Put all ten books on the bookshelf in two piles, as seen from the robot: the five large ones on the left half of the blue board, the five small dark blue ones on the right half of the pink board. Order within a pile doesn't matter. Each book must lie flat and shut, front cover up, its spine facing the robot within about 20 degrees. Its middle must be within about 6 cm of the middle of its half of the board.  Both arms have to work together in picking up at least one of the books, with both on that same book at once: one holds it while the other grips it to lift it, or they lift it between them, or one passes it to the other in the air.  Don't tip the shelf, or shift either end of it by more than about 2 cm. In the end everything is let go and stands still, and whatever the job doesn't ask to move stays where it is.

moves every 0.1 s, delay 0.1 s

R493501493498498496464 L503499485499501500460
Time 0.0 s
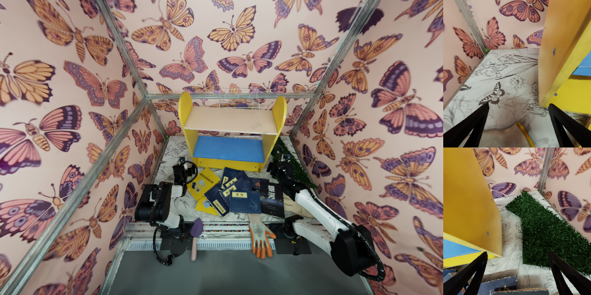C550 R588681361520548585596507473094 L434700375488538592599508509094

R486502487497495491464 L507498471497502500460
R481502481495493487481 L509495459496503501460
R488501484496496488500 L509493469498503501460
R489504478495496485500 L510494477494509502460
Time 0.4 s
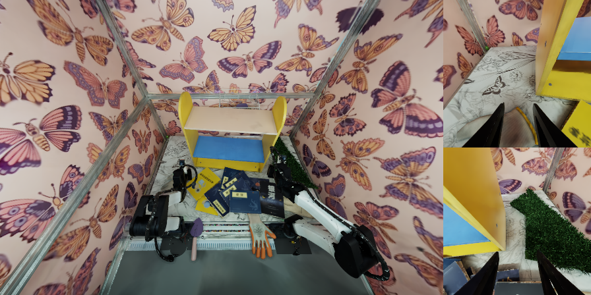C550 R582681357516550585598501481059 L436698366490539592599508508036

R487507473493494481500 L511499482490515503474
R482508467492491477500 L513497483487521504491
R484511465491491475500 L515492485488525504500
R488512465491491474500 L519489485487528504500
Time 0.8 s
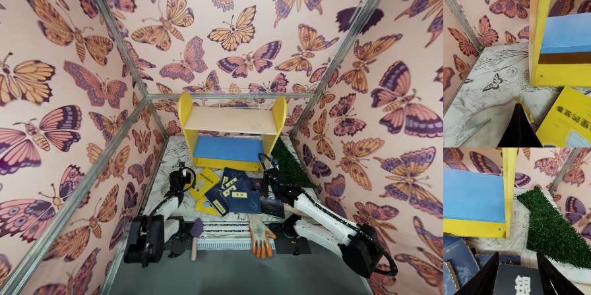C550 R574683349514553584599484493059 L438696360499544590599511496000

R490511466492491474500 L522490481487529504500
R489508468493491476500 L524490476487530503500
R487505470495490477500 L524489473487530503500
R485499472496489480500 L524487469487531502500
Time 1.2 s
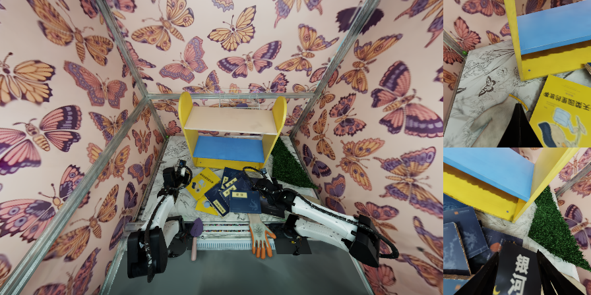C550 R566689338514558580591461513059 L441691356518554582595513471000

R485496473497489481500 L525486467488531502500
R485495472498488482500 L525485463489531501500
R485496472498488481500 L526485460489531500500
R486496471498487481500 L526483457490531499500
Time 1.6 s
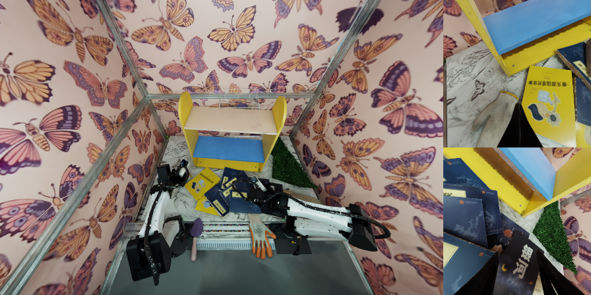C550 R558690328510561579578447532059 L446686349536563569584512446000

R486494471499487481500 L526483456490531499500
R487493469499487482500 L526483454490531498500
R487492469500486481500 L525483453489530497500
R488493468500486481500 L523481455490529496500
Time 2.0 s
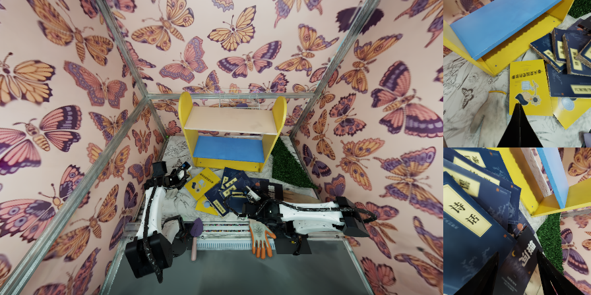C550 R550691318506564577560436548059 L451680339550570551566508425000

R488493467500486481500 L521479457491528496500
R488495465500486480500 L517484467494520495500
R488497464500487480500 L513488476496512495500
R495498475500492485500 L511492483497506495500
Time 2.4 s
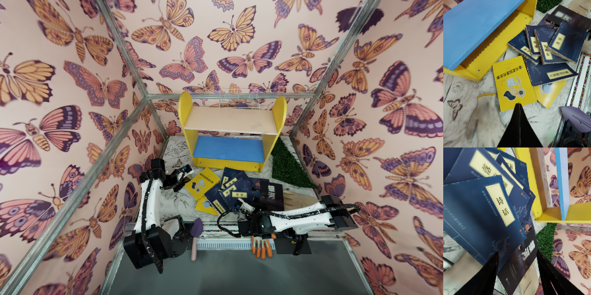C550 R543691308502564577541429557059 L454676331559573534548503412000

R496500479500492487500 L508492490499503495500
R495500482500492489500 L507491493500502495500
R490501481501491489500 L506491495500502495500
R490502482501491489500 L505491496500501496500
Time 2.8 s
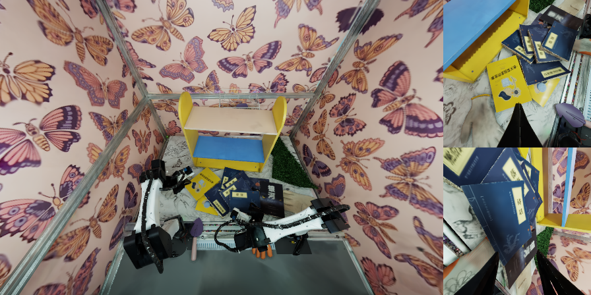C550 R538692298500565576524426563059 L456676328562573529543500410000

R494503488502493489500 L503493498501500497500
R498504493502495489500 L502497499
R500504495502496489500
R500503496502496490500
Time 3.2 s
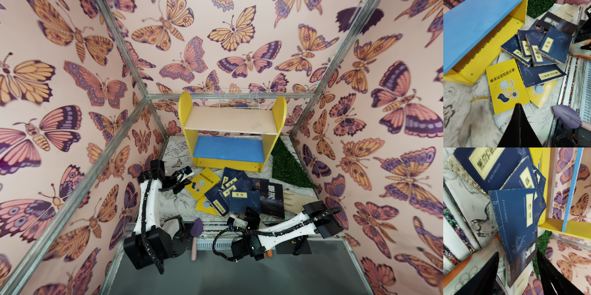C550 R534695294500564576515424564059 L457674327564571530543499410000

R499503495502496491500
R498503495503496491500
R498503496503497491500
R499501497502497492500
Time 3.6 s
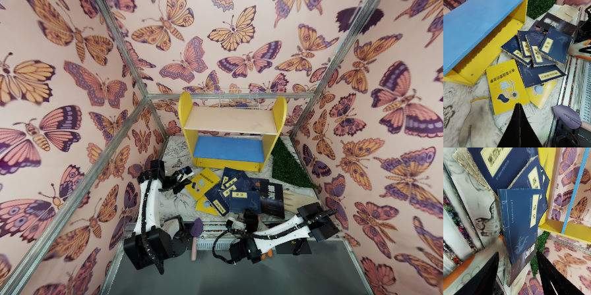C550 R534698293502564577509423563059 L457674327564571530543499410000

R500498498502498494500
R501496499502498495500
R501496499502498496500
R502496499502498496500
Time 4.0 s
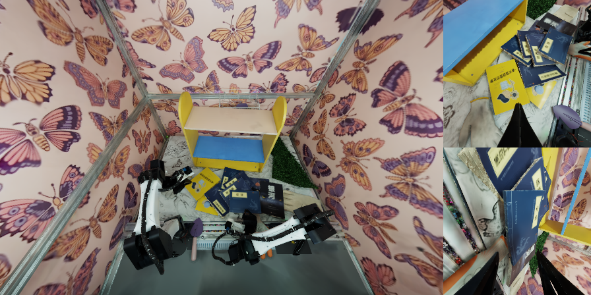C550 R533699292503563577507423563059 L457674327564571530543499410000

R502496499502498496500
R502496500502499496500
R503497501502499496500
R503497502501499497500
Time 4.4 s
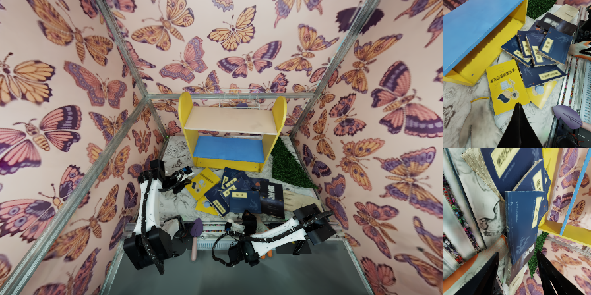C550 R533698292503563578505422563059 L457674327564571530543500410000

R502498502
R501498501
hold
hold
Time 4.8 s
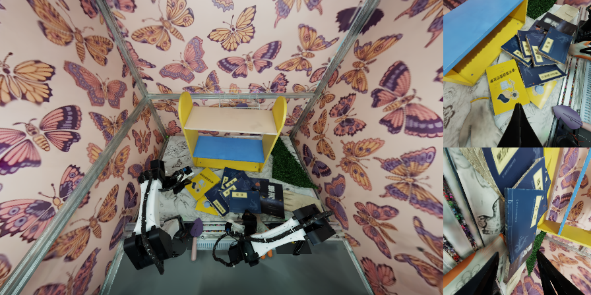C550 R533698292504562578502422562059 L457674327564571530543499410000

hold
hold
R495512506500500504500
R490525511500499506500
R493531514500499505500
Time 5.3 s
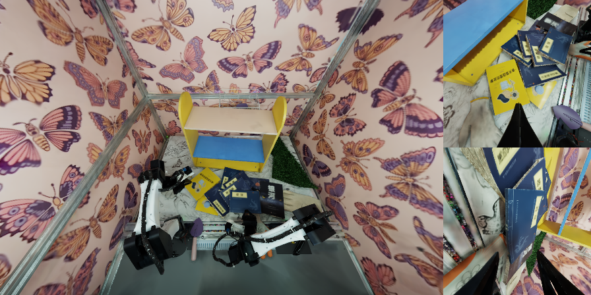C550 R533699292503562578502422562059 L457674327564571530543499410000

R497530514501500502500
R495523511501499501500
R493518509501497500500
R493512514501497501500
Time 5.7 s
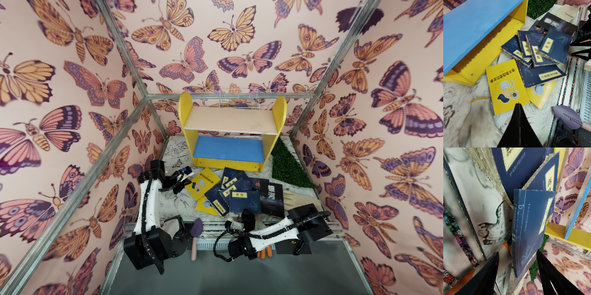C550 R533706295502563578502422563059 L457674327564571530543499410000

R493508518501497501500
R497506524
R498502527502499502500
R504495529504503504500
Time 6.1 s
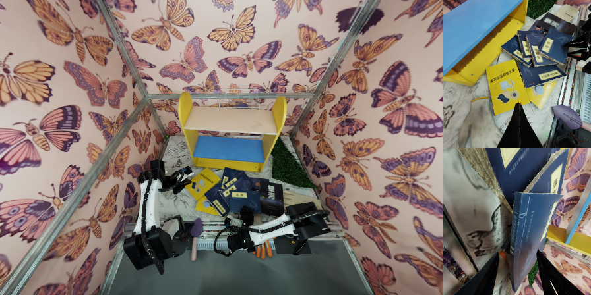C550 R533709301503563578499422563059 L457674327564571530543499410000

R508491528507505504500
R507492520506505504500
R506488512511504504500
R504483507515503505500
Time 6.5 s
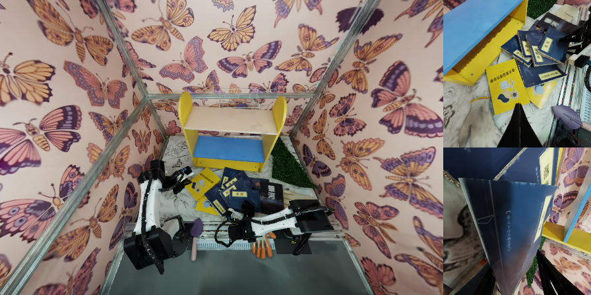C550 R535707308506560580503420560059 L457674327564571530543499410000

R504480503521502504500
R503479500524502503500
R498486498520500502500
R496490499516500502500
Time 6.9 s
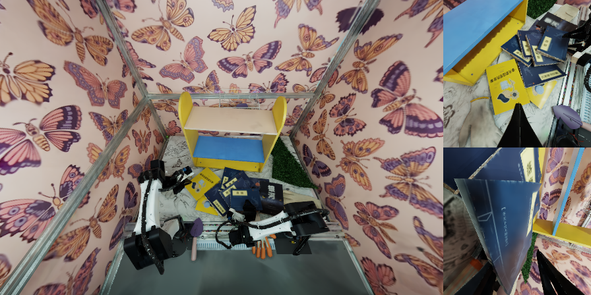C550 R536703307507546588503411546059 L457674327564571530543499410000

R495493499511499502500
R494496498509498501500
R494498497508498500500
R495498499506499500500
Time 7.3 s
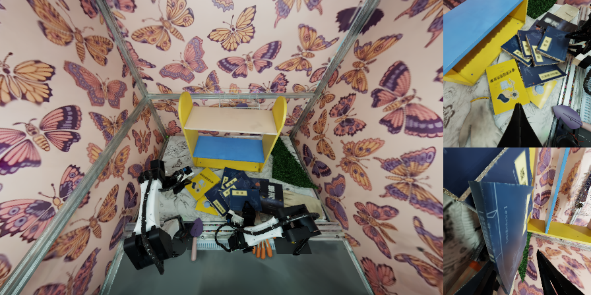C550 R535702306506537593502407537059 L457674327564571530543499410000

R497498500505499500500
R499497501504499501500
R499497501503499501500
R499498501503499501500
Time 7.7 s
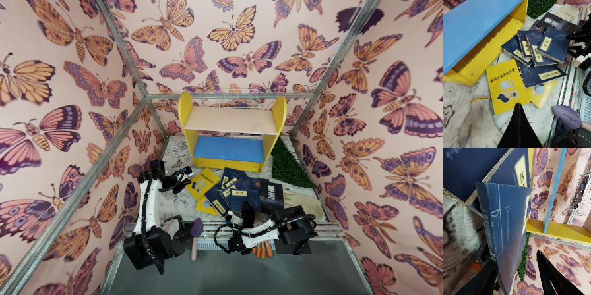C550 R534702306506535593502406535059 L457674327564571530543499410000

R499498501
R500498501
hold
hold
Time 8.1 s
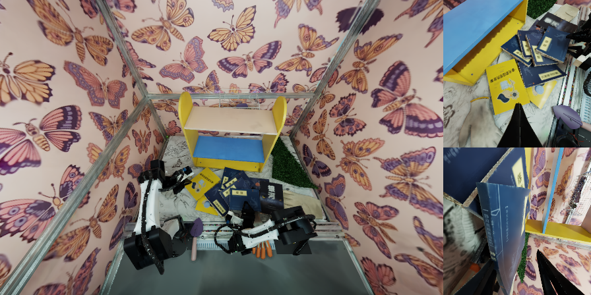C550 R534702306505533594503406533059 L457674327564571530543499410000

hold
hold
hold
hold
R502500500500500498460
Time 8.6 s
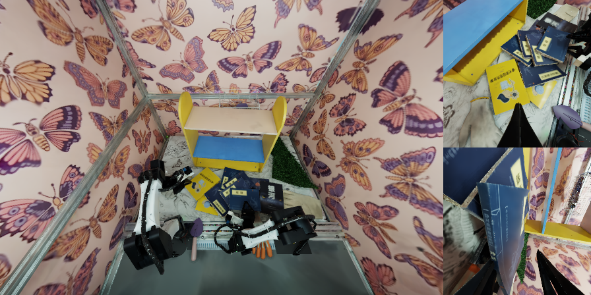C550 R534701306504533594503406533059 L457674327564571530543499410000

R503500501500500497460
R503496501500500497461
R503493501500500497480
R506488501500501496489
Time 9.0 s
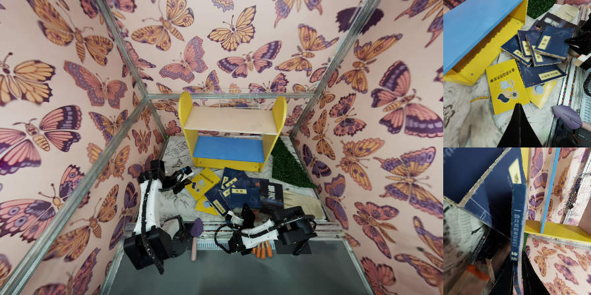C550 R534700306504531595502405531011 L457674327564571530543499410000

R510486500498503495490
R505480496496503499490
R499477492495503503491
R497480492495502505491
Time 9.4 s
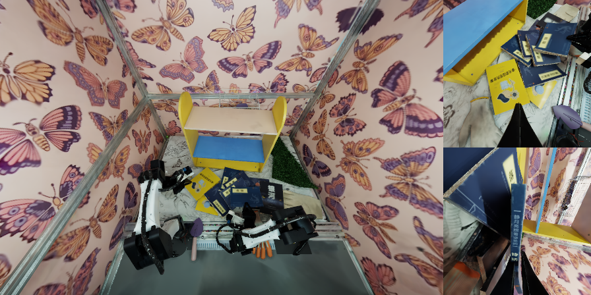C550 R535697306505529596498404529010 L457674327564571530543499410000

R498487495496502504491
R503493498497502502491
R503496499497503502491
R503496499497502502491
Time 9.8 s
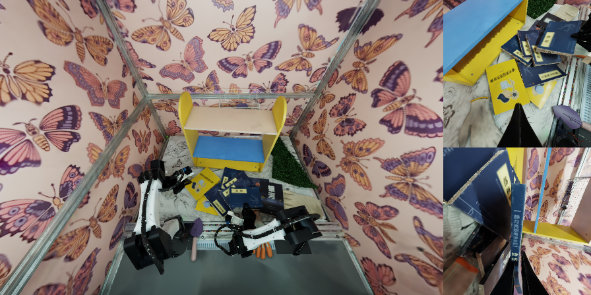C550 R534693305503530595499405530010 L457674327564571530543499410000

R502496499497502503491
R501496499497502503491
R500498499
R500499500
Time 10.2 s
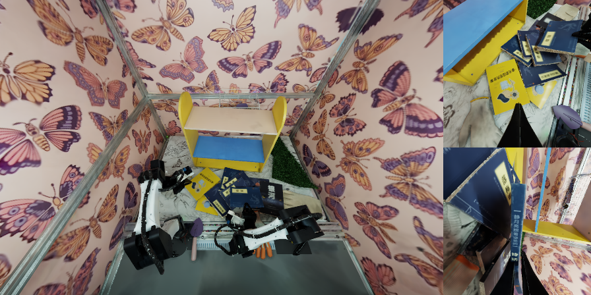C550 R534692305504532595502405532010 L457674327564571530543499410000

hold
hold
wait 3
R496477505501497495490
R492453509502494490490
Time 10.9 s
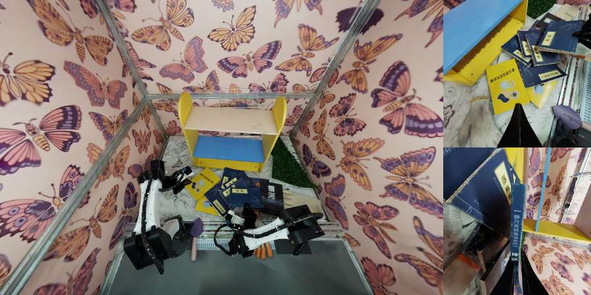C550 R534692305505533594502406533010 L457674327564571530543499410000

R489435521504493489490
R489428533506493489490
R492429537510493489490
R491429534511493490490
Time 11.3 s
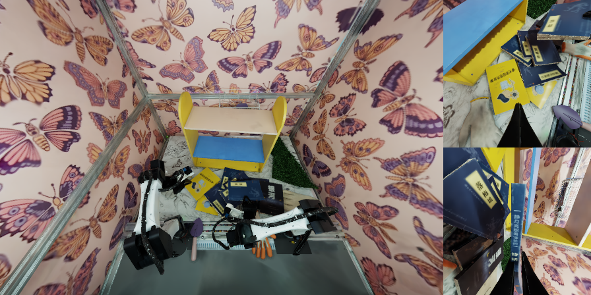C550 R532674311503534594499406535010 L457674327564571530543499410000

R488428527513493492490
R487425524514494495491
R490422521515495497491
R493420519515497498491
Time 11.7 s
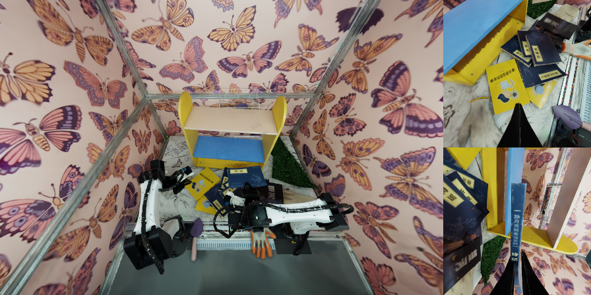C550 R531653319500528596492404528010 L457674327564571530543499410000

R497418517515499499491
R498417517515500500491
R500419517514502501491
R502418517512503503491
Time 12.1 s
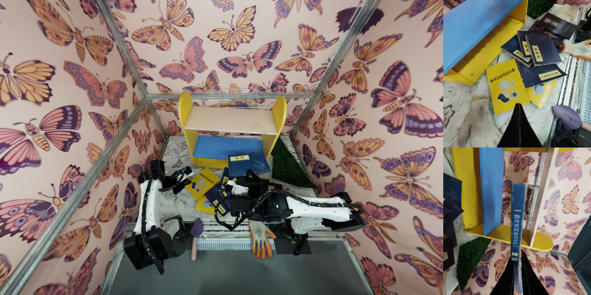C550 R531633323498521598489403520010 L457674327564571530543499410000

R499416521510504506491
R498417525509504509491
R495427538508505510491
R489437548507505511491
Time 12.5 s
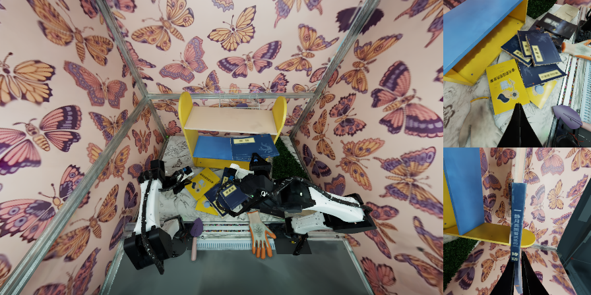C550 R534607331500512599492401512010 L457674327564571530543499410000

R484458552505503510491
R479474551505500508491
R481484548504499507491
R482485534505497509491
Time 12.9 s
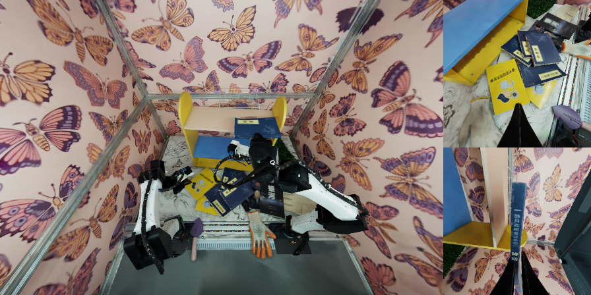C550 R536597346510510599494401510010 L457674327564571530543499410000

R486486534505497510491
R490487537506497511491
R493489546506498511491
R491489537507498510491
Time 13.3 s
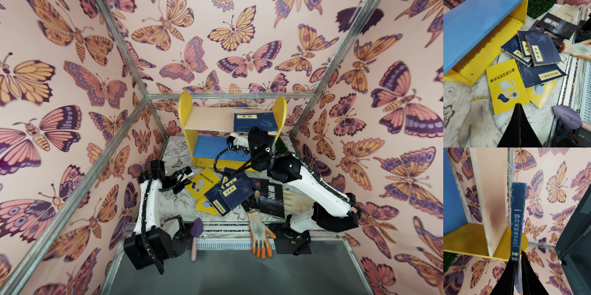C550 R535597355511511599493401511010 L457674327564571530543499410000

R490492536507496510491
R493493537507495511491
R495498543506494511491
R494500539505495510491
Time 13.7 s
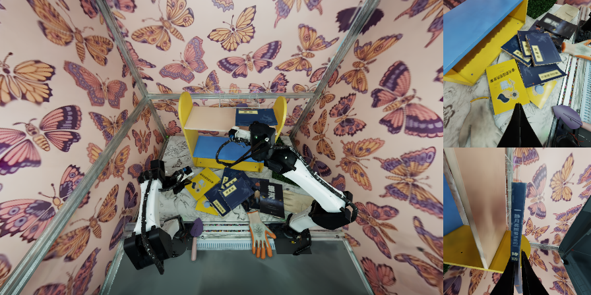C550 R539598367513511599495401512010 L457674327564571530543499410000

R488507533503495509491
R486510527503495508491
R487510524503496509491
R490510523503497509491
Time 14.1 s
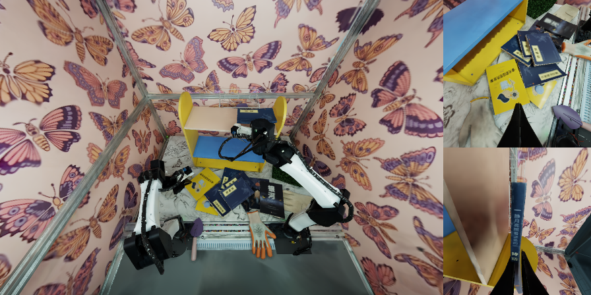C550 R541603375513515598495401516010 L457674327564571530543499410000

R490502519504498510491
R489501517504498510491
R489500516504498509491
R490501516504499508491
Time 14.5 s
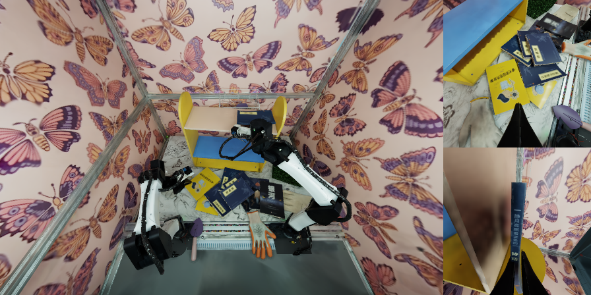C550 R541607378513518598496402519010 L457674327564571530543499410000

R491501516504499508491
R491501515504499508491
R491502516504499508491
R491502515504499507491
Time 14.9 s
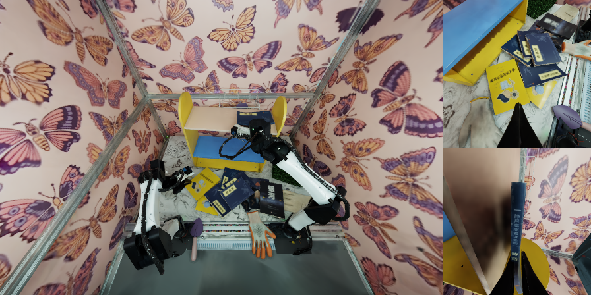C550 R542609379513520597496402520010 L457674327564571530543499410000

R490501514504499507491
R489500513505498507491
R489498512505498507491
R489498512505498507491
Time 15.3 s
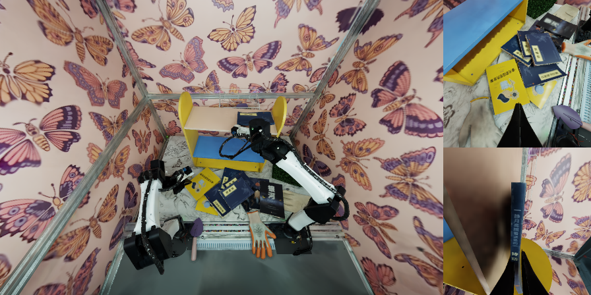C550 R542610380514520597497402521010 L457674327564571530543499410000

R489497512505498507491
R489497512505498507491
R490497511505498506491
R491496508505499505491
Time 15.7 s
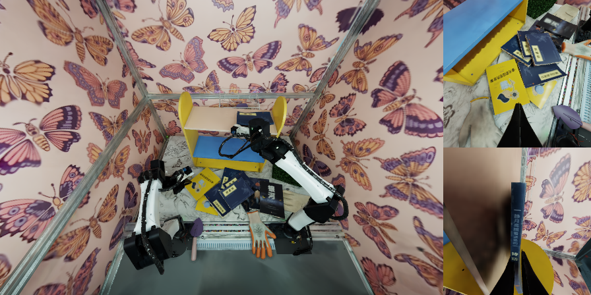C550 R541611381513520597498402520010 L457674327564571530543499410000

R494495505504499504491
R496493503503500503491
R498493501503500502491
R500492499503500502491
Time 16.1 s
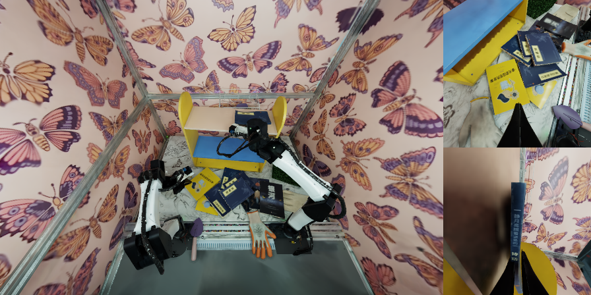C550 R539612383511519598500402519010 L457674327564571530543499410000

R501492499
R502493498
R502494498
R502496498
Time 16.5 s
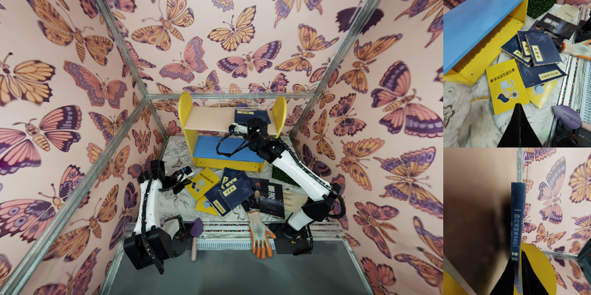C550 R539611384511518598502402517010 L457674327564571530543499410000

R502496498
R502497498
R502497498
R502497498
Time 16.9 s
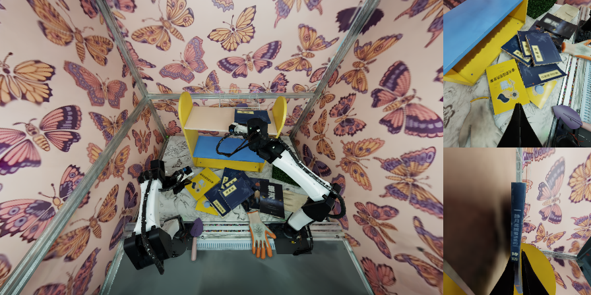C550 R539611384511517598502401517010 L457674327564571530543499410000

R502497498
R502498498
R502498498
R502498498
R502497498
R501498499
hold
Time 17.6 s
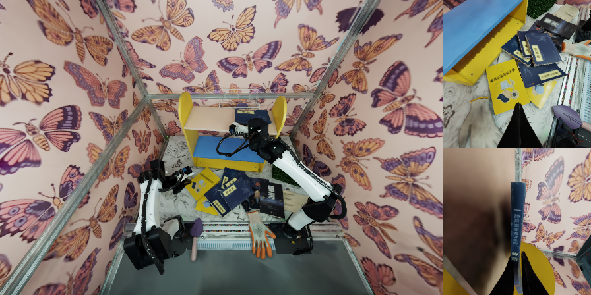C550 R539610383511517598502401517010 L457674327564571530543499410000

hold
hold
R501496502498502507540
R503491503496503515540
R504493502495504522536
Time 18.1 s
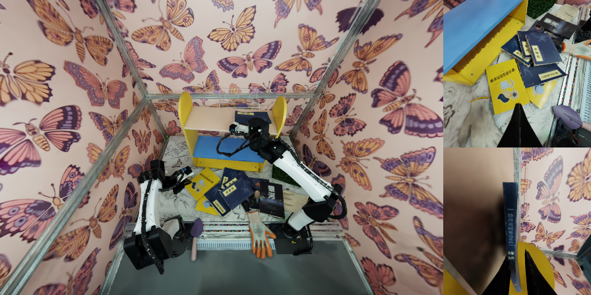C550 R540608383511517598505401516035 L457674327564571530543499410000

R503506503493505524510
R501521505491504523505
R498525507491504522500
R498524506493504523500
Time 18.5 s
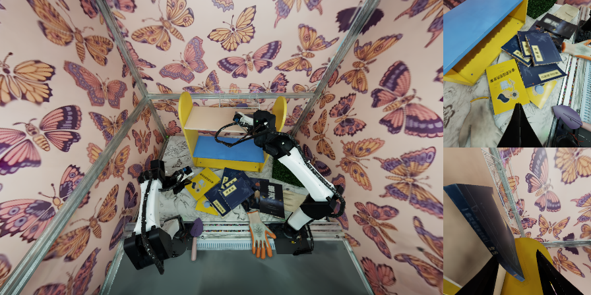C550 R543602381512518598531406514057 L457674327564571530543499410000

R499522503495505525500
R499520501497505526500
R500520499498505527500
R507521496498508526500
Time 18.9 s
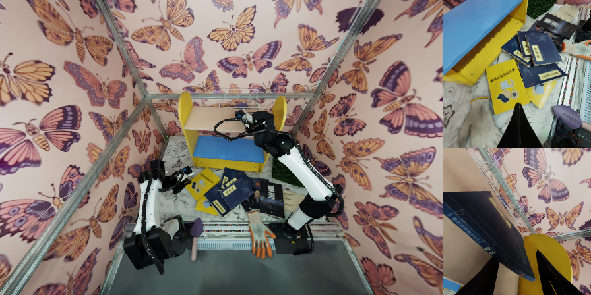C550 R543605382512522597553416512057 L457674327564571530543499410000

R513518493498511525500
R508510480499508519500
R501506468499504512500
R498505466498501506500
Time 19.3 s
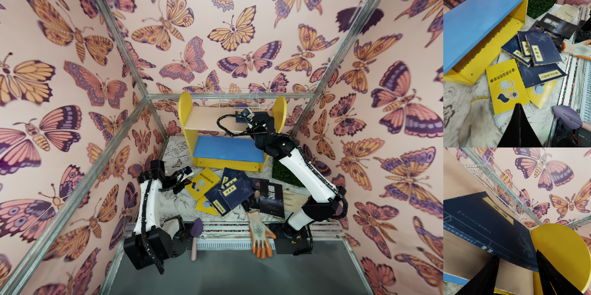C550 R545608380513524596570429508057 L457674327564571530543499410000

R489511463497495500500
R487522465495492494500
R484532469493491491500
R483537474493490489500
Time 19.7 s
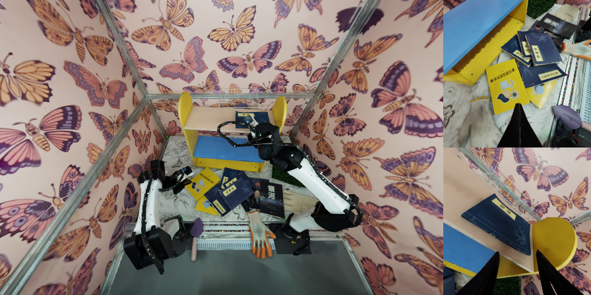C550 R543607366507523597573433511057 L457674327564571530543499410000

R486541477493490486500
R488545477493489485500
R487544477494488485500
R486543476494486486500
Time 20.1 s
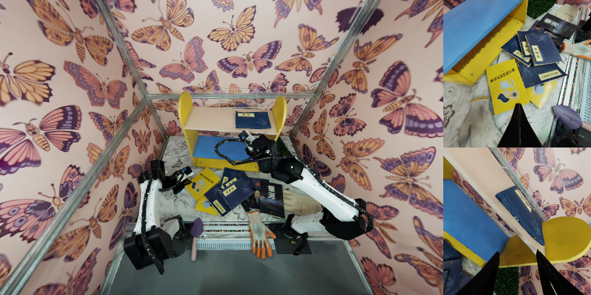C550 R540618357500528596564426522057 L457674327564571530543499410000

R485544476494485486500
R485545476495485486500
R485546475495485486500
R486546475495485486500
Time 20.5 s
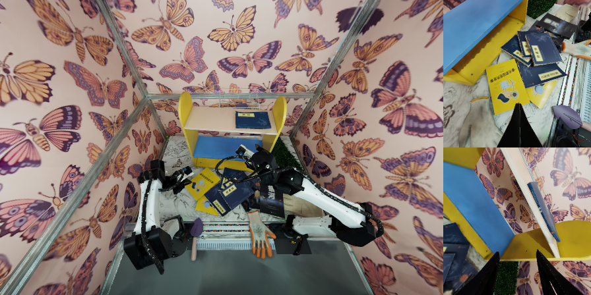C550 R538630349491532594551420532057 L457674327564571530543499410000

R488533483496488489500
R489533483496488489500
R489536481496487489500
R489546476495485487500
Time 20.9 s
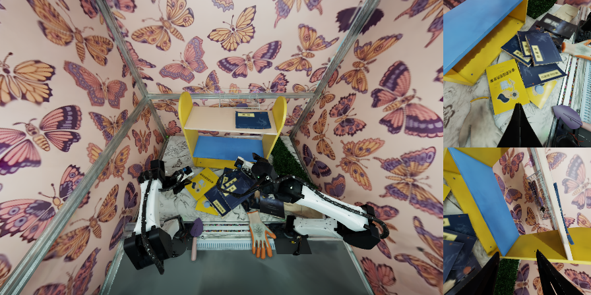C550 R536639343484535592540417538057 L457674327564571530543499410000

R490537482495489489500
R490536482496489489500
R490538480496487489500
R491548475495485486500
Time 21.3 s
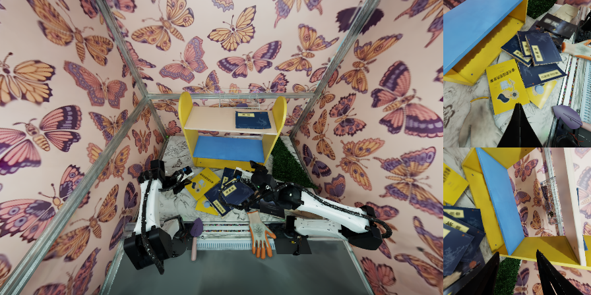C550 R535647339478538590530415543057 L457674327564571530543499410000

R493537481496488488500
R491536481496488489500
R491538479496487489500
R492547474496485487500
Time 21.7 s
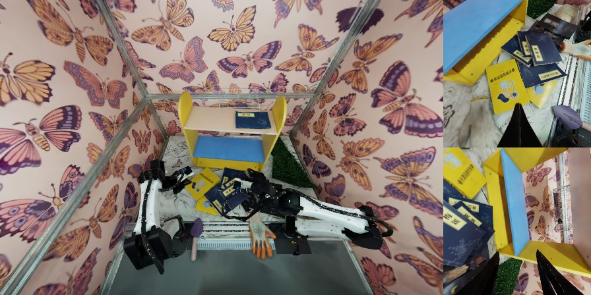C550 R533658332470542586516414548057 L457674327564571530543499410000

R494537480496488489500
R494537480497488489500
R493538479497487489500
R493547473496485487500
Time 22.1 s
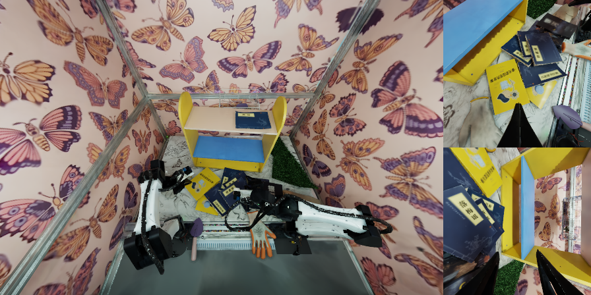C550 R532667326464545582504414550057 L457674327564571530543499410000

R495538480496489489500
R496537480496488489500
R496538478497487490500
R496545474497485488500
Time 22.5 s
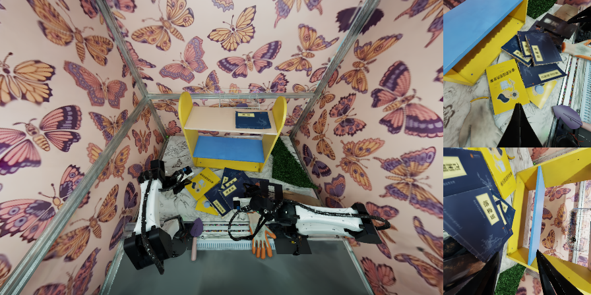C550 R530677320459549577492414551057 L457674327564571530543499410000

R497538479497488489500
R500533483497491489500
R501530485497492490500
R504533484497492489500
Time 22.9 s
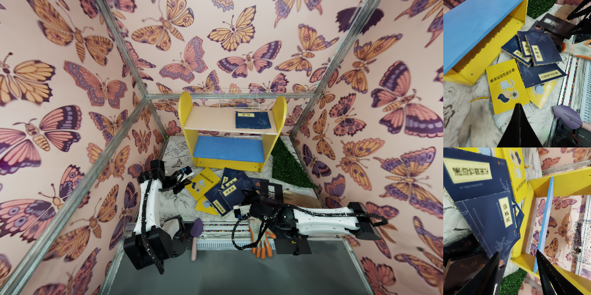C550 R530685315454553572482416551057 L457674327564571530543499410000

R505533486497493488500
R505529488497494489500
R504525489498495490500
R505525490498495490500
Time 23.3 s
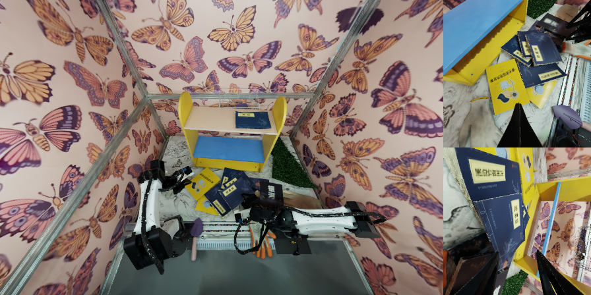C550 R530690312453555569476417550057 L457674327564571530543499410000

R506525491498495489500
R506524492498496489500
R506524491498496490500
R506522491498496490500
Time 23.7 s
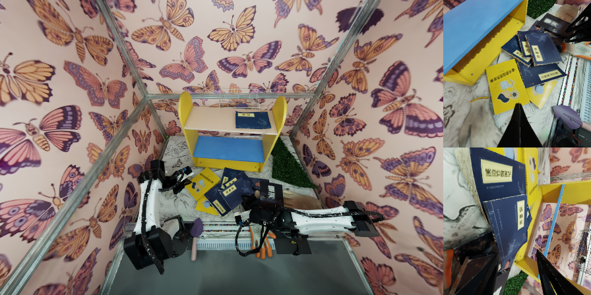C550 R530693311453557568472418549057 L457674327564571530543499410000

R506520493498497491500
R506517495498498492500
R506517496498498492500
R506516496498498492500
R506517496498498492500
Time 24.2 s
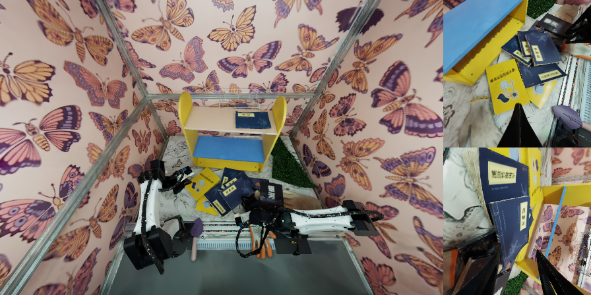C550 R530694310453557567471418549057 L457674327564571530543499410000

R506515496498498493500
R505511497498498494500
R504506498499499496500
R503503499
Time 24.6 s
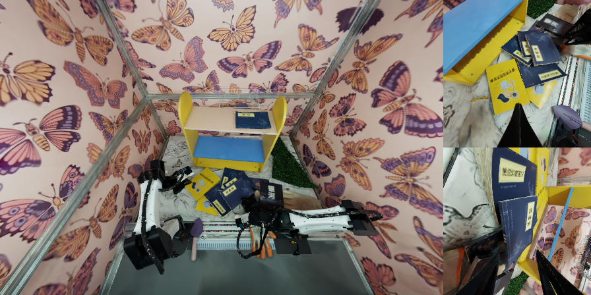C550 R531697309455561565466420550057 L457674327564571530543499410000

R502501500
hold
hold
hold
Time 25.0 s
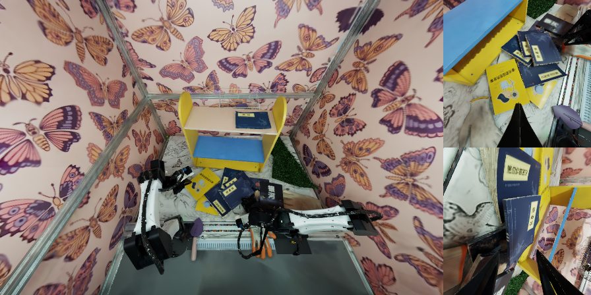C550 R532698309456562565464421550057 L457674327564571530543499410000

hold
R490505504501499504500
R481510508501499508500
R484520510500499506500
R489521510500500504500
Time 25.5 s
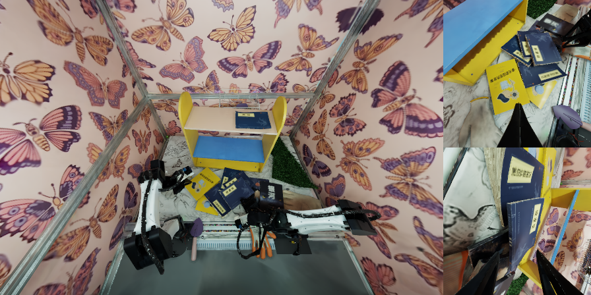C550 R530702309455562564463422550057 L457674327564571530543499410000

R489512508501499504500
R487506506501498505500
R485499510501498506500
R484495513501499506500
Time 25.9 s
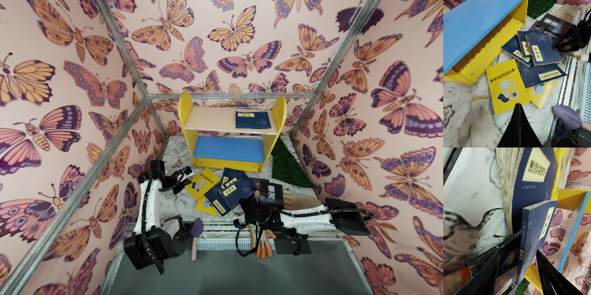C550 R529709310456563564460423549057 L457674327564571530543499410000

R485494517501500504500
R484495519500500503500
R481486524503503507500
R479478527506505510500
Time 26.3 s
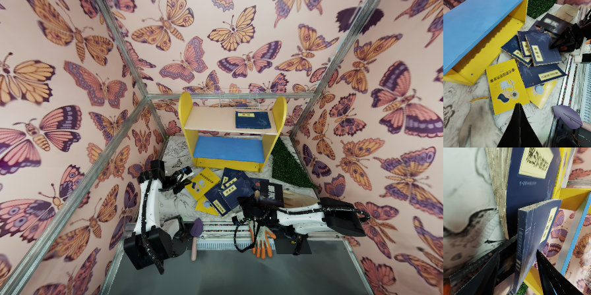C550 R527710315457564564460423550057 L457674327564571530543499410000

R480466521512504516500
R481456516516504521500
R486453510520504524500
R494455506522504525500
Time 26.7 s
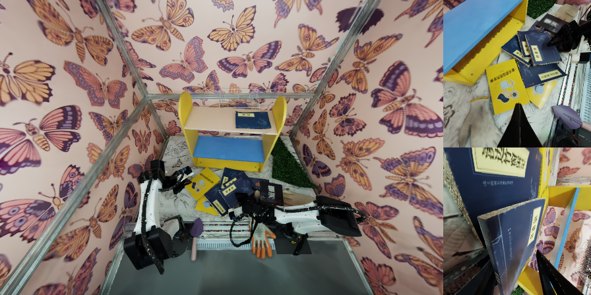C550 R523705320453554570469416544057 L457674327564571530543499410000

R498468501518503519500
R500476502513503514500
R500484503509503509500
R502490502506503507500
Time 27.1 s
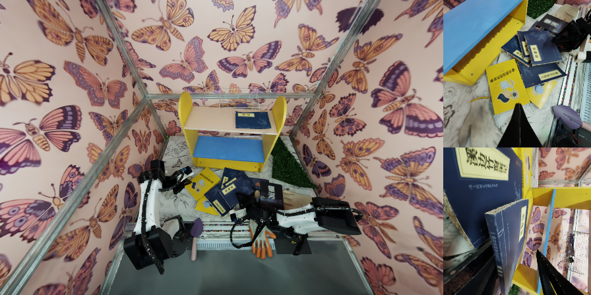C550 R523702319447539575478408532057 L457674327564571530543499410000

R502494501505502505500
R503496501504502504500
R503496501503502503500
R503496501503502503500
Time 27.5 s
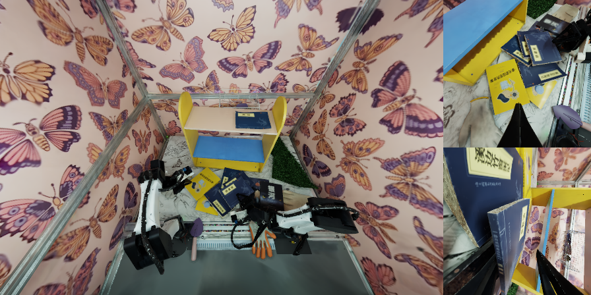C550 R525703318446536576477407529057 L457674327564571530543499410000

R502495501503502504500
R501495502503502504500
R500493503502502505500
R500491503502502505500
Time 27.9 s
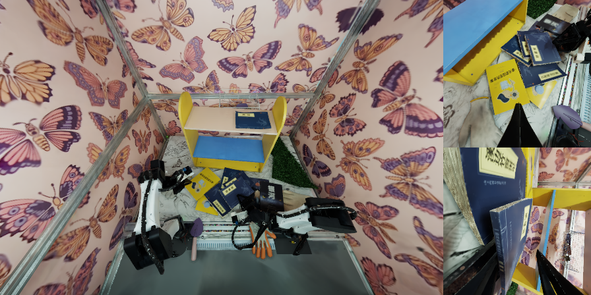C550 R525704317446536576476407528057 L457674327564571530543499410000

R500491503502502505500
R500492503502502504500
R500492503502502504500
R500494502501502503500
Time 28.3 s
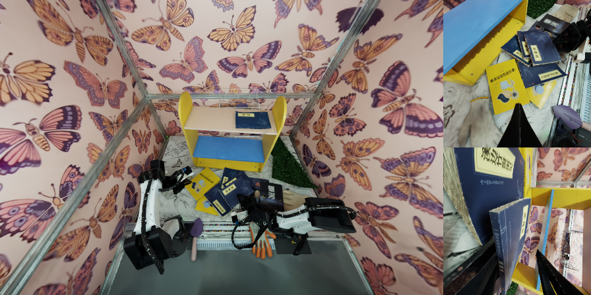C550 R525703318446535577478406527057 L457674327564571530543499410000

R500496502
hold
hold
hold
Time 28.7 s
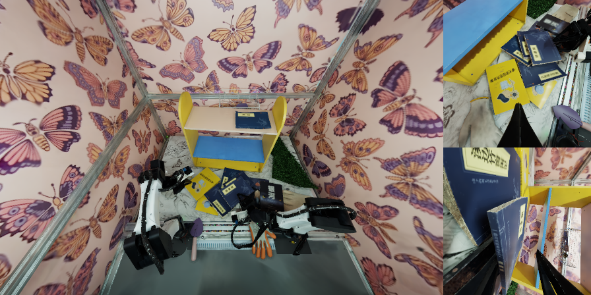C550 R525702318447533578480406526057 L457674327564571530543499410000

R501503500499500498460
R503507499499500496460
R504505499499500495461
R505503499499500494481
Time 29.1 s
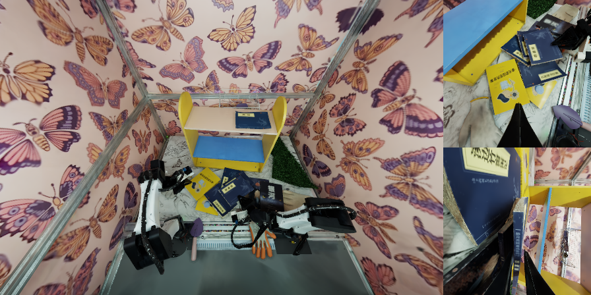C550 R525702318447533578480406526015 L457674327564571530543499410000

R509504499498501490490
R513511498497501485492
R506491497498500492492
R499472495499499500492
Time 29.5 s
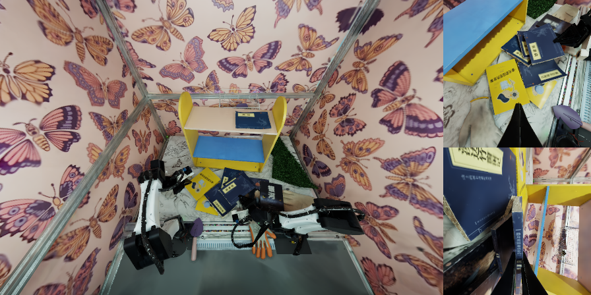C550 R527699318448533579480406526009 L457674327564571530543499410000

R496475495
R495483497
R498498499
R500503500
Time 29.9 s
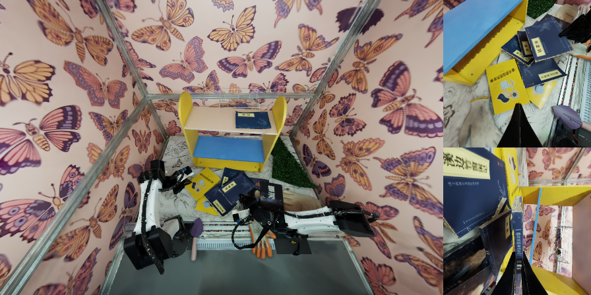C550 R526692317446531578482405526009 L457674327564571530543499410000

hold
R498498500
R497497500
R497496500
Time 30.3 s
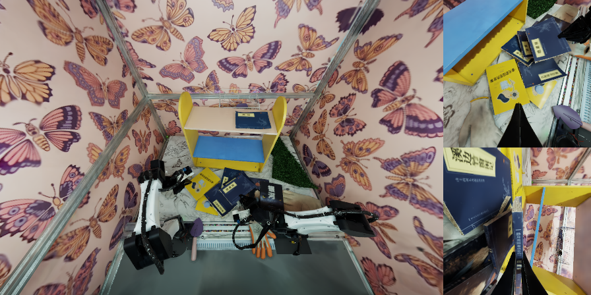C550 R527693317447534578480406527009 L457674327564571530543499410000

R498497500
hold
hold
hold
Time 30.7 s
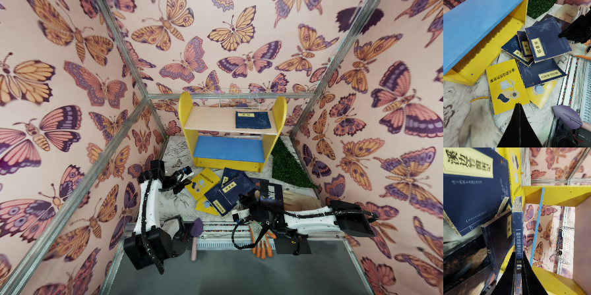C550 R526692317447533578480406527009 L457674327564571530543499410000

R504477502504503499492
R509455504506506497492
R509433507511510498492
R509427511513513497492
R512436511514515491492
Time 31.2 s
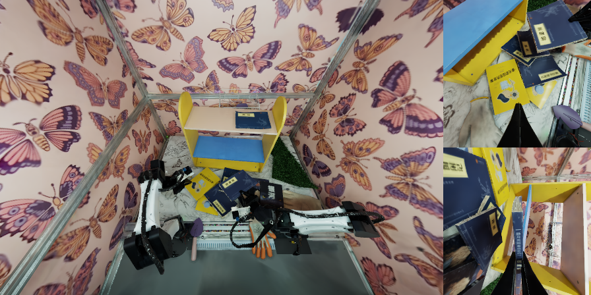C550 R525675318450526582487403522009 L457674327564571530543499410000

R515442510515516488492
R516441508515515487492
R517438507514515488492
R516436507512514489492
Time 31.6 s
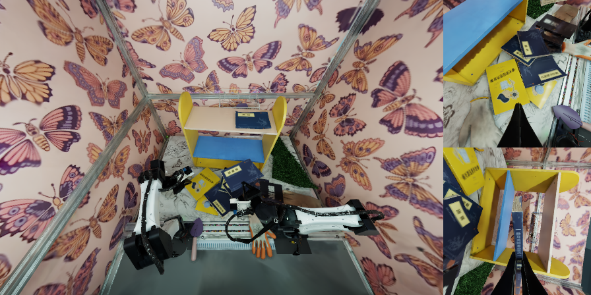C550 R527653320462515591487401511009 L457674327564571530543499410000

R515435506510514490492
R513436507508513491492
R512438508507512492492
R510440513505512494492
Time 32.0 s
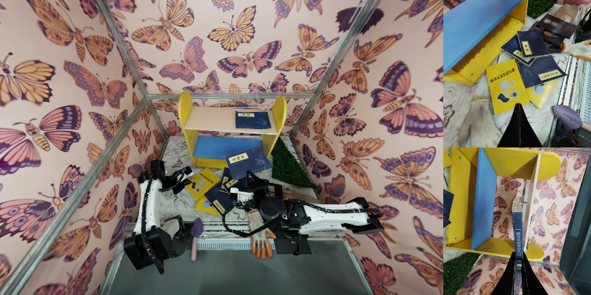C550 R529629321475506597487401503009 L457674327564571530543499410000

R508440518504512495492
R503444528502511497492
R500449537501511497492
R498464542500509497492
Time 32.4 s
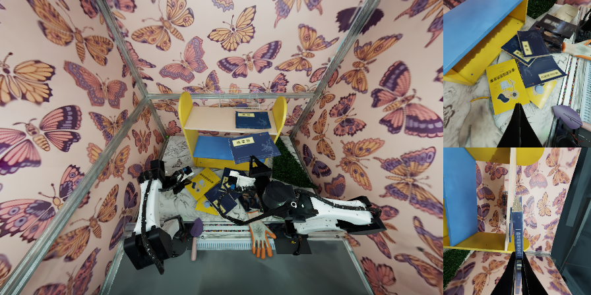C550 R531606327487502599492400501009 L457674327564571530543499410000

R494477541500506497492
R492487540499503496492
R491494529499500496492
R491495531499498497492
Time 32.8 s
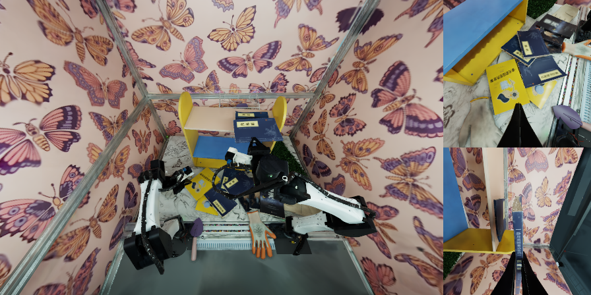C550 R531596340501501600495400501009 L457674327564571530543499410000

R493497535498498499492
R494495544498500501492
R493498533
R492503533498497500492
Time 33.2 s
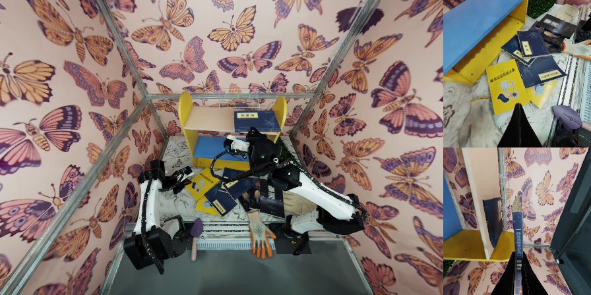C550 R531593350505502600496400502009 L457674327564571530543499410000

R494506536498497500492
R496504544498498502492
R497505535498498502492
R498507533497497502492
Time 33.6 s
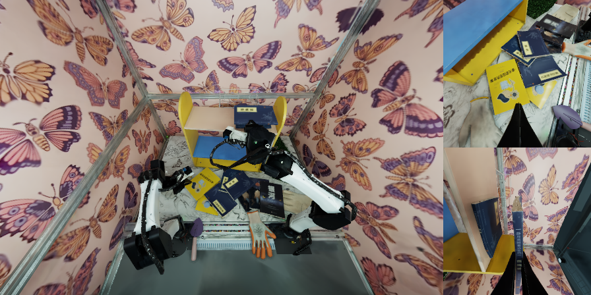C550 R532594363509504600498400504009 L457674327564571530543499410000

R501509534497498502492
R505508540497499503492
R505509534497500502492
R501516528495498502492
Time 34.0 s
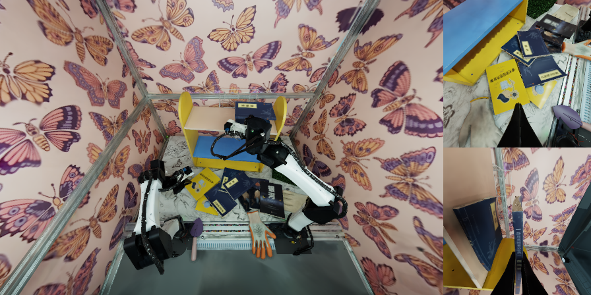C550 R534595374512506599501400506009 L457674327564571530543499410000

R498519521495497502492
R498519519495497502492
R498518518495497502492
R499517516495498501492
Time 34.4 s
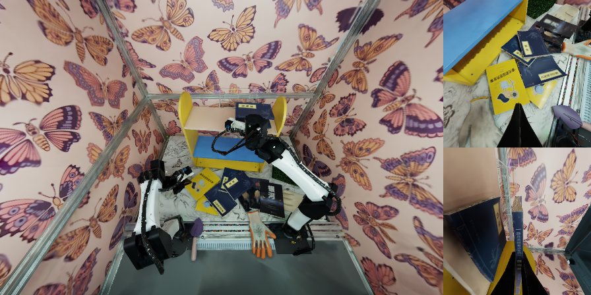C550 R534600380512510599502401510009 L457674327564571530543499410000

R499514513496498500492
R499512510497498500492
R500511510497498500492
R500511510497499500492
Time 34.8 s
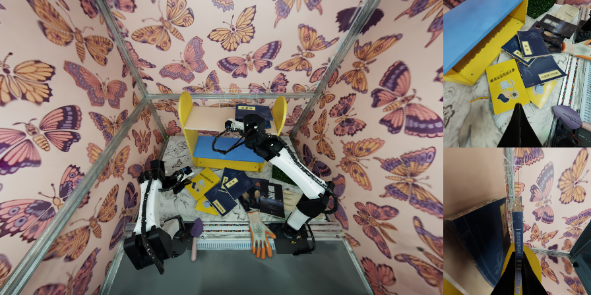C550 R535603382512514598502401514009 L457674327564571530543499410000

R499513511497499500492
R499513510497499500492
R499509508
R500506506
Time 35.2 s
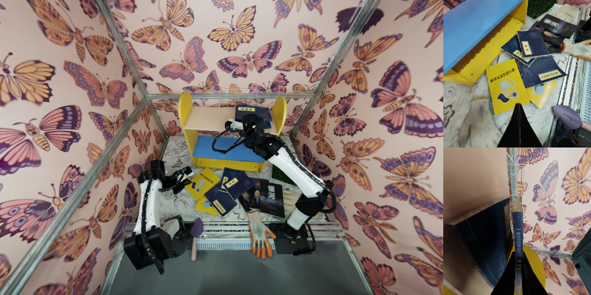C550 R535606384513516598502401516009 L457674327564571530543499410000

R499505506
R499505506
R499505506
R500504506
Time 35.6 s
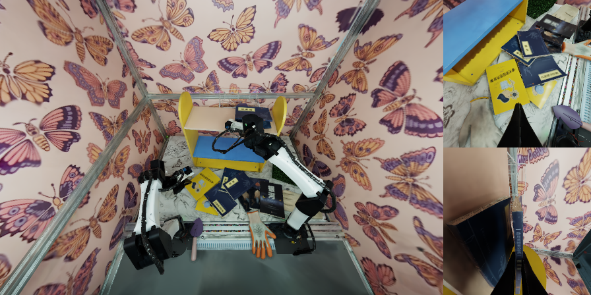C550 R535606384513516598502401516009 L457674327564571530543499410000

R500504505
R499503503
R498502501
R498502500
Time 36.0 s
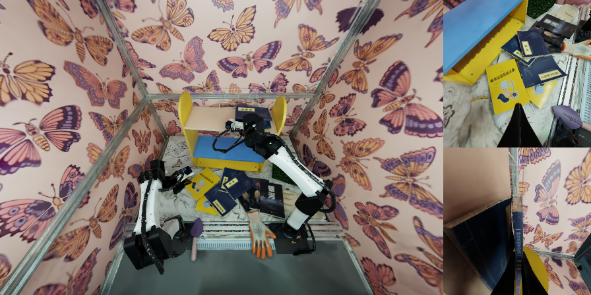C550 R535607385512517598502401517009 L457674327564571530543499410000

hold
hold
hold
R501498501498501507540
R503494502496503515540
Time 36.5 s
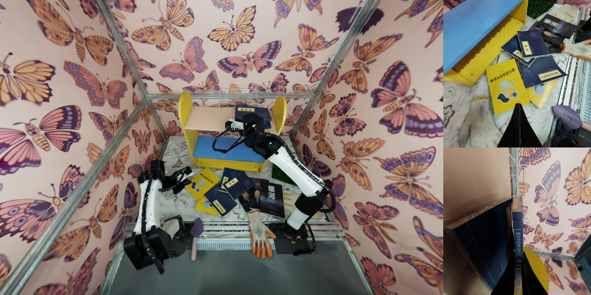C550 R535607385511517598503401517015 L457674327564571530543499410000

R505495501495504521537
R508500499494505524511
R509506496495505524505
R507506497496505524500
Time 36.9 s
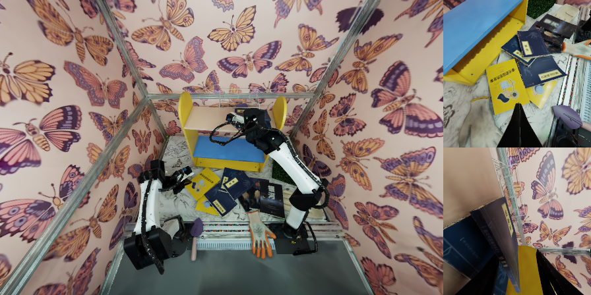C550 R536603386511520597524405517057 L457674327564571530543499410000

R506508497498505525500
R506506495499506526500
R506507494500506527500
R507506491500507527500
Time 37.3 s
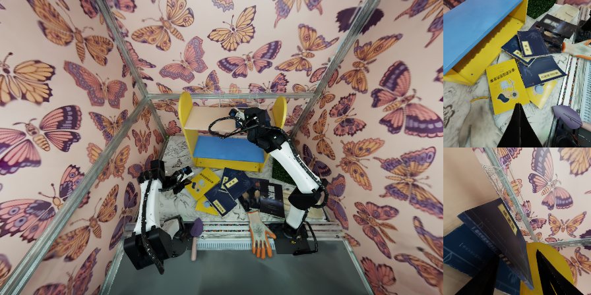C550 R537604386511524597545412517057 L457674327564571530543499410000

R514506488501510526500
R522502484502513526500
R516497471502509518500
R507493460502504511500
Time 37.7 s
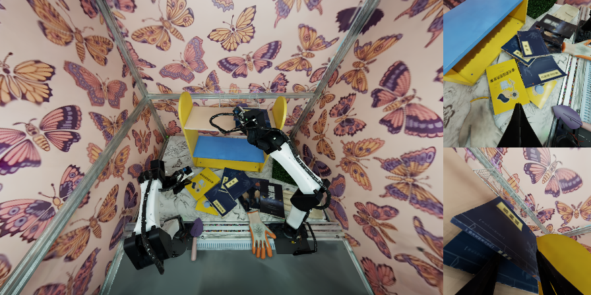C550 R538608385512527596568428511057 L457674327564571530543499410000

R502490457502500505500
R495496454501494500500
R494505456499492496500
R494512461498491493500
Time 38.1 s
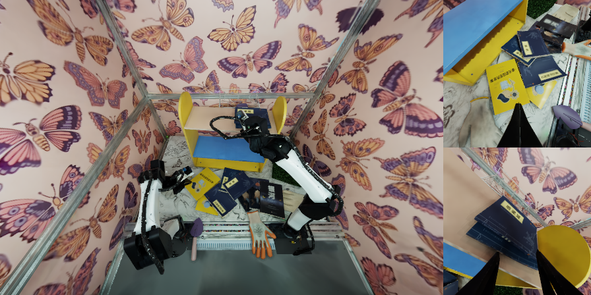C550 R537608373508527596573432513057 L457674327564571530543499410000

R493518466498489491500
R495524470498488489500
R496525473498488488500
R495526475498487489500
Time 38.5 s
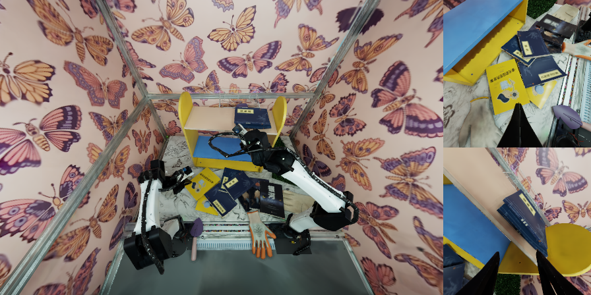C550 R534616363500530595564427523057 L457674327564571530543499410000

R494528475498486489500
R495532475497486489500
R494532476498485488500
R494533477498484488500
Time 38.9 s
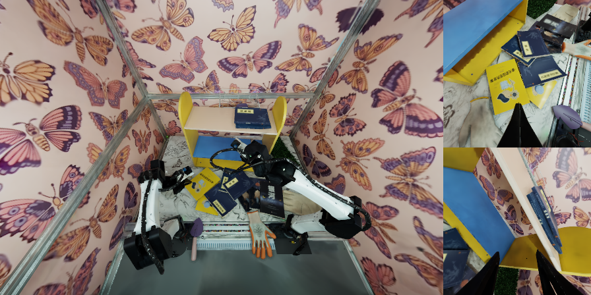C550 R533627356492535593552422534057 L457674327564571530543499410000

R494533477499484489500
R494534477499484489500
R494534477500483489500
R494533478500483489500
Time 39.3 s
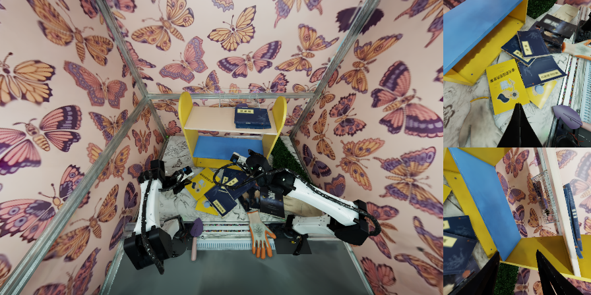C550 R532640349484540590537418543057 L457674327564571530543499410000

R495534478500483489500
R494533477500483489500
R495534477500483490500
R495535476500483490500
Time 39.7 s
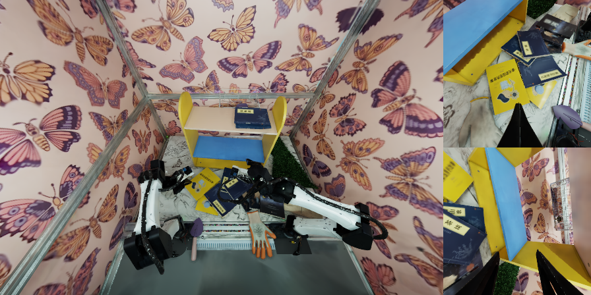C550 R532653343475544586521416549057 L457674327564571530543499410000

R496536476501482490500
R495536476501482490500
R496536476501483490500
R496535477500483490500
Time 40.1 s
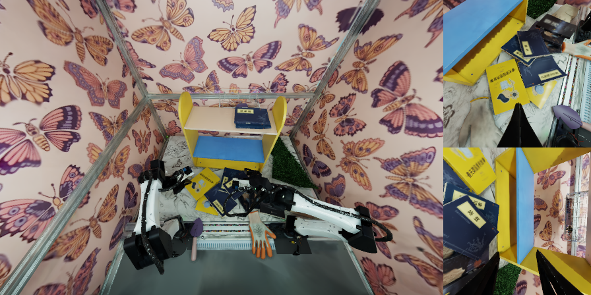C550 R532666337467549581504415553057 L457674327564571530543499410000

R498537477500484490500
R498525483501488493500
R498526482501487493500
R497528481501485493500
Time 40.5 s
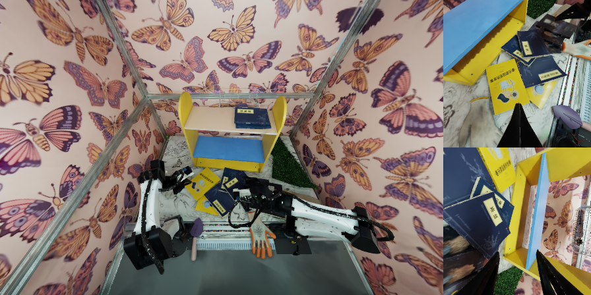C550 R532678331462553576490416554057 L457674327564571530543499410000

R499534478501484491500
R499526482500487492500
R499521485500488493500
R500517488501490495500
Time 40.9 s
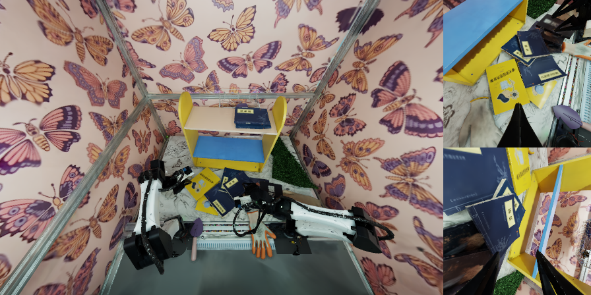C550 R532687326458557570478418553057 L457674327564571530543499410000

R502520487500491495500
R503520487500492494500
R501515489500493495500
R501513491500493496500
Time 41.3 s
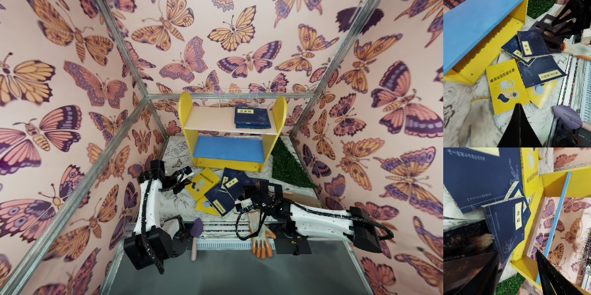C550 R533693324456559568471420552057 L457674327564571530543499410000

R502512491500494496500
R502513491500494496500
R503512492500495496500
R502512492500495496500
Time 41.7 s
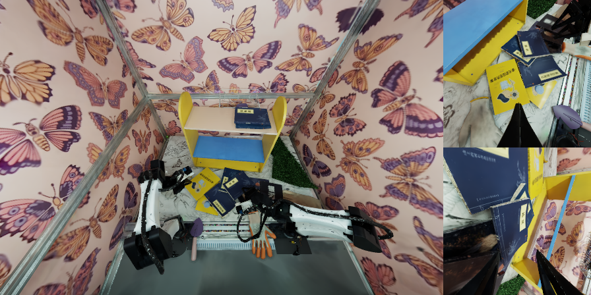C550 R533695323455560566468420551057 L457674327564571530543499410000

R502510493500495496500
R502508493500496496500
R502506494500496497500
R502506495500497497500
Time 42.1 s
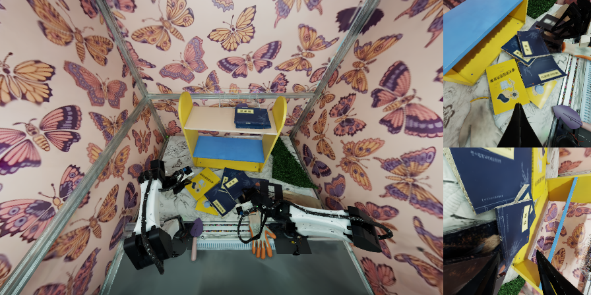C550 R533697322455561565467421551057 L457674327564571530543499410000

R502506495500497497500
R502506495500497497500
R502505496500497497500
R502503497
R501501498
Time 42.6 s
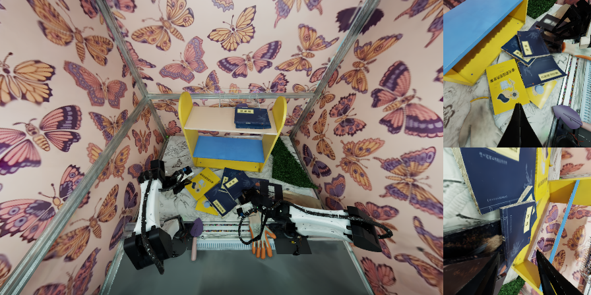C550 R533698321454562564464421550057 L457674327564571530543499410000

hold
R501502499
R502502500
R502502500
R502502500
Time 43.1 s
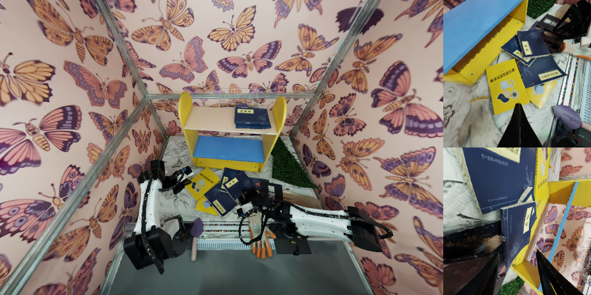C550 R533698321454562564463421549057 L457674327564571530543499410000

hold
hold
hold
hold
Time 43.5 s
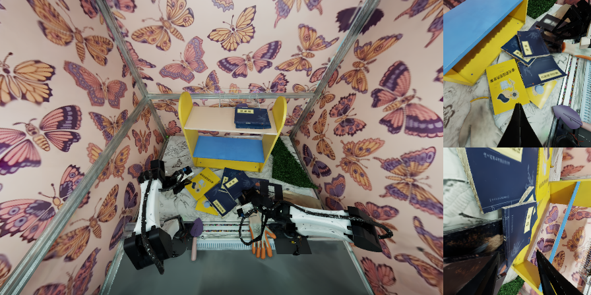C550 R533698321454562564463422550057 L457674327564571530543499410000

hold
R492504507502500504500
R484509513504499508500
R485518513503499505500
R488519512502500504500
R488509509502499504500
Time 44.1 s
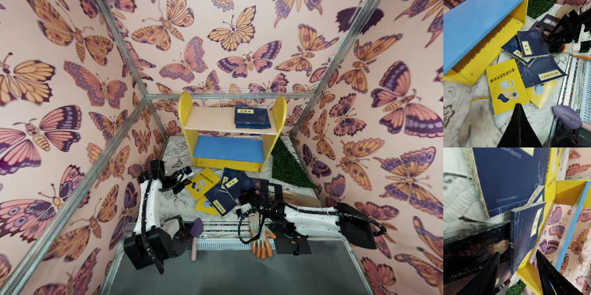C550 R533706322456564563461423550057 L457674327564571530543499410000

R487502508502498505500
R486497511502498505500
R486496514502499504500
R485496517502500503500
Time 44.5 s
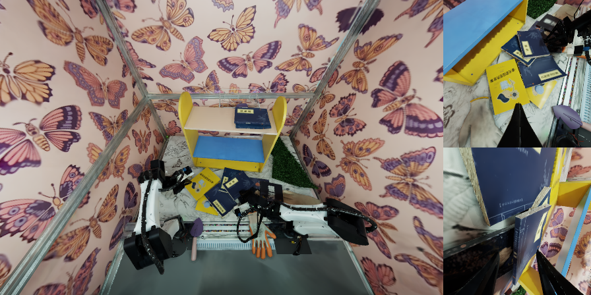C550 R531709324454563563461422549057 L457674327564571530543499410000

R483495520
R479484526504502505500
R477477529507503508500
R480468522512502513500
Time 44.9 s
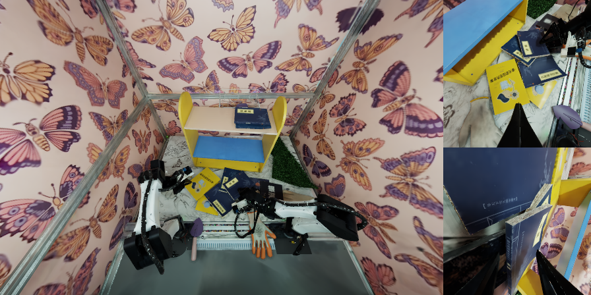C550 R528710329455563564461422549057 L457674327564571530543499410000

R483463516516501517500
R489461509520501520500
R494460504523502521500
R497467503519502517500
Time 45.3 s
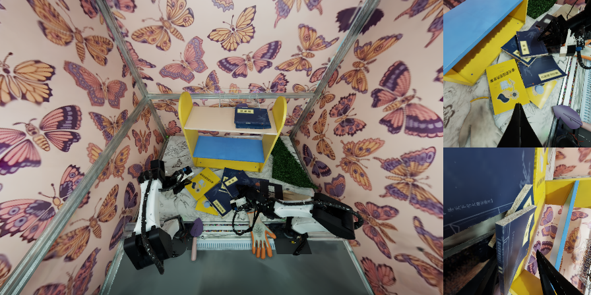C550 R526706332449551569469414541057 L457674327564571530543499410000

R495473503515502514500
R496481504510502510500
R498488503508502507500
R499491502506502505500
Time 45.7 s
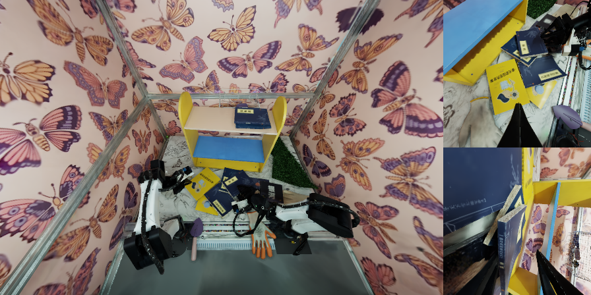C550 R526703331445539574476408531057 L457674327564571530543499410000

R499492501505502505500
R499494500505501504500
R499494500505501504500
R499493502504502504500
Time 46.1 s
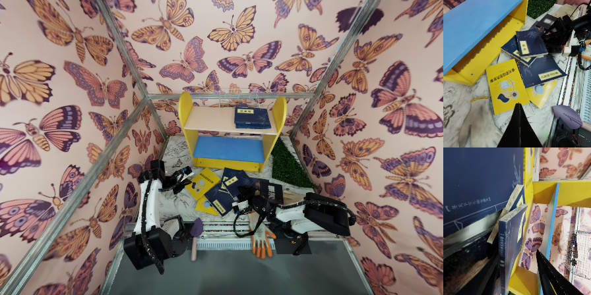C550 R527704330445538574476408529057 L457674327564571530543499410000

R497490503504502505500
R497489504504502505500
R497490503503502504500
R497491503503502504500
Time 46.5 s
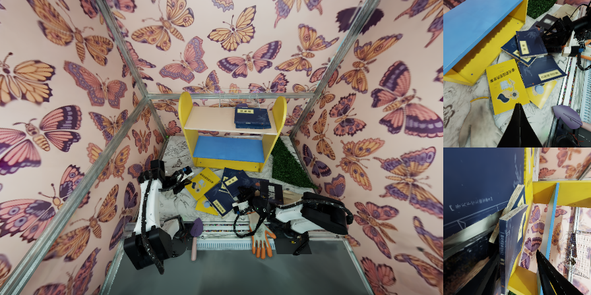C550 R527704330445537575476407528057 L457674327564571530543499410000

R498492502502501503500
R498493502502501503500
R498495502
R499496501
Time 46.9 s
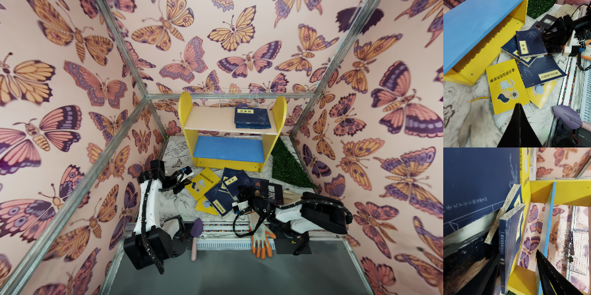C550 R527703330445534576479406527057 L457674327564571530543499410000

hold
hold
hold
R500501500499500499460
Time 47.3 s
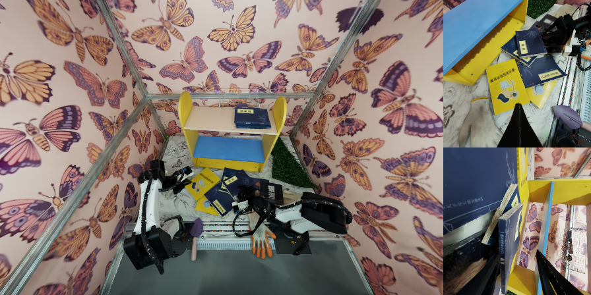C550 R527702330445533577480406526057 L457674327564571530543499410000

R500503500499500498460
R500503500499500498461
R501502499499500498481
R505510498497500493491
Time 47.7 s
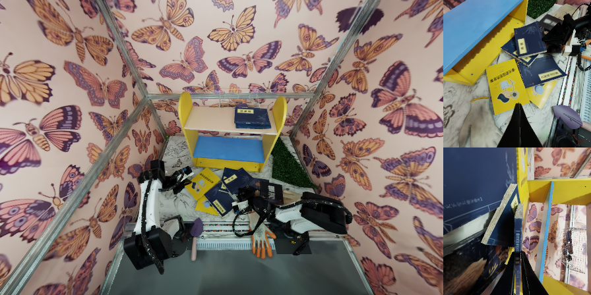C550 R527702330445533577480406526010 L457674327564571530543499410000

R510518497494501488491
R506498496497500494491
R501478496500500501491
R501480497
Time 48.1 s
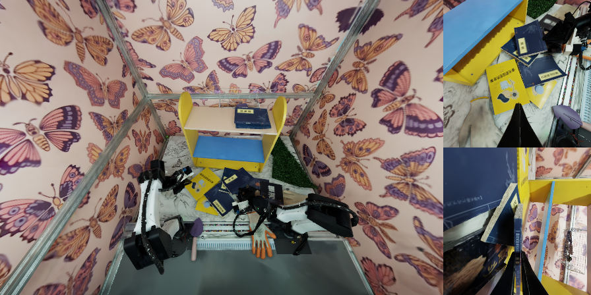C550 R528700330446534576478406527010 L457674327564571530543499410000

R499487500
R499498502
hold
R499499502
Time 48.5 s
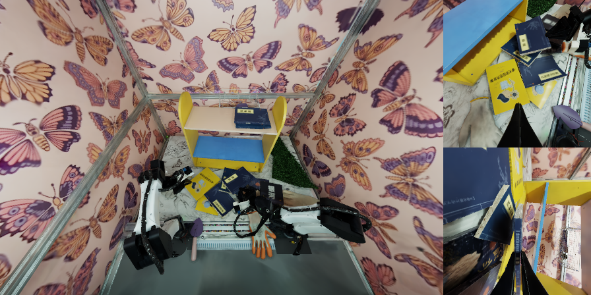C550 R528697329444533576479406526010 L457674327564571530543499410000

R498497502
R498497502
R498497502
R499498501
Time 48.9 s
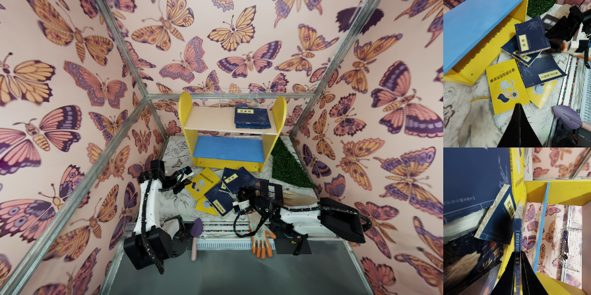C550 R528697329445533577479406526010 L457674327564571530543499410000

hold
hold
hold
R499483484
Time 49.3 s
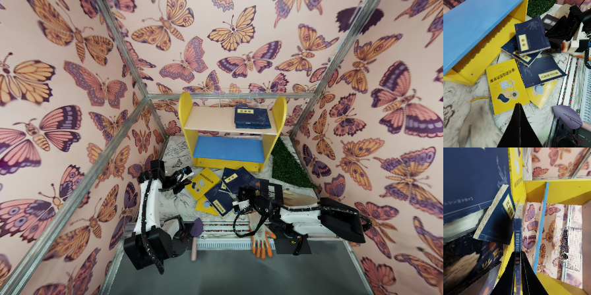C550 R527696329445533577480406526010 L457674327564571530543499410000

R499466468
R497446467505503501491
R500441480508509500491
R507449494509515494491
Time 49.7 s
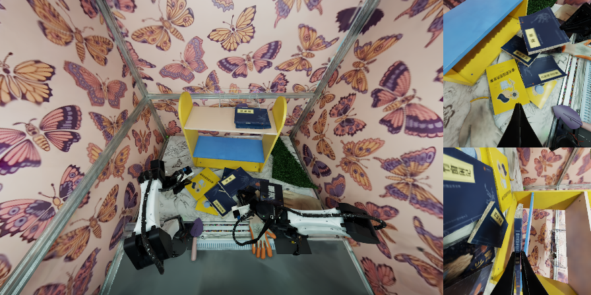C550 R524684320440528575485404523009 L457674327564571530543499410000

R511453499511516491491
R514446501512516491491
R515439502513516492491
R516435503514515492491
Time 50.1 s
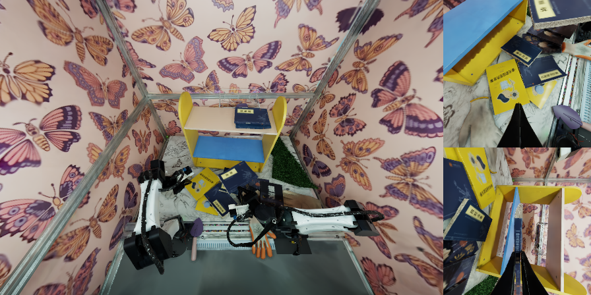C550 R522662317449519584487402514009 L457674327564571530543499410000

R517435504513515491491
R517438505511514490491
R514439506510514490491
R513440508508513491491
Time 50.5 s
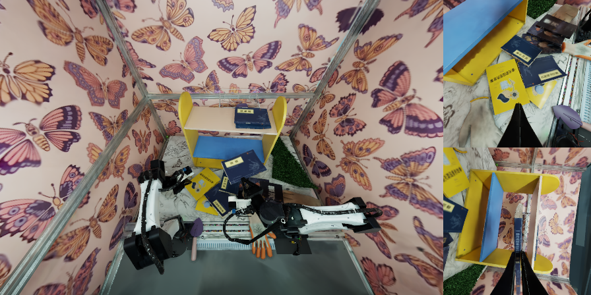C550 R524637318461509592490401505009 L457674327564571530543499410000

R511442510507512491491
R509442516505512493491
R507443522504512495491
R503449533502511495491
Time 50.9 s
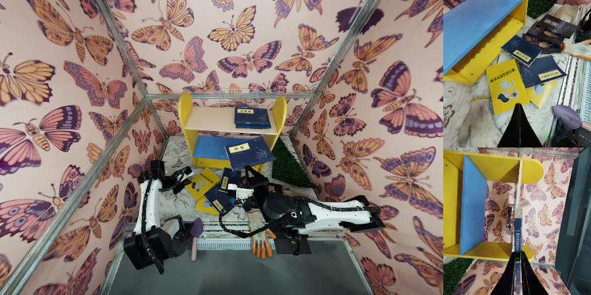C550 R526615320472503596492400500009 L457674327564571530543499410000

R499454539501510495491
R495468541500507495491
R492480539500504495491
R489489538499502495491
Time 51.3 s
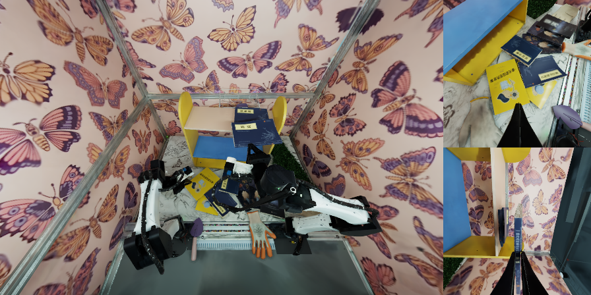C550 R528597333488500599497400500009 L457674327564571530543499410000

R489495526499499495491
R490497528498498496491
R493498532498498498491
R495496541498500500491
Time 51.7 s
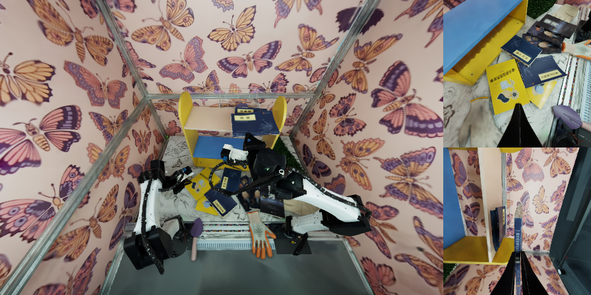C550 R526593344493501600496400501009 L457674327564571530543499410000

R494500530
R493504530497498499491
R495506533496498499491
R497504541496499500491
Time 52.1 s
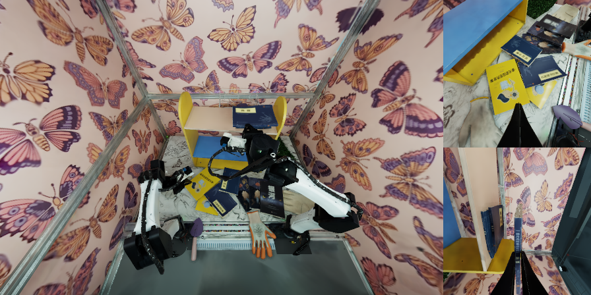C550 R527592353497502600497400502009 L457674327564571530543499410000

R498506532497499500491
R499510530496499500491
R502511532496500501491
R505509538496501502491
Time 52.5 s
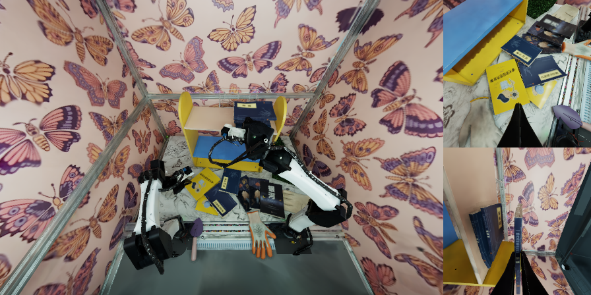C550 R528593366501505600499400505009 L457674327564571530543499410000

R506509532496501501491
R502515525495499501491
R498519518494498501491
R497520517494498501491
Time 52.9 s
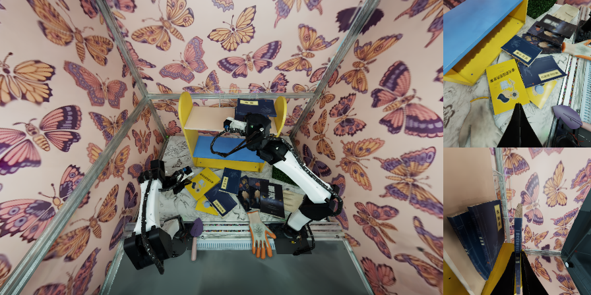C550 R531595376506508600502400508009 L457674327564571530543499410000

R497519515494498500491
R499518513495498500491
R499515510496498500491
R499513508497498500491
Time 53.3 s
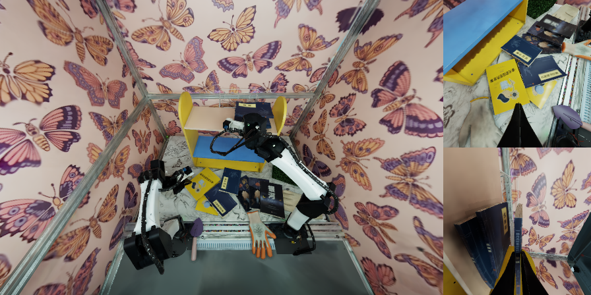C550 R531599379505512599502401512009 L457674327564571530543499410000

R498515508496499499491
R498517509496499498491
R497519510495499497491
R498518509496499497491
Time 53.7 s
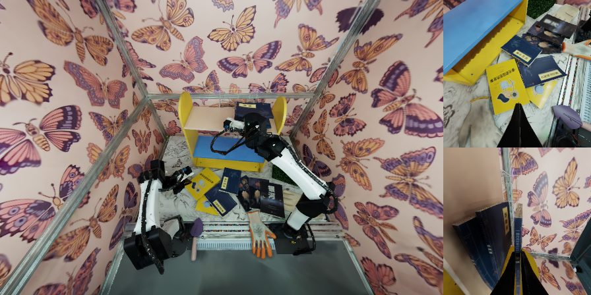C550 R532601381505514599504401513009 L457674327564571530543499410000

R498515507496499498491
R498512505497498498491
R497512505497498498491
R497511505497499498491
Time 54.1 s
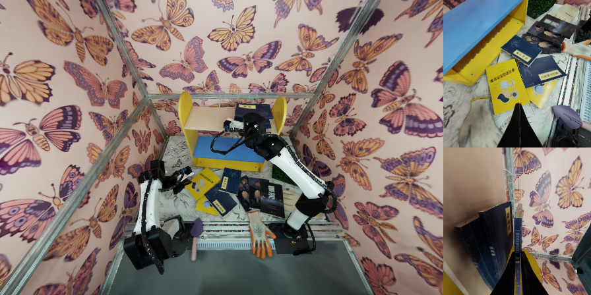C550 R532602382506515599503401515009 L457674327564571530543499410000

R498511505498499498491
R498510505498499498491
R498509504
R498506502
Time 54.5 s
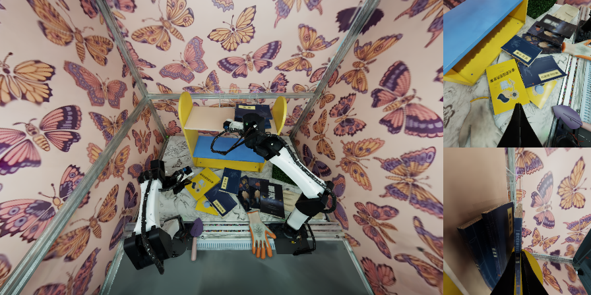C550 R531603383506516599502401516009 L457674327564571530543499410000

R498504501
R499502501
hold
hold
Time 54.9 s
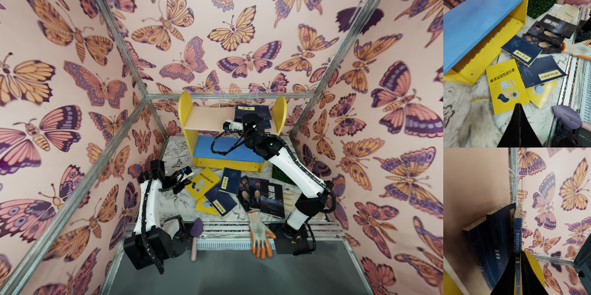C550 R531605383505517598501401517009 L457674327564571530543499410000

hold
hold
hold
R501495501498501506540 L508507511496496503500
R503492502496502512540 L515514521492491505500
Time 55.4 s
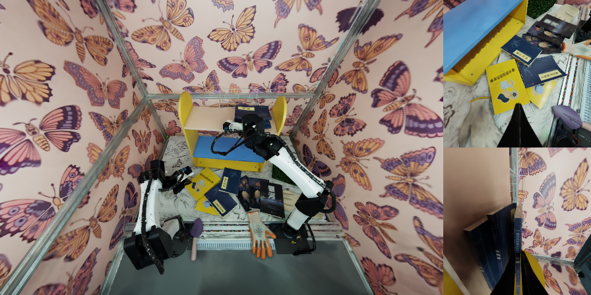C550 R531605383505517598501402517015 L457674327564571530544499410000

R503491501495503515534 L516517525491489506500
R505496498494503516508 L516521530491483507500
R506504496493503516500 L516523534492479508500
R505508496493503516500 L519522534494478508500
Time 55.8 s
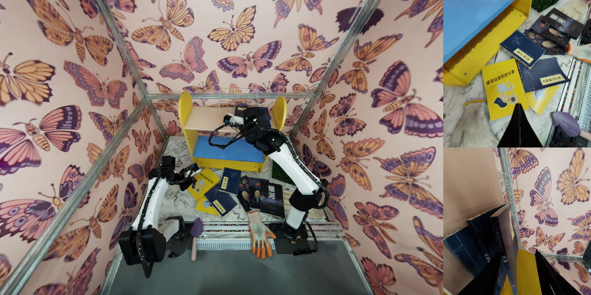C550 R532600384505519598516403518054 L464679332558577526548493413000

R504508496494503516500 L521522535495476507500
R504506496495503517500 L522522535497475507500
R504505496496503517500 L524522535498475507500
R505504496497504518500 L526523533500475507500
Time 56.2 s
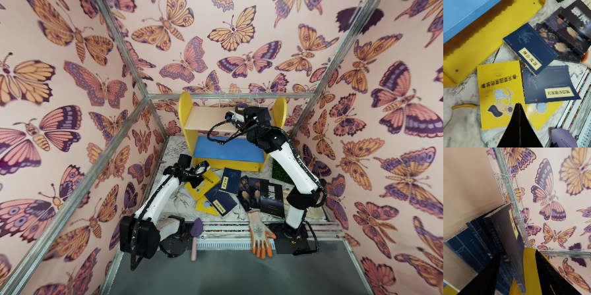C550 R533601384505523597531407520055 L473687338548584526561490421000

R505504495498504519500 L527522532501474506500
R505504493499504520500 L529522531503474506500
R504504494499503515500 L518513526504479504500
R506499492500503516500 L519513525505479503500
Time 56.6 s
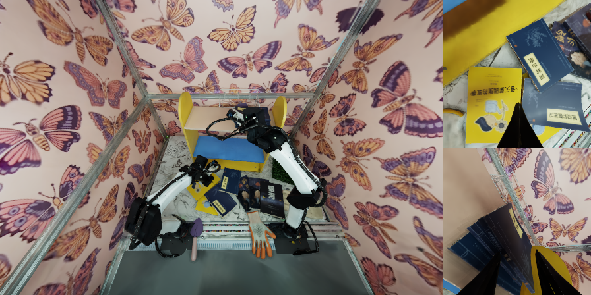C550 R533604384505526596545413521055 L484696343536589528574492433000

R509491490502504519500 L523512525506478503500
R510490488502505522500 L532517525506478504500
R510488488502504519500 L526510522507482502500
R515491485502508521500 L514498522508486500500
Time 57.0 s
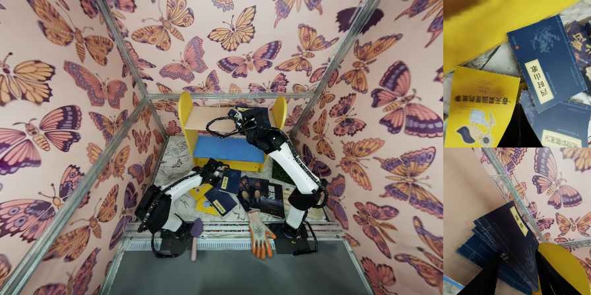C550 R533606384505527596556420520055 L491704344525592531583496444000

R519497482502511522500 L504489520509489498500
R513500469500508521500 L502487518508493498500
R505499458499505519500 L502490515507495499500
R498495450499501518500 L503490514507496499500
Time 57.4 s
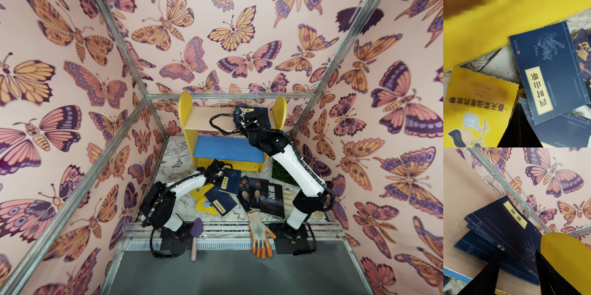C550 R536607381508528596569429515055 L493705346523591534587497451000

R498497456498500514500 L503491512506498499500
R503514464493501514500 L502494508504499499500
R506530471488502516500 L500497504
R506533476488501513500 L501499500
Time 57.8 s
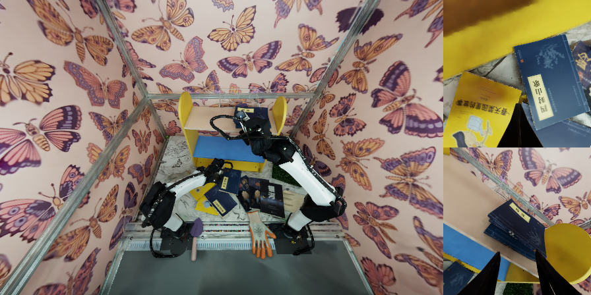C550 R534607369501529596581444517055 L493703350522589540588499453000

R502537477486500515500
R501539477485500518500
R502530480487500515500
R501534480486500517500
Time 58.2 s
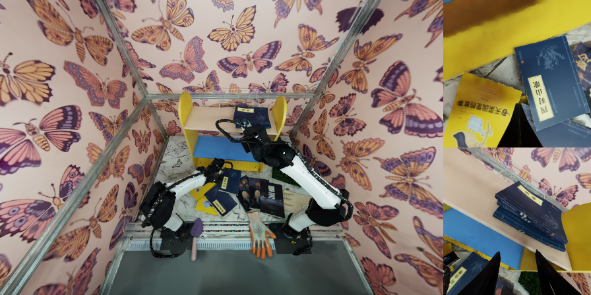C550 R534618365497541591588458521055 L493703350522589541589499454000

R501537481485501519500
R502531483487501515500
R500531484486501517500
R500533485485502520500
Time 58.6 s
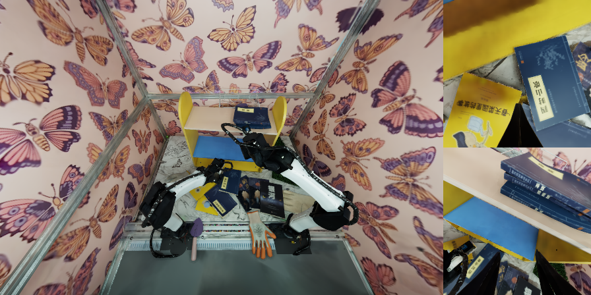C550 R533629361491550586592472526055 L493703350522589541589499454000

R503527486488502516500
R500528486487503518500
R497529486486503520500
R497538484483504522500
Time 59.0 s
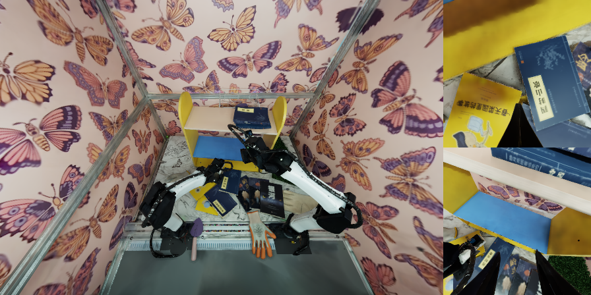C550 R533640358484560579596491526055 L493703350522589541589499454000

R497541483481504524500
R495540483481503525500
R493538483482503526500
R492535482482503526500
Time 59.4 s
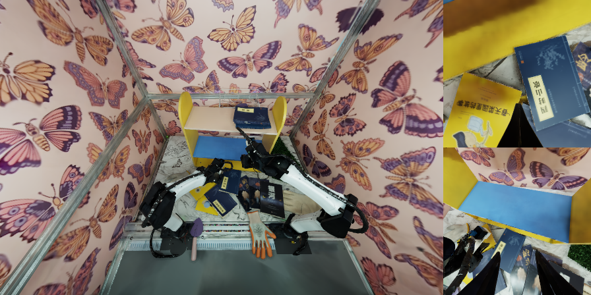C550 R533656355475569568597514521055 L493703350522589541589499454000

R490534481482503526500
R490533482482503526500
R490533481481503525500
R491533481481503525500
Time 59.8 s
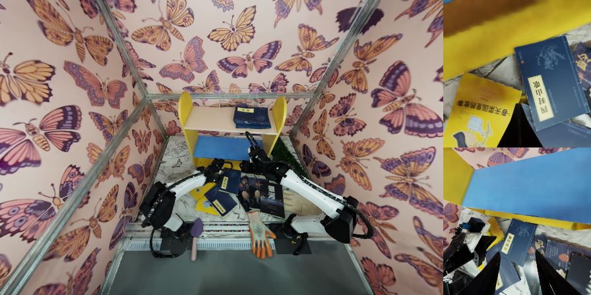C550 R532670350462574556592537512055 L493703350522589541589499454000

R490531481481502525500
R491531482482502525500
R490529482482502525500
R490527484482501525500
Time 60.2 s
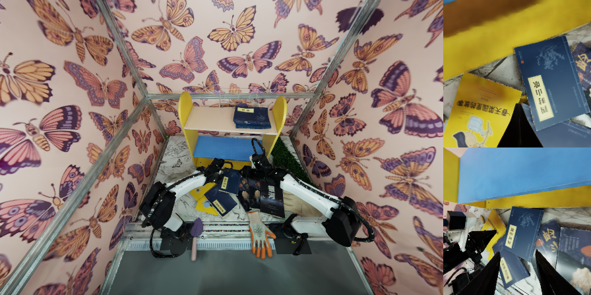C550 R532684346450575543582557499055 L493703350522589541589499454000

R490524486483501525500
R490512491488500519500
R494512492490500513500
R497512494491500507500
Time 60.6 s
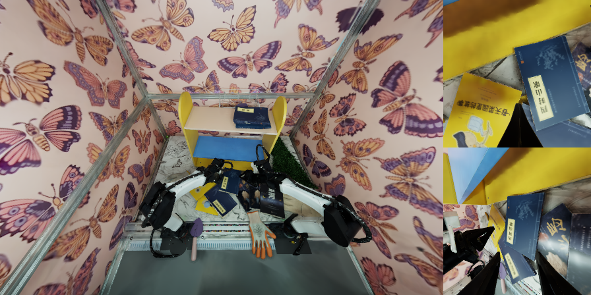C550 R531693343437569535570570487055 L493703350522589541589499454000

R502518493490501504500
R504520492490501501500
R504518491491501501500
R504515491492501501500
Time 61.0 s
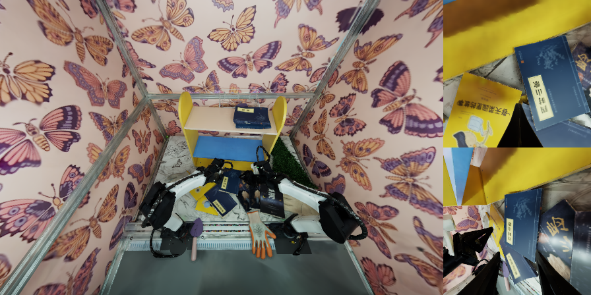C550 R531697343434568532566573482055 L493703350522589541589499454000

R504514492493501500500
R504514492493500500500
R504514492492500500500
R504514492492500500500
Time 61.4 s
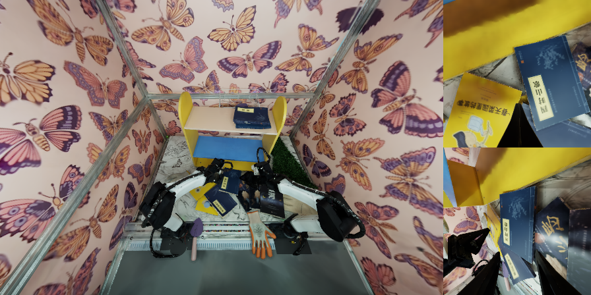C550 R532700343434569531566572479055 L493703350522589541589499454000

R503512492493500500500
R502509491494500500500
R501507491495500499500
R501506492495500499500
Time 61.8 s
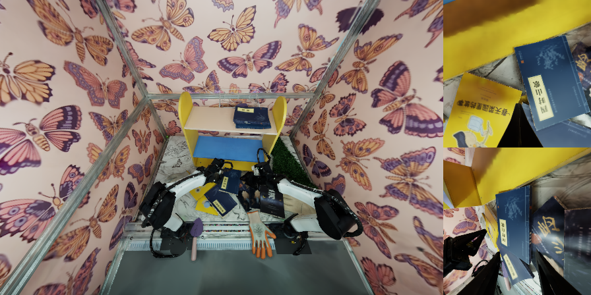C550 R533702342434569530565572477055 L493703350522589541589499454000

R501505492495500499500
R501505492495500499500
R501505492495499499500
R501505492496499499500
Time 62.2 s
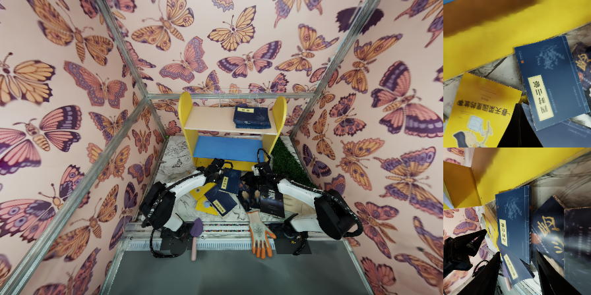C550 R533702342434569529565572476055 L493703350522589541589499454000

R501504494497499499500
R501503496
R501502498
R501501499
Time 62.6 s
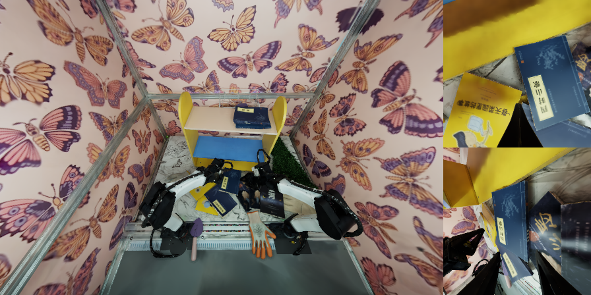C550 R533703341435571527566571474055 L493703350522589541589499454000

hold
hold
hold
hold
R501489497503499502460 L500501501501507500500
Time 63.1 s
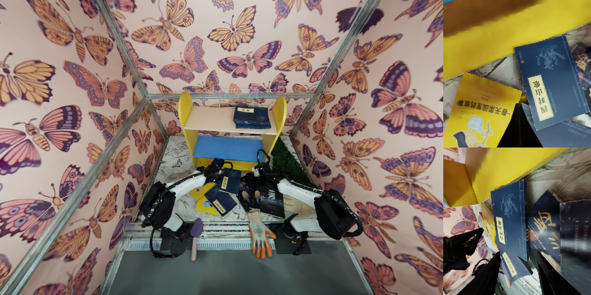C550 R534703341435571527566570474055 L493703350522589541589499454000

R502478493505498503460 L500500502502514499500
R504487502503500502473 L501500503503519498500
R504497512501501500493 L501499505503520497500
R505510517498502498500 L504498505504518497500
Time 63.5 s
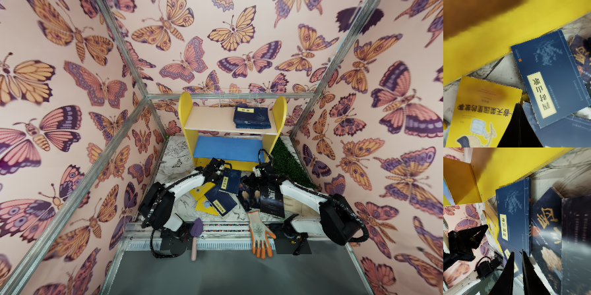C550 R534701339433569527565572475011 L492703350526589538583499444000

R503506516 L506498506504521496500
R499494513503500501500 L506499507505523496500
R496487512505499502500 L506501512505525495500
R496487511505499502500 L508503513505525496500
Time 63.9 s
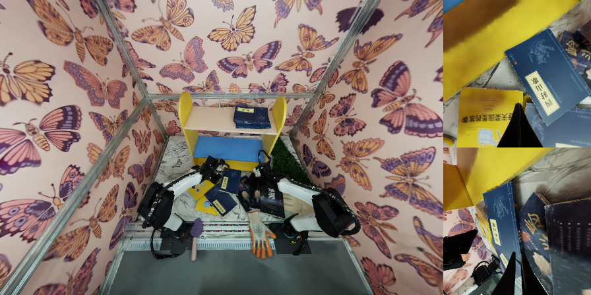C550 R536706341436573524566568470008 L492703351535587535572499430000

R496487511505499502500 L509505510503521497500
R497488511505500501500 L510505510503517497500
R497490509504500501500 L511501512504515496500
R499494505 L510501514504513496500
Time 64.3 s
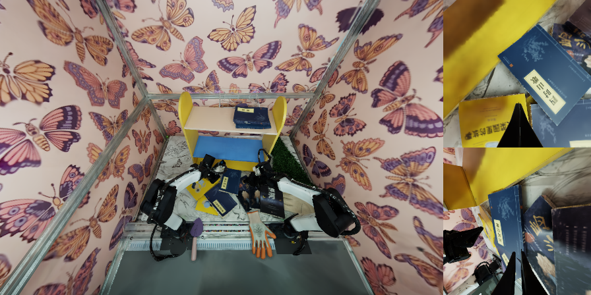C550 R535704342435572526566570472008 L493705353542586529558498419000

R500498503 L509502515503512496500
R500499502 L509503514503511497500
L509502513503510497500
L508500510502507497500
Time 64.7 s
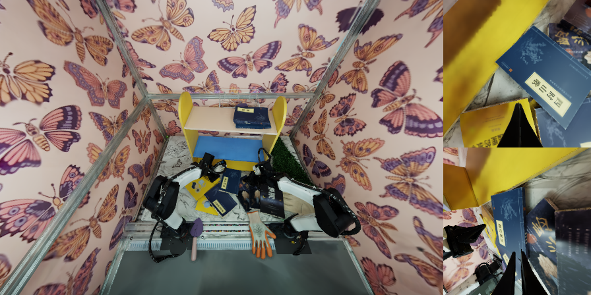C550 R535703343435571527566570473008 L494706355546585526551499414000

L506499509502505497500
L505499508501503497500
L505499507501502497500
L505500507501501497500
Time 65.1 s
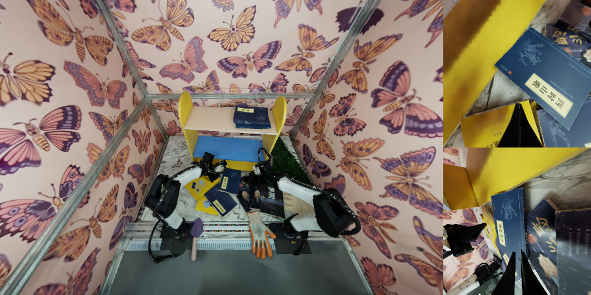C550 R535703343435571527566570473008 L494706356548584525546500411000

L505500507
L504500506
L502499504
L501498502
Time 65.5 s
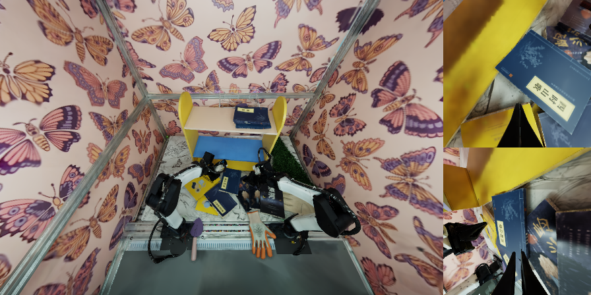C550 R535703343435571527566571473008 L495706357549583525546499411000

hold
hold
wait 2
R497507506503499502500 L502508504502500499500
R495514512506499503500 L503516509504499498500
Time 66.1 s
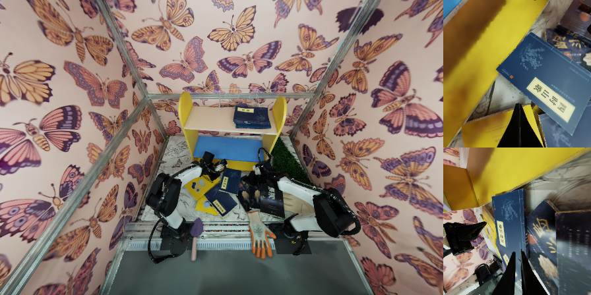C550 R535703344435571528566571473008 L496706358550583525545500411000

R496523509504499502500 L502524505502499499500
R499527501 L499529498
R501525496499499500500 L498525494498499501500
R501521495 L498519494498499501500
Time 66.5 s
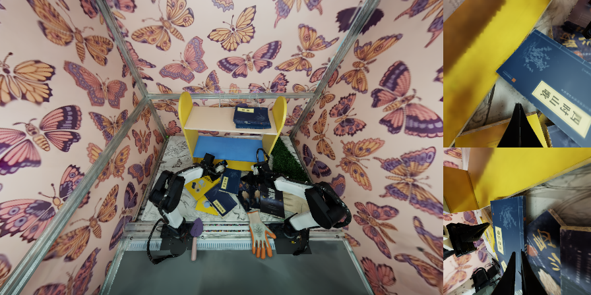C550 R533708347434569530564572476008 L497712359551582527545501411000

R501519494 L499516494498500501500
R501518492498499499500 L498515493497500502500
R502517491497499499500 L498515491496500502500
R502516491497499499500 L498513491497500502500
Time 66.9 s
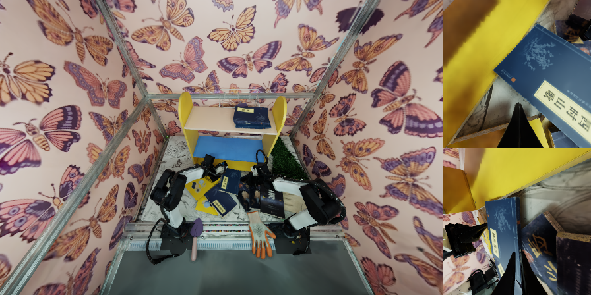C550 R533712347434568530564573476008 L497714360551582527545501411000

R503517491496499498500 L498510492497499502500
R503518489496499498500 L497510491497499502500
R503517488496499498500 L497510491497500502500
R503514489496499498500 L497510491497500502500
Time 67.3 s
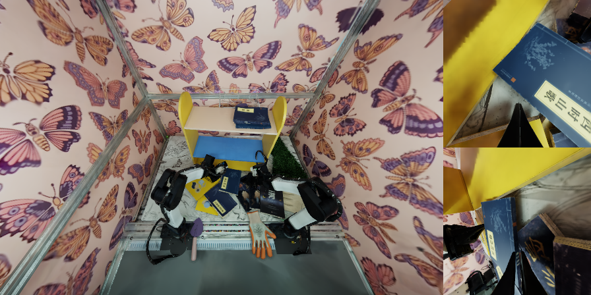C550 R533714347434569529565572475008 L497715360551582527545501411000

R503512490497499498500 L497509492497499502500
R503511490497499499500 L498507494
R503511490497499499500 L498504497
R503511490497499499500 L498504497
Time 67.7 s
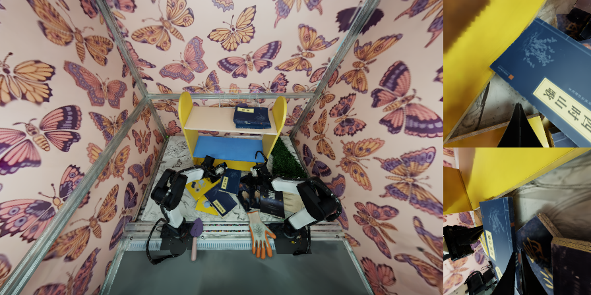C550 R533715347434569529565572475008 L496716359551582526546500411000

R503511490497499498500 L498504497
R503509491497499498500 L498504497
R501505494 L498504497
R500503495 L498504497
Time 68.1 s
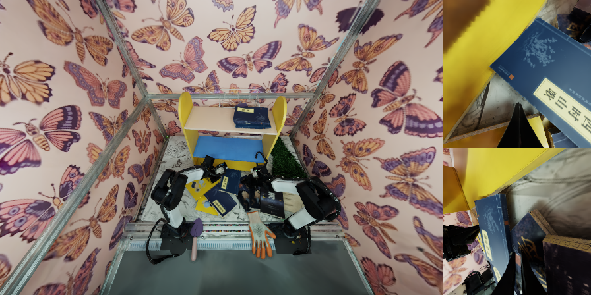C550 R534716346435570528565571474008 L496716359551582526546500411000

R501503496 L498503497
R501503496 L498503497
R501503496 L498503497
R501503496 L498503497
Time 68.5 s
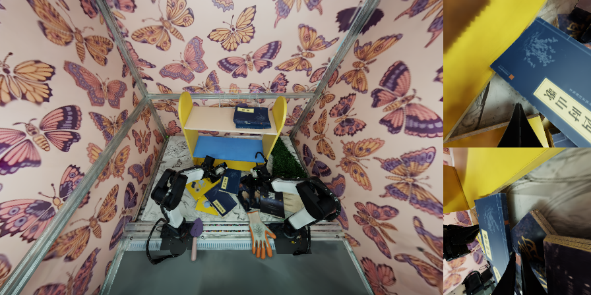C550 R534716346435570528565571475008 L496716359550582527547500411000

R501503496 L498503497
R501503496 L498503497
R501503497 L498503497
R501503497 L498502498
R501503497 L498502498
R501503497 L499502498
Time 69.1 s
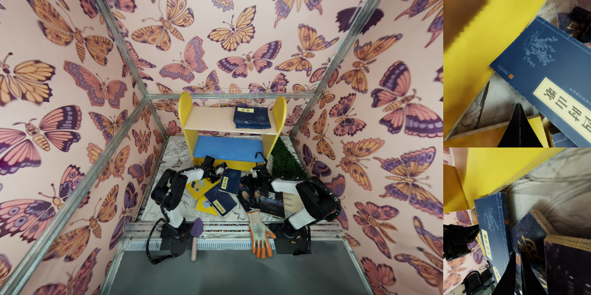C550 R534716346434570528566571475008 L496716358550582526547500411000

R501503497 L499502498
R501500497 L501502499
R501498497 L504503499499499500500
R501498497 L507503499
R502498498 L510503498
R502498499 L516500496500501498500
R501498500 L519498495500502497500
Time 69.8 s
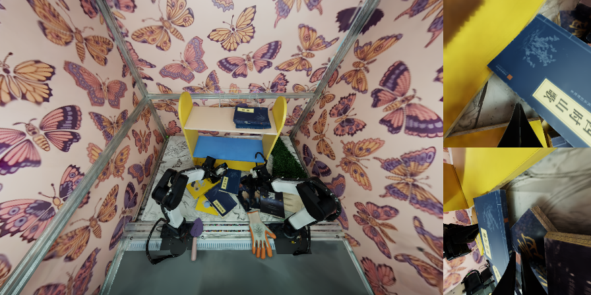C550 R534716345435571527566571475008 L497717358549583527547501412000

R501498500 L519497496500503496500
R501498500 L518494497500503494500
R501498500 L517492499500504493500
R501498501 L518490500501505492500
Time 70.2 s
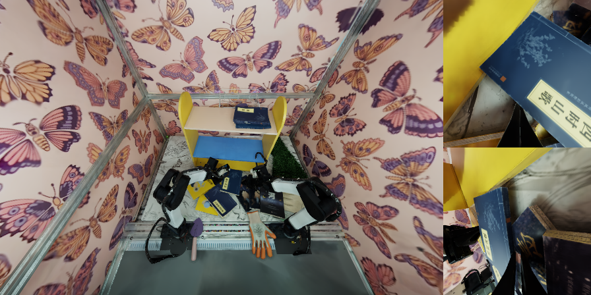C550 R534716345435571527566570474008 L500718356549584525546500411000

R500498502 L520489500501505492500
R500498503 L522489499501506491500
R500498503 L524488498501507491500
R500498503 L524487497501507491500
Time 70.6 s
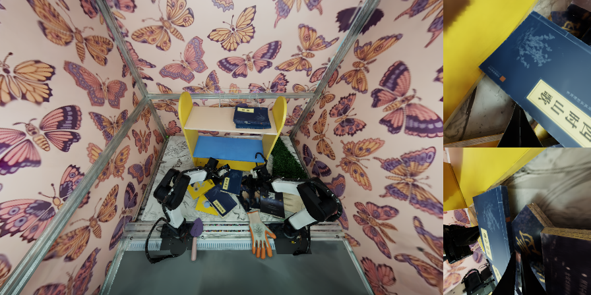C550 R534716344435572526566570474008 L501718356549583524546499411000

R500498503 L524487497501507491500
R499498504 L523487498501506491500
R499498504 L523487498501506491500
R499498504 L523487498501506491500
R499498504 L523487498502506491500
R499498504 L522487498502506491500
R499498504 L522487498502506491500
R499498504 L522487498502507491500
R493492504504498505528 L522487498502507491500
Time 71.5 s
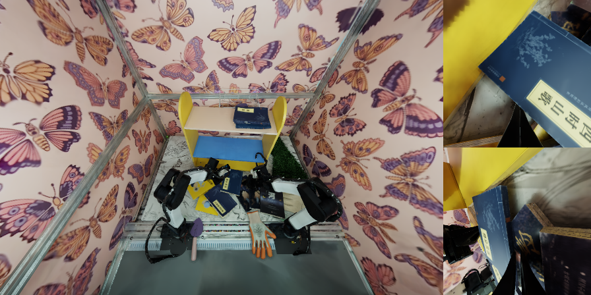C550 R534717344435572526567570473007 L501719356549583524546498411000

R487486503507496509528 L522487498502507491500
R485484503508495511517 L525486496501508490500
R485485502508495512500 L529486492501510489500
R484478503509495516500 L530486492501510489500
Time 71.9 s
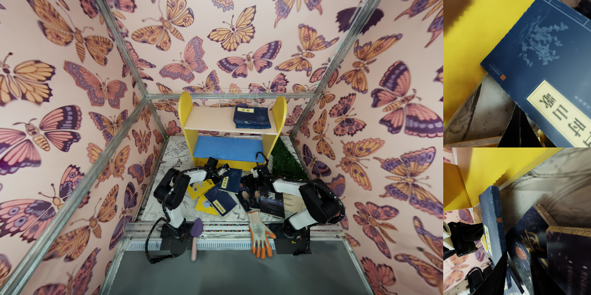C550 R534714344433569527565572475033 L499719357547584527549500413000

R484472503511496519500 L530485492501510488500
R483467503511496521500 L530486492501510489500
R482463503512496524500 L529485493501510489500
R481458505513497526500 L529485493501510489500
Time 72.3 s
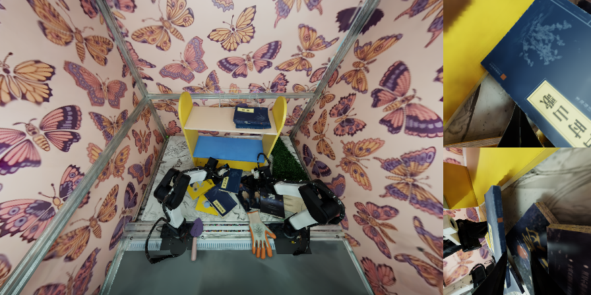C550 R534714344428562530558578477034 L499719357547584526548500412000

R480454507515497527500 L528485493501509488500
R479449510517497528500 L526486494501509489500
R477444513520497530500 L525487494501508490500
R476443514521497530500 L521489495500507492500
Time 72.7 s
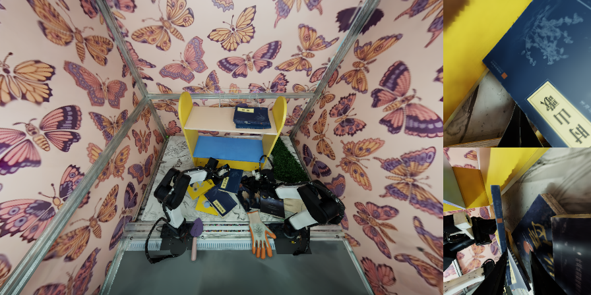C550 R533711342420550533545586477035 L499719357547584526548500412000

R475441513523497530500 L517491495500506493500
R477443512523496528500 L514493495500506494500
R479448509522496524500 L512494494499506495500
R483456505518496520500 L512495493499506495500
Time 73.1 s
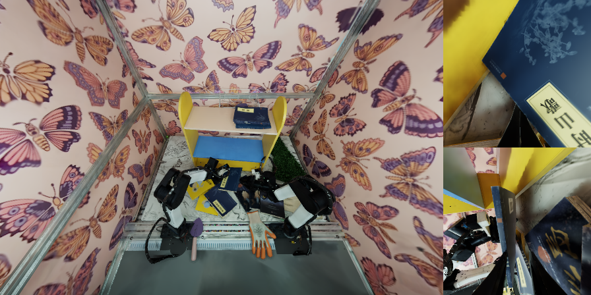C550 R529706345413532538527595483035 L498719357545585527549501413000

R487468501514496514500 L511495493499506495500
R492479498509496510500 L510495494499505495500
R495486496507497508500 L509496494498505495500
R496490495505497506500 L508497494498505496500
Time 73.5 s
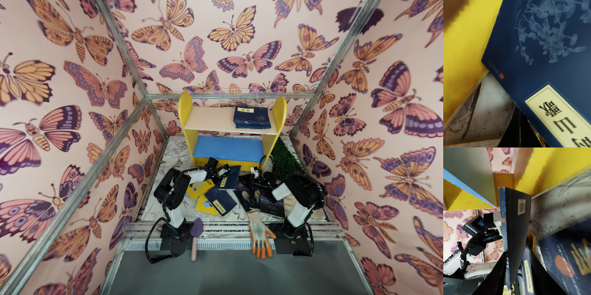C550 R527702347410520539518598490035 L498719357545585527549501413000

R496490495505497505500 L508496495499505496500
R496489496505497505500 L508496495499504495500
R496489496505497504500 L508496495499504495500
R496489496505497504500 L508496495499504495500
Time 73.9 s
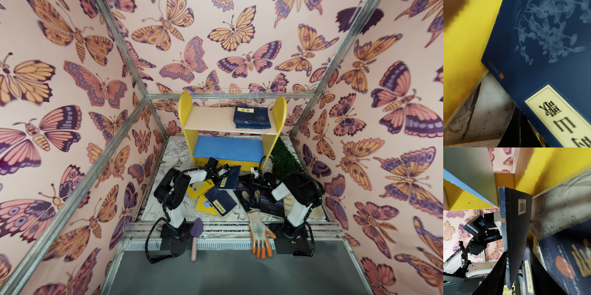C550 R527702347410519539516598490035 L498720357545585527549501413000

R496490496505497504500 L508496495499504495500
R496490496504497504500 L508496495499504496500
R497491496504498503500 L507496496499504496500
R498493497503498502500 L507496497499503496500
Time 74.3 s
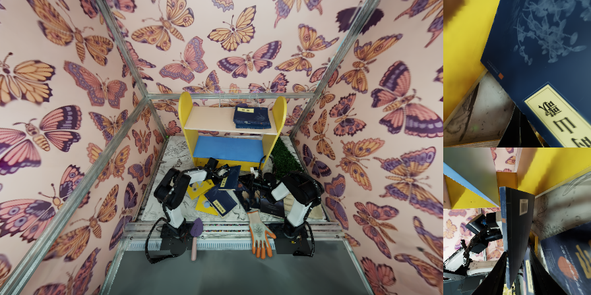C550 R526701346409517539515599492035 L499720356546585525548500412000

R498495498502499502500 L506496499500503497500
R499497499 L505496501501502497500
L504496503
L501496507503499500500
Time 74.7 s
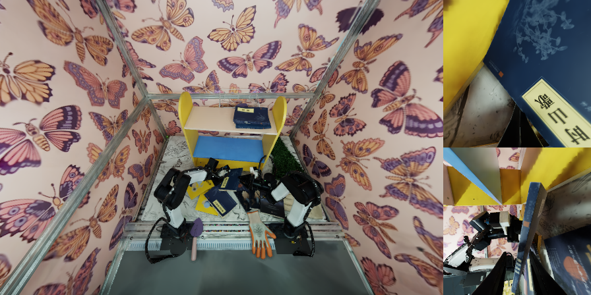C550 R526700345408514537513599494035 L501720354550584520544495411000

R501497502 L498496509504498501500
R501497502 L498497509504497501500
R501497503 L498497509504498501500
R501497502 L498497509504498501500
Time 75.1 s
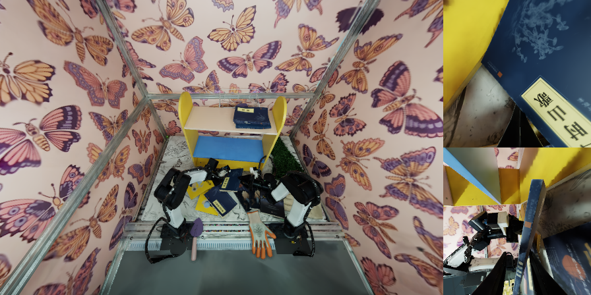C550 R526700345408515537513599493035 L501719353551584520544494410000

R501497502 L498497508503498501500
R501497502 L498498507503498501500
R501498502 L498498505
R501497502 L499498504
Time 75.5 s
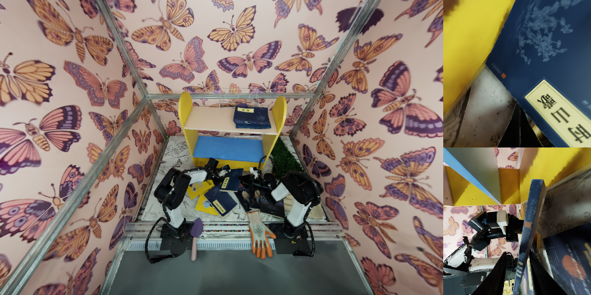C550 R526700345408515537513599493035 L501719355550583522545497411000

R500497502 L499498502
R500498502 L500498501
R500498501
R500498501
R500498501
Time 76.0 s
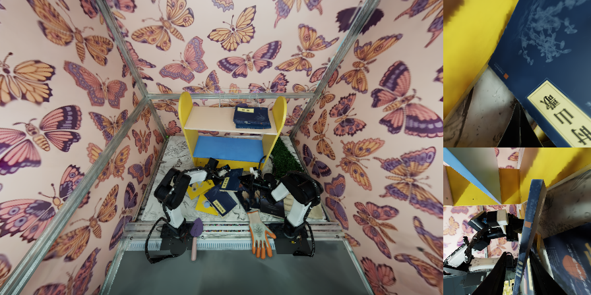C550 R526700345408515537513599494035 L501719355550584523545498411000

hold
hold
R499488501501500500540 L499500500
R497478502501500500540 L499501500
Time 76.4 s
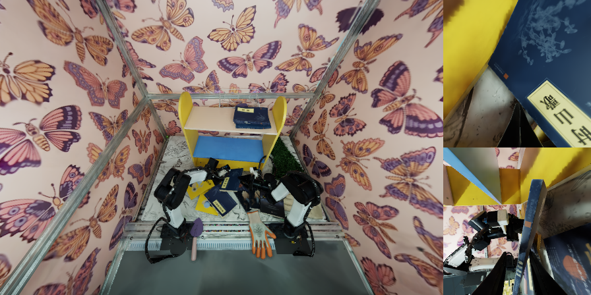C550 R526699345408514537513599494045 L501719355550584523545498411000

R497481502500500500523
R498492502
R501523499490501492500
R503540497484501488500
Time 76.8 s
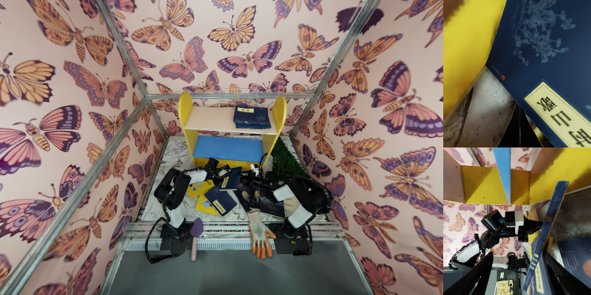C550 R525692346408510538511599499077 L501719355550584523545498411000

R504539497485501488500
R502534496487501484500 L500501500
R500529497488500481500 L501501499
R495517499491499480500 L502501499
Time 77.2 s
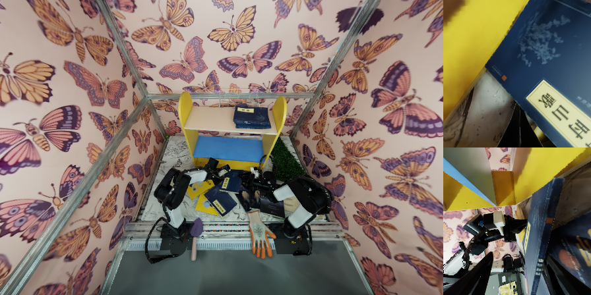C550 R527700345410523538519597487077 L501719355550583524545498411000

R491510501493498480500 L502501498
R492509500495498483500 L501501499
R494510498495498487500 L501501499
R497510496496498491500 L501501498
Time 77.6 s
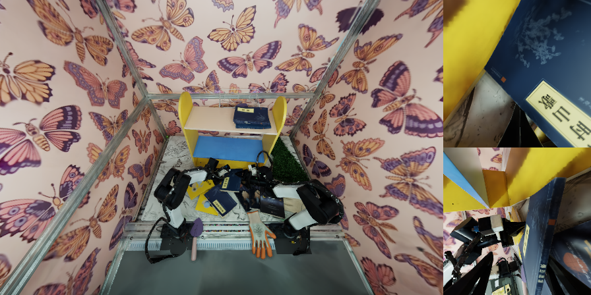C550 R523699347415537537534593484077 L501719356550583524545499411000

R497506497497498493500 L501501498
R495500499499498495500 L501501498
R493495500501498497500 L501501498
R492493500502497497500 L501501498
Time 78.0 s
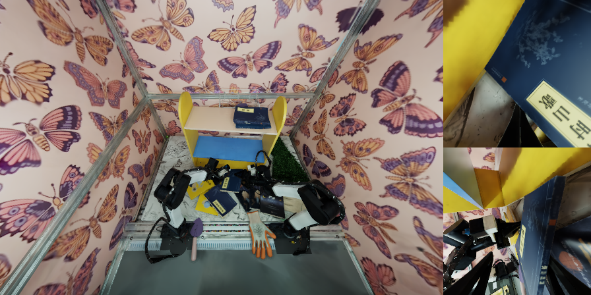C550 R523700347417543536538590481077 L501719356550583524546498411000

R494494500502497498500 L501501498
R495496499501498498500 L501501498
R497498499 L501501498
R497499498
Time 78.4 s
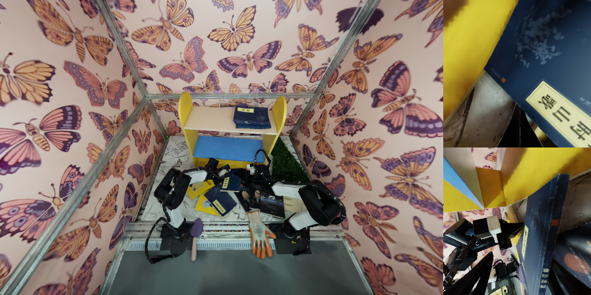C550 R522699348417543536539590483077 L501719356550583524546499411000

R497499498
R497498498
R497498498
R498499499
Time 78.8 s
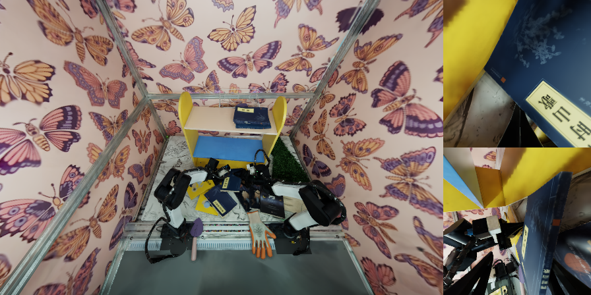C550 R521699347417544535540590483077 L501719355550583524545499411000

hold
hold
hold
hold
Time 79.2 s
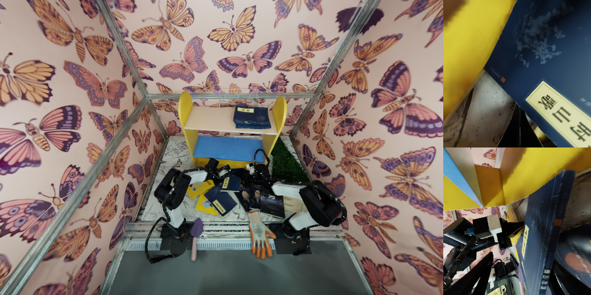C550 R521699347417544535541590483077 L501719355550583524545499411000

hold
R501501500501499501460
R501502500502499501460
R503506499501499501460 L499501499
R504510499500500501462 L499501498499501501500
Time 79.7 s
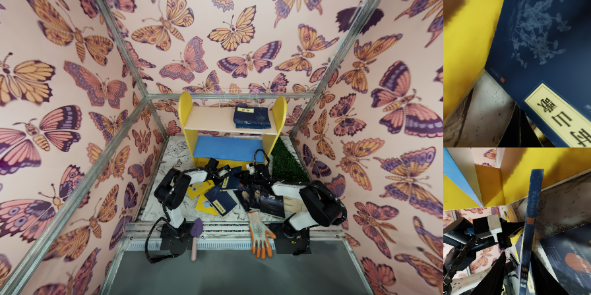C550 R521699347417544535541590484033 L501719355550583524545498411000

R506514497499500500472 L498500498
R504513496499499500487 L501498496498502500500
R502502498501498502491 L499495494497503500500
R504504496499498501491 L496493493497504500500
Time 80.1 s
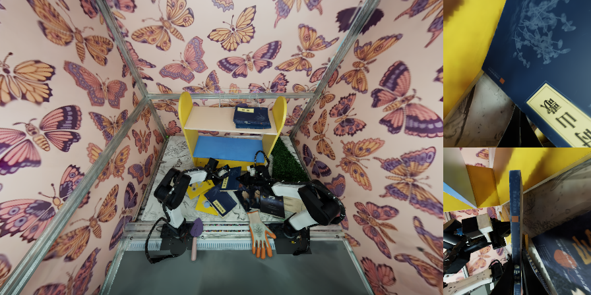C550 R523703346419548534543588480010 L500720356548584525547499412000

R504493498501498502491 L493486497498503499500
R503482499504499503491 L491479503500501498500
R502483500504499503491 L494479505
R502486501503499503491 L495481509503500498500
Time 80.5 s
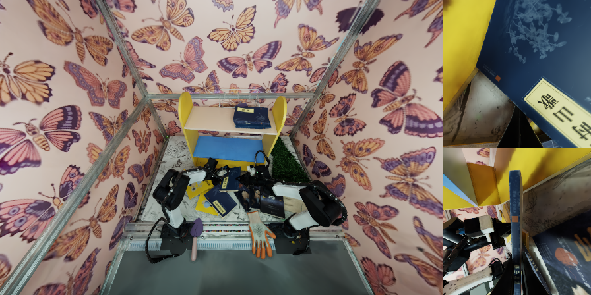C550 R523701345418547533543588482010 L499719353549585521545496411000

R502495501 L497485509503500499500
R502498501 L499487509503500499500
R502497502 L499486510504500499500
R502497502 L499486510504500498500
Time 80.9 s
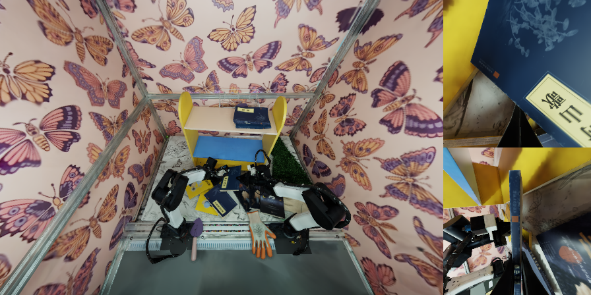C550 R523699345418546533543589483010 L498718353549585520545495411000

R501497502 L499487509504500498500
R500497501 L500491506503500499500
R499498501 L501496503
R500498501
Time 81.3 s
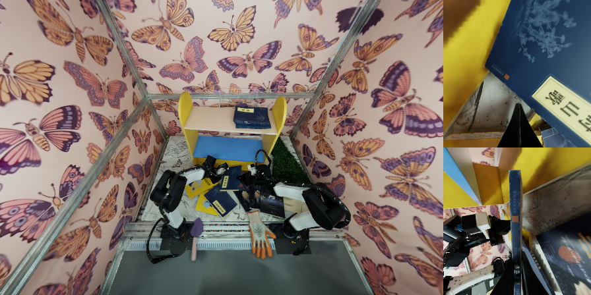C550 R524699345417545533542589483010 L498714356550584523545498411000

R500498501
R500498502
R500498501
R499498501
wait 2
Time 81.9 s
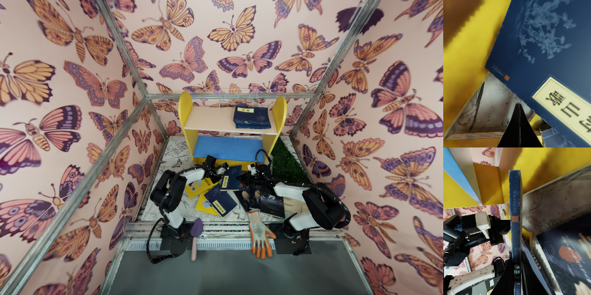C550 R524699346417545533541589483010 L498714356550584523545498411000

hold
hold
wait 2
R500485482 L488487493496501502500
R501470464500502500491 L476472487493503503500
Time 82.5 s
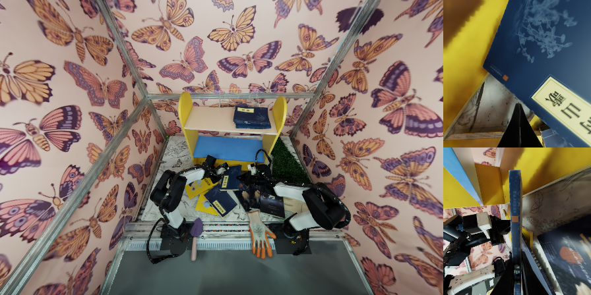C550 R524698346417544534541590484010 L498714356550584523545498411000

R504454454501507500491 L472451498497501501500
R507455450499512500491 L473437510503499498500
R512472463495516498491 L483456507503500498500
R516489477492518495491 L491482497
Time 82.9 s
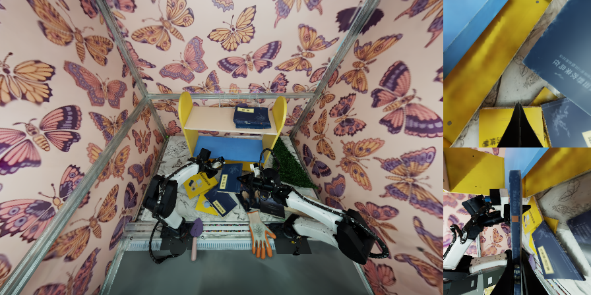C550 R521677334413532538533594496010 L491701358549584524546499411000

R517496488492519494491 L496503489495502501500
R514500496493516494491 L498507490495502501500
R513487497497514498491 L499505494497501500500
R512478498500513500491 L500504496
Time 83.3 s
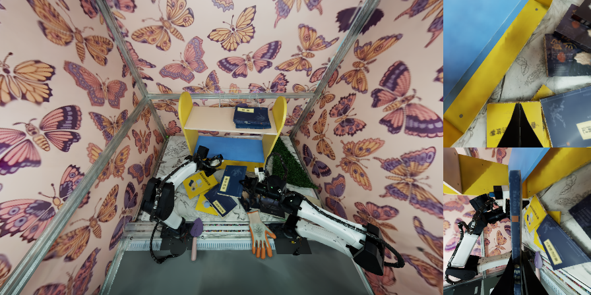C550 R523668325418532547532594491010 L489695359549583525545500411000

R511469494502513501491 L500503497
R510475497501511501491 L499503497
R512475500501512501491 L499503498
R514476503501513500491 L499503498
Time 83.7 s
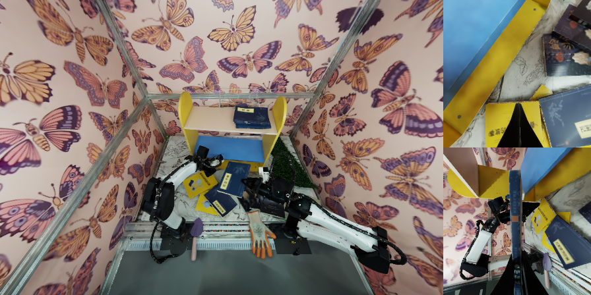C550 R525656322420525554527596494010 L490696358550583524545499411000

R514471501502513500491 L499503499
R512478501502511500491 L499502499
R513476504502512500491 L499501500
R514476505502513499491
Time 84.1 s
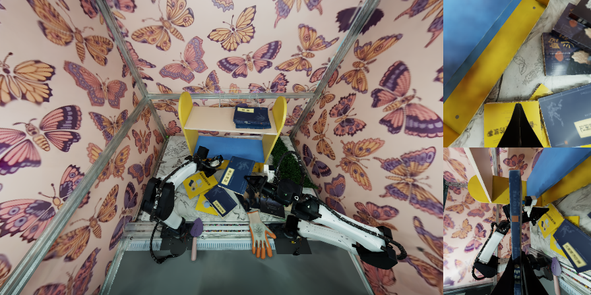C550 R527645321423520561523597497010 L489696358550583523545498411000

R514469505502513500491
R511477505502511500491
R511478508502512499491
R511478509502513498491
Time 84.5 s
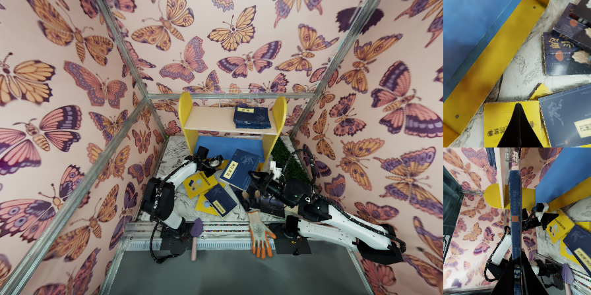C550 R529632321427513567518598501010 L489696358550583523545498411000

R511469509503514499491
R510477508502512499491
R509478511502513498491
R509478514502515496491
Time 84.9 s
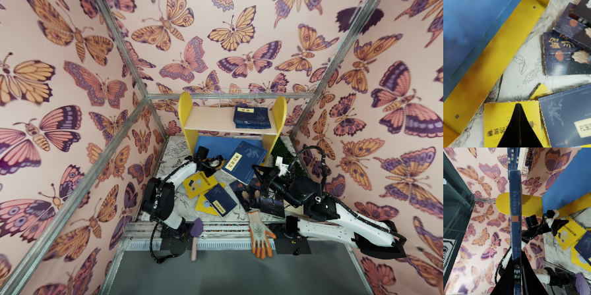C550 R531620322433506574513599503010 L489696358550583523545498411000

R507471515502516496491
R506480512502513496491
R505482515501514496491
R502483519500515495491
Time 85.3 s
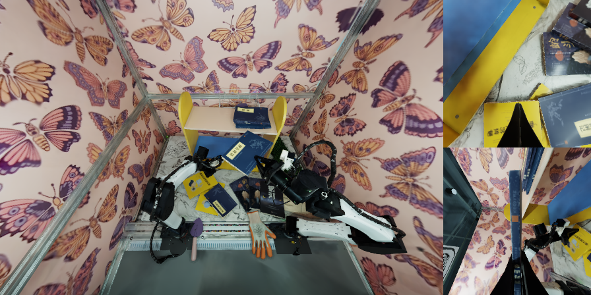C550 R532610324440503580511599505010 L489696358550583523545498411000

R501473521501516496491
R502480516501513497491
R500488521499515495491
R499491528498517495491
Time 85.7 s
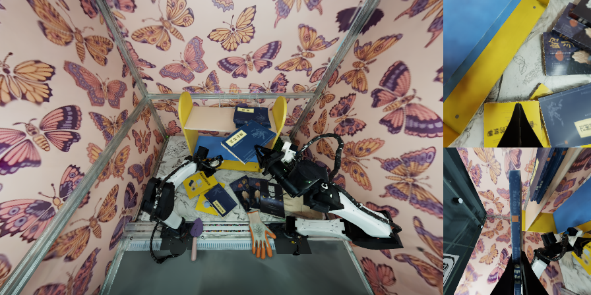C550 R531599330451500587510599506010 L489696358550583523545498411000

R499484531498518496491
R500489537498520496491
R502495541497521496491
R503501539496520496491
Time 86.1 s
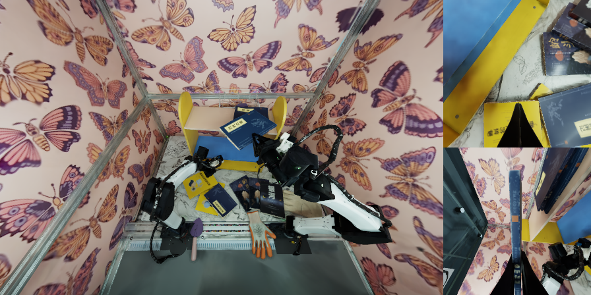C550 R528591337462499592509599505010 L489696358550583523545498411000

R504507541495520497491
R506510542494520498491
R507510542494519499491
R509514543494519499491
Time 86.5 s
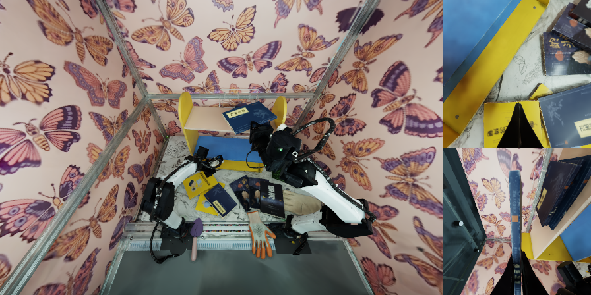C550 R528587352482499598508600502009 L489696358550583523545498411000

R511517544494519500491
R513519545494519500491
R513522545493518501491
R514525544493517501491
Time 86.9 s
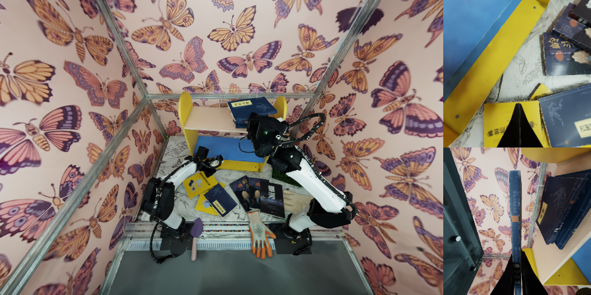C550 R531587366499501600503600499009 L489696358550583523545498411000

R514527543492515501491
R511525531493512500491
R507529525492509499491
R505533519491506498491
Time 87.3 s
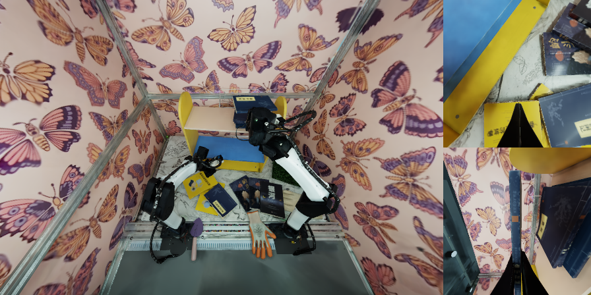C550 R535590378511504599499600496009 L489696358550583523545498411000

R504533519491506498491
R504532519491505498491
R501531516491504497491
R500530512492503497491
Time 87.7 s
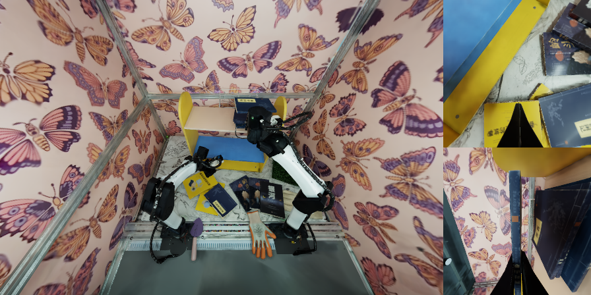C550 R536594382515508598497600492010 L489696358550583523545498411000

R501527510492503496491
R501527510493502496491
R500528511492503495491
R500529511492503495491
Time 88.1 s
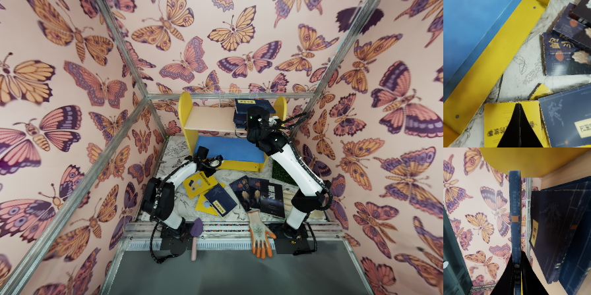C550 R537596384516510598496599490010 L489696358550583523545498411000

R499530511492503495491
R499527509493502495491
R500523507493502495491
R500522506494502495491
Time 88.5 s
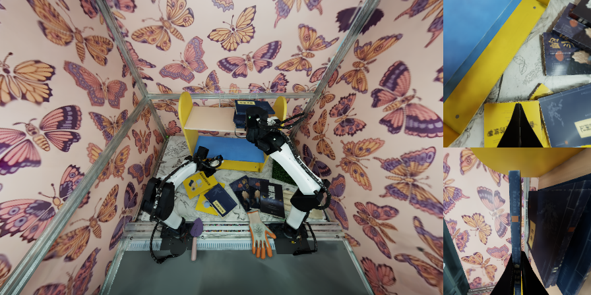C550 R537598385516512598496599489010 L489696358550583523545498411000

R500522506494502495491
R500522506494502495491
R500522506494502495491
R500520505494502496491
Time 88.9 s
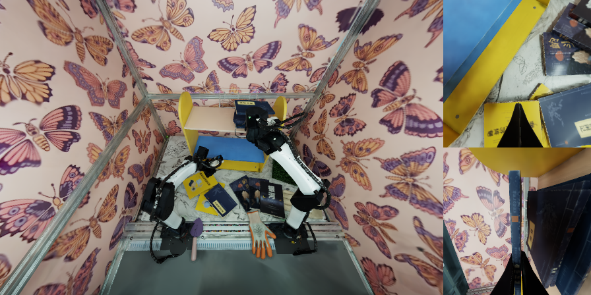C550 R537599386516513598497599488010 L489696358550583523545498411000

R499517504495502496491
R500511502497502498491
R501503500
R503498498
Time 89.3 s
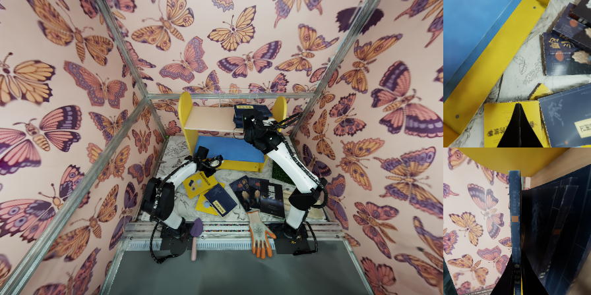C550 R536605387518517597500598482010 L489696358550583523545498411000

R503496498
R502496499
R501496499
R501496499
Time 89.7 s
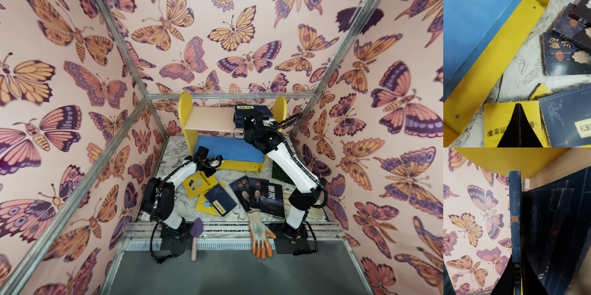C550 R537605387519517597500598482010 L489696358550583523545498411000

R500497499
R500497499
R500497499
R500497499
R500497499
R500497499
R500497499
R500497499
R500497499
R501497500
R500487502499499492540 L502499491498492501500
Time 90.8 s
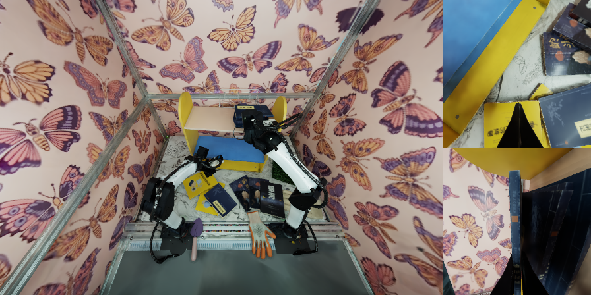C550 R537605387519517597500598483010 L489696358550583523545498411000

R499478503498497484540 L504498483497484502500
R496485503495496476534 L504497475496477503500
R493507502490496469507 L507492474498474503500
R489526503486496464500 L504492477498470503500
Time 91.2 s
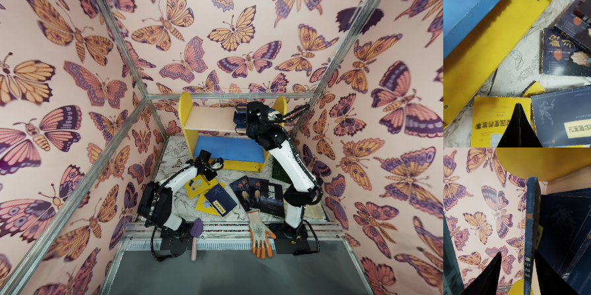C550 R538593386519511598506599488053 L490697351545586525555496417000

R487530504486496462500 L501496478498468503500
R487527503487495462500 L499499477498467502500
R485524501487495463500 L497501475498466502500
R488519498489495464500 L494501475498466502500
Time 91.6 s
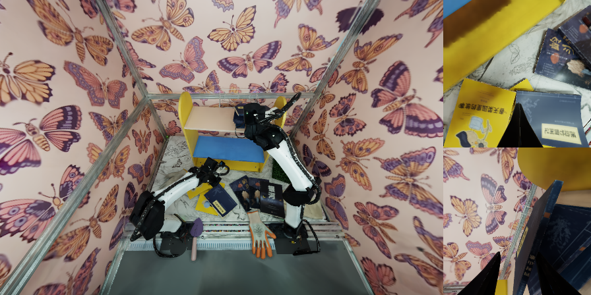C550 R537597387520514597535591480054 L493697342535588533574496433000

R491516497489496465500 L492502474498465502500
R492520491489499470500 L489504473498465503500
R495519483490501476500 L487506471498465503500
R487519472491497482500 L485505475499468503500
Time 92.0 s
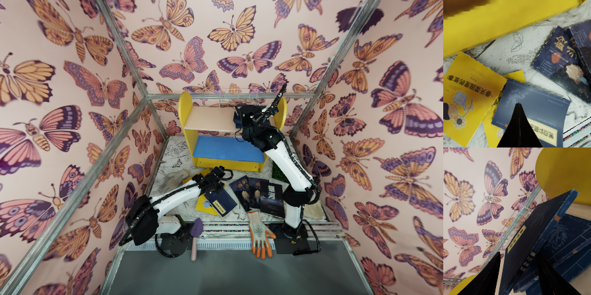C550 R535599385522515596558578475054 L494698332524589538589495456000

R482516464492493487500 L484505479500471503500
R480508458494489492500 L483503482501473503500
R488502465496491495500 L485502487502479503500
R492516471492488495500 L484503483502477503500
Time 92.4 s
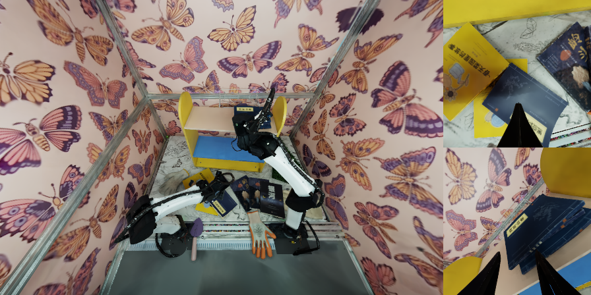C550 R528602375515517597566571477054 L493700324513591540597496478000

R490534476487484494500 L483505477502474504500
R489537484487486493500 L485504481502479504500
R483541482485482494500 L482506480502477504500
R481546481484479495500 L479509479503474505500
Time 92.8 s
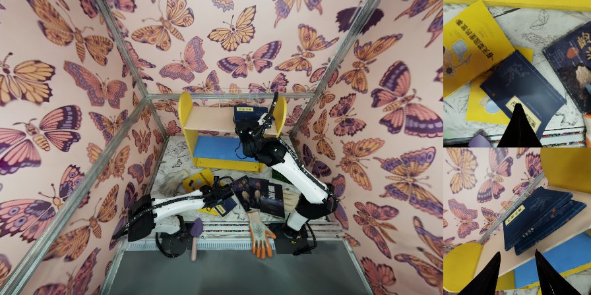C550 R528605368506523597570569480054 L492701318506591542600495496000

R484542482485482495500 L480508482503478506500
R485543480485480496500 L480508479503477506500
R483544479485479498500 L478507479503474506500
R486541481486482497500 L480505483504479506500
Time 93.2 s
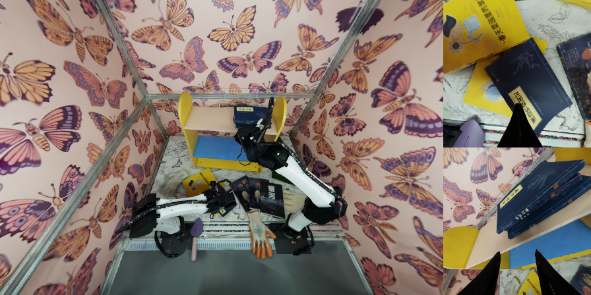C550 R525615364492534594575564483054 L490704311497591541599496516000

R484540482486480498500 L479504480504478506500
R484543482486479498500 L478503479505476505500
R487541483487481497500 L480501482505480506500
R487541483487480498500 L483499491505485505500
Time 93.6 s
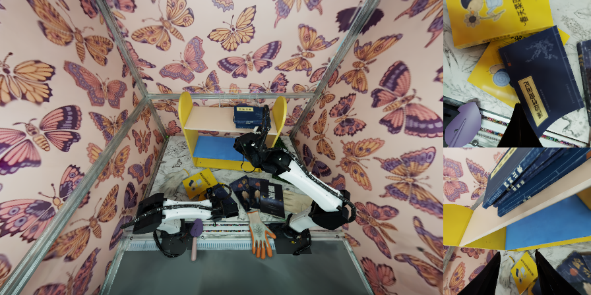C550 R522626358477545586578562488054 L487707303488591540594498534000

R486541483487479499500 L485495499504491505500
R489538485489481498500 L488494501504495505500
R488539483488480499500 L489494502503498506500
R486541482488478499500 L490494502503499506500
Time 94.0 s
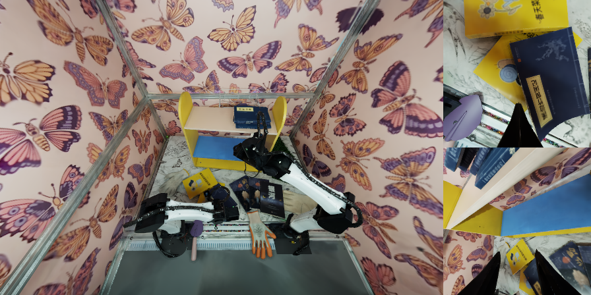C550 R520636355466554577580560493054 L485707301484590539590497543000

R489536484489481499500 L491494502503500506500
R489539482489479499500 L492495502503500505500
R488541481488478500500 L495496502503501504500
R491537482489480500500 L496497501502501502500
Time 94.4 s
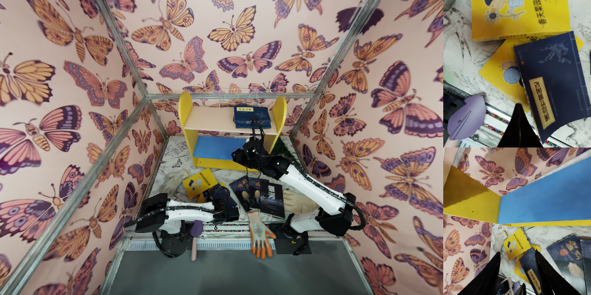C550 R518647351454562564581559500054 L484706301480589541590499545000

R491539481489479500500 L498498501
R490540479489478501500
R492536480490480501500
R492538479489479501500
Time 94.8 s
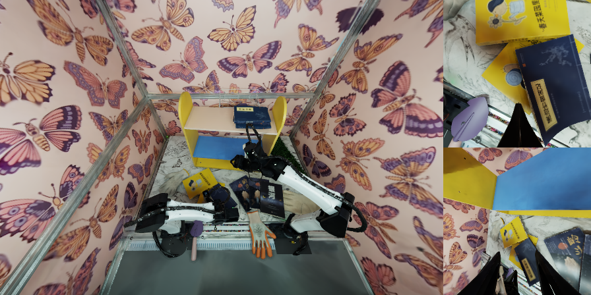C550 R517658348446569548580559506054 L483706302479588542590501544000

R492539478489478502500
R493537480490480501500
R495542478488479501500
R494545478487478501500
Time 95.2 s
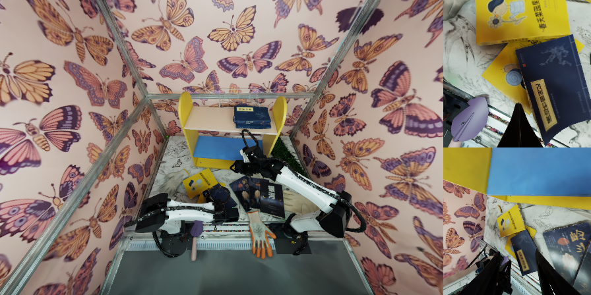C550 R517667344439571534578561514054 L483706302479588542590501544000

R495544480488480501500
R496548477487479501500
R496547474486478502500
R497542476487480502500
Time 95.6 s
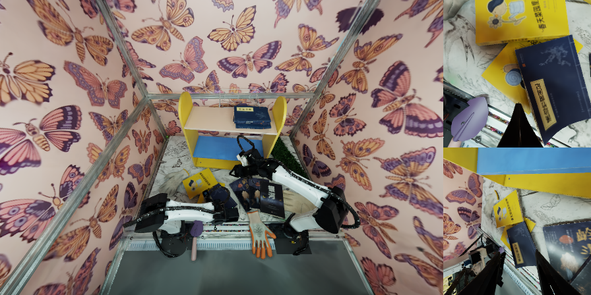C550 R516678341435574517576562520054 L483706302479588542590500544000

R498544474486479502500
R498543473487479503500
R499542473487480503500
R501539474487483502500
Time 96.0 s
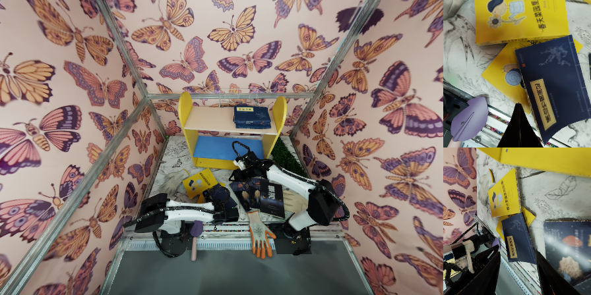C550 R515690337433574499572565526054 L483706302480588542590500544000

R501532476488487502500
R502526479489489502500
R503523480489491502500
R504521482490493501500
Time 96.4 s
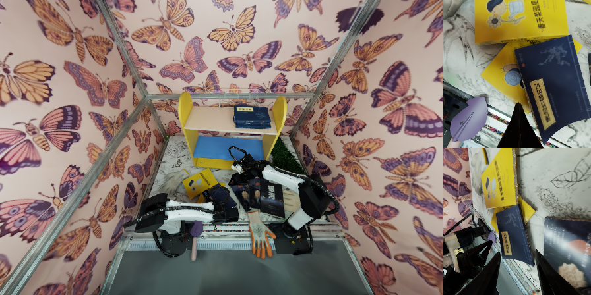C550 R515697334434574489569566529054 L483706302480588542590499544000

R504520482490494501500
R504519482490494501500
R504519482489494501500
R505519481489494500500
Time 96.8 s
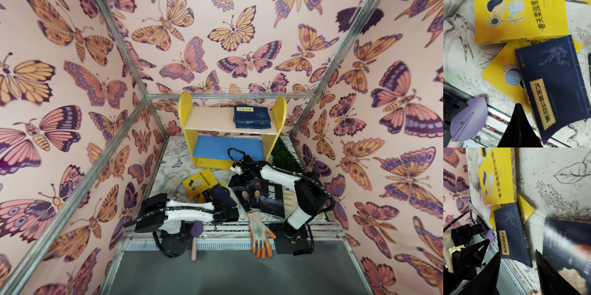C550 R515701333434573484567568530054 L483706302480588542590499544000

R505517482490495500500
R505513482490496500500
R505511483491497500500
R506511483491497500500
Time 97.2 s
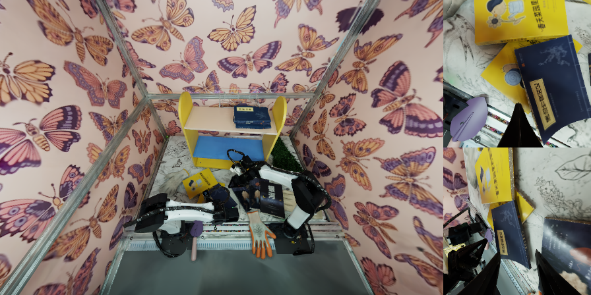C550 R515703333434573482567568531054 L483706302480588542590499544000

R506511483491497500500
R505511483491497500500
R505509486492498500500
R504505490494498500500
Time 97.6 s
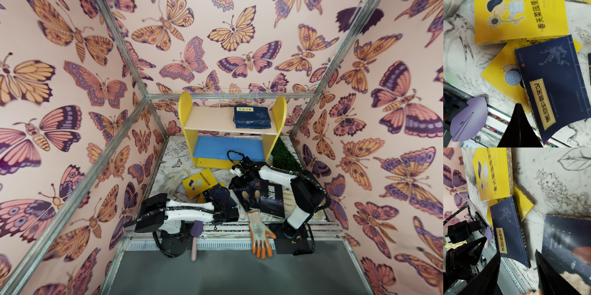C550 R515705330434572478566569529054 L483706302480588542590499544000

R503501494496499500500
R501500497
hold
hold
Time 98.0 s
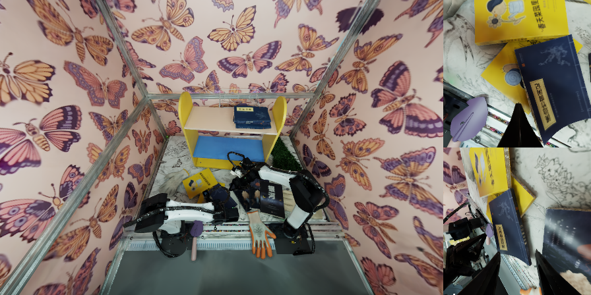C550 R516705328434571474565571527054 L483706302480588542590500544000

hold
hold
hold
R497509504503501501460 L506513501500500498500
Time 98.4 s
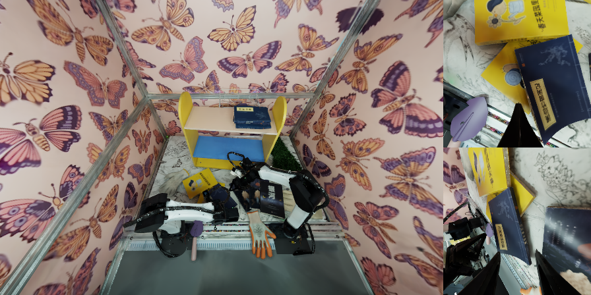C550 R516705328434571474566571527054 L483706302480588542590500544000

R494519507505502503460 L512525502501501495500
R494528504504502502479 L509531502500501497500
R495531502502502501500 L506530501500501500500
R495525502501502500500 L504522501
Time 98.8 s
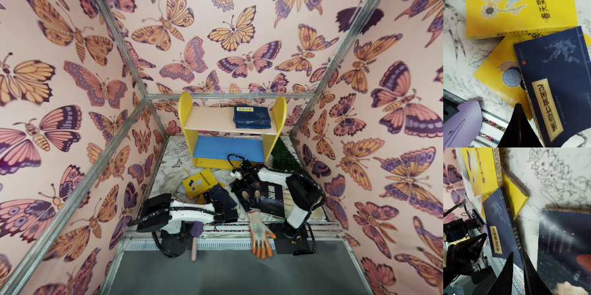C550 R516712328434571474566571526015 L483712302481589542590499543000

R495520502 L503516501500500501500
R495512500501501500500 L502510501
R495508498 L502507501
R497506499 L501505501
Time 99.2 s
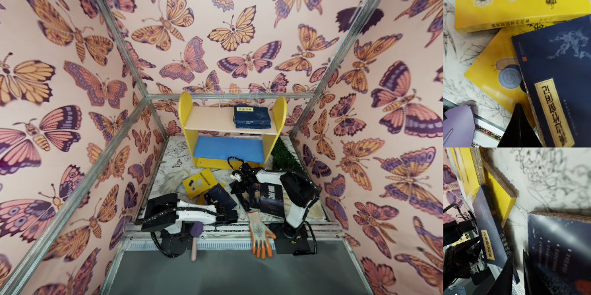C550 R516717328434570474565571525015 L484716302481589542590499543000

R498505499 L500504501500501501500
R499505499 L502503503
R499505499 L504503504
R499504499 L507502506
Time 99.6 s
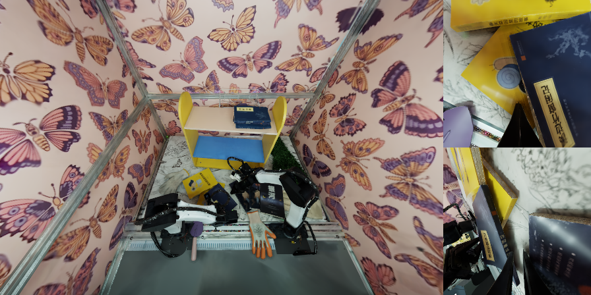C550 R515718328433570474565571526015 L484717302481589542591499542000

R499504499 L509502509
R500504500 L514501512501499500500
R501503501 L517501513502499498500
R502502501 L518501512503499497500
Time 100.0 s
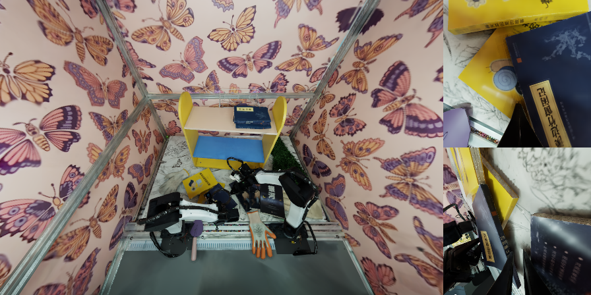C550 R515718327433570475565572526015 L485717303480589542591501542000

R502502501 L518500511503499495500
R502502501 L519500511504499494500
R502502501 L520499511505499493500
R502502501 L522499512505499492500
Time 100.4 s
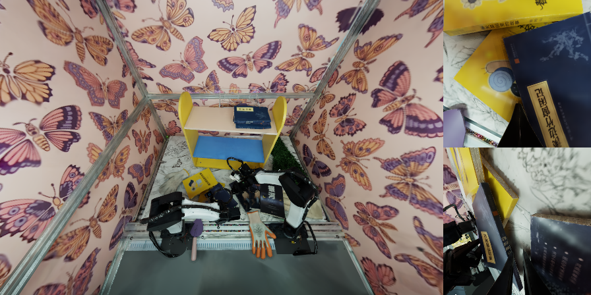C550 R515718327433570475565571526014 L486717304480588542591501542000

R502502500 L522499512505499492500
L525498513506499491500
L527498514506499490500
L527498514506499490500
L527498514506499490500
L527498514506499490500
L527497514506499490500
L527498514506499490500
L527498513506499490500
L527497513506499490500
L527497513506499490500
R498497493497498502522 L527498513506499490500
R494494488495495505522 L527497513506499490500
R495493485494495506513 L530497514507499488500
R496494482492494507500 L534498515507499486500
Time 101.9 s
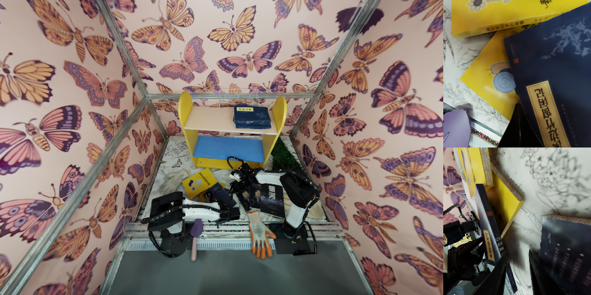C550 R514717328431568476563573527034 L485717304477588541591504542000

R494488482491494511500 L534498515507499486500
R493481483490495515500 L534497515507499486500
R491476483488495518500 L534497515507499486500
R490471484488496521500 L534497515507499486500
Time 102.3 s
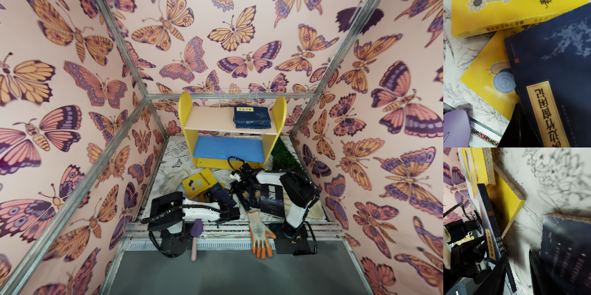C550 R514716327428565474560576525034 L485717304477588541591504542000

R486466486488496523500 L534497515507499486500
R483462488489496526500 L533498515507499486500
R478454491492496529500 L531498514507499487500
R475448493494495533500 L529498513506499488500
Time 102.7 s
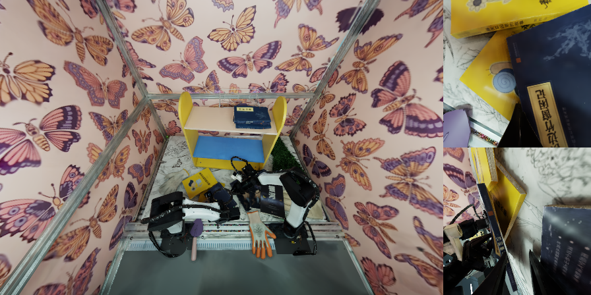C550 R514715326422555472553583516034 L485717304477588541591504542000

R473442492496493535500 L525498511505499490500
R474439490498491535500 L521499509504499491500
R479445489500490530500 L521499509504499491500
R484453487500490526500 L517499507503499492500
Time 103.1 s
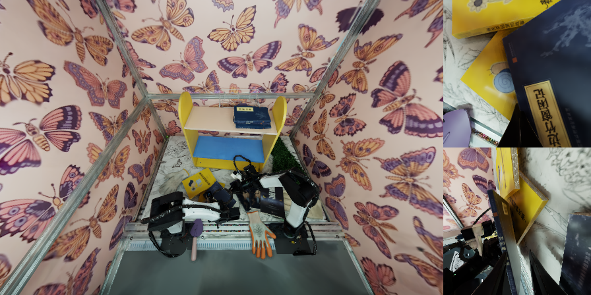C550 R510709327411537473536593509035 L485717304477588541591504542000

R488460487500490522500 L514499505502500494500
R492465490500492520500 L509500502501500496500
R494473491500492516500 L507500502501500496500
R496478491501492513500 L507500501501500496500
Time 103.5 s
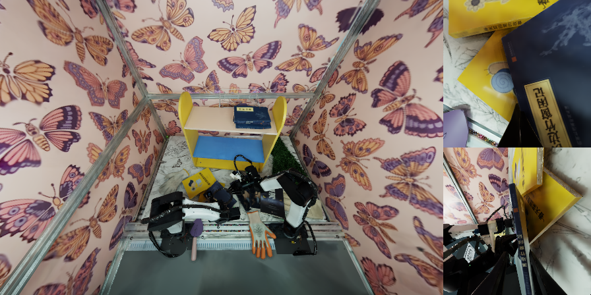C550 R508704325407524472524597505035 L485717304478588542591503542000

R497482491501492511500 L506500501501500497500
R499484491501492510500 L504501500
R499484491502493509500 L504501501
R498482492503493509500 L504501501
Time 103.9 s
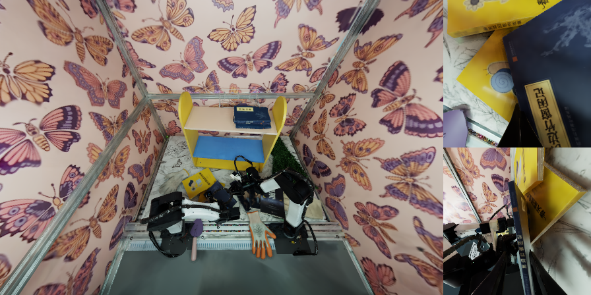C550 R508705324407520471521598501035 L485717304479588542591502542000

R497480494504493509500 L504501501
R497480495504493509500 L504501501
R497481495504493508500 L504501501
R497482494505493508500 L504501501
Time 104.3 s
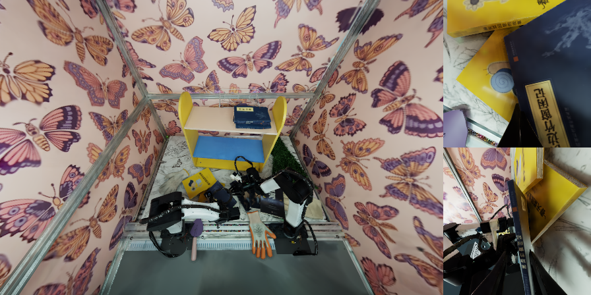C550 R508704323406519471520598501035 L485717304479588542591502542000

R497484495504493507500 L504501501
R497486496504494506500 L504501501
R497489498503496504500 L504501501
R498492500503498503500 L503500501
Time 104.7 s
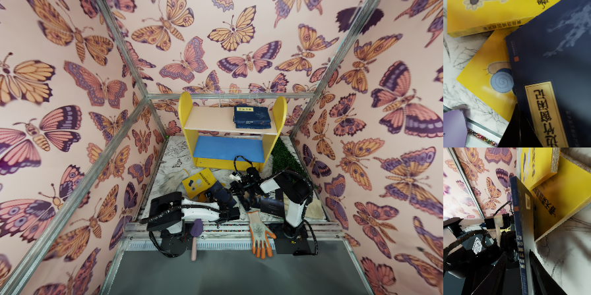C550 R508702322407515466515599503035 L486717304479588542591502542000

R499495501 L502500501
R499497501
R499498502
R499498502
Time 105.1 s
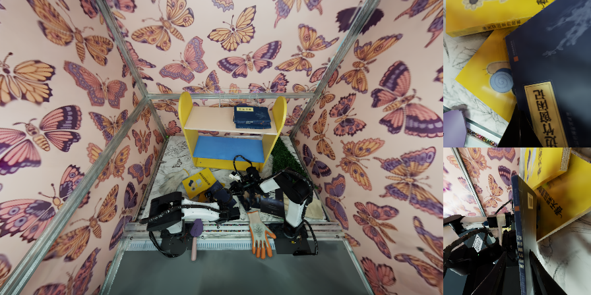C550 R508701322407514465513599504035 L486717304479588542591501542000

R499498502
hold
hold
hold
hold
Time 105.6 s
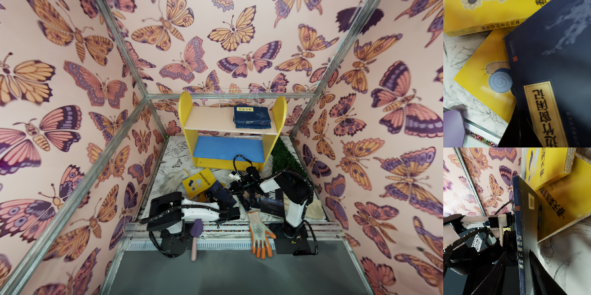C550 R508700322407513465512599505035 L486717305480588542591500542000

hold
R499491500500501499540 L498500498
R498480499500501499540 L496501497
R498482500499501499523 L496501497
R499491500 L496501497
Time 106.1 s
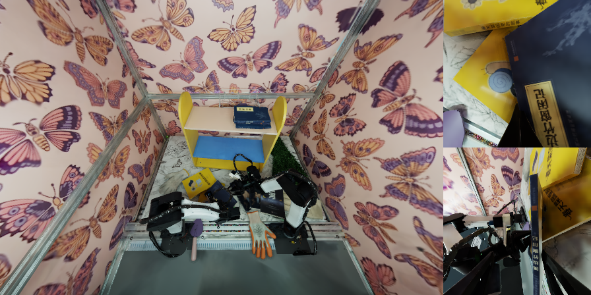C550 R507695321407513465511599508075 L486717305480588543590500543000

R503515499494502492500 L497501497
R506529497490503487500 L497501497
R507532496491503486500 L498501497
R504528497495503483500 L499501499
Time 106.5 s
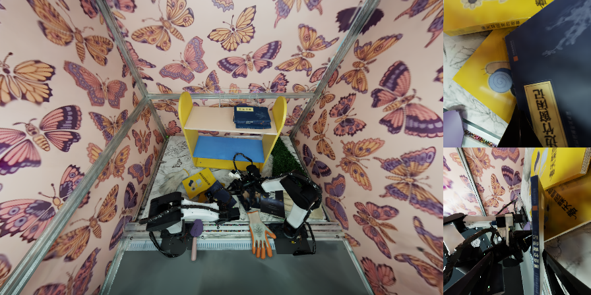C550 R507696321407516466514599507077 L486717305481588543590499543000

R501523497500503481500 L500501500
R497515498504502479500 L502500501
R495511497507501480500 L502500502
R498512497504501483500 L503500502
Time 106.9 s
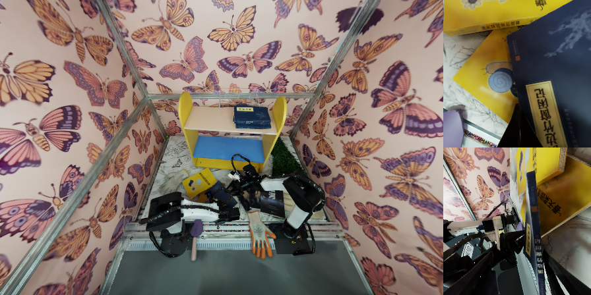C550 R506699321410530468528595509077 L486717305481588544590499543000

R501513497501501487500 L503500501
R503513496499501490500 L503500501
R500508497499500493500 L503500501
R497503498500499495500 L503500501
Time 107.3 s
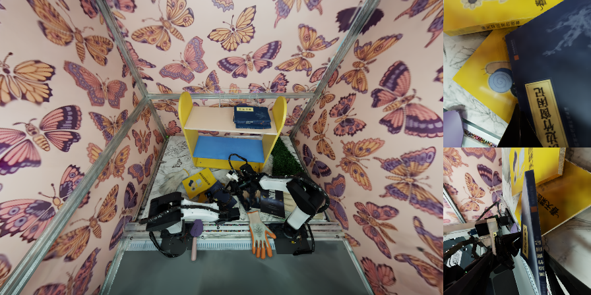C550 R505700321414540469537592514077 L486717305481588544590499543000

R496499498501499496500 L503500501
R497500498501499496500 L503500501
R500503498499500496500 L502500501
R502504499498500497500
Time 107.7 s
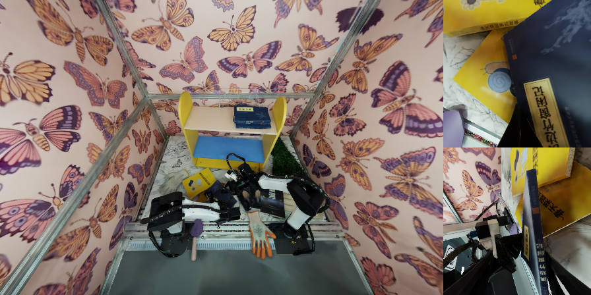C550 R503699320415542469539591518077 L487717305480588543591500542000

R502504499498501497500
R502504499498501497500
R502504499498501497500
R502503499
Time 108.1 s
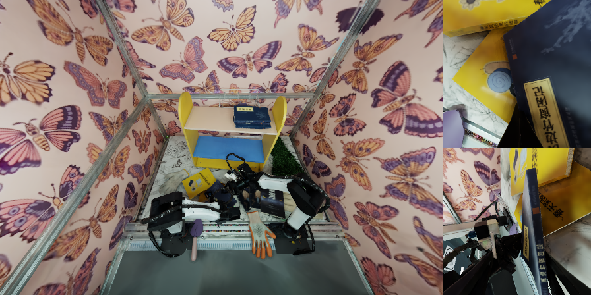C550 R503699320415543469540590517077 L487717305480588542591501542000

R501502500
hold
hold
hold
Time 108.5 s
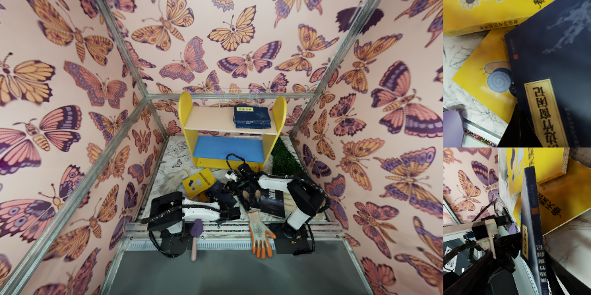C550 R503699320416544469541590516077 L487717305480588542591500542000

hold
R501503501500500501460
R502505502501499501460
R503508502501500501460 L499500500
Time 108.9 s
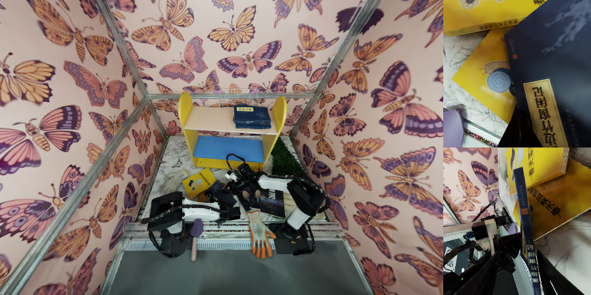C550 R503699320416544469541590516048 L487717305480588542591500542000

R505512502500500501462 L498500500
R506514500499499500472 L496498499500499501500
R507515494495498499487 L500497500
R507510490494497499490 L499493499501499499500
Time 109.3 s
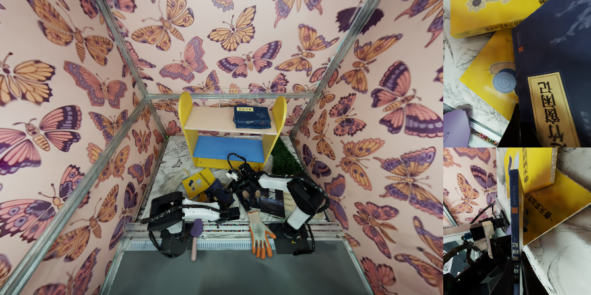C550 R504701323416546472543589518010 L485717304477588541591504542000

R509507490492497498491 L495490497501499500500
R508507490492497498491 L496491497
R507502491493498499491 L496489497
R505498493494498500491 L496488497502499499500
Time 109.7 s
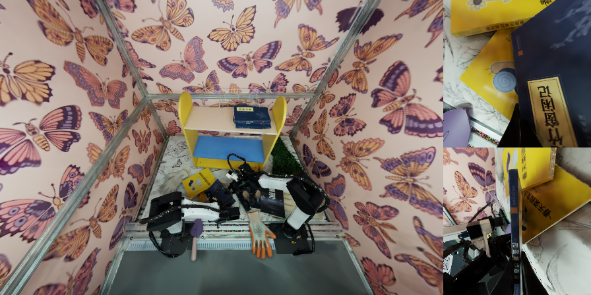C550 R505702322417547471543588518010 L485717304478589541590503543000

R504495495495499501491 L496487497
R503492496496499502491 L496487497502501499500
R503490497497499502491 L495488497
R502488499498499503491 L495488497501501500500
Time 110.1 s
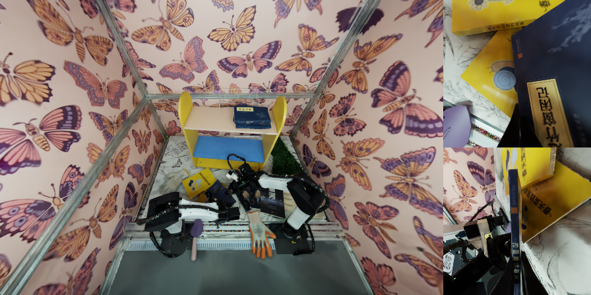C550 R505701321417547469544588517010 L485715304480589541590500544000

R501487500499499503491 L494489497
R500487501499499504491 L494490497
R500489501500499504491 L494491497
R500490501500499504491 L494492497
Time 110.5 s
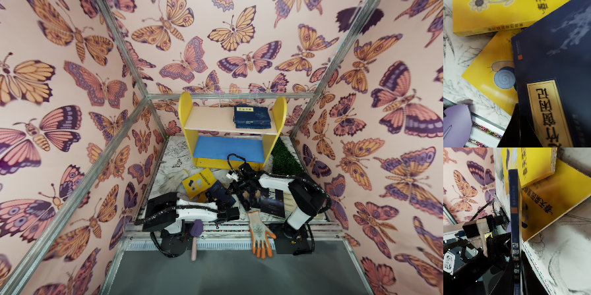C550 R506700321418547469544588516010 L486714303481589541590499544000

R500491501499499504491 L494493497
R500491501500499504491 L494493497
R500491501499499504491 L494494498
R500493501500499503491 L495496500
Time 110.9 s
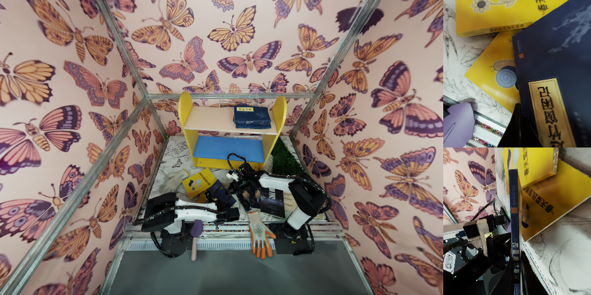C550 R506699321417546469543589516010 L485713303481589541590499543000

R499495500 L497498501
R499498499 L499499501
hold
hold
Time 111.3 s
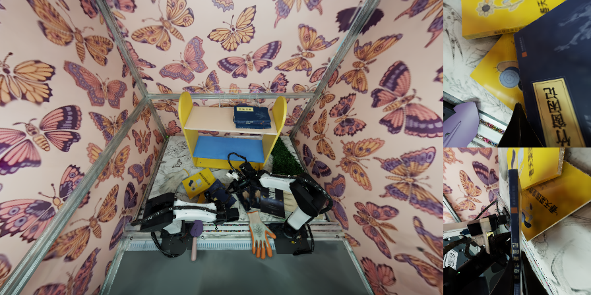C550 R506698321416544468541590516010 L484712302480589541590501543000

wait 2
R506479506501504499491 L487481494501500503500
R511458512501508497491 L473462487500499506500
R517439520505515497491 L474448483500500502500
R520435526507520497491 L477444484500500500500
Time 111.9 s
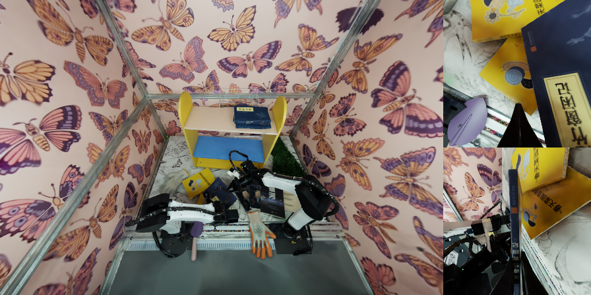C550 R507689323415544472540590517010 L482706300481589542591500542000

R521451521505522495491 L481465489
R518467517502521493491 L484485494499499505500
R515475516501521492491 L486500497499498506500
R511485515500517493491 L491503497499499505500
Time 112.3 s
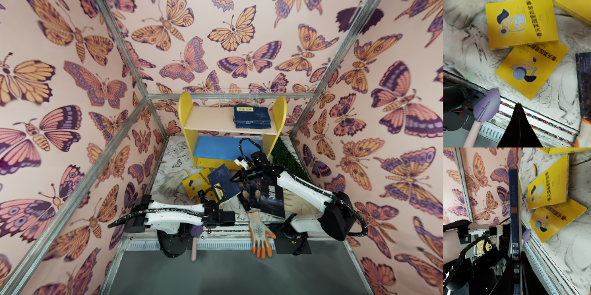C550 R512667327410543491540589520010 L479693297484589543591497541000

R509480514502517495491 L494503498499499503500
R507474512503517497491 L495503498499499503500
R507466512505518498491 L496504498
R505470512505515499491 L497504499
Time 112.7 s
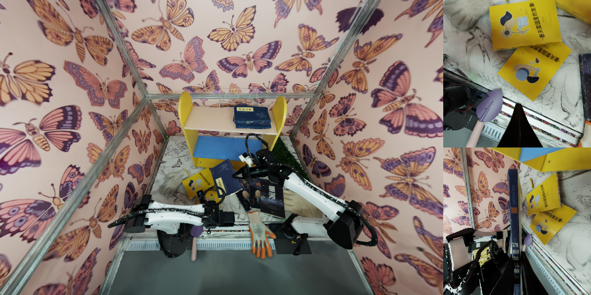C550 R514660329410544502544588517010 L478693297482588543591498542000

R503469510505515500491 L498503499
R503470509504515500491 L499502499
R503466509505516500491 L499502499
R503469509505515501491
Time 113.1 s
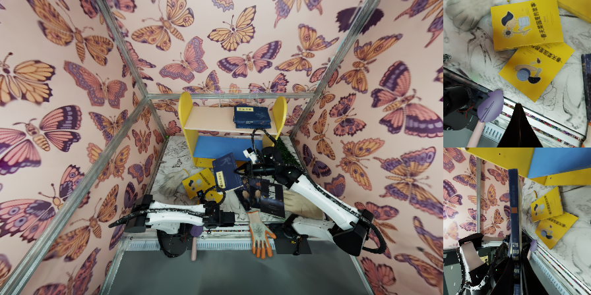C550 R515647330410541516544588518010 L478694297480588543591500542000

R503466510505515502491
R504466511505516503491
R503461511505517504491
R503468511505515503491
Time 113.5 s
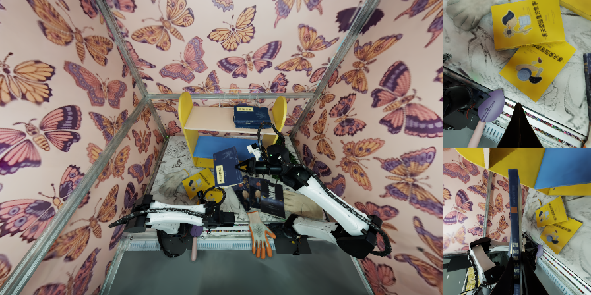C550 R516635329411536526542589520010 L477694297480588543590500543000

R504465512505516504491
R505463514504518505491
R505458515505519506491
R504465515504517506491
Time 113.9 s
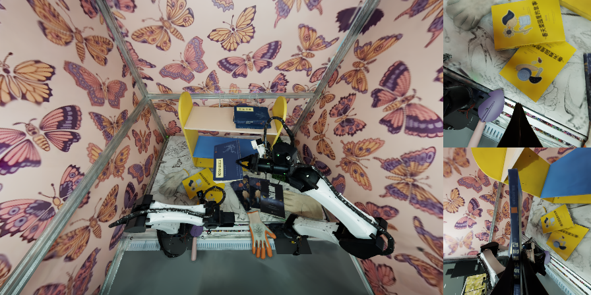C550 R516623329411530535539590521010 L477694297480588542590500543000

R505466519504519506491
R505466522502521507491
R505460524503522508491
R506457529502525509491
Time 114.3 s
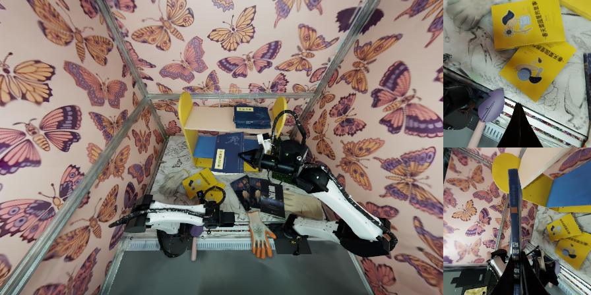C550 R517612329414523545535591521010 L477694297480588542590500543000

R507459533501527509491
R506470533500525508491
R508475537499528508491
R510477542498530509491
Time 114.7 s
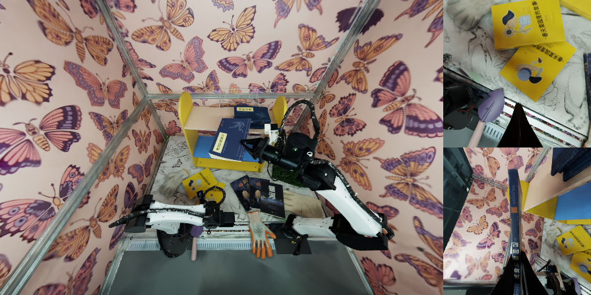C550 R518596334422512561529594518010 L477694297480588542590500543000

R508482535498525507491
R510484538498527507491
R512486540498529508491
R514487546497532509491
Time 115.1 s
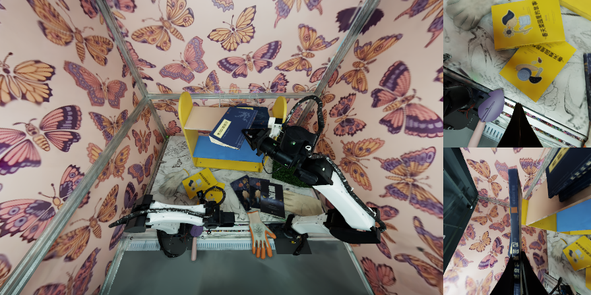C550 R519589342435508575526596512010 L477694297480588542590500543000

R516491549497534509491
R518496550496535509491
R522500550496536508491
R525504549496537508491
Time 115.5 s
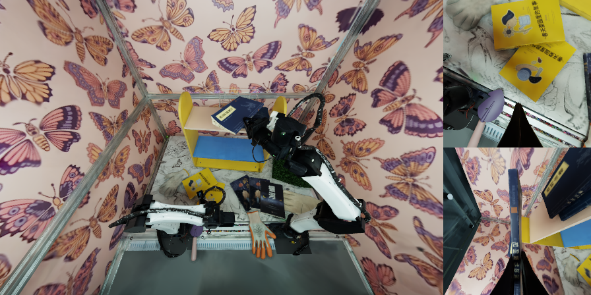C550 R521585353452505587521598506010 L477694297480588543590500543000

R528509548497537508491
R531513546497537508491
R532515544497537508491
R533514542499537508491
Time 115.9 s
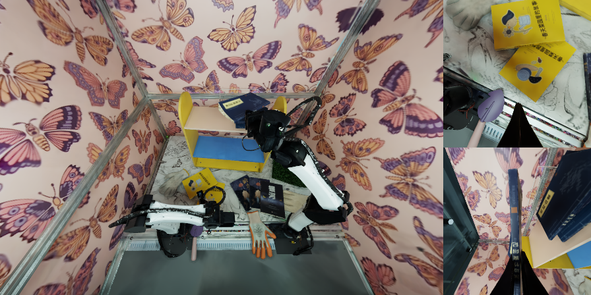C550 R526585367481505598513599497010 L477694297480588543590500543000

R535516539499537508491
R529526533496531506491
R522530526495524505491
R516533520493518503491
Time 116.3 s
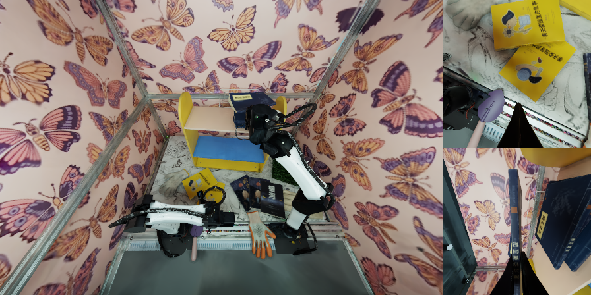C550 R532588377507506600504600494010 L477694297480588543590500543000

R512532516493514502491
R509526513495512501491
R508525512495511499491
R507523512496510498491
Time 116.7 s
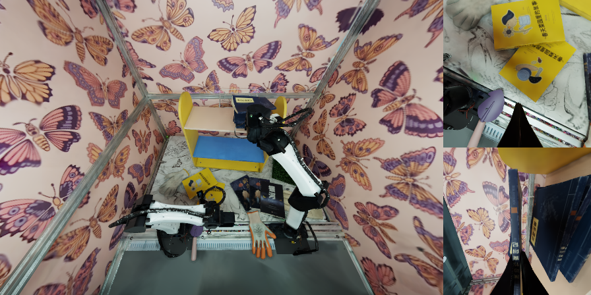C550 R535593381513511599499599489010 L477694297480588543590500543000

R507523513496510497491
R506523513496510496491
R505524513496509496491
R504525514496509496491
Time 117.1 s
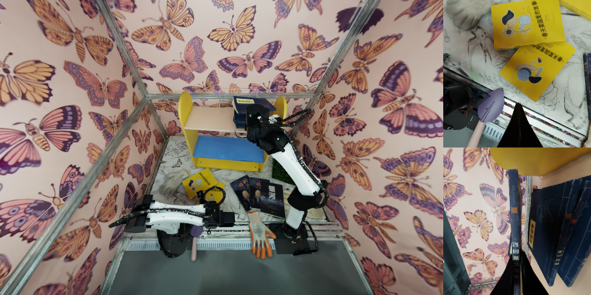C550 R535595382514513598498599487010 L477694297480588543590500543000

R505524513496509496491
R503523512496509495491
R502523511496508495491
R502521510496508495491
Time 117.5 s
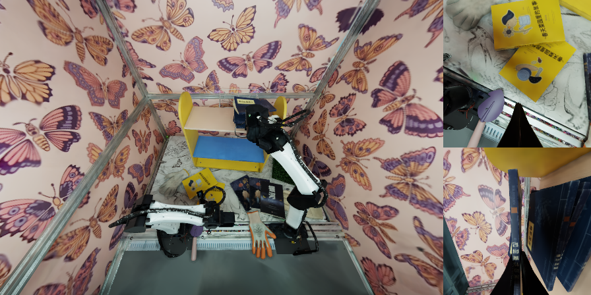C550 R536596383516514598498599486010 L477694297480588543590500543000

R503518508497508496491
R504517508497508496491
R504515508498508496491
R504513506498507497491
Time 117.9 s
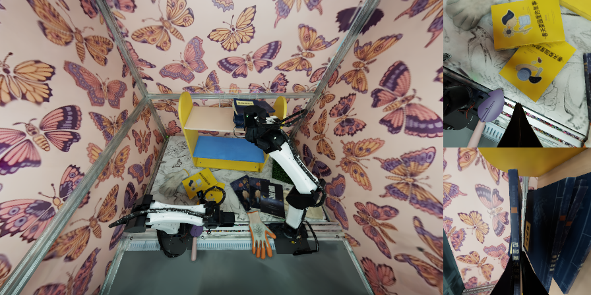C550 R535599384517515597500599484010 L477694297480588543590500543000

R505507503499506498491
R506502500500504499491
R505498499
R503497499
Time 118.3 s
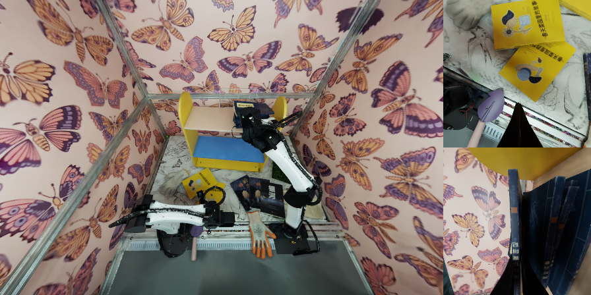C550 R536602386522517596502598482010 L477694297480588543590500543000

R502497499
R500498499
R500498499
R500498499
R500498499
R500498499
R500498499
R500498499
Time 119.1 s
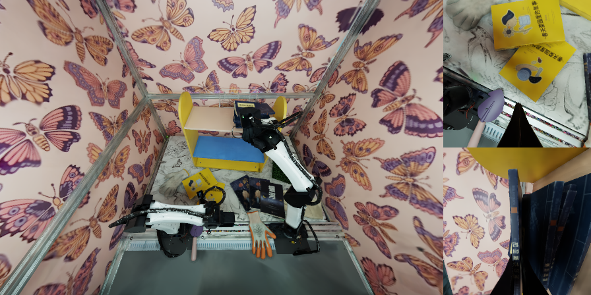C550 R537602386523516596502598483010 L477694297480588543590500543000

R500497499
R500497499
R501497499
R501497499
R500497499
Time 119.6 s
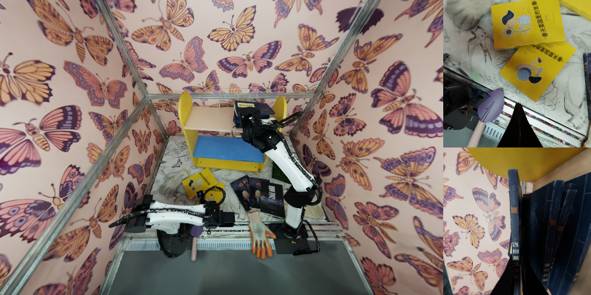C550 R537602386523516596501599483010 L477694297480588543590500543000

hold
hold
hold
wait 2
R498495501499496496540 L487495504498506499500
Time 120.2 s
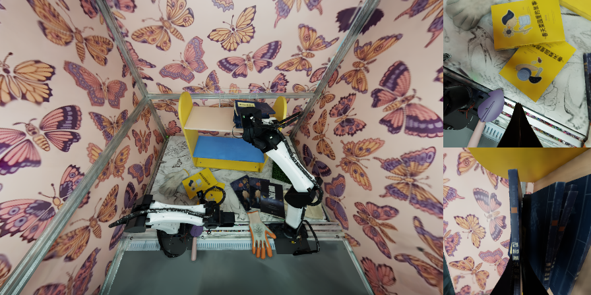C550 R537601385523516596501599483010 L477694297480588543590500543000

R496489503498492492540 L474489508496511498500
R495487505496489489534 L464486510495514497500
R492498506494489484507 L461481511495518498500
R487517507490489478500 L461482510495522501500
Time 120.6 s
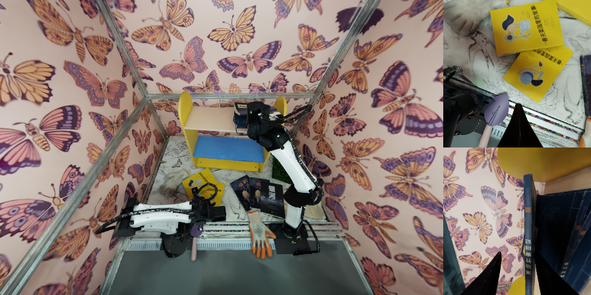C550 R538593384518513598502599487051 L472692299487590542592496538000

R483531509487491476500 L468485508496521503500
R483529507488491475500 L471482508497525504500
R486524506490491474500 L474477509498529504500
R487522506491493478500 L484480507499525503500
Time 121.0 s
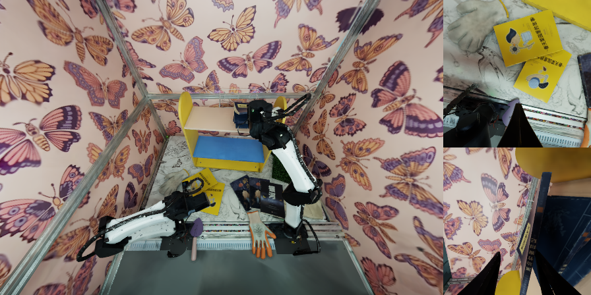C550 R537593384511515598521596483054 L459685304496591541597494523000

R487522504492493476500 L493475509501528502500
R488521502492493474500 L499473513502532503500
R486521501493493471500 L500471523504532502500
R488516498494492470500 L505471529506535502500
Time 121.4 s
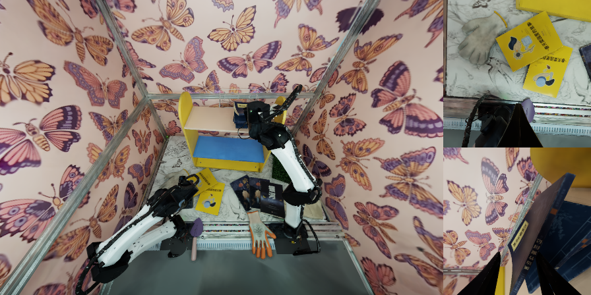C550 R535596385509518598542588480054 L452678307499592539600499505000

R495512495495496472500 L513477537506538502500
R500507491496499474500 L517481545506539502500
R497504477498499484500 L517487547507536500500
R493503465498498492500 L516490546509533498500
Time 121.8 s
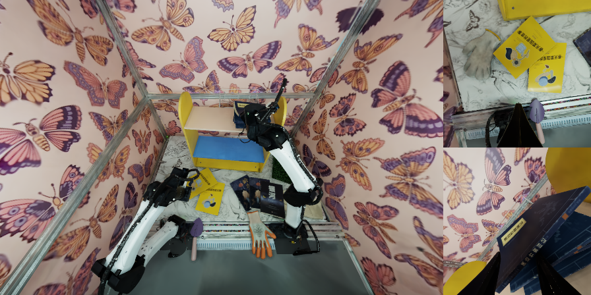C550 R534600384510520597564574478054 L451675315505593535598503479000

R489502456498497499500 L515490544510530496500
R493500467 L514487535511522495500
R489518476496499502500 L512489537511521495500
R482536483492498502500 L510493539511521494500
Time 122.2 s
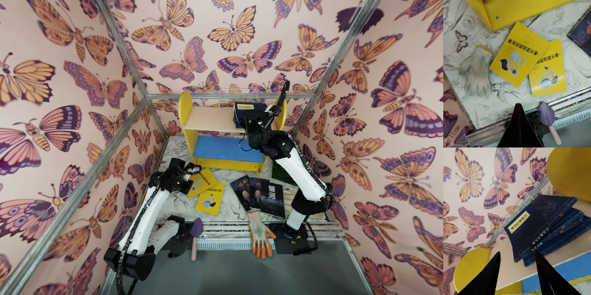C550 R532596372504519598565574483054 L452677324512594531590502457000

R474546483490497502500 L508496543511521494500
R469548483490495504500 L508499545511522494500
R472548483490496505500 L508501545511522493500
R475547484490496506500 L507502545512522493500
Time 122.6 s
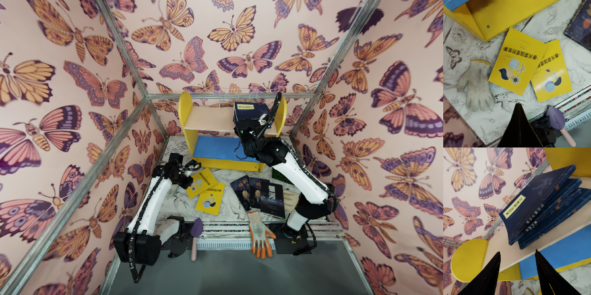C550 R525607367499526597565574480054 L452681332520594527582499443000

R481534487492497506500 L507496537512517493500
R480534487492497506500 L507498536512517493500
R478537486492496507500 L506500537512518492500
R474545483490495506500 L504506541511519492500
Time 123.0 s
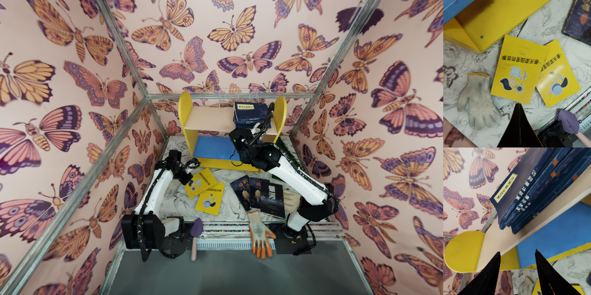C550 R520615364495532595562575478054 L452686339527593524574496433000

R478537486492496505500 L505502534511515493500
R477535486492496506500 L505502534512516493500
R477538485492496507500 L505503534513517492500
R474545482491496507500 L503510538512518491500
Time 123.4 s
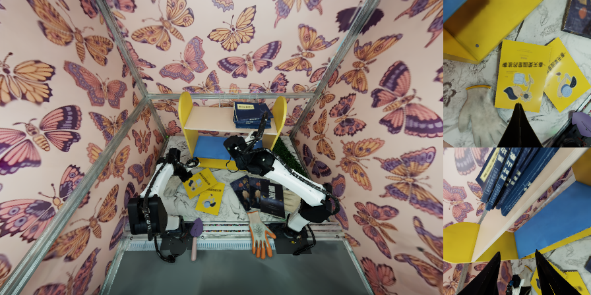C550 R513625360489539592559577475054 L451692346535592520562493422000

R479536485492497505500 L503506532511514492500
R479534485493497506500 L503505532512515492500
R478536485492497507500 L503505534513516492500
R474547481490496506500 L502511538512517492500
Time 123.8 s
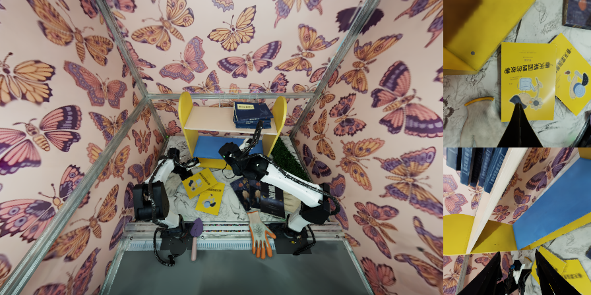C550 R508634356483543589556578472054 L451699352542590516551491415000

R479538484492497505500 L502508531511514493500
R478538484492497505500 L502507531511514493500
R478541484491497505500 L500506533513515493500
R474549481490496505500 L499510538512517493500
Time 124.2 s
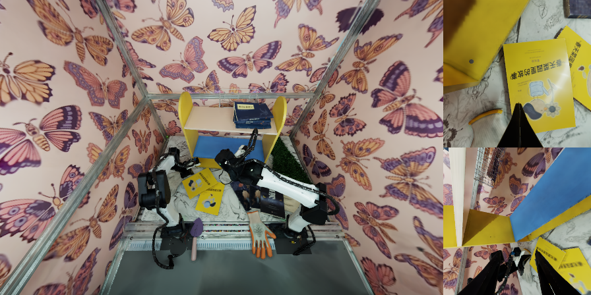C550 R502643351477548585552580469054 L450706358547588512539492408000

R479542484491497503500 L500508530511514494500
R478544483491497503500 L502500521509509494500
R476547483491497504500 L504491513509505495500
R473556480489496503500 L504489512508503495500
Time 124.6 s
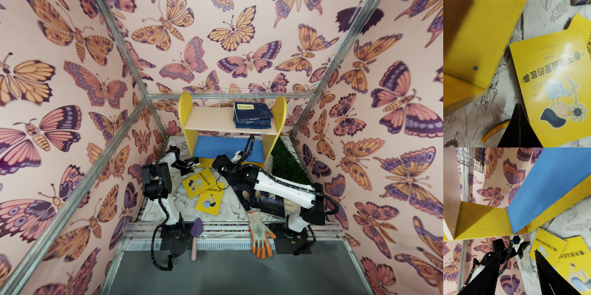C550 R497650347471551581548581466054 L449711364550586510528495404000

R478550483490497501500 L504490511506501495500
R478549483490497502500 L504489511506501495500
R478549481490497503500 L503491510505500495500
R476556478489496503500 L502494507504500497500
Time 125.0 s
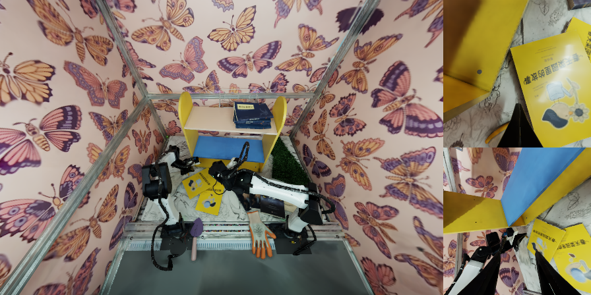C550 R491660343465555576545581462054 L449709365552585512526497403000

R480550481491497501500 L501497503
R480550481491497501500 L501499501
R479550480490497503500
R477555477489496503500
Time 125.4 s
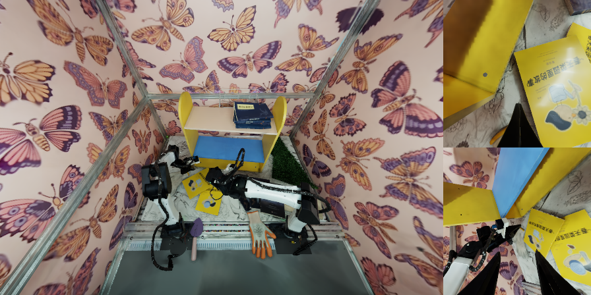C550 R485669338459558571543580459054 L450708367554583514526499403000

R482549481491497501500
R484551480491497500500
R484551479491497501500
R483556477490497500500
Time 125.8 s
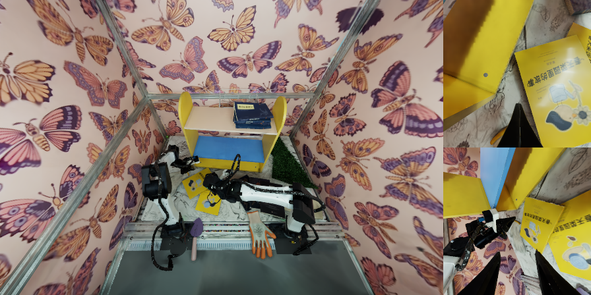C550 R479678334454560565541579455054 L450708367554583514526500403000

R487552480491498499500
R491549482492498497500
R496544484493499496500
R498543485494499496500
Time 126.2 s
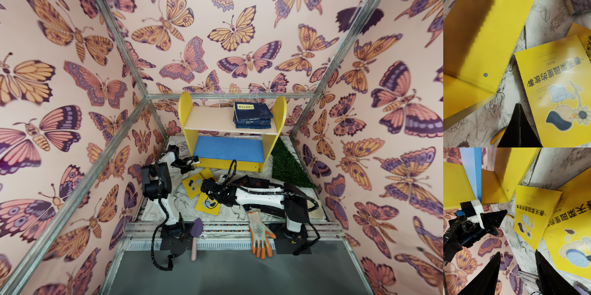C550 R475687330451563560540578452054 L450708367554583514526500403000

R500544485494499495500
R501543485494499494500
R501539487495499494500
R502536488495499494500
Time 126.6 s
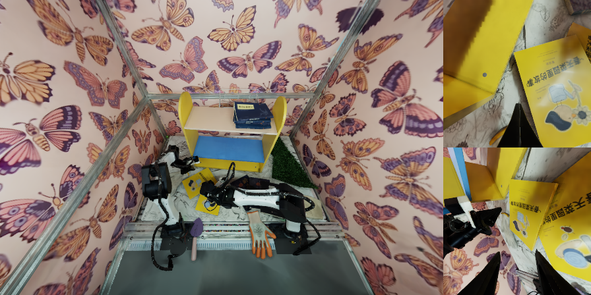C550 R473692328450565558541576450054 L450708367554583514526499403000

R503535488495499494500
R504536488495499494500
R505538487495499493500
R505536488496500493500
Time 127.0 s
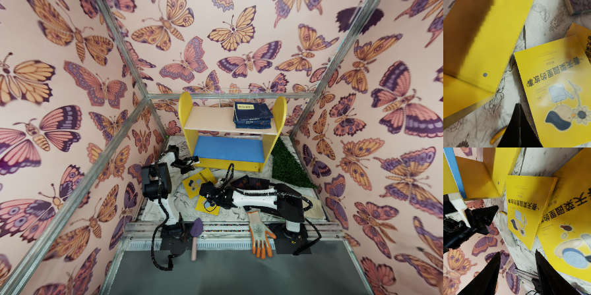C550 R472694327449565556541576449054 L450708367554583514526500403000

R506533489496500493500
R506530490497500494500
R507528492497500494500
R507528492497500494500
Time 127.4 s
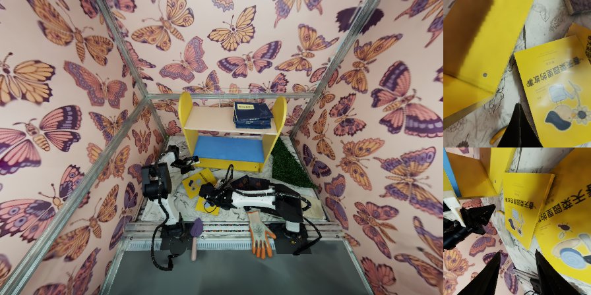C550 R472696326449566555542575449054 L450708367554583514526500403000

R507528492497500494500
R506525492497500494500
R505516495498500496500
R503506498
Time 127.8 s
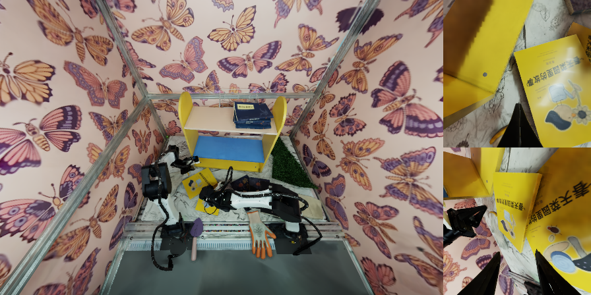C550 R473702325452569554545573448054 L450708367554583514526500403000

R502501500
hold
hold
hold
hold
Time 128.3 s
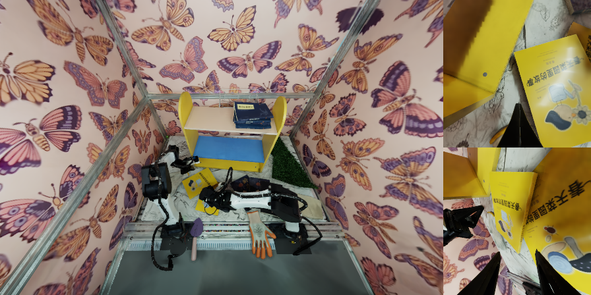C550 R473703324452570554546572447054 L450708367554583514526500403000

hold
hold
hold
R500498501
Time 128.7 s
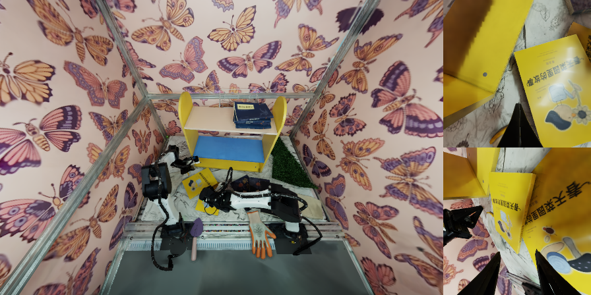C550 R474704324453570553546571447054 L450708367554583514526500403000

R500498501
hold
R500498500
R500498500
hold
R500498500
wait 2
R497506502501500502460 L499511504502499500500
R493513504501499504460 L498522508504499500500
R494523505501499503465 L499528505502499500500
R495532504501499501485 L500530503
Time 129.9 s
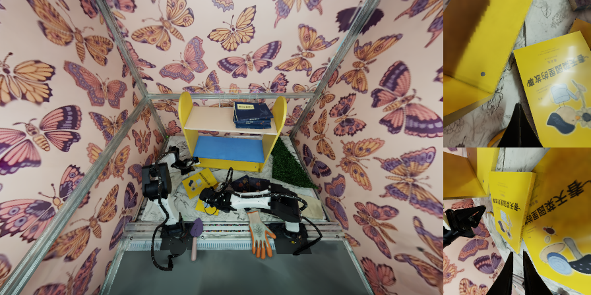C550 R474704324452570554545572447015 L450710366553583515526501403000

R497534503 L500527501498499499500
R499531503500499498500 L501525498497499499500
R497521504 L501518500
R496513505 L500514500
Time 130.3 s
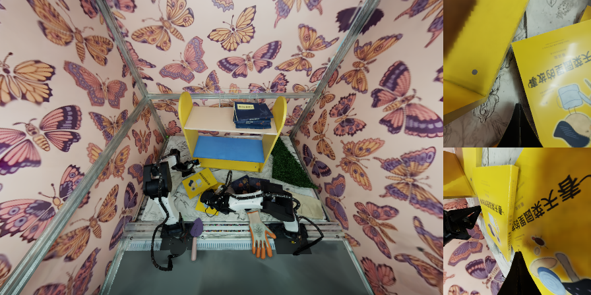C550 R473713324453570553546571447000 L450717366553583516527501404000

R497509505 L500511502
R498507505 L500510502
R499507504 L501510499
R499508504 L503509497
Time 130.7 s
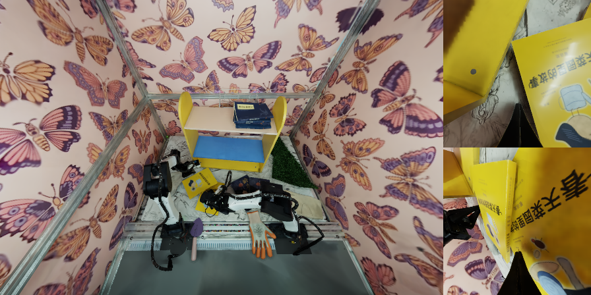C550 R473714324452570553546572447000 L450717366553583516527502404000

R499508504 L504509494
R500507503 L506508491
R500505502 L506505491
L506501493
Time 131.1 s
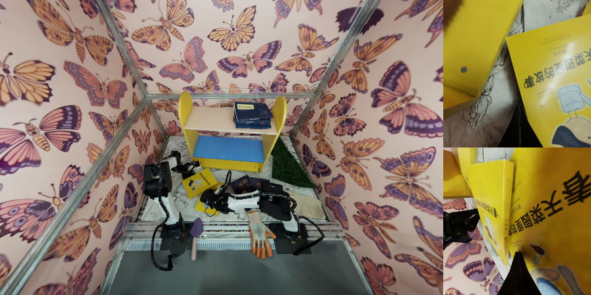C550 R473716325452570553546571448000 L450720364554583515528500404000

L507500494
L507500495
L509501489498500499500
L511501484497500499500
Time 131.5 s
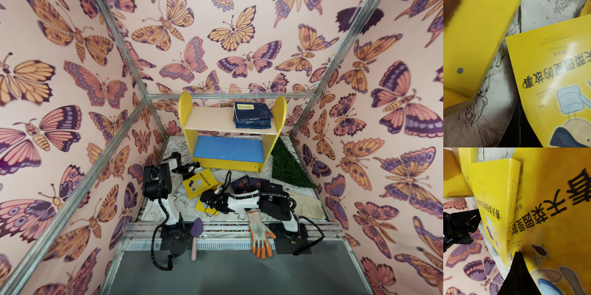C550 R472716325452570553546572448000 L451719362553583516528501404000

L512501481496501498500
L509501486496501498500
L508501489496501498500
L508502487494501497500
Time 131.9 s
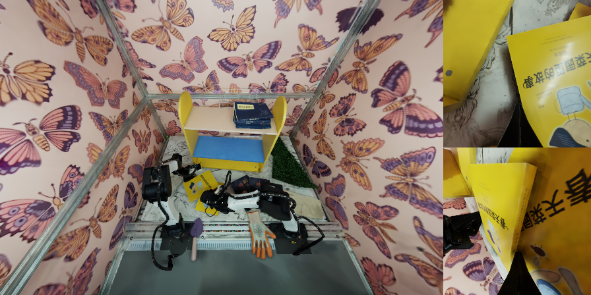C550 R473716325452570553546572448000 L453719359553583515528500404000

L509502484493501497500
L510502483492501496500
L511503480491501496500
L512504478490502496500
L513504477489502496500
L513504477490502496500
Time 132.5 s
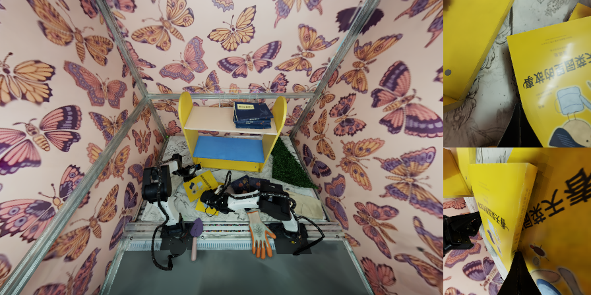C550 R473716325452570553547571448000 L453719358553583515528499404000

L513504477490502496500
L512504477490502496500
L512504477489502496500
L512504477489502496500
L512504478489502496500
L512504478490502496500
L511504478490502496500
L511504478490502496500
L511504478490502496500
L511504478490502496500
L511504478490502496500
L511504478490502496500
R495488510504504506536 L511504478490502496500
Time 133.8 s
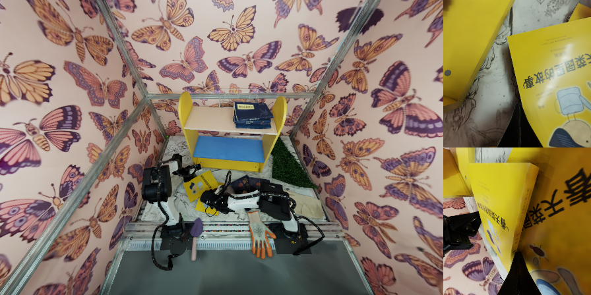C550 R473716325452570552547571448000 L453719358553583516529499404000

R491478518508507511536 L511504478490502496500
R489469522510508515524 L512504475488503495500
R493469524510508515500 L516505466485503493500
R495467522512507516500 L516504467485503493500
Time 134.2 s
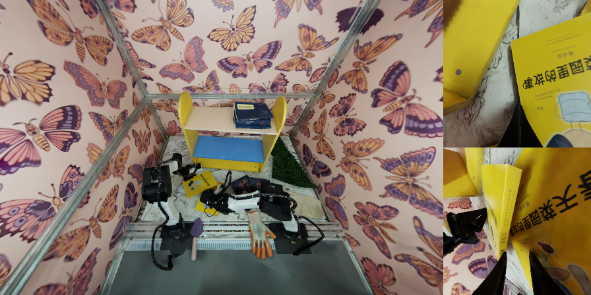C550 R471714325450566555543575450035 L452719361551584520529504404000

R497464520514506516500 L516505467485503493500
R498462520517506516500 L516505466484503493500
R500459520518505516500 L516505466484503493500
R499457520519505516500 L516505466484503493500
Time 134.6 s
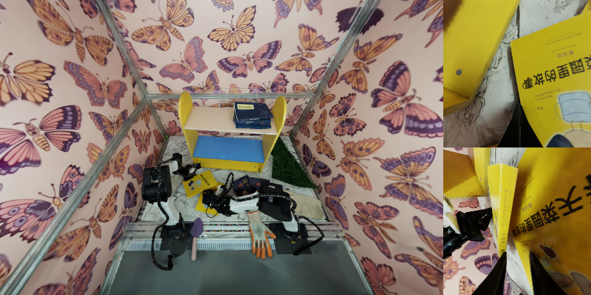C550 R471714326445559560538581455035 L452719361551584520529505404000

R498455520519504517500 L516505466484503493500
R494450520520504518500 L515505468485503493500
R492448519521503520500 L514505470486503494500
R489447518520503522500 L512505474488502495500
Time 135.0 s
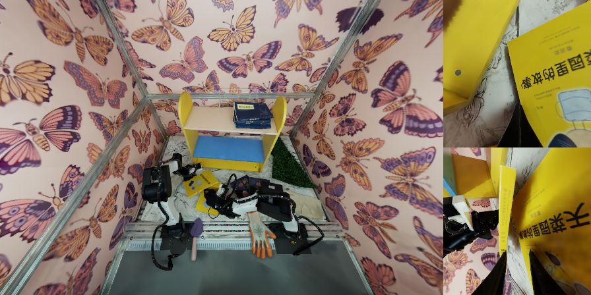C550 R472710328441546567531589467035 L452719361551584519529504404000

R489452515519502522500 L510504478489502495500
R492466511514501516500 L509504480491502496500
R495476505511499512500 L505502489495501497500
R494477502510498510500 L502501498498501498500
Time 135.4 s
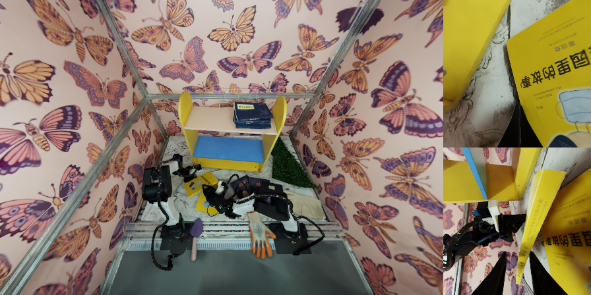C550 R470702333437526574517597480035 L454720357553584514528498404000

R493477500510498511500 L500500501500500499500
R494483499508498508500 L499500502
R496489497506497506500 L499499503
R497493496504497504500 L498499505501500500500
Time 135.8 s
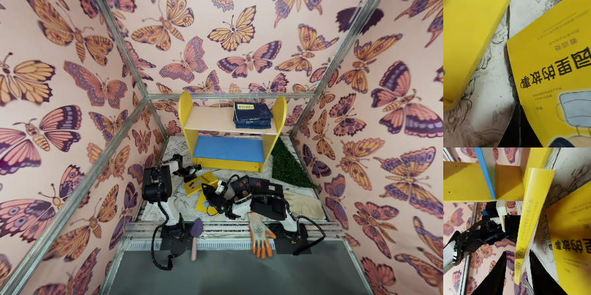C550 R469700333436517575511598487035 L454720357553584514528498404000

R497494495503497503500 L498499505
R497494496503497503500 L498499505
R497493496502497503500 L498499505
R497493496502497502500 L498499505
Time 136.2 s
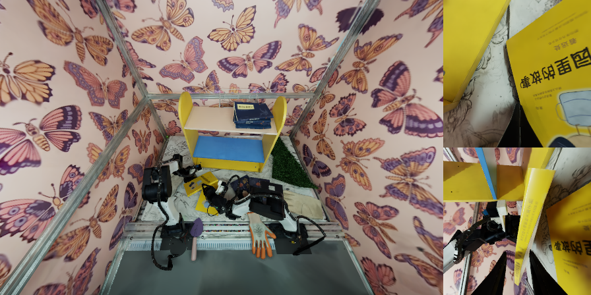C550 R469700333436516575510599488035 L454720357553584514528498404000

R496493496502497502500 L498498505
R496493496502497502500 L498499505
R496493496501497503500 L499500505
R496494496501498502500 L499501504
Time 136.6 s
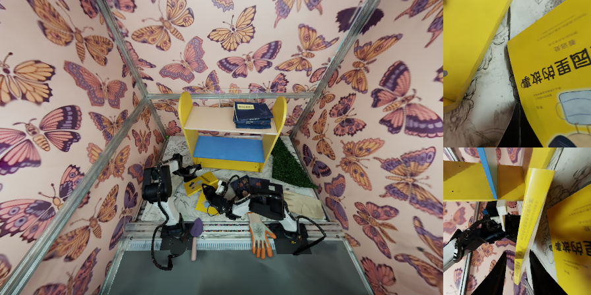C550 R469700333436515575510599489035 L454719358553584514528498404000

R497496496 L500502502
R497497497 L500502501
R498498498
R499499499
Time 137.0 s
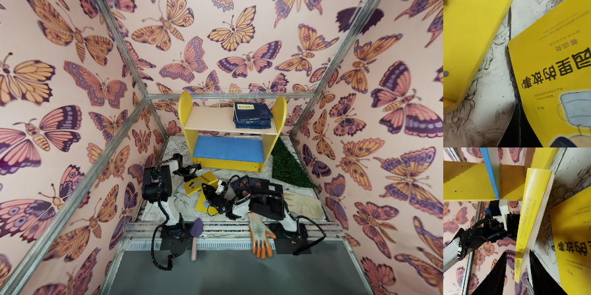C550 R469699333435513575509599490035 L454719358553584514528498404000

R499499499
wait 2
R499488501500500501540 L500500501
R498478502500500501540 L499500501
R498478502500500501523
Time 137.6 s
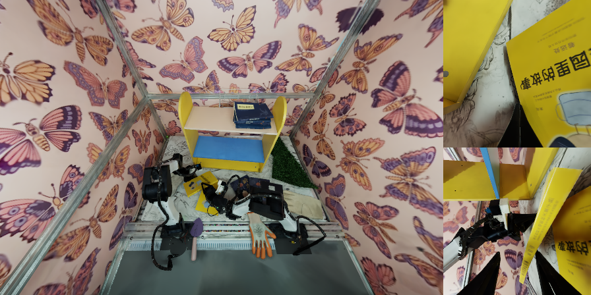C550 R469699333435513575509599490065 L454719358553584514528498404000

R498478501
R499493500497500497500
R500508498494499492500
R501509499494500493500
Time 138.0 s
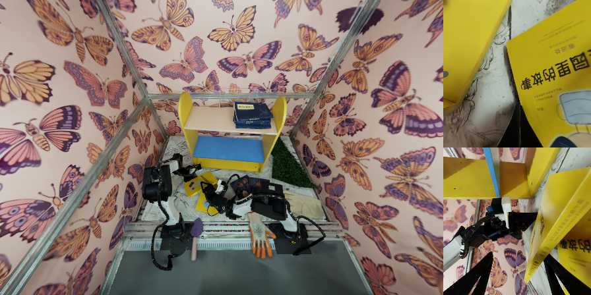C550 R469698333434516574512599489077 L454720358553584514528498404000

R500509500491500491500 L500499499
R500507501487500489500 L501499499
R497500504485501489500 L501499498
R496493507484502490500 L501499497
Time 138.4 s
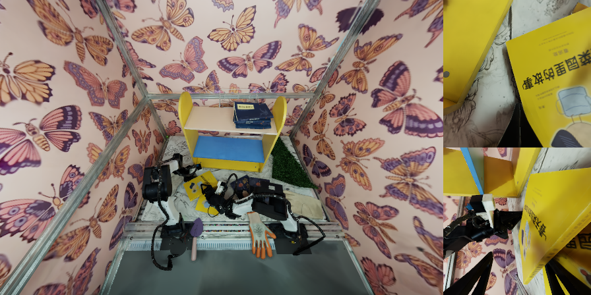C550 R469705332436530571524595482077 L454719358553584514528499404000

R496490508487502494500 L501499497
R499491507491502496500 L501499497
R500491506494502498500 L501499497
R500487507496503500500 L502499497
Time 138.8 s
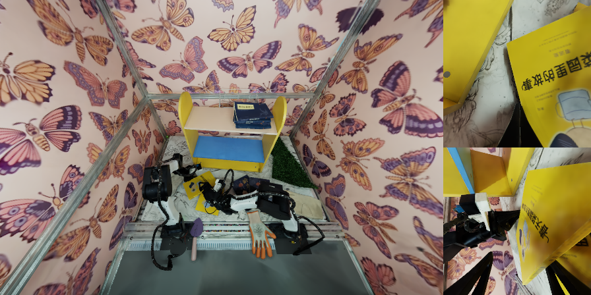C550 R467704333438541567530591472077 L454719359553584514528499404000

R498481508497503502500 L502499497
R496478509498503503500 L501499497
R496477509499503503500 L501500497
R497478508499503504500 L501499497
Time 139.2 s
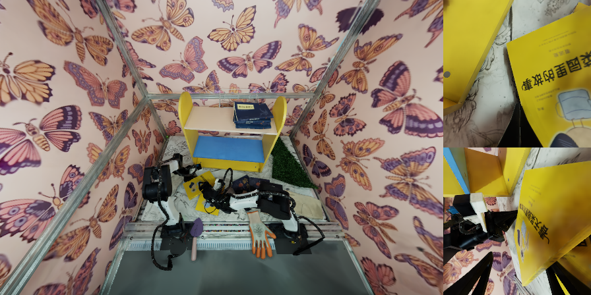C550 R466704333439544566532590469077 L454720359553584515528499404000

R499480507499503503500 L501499497
R500482507499503503500 L501499497
R500481507500504503500 L501499498
R500481508500504504500
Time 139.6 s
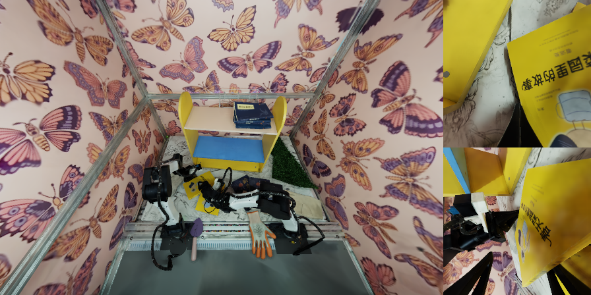C550 R466704333439545565532589469077 L454719358553584515528499404000

R500481508500504504500
R501482507501503503500
R501485506501503503500
R502492504
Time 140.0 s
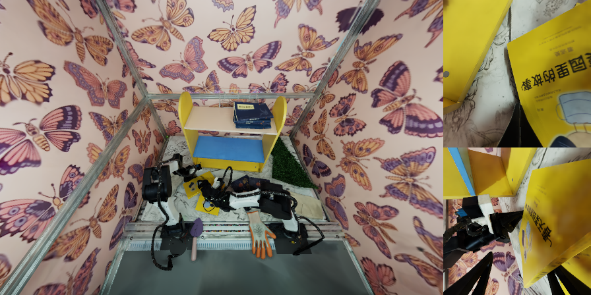C550 R465700335439544566529590468077 L454719358553584514528499404000

R502500501
R502504500
R502503500
R502503500
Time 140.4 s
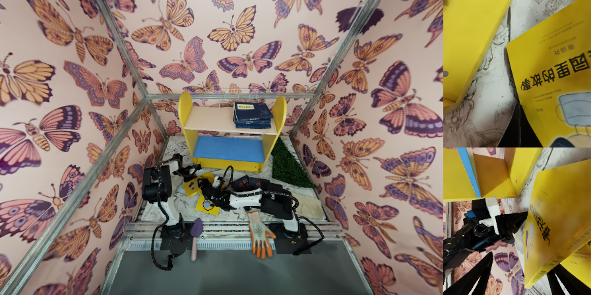C550 R465698335439542567527591468077 L454719358553584514528498404000

R501504499
R501503499
R501503499
R500503499
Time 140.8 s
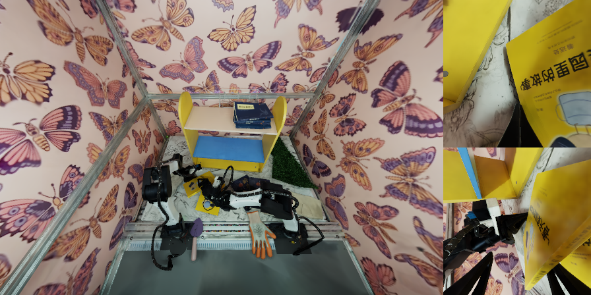C550 R465698336440542568527591468077 L454719358553583514528498404000

R500503499
R500503499
R500503499
R500503499
R500503499
R500503499
R500503499
R500503499
R501505498500499500460
R501506498500500501460
R502509497500500500460 L500500500
R502510497500500500461 L500500499499500500500
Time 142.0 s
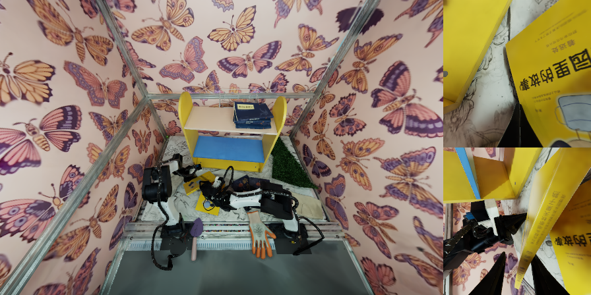C550 R466699336440543568528590468034 L454719358553583514528498404000

R502511498500500500471 L500499498
R502510499501500500485 L501499494496501500500
R498500499501500502489 L502499490494501500500
R500500498501500501489 L500496491494501500500
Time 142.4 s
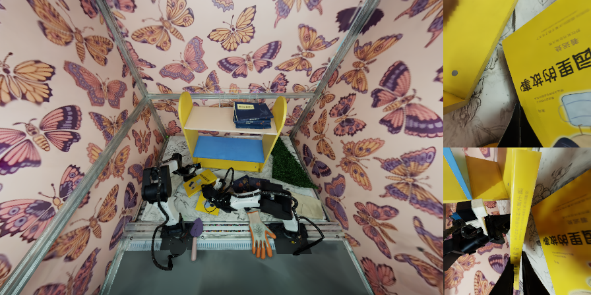C550 R468703334441546567531589466011 L453718359553583516529501404000

R499490498501500502489 L498490499496501500500
R499481498502500504490 L495486507498501500500
R499482499502500504490 L495489508
R499482499502500503490 L497495507
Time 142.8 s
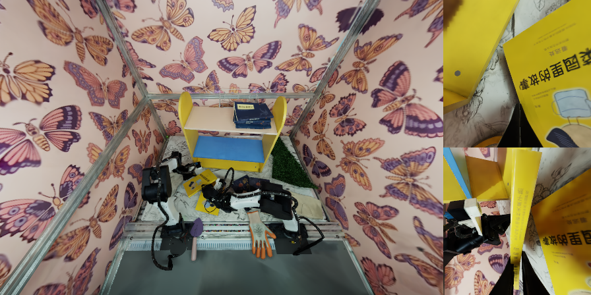C550 R468703334441546567531589466011 L453715360553584514529498404000

R499482499502500504490 L498502502
R499482499502500504490 L498504500
R499482499502500504490 L498504502
R499482500502500504490 L498503503
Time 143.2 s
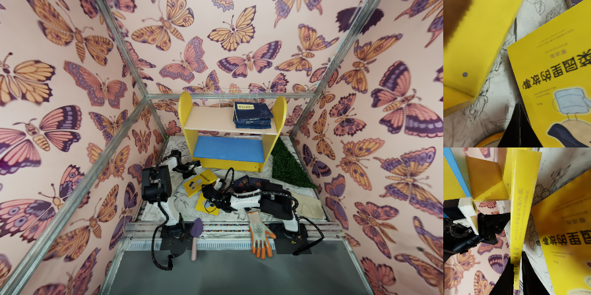C550 R468703334442546567531589466011 L453713360553584514528498404000

R498484500502500504490 L498503503
R498489499 L498502502
R498495499 L498501502
R498499499 L499500502
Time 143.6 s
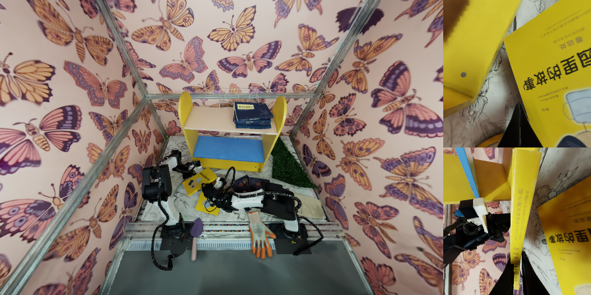C550 R468699334441544568529590467011 L453714361553584513527497404000

R498499499
R498499500
hold
hold
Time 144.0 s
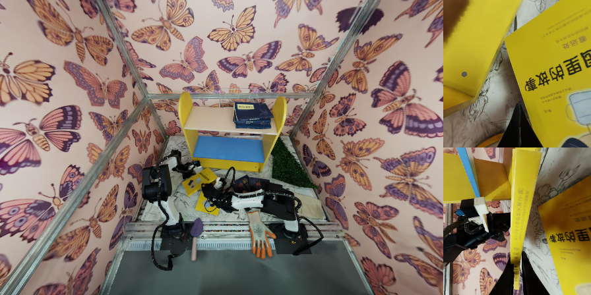C550 R468698334440543568528590468011 L452714361553584513527498404000

hold
hold
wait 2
R510481493502506499490 L497483497497500500500
R520460486505513499490 L495466495493500499500
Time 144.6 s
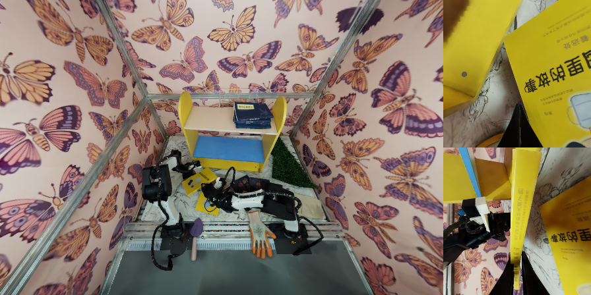C550 R468698334440542568528591468011 L452714361553584513527498404000

R533441481510519501490 L483456503495497499500
R543431483514522504490 L473456507497495500500
R545441494514521504490 L467469506498493500500
R544458503512520501490 L468480505499492500500
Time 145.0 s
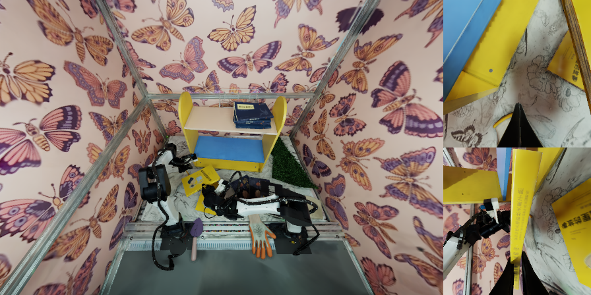C550 R473679326446531578519595475011 L446701367552584517532499405000

R539469506510517499490 L469489505499492500500
R528483506506512497490 L481495501498495499500
R524480510506511498490 L490497500
R522476517505511500490 L499499497
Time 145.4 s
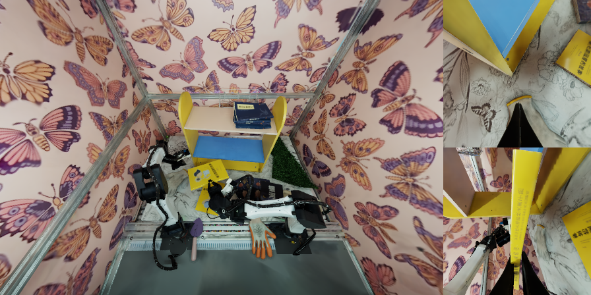C550 R483667327457521588512598483011 L436696370550584522540500408000

R523472522506511501490 L502500496
R519473532505512502490 L502500497
R516476543505513503490 L502500498
R512480549504514503490 L501500498
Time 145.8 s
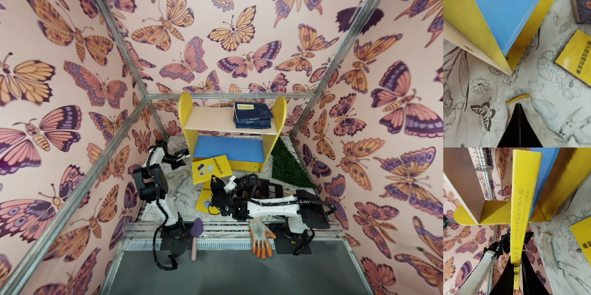C550 R488661332465515592508599487011 L436696369550584521540499408000

R505485537503510502490
R498495536502508500490
R495504539501508499490
R493508547501508499490
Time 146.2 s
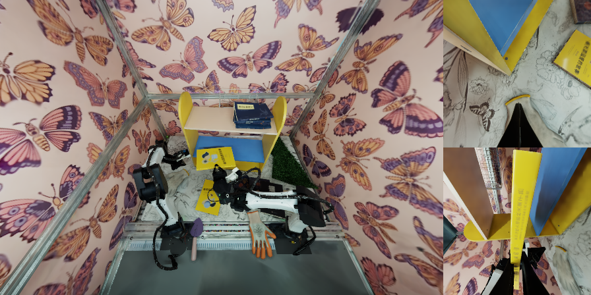C550 R490655344476510596502599490011 L436696369551584520540498408000

R495507540501507499490
R494507540501506499490
R490506540501505500490
R488508546501505501490
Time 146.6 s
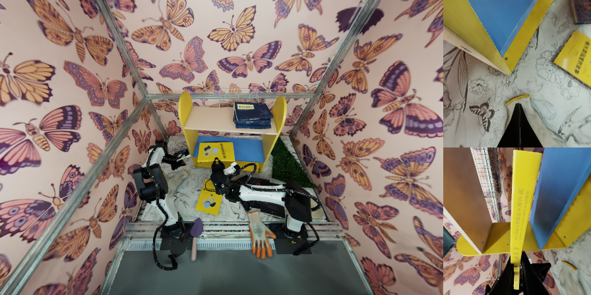C550 R490656356485509598501600491011 L436696369551584520539498408000

R491510538501504500490
R490515538500503499490
R486518538500503499490
R482519543500503500490
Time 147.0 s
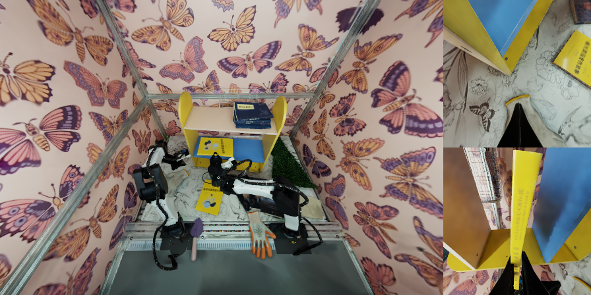C550 R488658368492507599498600493011 L436696369551584520539498408000

R486519536
R489525530496500498490
R490526524495498499490
R488527521494497500490
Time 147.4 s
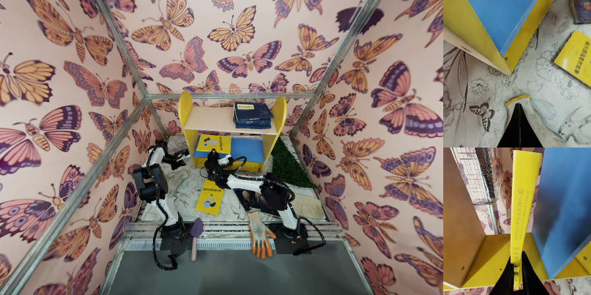C550 R485663377497506600497600494011 L436696369551584520539498408000

R489531520493497499490
R491532517493498498490
R493529516493498498490
R495526514494498498490
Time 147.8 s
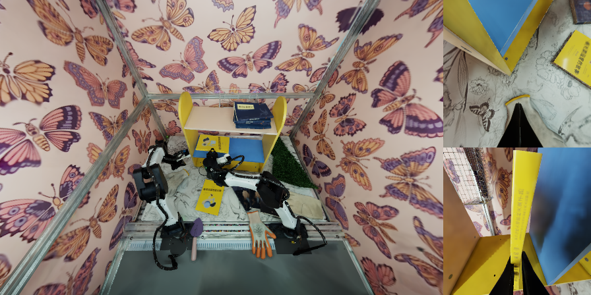C550 R483667381496509599496599491011 L436696369551584520539498408000

R496523514494498498490
R497522514495499498490
R497522515495499498490
R497523514495499498490
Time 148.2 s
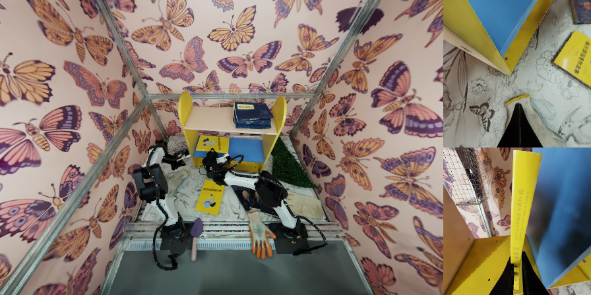C550 R483670383496511599496599489011 L436696369551584520539498408000

R497521513495499498490
R498519511495499498490
R498516509496499498490
R498515508496499498490
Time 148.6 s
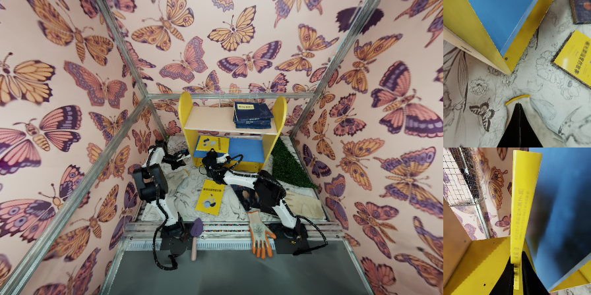C550 R483672384496513599496599487011 L436696369551584520539498408000

R497515508497499498490
R497515508497499498490
R498514506497499498490
R500510504497499499490
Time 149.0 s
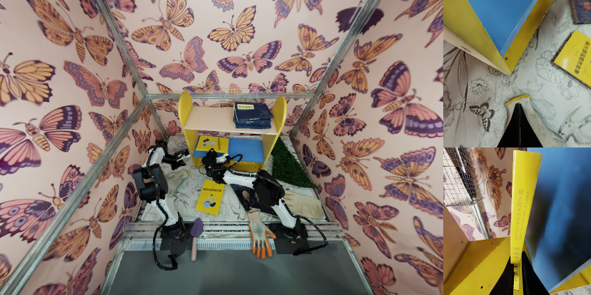C550 R482674386496514599496599486011 L436696369551584520539498408000

R500504501
hold
R499497500
R500496500
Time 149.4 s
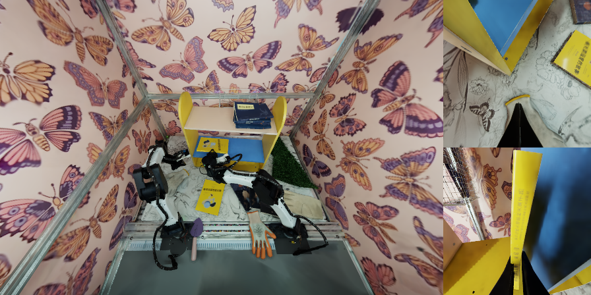C550 R482676386496517598498599483011 L436696369551584520539498408000

R500497500
hold
hold
R500493501499499492540 L490502498499492501500
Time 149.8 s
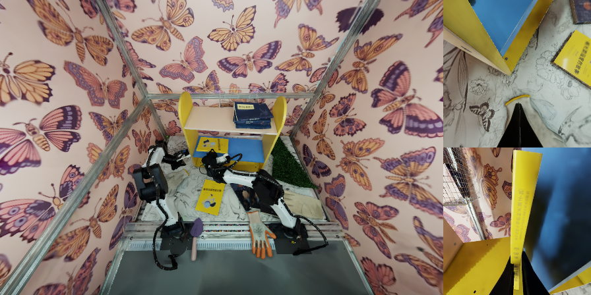C550 R482676386495516599497599483011 L436696369551584520539498408000

R500488502497497484540 L479504496498484501500
R498491502495496476533 L471506494497477501500
R499499500494495471506 L468503495498474502500
R498506498493494469500 L469498499500473504500
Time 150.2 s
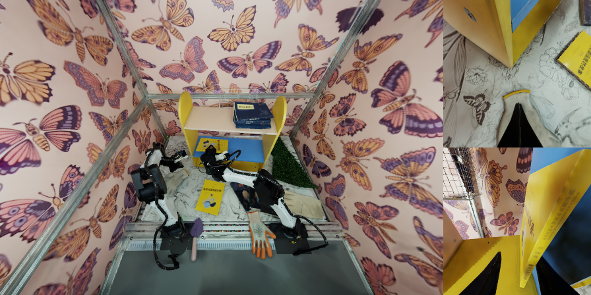C550 R481671387495517598506598483053 L431700367549584523552493415000

R497511497493494467500 L471497502500473505500
R496514496495493466500 L472499504499472506500
R496517494496493465500 L472500505499471506500
R496522493497493464500 L472501505499470506500
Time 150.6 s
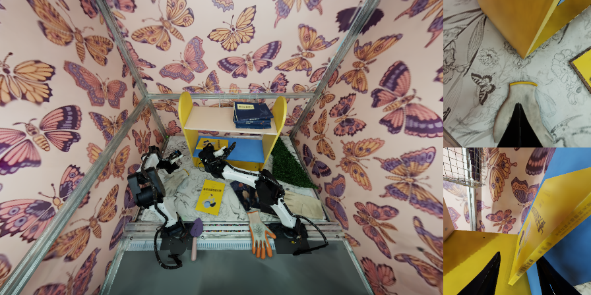C550 R480668388495521598530594481054 L423701367541585532572492431000

R495522493497493464500 L472500505499470506500
R497518492498495466500 L471498507500470506500
R498516490499496467500 L471498507500469506500
R496516476498496475500 L472498506500470506500
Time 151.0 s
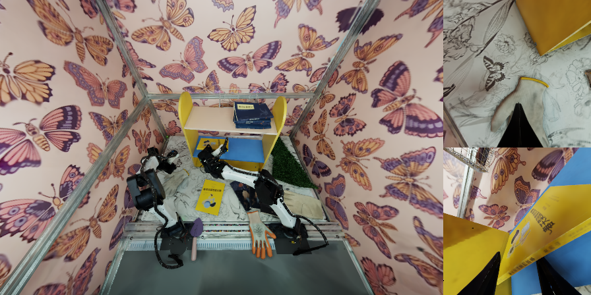C550 R480671387496523597555582483054 L418704367530588538588491453000

R494517463497495481500 L473498505500471506500
R494518462496495486500 L476496505501476506500
R497517456493492490500 L476495504502477506500
R501507456492489495500 L476495503502477506500
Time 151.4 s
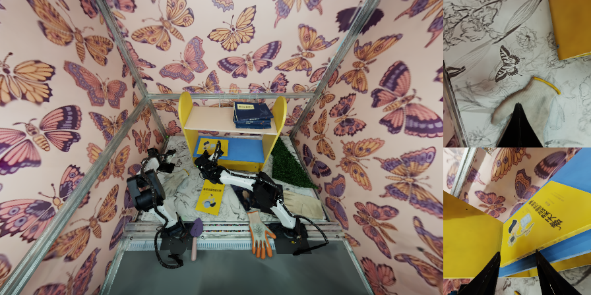C550 R477677379493526596568572485054 L413706368519590540596491475000

R504502458492489499500 L477494502502479506500
R507508458488485501500 L474495502502476506500
R509520457484482501500 L472496501502473507500
R513530455481480501500 L469497500502471507500
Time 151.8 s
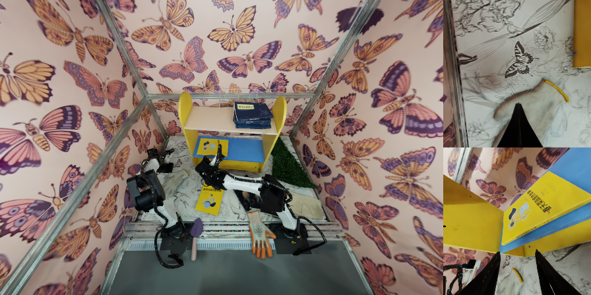C550 R478677368483533593569571488054 L408708368510591541599492494000

R513532453479479501500 L467497500502469507500
R513532452479478502500 L465498506504470508500
R513531450479478503500 L463500511506470509500
R510524462484483502500 L471500510506478508500
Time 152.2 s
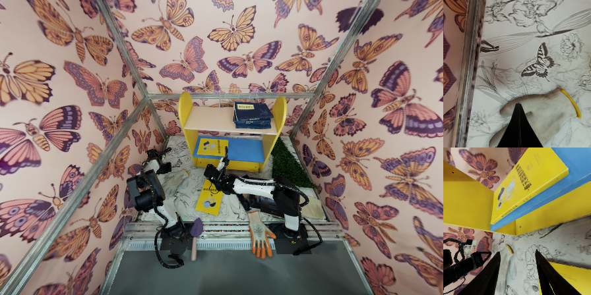C550 R483684356465548581570571488054 L402709368497591541598495519000

R510522463484483502500 L478509506504485507500
R512522461483482503500 L485517503503490506500
R512520466486486502500 L488515502502493505500
R514519465486485503500 L491519499500495504500
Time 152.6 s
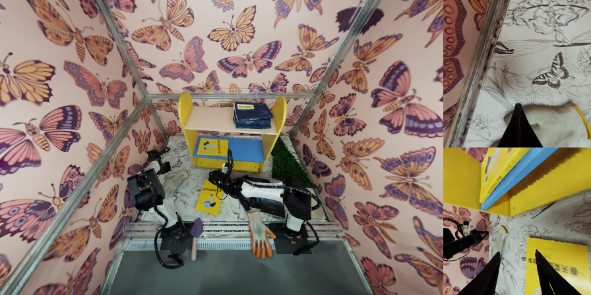C550 R486690345452558565570571488054 L398713369490590542595497531000

R515520464485484504500 L492520497499496503500
R516520469487487502500 L493516497499496504500
R517519466486486503500 L492510498499496504500
R516518462485484504500 L491502501501497505500
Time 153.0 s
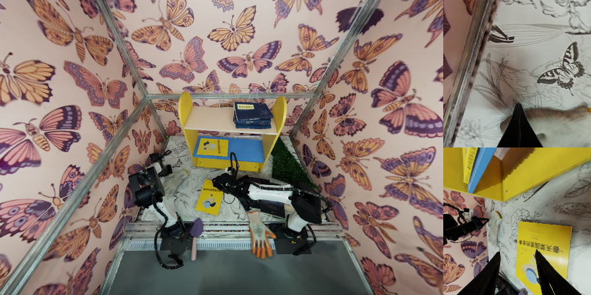C550 R490694337443564552569571488054 L398719367490592539595496532000

R516517467487486503500 L490498503502497505500
R517517465486485503500 L490498503502496505500
R517518462485483504500 L490498502502496505500
R517517466487486503500 L491498502502496504500
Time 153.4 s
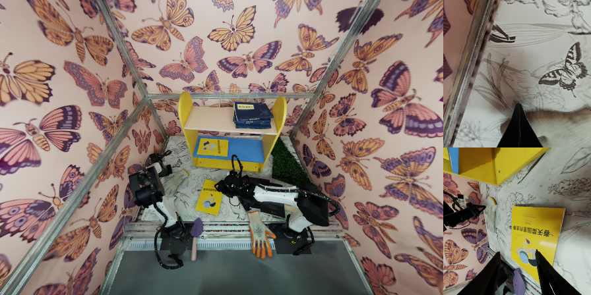C550 R494699328434567535568573487054 L398719368489591539594497533000

R523521470489488501500 L499499498501497503500
R527523473490491500500 L505499494
R526521479492493499500 L506499494
R517514484495495499500 L509496493
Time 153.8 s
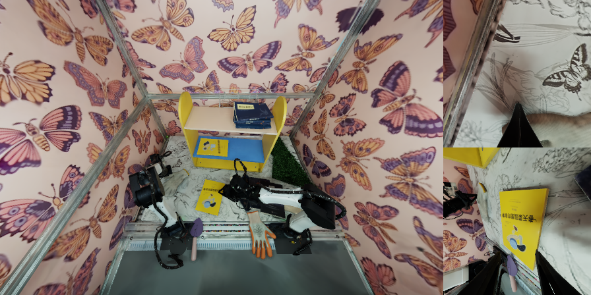C550 R501704321431570521568572484054 L397720367487591540594498535000

R507506489498496500500 L514497491
R506505491499496500500 L519497488499501501500
R507505492499497499500 L521497487
R507506492499497499500 L516497490
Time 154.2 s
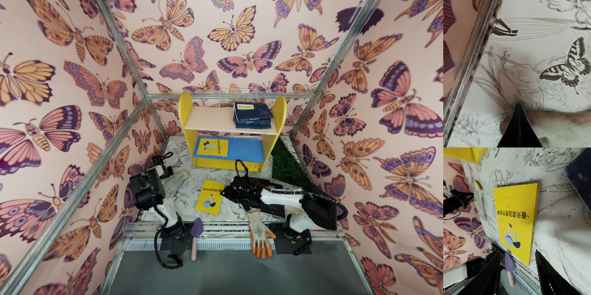C550 R502705320431570518568572483054 L400720365485590540593499536000

R507505494 L510497494
R505504496 L509501489495501498500
R502502498 L512505481491501497500
L510491482491501497500
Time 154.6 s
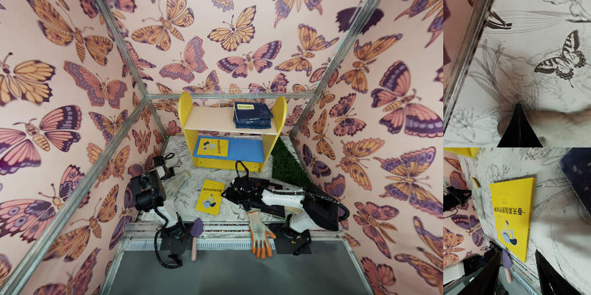C550 R503706318431570516568571484054 L402720363485590540593499536000

L507479485492501497500
L505475489494500498500
L501469499499500500500
L500469504502501502500
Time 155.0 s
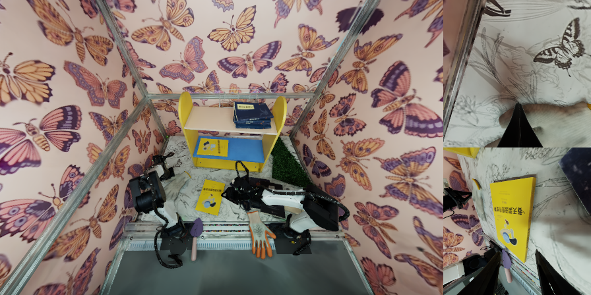C550 R504706318431570516569571485054 L404718360489594533593499535000

L499471506503501502500
L499473506504501503500
L499475506504501503500
L499476506504501503500
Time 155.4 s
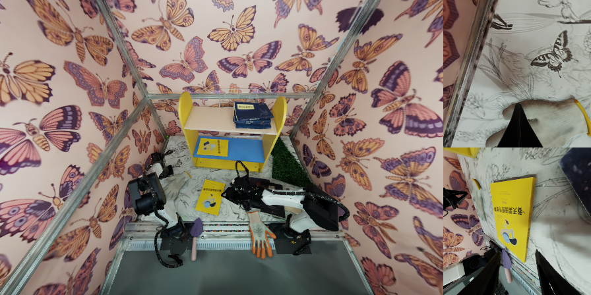C550 R504706318431570516569571485054 L403712361488593534593499535000

L498476507504500503500
L497476508505500503500
L498476507505500503500
L498478507505500503500
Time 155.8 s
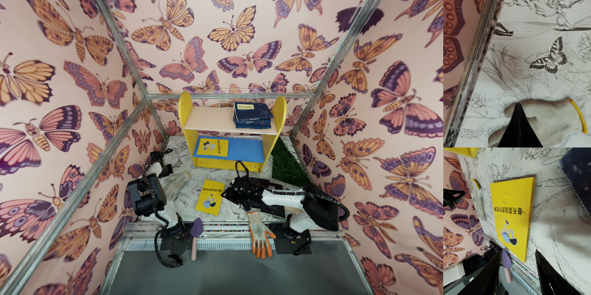C550 R504706318431570516569571485054 L403710362487593536593499535000

L499480506504500503500
L499482505503500502500
L499484504503500502500
L499484504503500502500
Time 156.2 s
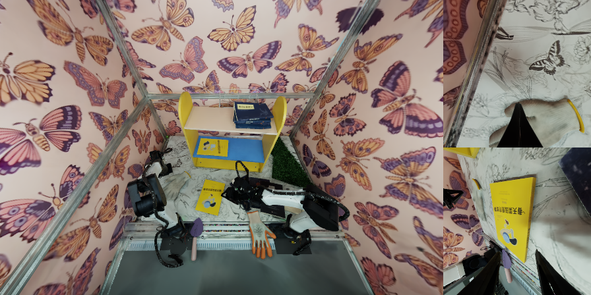C550 R504706318431570516569571485054 L402708362487592537593499535000

L499485504503500502500
L500485504503501502500
L499487504503500502500
L500491503
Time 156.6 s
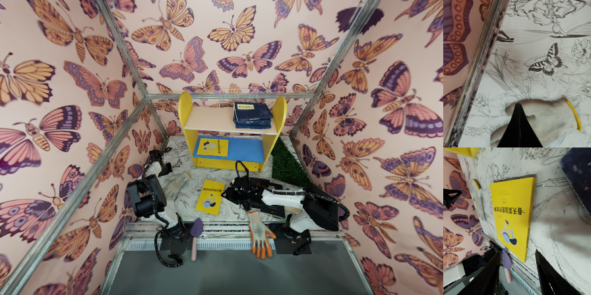C550 R504706318431570516569571485054 L402706363486591538593499535000

L501497501
hold
hold
hold
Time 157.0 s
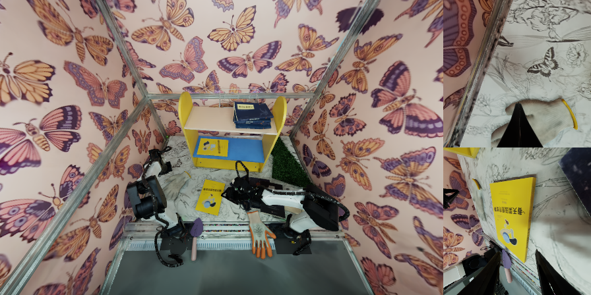C550 R504706318431570516569571485054 L402704364486591539594499535000

hold
R501501500500500500460 L513501493499506500500
R501501500500500500460 L527500485499511500500
R500500500500500500464 L538501478498516500500
R499499501500500500484 L530503481497513500500
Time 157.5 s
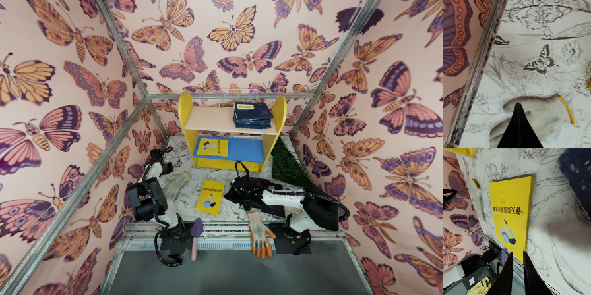C550 R504707318431571516569571484009 L406703362487590541595500531000

R499498501 L530505481497514500500
R499498501 L533508479496515499500
R499498501 L541508473495518499500
R499498501 L543505472496520498500
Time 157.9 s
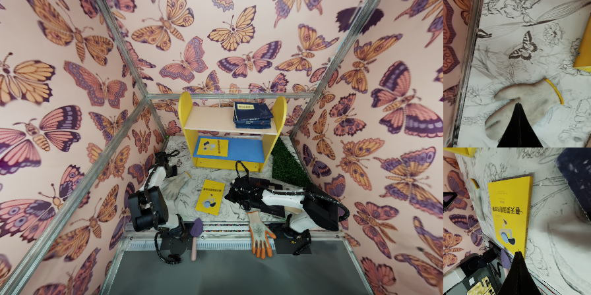C550 R504707318431571516569570484000 L416702356491591541598502518000

R498498501 L543506472496520498500
R498498501 L543508470495520498500
R498498501 L532510476494515498500
R498498501 L530511476494514498500
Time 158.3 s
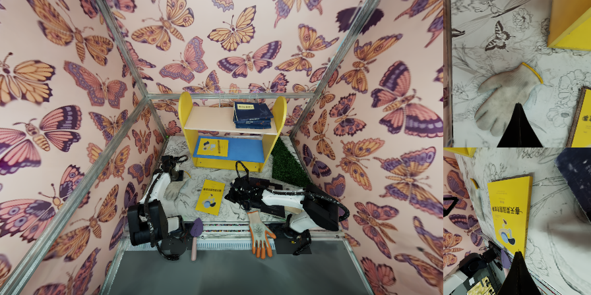C550 R504707318431571516569570484000 L429701349498591541600502499000

R498498501 L532512474494515499500
R498498501 L540513469494518499500
R499498501 L529511476495513499500
L527512477496513499500
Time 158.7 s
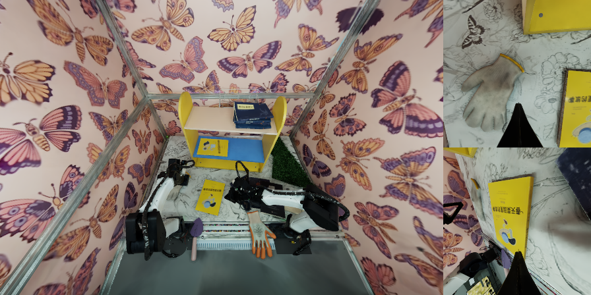C550 R504707318431571516569571484000 L439702343504592538599502483000

L529515477496514498500
L534516475496516499500
L526513480496513499500
L521512483496510499500
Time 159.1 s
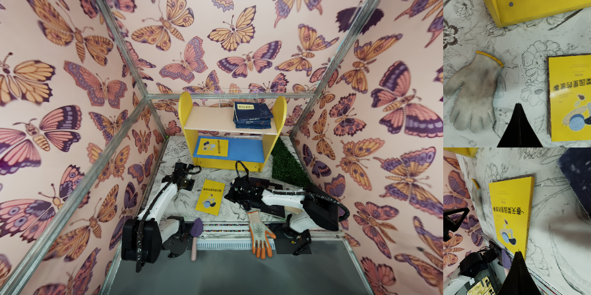C550 R504707318431571516569571484000 L449703337510593536595502469000

L517514484496509499500
L517515483495509499500
L515513485496508499500
L512511488496506499500
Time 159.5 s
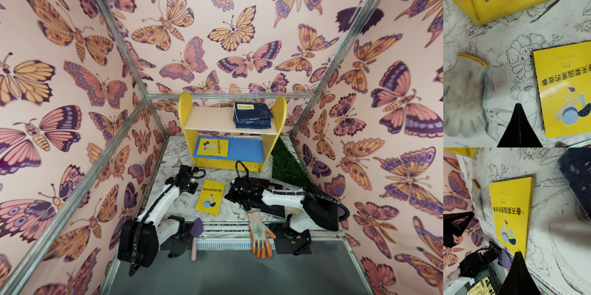C550 R504707318431571516569571484000 L454705334513593534592502460000

L511511488497505499500
L509511489497504499500
L508511490497504499500
L508510491497504499500
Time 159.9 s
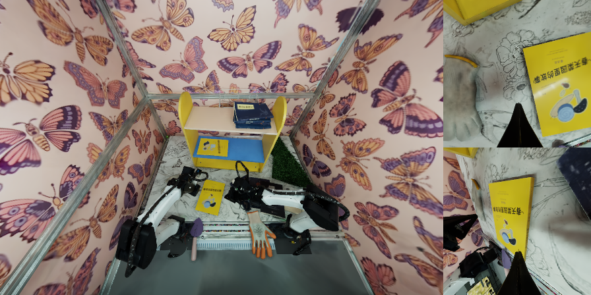C550 R504707318431571516569571484000 L457706332515594532589502455000

L508509492497504499500
L506509493497502499500
L503508494497501499500
L501508495
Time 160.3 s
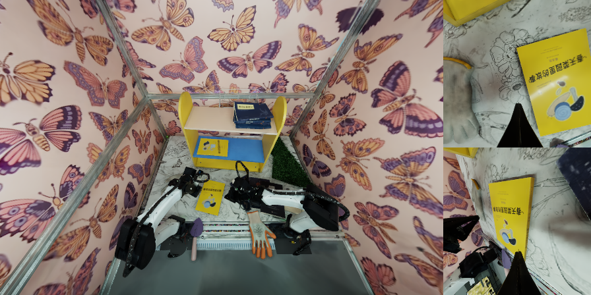C550 R504707318431571516569571484000 L459707331516594531588501452000

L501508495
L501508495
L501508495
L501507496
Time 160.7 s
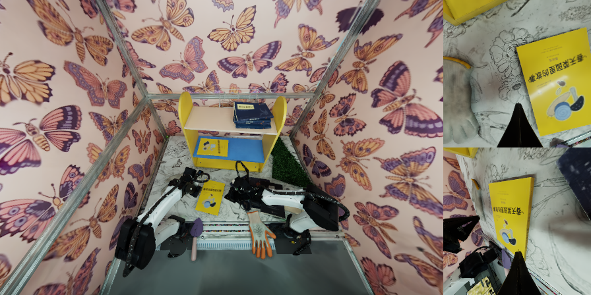C550 R504707318431571516569571484000 L459707330515594531588501452000

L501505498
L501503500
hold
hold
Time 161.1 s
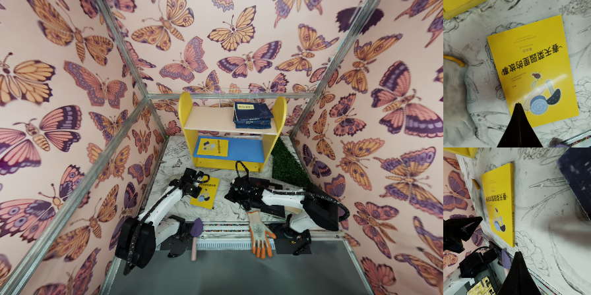C550 R504707318431571516569571484000 L459709329516594529588499452000

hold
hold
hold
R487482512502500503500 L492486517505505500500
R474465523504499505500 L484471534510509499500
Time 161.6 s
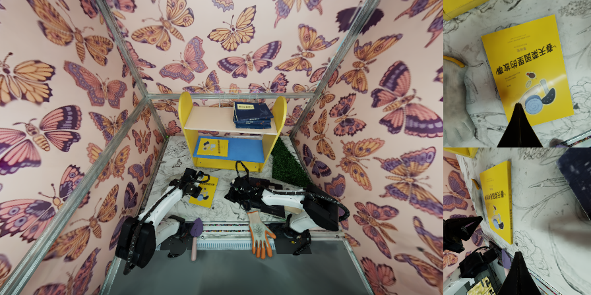C550 R504706318431571516569571484000 L460709330517594529588499452000

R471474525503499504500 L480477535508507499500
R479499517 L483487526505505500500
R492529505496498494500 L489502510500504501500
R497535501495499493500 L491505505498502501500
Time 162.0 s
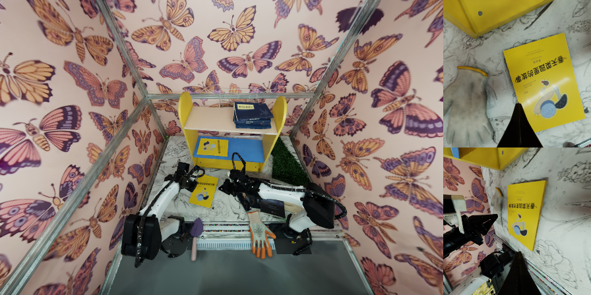C550 R495694326426564521563577488000 L454705338518592534587501451000

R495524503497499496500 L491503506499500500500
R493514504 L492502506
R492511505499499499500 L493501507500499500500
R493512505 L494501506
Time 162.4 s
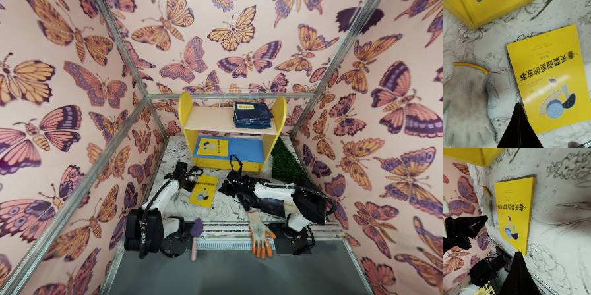C550 R494702327430569518567572485000 L451708338517594530587499451000

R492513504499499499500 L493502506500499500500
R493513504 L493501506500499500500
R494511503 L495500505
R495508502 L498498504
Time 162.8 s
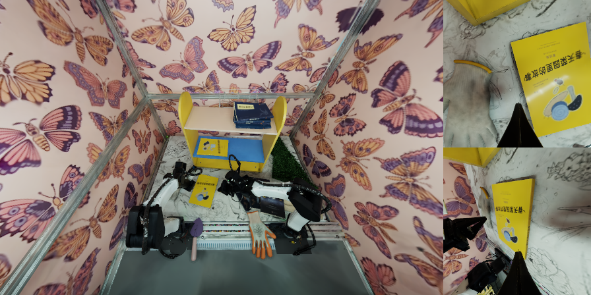C550 R493705328431570517569571484000 L449710339517594528588499453000

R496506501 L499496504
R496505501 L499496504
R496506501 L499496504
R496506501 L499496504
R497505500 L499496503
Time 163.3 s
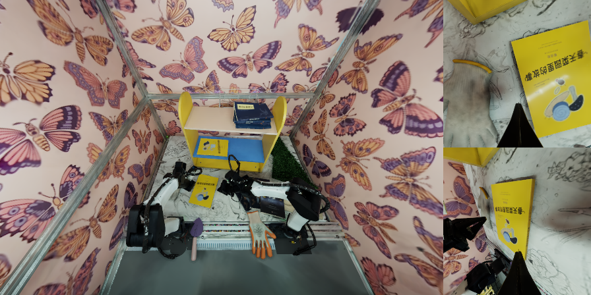C550 R493705328431570517569571485000 L449710339517594528588498453000

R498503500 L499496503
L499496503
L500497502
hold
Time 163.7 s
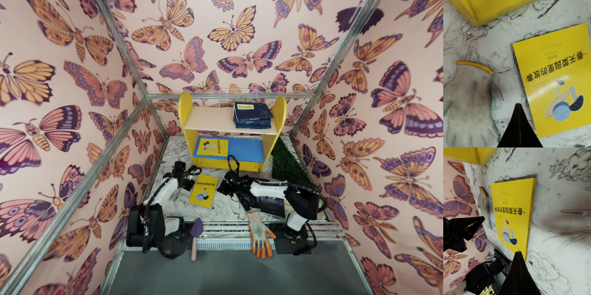C550 R492706329430570517568572485000 L448709340517594529588499452000

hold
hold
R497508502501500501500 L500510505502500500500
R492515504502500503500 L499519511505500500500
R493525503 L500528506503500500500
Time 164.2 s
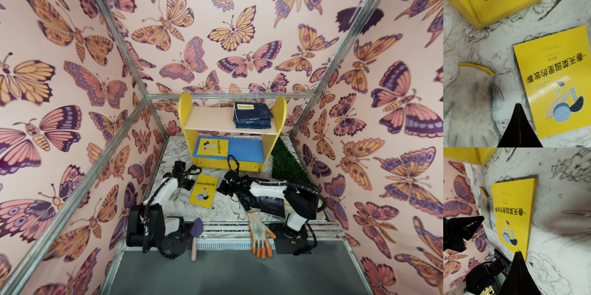C550 R491707329430569517568572486000 L448709341517594531588500452000

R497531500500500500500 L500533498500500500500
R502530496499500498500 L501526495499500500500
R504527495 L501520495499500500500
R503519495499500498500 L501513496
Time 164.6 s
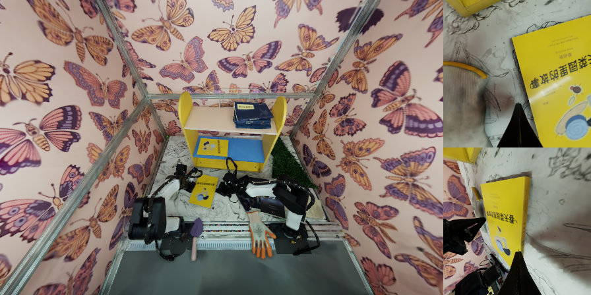C550 R489715330430569517567572486000 L448718341517594530588499452000

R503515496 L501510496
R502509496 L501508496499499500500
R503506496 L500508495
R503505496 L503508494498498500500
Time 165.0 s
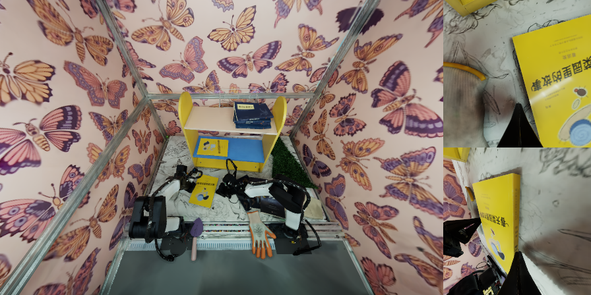C550 R489719330430569517568572485000 L448719341517594531588500452000

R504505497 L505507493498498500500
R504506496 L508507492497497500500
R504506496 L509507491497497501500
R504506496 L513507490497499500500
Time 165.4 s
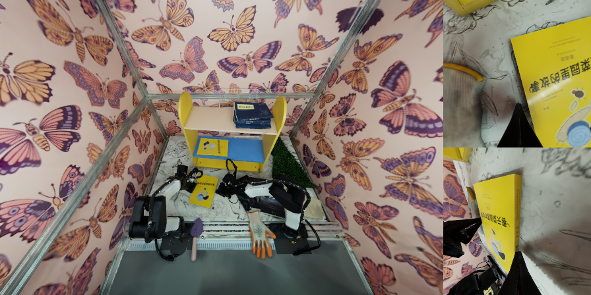C550 R489718330430569517568572485000 L450719341518593531588499453000

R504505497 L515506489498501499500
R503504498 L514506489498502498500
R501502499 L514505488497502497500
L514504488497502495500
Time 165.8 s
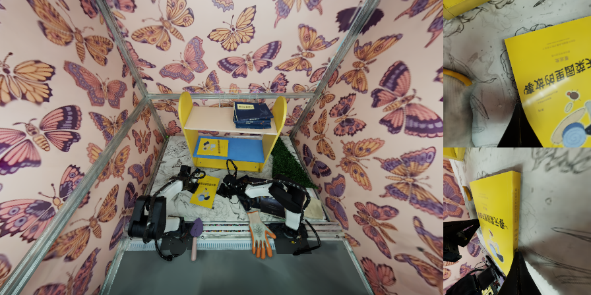C550 R490720329431570516568571485000 L453719340519594530588498452000

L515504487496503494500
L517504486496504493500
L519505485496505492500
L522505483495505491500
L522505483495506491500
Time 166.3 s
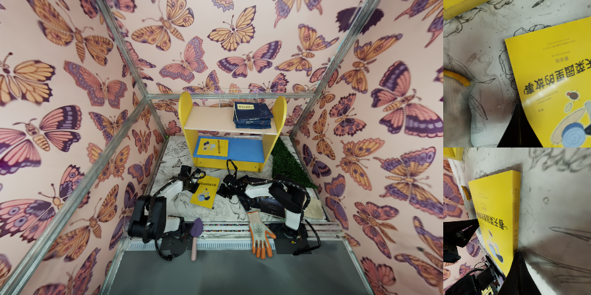C550 R491720329431570516569571485000 L454719340519594530588498452000

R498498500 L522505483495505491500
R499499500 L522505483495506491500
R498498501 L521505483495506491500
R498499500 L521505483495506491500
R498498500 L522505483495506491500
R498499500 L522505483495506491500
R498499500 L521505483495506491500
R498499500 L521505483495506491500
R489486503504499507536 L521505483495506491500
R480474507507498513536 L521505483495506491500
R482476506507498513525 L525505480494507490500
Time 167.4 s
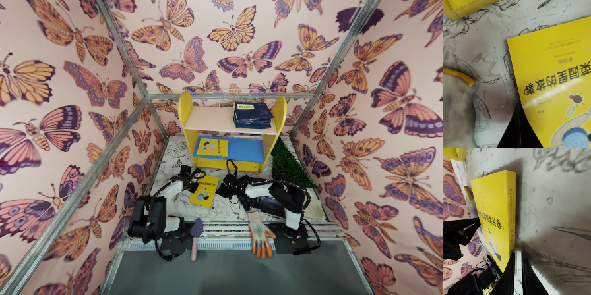C550 R490718330429568517567573485021 L452719342515593533589502454000

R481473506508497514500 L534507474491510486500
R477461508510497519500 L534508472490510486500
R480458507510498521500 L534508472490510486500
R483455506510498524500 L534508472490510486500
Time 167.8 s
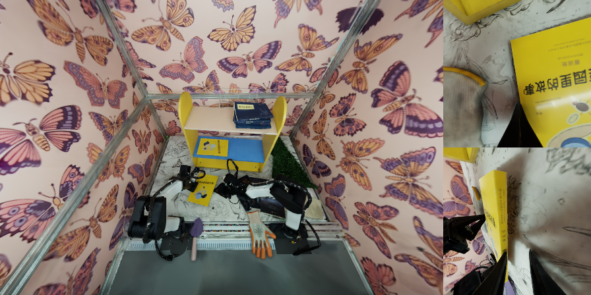C550 R489717330426565518564576487034 L451718343513593535589504455000

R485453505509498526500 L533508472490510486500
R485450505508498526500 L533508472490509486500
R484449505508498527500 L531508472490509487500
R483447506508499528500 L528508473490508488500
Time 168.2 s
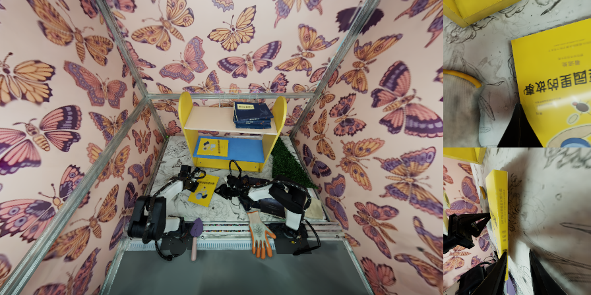C550 R490716329420558519556582488035 L452718343515593534589503454000

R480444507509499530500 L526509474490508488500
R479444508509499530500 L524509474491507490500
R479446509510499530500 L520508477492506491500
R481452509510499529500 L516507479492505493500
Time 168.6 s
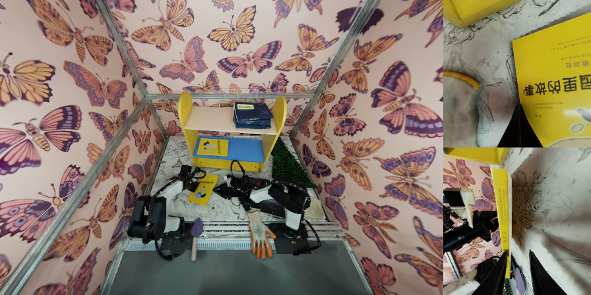C550 R486709329411541521540591491035 L453718343516593534588502453000

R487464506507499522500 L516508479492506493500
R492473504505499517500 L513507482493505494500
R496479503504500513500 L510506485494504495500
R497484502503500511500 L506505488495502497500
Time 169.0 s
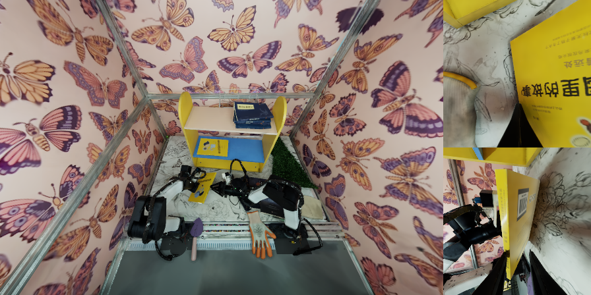C550 R482701331405522523521598496035 L454718342518593533588500452000

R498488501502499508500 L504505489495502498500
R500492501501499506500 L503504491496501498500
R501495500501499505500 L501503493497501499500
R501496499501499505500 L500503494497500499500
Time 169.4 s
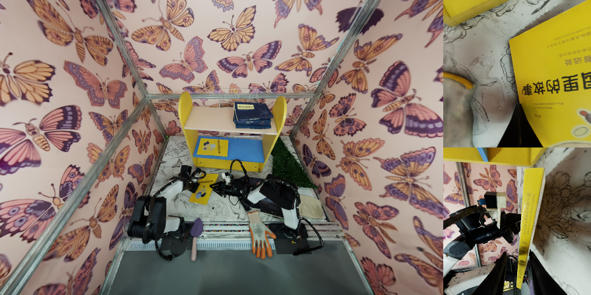C550 R481701331404517523517599497035 L454718341519593532587499451000

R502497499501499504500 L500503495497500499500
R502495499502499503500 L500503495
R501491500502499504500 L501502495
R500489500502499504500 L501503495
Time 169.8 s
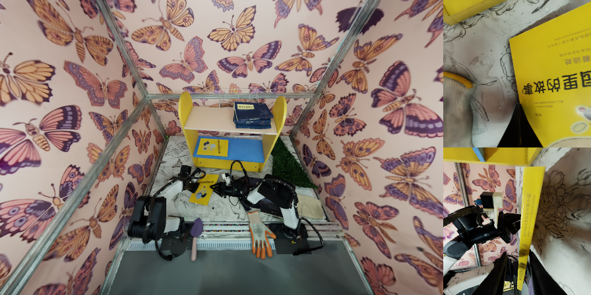C550 R482703331404517523517598496035 L454719341519593532588498452000

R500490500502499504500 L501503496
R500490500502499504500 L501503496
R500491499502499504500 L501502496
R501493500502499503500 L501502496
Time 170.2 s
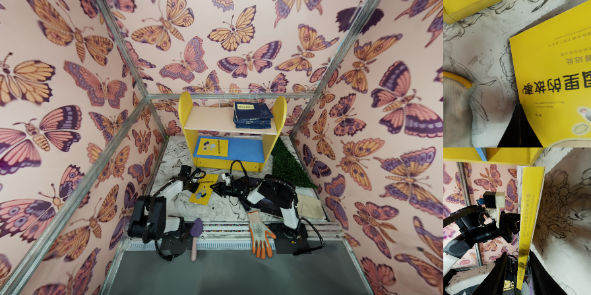C550 R482702331404515523515599497035 L454719341520593531587498452000

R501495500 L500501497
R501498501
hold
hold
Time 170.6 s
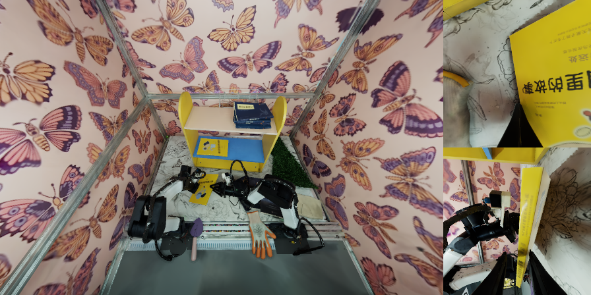C550 R482700330403513522513599498035 L454719340520593530587497451000

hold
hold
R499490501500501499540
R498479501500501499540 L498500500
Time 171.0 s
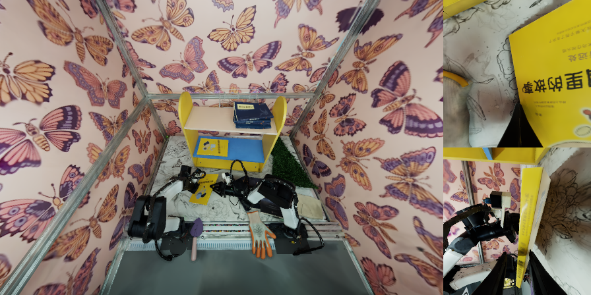C550 R482700331403513522513599498045 L454719340520593529587496451000

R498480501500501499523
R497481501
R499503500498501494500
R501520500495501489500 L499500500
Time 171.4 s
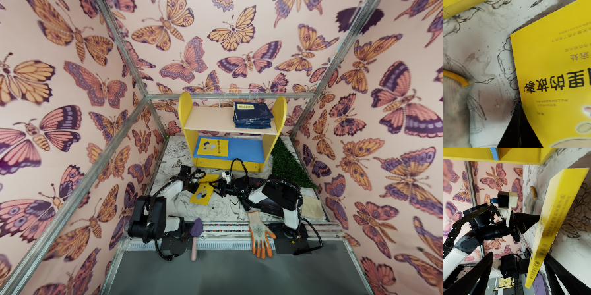C550 R482697330403513522513599498077 L454719340520593529587496451000

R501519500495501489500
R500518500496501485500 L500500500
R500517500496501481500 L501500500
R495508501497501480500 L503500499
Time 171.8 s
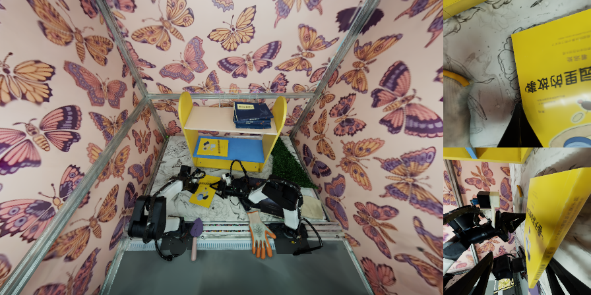C550 R483704330406526521525596491077 L454719340520593529587497451000

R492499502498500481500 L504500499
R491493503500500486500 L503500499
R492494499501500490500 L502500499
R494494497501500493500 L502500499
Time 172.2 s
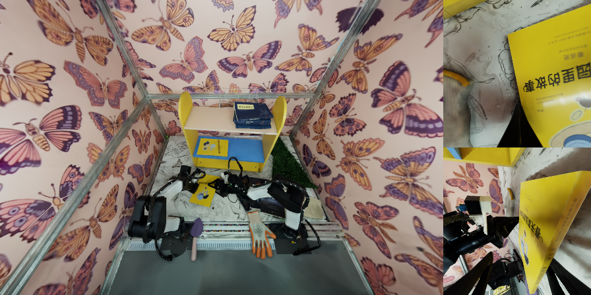C550 R482705332410540521538592488077 L454719340520593529587497452000

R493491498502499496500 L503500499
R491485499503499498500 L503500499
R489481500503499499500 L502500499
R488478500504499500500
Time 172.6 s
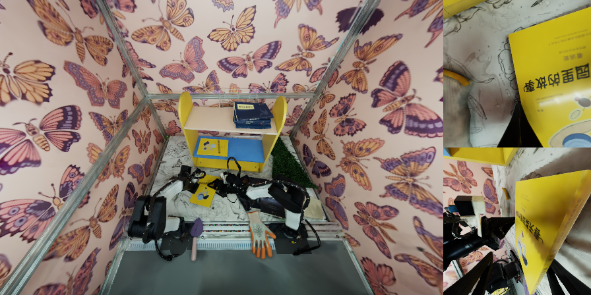C550 R481706332413544520543590487077 L454719340519594530588497452000

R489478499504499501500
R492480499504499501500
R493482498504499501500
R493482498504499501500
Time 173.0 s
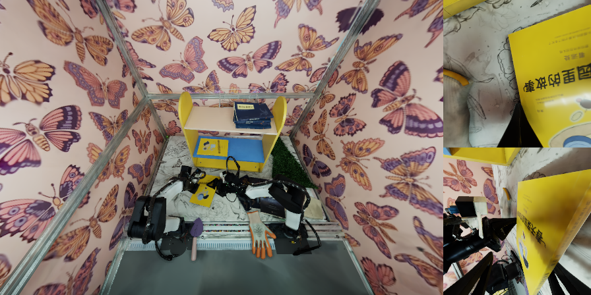C550 R480705332413545520543589487077 L454719340519594530588497452000

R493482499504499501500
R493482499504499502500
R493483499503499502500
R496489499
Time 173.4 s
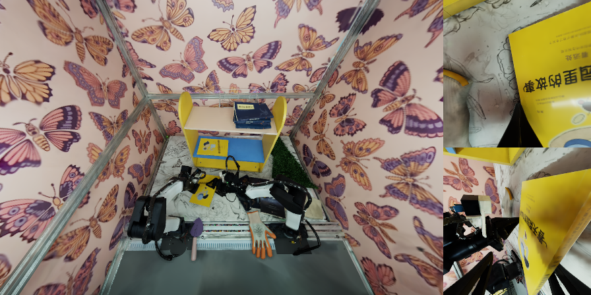C550 R479702332413544520543590489077 L454719340519594530588497452000

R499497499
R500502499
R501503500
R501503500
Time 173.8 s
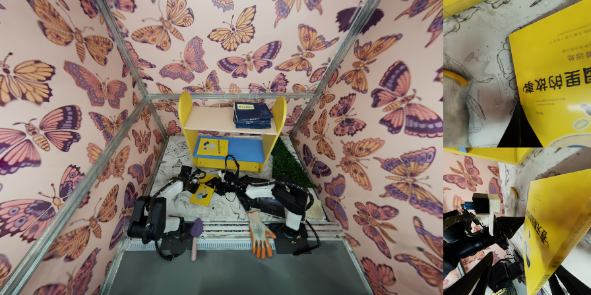C550 R478700332412543521542590491077 L454719340519593530588497452000

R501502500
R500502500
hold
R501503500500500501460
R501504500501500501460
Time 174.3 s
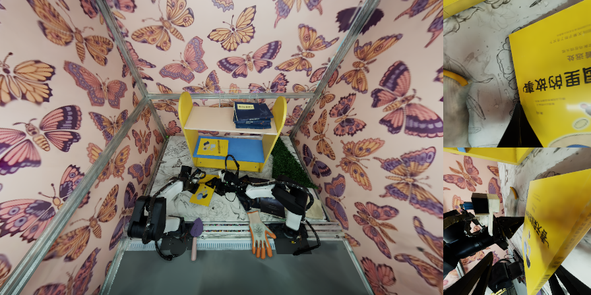C550 R478700332412543520542590491068 L454719340520593530588497452000

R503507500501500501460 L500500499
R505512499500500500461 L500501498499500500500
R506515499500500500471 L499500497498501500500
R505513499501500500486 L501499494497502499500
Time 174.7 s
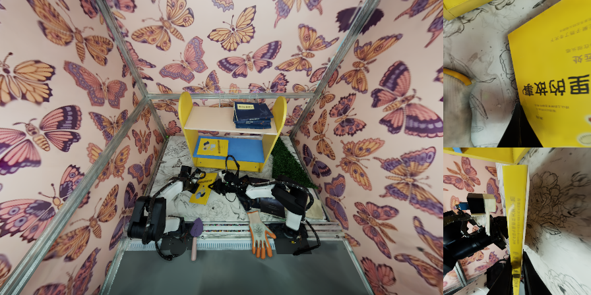C550 R480703331414546520545589489012 L454719340518593531588499453000

R501502501502499503490 L500498492495503499500
R504503500501500501490 L498495491494504499500
R503493501502500503490 L493488497497502498500
R502482502503500505490 L490482504500500498500
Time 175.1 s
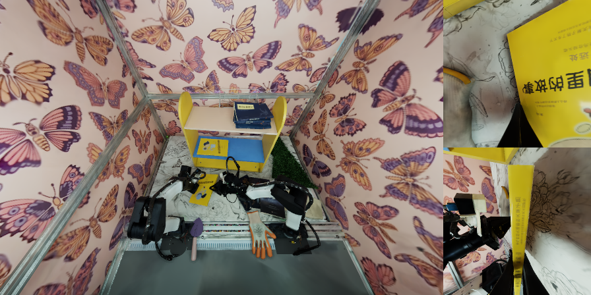C550 R481705331414547520546588488011 L453718339519594529587497451000

R502483502503500505490 L491484507
R502484502503500504490 L494487507
R503490502502500503490 L496493504
R503495501 L496495503
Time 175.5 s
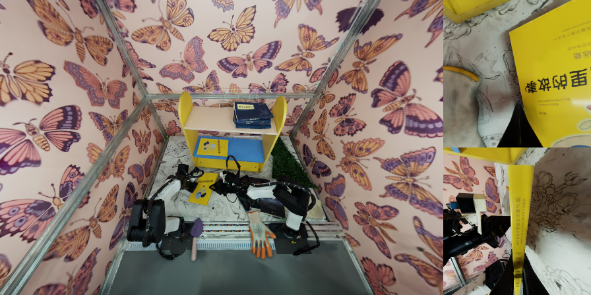C550 R481702331413545520544589490011 L452715339521593529587496451000

R503496501 L496495504
R503496501 L495495505
R502496501 L496495505
R501495500 L497496503
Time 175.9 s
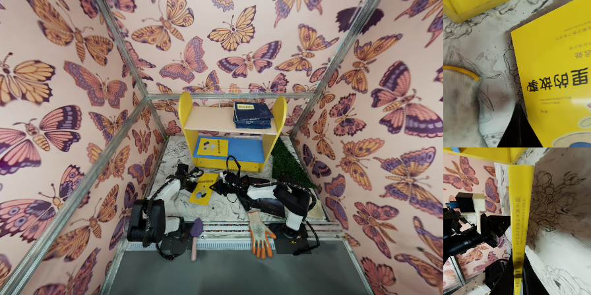C550 R481702331413546520544589490011 L452715340521593529587496451000

R499494501 L499499501
R499495501
R498496501
R499497501
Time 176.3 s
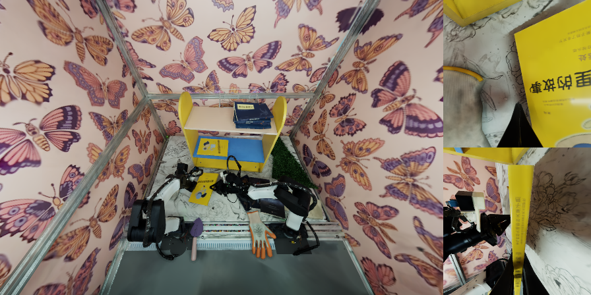C550 R481701330413544521543590491011 L451714340521593529587496451000

hold
hold
hold
hold
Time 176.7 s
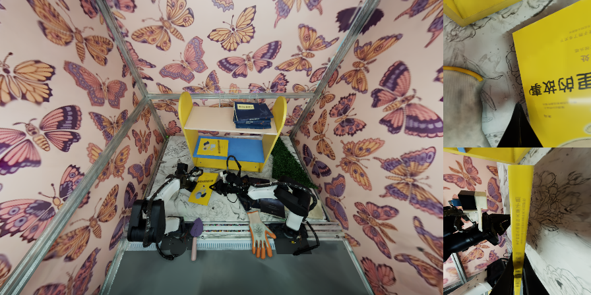C550 R481700330412544520543590491011 L451714340521593529587496451000

R508480504501506500490 L491484496497501500500
R517461506502512499490 L483467492495502500500
R529445504505519501490 L476449501498501500500
R537443502507524503490 L476443507501501500500
R539461501505524502490 L487465500
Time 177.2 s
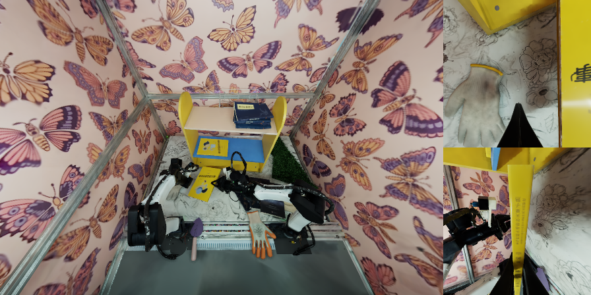C550 R484688332412539528538592493011 L446705342519593530588498453000

R535480500502522500490 L498488492496503498500
R531490503500520499490 L505504487494503497500
R531489508500521500490 L506505490496502497500
R531483511500522502490 L505504494497502497500
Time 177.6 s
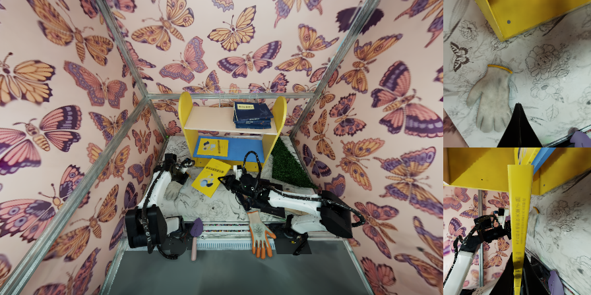C550 R496669331417526549528596496011 L441695344518593531588499453000

R526485512500519503490 L504503496498502498500
R524485518500521503490 L503503497
R522487524499524503490 L502503498
R516495520498519501490 L501503499
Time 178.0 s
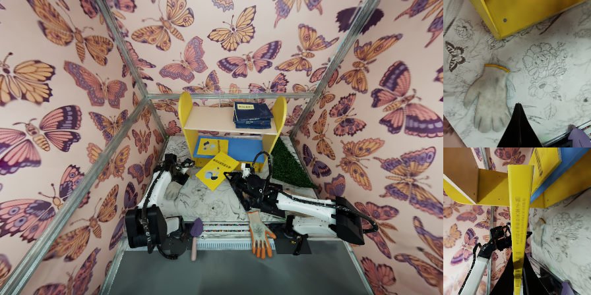C550 R503660334425518564520598495011 L442695343520593530587497451000

R512490527499521502490 L501503499
R507482533499523504490 L500503499
R501480544500527505490 L500502499
R497486549499529504490
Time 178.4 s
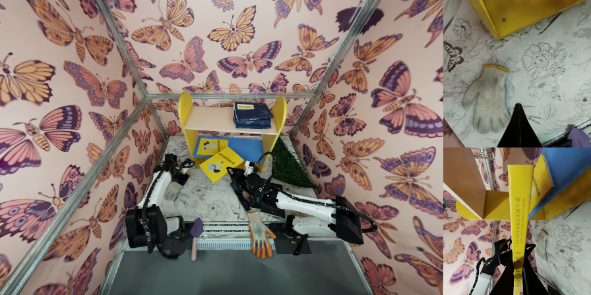C550 R506656341437516576516598493011 L442696343520593530587497451000

R498497539498523502490
R498501540498523502490
R497501542499524503490
R494500540500522503490
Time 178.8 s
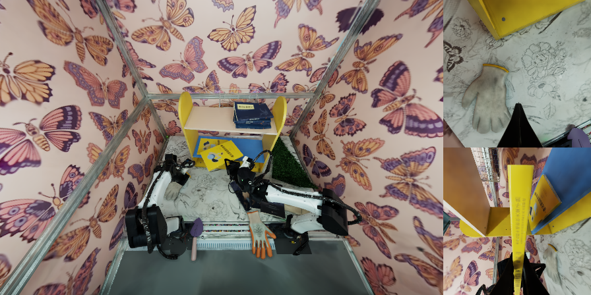C550 R503653353453514587512599490011 L442696343520593529587497451000

R491504541500523503490
R490507541500523503490
R490506539501522504490
R489511539501523503490
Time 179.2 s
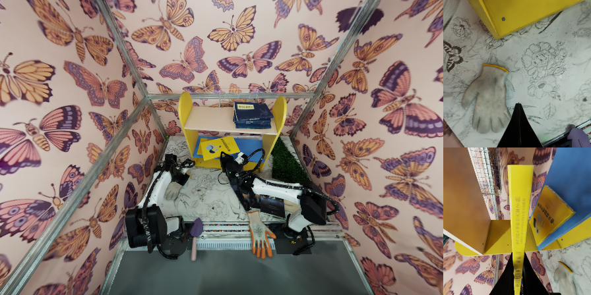C550 R498653365469512594508599490011 L442696343520593529587496451000

R489514539502524503490
R489514535502523503490
R486521530500519502490
R484527527499517502490
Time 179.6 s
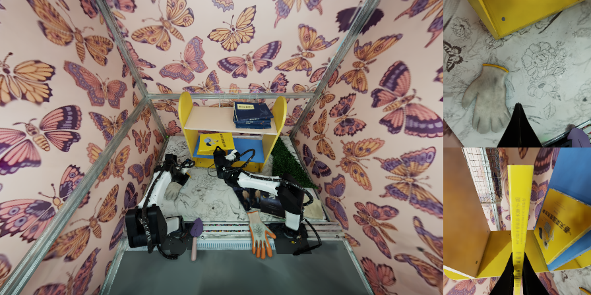C550 R491655376486508599503600492011 L442696343520593529587496451000

R481528526498515502490
R487528519497511500490
R493534515495509498490
R497535513493507497490
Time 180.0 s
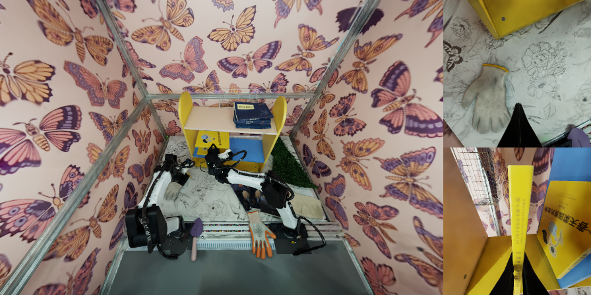C550 R485658383495506600496600493011 L442696343520593529587496451000

R496536514493506497490
R497537512492505496490
R498536509493505495490
R499534508493504495490
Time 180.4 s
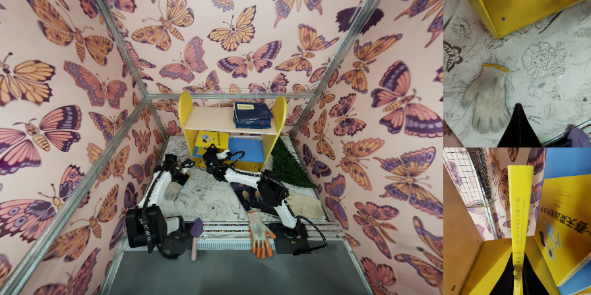C550 R483662386497509600494599491011 L442696343520593529587496451000

R500531508494504495490
R500530508494504495490
R500529509495504495490
R500530509495504495490
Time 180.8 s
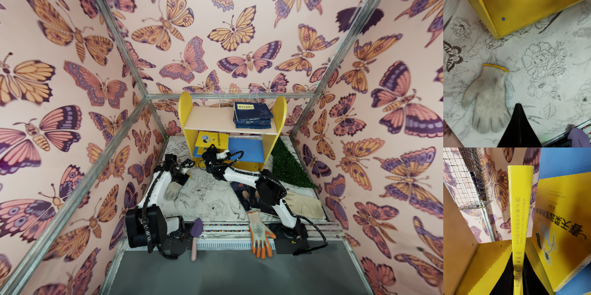C550 R483665388499511599493599489011 L442696343520593529587496451000

R500531508494503495490
R500528506494503495490
R500526504495503495490
R499523502496503495490
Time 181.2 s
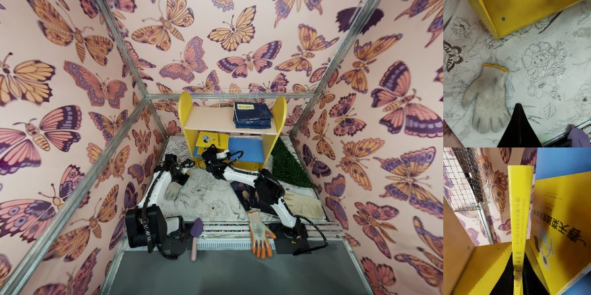C550 R484667390500512599493599488011 L442696343520593529587496451000

R499523502496502495490
R499523502496502495490
R499523501496502495490
R500521501496502495490
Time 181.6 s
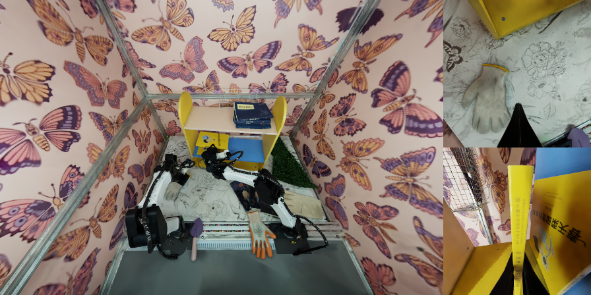C550 R483668390500513599493599487011 L442696343520593529587496451000

R501515500497502495490
R502506500499502497490
R502498499
R502495499
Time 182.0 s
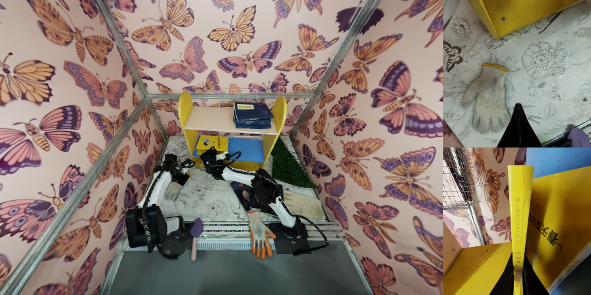C550 R483674390501517599498599483011 L442696343520593529587496451000

R502496499
R501497499
R500497500
R500497500
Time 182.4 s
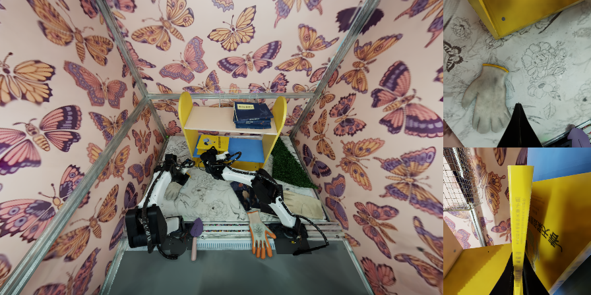C550 R484673391503516599498599484011 L442696343520593529587496451000

R500497500
R499497500
R499497499
R500497500
R500497500
R500498500
R500498500
hold
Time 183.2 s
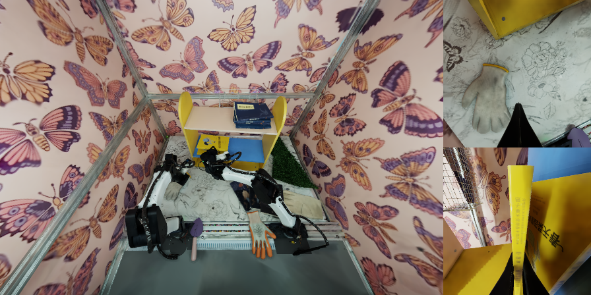C550 R484673391503516599498599484011 L442696343520594529587497451000

hold
hold
R499493501497499494540
R499487503495497487540
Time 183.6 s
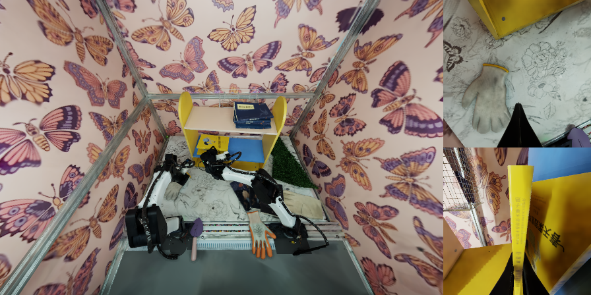C550 R484673391503516599498599485016 L442696343520594529587497451000

R497489502493496480533
R497501500491494473506
R496512499490494469500
R495519498489493466500
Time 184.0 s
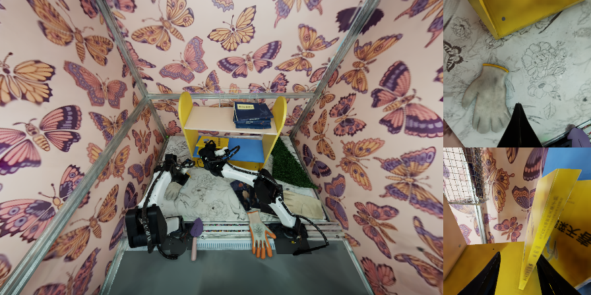C550 R482665391503516599510598483054 L442696343520594529587497451000

R493522497490492465500
R493529496491492464500
R492537495491492462500
R491539495491492462500
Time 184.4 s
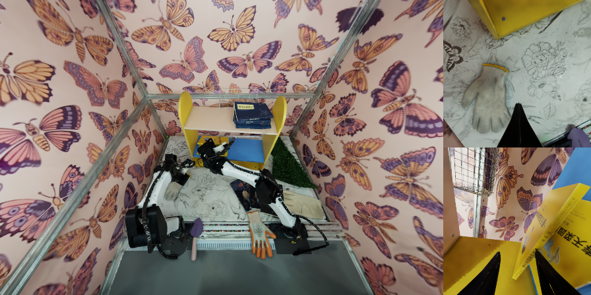C550 R483662391503518598534592482054 L442696343520594529587497451000

R493538493492494463500
R496536490492497465500
R495536477492496473500
R493537464491495480500
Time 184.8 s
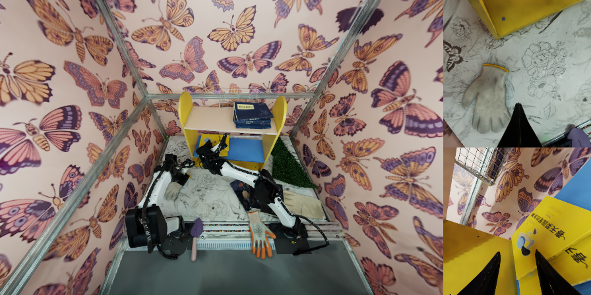C550 R482664390504520598557580481054 L442696343520594529587497451000

R491539454489494486500
R495530461491495489500
R513516467490497495500 L501500500499495498500
R531511472489499498500 L501500500498491496500
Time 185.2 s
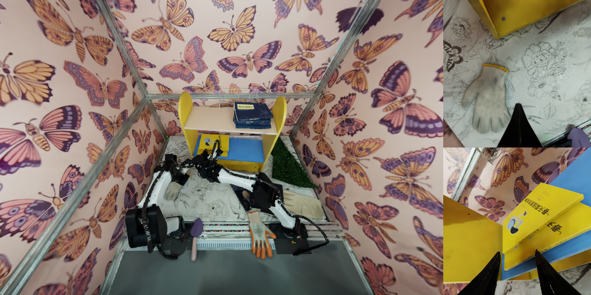C550 R477672378500526597568571481054 L442696343520594529587496451000

R539511473487499499500 L501500499498489495500
R541514476486499500500 L517501499496491493500
R543521480484498500500 L532501498495495492500
R546529482483499499500 L544501498494497490500
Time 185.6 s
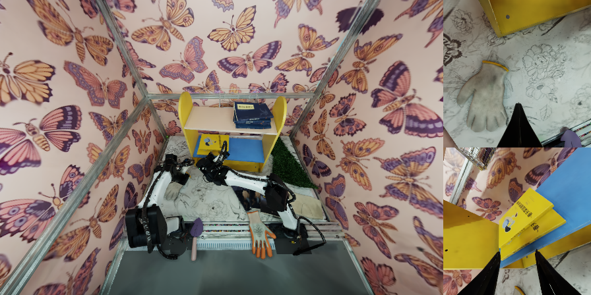C550 R487670371498533595566571476054 L444696342521594528591492458000

R537529487485499497500 L535500499495497492500
R537528486485499498500 L535499500495496491500
R538529483484499498500 L538498500495496490500
R546531479482499498500 L547496501495497489500
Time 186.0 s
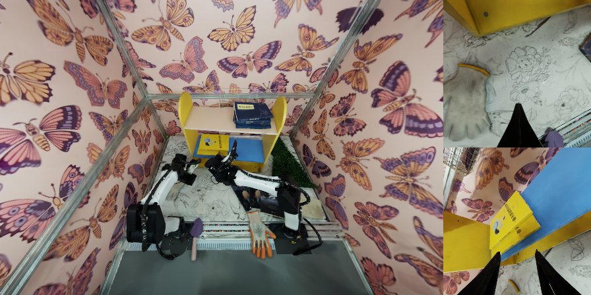C550 R498672368497542591564570470054 L455698341526594522590485459000

R538526484485500498500 L537494503497497491500
R538526483484500499500 L537492504497497491500
R540530480483500499500 L540491505497497490500
R547534477481500498500 L548492504497497489500
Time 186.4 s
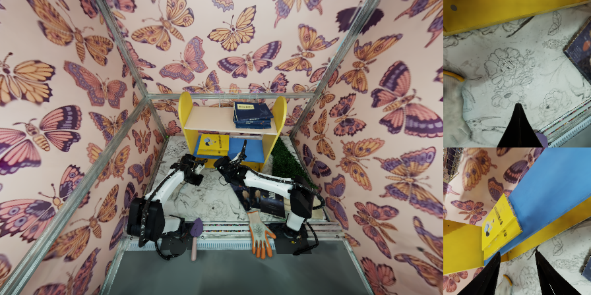C550 R509674364496550587562569463054 L467699339532594516589477461000

R539530480484500497500 L539492503497497490500
R538528479484500498500 L538492503497497490500
R540531477483499498500 L541490504497497490500
R548535474481500498500 L549491503496497489500
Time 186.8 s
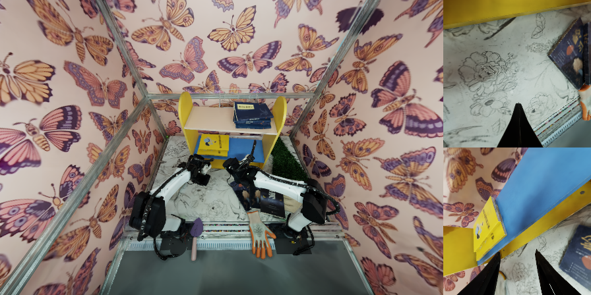C550 R520677361494557582561567457054 L478700338537592511587469462000

R540530478483500498500 L541491502497498490500
R537529476483500498500 L540491502496497490500
R538532474482500498500 L542490502496497490500
R547536470480500498500 L549490501495497490500
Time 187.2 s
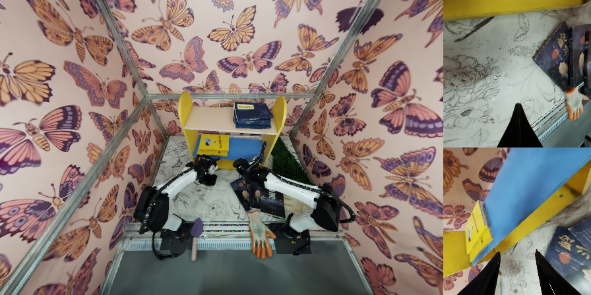C550 R529678358493563577559565452054 L488700337542590507586463464000

R540532474482501498500 L541490501496498491500
R538530472482500498500 L540490501496497490500
R537532470482499498500 L542490500495497490500
R545536466480500498500 L550491498495498489500
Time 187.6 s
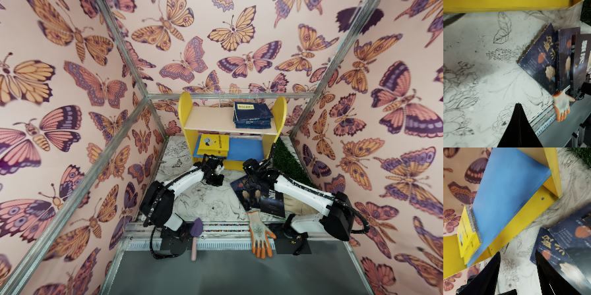C550 R542682353492571570555562444054 L501700335547588503584456468000

R538532469482499497500 L542490499496498491500
R535531468482499498500 L541490499496497490500
R536534465481499498500 L543489500495497490500
R543537462480499498500 L550489498494498489500
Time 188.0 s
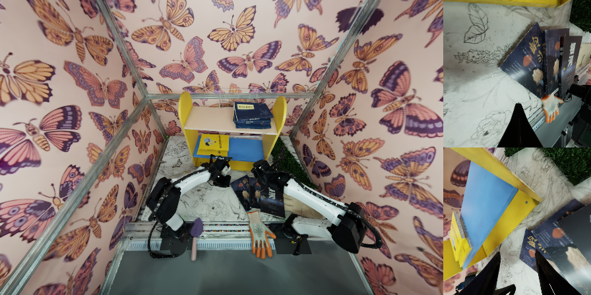C550 R553684348491576565552559438054 L512700333552585499581450471000

R534532465482499498500 L542490499495498491500
R532531464482498499500 L542489498495498490500
R532533462481499499500 L544489497495498490500
R539536458480500500500 L551489496494498489500
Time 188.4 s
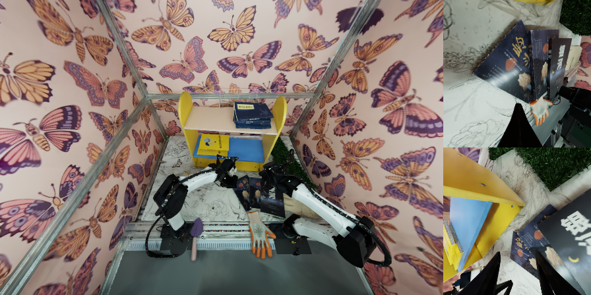C550 R563687343491580559549555433054 L524700332557582495579444476000

R530532462481499499500 L542490497495499491500
R529531462482501500500 L542489497495498490500
R530531462483503501500 L544488497494498490500
R538533459483506501500 L552488495494498489500
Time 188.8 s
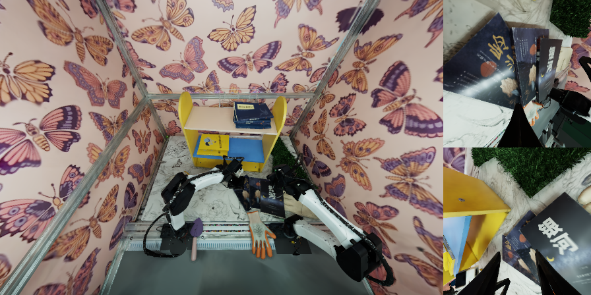C550 R574691338492584554545552427054 L535700330561578491576438480000

R527529464485504501500 L542489496495499490500
R522529462484503502500 L538492494496500492500
R523532459483503503500 L537494494496501493500
R528534456483506503500 L541495493497502493500
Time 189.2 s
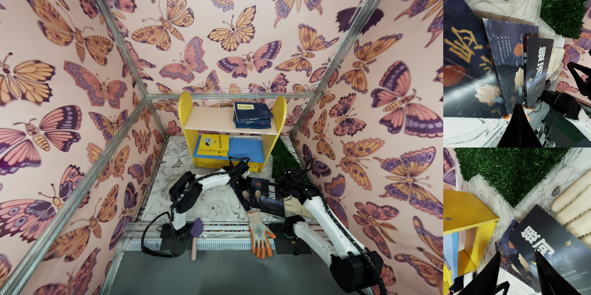C550 R585694332496585552538549422054 L546701327565575488573433484000

R519531460484504503500 L536495492498503494500
R510529462484501504500 L523494495498502495500
R507527464484501505500 L514491500499501495500
R507528464484503505500 L510490502500500495500
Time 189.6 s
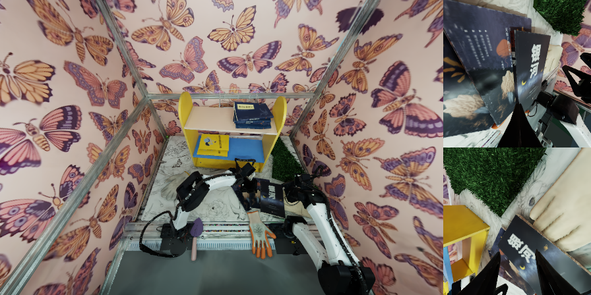C550 R594697326500587549530547417054 L554702325567573484571432484000

R504526466485502506500 L509491502500500496500
R499524469487501506500 L509491502500500496500
R497523472488501506500 L508492502500501496500
R495522474488500506500 L507493502501501497500
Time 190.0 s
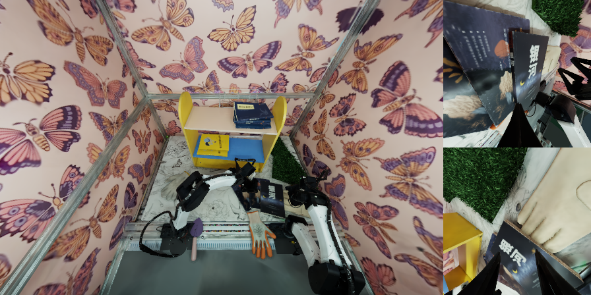C550 R598699322503589546526543414054 L554702325567572484571431485000

R496521474488501507500 L505495501
R496521475488501507500 L503499500
R495521475488501507500
R492520477489500507500
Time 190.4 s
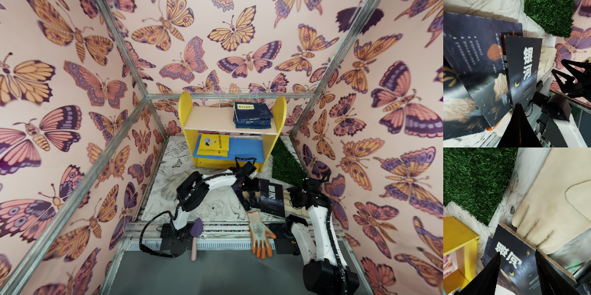C550 R601700320504590544523542412054 L556699326569570485569429484000

R490518479490499507500
R489517480490499507500
R488517481490499507500
R488517481490500507500
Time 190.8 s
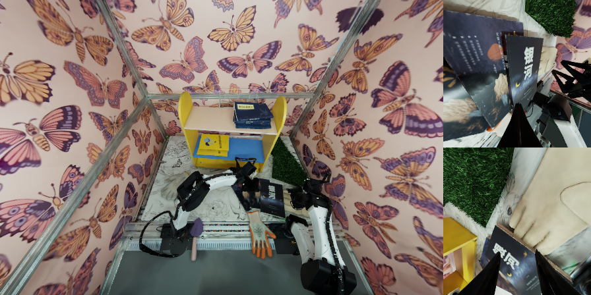C550 R602701318505590543523541412054 L556700325569571485569429484000

R489516482490500507500
R490514484491500506500
R493509489494500505500
R496505493496500503500
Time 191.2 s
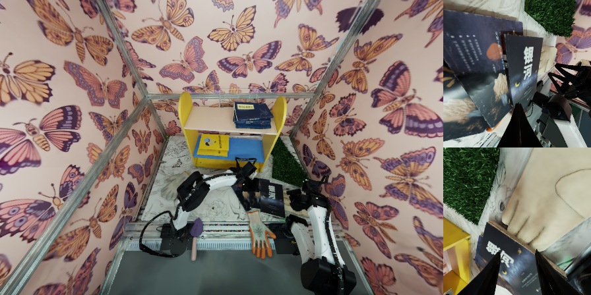C550 R600704315501593537523536410054 L556700325569571484569429484000

R498502497
hold
hold
hold
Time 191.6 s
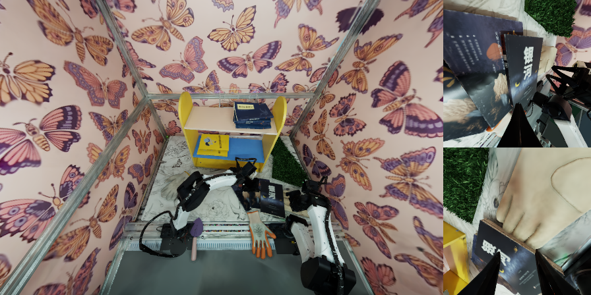C550 R599705314498594534522534408054 L556700325569571484569429484000

hold
R503509506503501499460 L503508503501500498500
R505518512505501498460 L507517505502499496500
R504525509504501498464 L507527503501499497500
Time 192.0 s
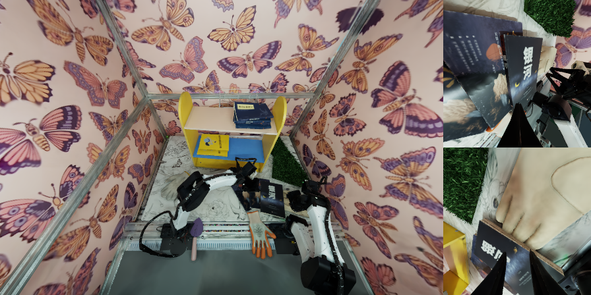C550 R599707314498594534522534408026 L557700326570570485568428484000

R502524508503501498484 L502536500499499500500
R502517507503500499500 L499535497498499502500
R501512506 L498529496498499503500
R501506506 L501519497
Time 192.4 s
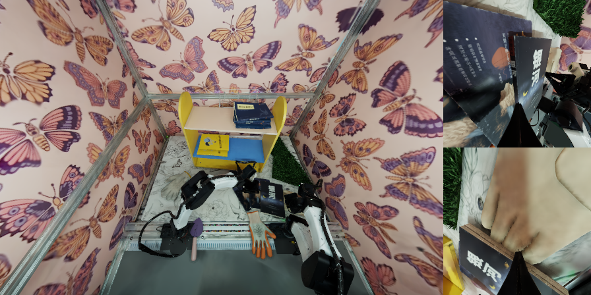C550 R599716313498594533521533408000 L558708326570570485568428483000

R501503505503500499500 L504512497
R503500506503502499500 L506509498
R503499505502504499500 L508507499500499500500
R500499505502503499500 L507505501
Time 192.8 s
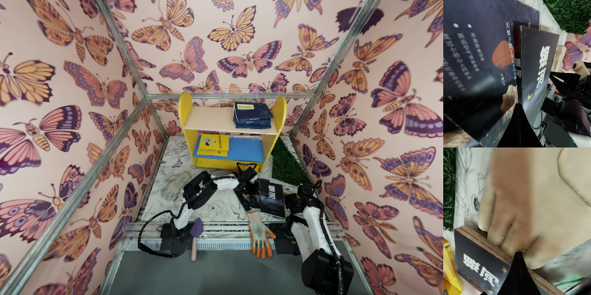C550 R599717313498594533521533408000 L559712324569570483568429484000

R497498506502502499500 L504505502
R496498506 L502504503
R495499505502500499500 L501504503
R492498506503499502500 L501503503
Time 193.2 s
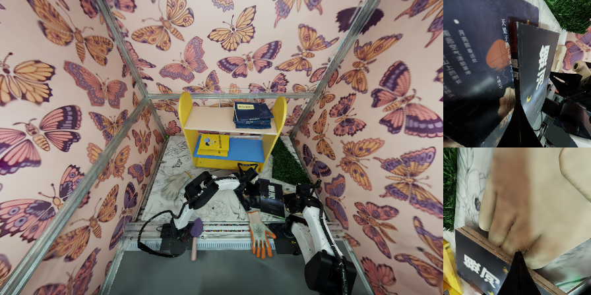C550 R598717314500594533520532408000 L560712324569570483568429483000

R488497507504497504500 L501503502
R488497507504497505500 L502503502
R485496508505496507500 L502503502
R482496508505496509500 L502502501
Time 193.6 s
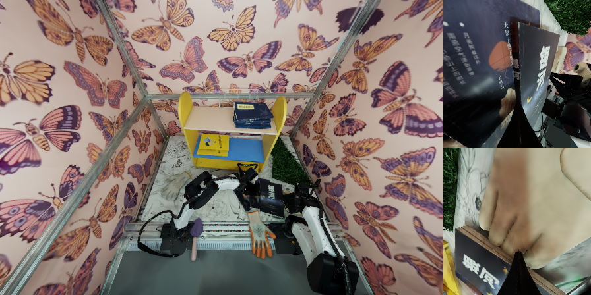C550 R598717314501595533521532408000 L560712324569571484569429484000

R479496509505495511500 L502502501
R477496509506494512500 L502502501
R475497509506493513500 L502502500
R472498509506492514500 L502501500
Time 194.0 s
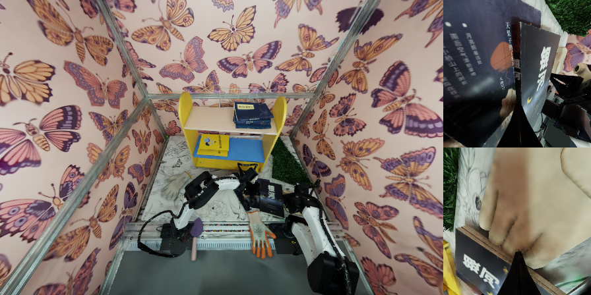C550 R597717314501594533521532408000 L560713324569571485569429484000

R472497509506493514500 L502501500
R472497508505493514500 L502501500
R473497508505493514500 L502501499
R474497507505493514500 L503501498
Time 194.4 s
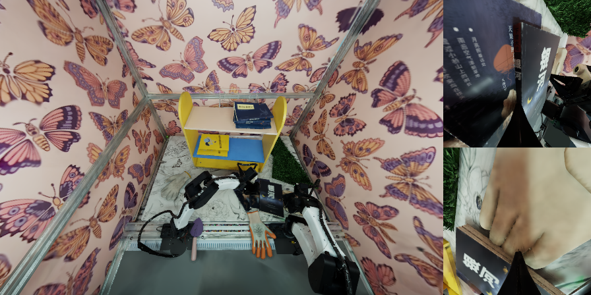C550 R597717314500594533521533408000 L560713325569571485569429485000

R474497507505493514500 L503501497
R474497507505493514500 L503501497
R474497507505493514500 L503501498
R474497507505493514500 L503501497
R474497507505493514500 L510492496501503493536
R474497507505493514500 L518482495502506487536
R472497507505493515500 L522475493503508483524
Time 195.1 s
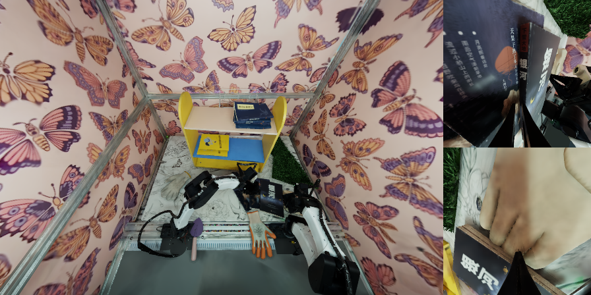C550 R598717314502594533521532408000 L560712326570570486568428485023

R470497507505492516500 L523474485503509483500
R470497507505492516500 L521472485501509480500
R470497507505492516500 L519469485499508478500
R470497507505492516500 L518466483498507476500
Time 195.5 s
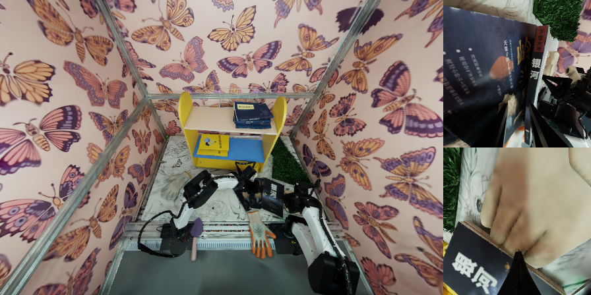C550 R598717314503594533521532408000 L561710328575565486563424485034

R470497507505492516500 L517463482497507476500
R470497507505492516500 L518461482496506475500
R470497507505492516500 L518458481495506475500
R472497506504492515500 L519454481496506473500
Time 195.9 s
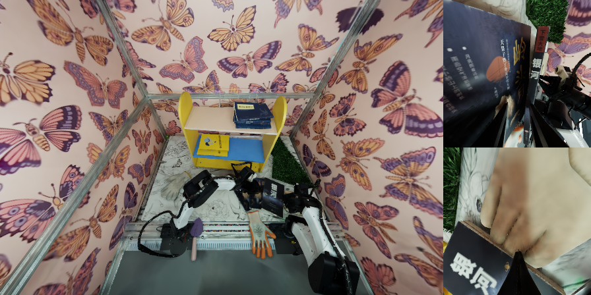C550 R598717314503594533521532408000 L562709328583554485553416490034

R474498506504492514500 L520452482497507472500
R481499504503494510500 L518453483497507472500
R491500501501496504500 L515460485497506475500
R495500500500497502500 L508474489498504482500
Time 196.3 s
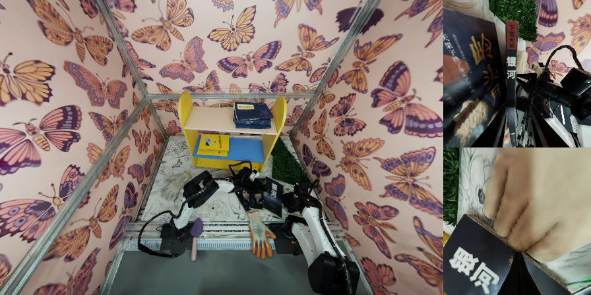C550 R595717315495593535521535409000 L567699325593532482531405492035

R501501499500499499500 L503481493498503486500
R504501498499500497500 L501483495498502488500
R506501498499500496500 L501483496499502488500
R507501498499500496500 L499489497499502491500
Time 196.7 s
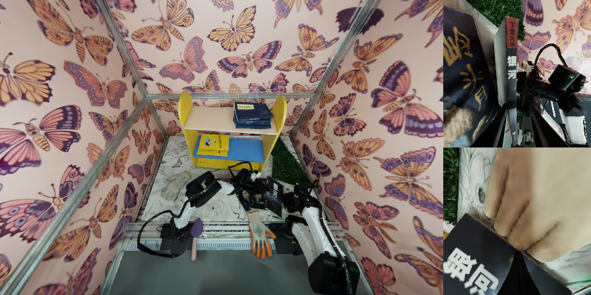C550 R595717315495593535521536409000 L569696324596520480519402496035

R507501498499501496500 L497494497499502494500
R507501498499501496500 L496499497499501496500
R507501498499501496500 L496500498
R507501498499501497500 L496500498
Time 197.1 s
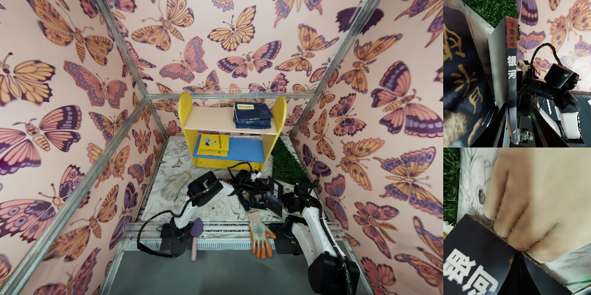C550 R595717315496594535522535409000 L569695324597515479514401497035

R506501498499501497500 L496499499
R505501498499500497500 L496498499
R504501498 L496498499
R504501498 L497498499
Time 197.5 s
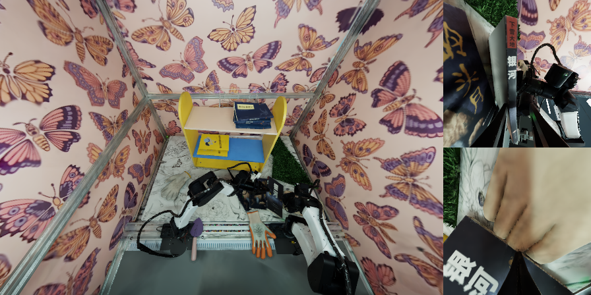C550 R596717315497594535521535409000 L569696324597514479514401497035

R503501499 L497497499
R502500499 L498496499
L499497500
L500496500
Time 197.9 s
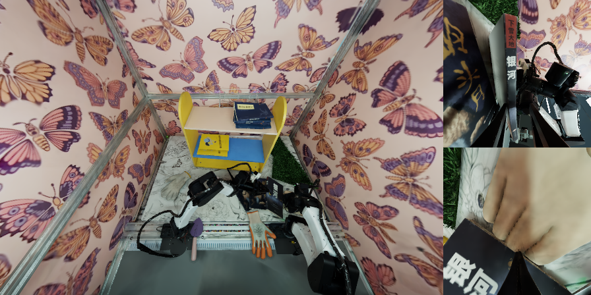C550 R597717315499594534522534408000 L569696323597514478514401498035

L500496500
L500496500
L500496500
L500496501
L500497501
L500497500
L500497500
R501500501 L502486500500500500540
L503476500500500500540
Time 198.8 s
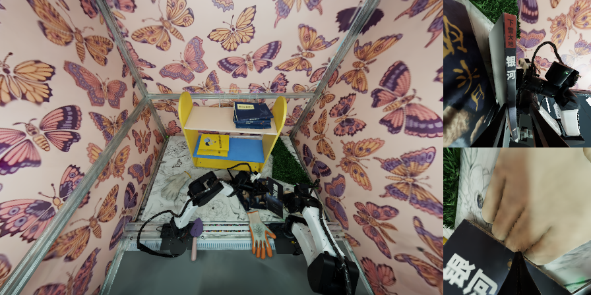C550 R597717314499594534522533408000 L569696323597514478513401497045

L503477500500500500523
L503482501
R501500501 L501501503499499505500
L499518503498498511500
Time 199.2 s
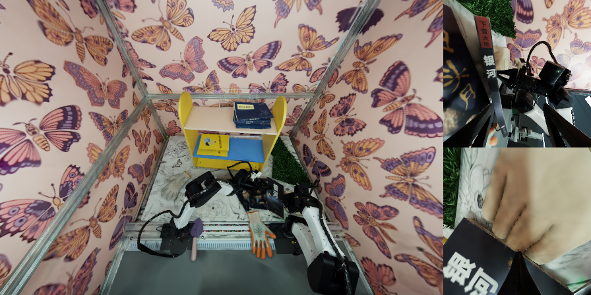C550 R597717314500594534522533408000 L568692323597513478513401497077

L499517503499498510500
L501519502501498514500
R498499502 L502519503503498517500
R498499501 L503514502503498515500
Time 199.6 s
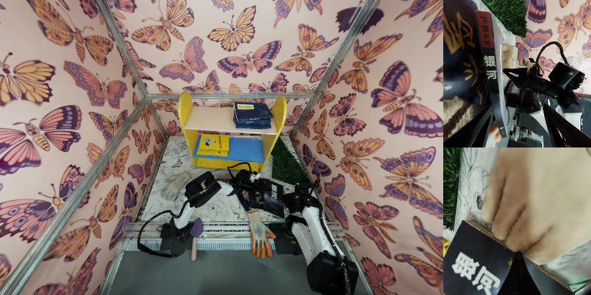C550 R597717314500594534522533408000 L567698322595523478523403499077

R497499501 L506510500505499515500
R497499501 L509510499506499517500
R497499501 L507508499505499514500
R497499501 L506505499504500510500
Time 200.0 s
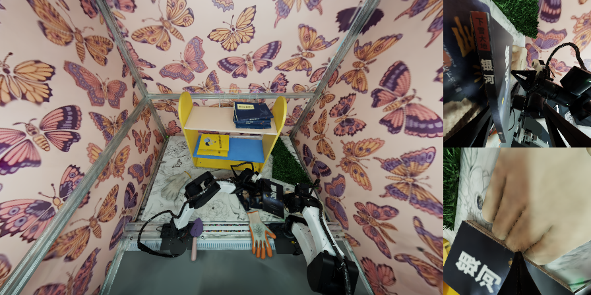C550 R597717314500594534522533408000 L570700322591535479535407496077

R498499501 L504504500503500507500
R498500501 L506499500503500505500
R498499501 L508497500503500504500
L509496500503500503500
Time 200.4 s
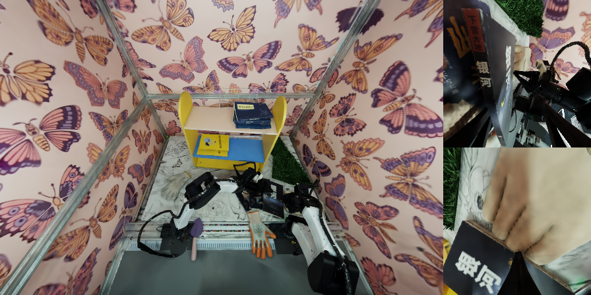C550 R597717314500594534522533408000 L571701322589540479540409494077

L509496500503500503500
L507498500503500502500
L505500500502500502500
L504502500
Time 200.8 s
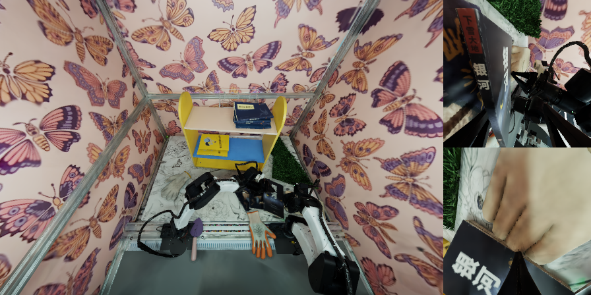C550 R597717315500594534522533408000 L572699322589541479541409492077

L504502500
L504502500
L504502500
L503502500
L502504500
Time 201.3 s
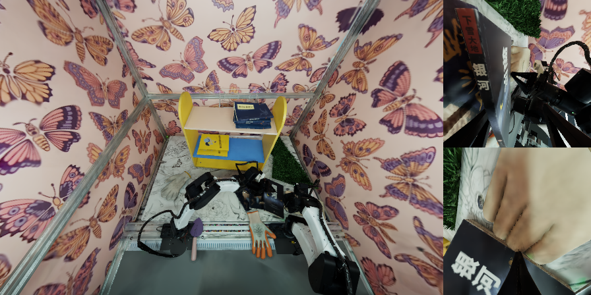C550 R597717315500594534522533408000 L573698322588542480541409491077

L501504501
L500504501
L500504501
L500504501
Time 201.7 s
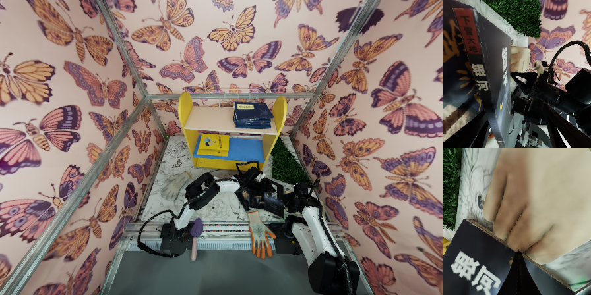C550 R597717315500594534522533408000 L573698322588543480542410490077

L500504501
L500503500
L499503501501500500460
L499504501501500499460
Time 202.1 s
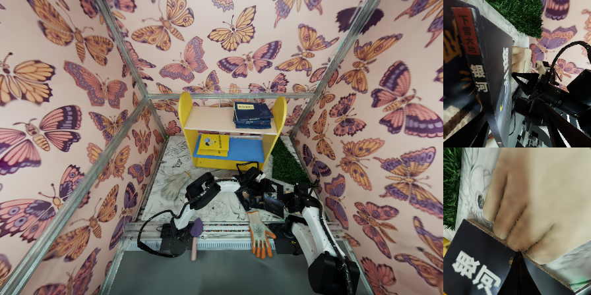C550 R597717315500594534522533408000 L573699322588543480542410491068

R500501499 L497507501501500499460
R500501498499499500500 L495509501500500499461
R499500497499498500500 L494511500500500500471
R498499495498496500500 L493511499499500500485
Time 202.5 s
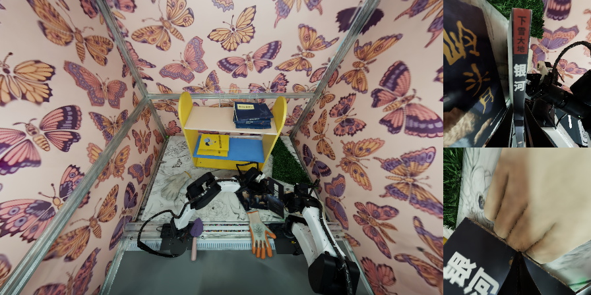C550 R597717315500594534522533408000 L573701322588544481543410490015

R499497493497495501500 L495501498498501499488
R500495491496494501500 L493498497497501500488
R507489495498498501500 L494487499498501499488
R515484500501502499500 L494477500499501497490
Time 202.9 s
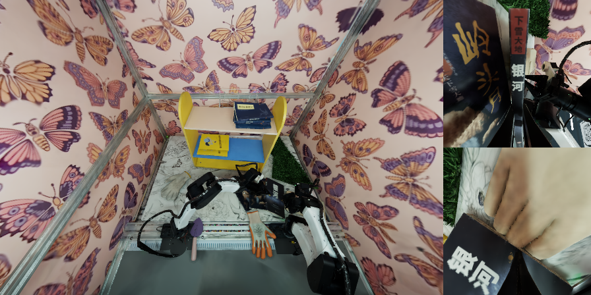C550 R597716314498594533524533409000 L572704323587546481545411490012

R514486502502502498500 L495477499499501497490
R508492501 L496477498499501496490
R503498499 L496477498499501496490
R502498499 L496477498499501496490
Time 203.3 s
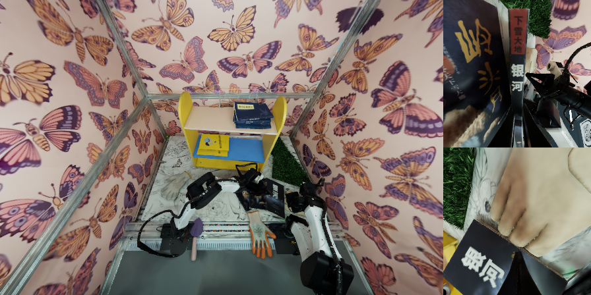C550 R600712314499594535521534408000 L571704323586547481546412490012

R503498500 L496477498499501496490
R503498500 L496477498499501496490
R503498501 L497478498500501496490
R502499501 L498484499500501496490
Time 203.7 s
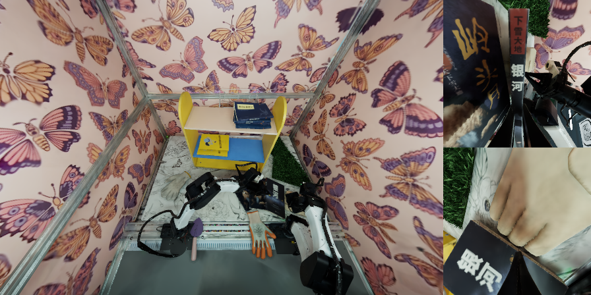C550 R600712314499594534523533409000 L571702322586546481546411491012

L498493501
L499501501
L500502501
hold
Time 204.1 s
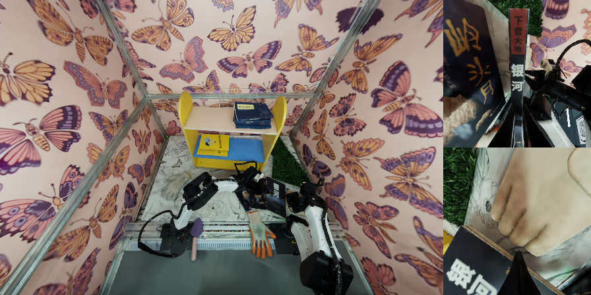C550 R600712314499594534523533409000 L570698322587544480543410491012

L502500501
L502501501
hold
L501502501
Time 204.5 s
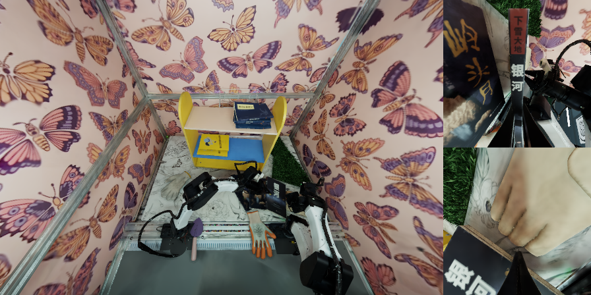C550 R600712314499594534523533409000 L570698322588543480542410490012

L501502500
L501502500
R504484493498497501500 L493484507502493503490
R508468485495492503500 L486466513503486505490
R520450489498496501500 L474448509505481504490
R525446494500499500500 L464434504508478501490
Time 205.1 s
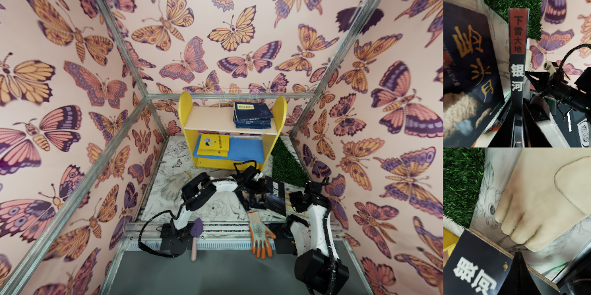C550 R604705313501594534522533408000 L569694323588545485545411492012

R512467494 L461441501507478500490
R499488494498496503500 L463457503505478501490
R490503493497495504500 L467473504503479502490
R490505494497496504500 L475492503500484504490
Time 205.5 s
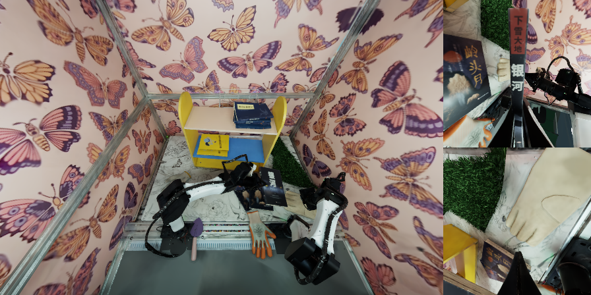C550 R611693313504593536520534408000 L558672324591540506541409492012

R492504496498497503500 L473491505500484503490
R493503497498497503500 L471484506501483500490
R495503498499498502500 L465475506502482498490
R496503499 L474476505503486497490
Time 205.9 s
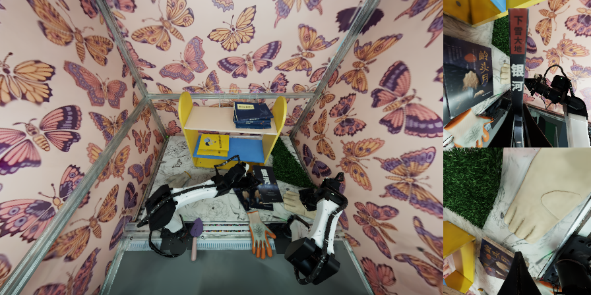C550 R610693312502594534521533408000 L550669325589542517543410497012

R498502499 L473476510503485496490
R498502499 L470482516502482496490
R499502499 L468487517501481497490
R499502499 L465483524502479495490
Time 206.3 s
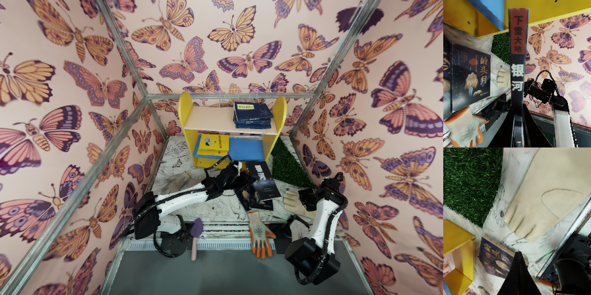C550 R609694312501594534522533408000 L541660325588536530538407500012

L463480531503477494490
L467485530503479495490
L468486533503478494490
L467486535503477493490
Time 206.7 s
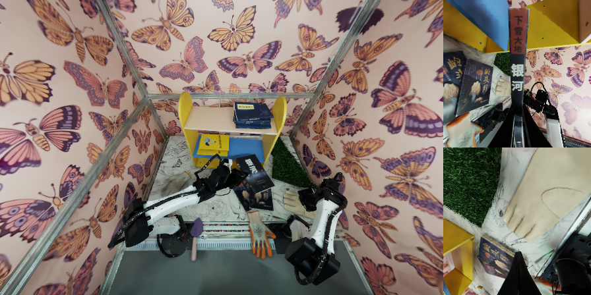C550 R609694311500594534522533408000 L532656332583531545533406505012

L471487532503479493490
L469486536504477493490
L468485538505477492490
L470486535505479493490
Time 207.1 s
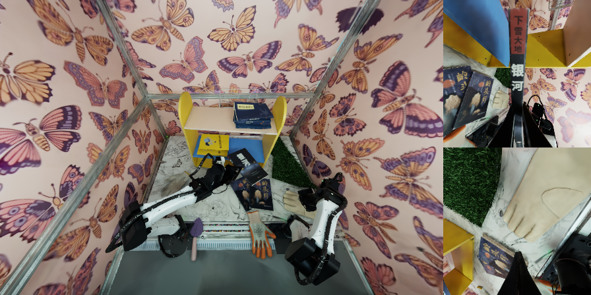C550 R609694311500594534522533408000 L524655341575527560528404509012

L468487537505477493490
L467486537505477492490
L470487534505479493490
L468490537505477493490
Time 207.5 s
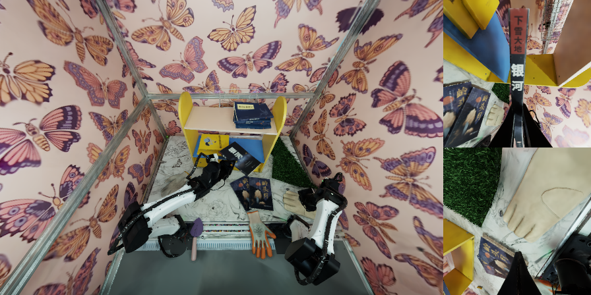C550 R609694311500594534522533408000 L515654351564522573521403511012

L467493538505477494490
L470496536504478494490
L467499537504477495490
L466499538505476494490
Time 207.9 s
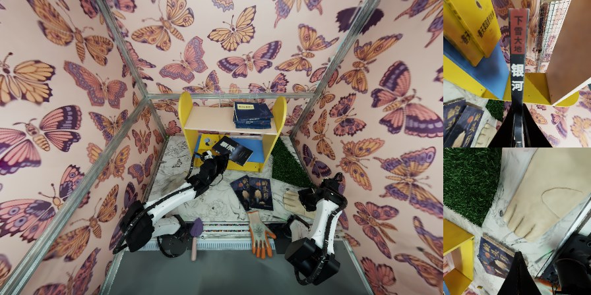C550 R609694311500594534522533408000 L508652359552517583514402511012

L468499534505478494490
L466499535505477494490
L464499535506477493490
L467498532506478494490
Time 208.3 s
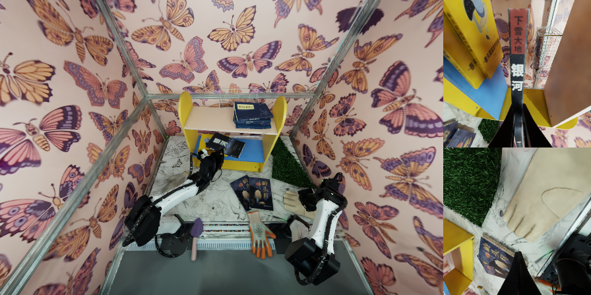C550 R609694311500594534522533408000 L499654371535512593508401510012

L467505532505479494490
L469511532504480495490
L473511528503482495490
L478517525500485497490
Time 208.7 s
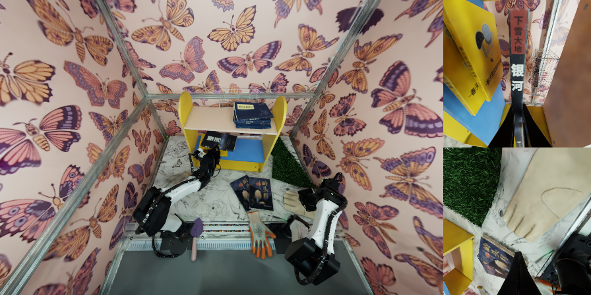C550 R609694311500594534522533408000 L491658380519509598502400509012

L485516520498489498490
L489515517498491499490
L490513516498492499490
L492503512500493499490
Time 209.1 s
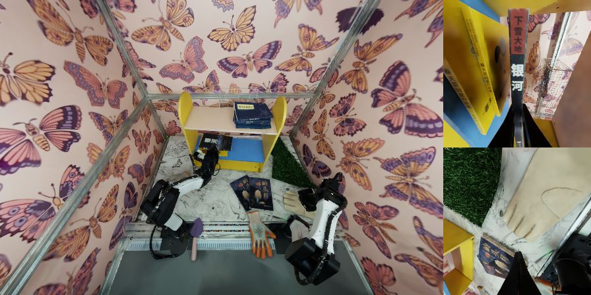C550 R609694311500594534522533408000 L488667385512514598502401514012

L493499512501494499490
L493497512501494499490
L493499512501494499490
L494502511500495500490
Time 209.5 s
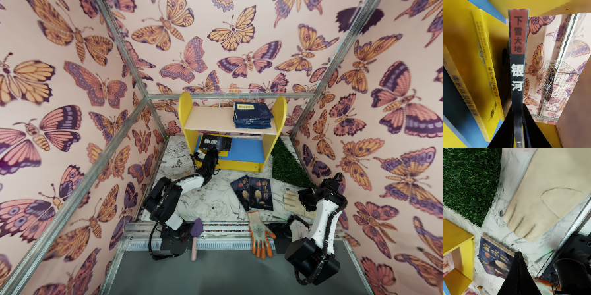C550 R609694311500594534522533408000 L487670387510516598502401516012

L494503511500495500490
L495502511500495500490
L495501511500495500490
L495501509500495500490
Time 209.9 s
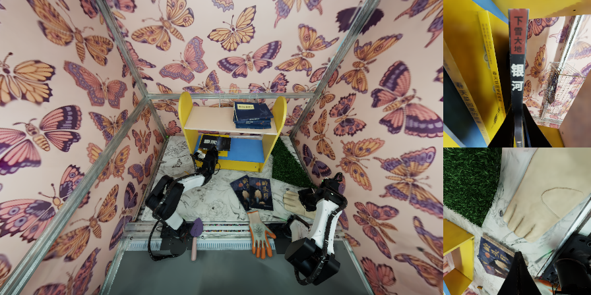C550 R609694311500594534522533408000 L486672389509517598502401517012

L495501508500496500490
L495501506500496500490
L495501506500496500490
L495500506500496500490
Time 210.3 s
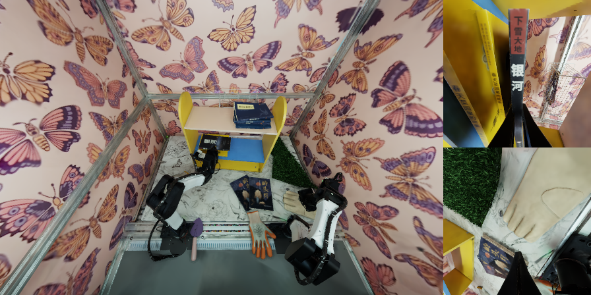C550 R609694311500594534522533408000 L486672389509517598502401517012

L495500506500496501490
L496501505500496501490
L496501503500497501490
L497500501
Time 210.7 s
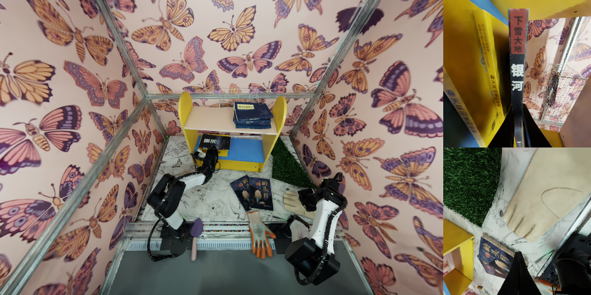C550 R609694311500594534522533408000 L486672391507517598502401517012

L497500500
hold
hold
hold
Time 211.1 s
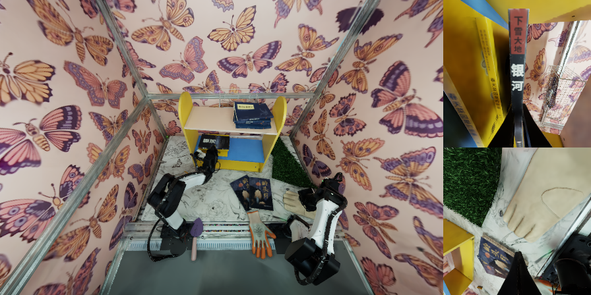C550 R609694311500594534522533408000 L485672391505516598502401516012

hold
hold
R493504512501501500500 L502497500498501506540
R485508524502503501500 L502494501496502511540
R480511532503504501500 L503492502495503516533
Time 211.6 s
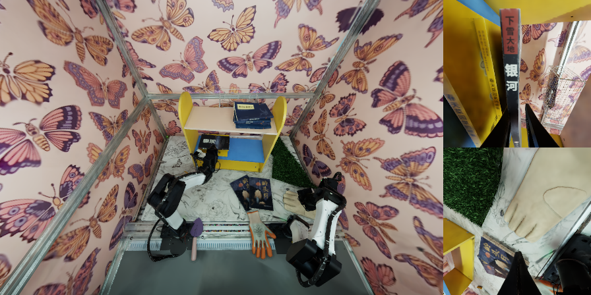C550 R607695313499594534524534409000 L485671391505516599503401516036

R479513529503507501500 L502498499493504519505
R477515526503508500500 L502503496493504521500
R474516523503508500500 L502506494493504521500
R485510517503508500500 L502506493494504517500
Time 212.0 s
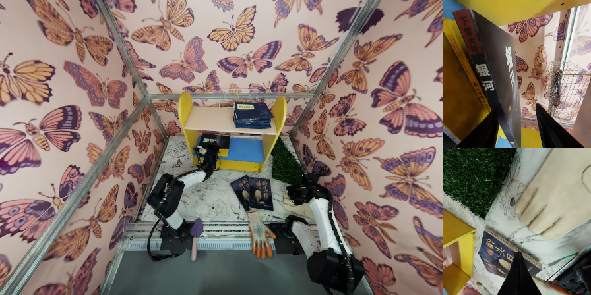C550 R596700321495594535528535411000 L486669393505520598517403519054

R485511512502507499500 L503504493495504517500
R480514508501503499500 L503502493496504517500
R469519505499497499500 L504499493497504518500
R478516505 L503499494498504516500
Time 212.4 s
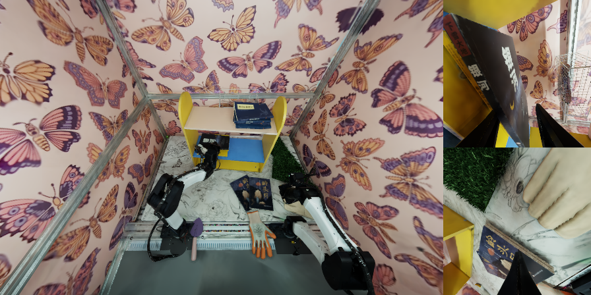C550 R587705323494593535529535411000 L486670393504523597531407521054

R492508506500503499500 L505500491498505520500
R502501507502505498500 L507501489499506524500
R505499505502504498500 L508502488499507528500
R505499503501503498500 L508502487499508530500
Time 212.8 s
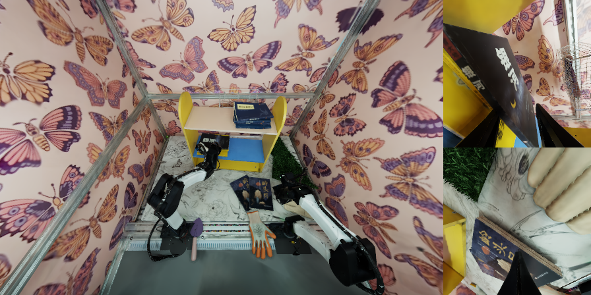C550 R582708324493594533531533411000 L487670393504524597547414520054

R505499502501502498500 L502506484498505529500
R505500501 L498510480496502527500
R504500501 L500509467496503520500
R503500501 L503510455495506514500
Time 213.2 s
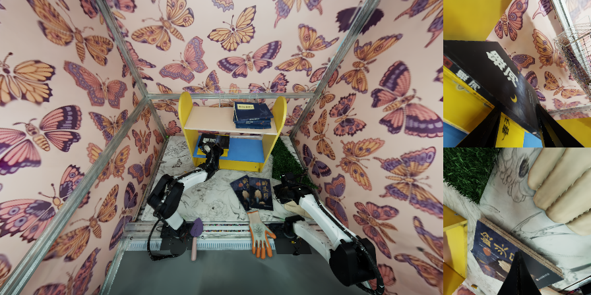C550 R583708324494594534530534411000 L488669390502524597566427516054

R502500500 L505508448495508509500
L505508458496506506500
L512522464490511506500
L521537467484515507500
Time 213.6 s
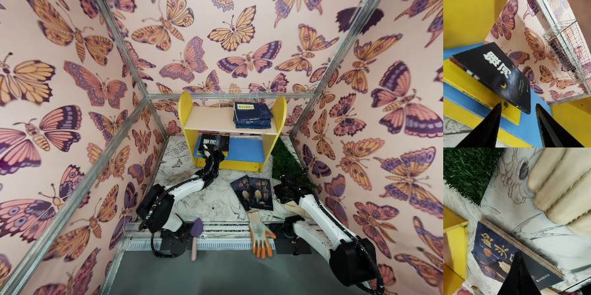C550 R583708324495594534530534411000 L490665378508521597570429510054

L528547466479521507500
L534549464476524506500
L535549463475526505500
L536547461475526504500
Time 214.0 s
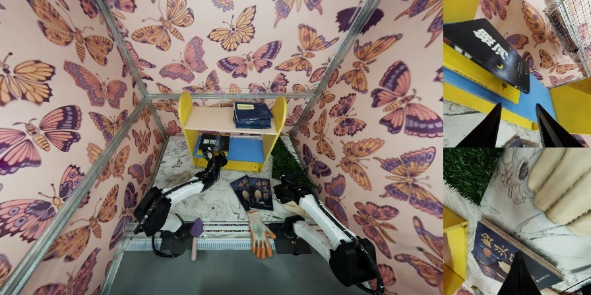C550 R583708324495594534530534411000 L498671372522533592573432507054

L537542460476527503500
L538538460476527502500
L538538459476527502500
L537541458475527503500
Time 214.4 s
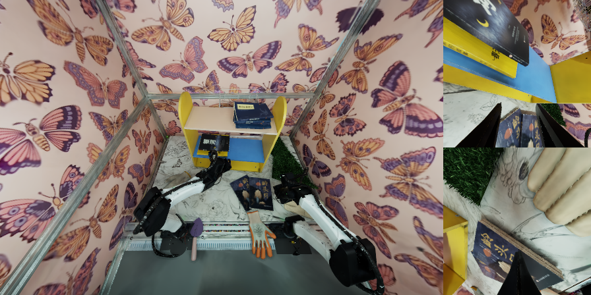C550 R583708324495594534530534411000 L508678364542548577574432502054

L536545456475527504500
L535545454474527504500
L533542453475527504500
L532539452475527503500
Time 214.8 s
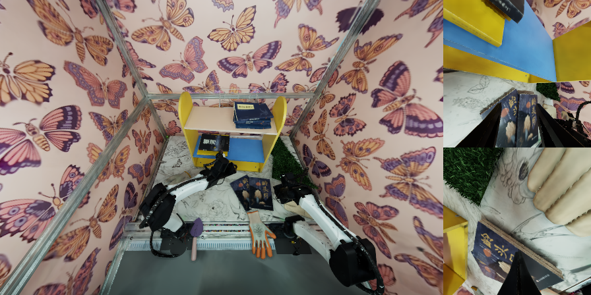C550 R583708324495594534530534411000 L519685357557559557573432498054

L531538450476527503500
L530538449476528503500
L519531457481522504500
L516528459482520504500
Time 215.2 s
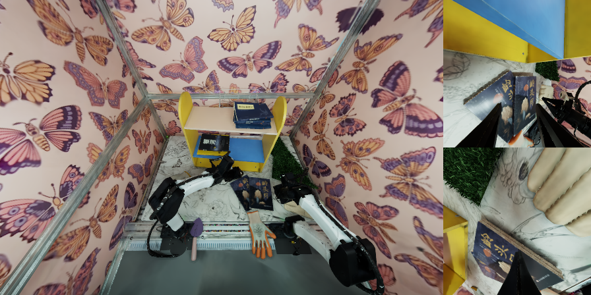C550 R583708324495594534530534411000 L529692348568566532571430493054

L513525461483518503500
L515525461483518503500
L509525465485515504500
L506524467486513504500
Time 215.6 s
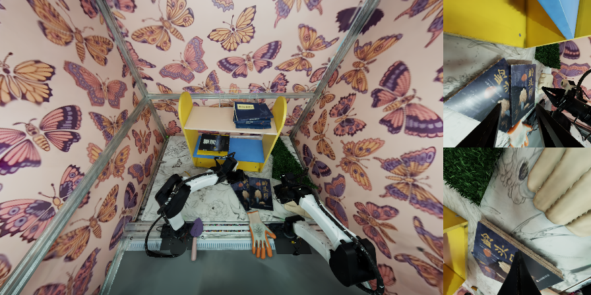C550 R583708324495594534530534411000 L534696343572568516569429491054

L505521470487512504500
L505520472488511504500
L504519472488511504500
L502519472489510504500
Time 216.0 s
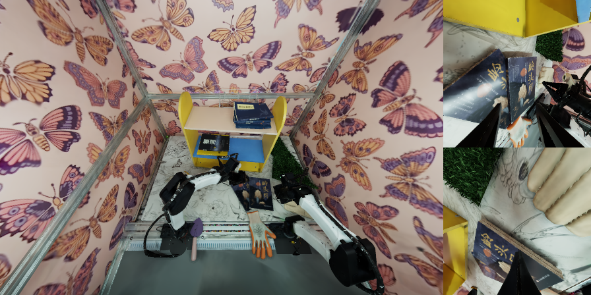C550 R583708324495594534530534411000 L537698340573568506568428490054

L502519472489510504500
L502519473489510505500
L502519474489509505500
L499517476490507505500
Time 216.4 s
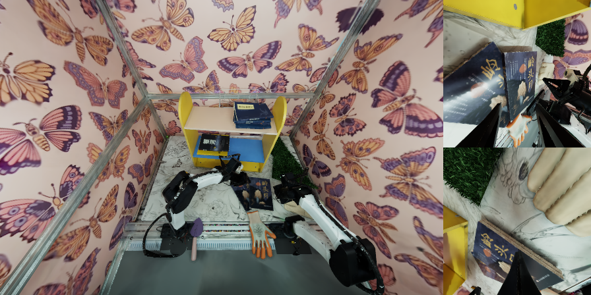C550 R583708324495594534530534411000 L540699338573568500568427488054

L496516477491506505500
L495515478492505505500
L495515479492505505500
L495515479492505505500
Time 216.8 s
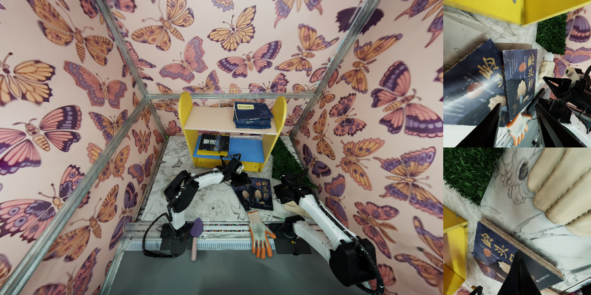C550 R583708324495594534530534411000 L540700337573568498568427488054

L495515479492505505500
L495514482493504504500
L495511487494502503500
L496507493496501502500
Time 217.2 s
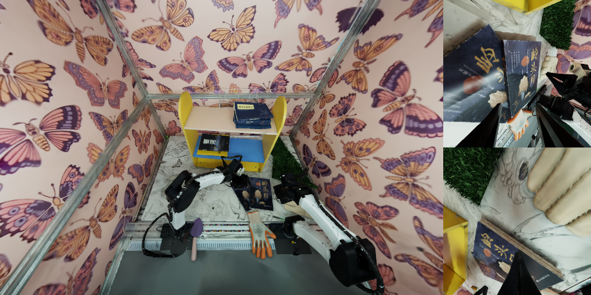C550 R583708324495594534530534411000 L540702334571570493569428489054

L496506496
L497505498
L498504499
L499502500
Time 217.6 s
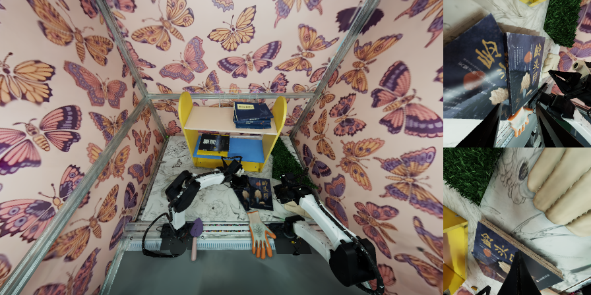C550 R583708324495594534530534411000 L539703332570570490570429490054

hold
hold
hold
R498509506502501501500 L504508505502500498460
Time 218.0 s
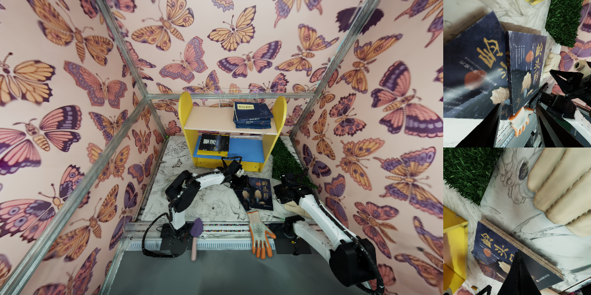C550 R583708324495594534530534411000 L539704332570571490570429491054

R497518511505501501500 L508516508504500496460
R497525509504501501500 L507524507503500497472
R497524507503501501500 L506526505502500498493
R497517507503501500500 L506520503502500498500
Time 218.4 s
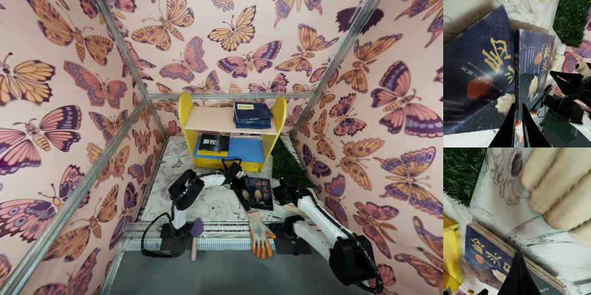C550 R584715323495594533530533411000 L539711332570571489570429491009

R497512506502501500500 L506515503502500498500
R497505507503501500500 L506508502
R498502507503501500500 L507503502
R499500507503502500500 L505501501
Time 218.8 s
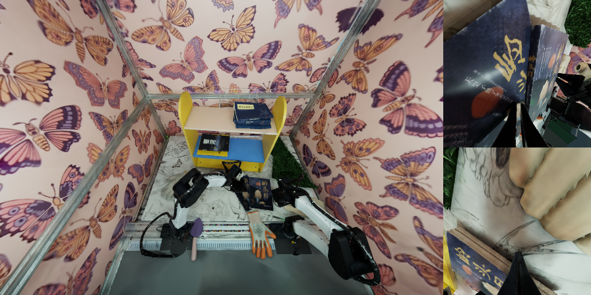C550 R583720323495595531529531410000 L540716332570571489570429491007

R500499506503503500500 L504501501
R497499506502503500500 L502501501
R495498506502503500500 L502501501
R492498507502503500500 L502501501
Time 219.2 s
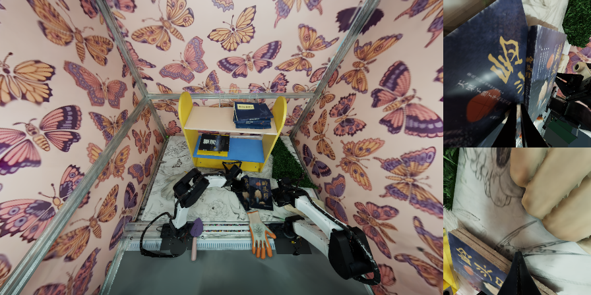C550 R583720323495595532528532410000 L541716332571570490569429490007

R491497508503504499500 L502501501
R484497510503501501500
R480495511504498504500
R480494512504498504500
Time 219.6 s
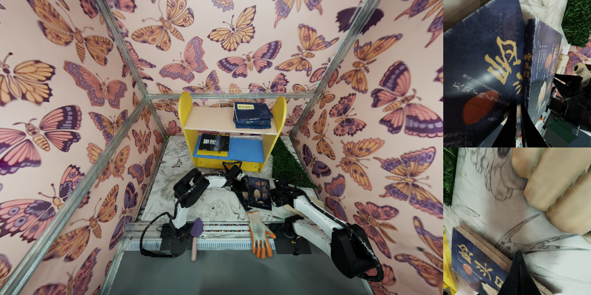C550 R581720323497594533528533410000 L541716332571570490569428489007

R484494511503498504500
R481493512504498506500
R479492513505497509500
R476491514505496510500
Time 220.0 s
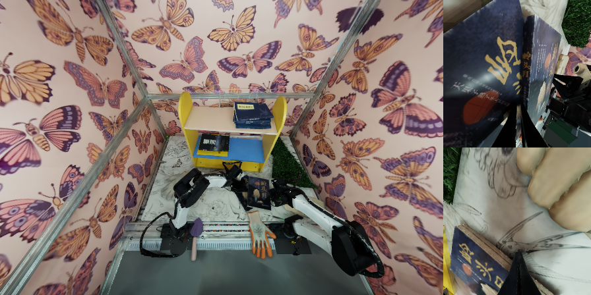C550 R580720324499594533529532410000 L541716332571570490569428490007

R474491515506495512500
R474491515505495512500
R471490516506495513500
R469490516506494514500
R469490516506494514500
R469490516506494514500
R469490516506494514500
R469490516506494514500
R469490516506494514500
R469490516506494514500
R469489516506494514500
R469489516506494514500
R469489516506494514500 L508492499502502495529
R469490516506494514500 L517483498503505490529
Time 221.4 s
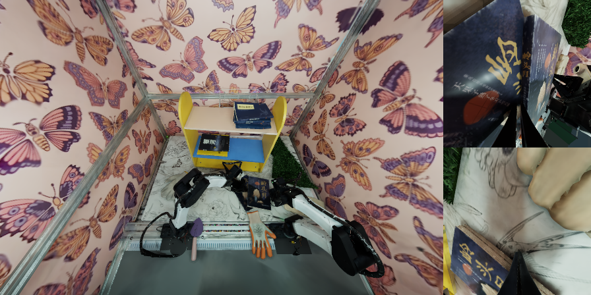C550 R580720324499594533529532410000 L541716332571570490569428490007

R466490516506494515500 L520480497504506487517
R464490516506493516500 L522479493503507486500
R464490516506493516500 L522474493502507482500
R464490516506493516500 L522469493502507479500
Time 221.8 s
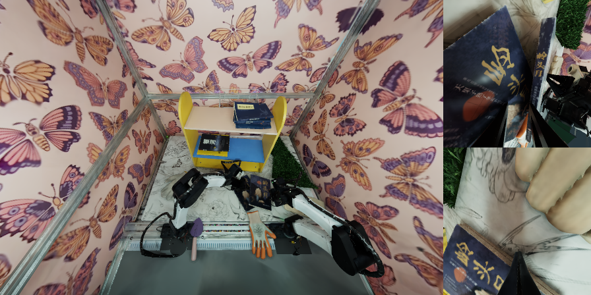C550 R581720324502594534528532409000 L541714334574567491566425490034

R464490516506493516500 L522465492501506477500
R464489516506492516500 L522462492500506475500
R464489516506492516500 L523458491499506473500
R464489516506492516500 L523455491499506472500
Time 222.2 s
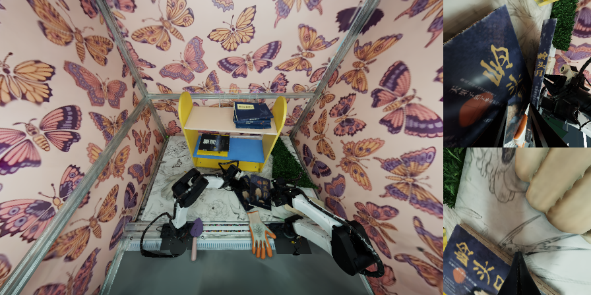C550 R581720324502594534528532409000 L542713333580559492558419493034

R466491514505493515500 L525451492500506470500
R469492513505493514500 L525449492500506469500
R474493510504494511500 L524450493501506469500
R480495507503495509500 L521455492502507471500
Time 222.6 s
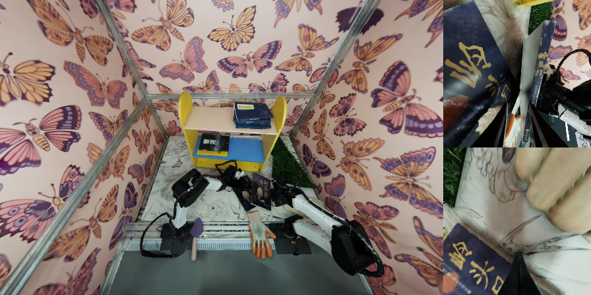C550 R581720324502594534528532409000 L546706333591541491541409497035

R481496506502495509500 L515465492502506478500
R486497504501496507500 L511471492502506482500
R490498503500497505500 L507476493502505486500
R493499502500497503500 L505480495501504487500
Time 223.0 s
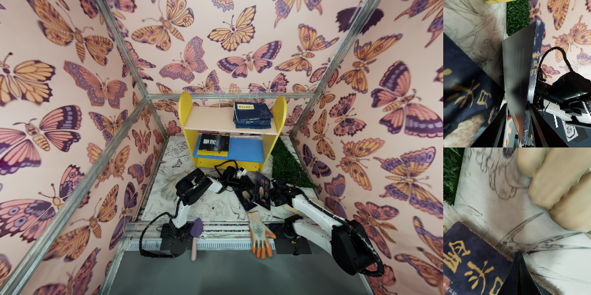C550 R580720324500594533529532410000 L550700332597524489523403498035

R495499501500498502500 L503483496501503490500
R497500500 L502485496502503491500
R498501500500499501500 L501487496502503493500
R500501499 L500490497502503494500
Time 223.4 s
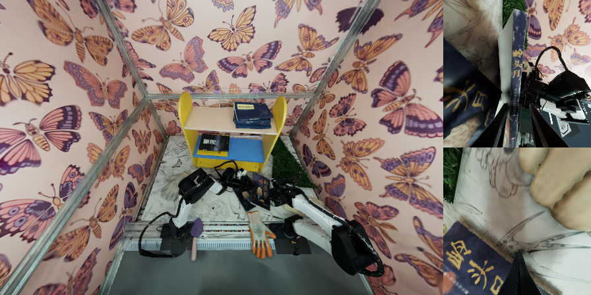C550 R580720324499594533529532410000 L550700332598519489519402500035

R501502498499500500500 L500492497502503494500
R500502498 L500491497502503495500
R500501499 L501489498503503495500
R500501499 L501486498503503495500
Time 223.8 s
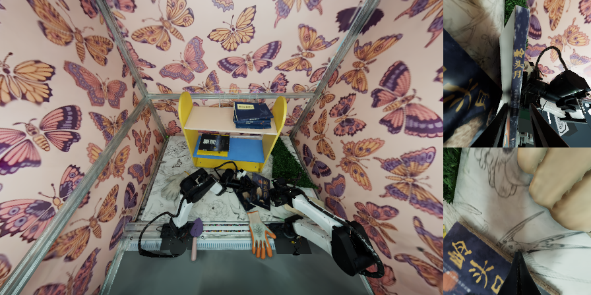C550 R580720324498594533529532410000 L550702331598518489518402502035

R499501499 L501486498504503495500
R499501499 L501486498504503495500
R500501499 L501486499504503495500
R500501499 L501487499504503495500
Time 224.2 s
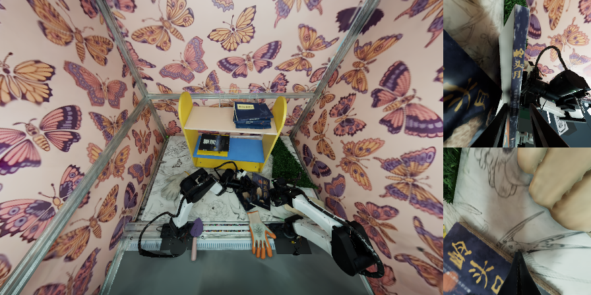C550 R580720324498594533529532410000 L550701331598517488517401502035

L501489500503502496500
L501491501502501497500
L501494502
L501496502
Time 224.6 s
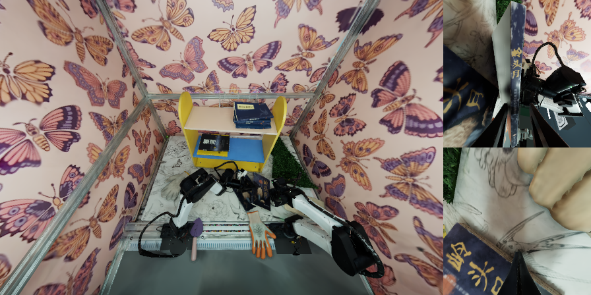C550 R580720324498594533529532410000 L550699330598514486514401499035

L501497502
L501497502
L501497502
L501497502
L501498502
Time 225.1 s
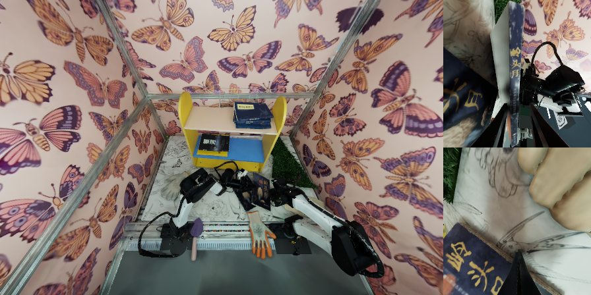C550 R580720324498594533529532410000 L550699330598513485513401499035

L500499501
hold
hold
hold
R501500500 L501489500500499501540
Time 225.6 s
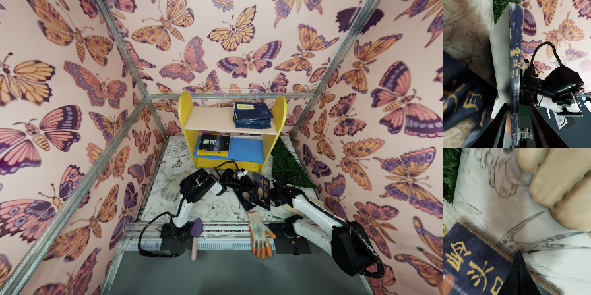C550 R580720324498594533529532410000 L551698330598513485513401499035

R503500500 L502479500500499501540
R503500500 L502480501500499501523
R503500500 L502485502
R503500500 L499508501498498506500
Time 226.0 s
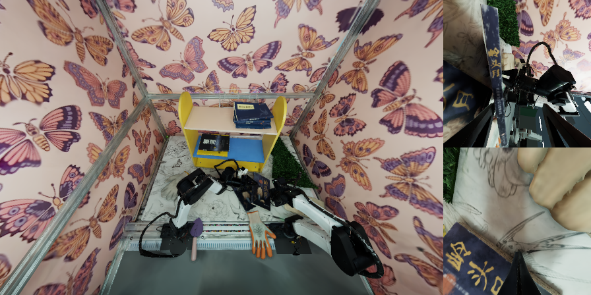C550 R580720324497594533529532410000 L551693331598513486512401498076

R503500500 L496527500496498512500
R503500500 L496527499496498512500
R502500500 L498527498498498516500
R500500500 L500525498500498519500
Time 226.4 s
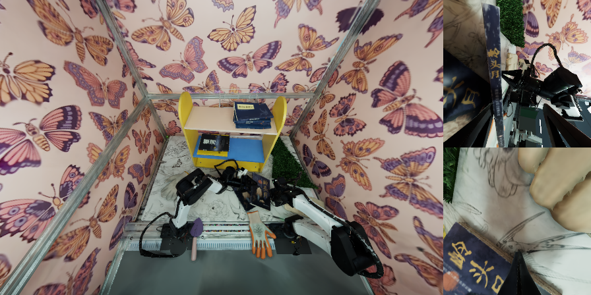C550 R580720324497594533529532410000 L550697331597519487520402501077

R499500500 L505519497503499521500
R498500501 L509512495505500521500
L508507495504501517500
R498499501 L505506496503501512500
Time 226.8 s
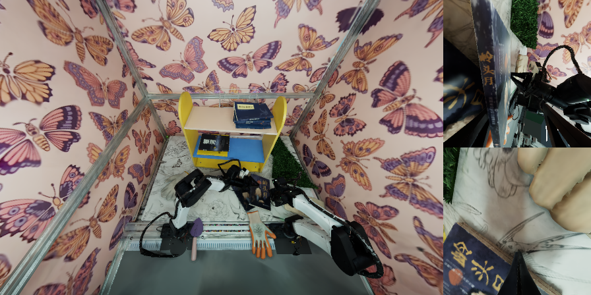C550 R580720324497595532529532410000 L553700331593535488535406499077

R498499501 L502506496502501508500
L502503497502501506500
L504500497503501504500
L506497497503501503500
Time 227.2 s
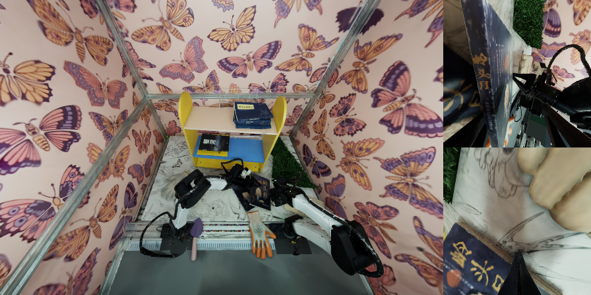C550 R580720324498595532529532410000 L555701331590541488541409497077

L505497497503501502500
L503498497502501502500
L502499497
L501500497
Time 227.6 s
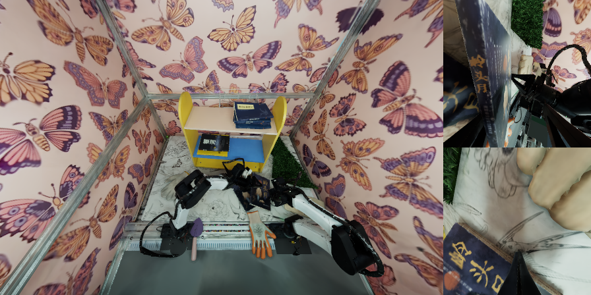C550 R580720324499594533529532410000 L556700331590542488542409496077

L501500497
L501500497
L501499497
L500499498
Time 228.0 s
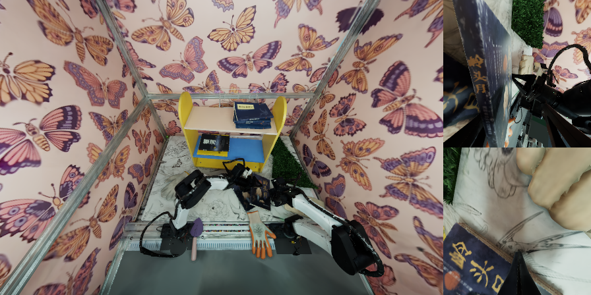C550 R580720324499594533528532410000 L556700331589543488543410495077

L500499498
L500498499
L500498499
L500498500
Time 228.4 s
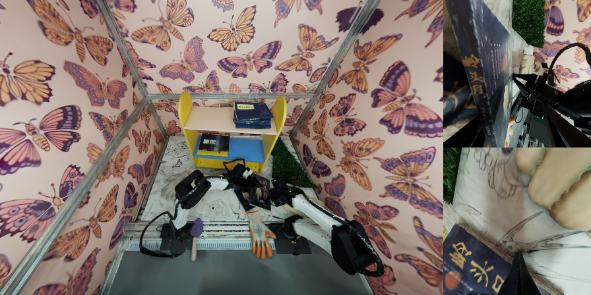C550 R580720324499594533529532410000 L556701330589544488544410494077

hold
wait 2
L499501501500500499460
L498502501501501498460
R501501500 L497506501501500499460
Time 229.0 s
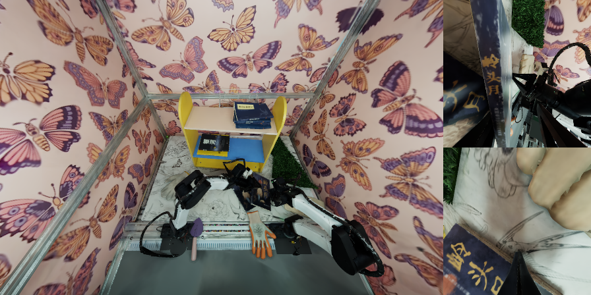C550 R580720324499594533529532410000 L556700330589544488544410494048

R501501499499499499500 L495509501500500499462
R502500497 L494512501500500500472
R500499495497497500500 L495510500499501499485
R501497492497496501500 L499501498499502497488
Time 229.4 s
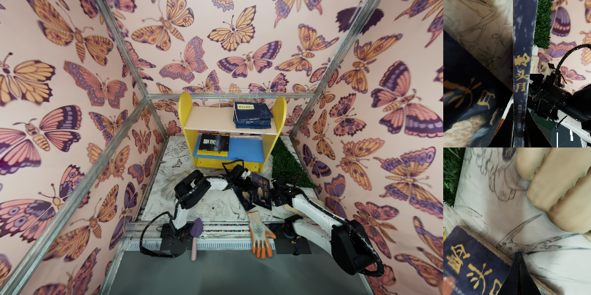C550 R581720324501594533529531410000 L554704330587548489547412495012

R504495489495495500500 L497501498498502498488
R507488494498498501500 L497492499499502496488
R511481502501501502500 L498483501500502495490
R510482506503502501500 L499484500500502495490
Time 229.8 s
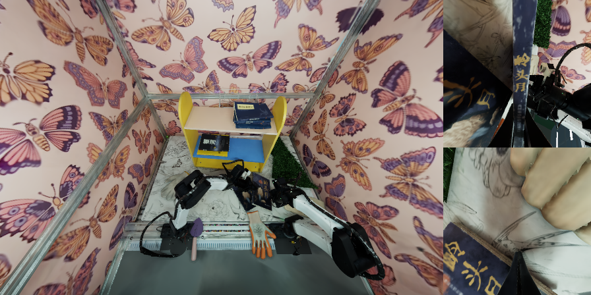C550 R581719322498595530531529409000 L554704330587547489547412495012

R507486506 L499486500500502496490
R504493502 L499490500500501496490
R504494502 L499494501499501497490
R504494503 L499495501
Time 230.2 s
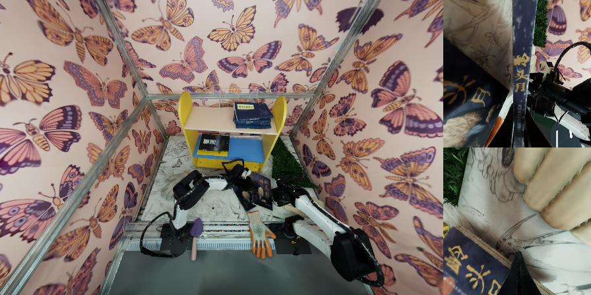C550 R582717322497595531529531409000 L554701330588546488546411494012

R505494503 L499495501
R504494503 L499495501
R504495503 L499496502
R503497502 L499496502
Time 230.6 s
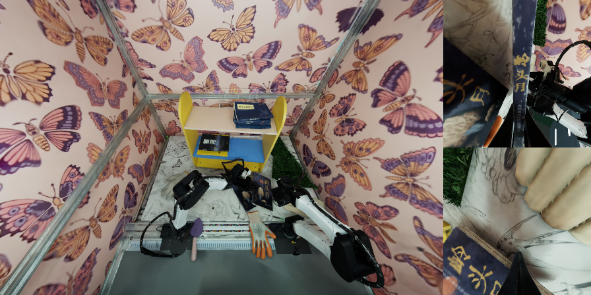C550 R583716323497595532529531410000 L554701329588545487545411494012

R503499501 L499497501
R502500501
hold
L499503500
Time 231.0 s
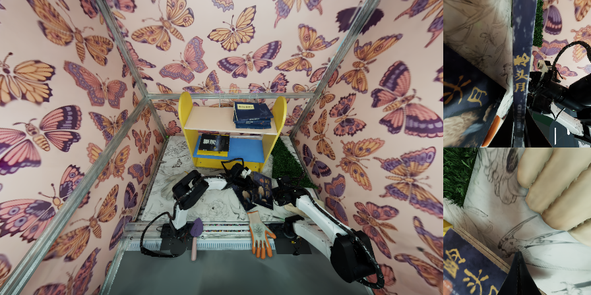C550 R583715323498595532529531410000 L554699330589543487543410494012

L500503500
L500502500
L500502500
L500502500
R508485490496496500500 L494479502502494501490
R516469480492493499500 L489457504503489500490
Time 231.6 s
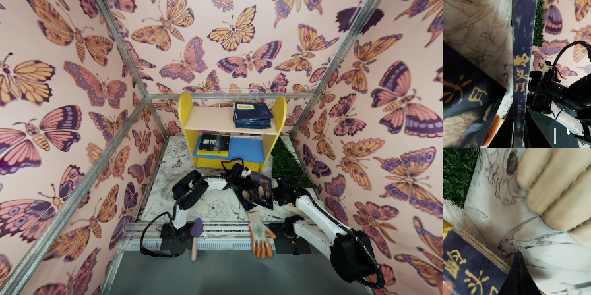C550 R584715323499595532530531410000 L553699330589543487543410494012

R523451488497496500500 L479439499505482498490
R523446495501499501500 L473432494508478495490
R513468493 L469449494506477496490
R502489490496496502500 L471467497504478497490
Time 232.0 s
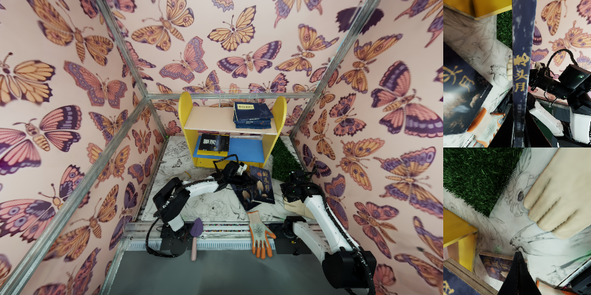C550 R593698325502593537526535410000 L546678329593537504537407493012

R494505488494495503500 L475481503501479499490
R493506490495496503500 L473485510501478498490
R493504494497497503500 L471480513502477496490
R494503496498497503500 L474481513503480496490
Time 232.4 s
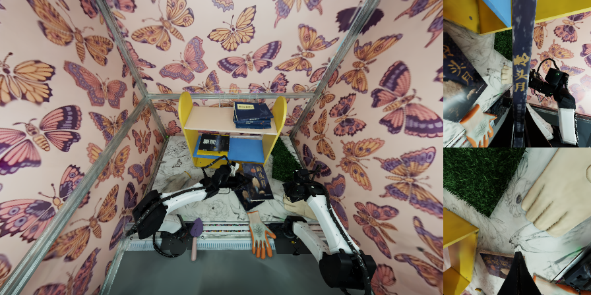C550 R594696323501594534528532410000 L537668327592532522534406496012

R495503497499498502500 L474479519504479495490
R497502498 L472480525504477495490
R498502499 L476487524502479497490
R499503499 L474486531503478496490
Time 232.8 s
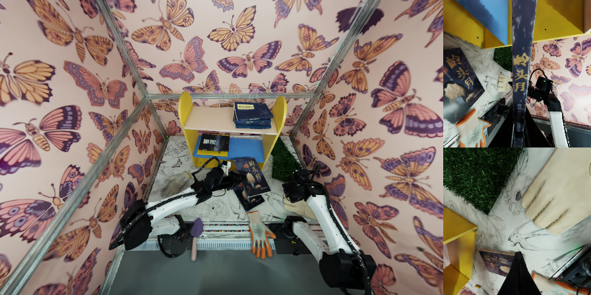C550 R593697322499594533529532410000 L529661330589526538528404498012

R499502499 L472485537503476495490
R500502499 L475489534503478496490
R500502499 L474487536504477495490
R500502499 L473484539505476494490
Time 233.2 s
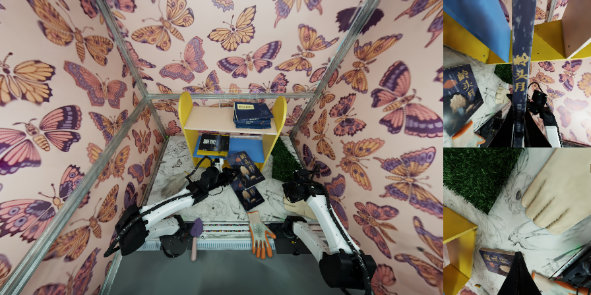C550 R592697322499594533529532410000 L522659337582523552526403501012

L476484536504478494490
L473484539505477494490
L472484541505476494490
L475485538504478494490
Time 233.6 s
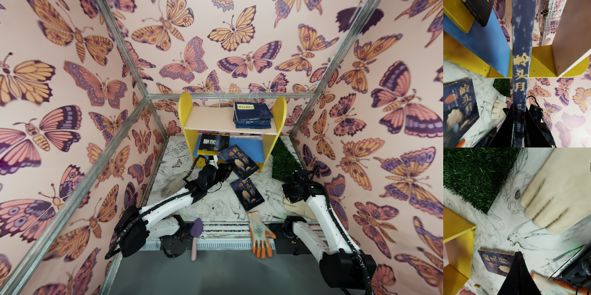C550 R592697322499595533529532410000 L515656347571518568521402503012

L474488541504476494490
L474489543503476494490
L476488540504478494490
L473486541504476493490
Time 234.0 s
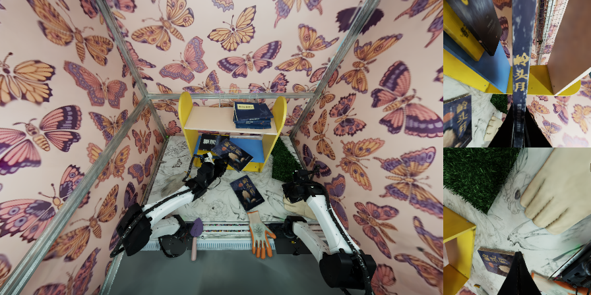C550 R592697322499595533529532410000 L507656357558515580517402506012

L471482542506476492490
L474480539506478492490
L471483541506476492490
L470486541506475492490
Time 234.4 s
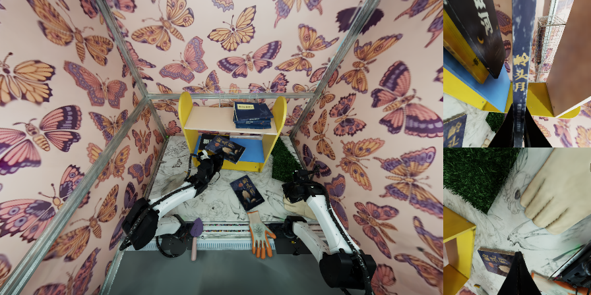C550 R592697322499595533529532410000 L500656367542513590513401508012

L473488537505478492490
L471493538504477492490
L471496539503477492490
L475496535503479492490
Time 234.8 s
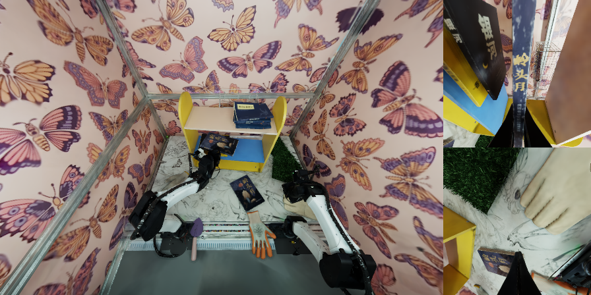C550 R592697322499595533529532410000 L492657377525510596507401509012

L480505531501484495490
L486509525499488497490
L490511523499490498490
L493510520499492498490
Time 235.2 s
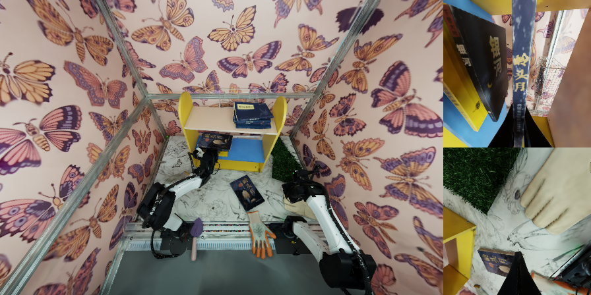C550 R592697322499595533529532410000 L488661384514511598502401511012

L494508517499493499490
L494505515499494499490
L495502514500494499490
L496503513500495500490
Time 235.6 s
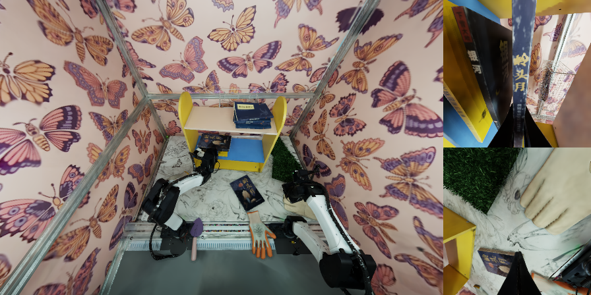C550 R592697322499595533529532410000 L487665388511515598502401515012

L496506513499495501490
L496507513499495501490
L497506513499495501490
L497504511500495500490
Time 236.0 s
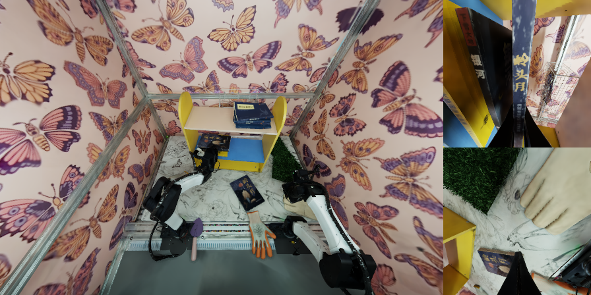C550 R592697322499595533529532410000 L486668390510517598502401517012

L498502509500496500490
L497500508500496500490
L497500508500496500490
L497500508500496500490
L497500508500496501490
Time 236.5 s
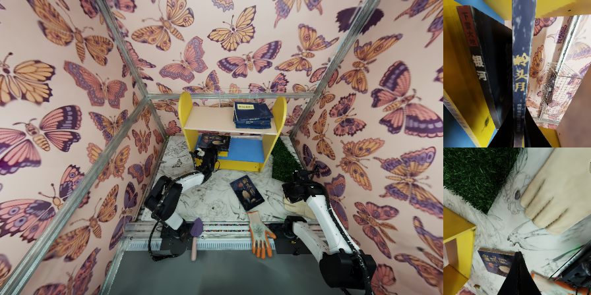C550 R592697322499594533529532410000 L486668390509517598501401517012

L497501506500496501490
L496502503500497501490
L497502501
hold
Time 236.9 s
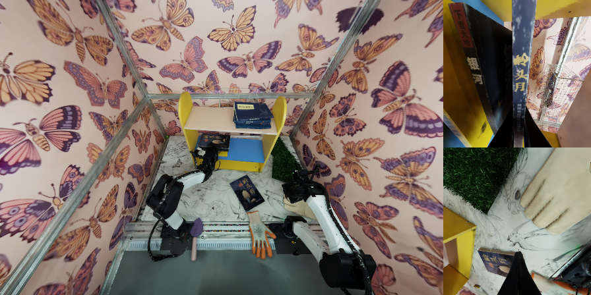C550 R592697322499594533529532410000 L486668392507517598501401517012

hold
hold
hold
hold
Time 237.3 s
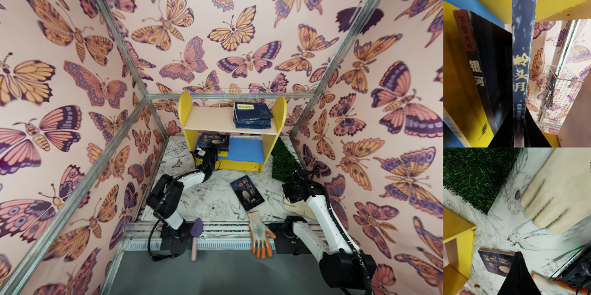C550 R592697322499594533529532410000 L485669392506517598501401517012

R496501503500492499500 L502495502498501508540
R492502505501484497500 L502489503496503515540
R488503508502477495500 L504492502494504522533
R486504509503474494500 L504504497492505527505
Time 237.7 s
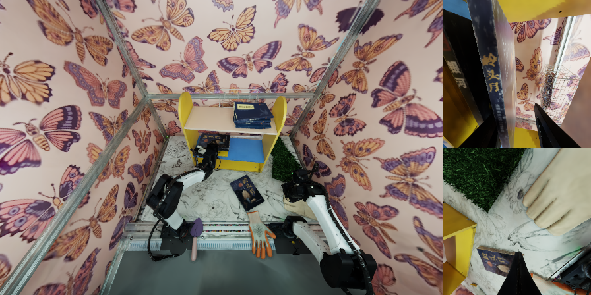C550 R591697323498594534536532412000 L486664394506516599506401516051

R486504510503472494500 L503512494491505529500
R486504510503472494500 L504513492492506530500
R486503511503471494500 L505510491494506531500
R484503511504471494500 L505510490496507531500
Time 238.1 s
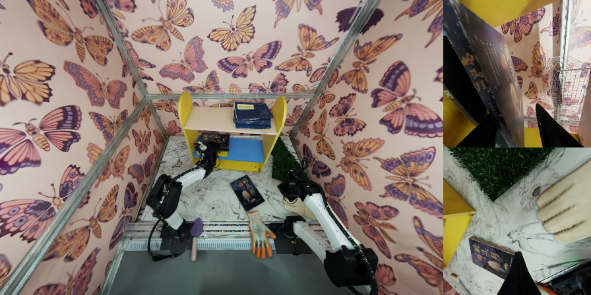C550 R588699325495594534559531425000 L486664395505521598530406519054

R484503511504470495500 L507510488497507532500
R483503511504470495500 L507510487497508532500
R483502511504470495500 L504512486496506531500
R481503511504470495500 L500514486496504531500
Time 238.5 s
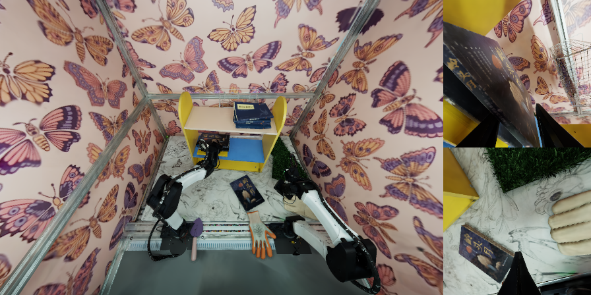C550 R584701328492594533578526444000 L488664394505522597554417516054

R482502511504472496500 L500517472494504523500
R483502510504474496500 L501519459492504516500
R486500509504477497500 L502520454491505511500
R486500509504478497500 L506519453490507505500
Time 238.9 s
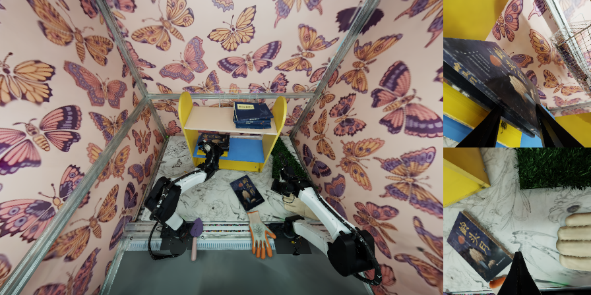C550 R580702330490594533591522466000 L489666387504524597569429515054

R486500509503479498500 L509525453488508502500
R485500509503479498500 L511536452485510501500
R484499509503478498500 L515546452481512500500
R483498511504477498500 L517550454479513499500
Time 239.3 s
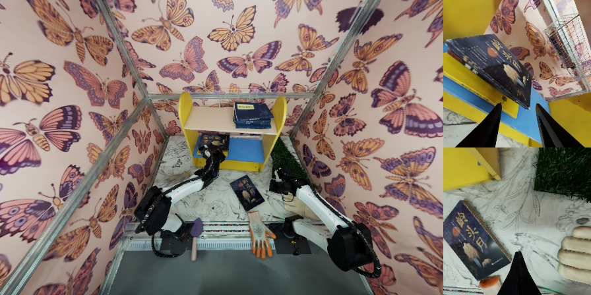C550 R578704331488594531597518483000 L492666376512527596568428512054

R483496511505479499500 L516548460479512499500
R483495512505478499500 L518550458479513499500
R482494513506478499500 L518551456478514498500
R483494513505479499500 L516548457479513499500
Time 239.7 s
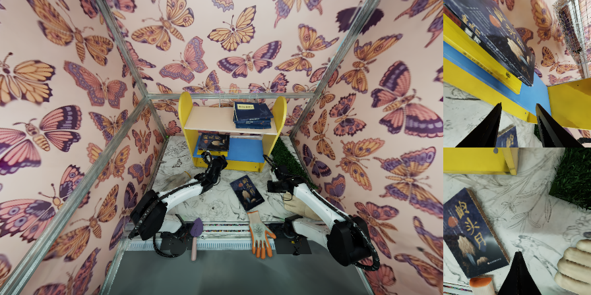C550 R575706332486595529599514502000 L498673367523537590566426514054

R482494514505479499500 L516546455479513498500
R481493515506478499500 L517546453478514498500
R482493514505479500500 L514545455479513498500
R481494513505478500500 L514545454478513498500
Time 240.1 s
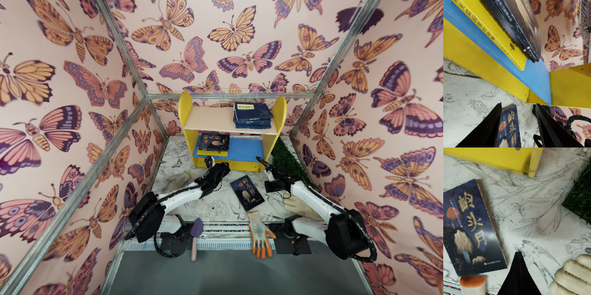C550 R572707334485595528598510518000 L504679359534546582563424516054

R481494513505478499500 L515545452478514498500
R481494512505479500500 L513542454480513499500
R481494513505479500500 L513542451479513499500
R481494514505478500500 L513542450478513498500
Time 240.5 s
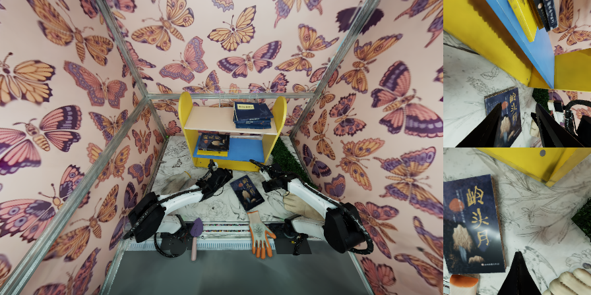C550 R569708336484595527592505538000 L511687348548554569560422520054

R481494513505479500500 L511540453480512499500
R480495512505479500500 L511541452479513499500
R481495511505479500500 L510539453480513499500
R481495511504480500500 L510538454480512499500
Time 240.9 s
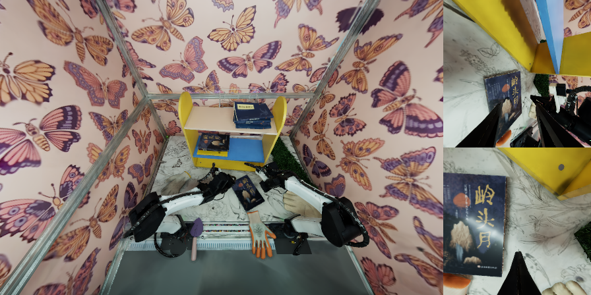C550 R566709338483595525584501554000 L516692338558559556557421523054

R484494510504484501500 L505535462484510501500
R487492509503489502500 L501534467486508503500
R490492507502493503500 L498534470487507505500
R491492506501495504500 L496534472488506506500
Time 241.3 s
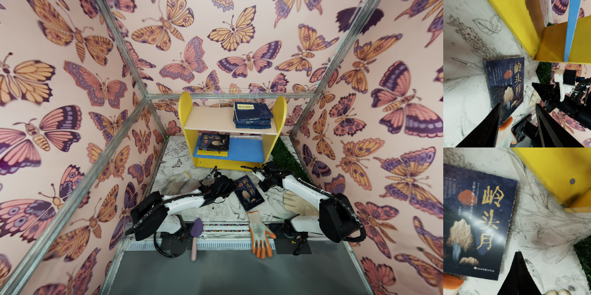C550 R563710340482595525577498564000 L520696332564561546556422526054

R491493505501496504500 L495534473489505506500
R492494504501497504500 L493533474490505506500
R493495504501498503500 L493531475490505506500
R495497502 L492530476490505507500
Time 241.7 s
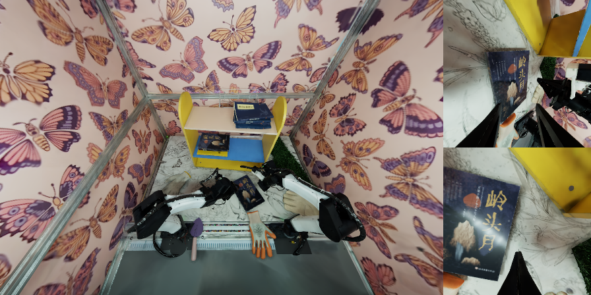C550 R562709341480595525575498566000 L521699329565563542557423528054

R497498502 L492529477490504507500
L492529477491504507500
L491528478491504507500
L490526480492503507500
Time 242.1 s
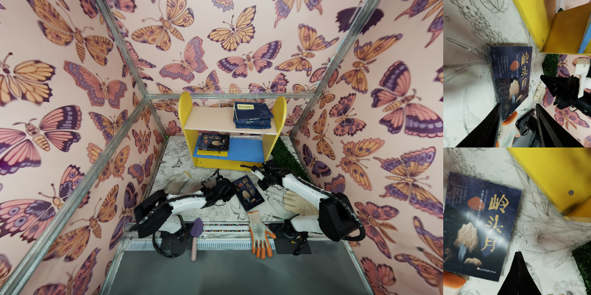C550 R561708341478594525575499567000 L522701327566565539558424528054

L489525482492503506500
L489524482493503506500
L489524482493503507500
L489524483493502507500
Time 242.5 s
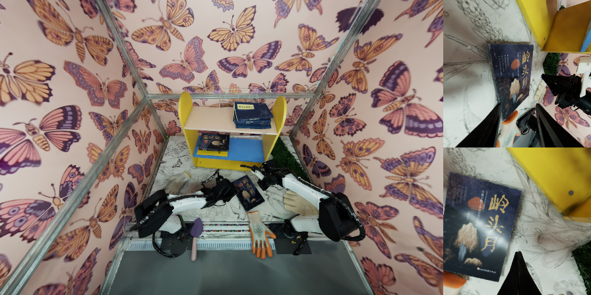C550 R561708341478594525575499567000 L522702326566565538558424529054

L490520485493502506500
L492515489495501505500
L495510494497501503500
L497505497
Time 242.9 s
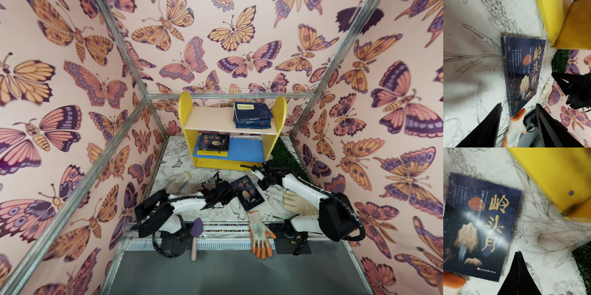C550 R561708341478594525575499567000 L520707322564570533562428531054

L499502499
hold
hold
hold
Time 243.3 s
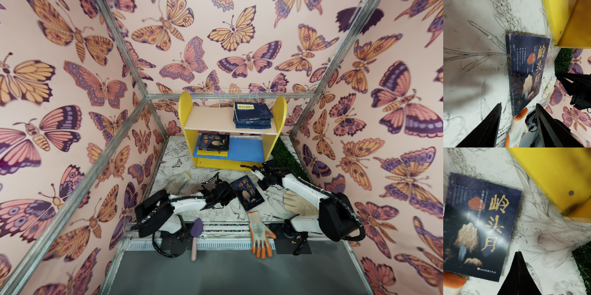C550 R561708341478594525575499567000 L519708321563571532563429532054

R499510505502500501500 L506504505502500497460
R497520510505500502500 L512508508504499494460
R499528505503500501500 L510518507503499495465
R502534496499500500500 L508522505502500497485
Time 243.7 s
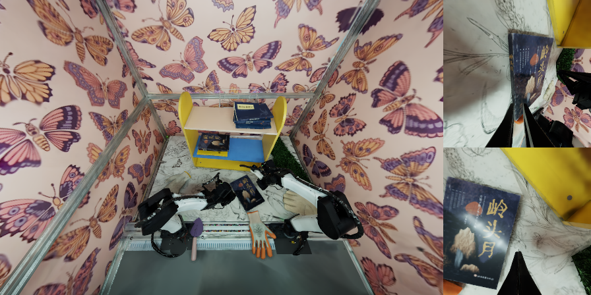C550 R560709343477593528575499567000 L520710322563571532563429532015

R502527493498500499500 L507518504502500497500
R502521493498500499500 L506515504502500498500
R502514494 L506507504
R503510494 L506503504502500498500
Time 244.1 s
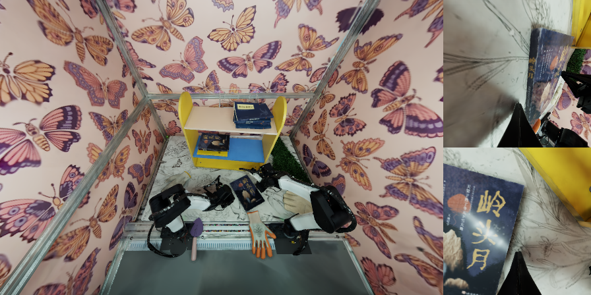C550 R560717343477594526574499567000 L520720322562572531564430533000

R504508494 L503503502
R504508493498502499500 L501503501
R502508492497502499500 L500503500
R500508490497502499500 L500503500
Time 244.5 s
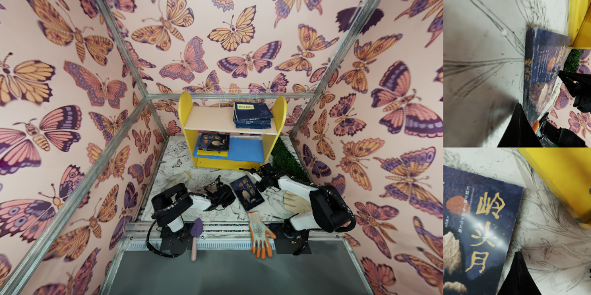C550 R560718343477593527574499567000 L521720323564570532563429532000

R498506490497502499500 L499503500
R496505490498503499500 L499503499
R492504489498501500500 L499503499
R489504488498500501500 L499503499
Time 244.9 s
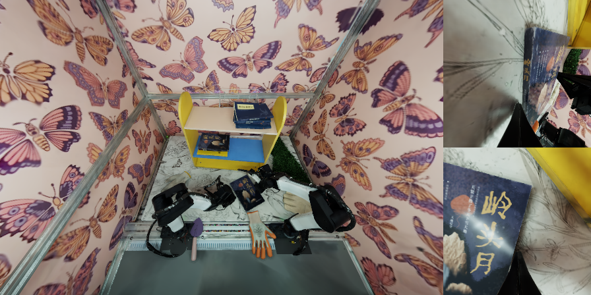C550 R558718341477594526574500567000 L522720323564570532562428532000

R489503488497499502500 L499502499
R490503488497498504500 L498502499
R488503487496497506500 L498502499
R486502485495496507500 L498502499
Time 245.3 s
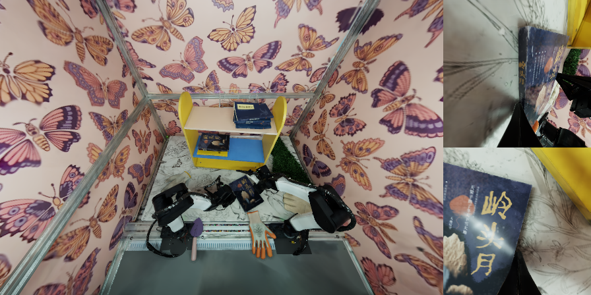C550 R556719341478594527575498567000 L522720323564570532562428531000

R484502484494495508500 L498502499
R481502482494494509500 L498503499
R479503480493493509500 L498502499
R478503480493493509500 L498502499
R479503480493492509500 L498502499
R479503480493492510500 L498502499
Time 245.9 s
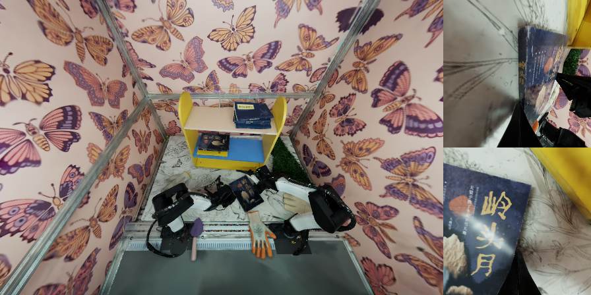C550 R556719341478594527575498566000 L522720323564570532562428531000

R479503480493492510500 L498502499
R479503480493492510500 L498502499
R479503480492492510500 L498502499
R479503479492493510500 L498502499
R479503479492493510500 L498502499
R479503479492492510500 L498502499
R479503480492492510500 L507490504502500496536
R479503480493492510500 L515478508505500491536
R475503476491491512500 L520472511506501489526
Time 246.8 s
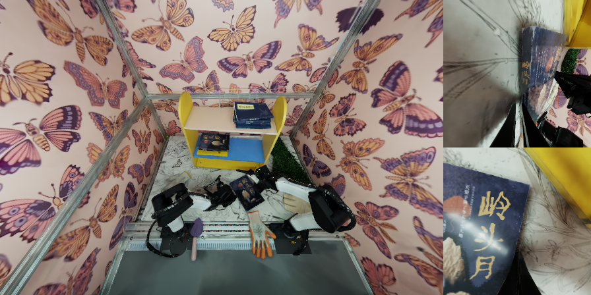C550 R558718343482593531577494564000 L523718323566568533560426530021

R467504469488488515500 L518473511506501489500
R467504468488488515500 L520464512508500486500
R467504468488488515500 L517460511509500484500
R467503469488488515500 L514456509510500483500
R467503468488488515500 L514453509510500481500
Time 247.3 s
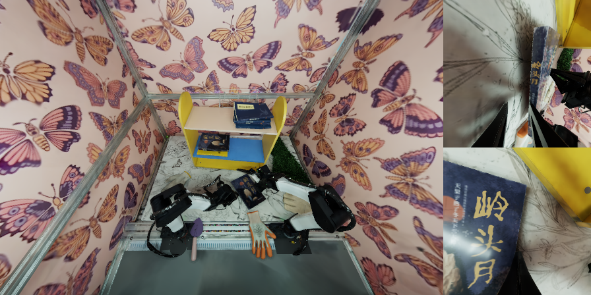C550 R559718343483593533577492563000 L523717323567566534559425530034

R469504469487488514500 L515449510511500479500
R473504470487489513500 L519446512512500476500
R475504471488490512500 L522442514513499474500
R479505473489491510500 L527435518515499471500
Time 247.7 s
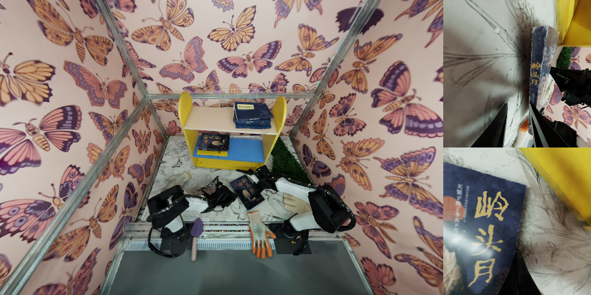C550 R556718342479593531576495565000 L521717321568565534558424529035

R481505474490492509500 L531429520517499468500
R482505475490492509500 L531430521516499470500
R482505475490492509500 L530432521515499472500
R481505474490492509500 L528434520514499474500
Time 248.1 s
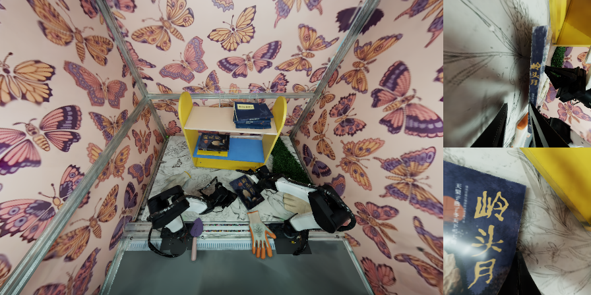C550 R556718342479593531576495565000 L522715321572560535553420527035

R484505477490493508500 L531430522516498471500
R484505477490493508500 L530431521516498472500
R483505476490492508500 L528434521516498473500
R484504477490493508500 L528432521516498472500
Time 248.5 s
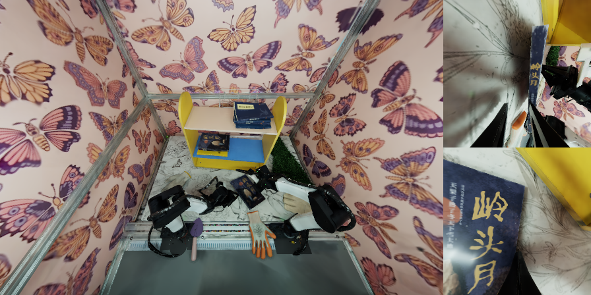C550 R557718343481593532576493564000 L524712322575555536549417525035

R485504478490493508500 L527434520516498472500
R487504480491494507500 L525438519515498473500
R487503482491494507500 L522444517513499475500
R489503483492494506500 L518452514511499479500
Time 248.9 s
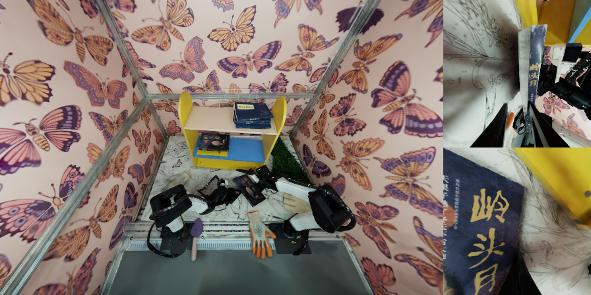C550 R558718344483593533577491564000 L528705325581542540537409519035

R489503484492495506500 L514459511509499482500
R490503485493495506500 L510467510507499486500
R492502487493496505500 L508473508506499488500
R493502488493496505500 L506477507505499489500
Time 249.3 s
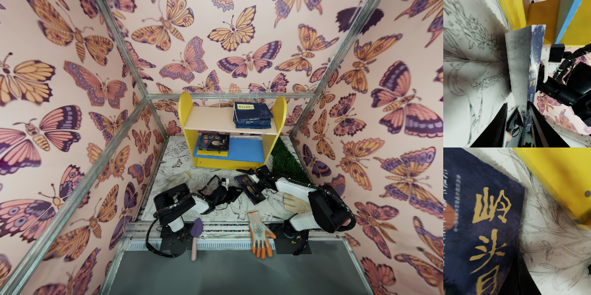C550 R558718344483593533577491564000 L530702326584534542530406515036

R493502488493496505500 L505478506504499490500
R493502488493496505500 L504479506504499491500
R493502488494496505500 L503480505503499492500
R493502488494496505500 L503480505503499492500
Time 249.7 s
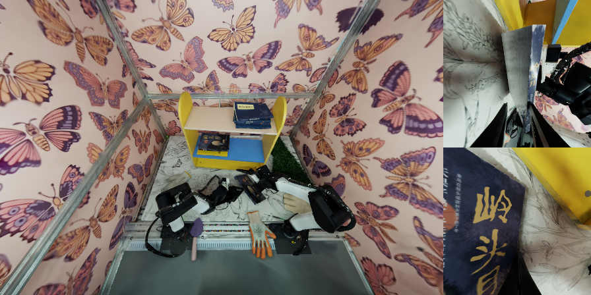C550 R558718344482593533577492564000 L531701327585531542528405514036

R493502488494496504500 L503481505503499493500
R493502489494497504500 L503481505503499493500
R494502490495497503500 L503483504503499494500
R495502492496498503500 L502486503502499495500
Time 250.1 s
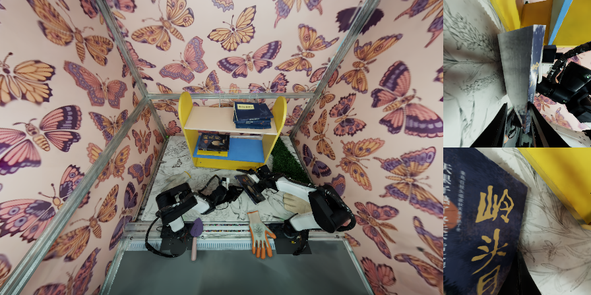C550 R557718342480593530576495565000 L532699327586528543525404513036

R496501494497499502500 L501490502502499497500
R498501496 L501493502
R499501498 L500495501
L500497501
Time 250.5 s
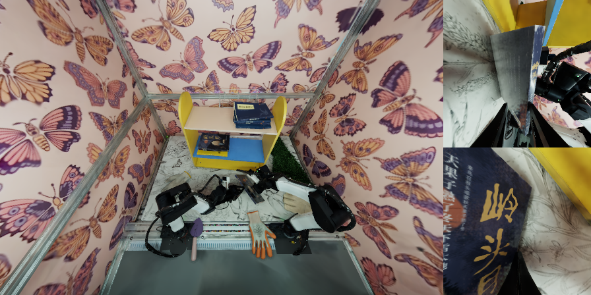C550 R556719341477594527575499566000 L532697328587525543522403512036

L500498501
R502501502
R502500502
R503500503
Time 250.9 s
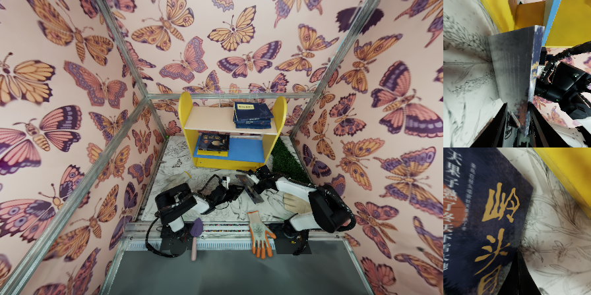C550 R556719340476594526574501567000 L532696328587524544522403511036

R503500503
R503500503
R503500503
R503500503
R503500503
R502500503
R502500503
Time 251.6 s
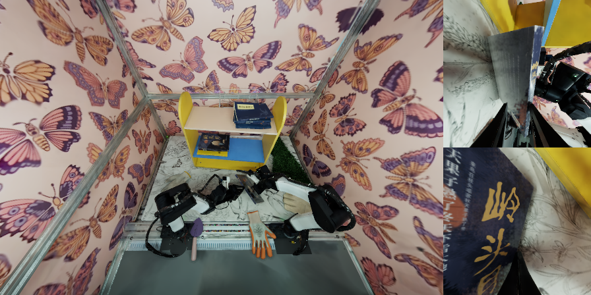C550 R556719340476594526574500567000 L532696328587525544522403511036

R502499503
R501499502
R501499502
R501499502
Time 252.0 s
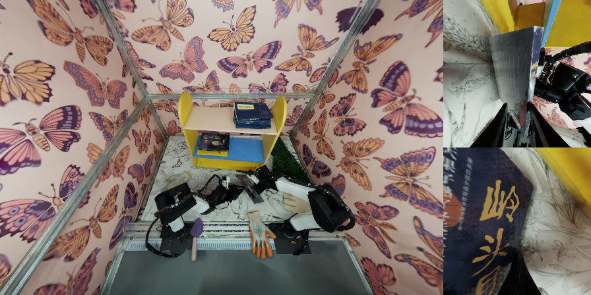C550 R556719340477594526575500567000 L532696328586525544522403511036

R500499502
R500499502
R500499501 L504485501501501498540
R500500500500500501500 L506473502501501497540
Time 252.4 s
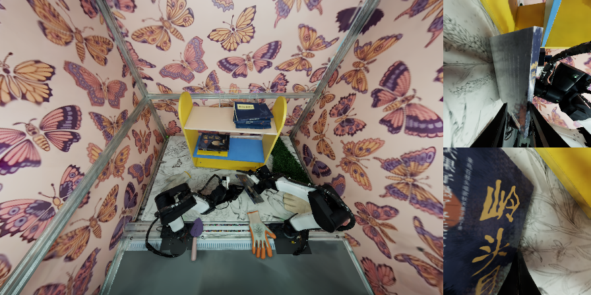C550 R556719340478594526575499567000 L532696328586525544522403511045

L507472502502501497522
L505478501502501496500
L503490500
L500505499498501502500
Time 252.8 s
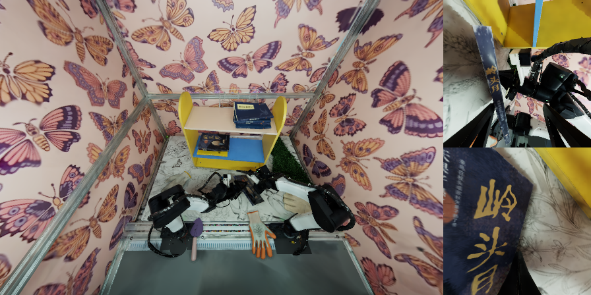C550 R556719340478594526575499567000 L533690329587523544520403510077

L498512498497501505500
L498517497495501508500
R498500498 L498517497495501508500
R498500498 L499514497496501507500
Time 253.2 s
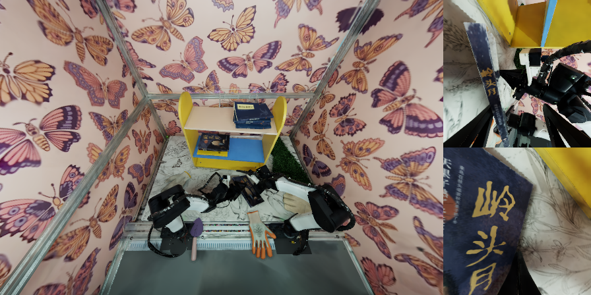C550 R556719340478594526575499567000 L532695328585531543527405514077

R498500498 L500506499498501504500
L502503500498501504500
L503501501499501503500
R498500499 L503501500498501503500
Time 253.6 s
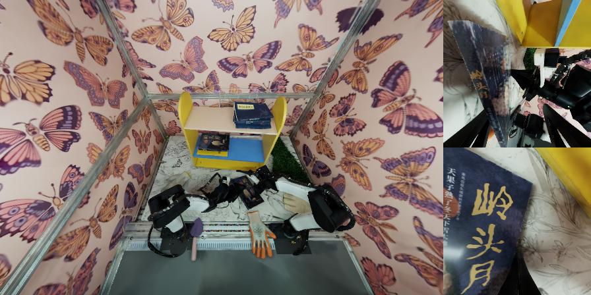C550 R556719340477594526575500567000 L531700327582540541535408518077

R498500499 L502501500499501503500
R498499499 L504499501499500502500
R498499499 L506497502499500502500
L506495503
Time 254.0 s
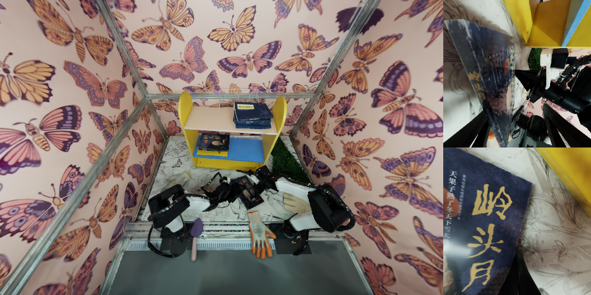C550 R556719340477594526575500566000 L531702327580544540539410520077

L505494503
L504495502
L503494502
L504493502502500497500
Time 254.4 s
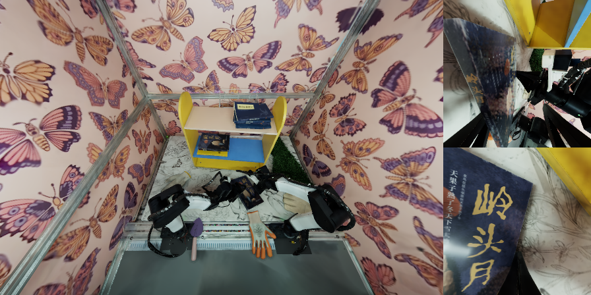C550 R555719340477594526575500566000 L532702328579547540542412522077

L504493502502501497500
L504492502502501497500
L504493502502500497500
L504494501501501497500
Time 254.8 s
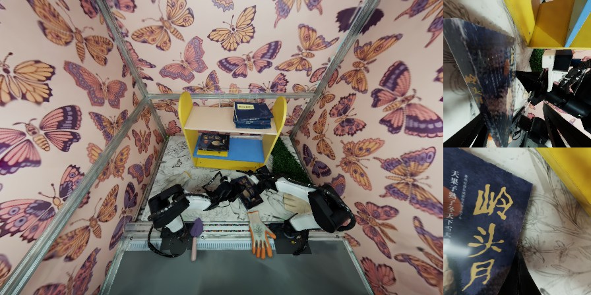C550 R555719340477594526575500567000 L532702328579547540542412521077

L503495501
L502498500
hold
hold
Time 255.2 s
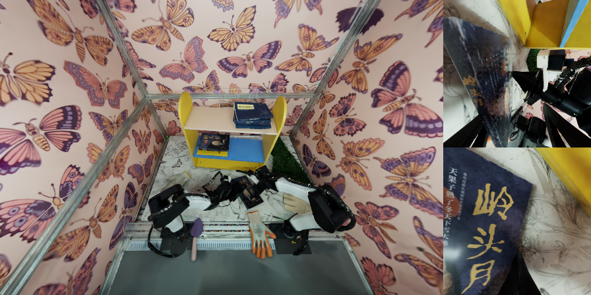C550 R555719340477594526575500567000 L533700329580544541539410520077

hold
L500502499
L500502499
L500502499
L499503499500500499460
L499503499501500498460
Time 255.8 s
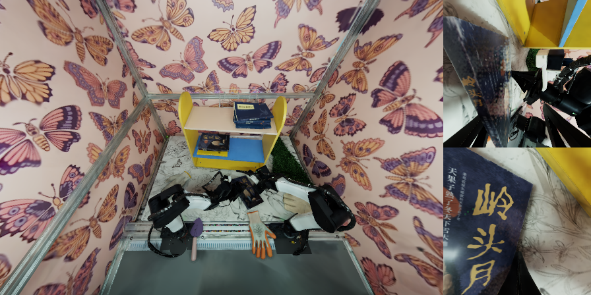C550 R555719340477594526575500567000 L533700329580544541539410520077

R501501499499499499500 L497507498501500499460
R501501498 L494512497500500501462
R502500497498499499500 L491517495498499503471
R499499494497497501500 L493512497499499502486
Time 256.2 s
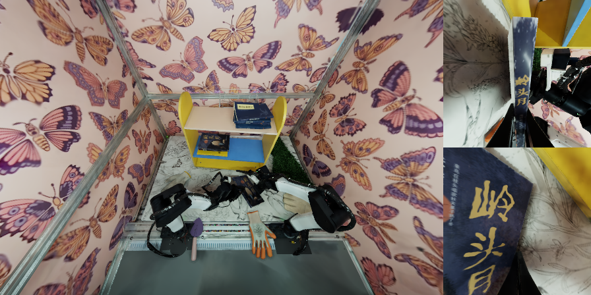C550 R557719340479594527575498566000 L532704328580546540541411521013

R501496494496497500500 L495501499501499500489
R504494493495496500500 L491503498500499502489
R506487501498498501500 L493491499501499499489
R507481509501499503500 L495479500503499497490
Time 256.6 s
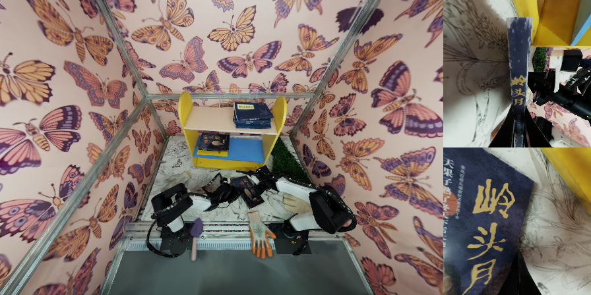C550 R557719339479595525574499567000 L531705327579547539542412522011

R505483511502500503500 L495480499503499497490
R503488509 L496484500503499498490
R500494505 L496493500
R501497503 L495497500
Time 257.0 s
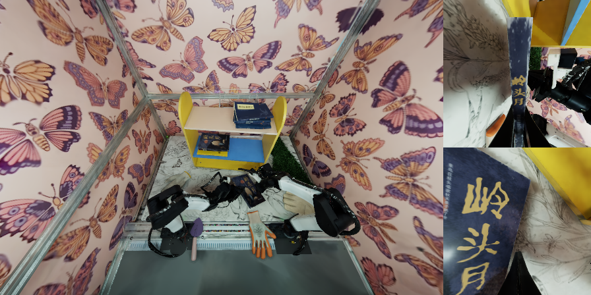C550 R558715340477594525574500567000 L531701327580544539539410520011

R501496504 L495497500
R501496505 L496496501
R501496505 L497495500
R500497504 L497497500
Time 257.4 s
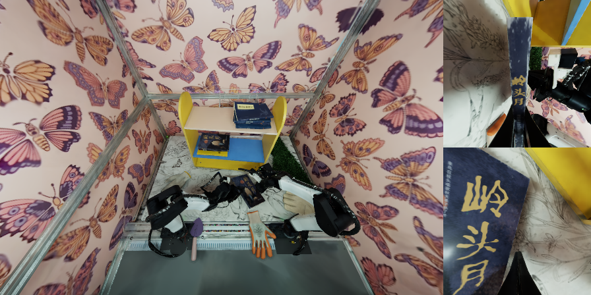C550 R558715340477594525574500567000 L531701327580545539540410520011

R500499502 L497500500
L497503500
L499502500
hold
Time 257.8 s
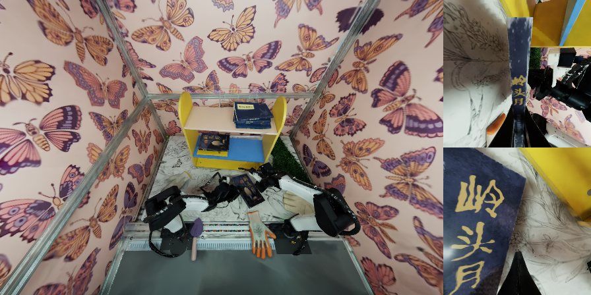C550 R558714341477594526574500567000 L530700327580544540540410520011

hold
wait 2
R510484498497499499500 L492479499501498499490
R519468496495498498500 L484460497502495500490
R524450506498499499500 L471443496507491496490
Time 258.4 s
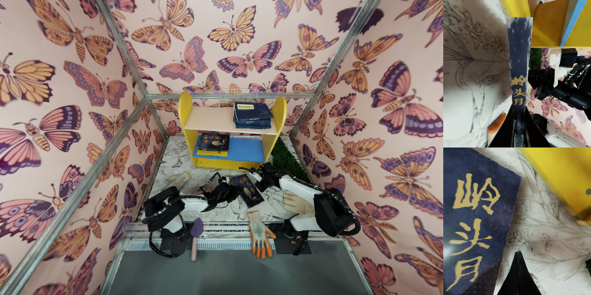C550 R560712342477594524574501567000 L529698326579545541540411520011

R523443511501499500500 L463440497511488494490
R515465503 L464455499511489494490
R508488493497498499500 L468473501508490497490
R502505486495497498500 L473481505507491498490
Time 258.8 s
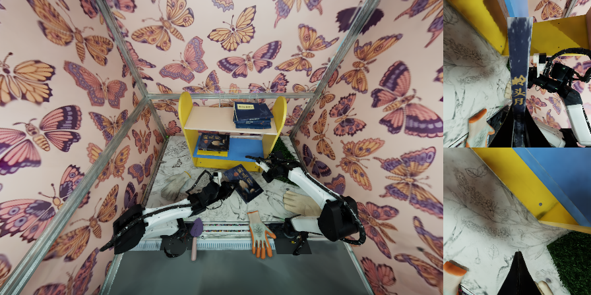C550 R566695349476592530576498565000 L519674326580527554526404510011

R501506488495498499500 L481488505504493499490
R500505491497498499500 L482481509505492496490
R499504493 L480475514506491494490
R499504495 L477469518508489493490
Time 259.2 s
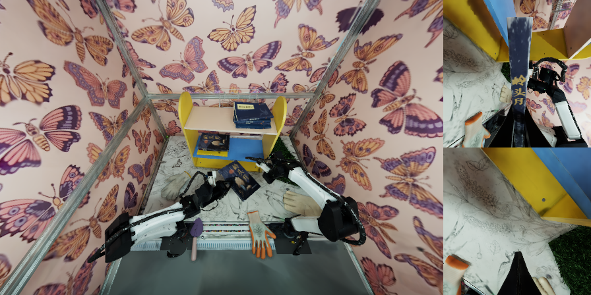C550 R567695347477594527575499567000 L513667326577520561521402505011

R500503496 L481473515507491494490
R500503497 L482474519506490495490
R500502498 L482473525505488494490
L480466531506486493490
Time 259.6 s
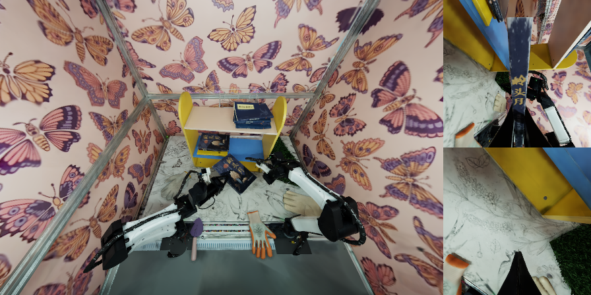C550 R567696346477594525574500567000 L506661331571512569516401502011

L485465526506489493490
L486465529506488492490
L486469534505487492490
L484471541505485492490
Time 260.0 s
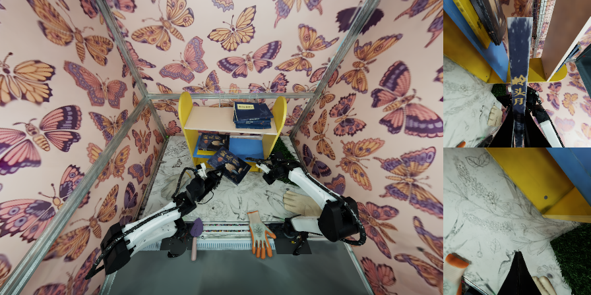C550 R567696346477594525574500567000 L501656340562508578513401501011

L487472534505488492490
L487473534504488492490
L487475537503487491490
L484477544503485491490
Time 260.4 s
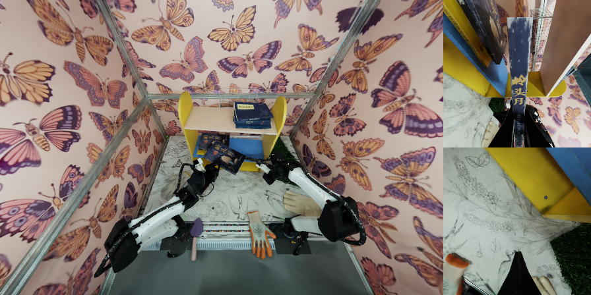C550 R567696346477594525574500567000 L496654350550507586512401502011

L487481535503488492490
L486483534503487492490
L485483536503487492490
L482483544503484491490
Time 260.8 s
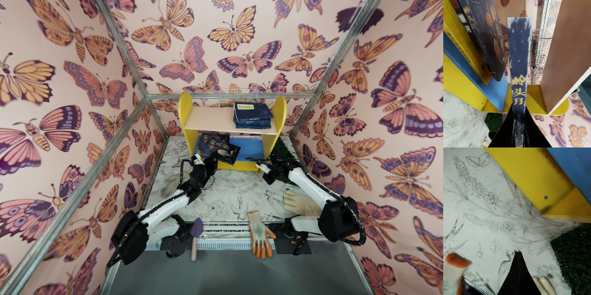C550 R567696346477594525574500567000 L491654361538508592509401505011

L485484535503487492490
L487488535502488492490
L488491537502489493490
L487494543501488493490
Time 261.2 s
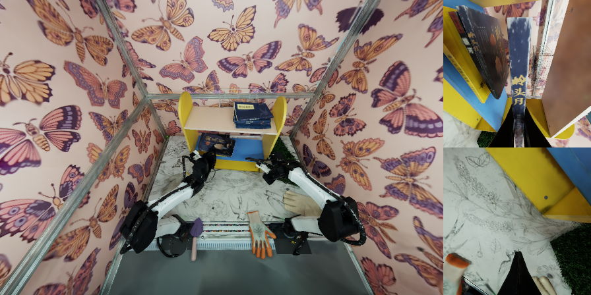C550 R567696345477594525574500567000 L487655372526509596506401508011

L489503539500490494490
L493506531499493495490
L496506524499495495490
L498501519500497495490
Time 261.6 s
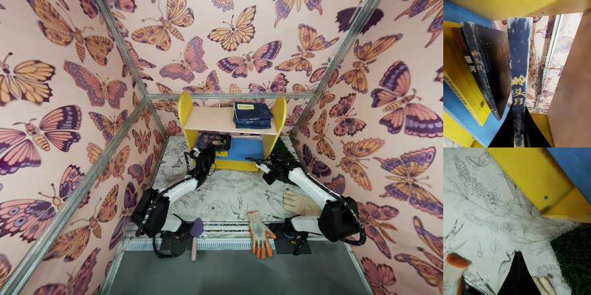C550 R567696345477594525574500567000 L484660382517514598505401513011

L498499516501497495490
L498498514501498496490
L498499514501498497490
L499499513501498497490
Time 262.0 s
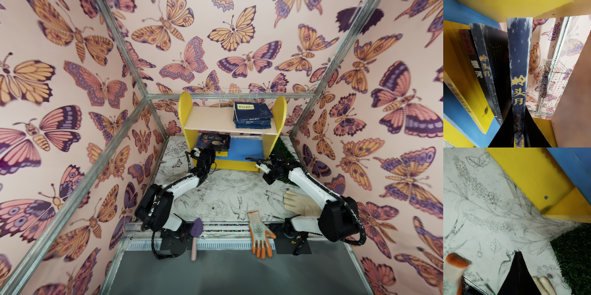C550 R567696345477594525574500567000 L483664385515517598504401516011

L500499513501499497490
L500499512501499497490
L499500512500499497490
L499501511
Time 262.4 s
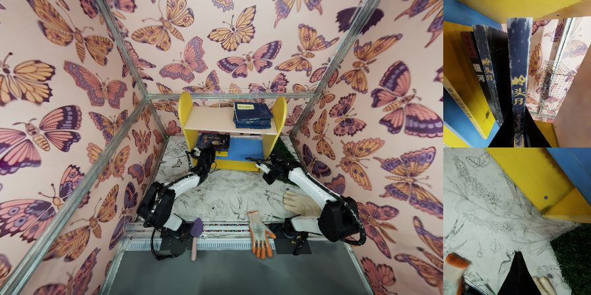C550 R567696346477594525574500567000 L483665387514517598504402517011

L500501509
L501500508
L501500508
L501500507
L501499507
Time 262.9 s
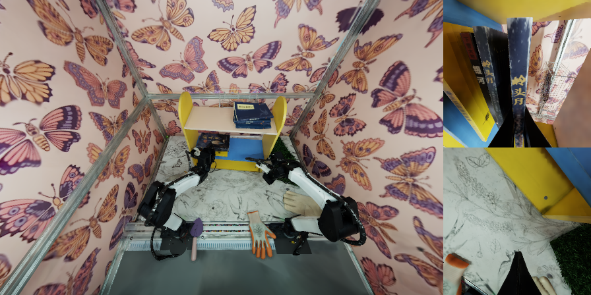C550 R567696346477594525574500567000 L483665388513518598503402517011

L500500506
L500499504
L500499502
hold
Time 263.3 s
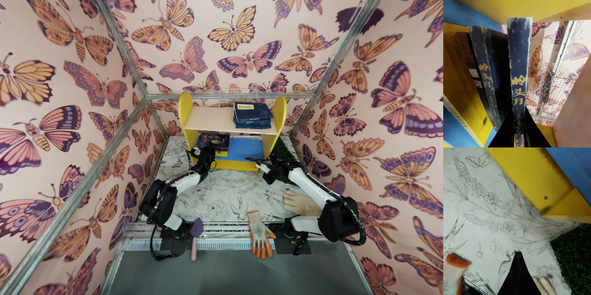C550 R567696346477594525574500567000 L482665389513517598502402517011

hold
hold
R506495486497500500500 L501496501500501505540
R511490473495499499500 L502493501499502510540
R516485461492499498500 L502491502497502514533
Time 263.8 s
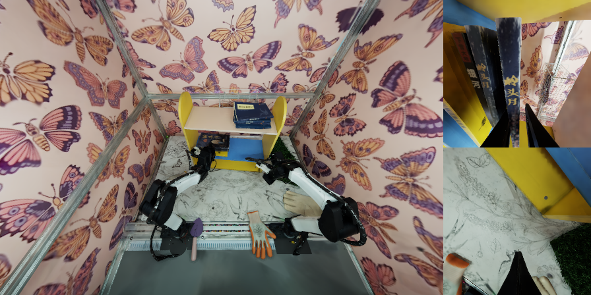C550 R567695345477594525574500567000 L483664390513516598502401516036

R514489464491498498500 L501499500495502515505
R516483470495500499500 L502507497494503520500
R517475477501502500500 L502514494493504525500
R513476485503502500500 L504513493494505529500
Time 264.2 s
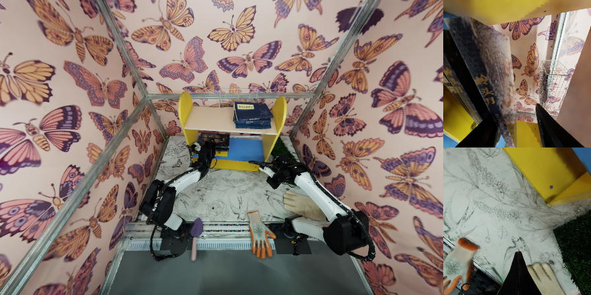C550 R570690336477595523573501568000 L483660392513517598513402516054

R508483491 L505510493495506531500
R504494496 L505510491497506533500
R503498499 L506511489498507533500
R503498500 L506513487499507534500
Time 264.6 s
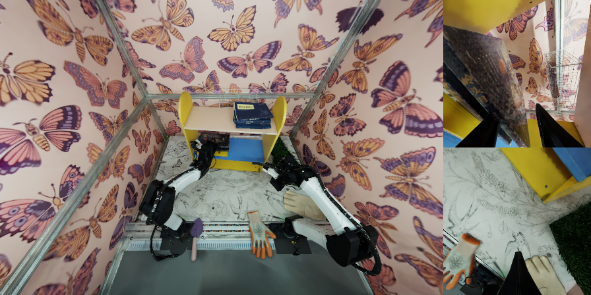C550 R572686333477594527573499568000 L484660392513521597537408515054

R503497500 L505512487499506534500
R503497501 L501515485498504533500
R502497501 L497519484496502533500
L497520471495504528500
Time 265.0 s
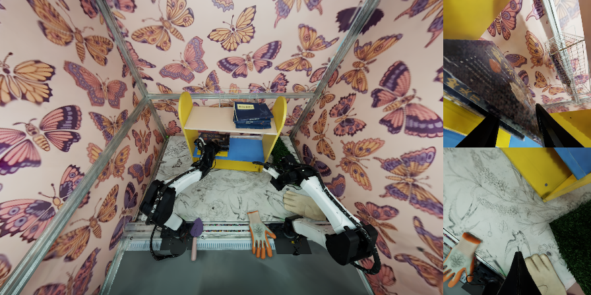C550 R573685333477594525574500568000 L486661391513522597558419510054

L499521457494507524500
L500520447494509521500
L500515459495507516500
L490516462494507517500
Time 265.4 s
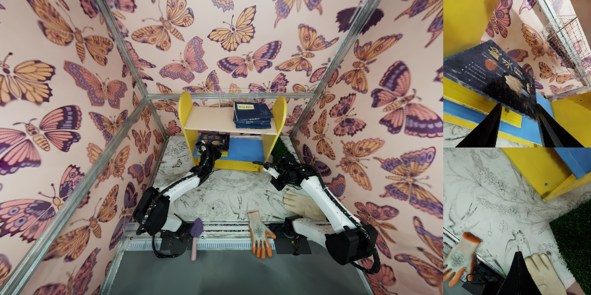C550 R573685333477594525574500567000 L487663382515525596573432506054

L480525462492508519500
L478531461491508520500
L475530462491510522500
L470532465491511525500
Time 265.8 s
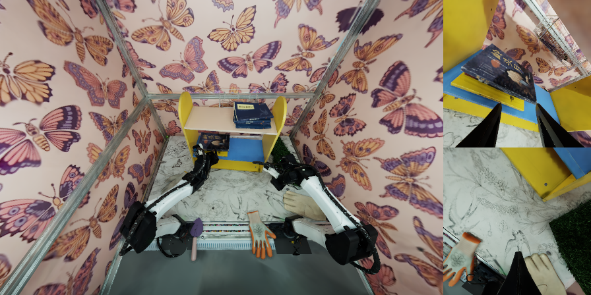C550 R573685333477594525574500567000 L483659371520524595580440498054

L472537469490511524500
L472539466489512526500
L474541464489514527500
L477542466489513525500
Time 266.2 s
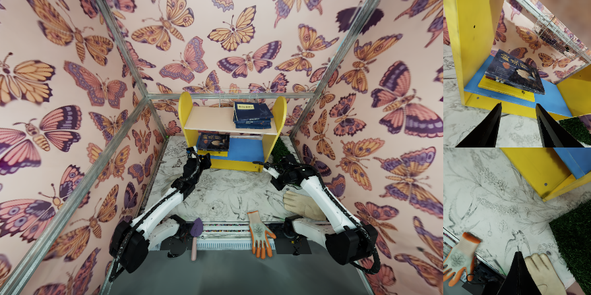C550 R573685333477594525574500567000 L473659363523527594588453492054

L477543463489514525500
L477544461489515526500
L480544464489514523500
L482543463489514523500
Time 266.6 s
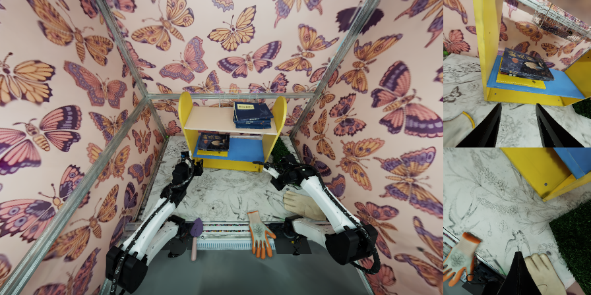C550 R573685333477594525574500567000 L463661355525531592594470485054

L487545464489514522500
L488545465488513521500
L493543471488511517500
L494537476490508513500
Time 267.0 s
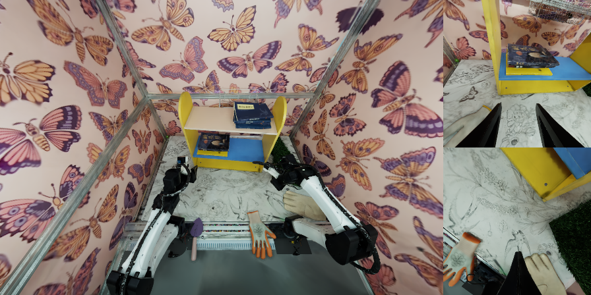C550 R573685333477594525574500567000 L457663347526534590596487477054

L493535480490505510500
L491532481491503509500
L492529483492502507500
L494529485492502506500
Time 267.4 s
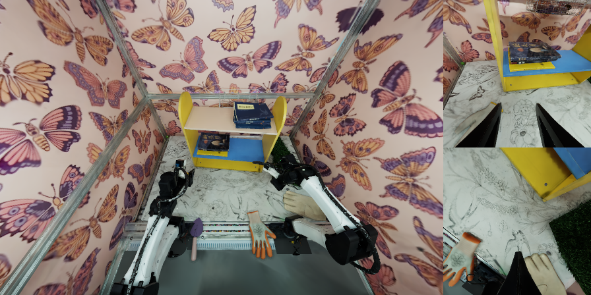C550 R573685333477594525574500567000 L453664344525536590597495475054

L495529486492502505500
L495529486492502505500
L495528486492502505500
L497528488492502504500
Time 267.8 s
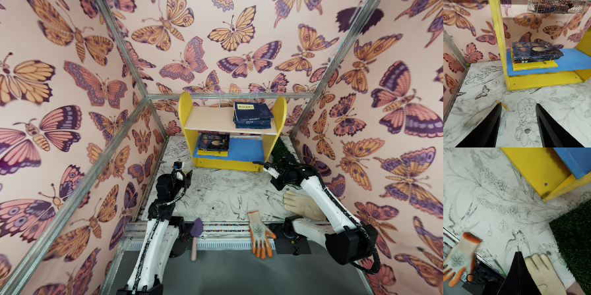C550 R573685333477594525574500567000 L451664342523535591597499476054

L500528490491502503500
L502529491490502502500
L502529492490502502500
L502528492491502502500
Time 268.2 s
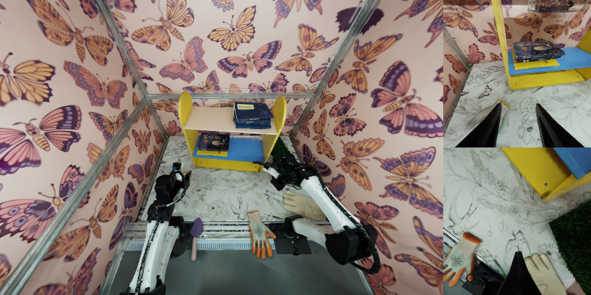C550 R573685333477594525574500567000 L450664341522535591597500477054

L502527492491502502500
L502523493492502501500
L502514495495501500500
L501507497
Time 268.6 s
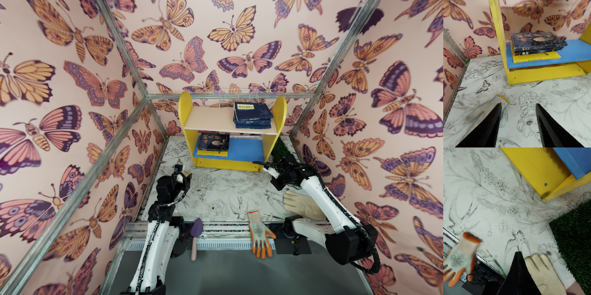C550 R573685333477594525574500567000 L450669340522540589597500475054

L500503499
hold
hold
hold
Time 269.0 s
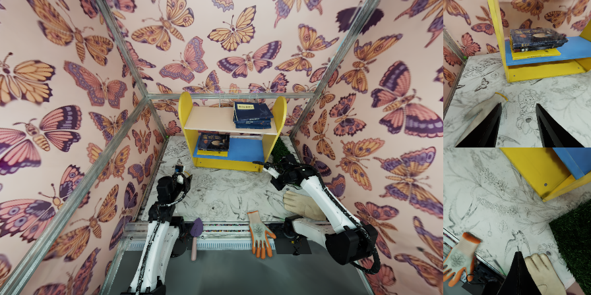C550 R573685333477594525574500567000 L450671339523542588597500475054

R500500500500500500540
R500500500500500500540
R500500500500500500540
R500500500500500500516
R500500500500500500508
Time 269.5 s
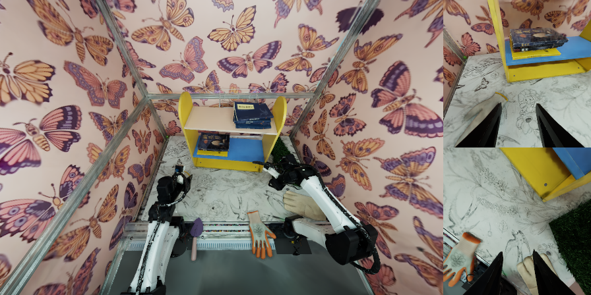C550 R573685333477594525574500567046 L450671339523542588597500475054

hold
hold
hold
hold
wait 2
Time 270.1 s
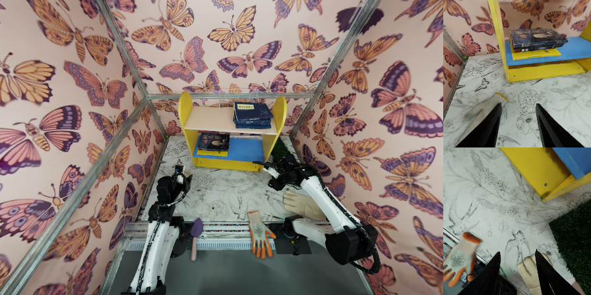C550 R573685333477594525574500567054 L450671339523542588597500475054

hold
hold
hold
hold
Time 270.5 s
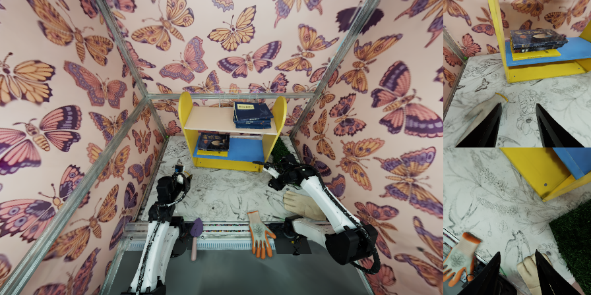C550 R573685333477594525574500567054 L450671339523542588597500475054

hold
hold
hold
hold
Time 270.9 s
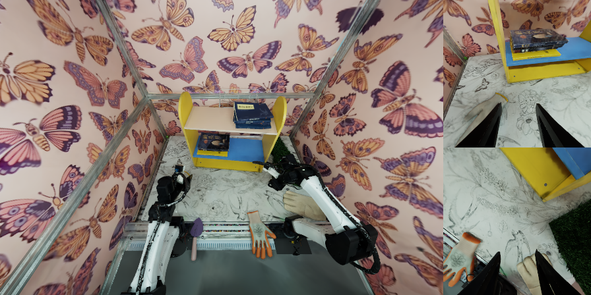C550 R573685333477594525574500567054 L450671339523542588597500475054

hold
hold
hold
hold
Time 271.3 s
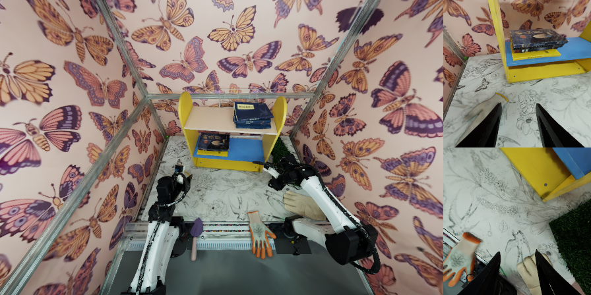C550 R573685333477594525574500567054 L450671339523542588597500475054

done
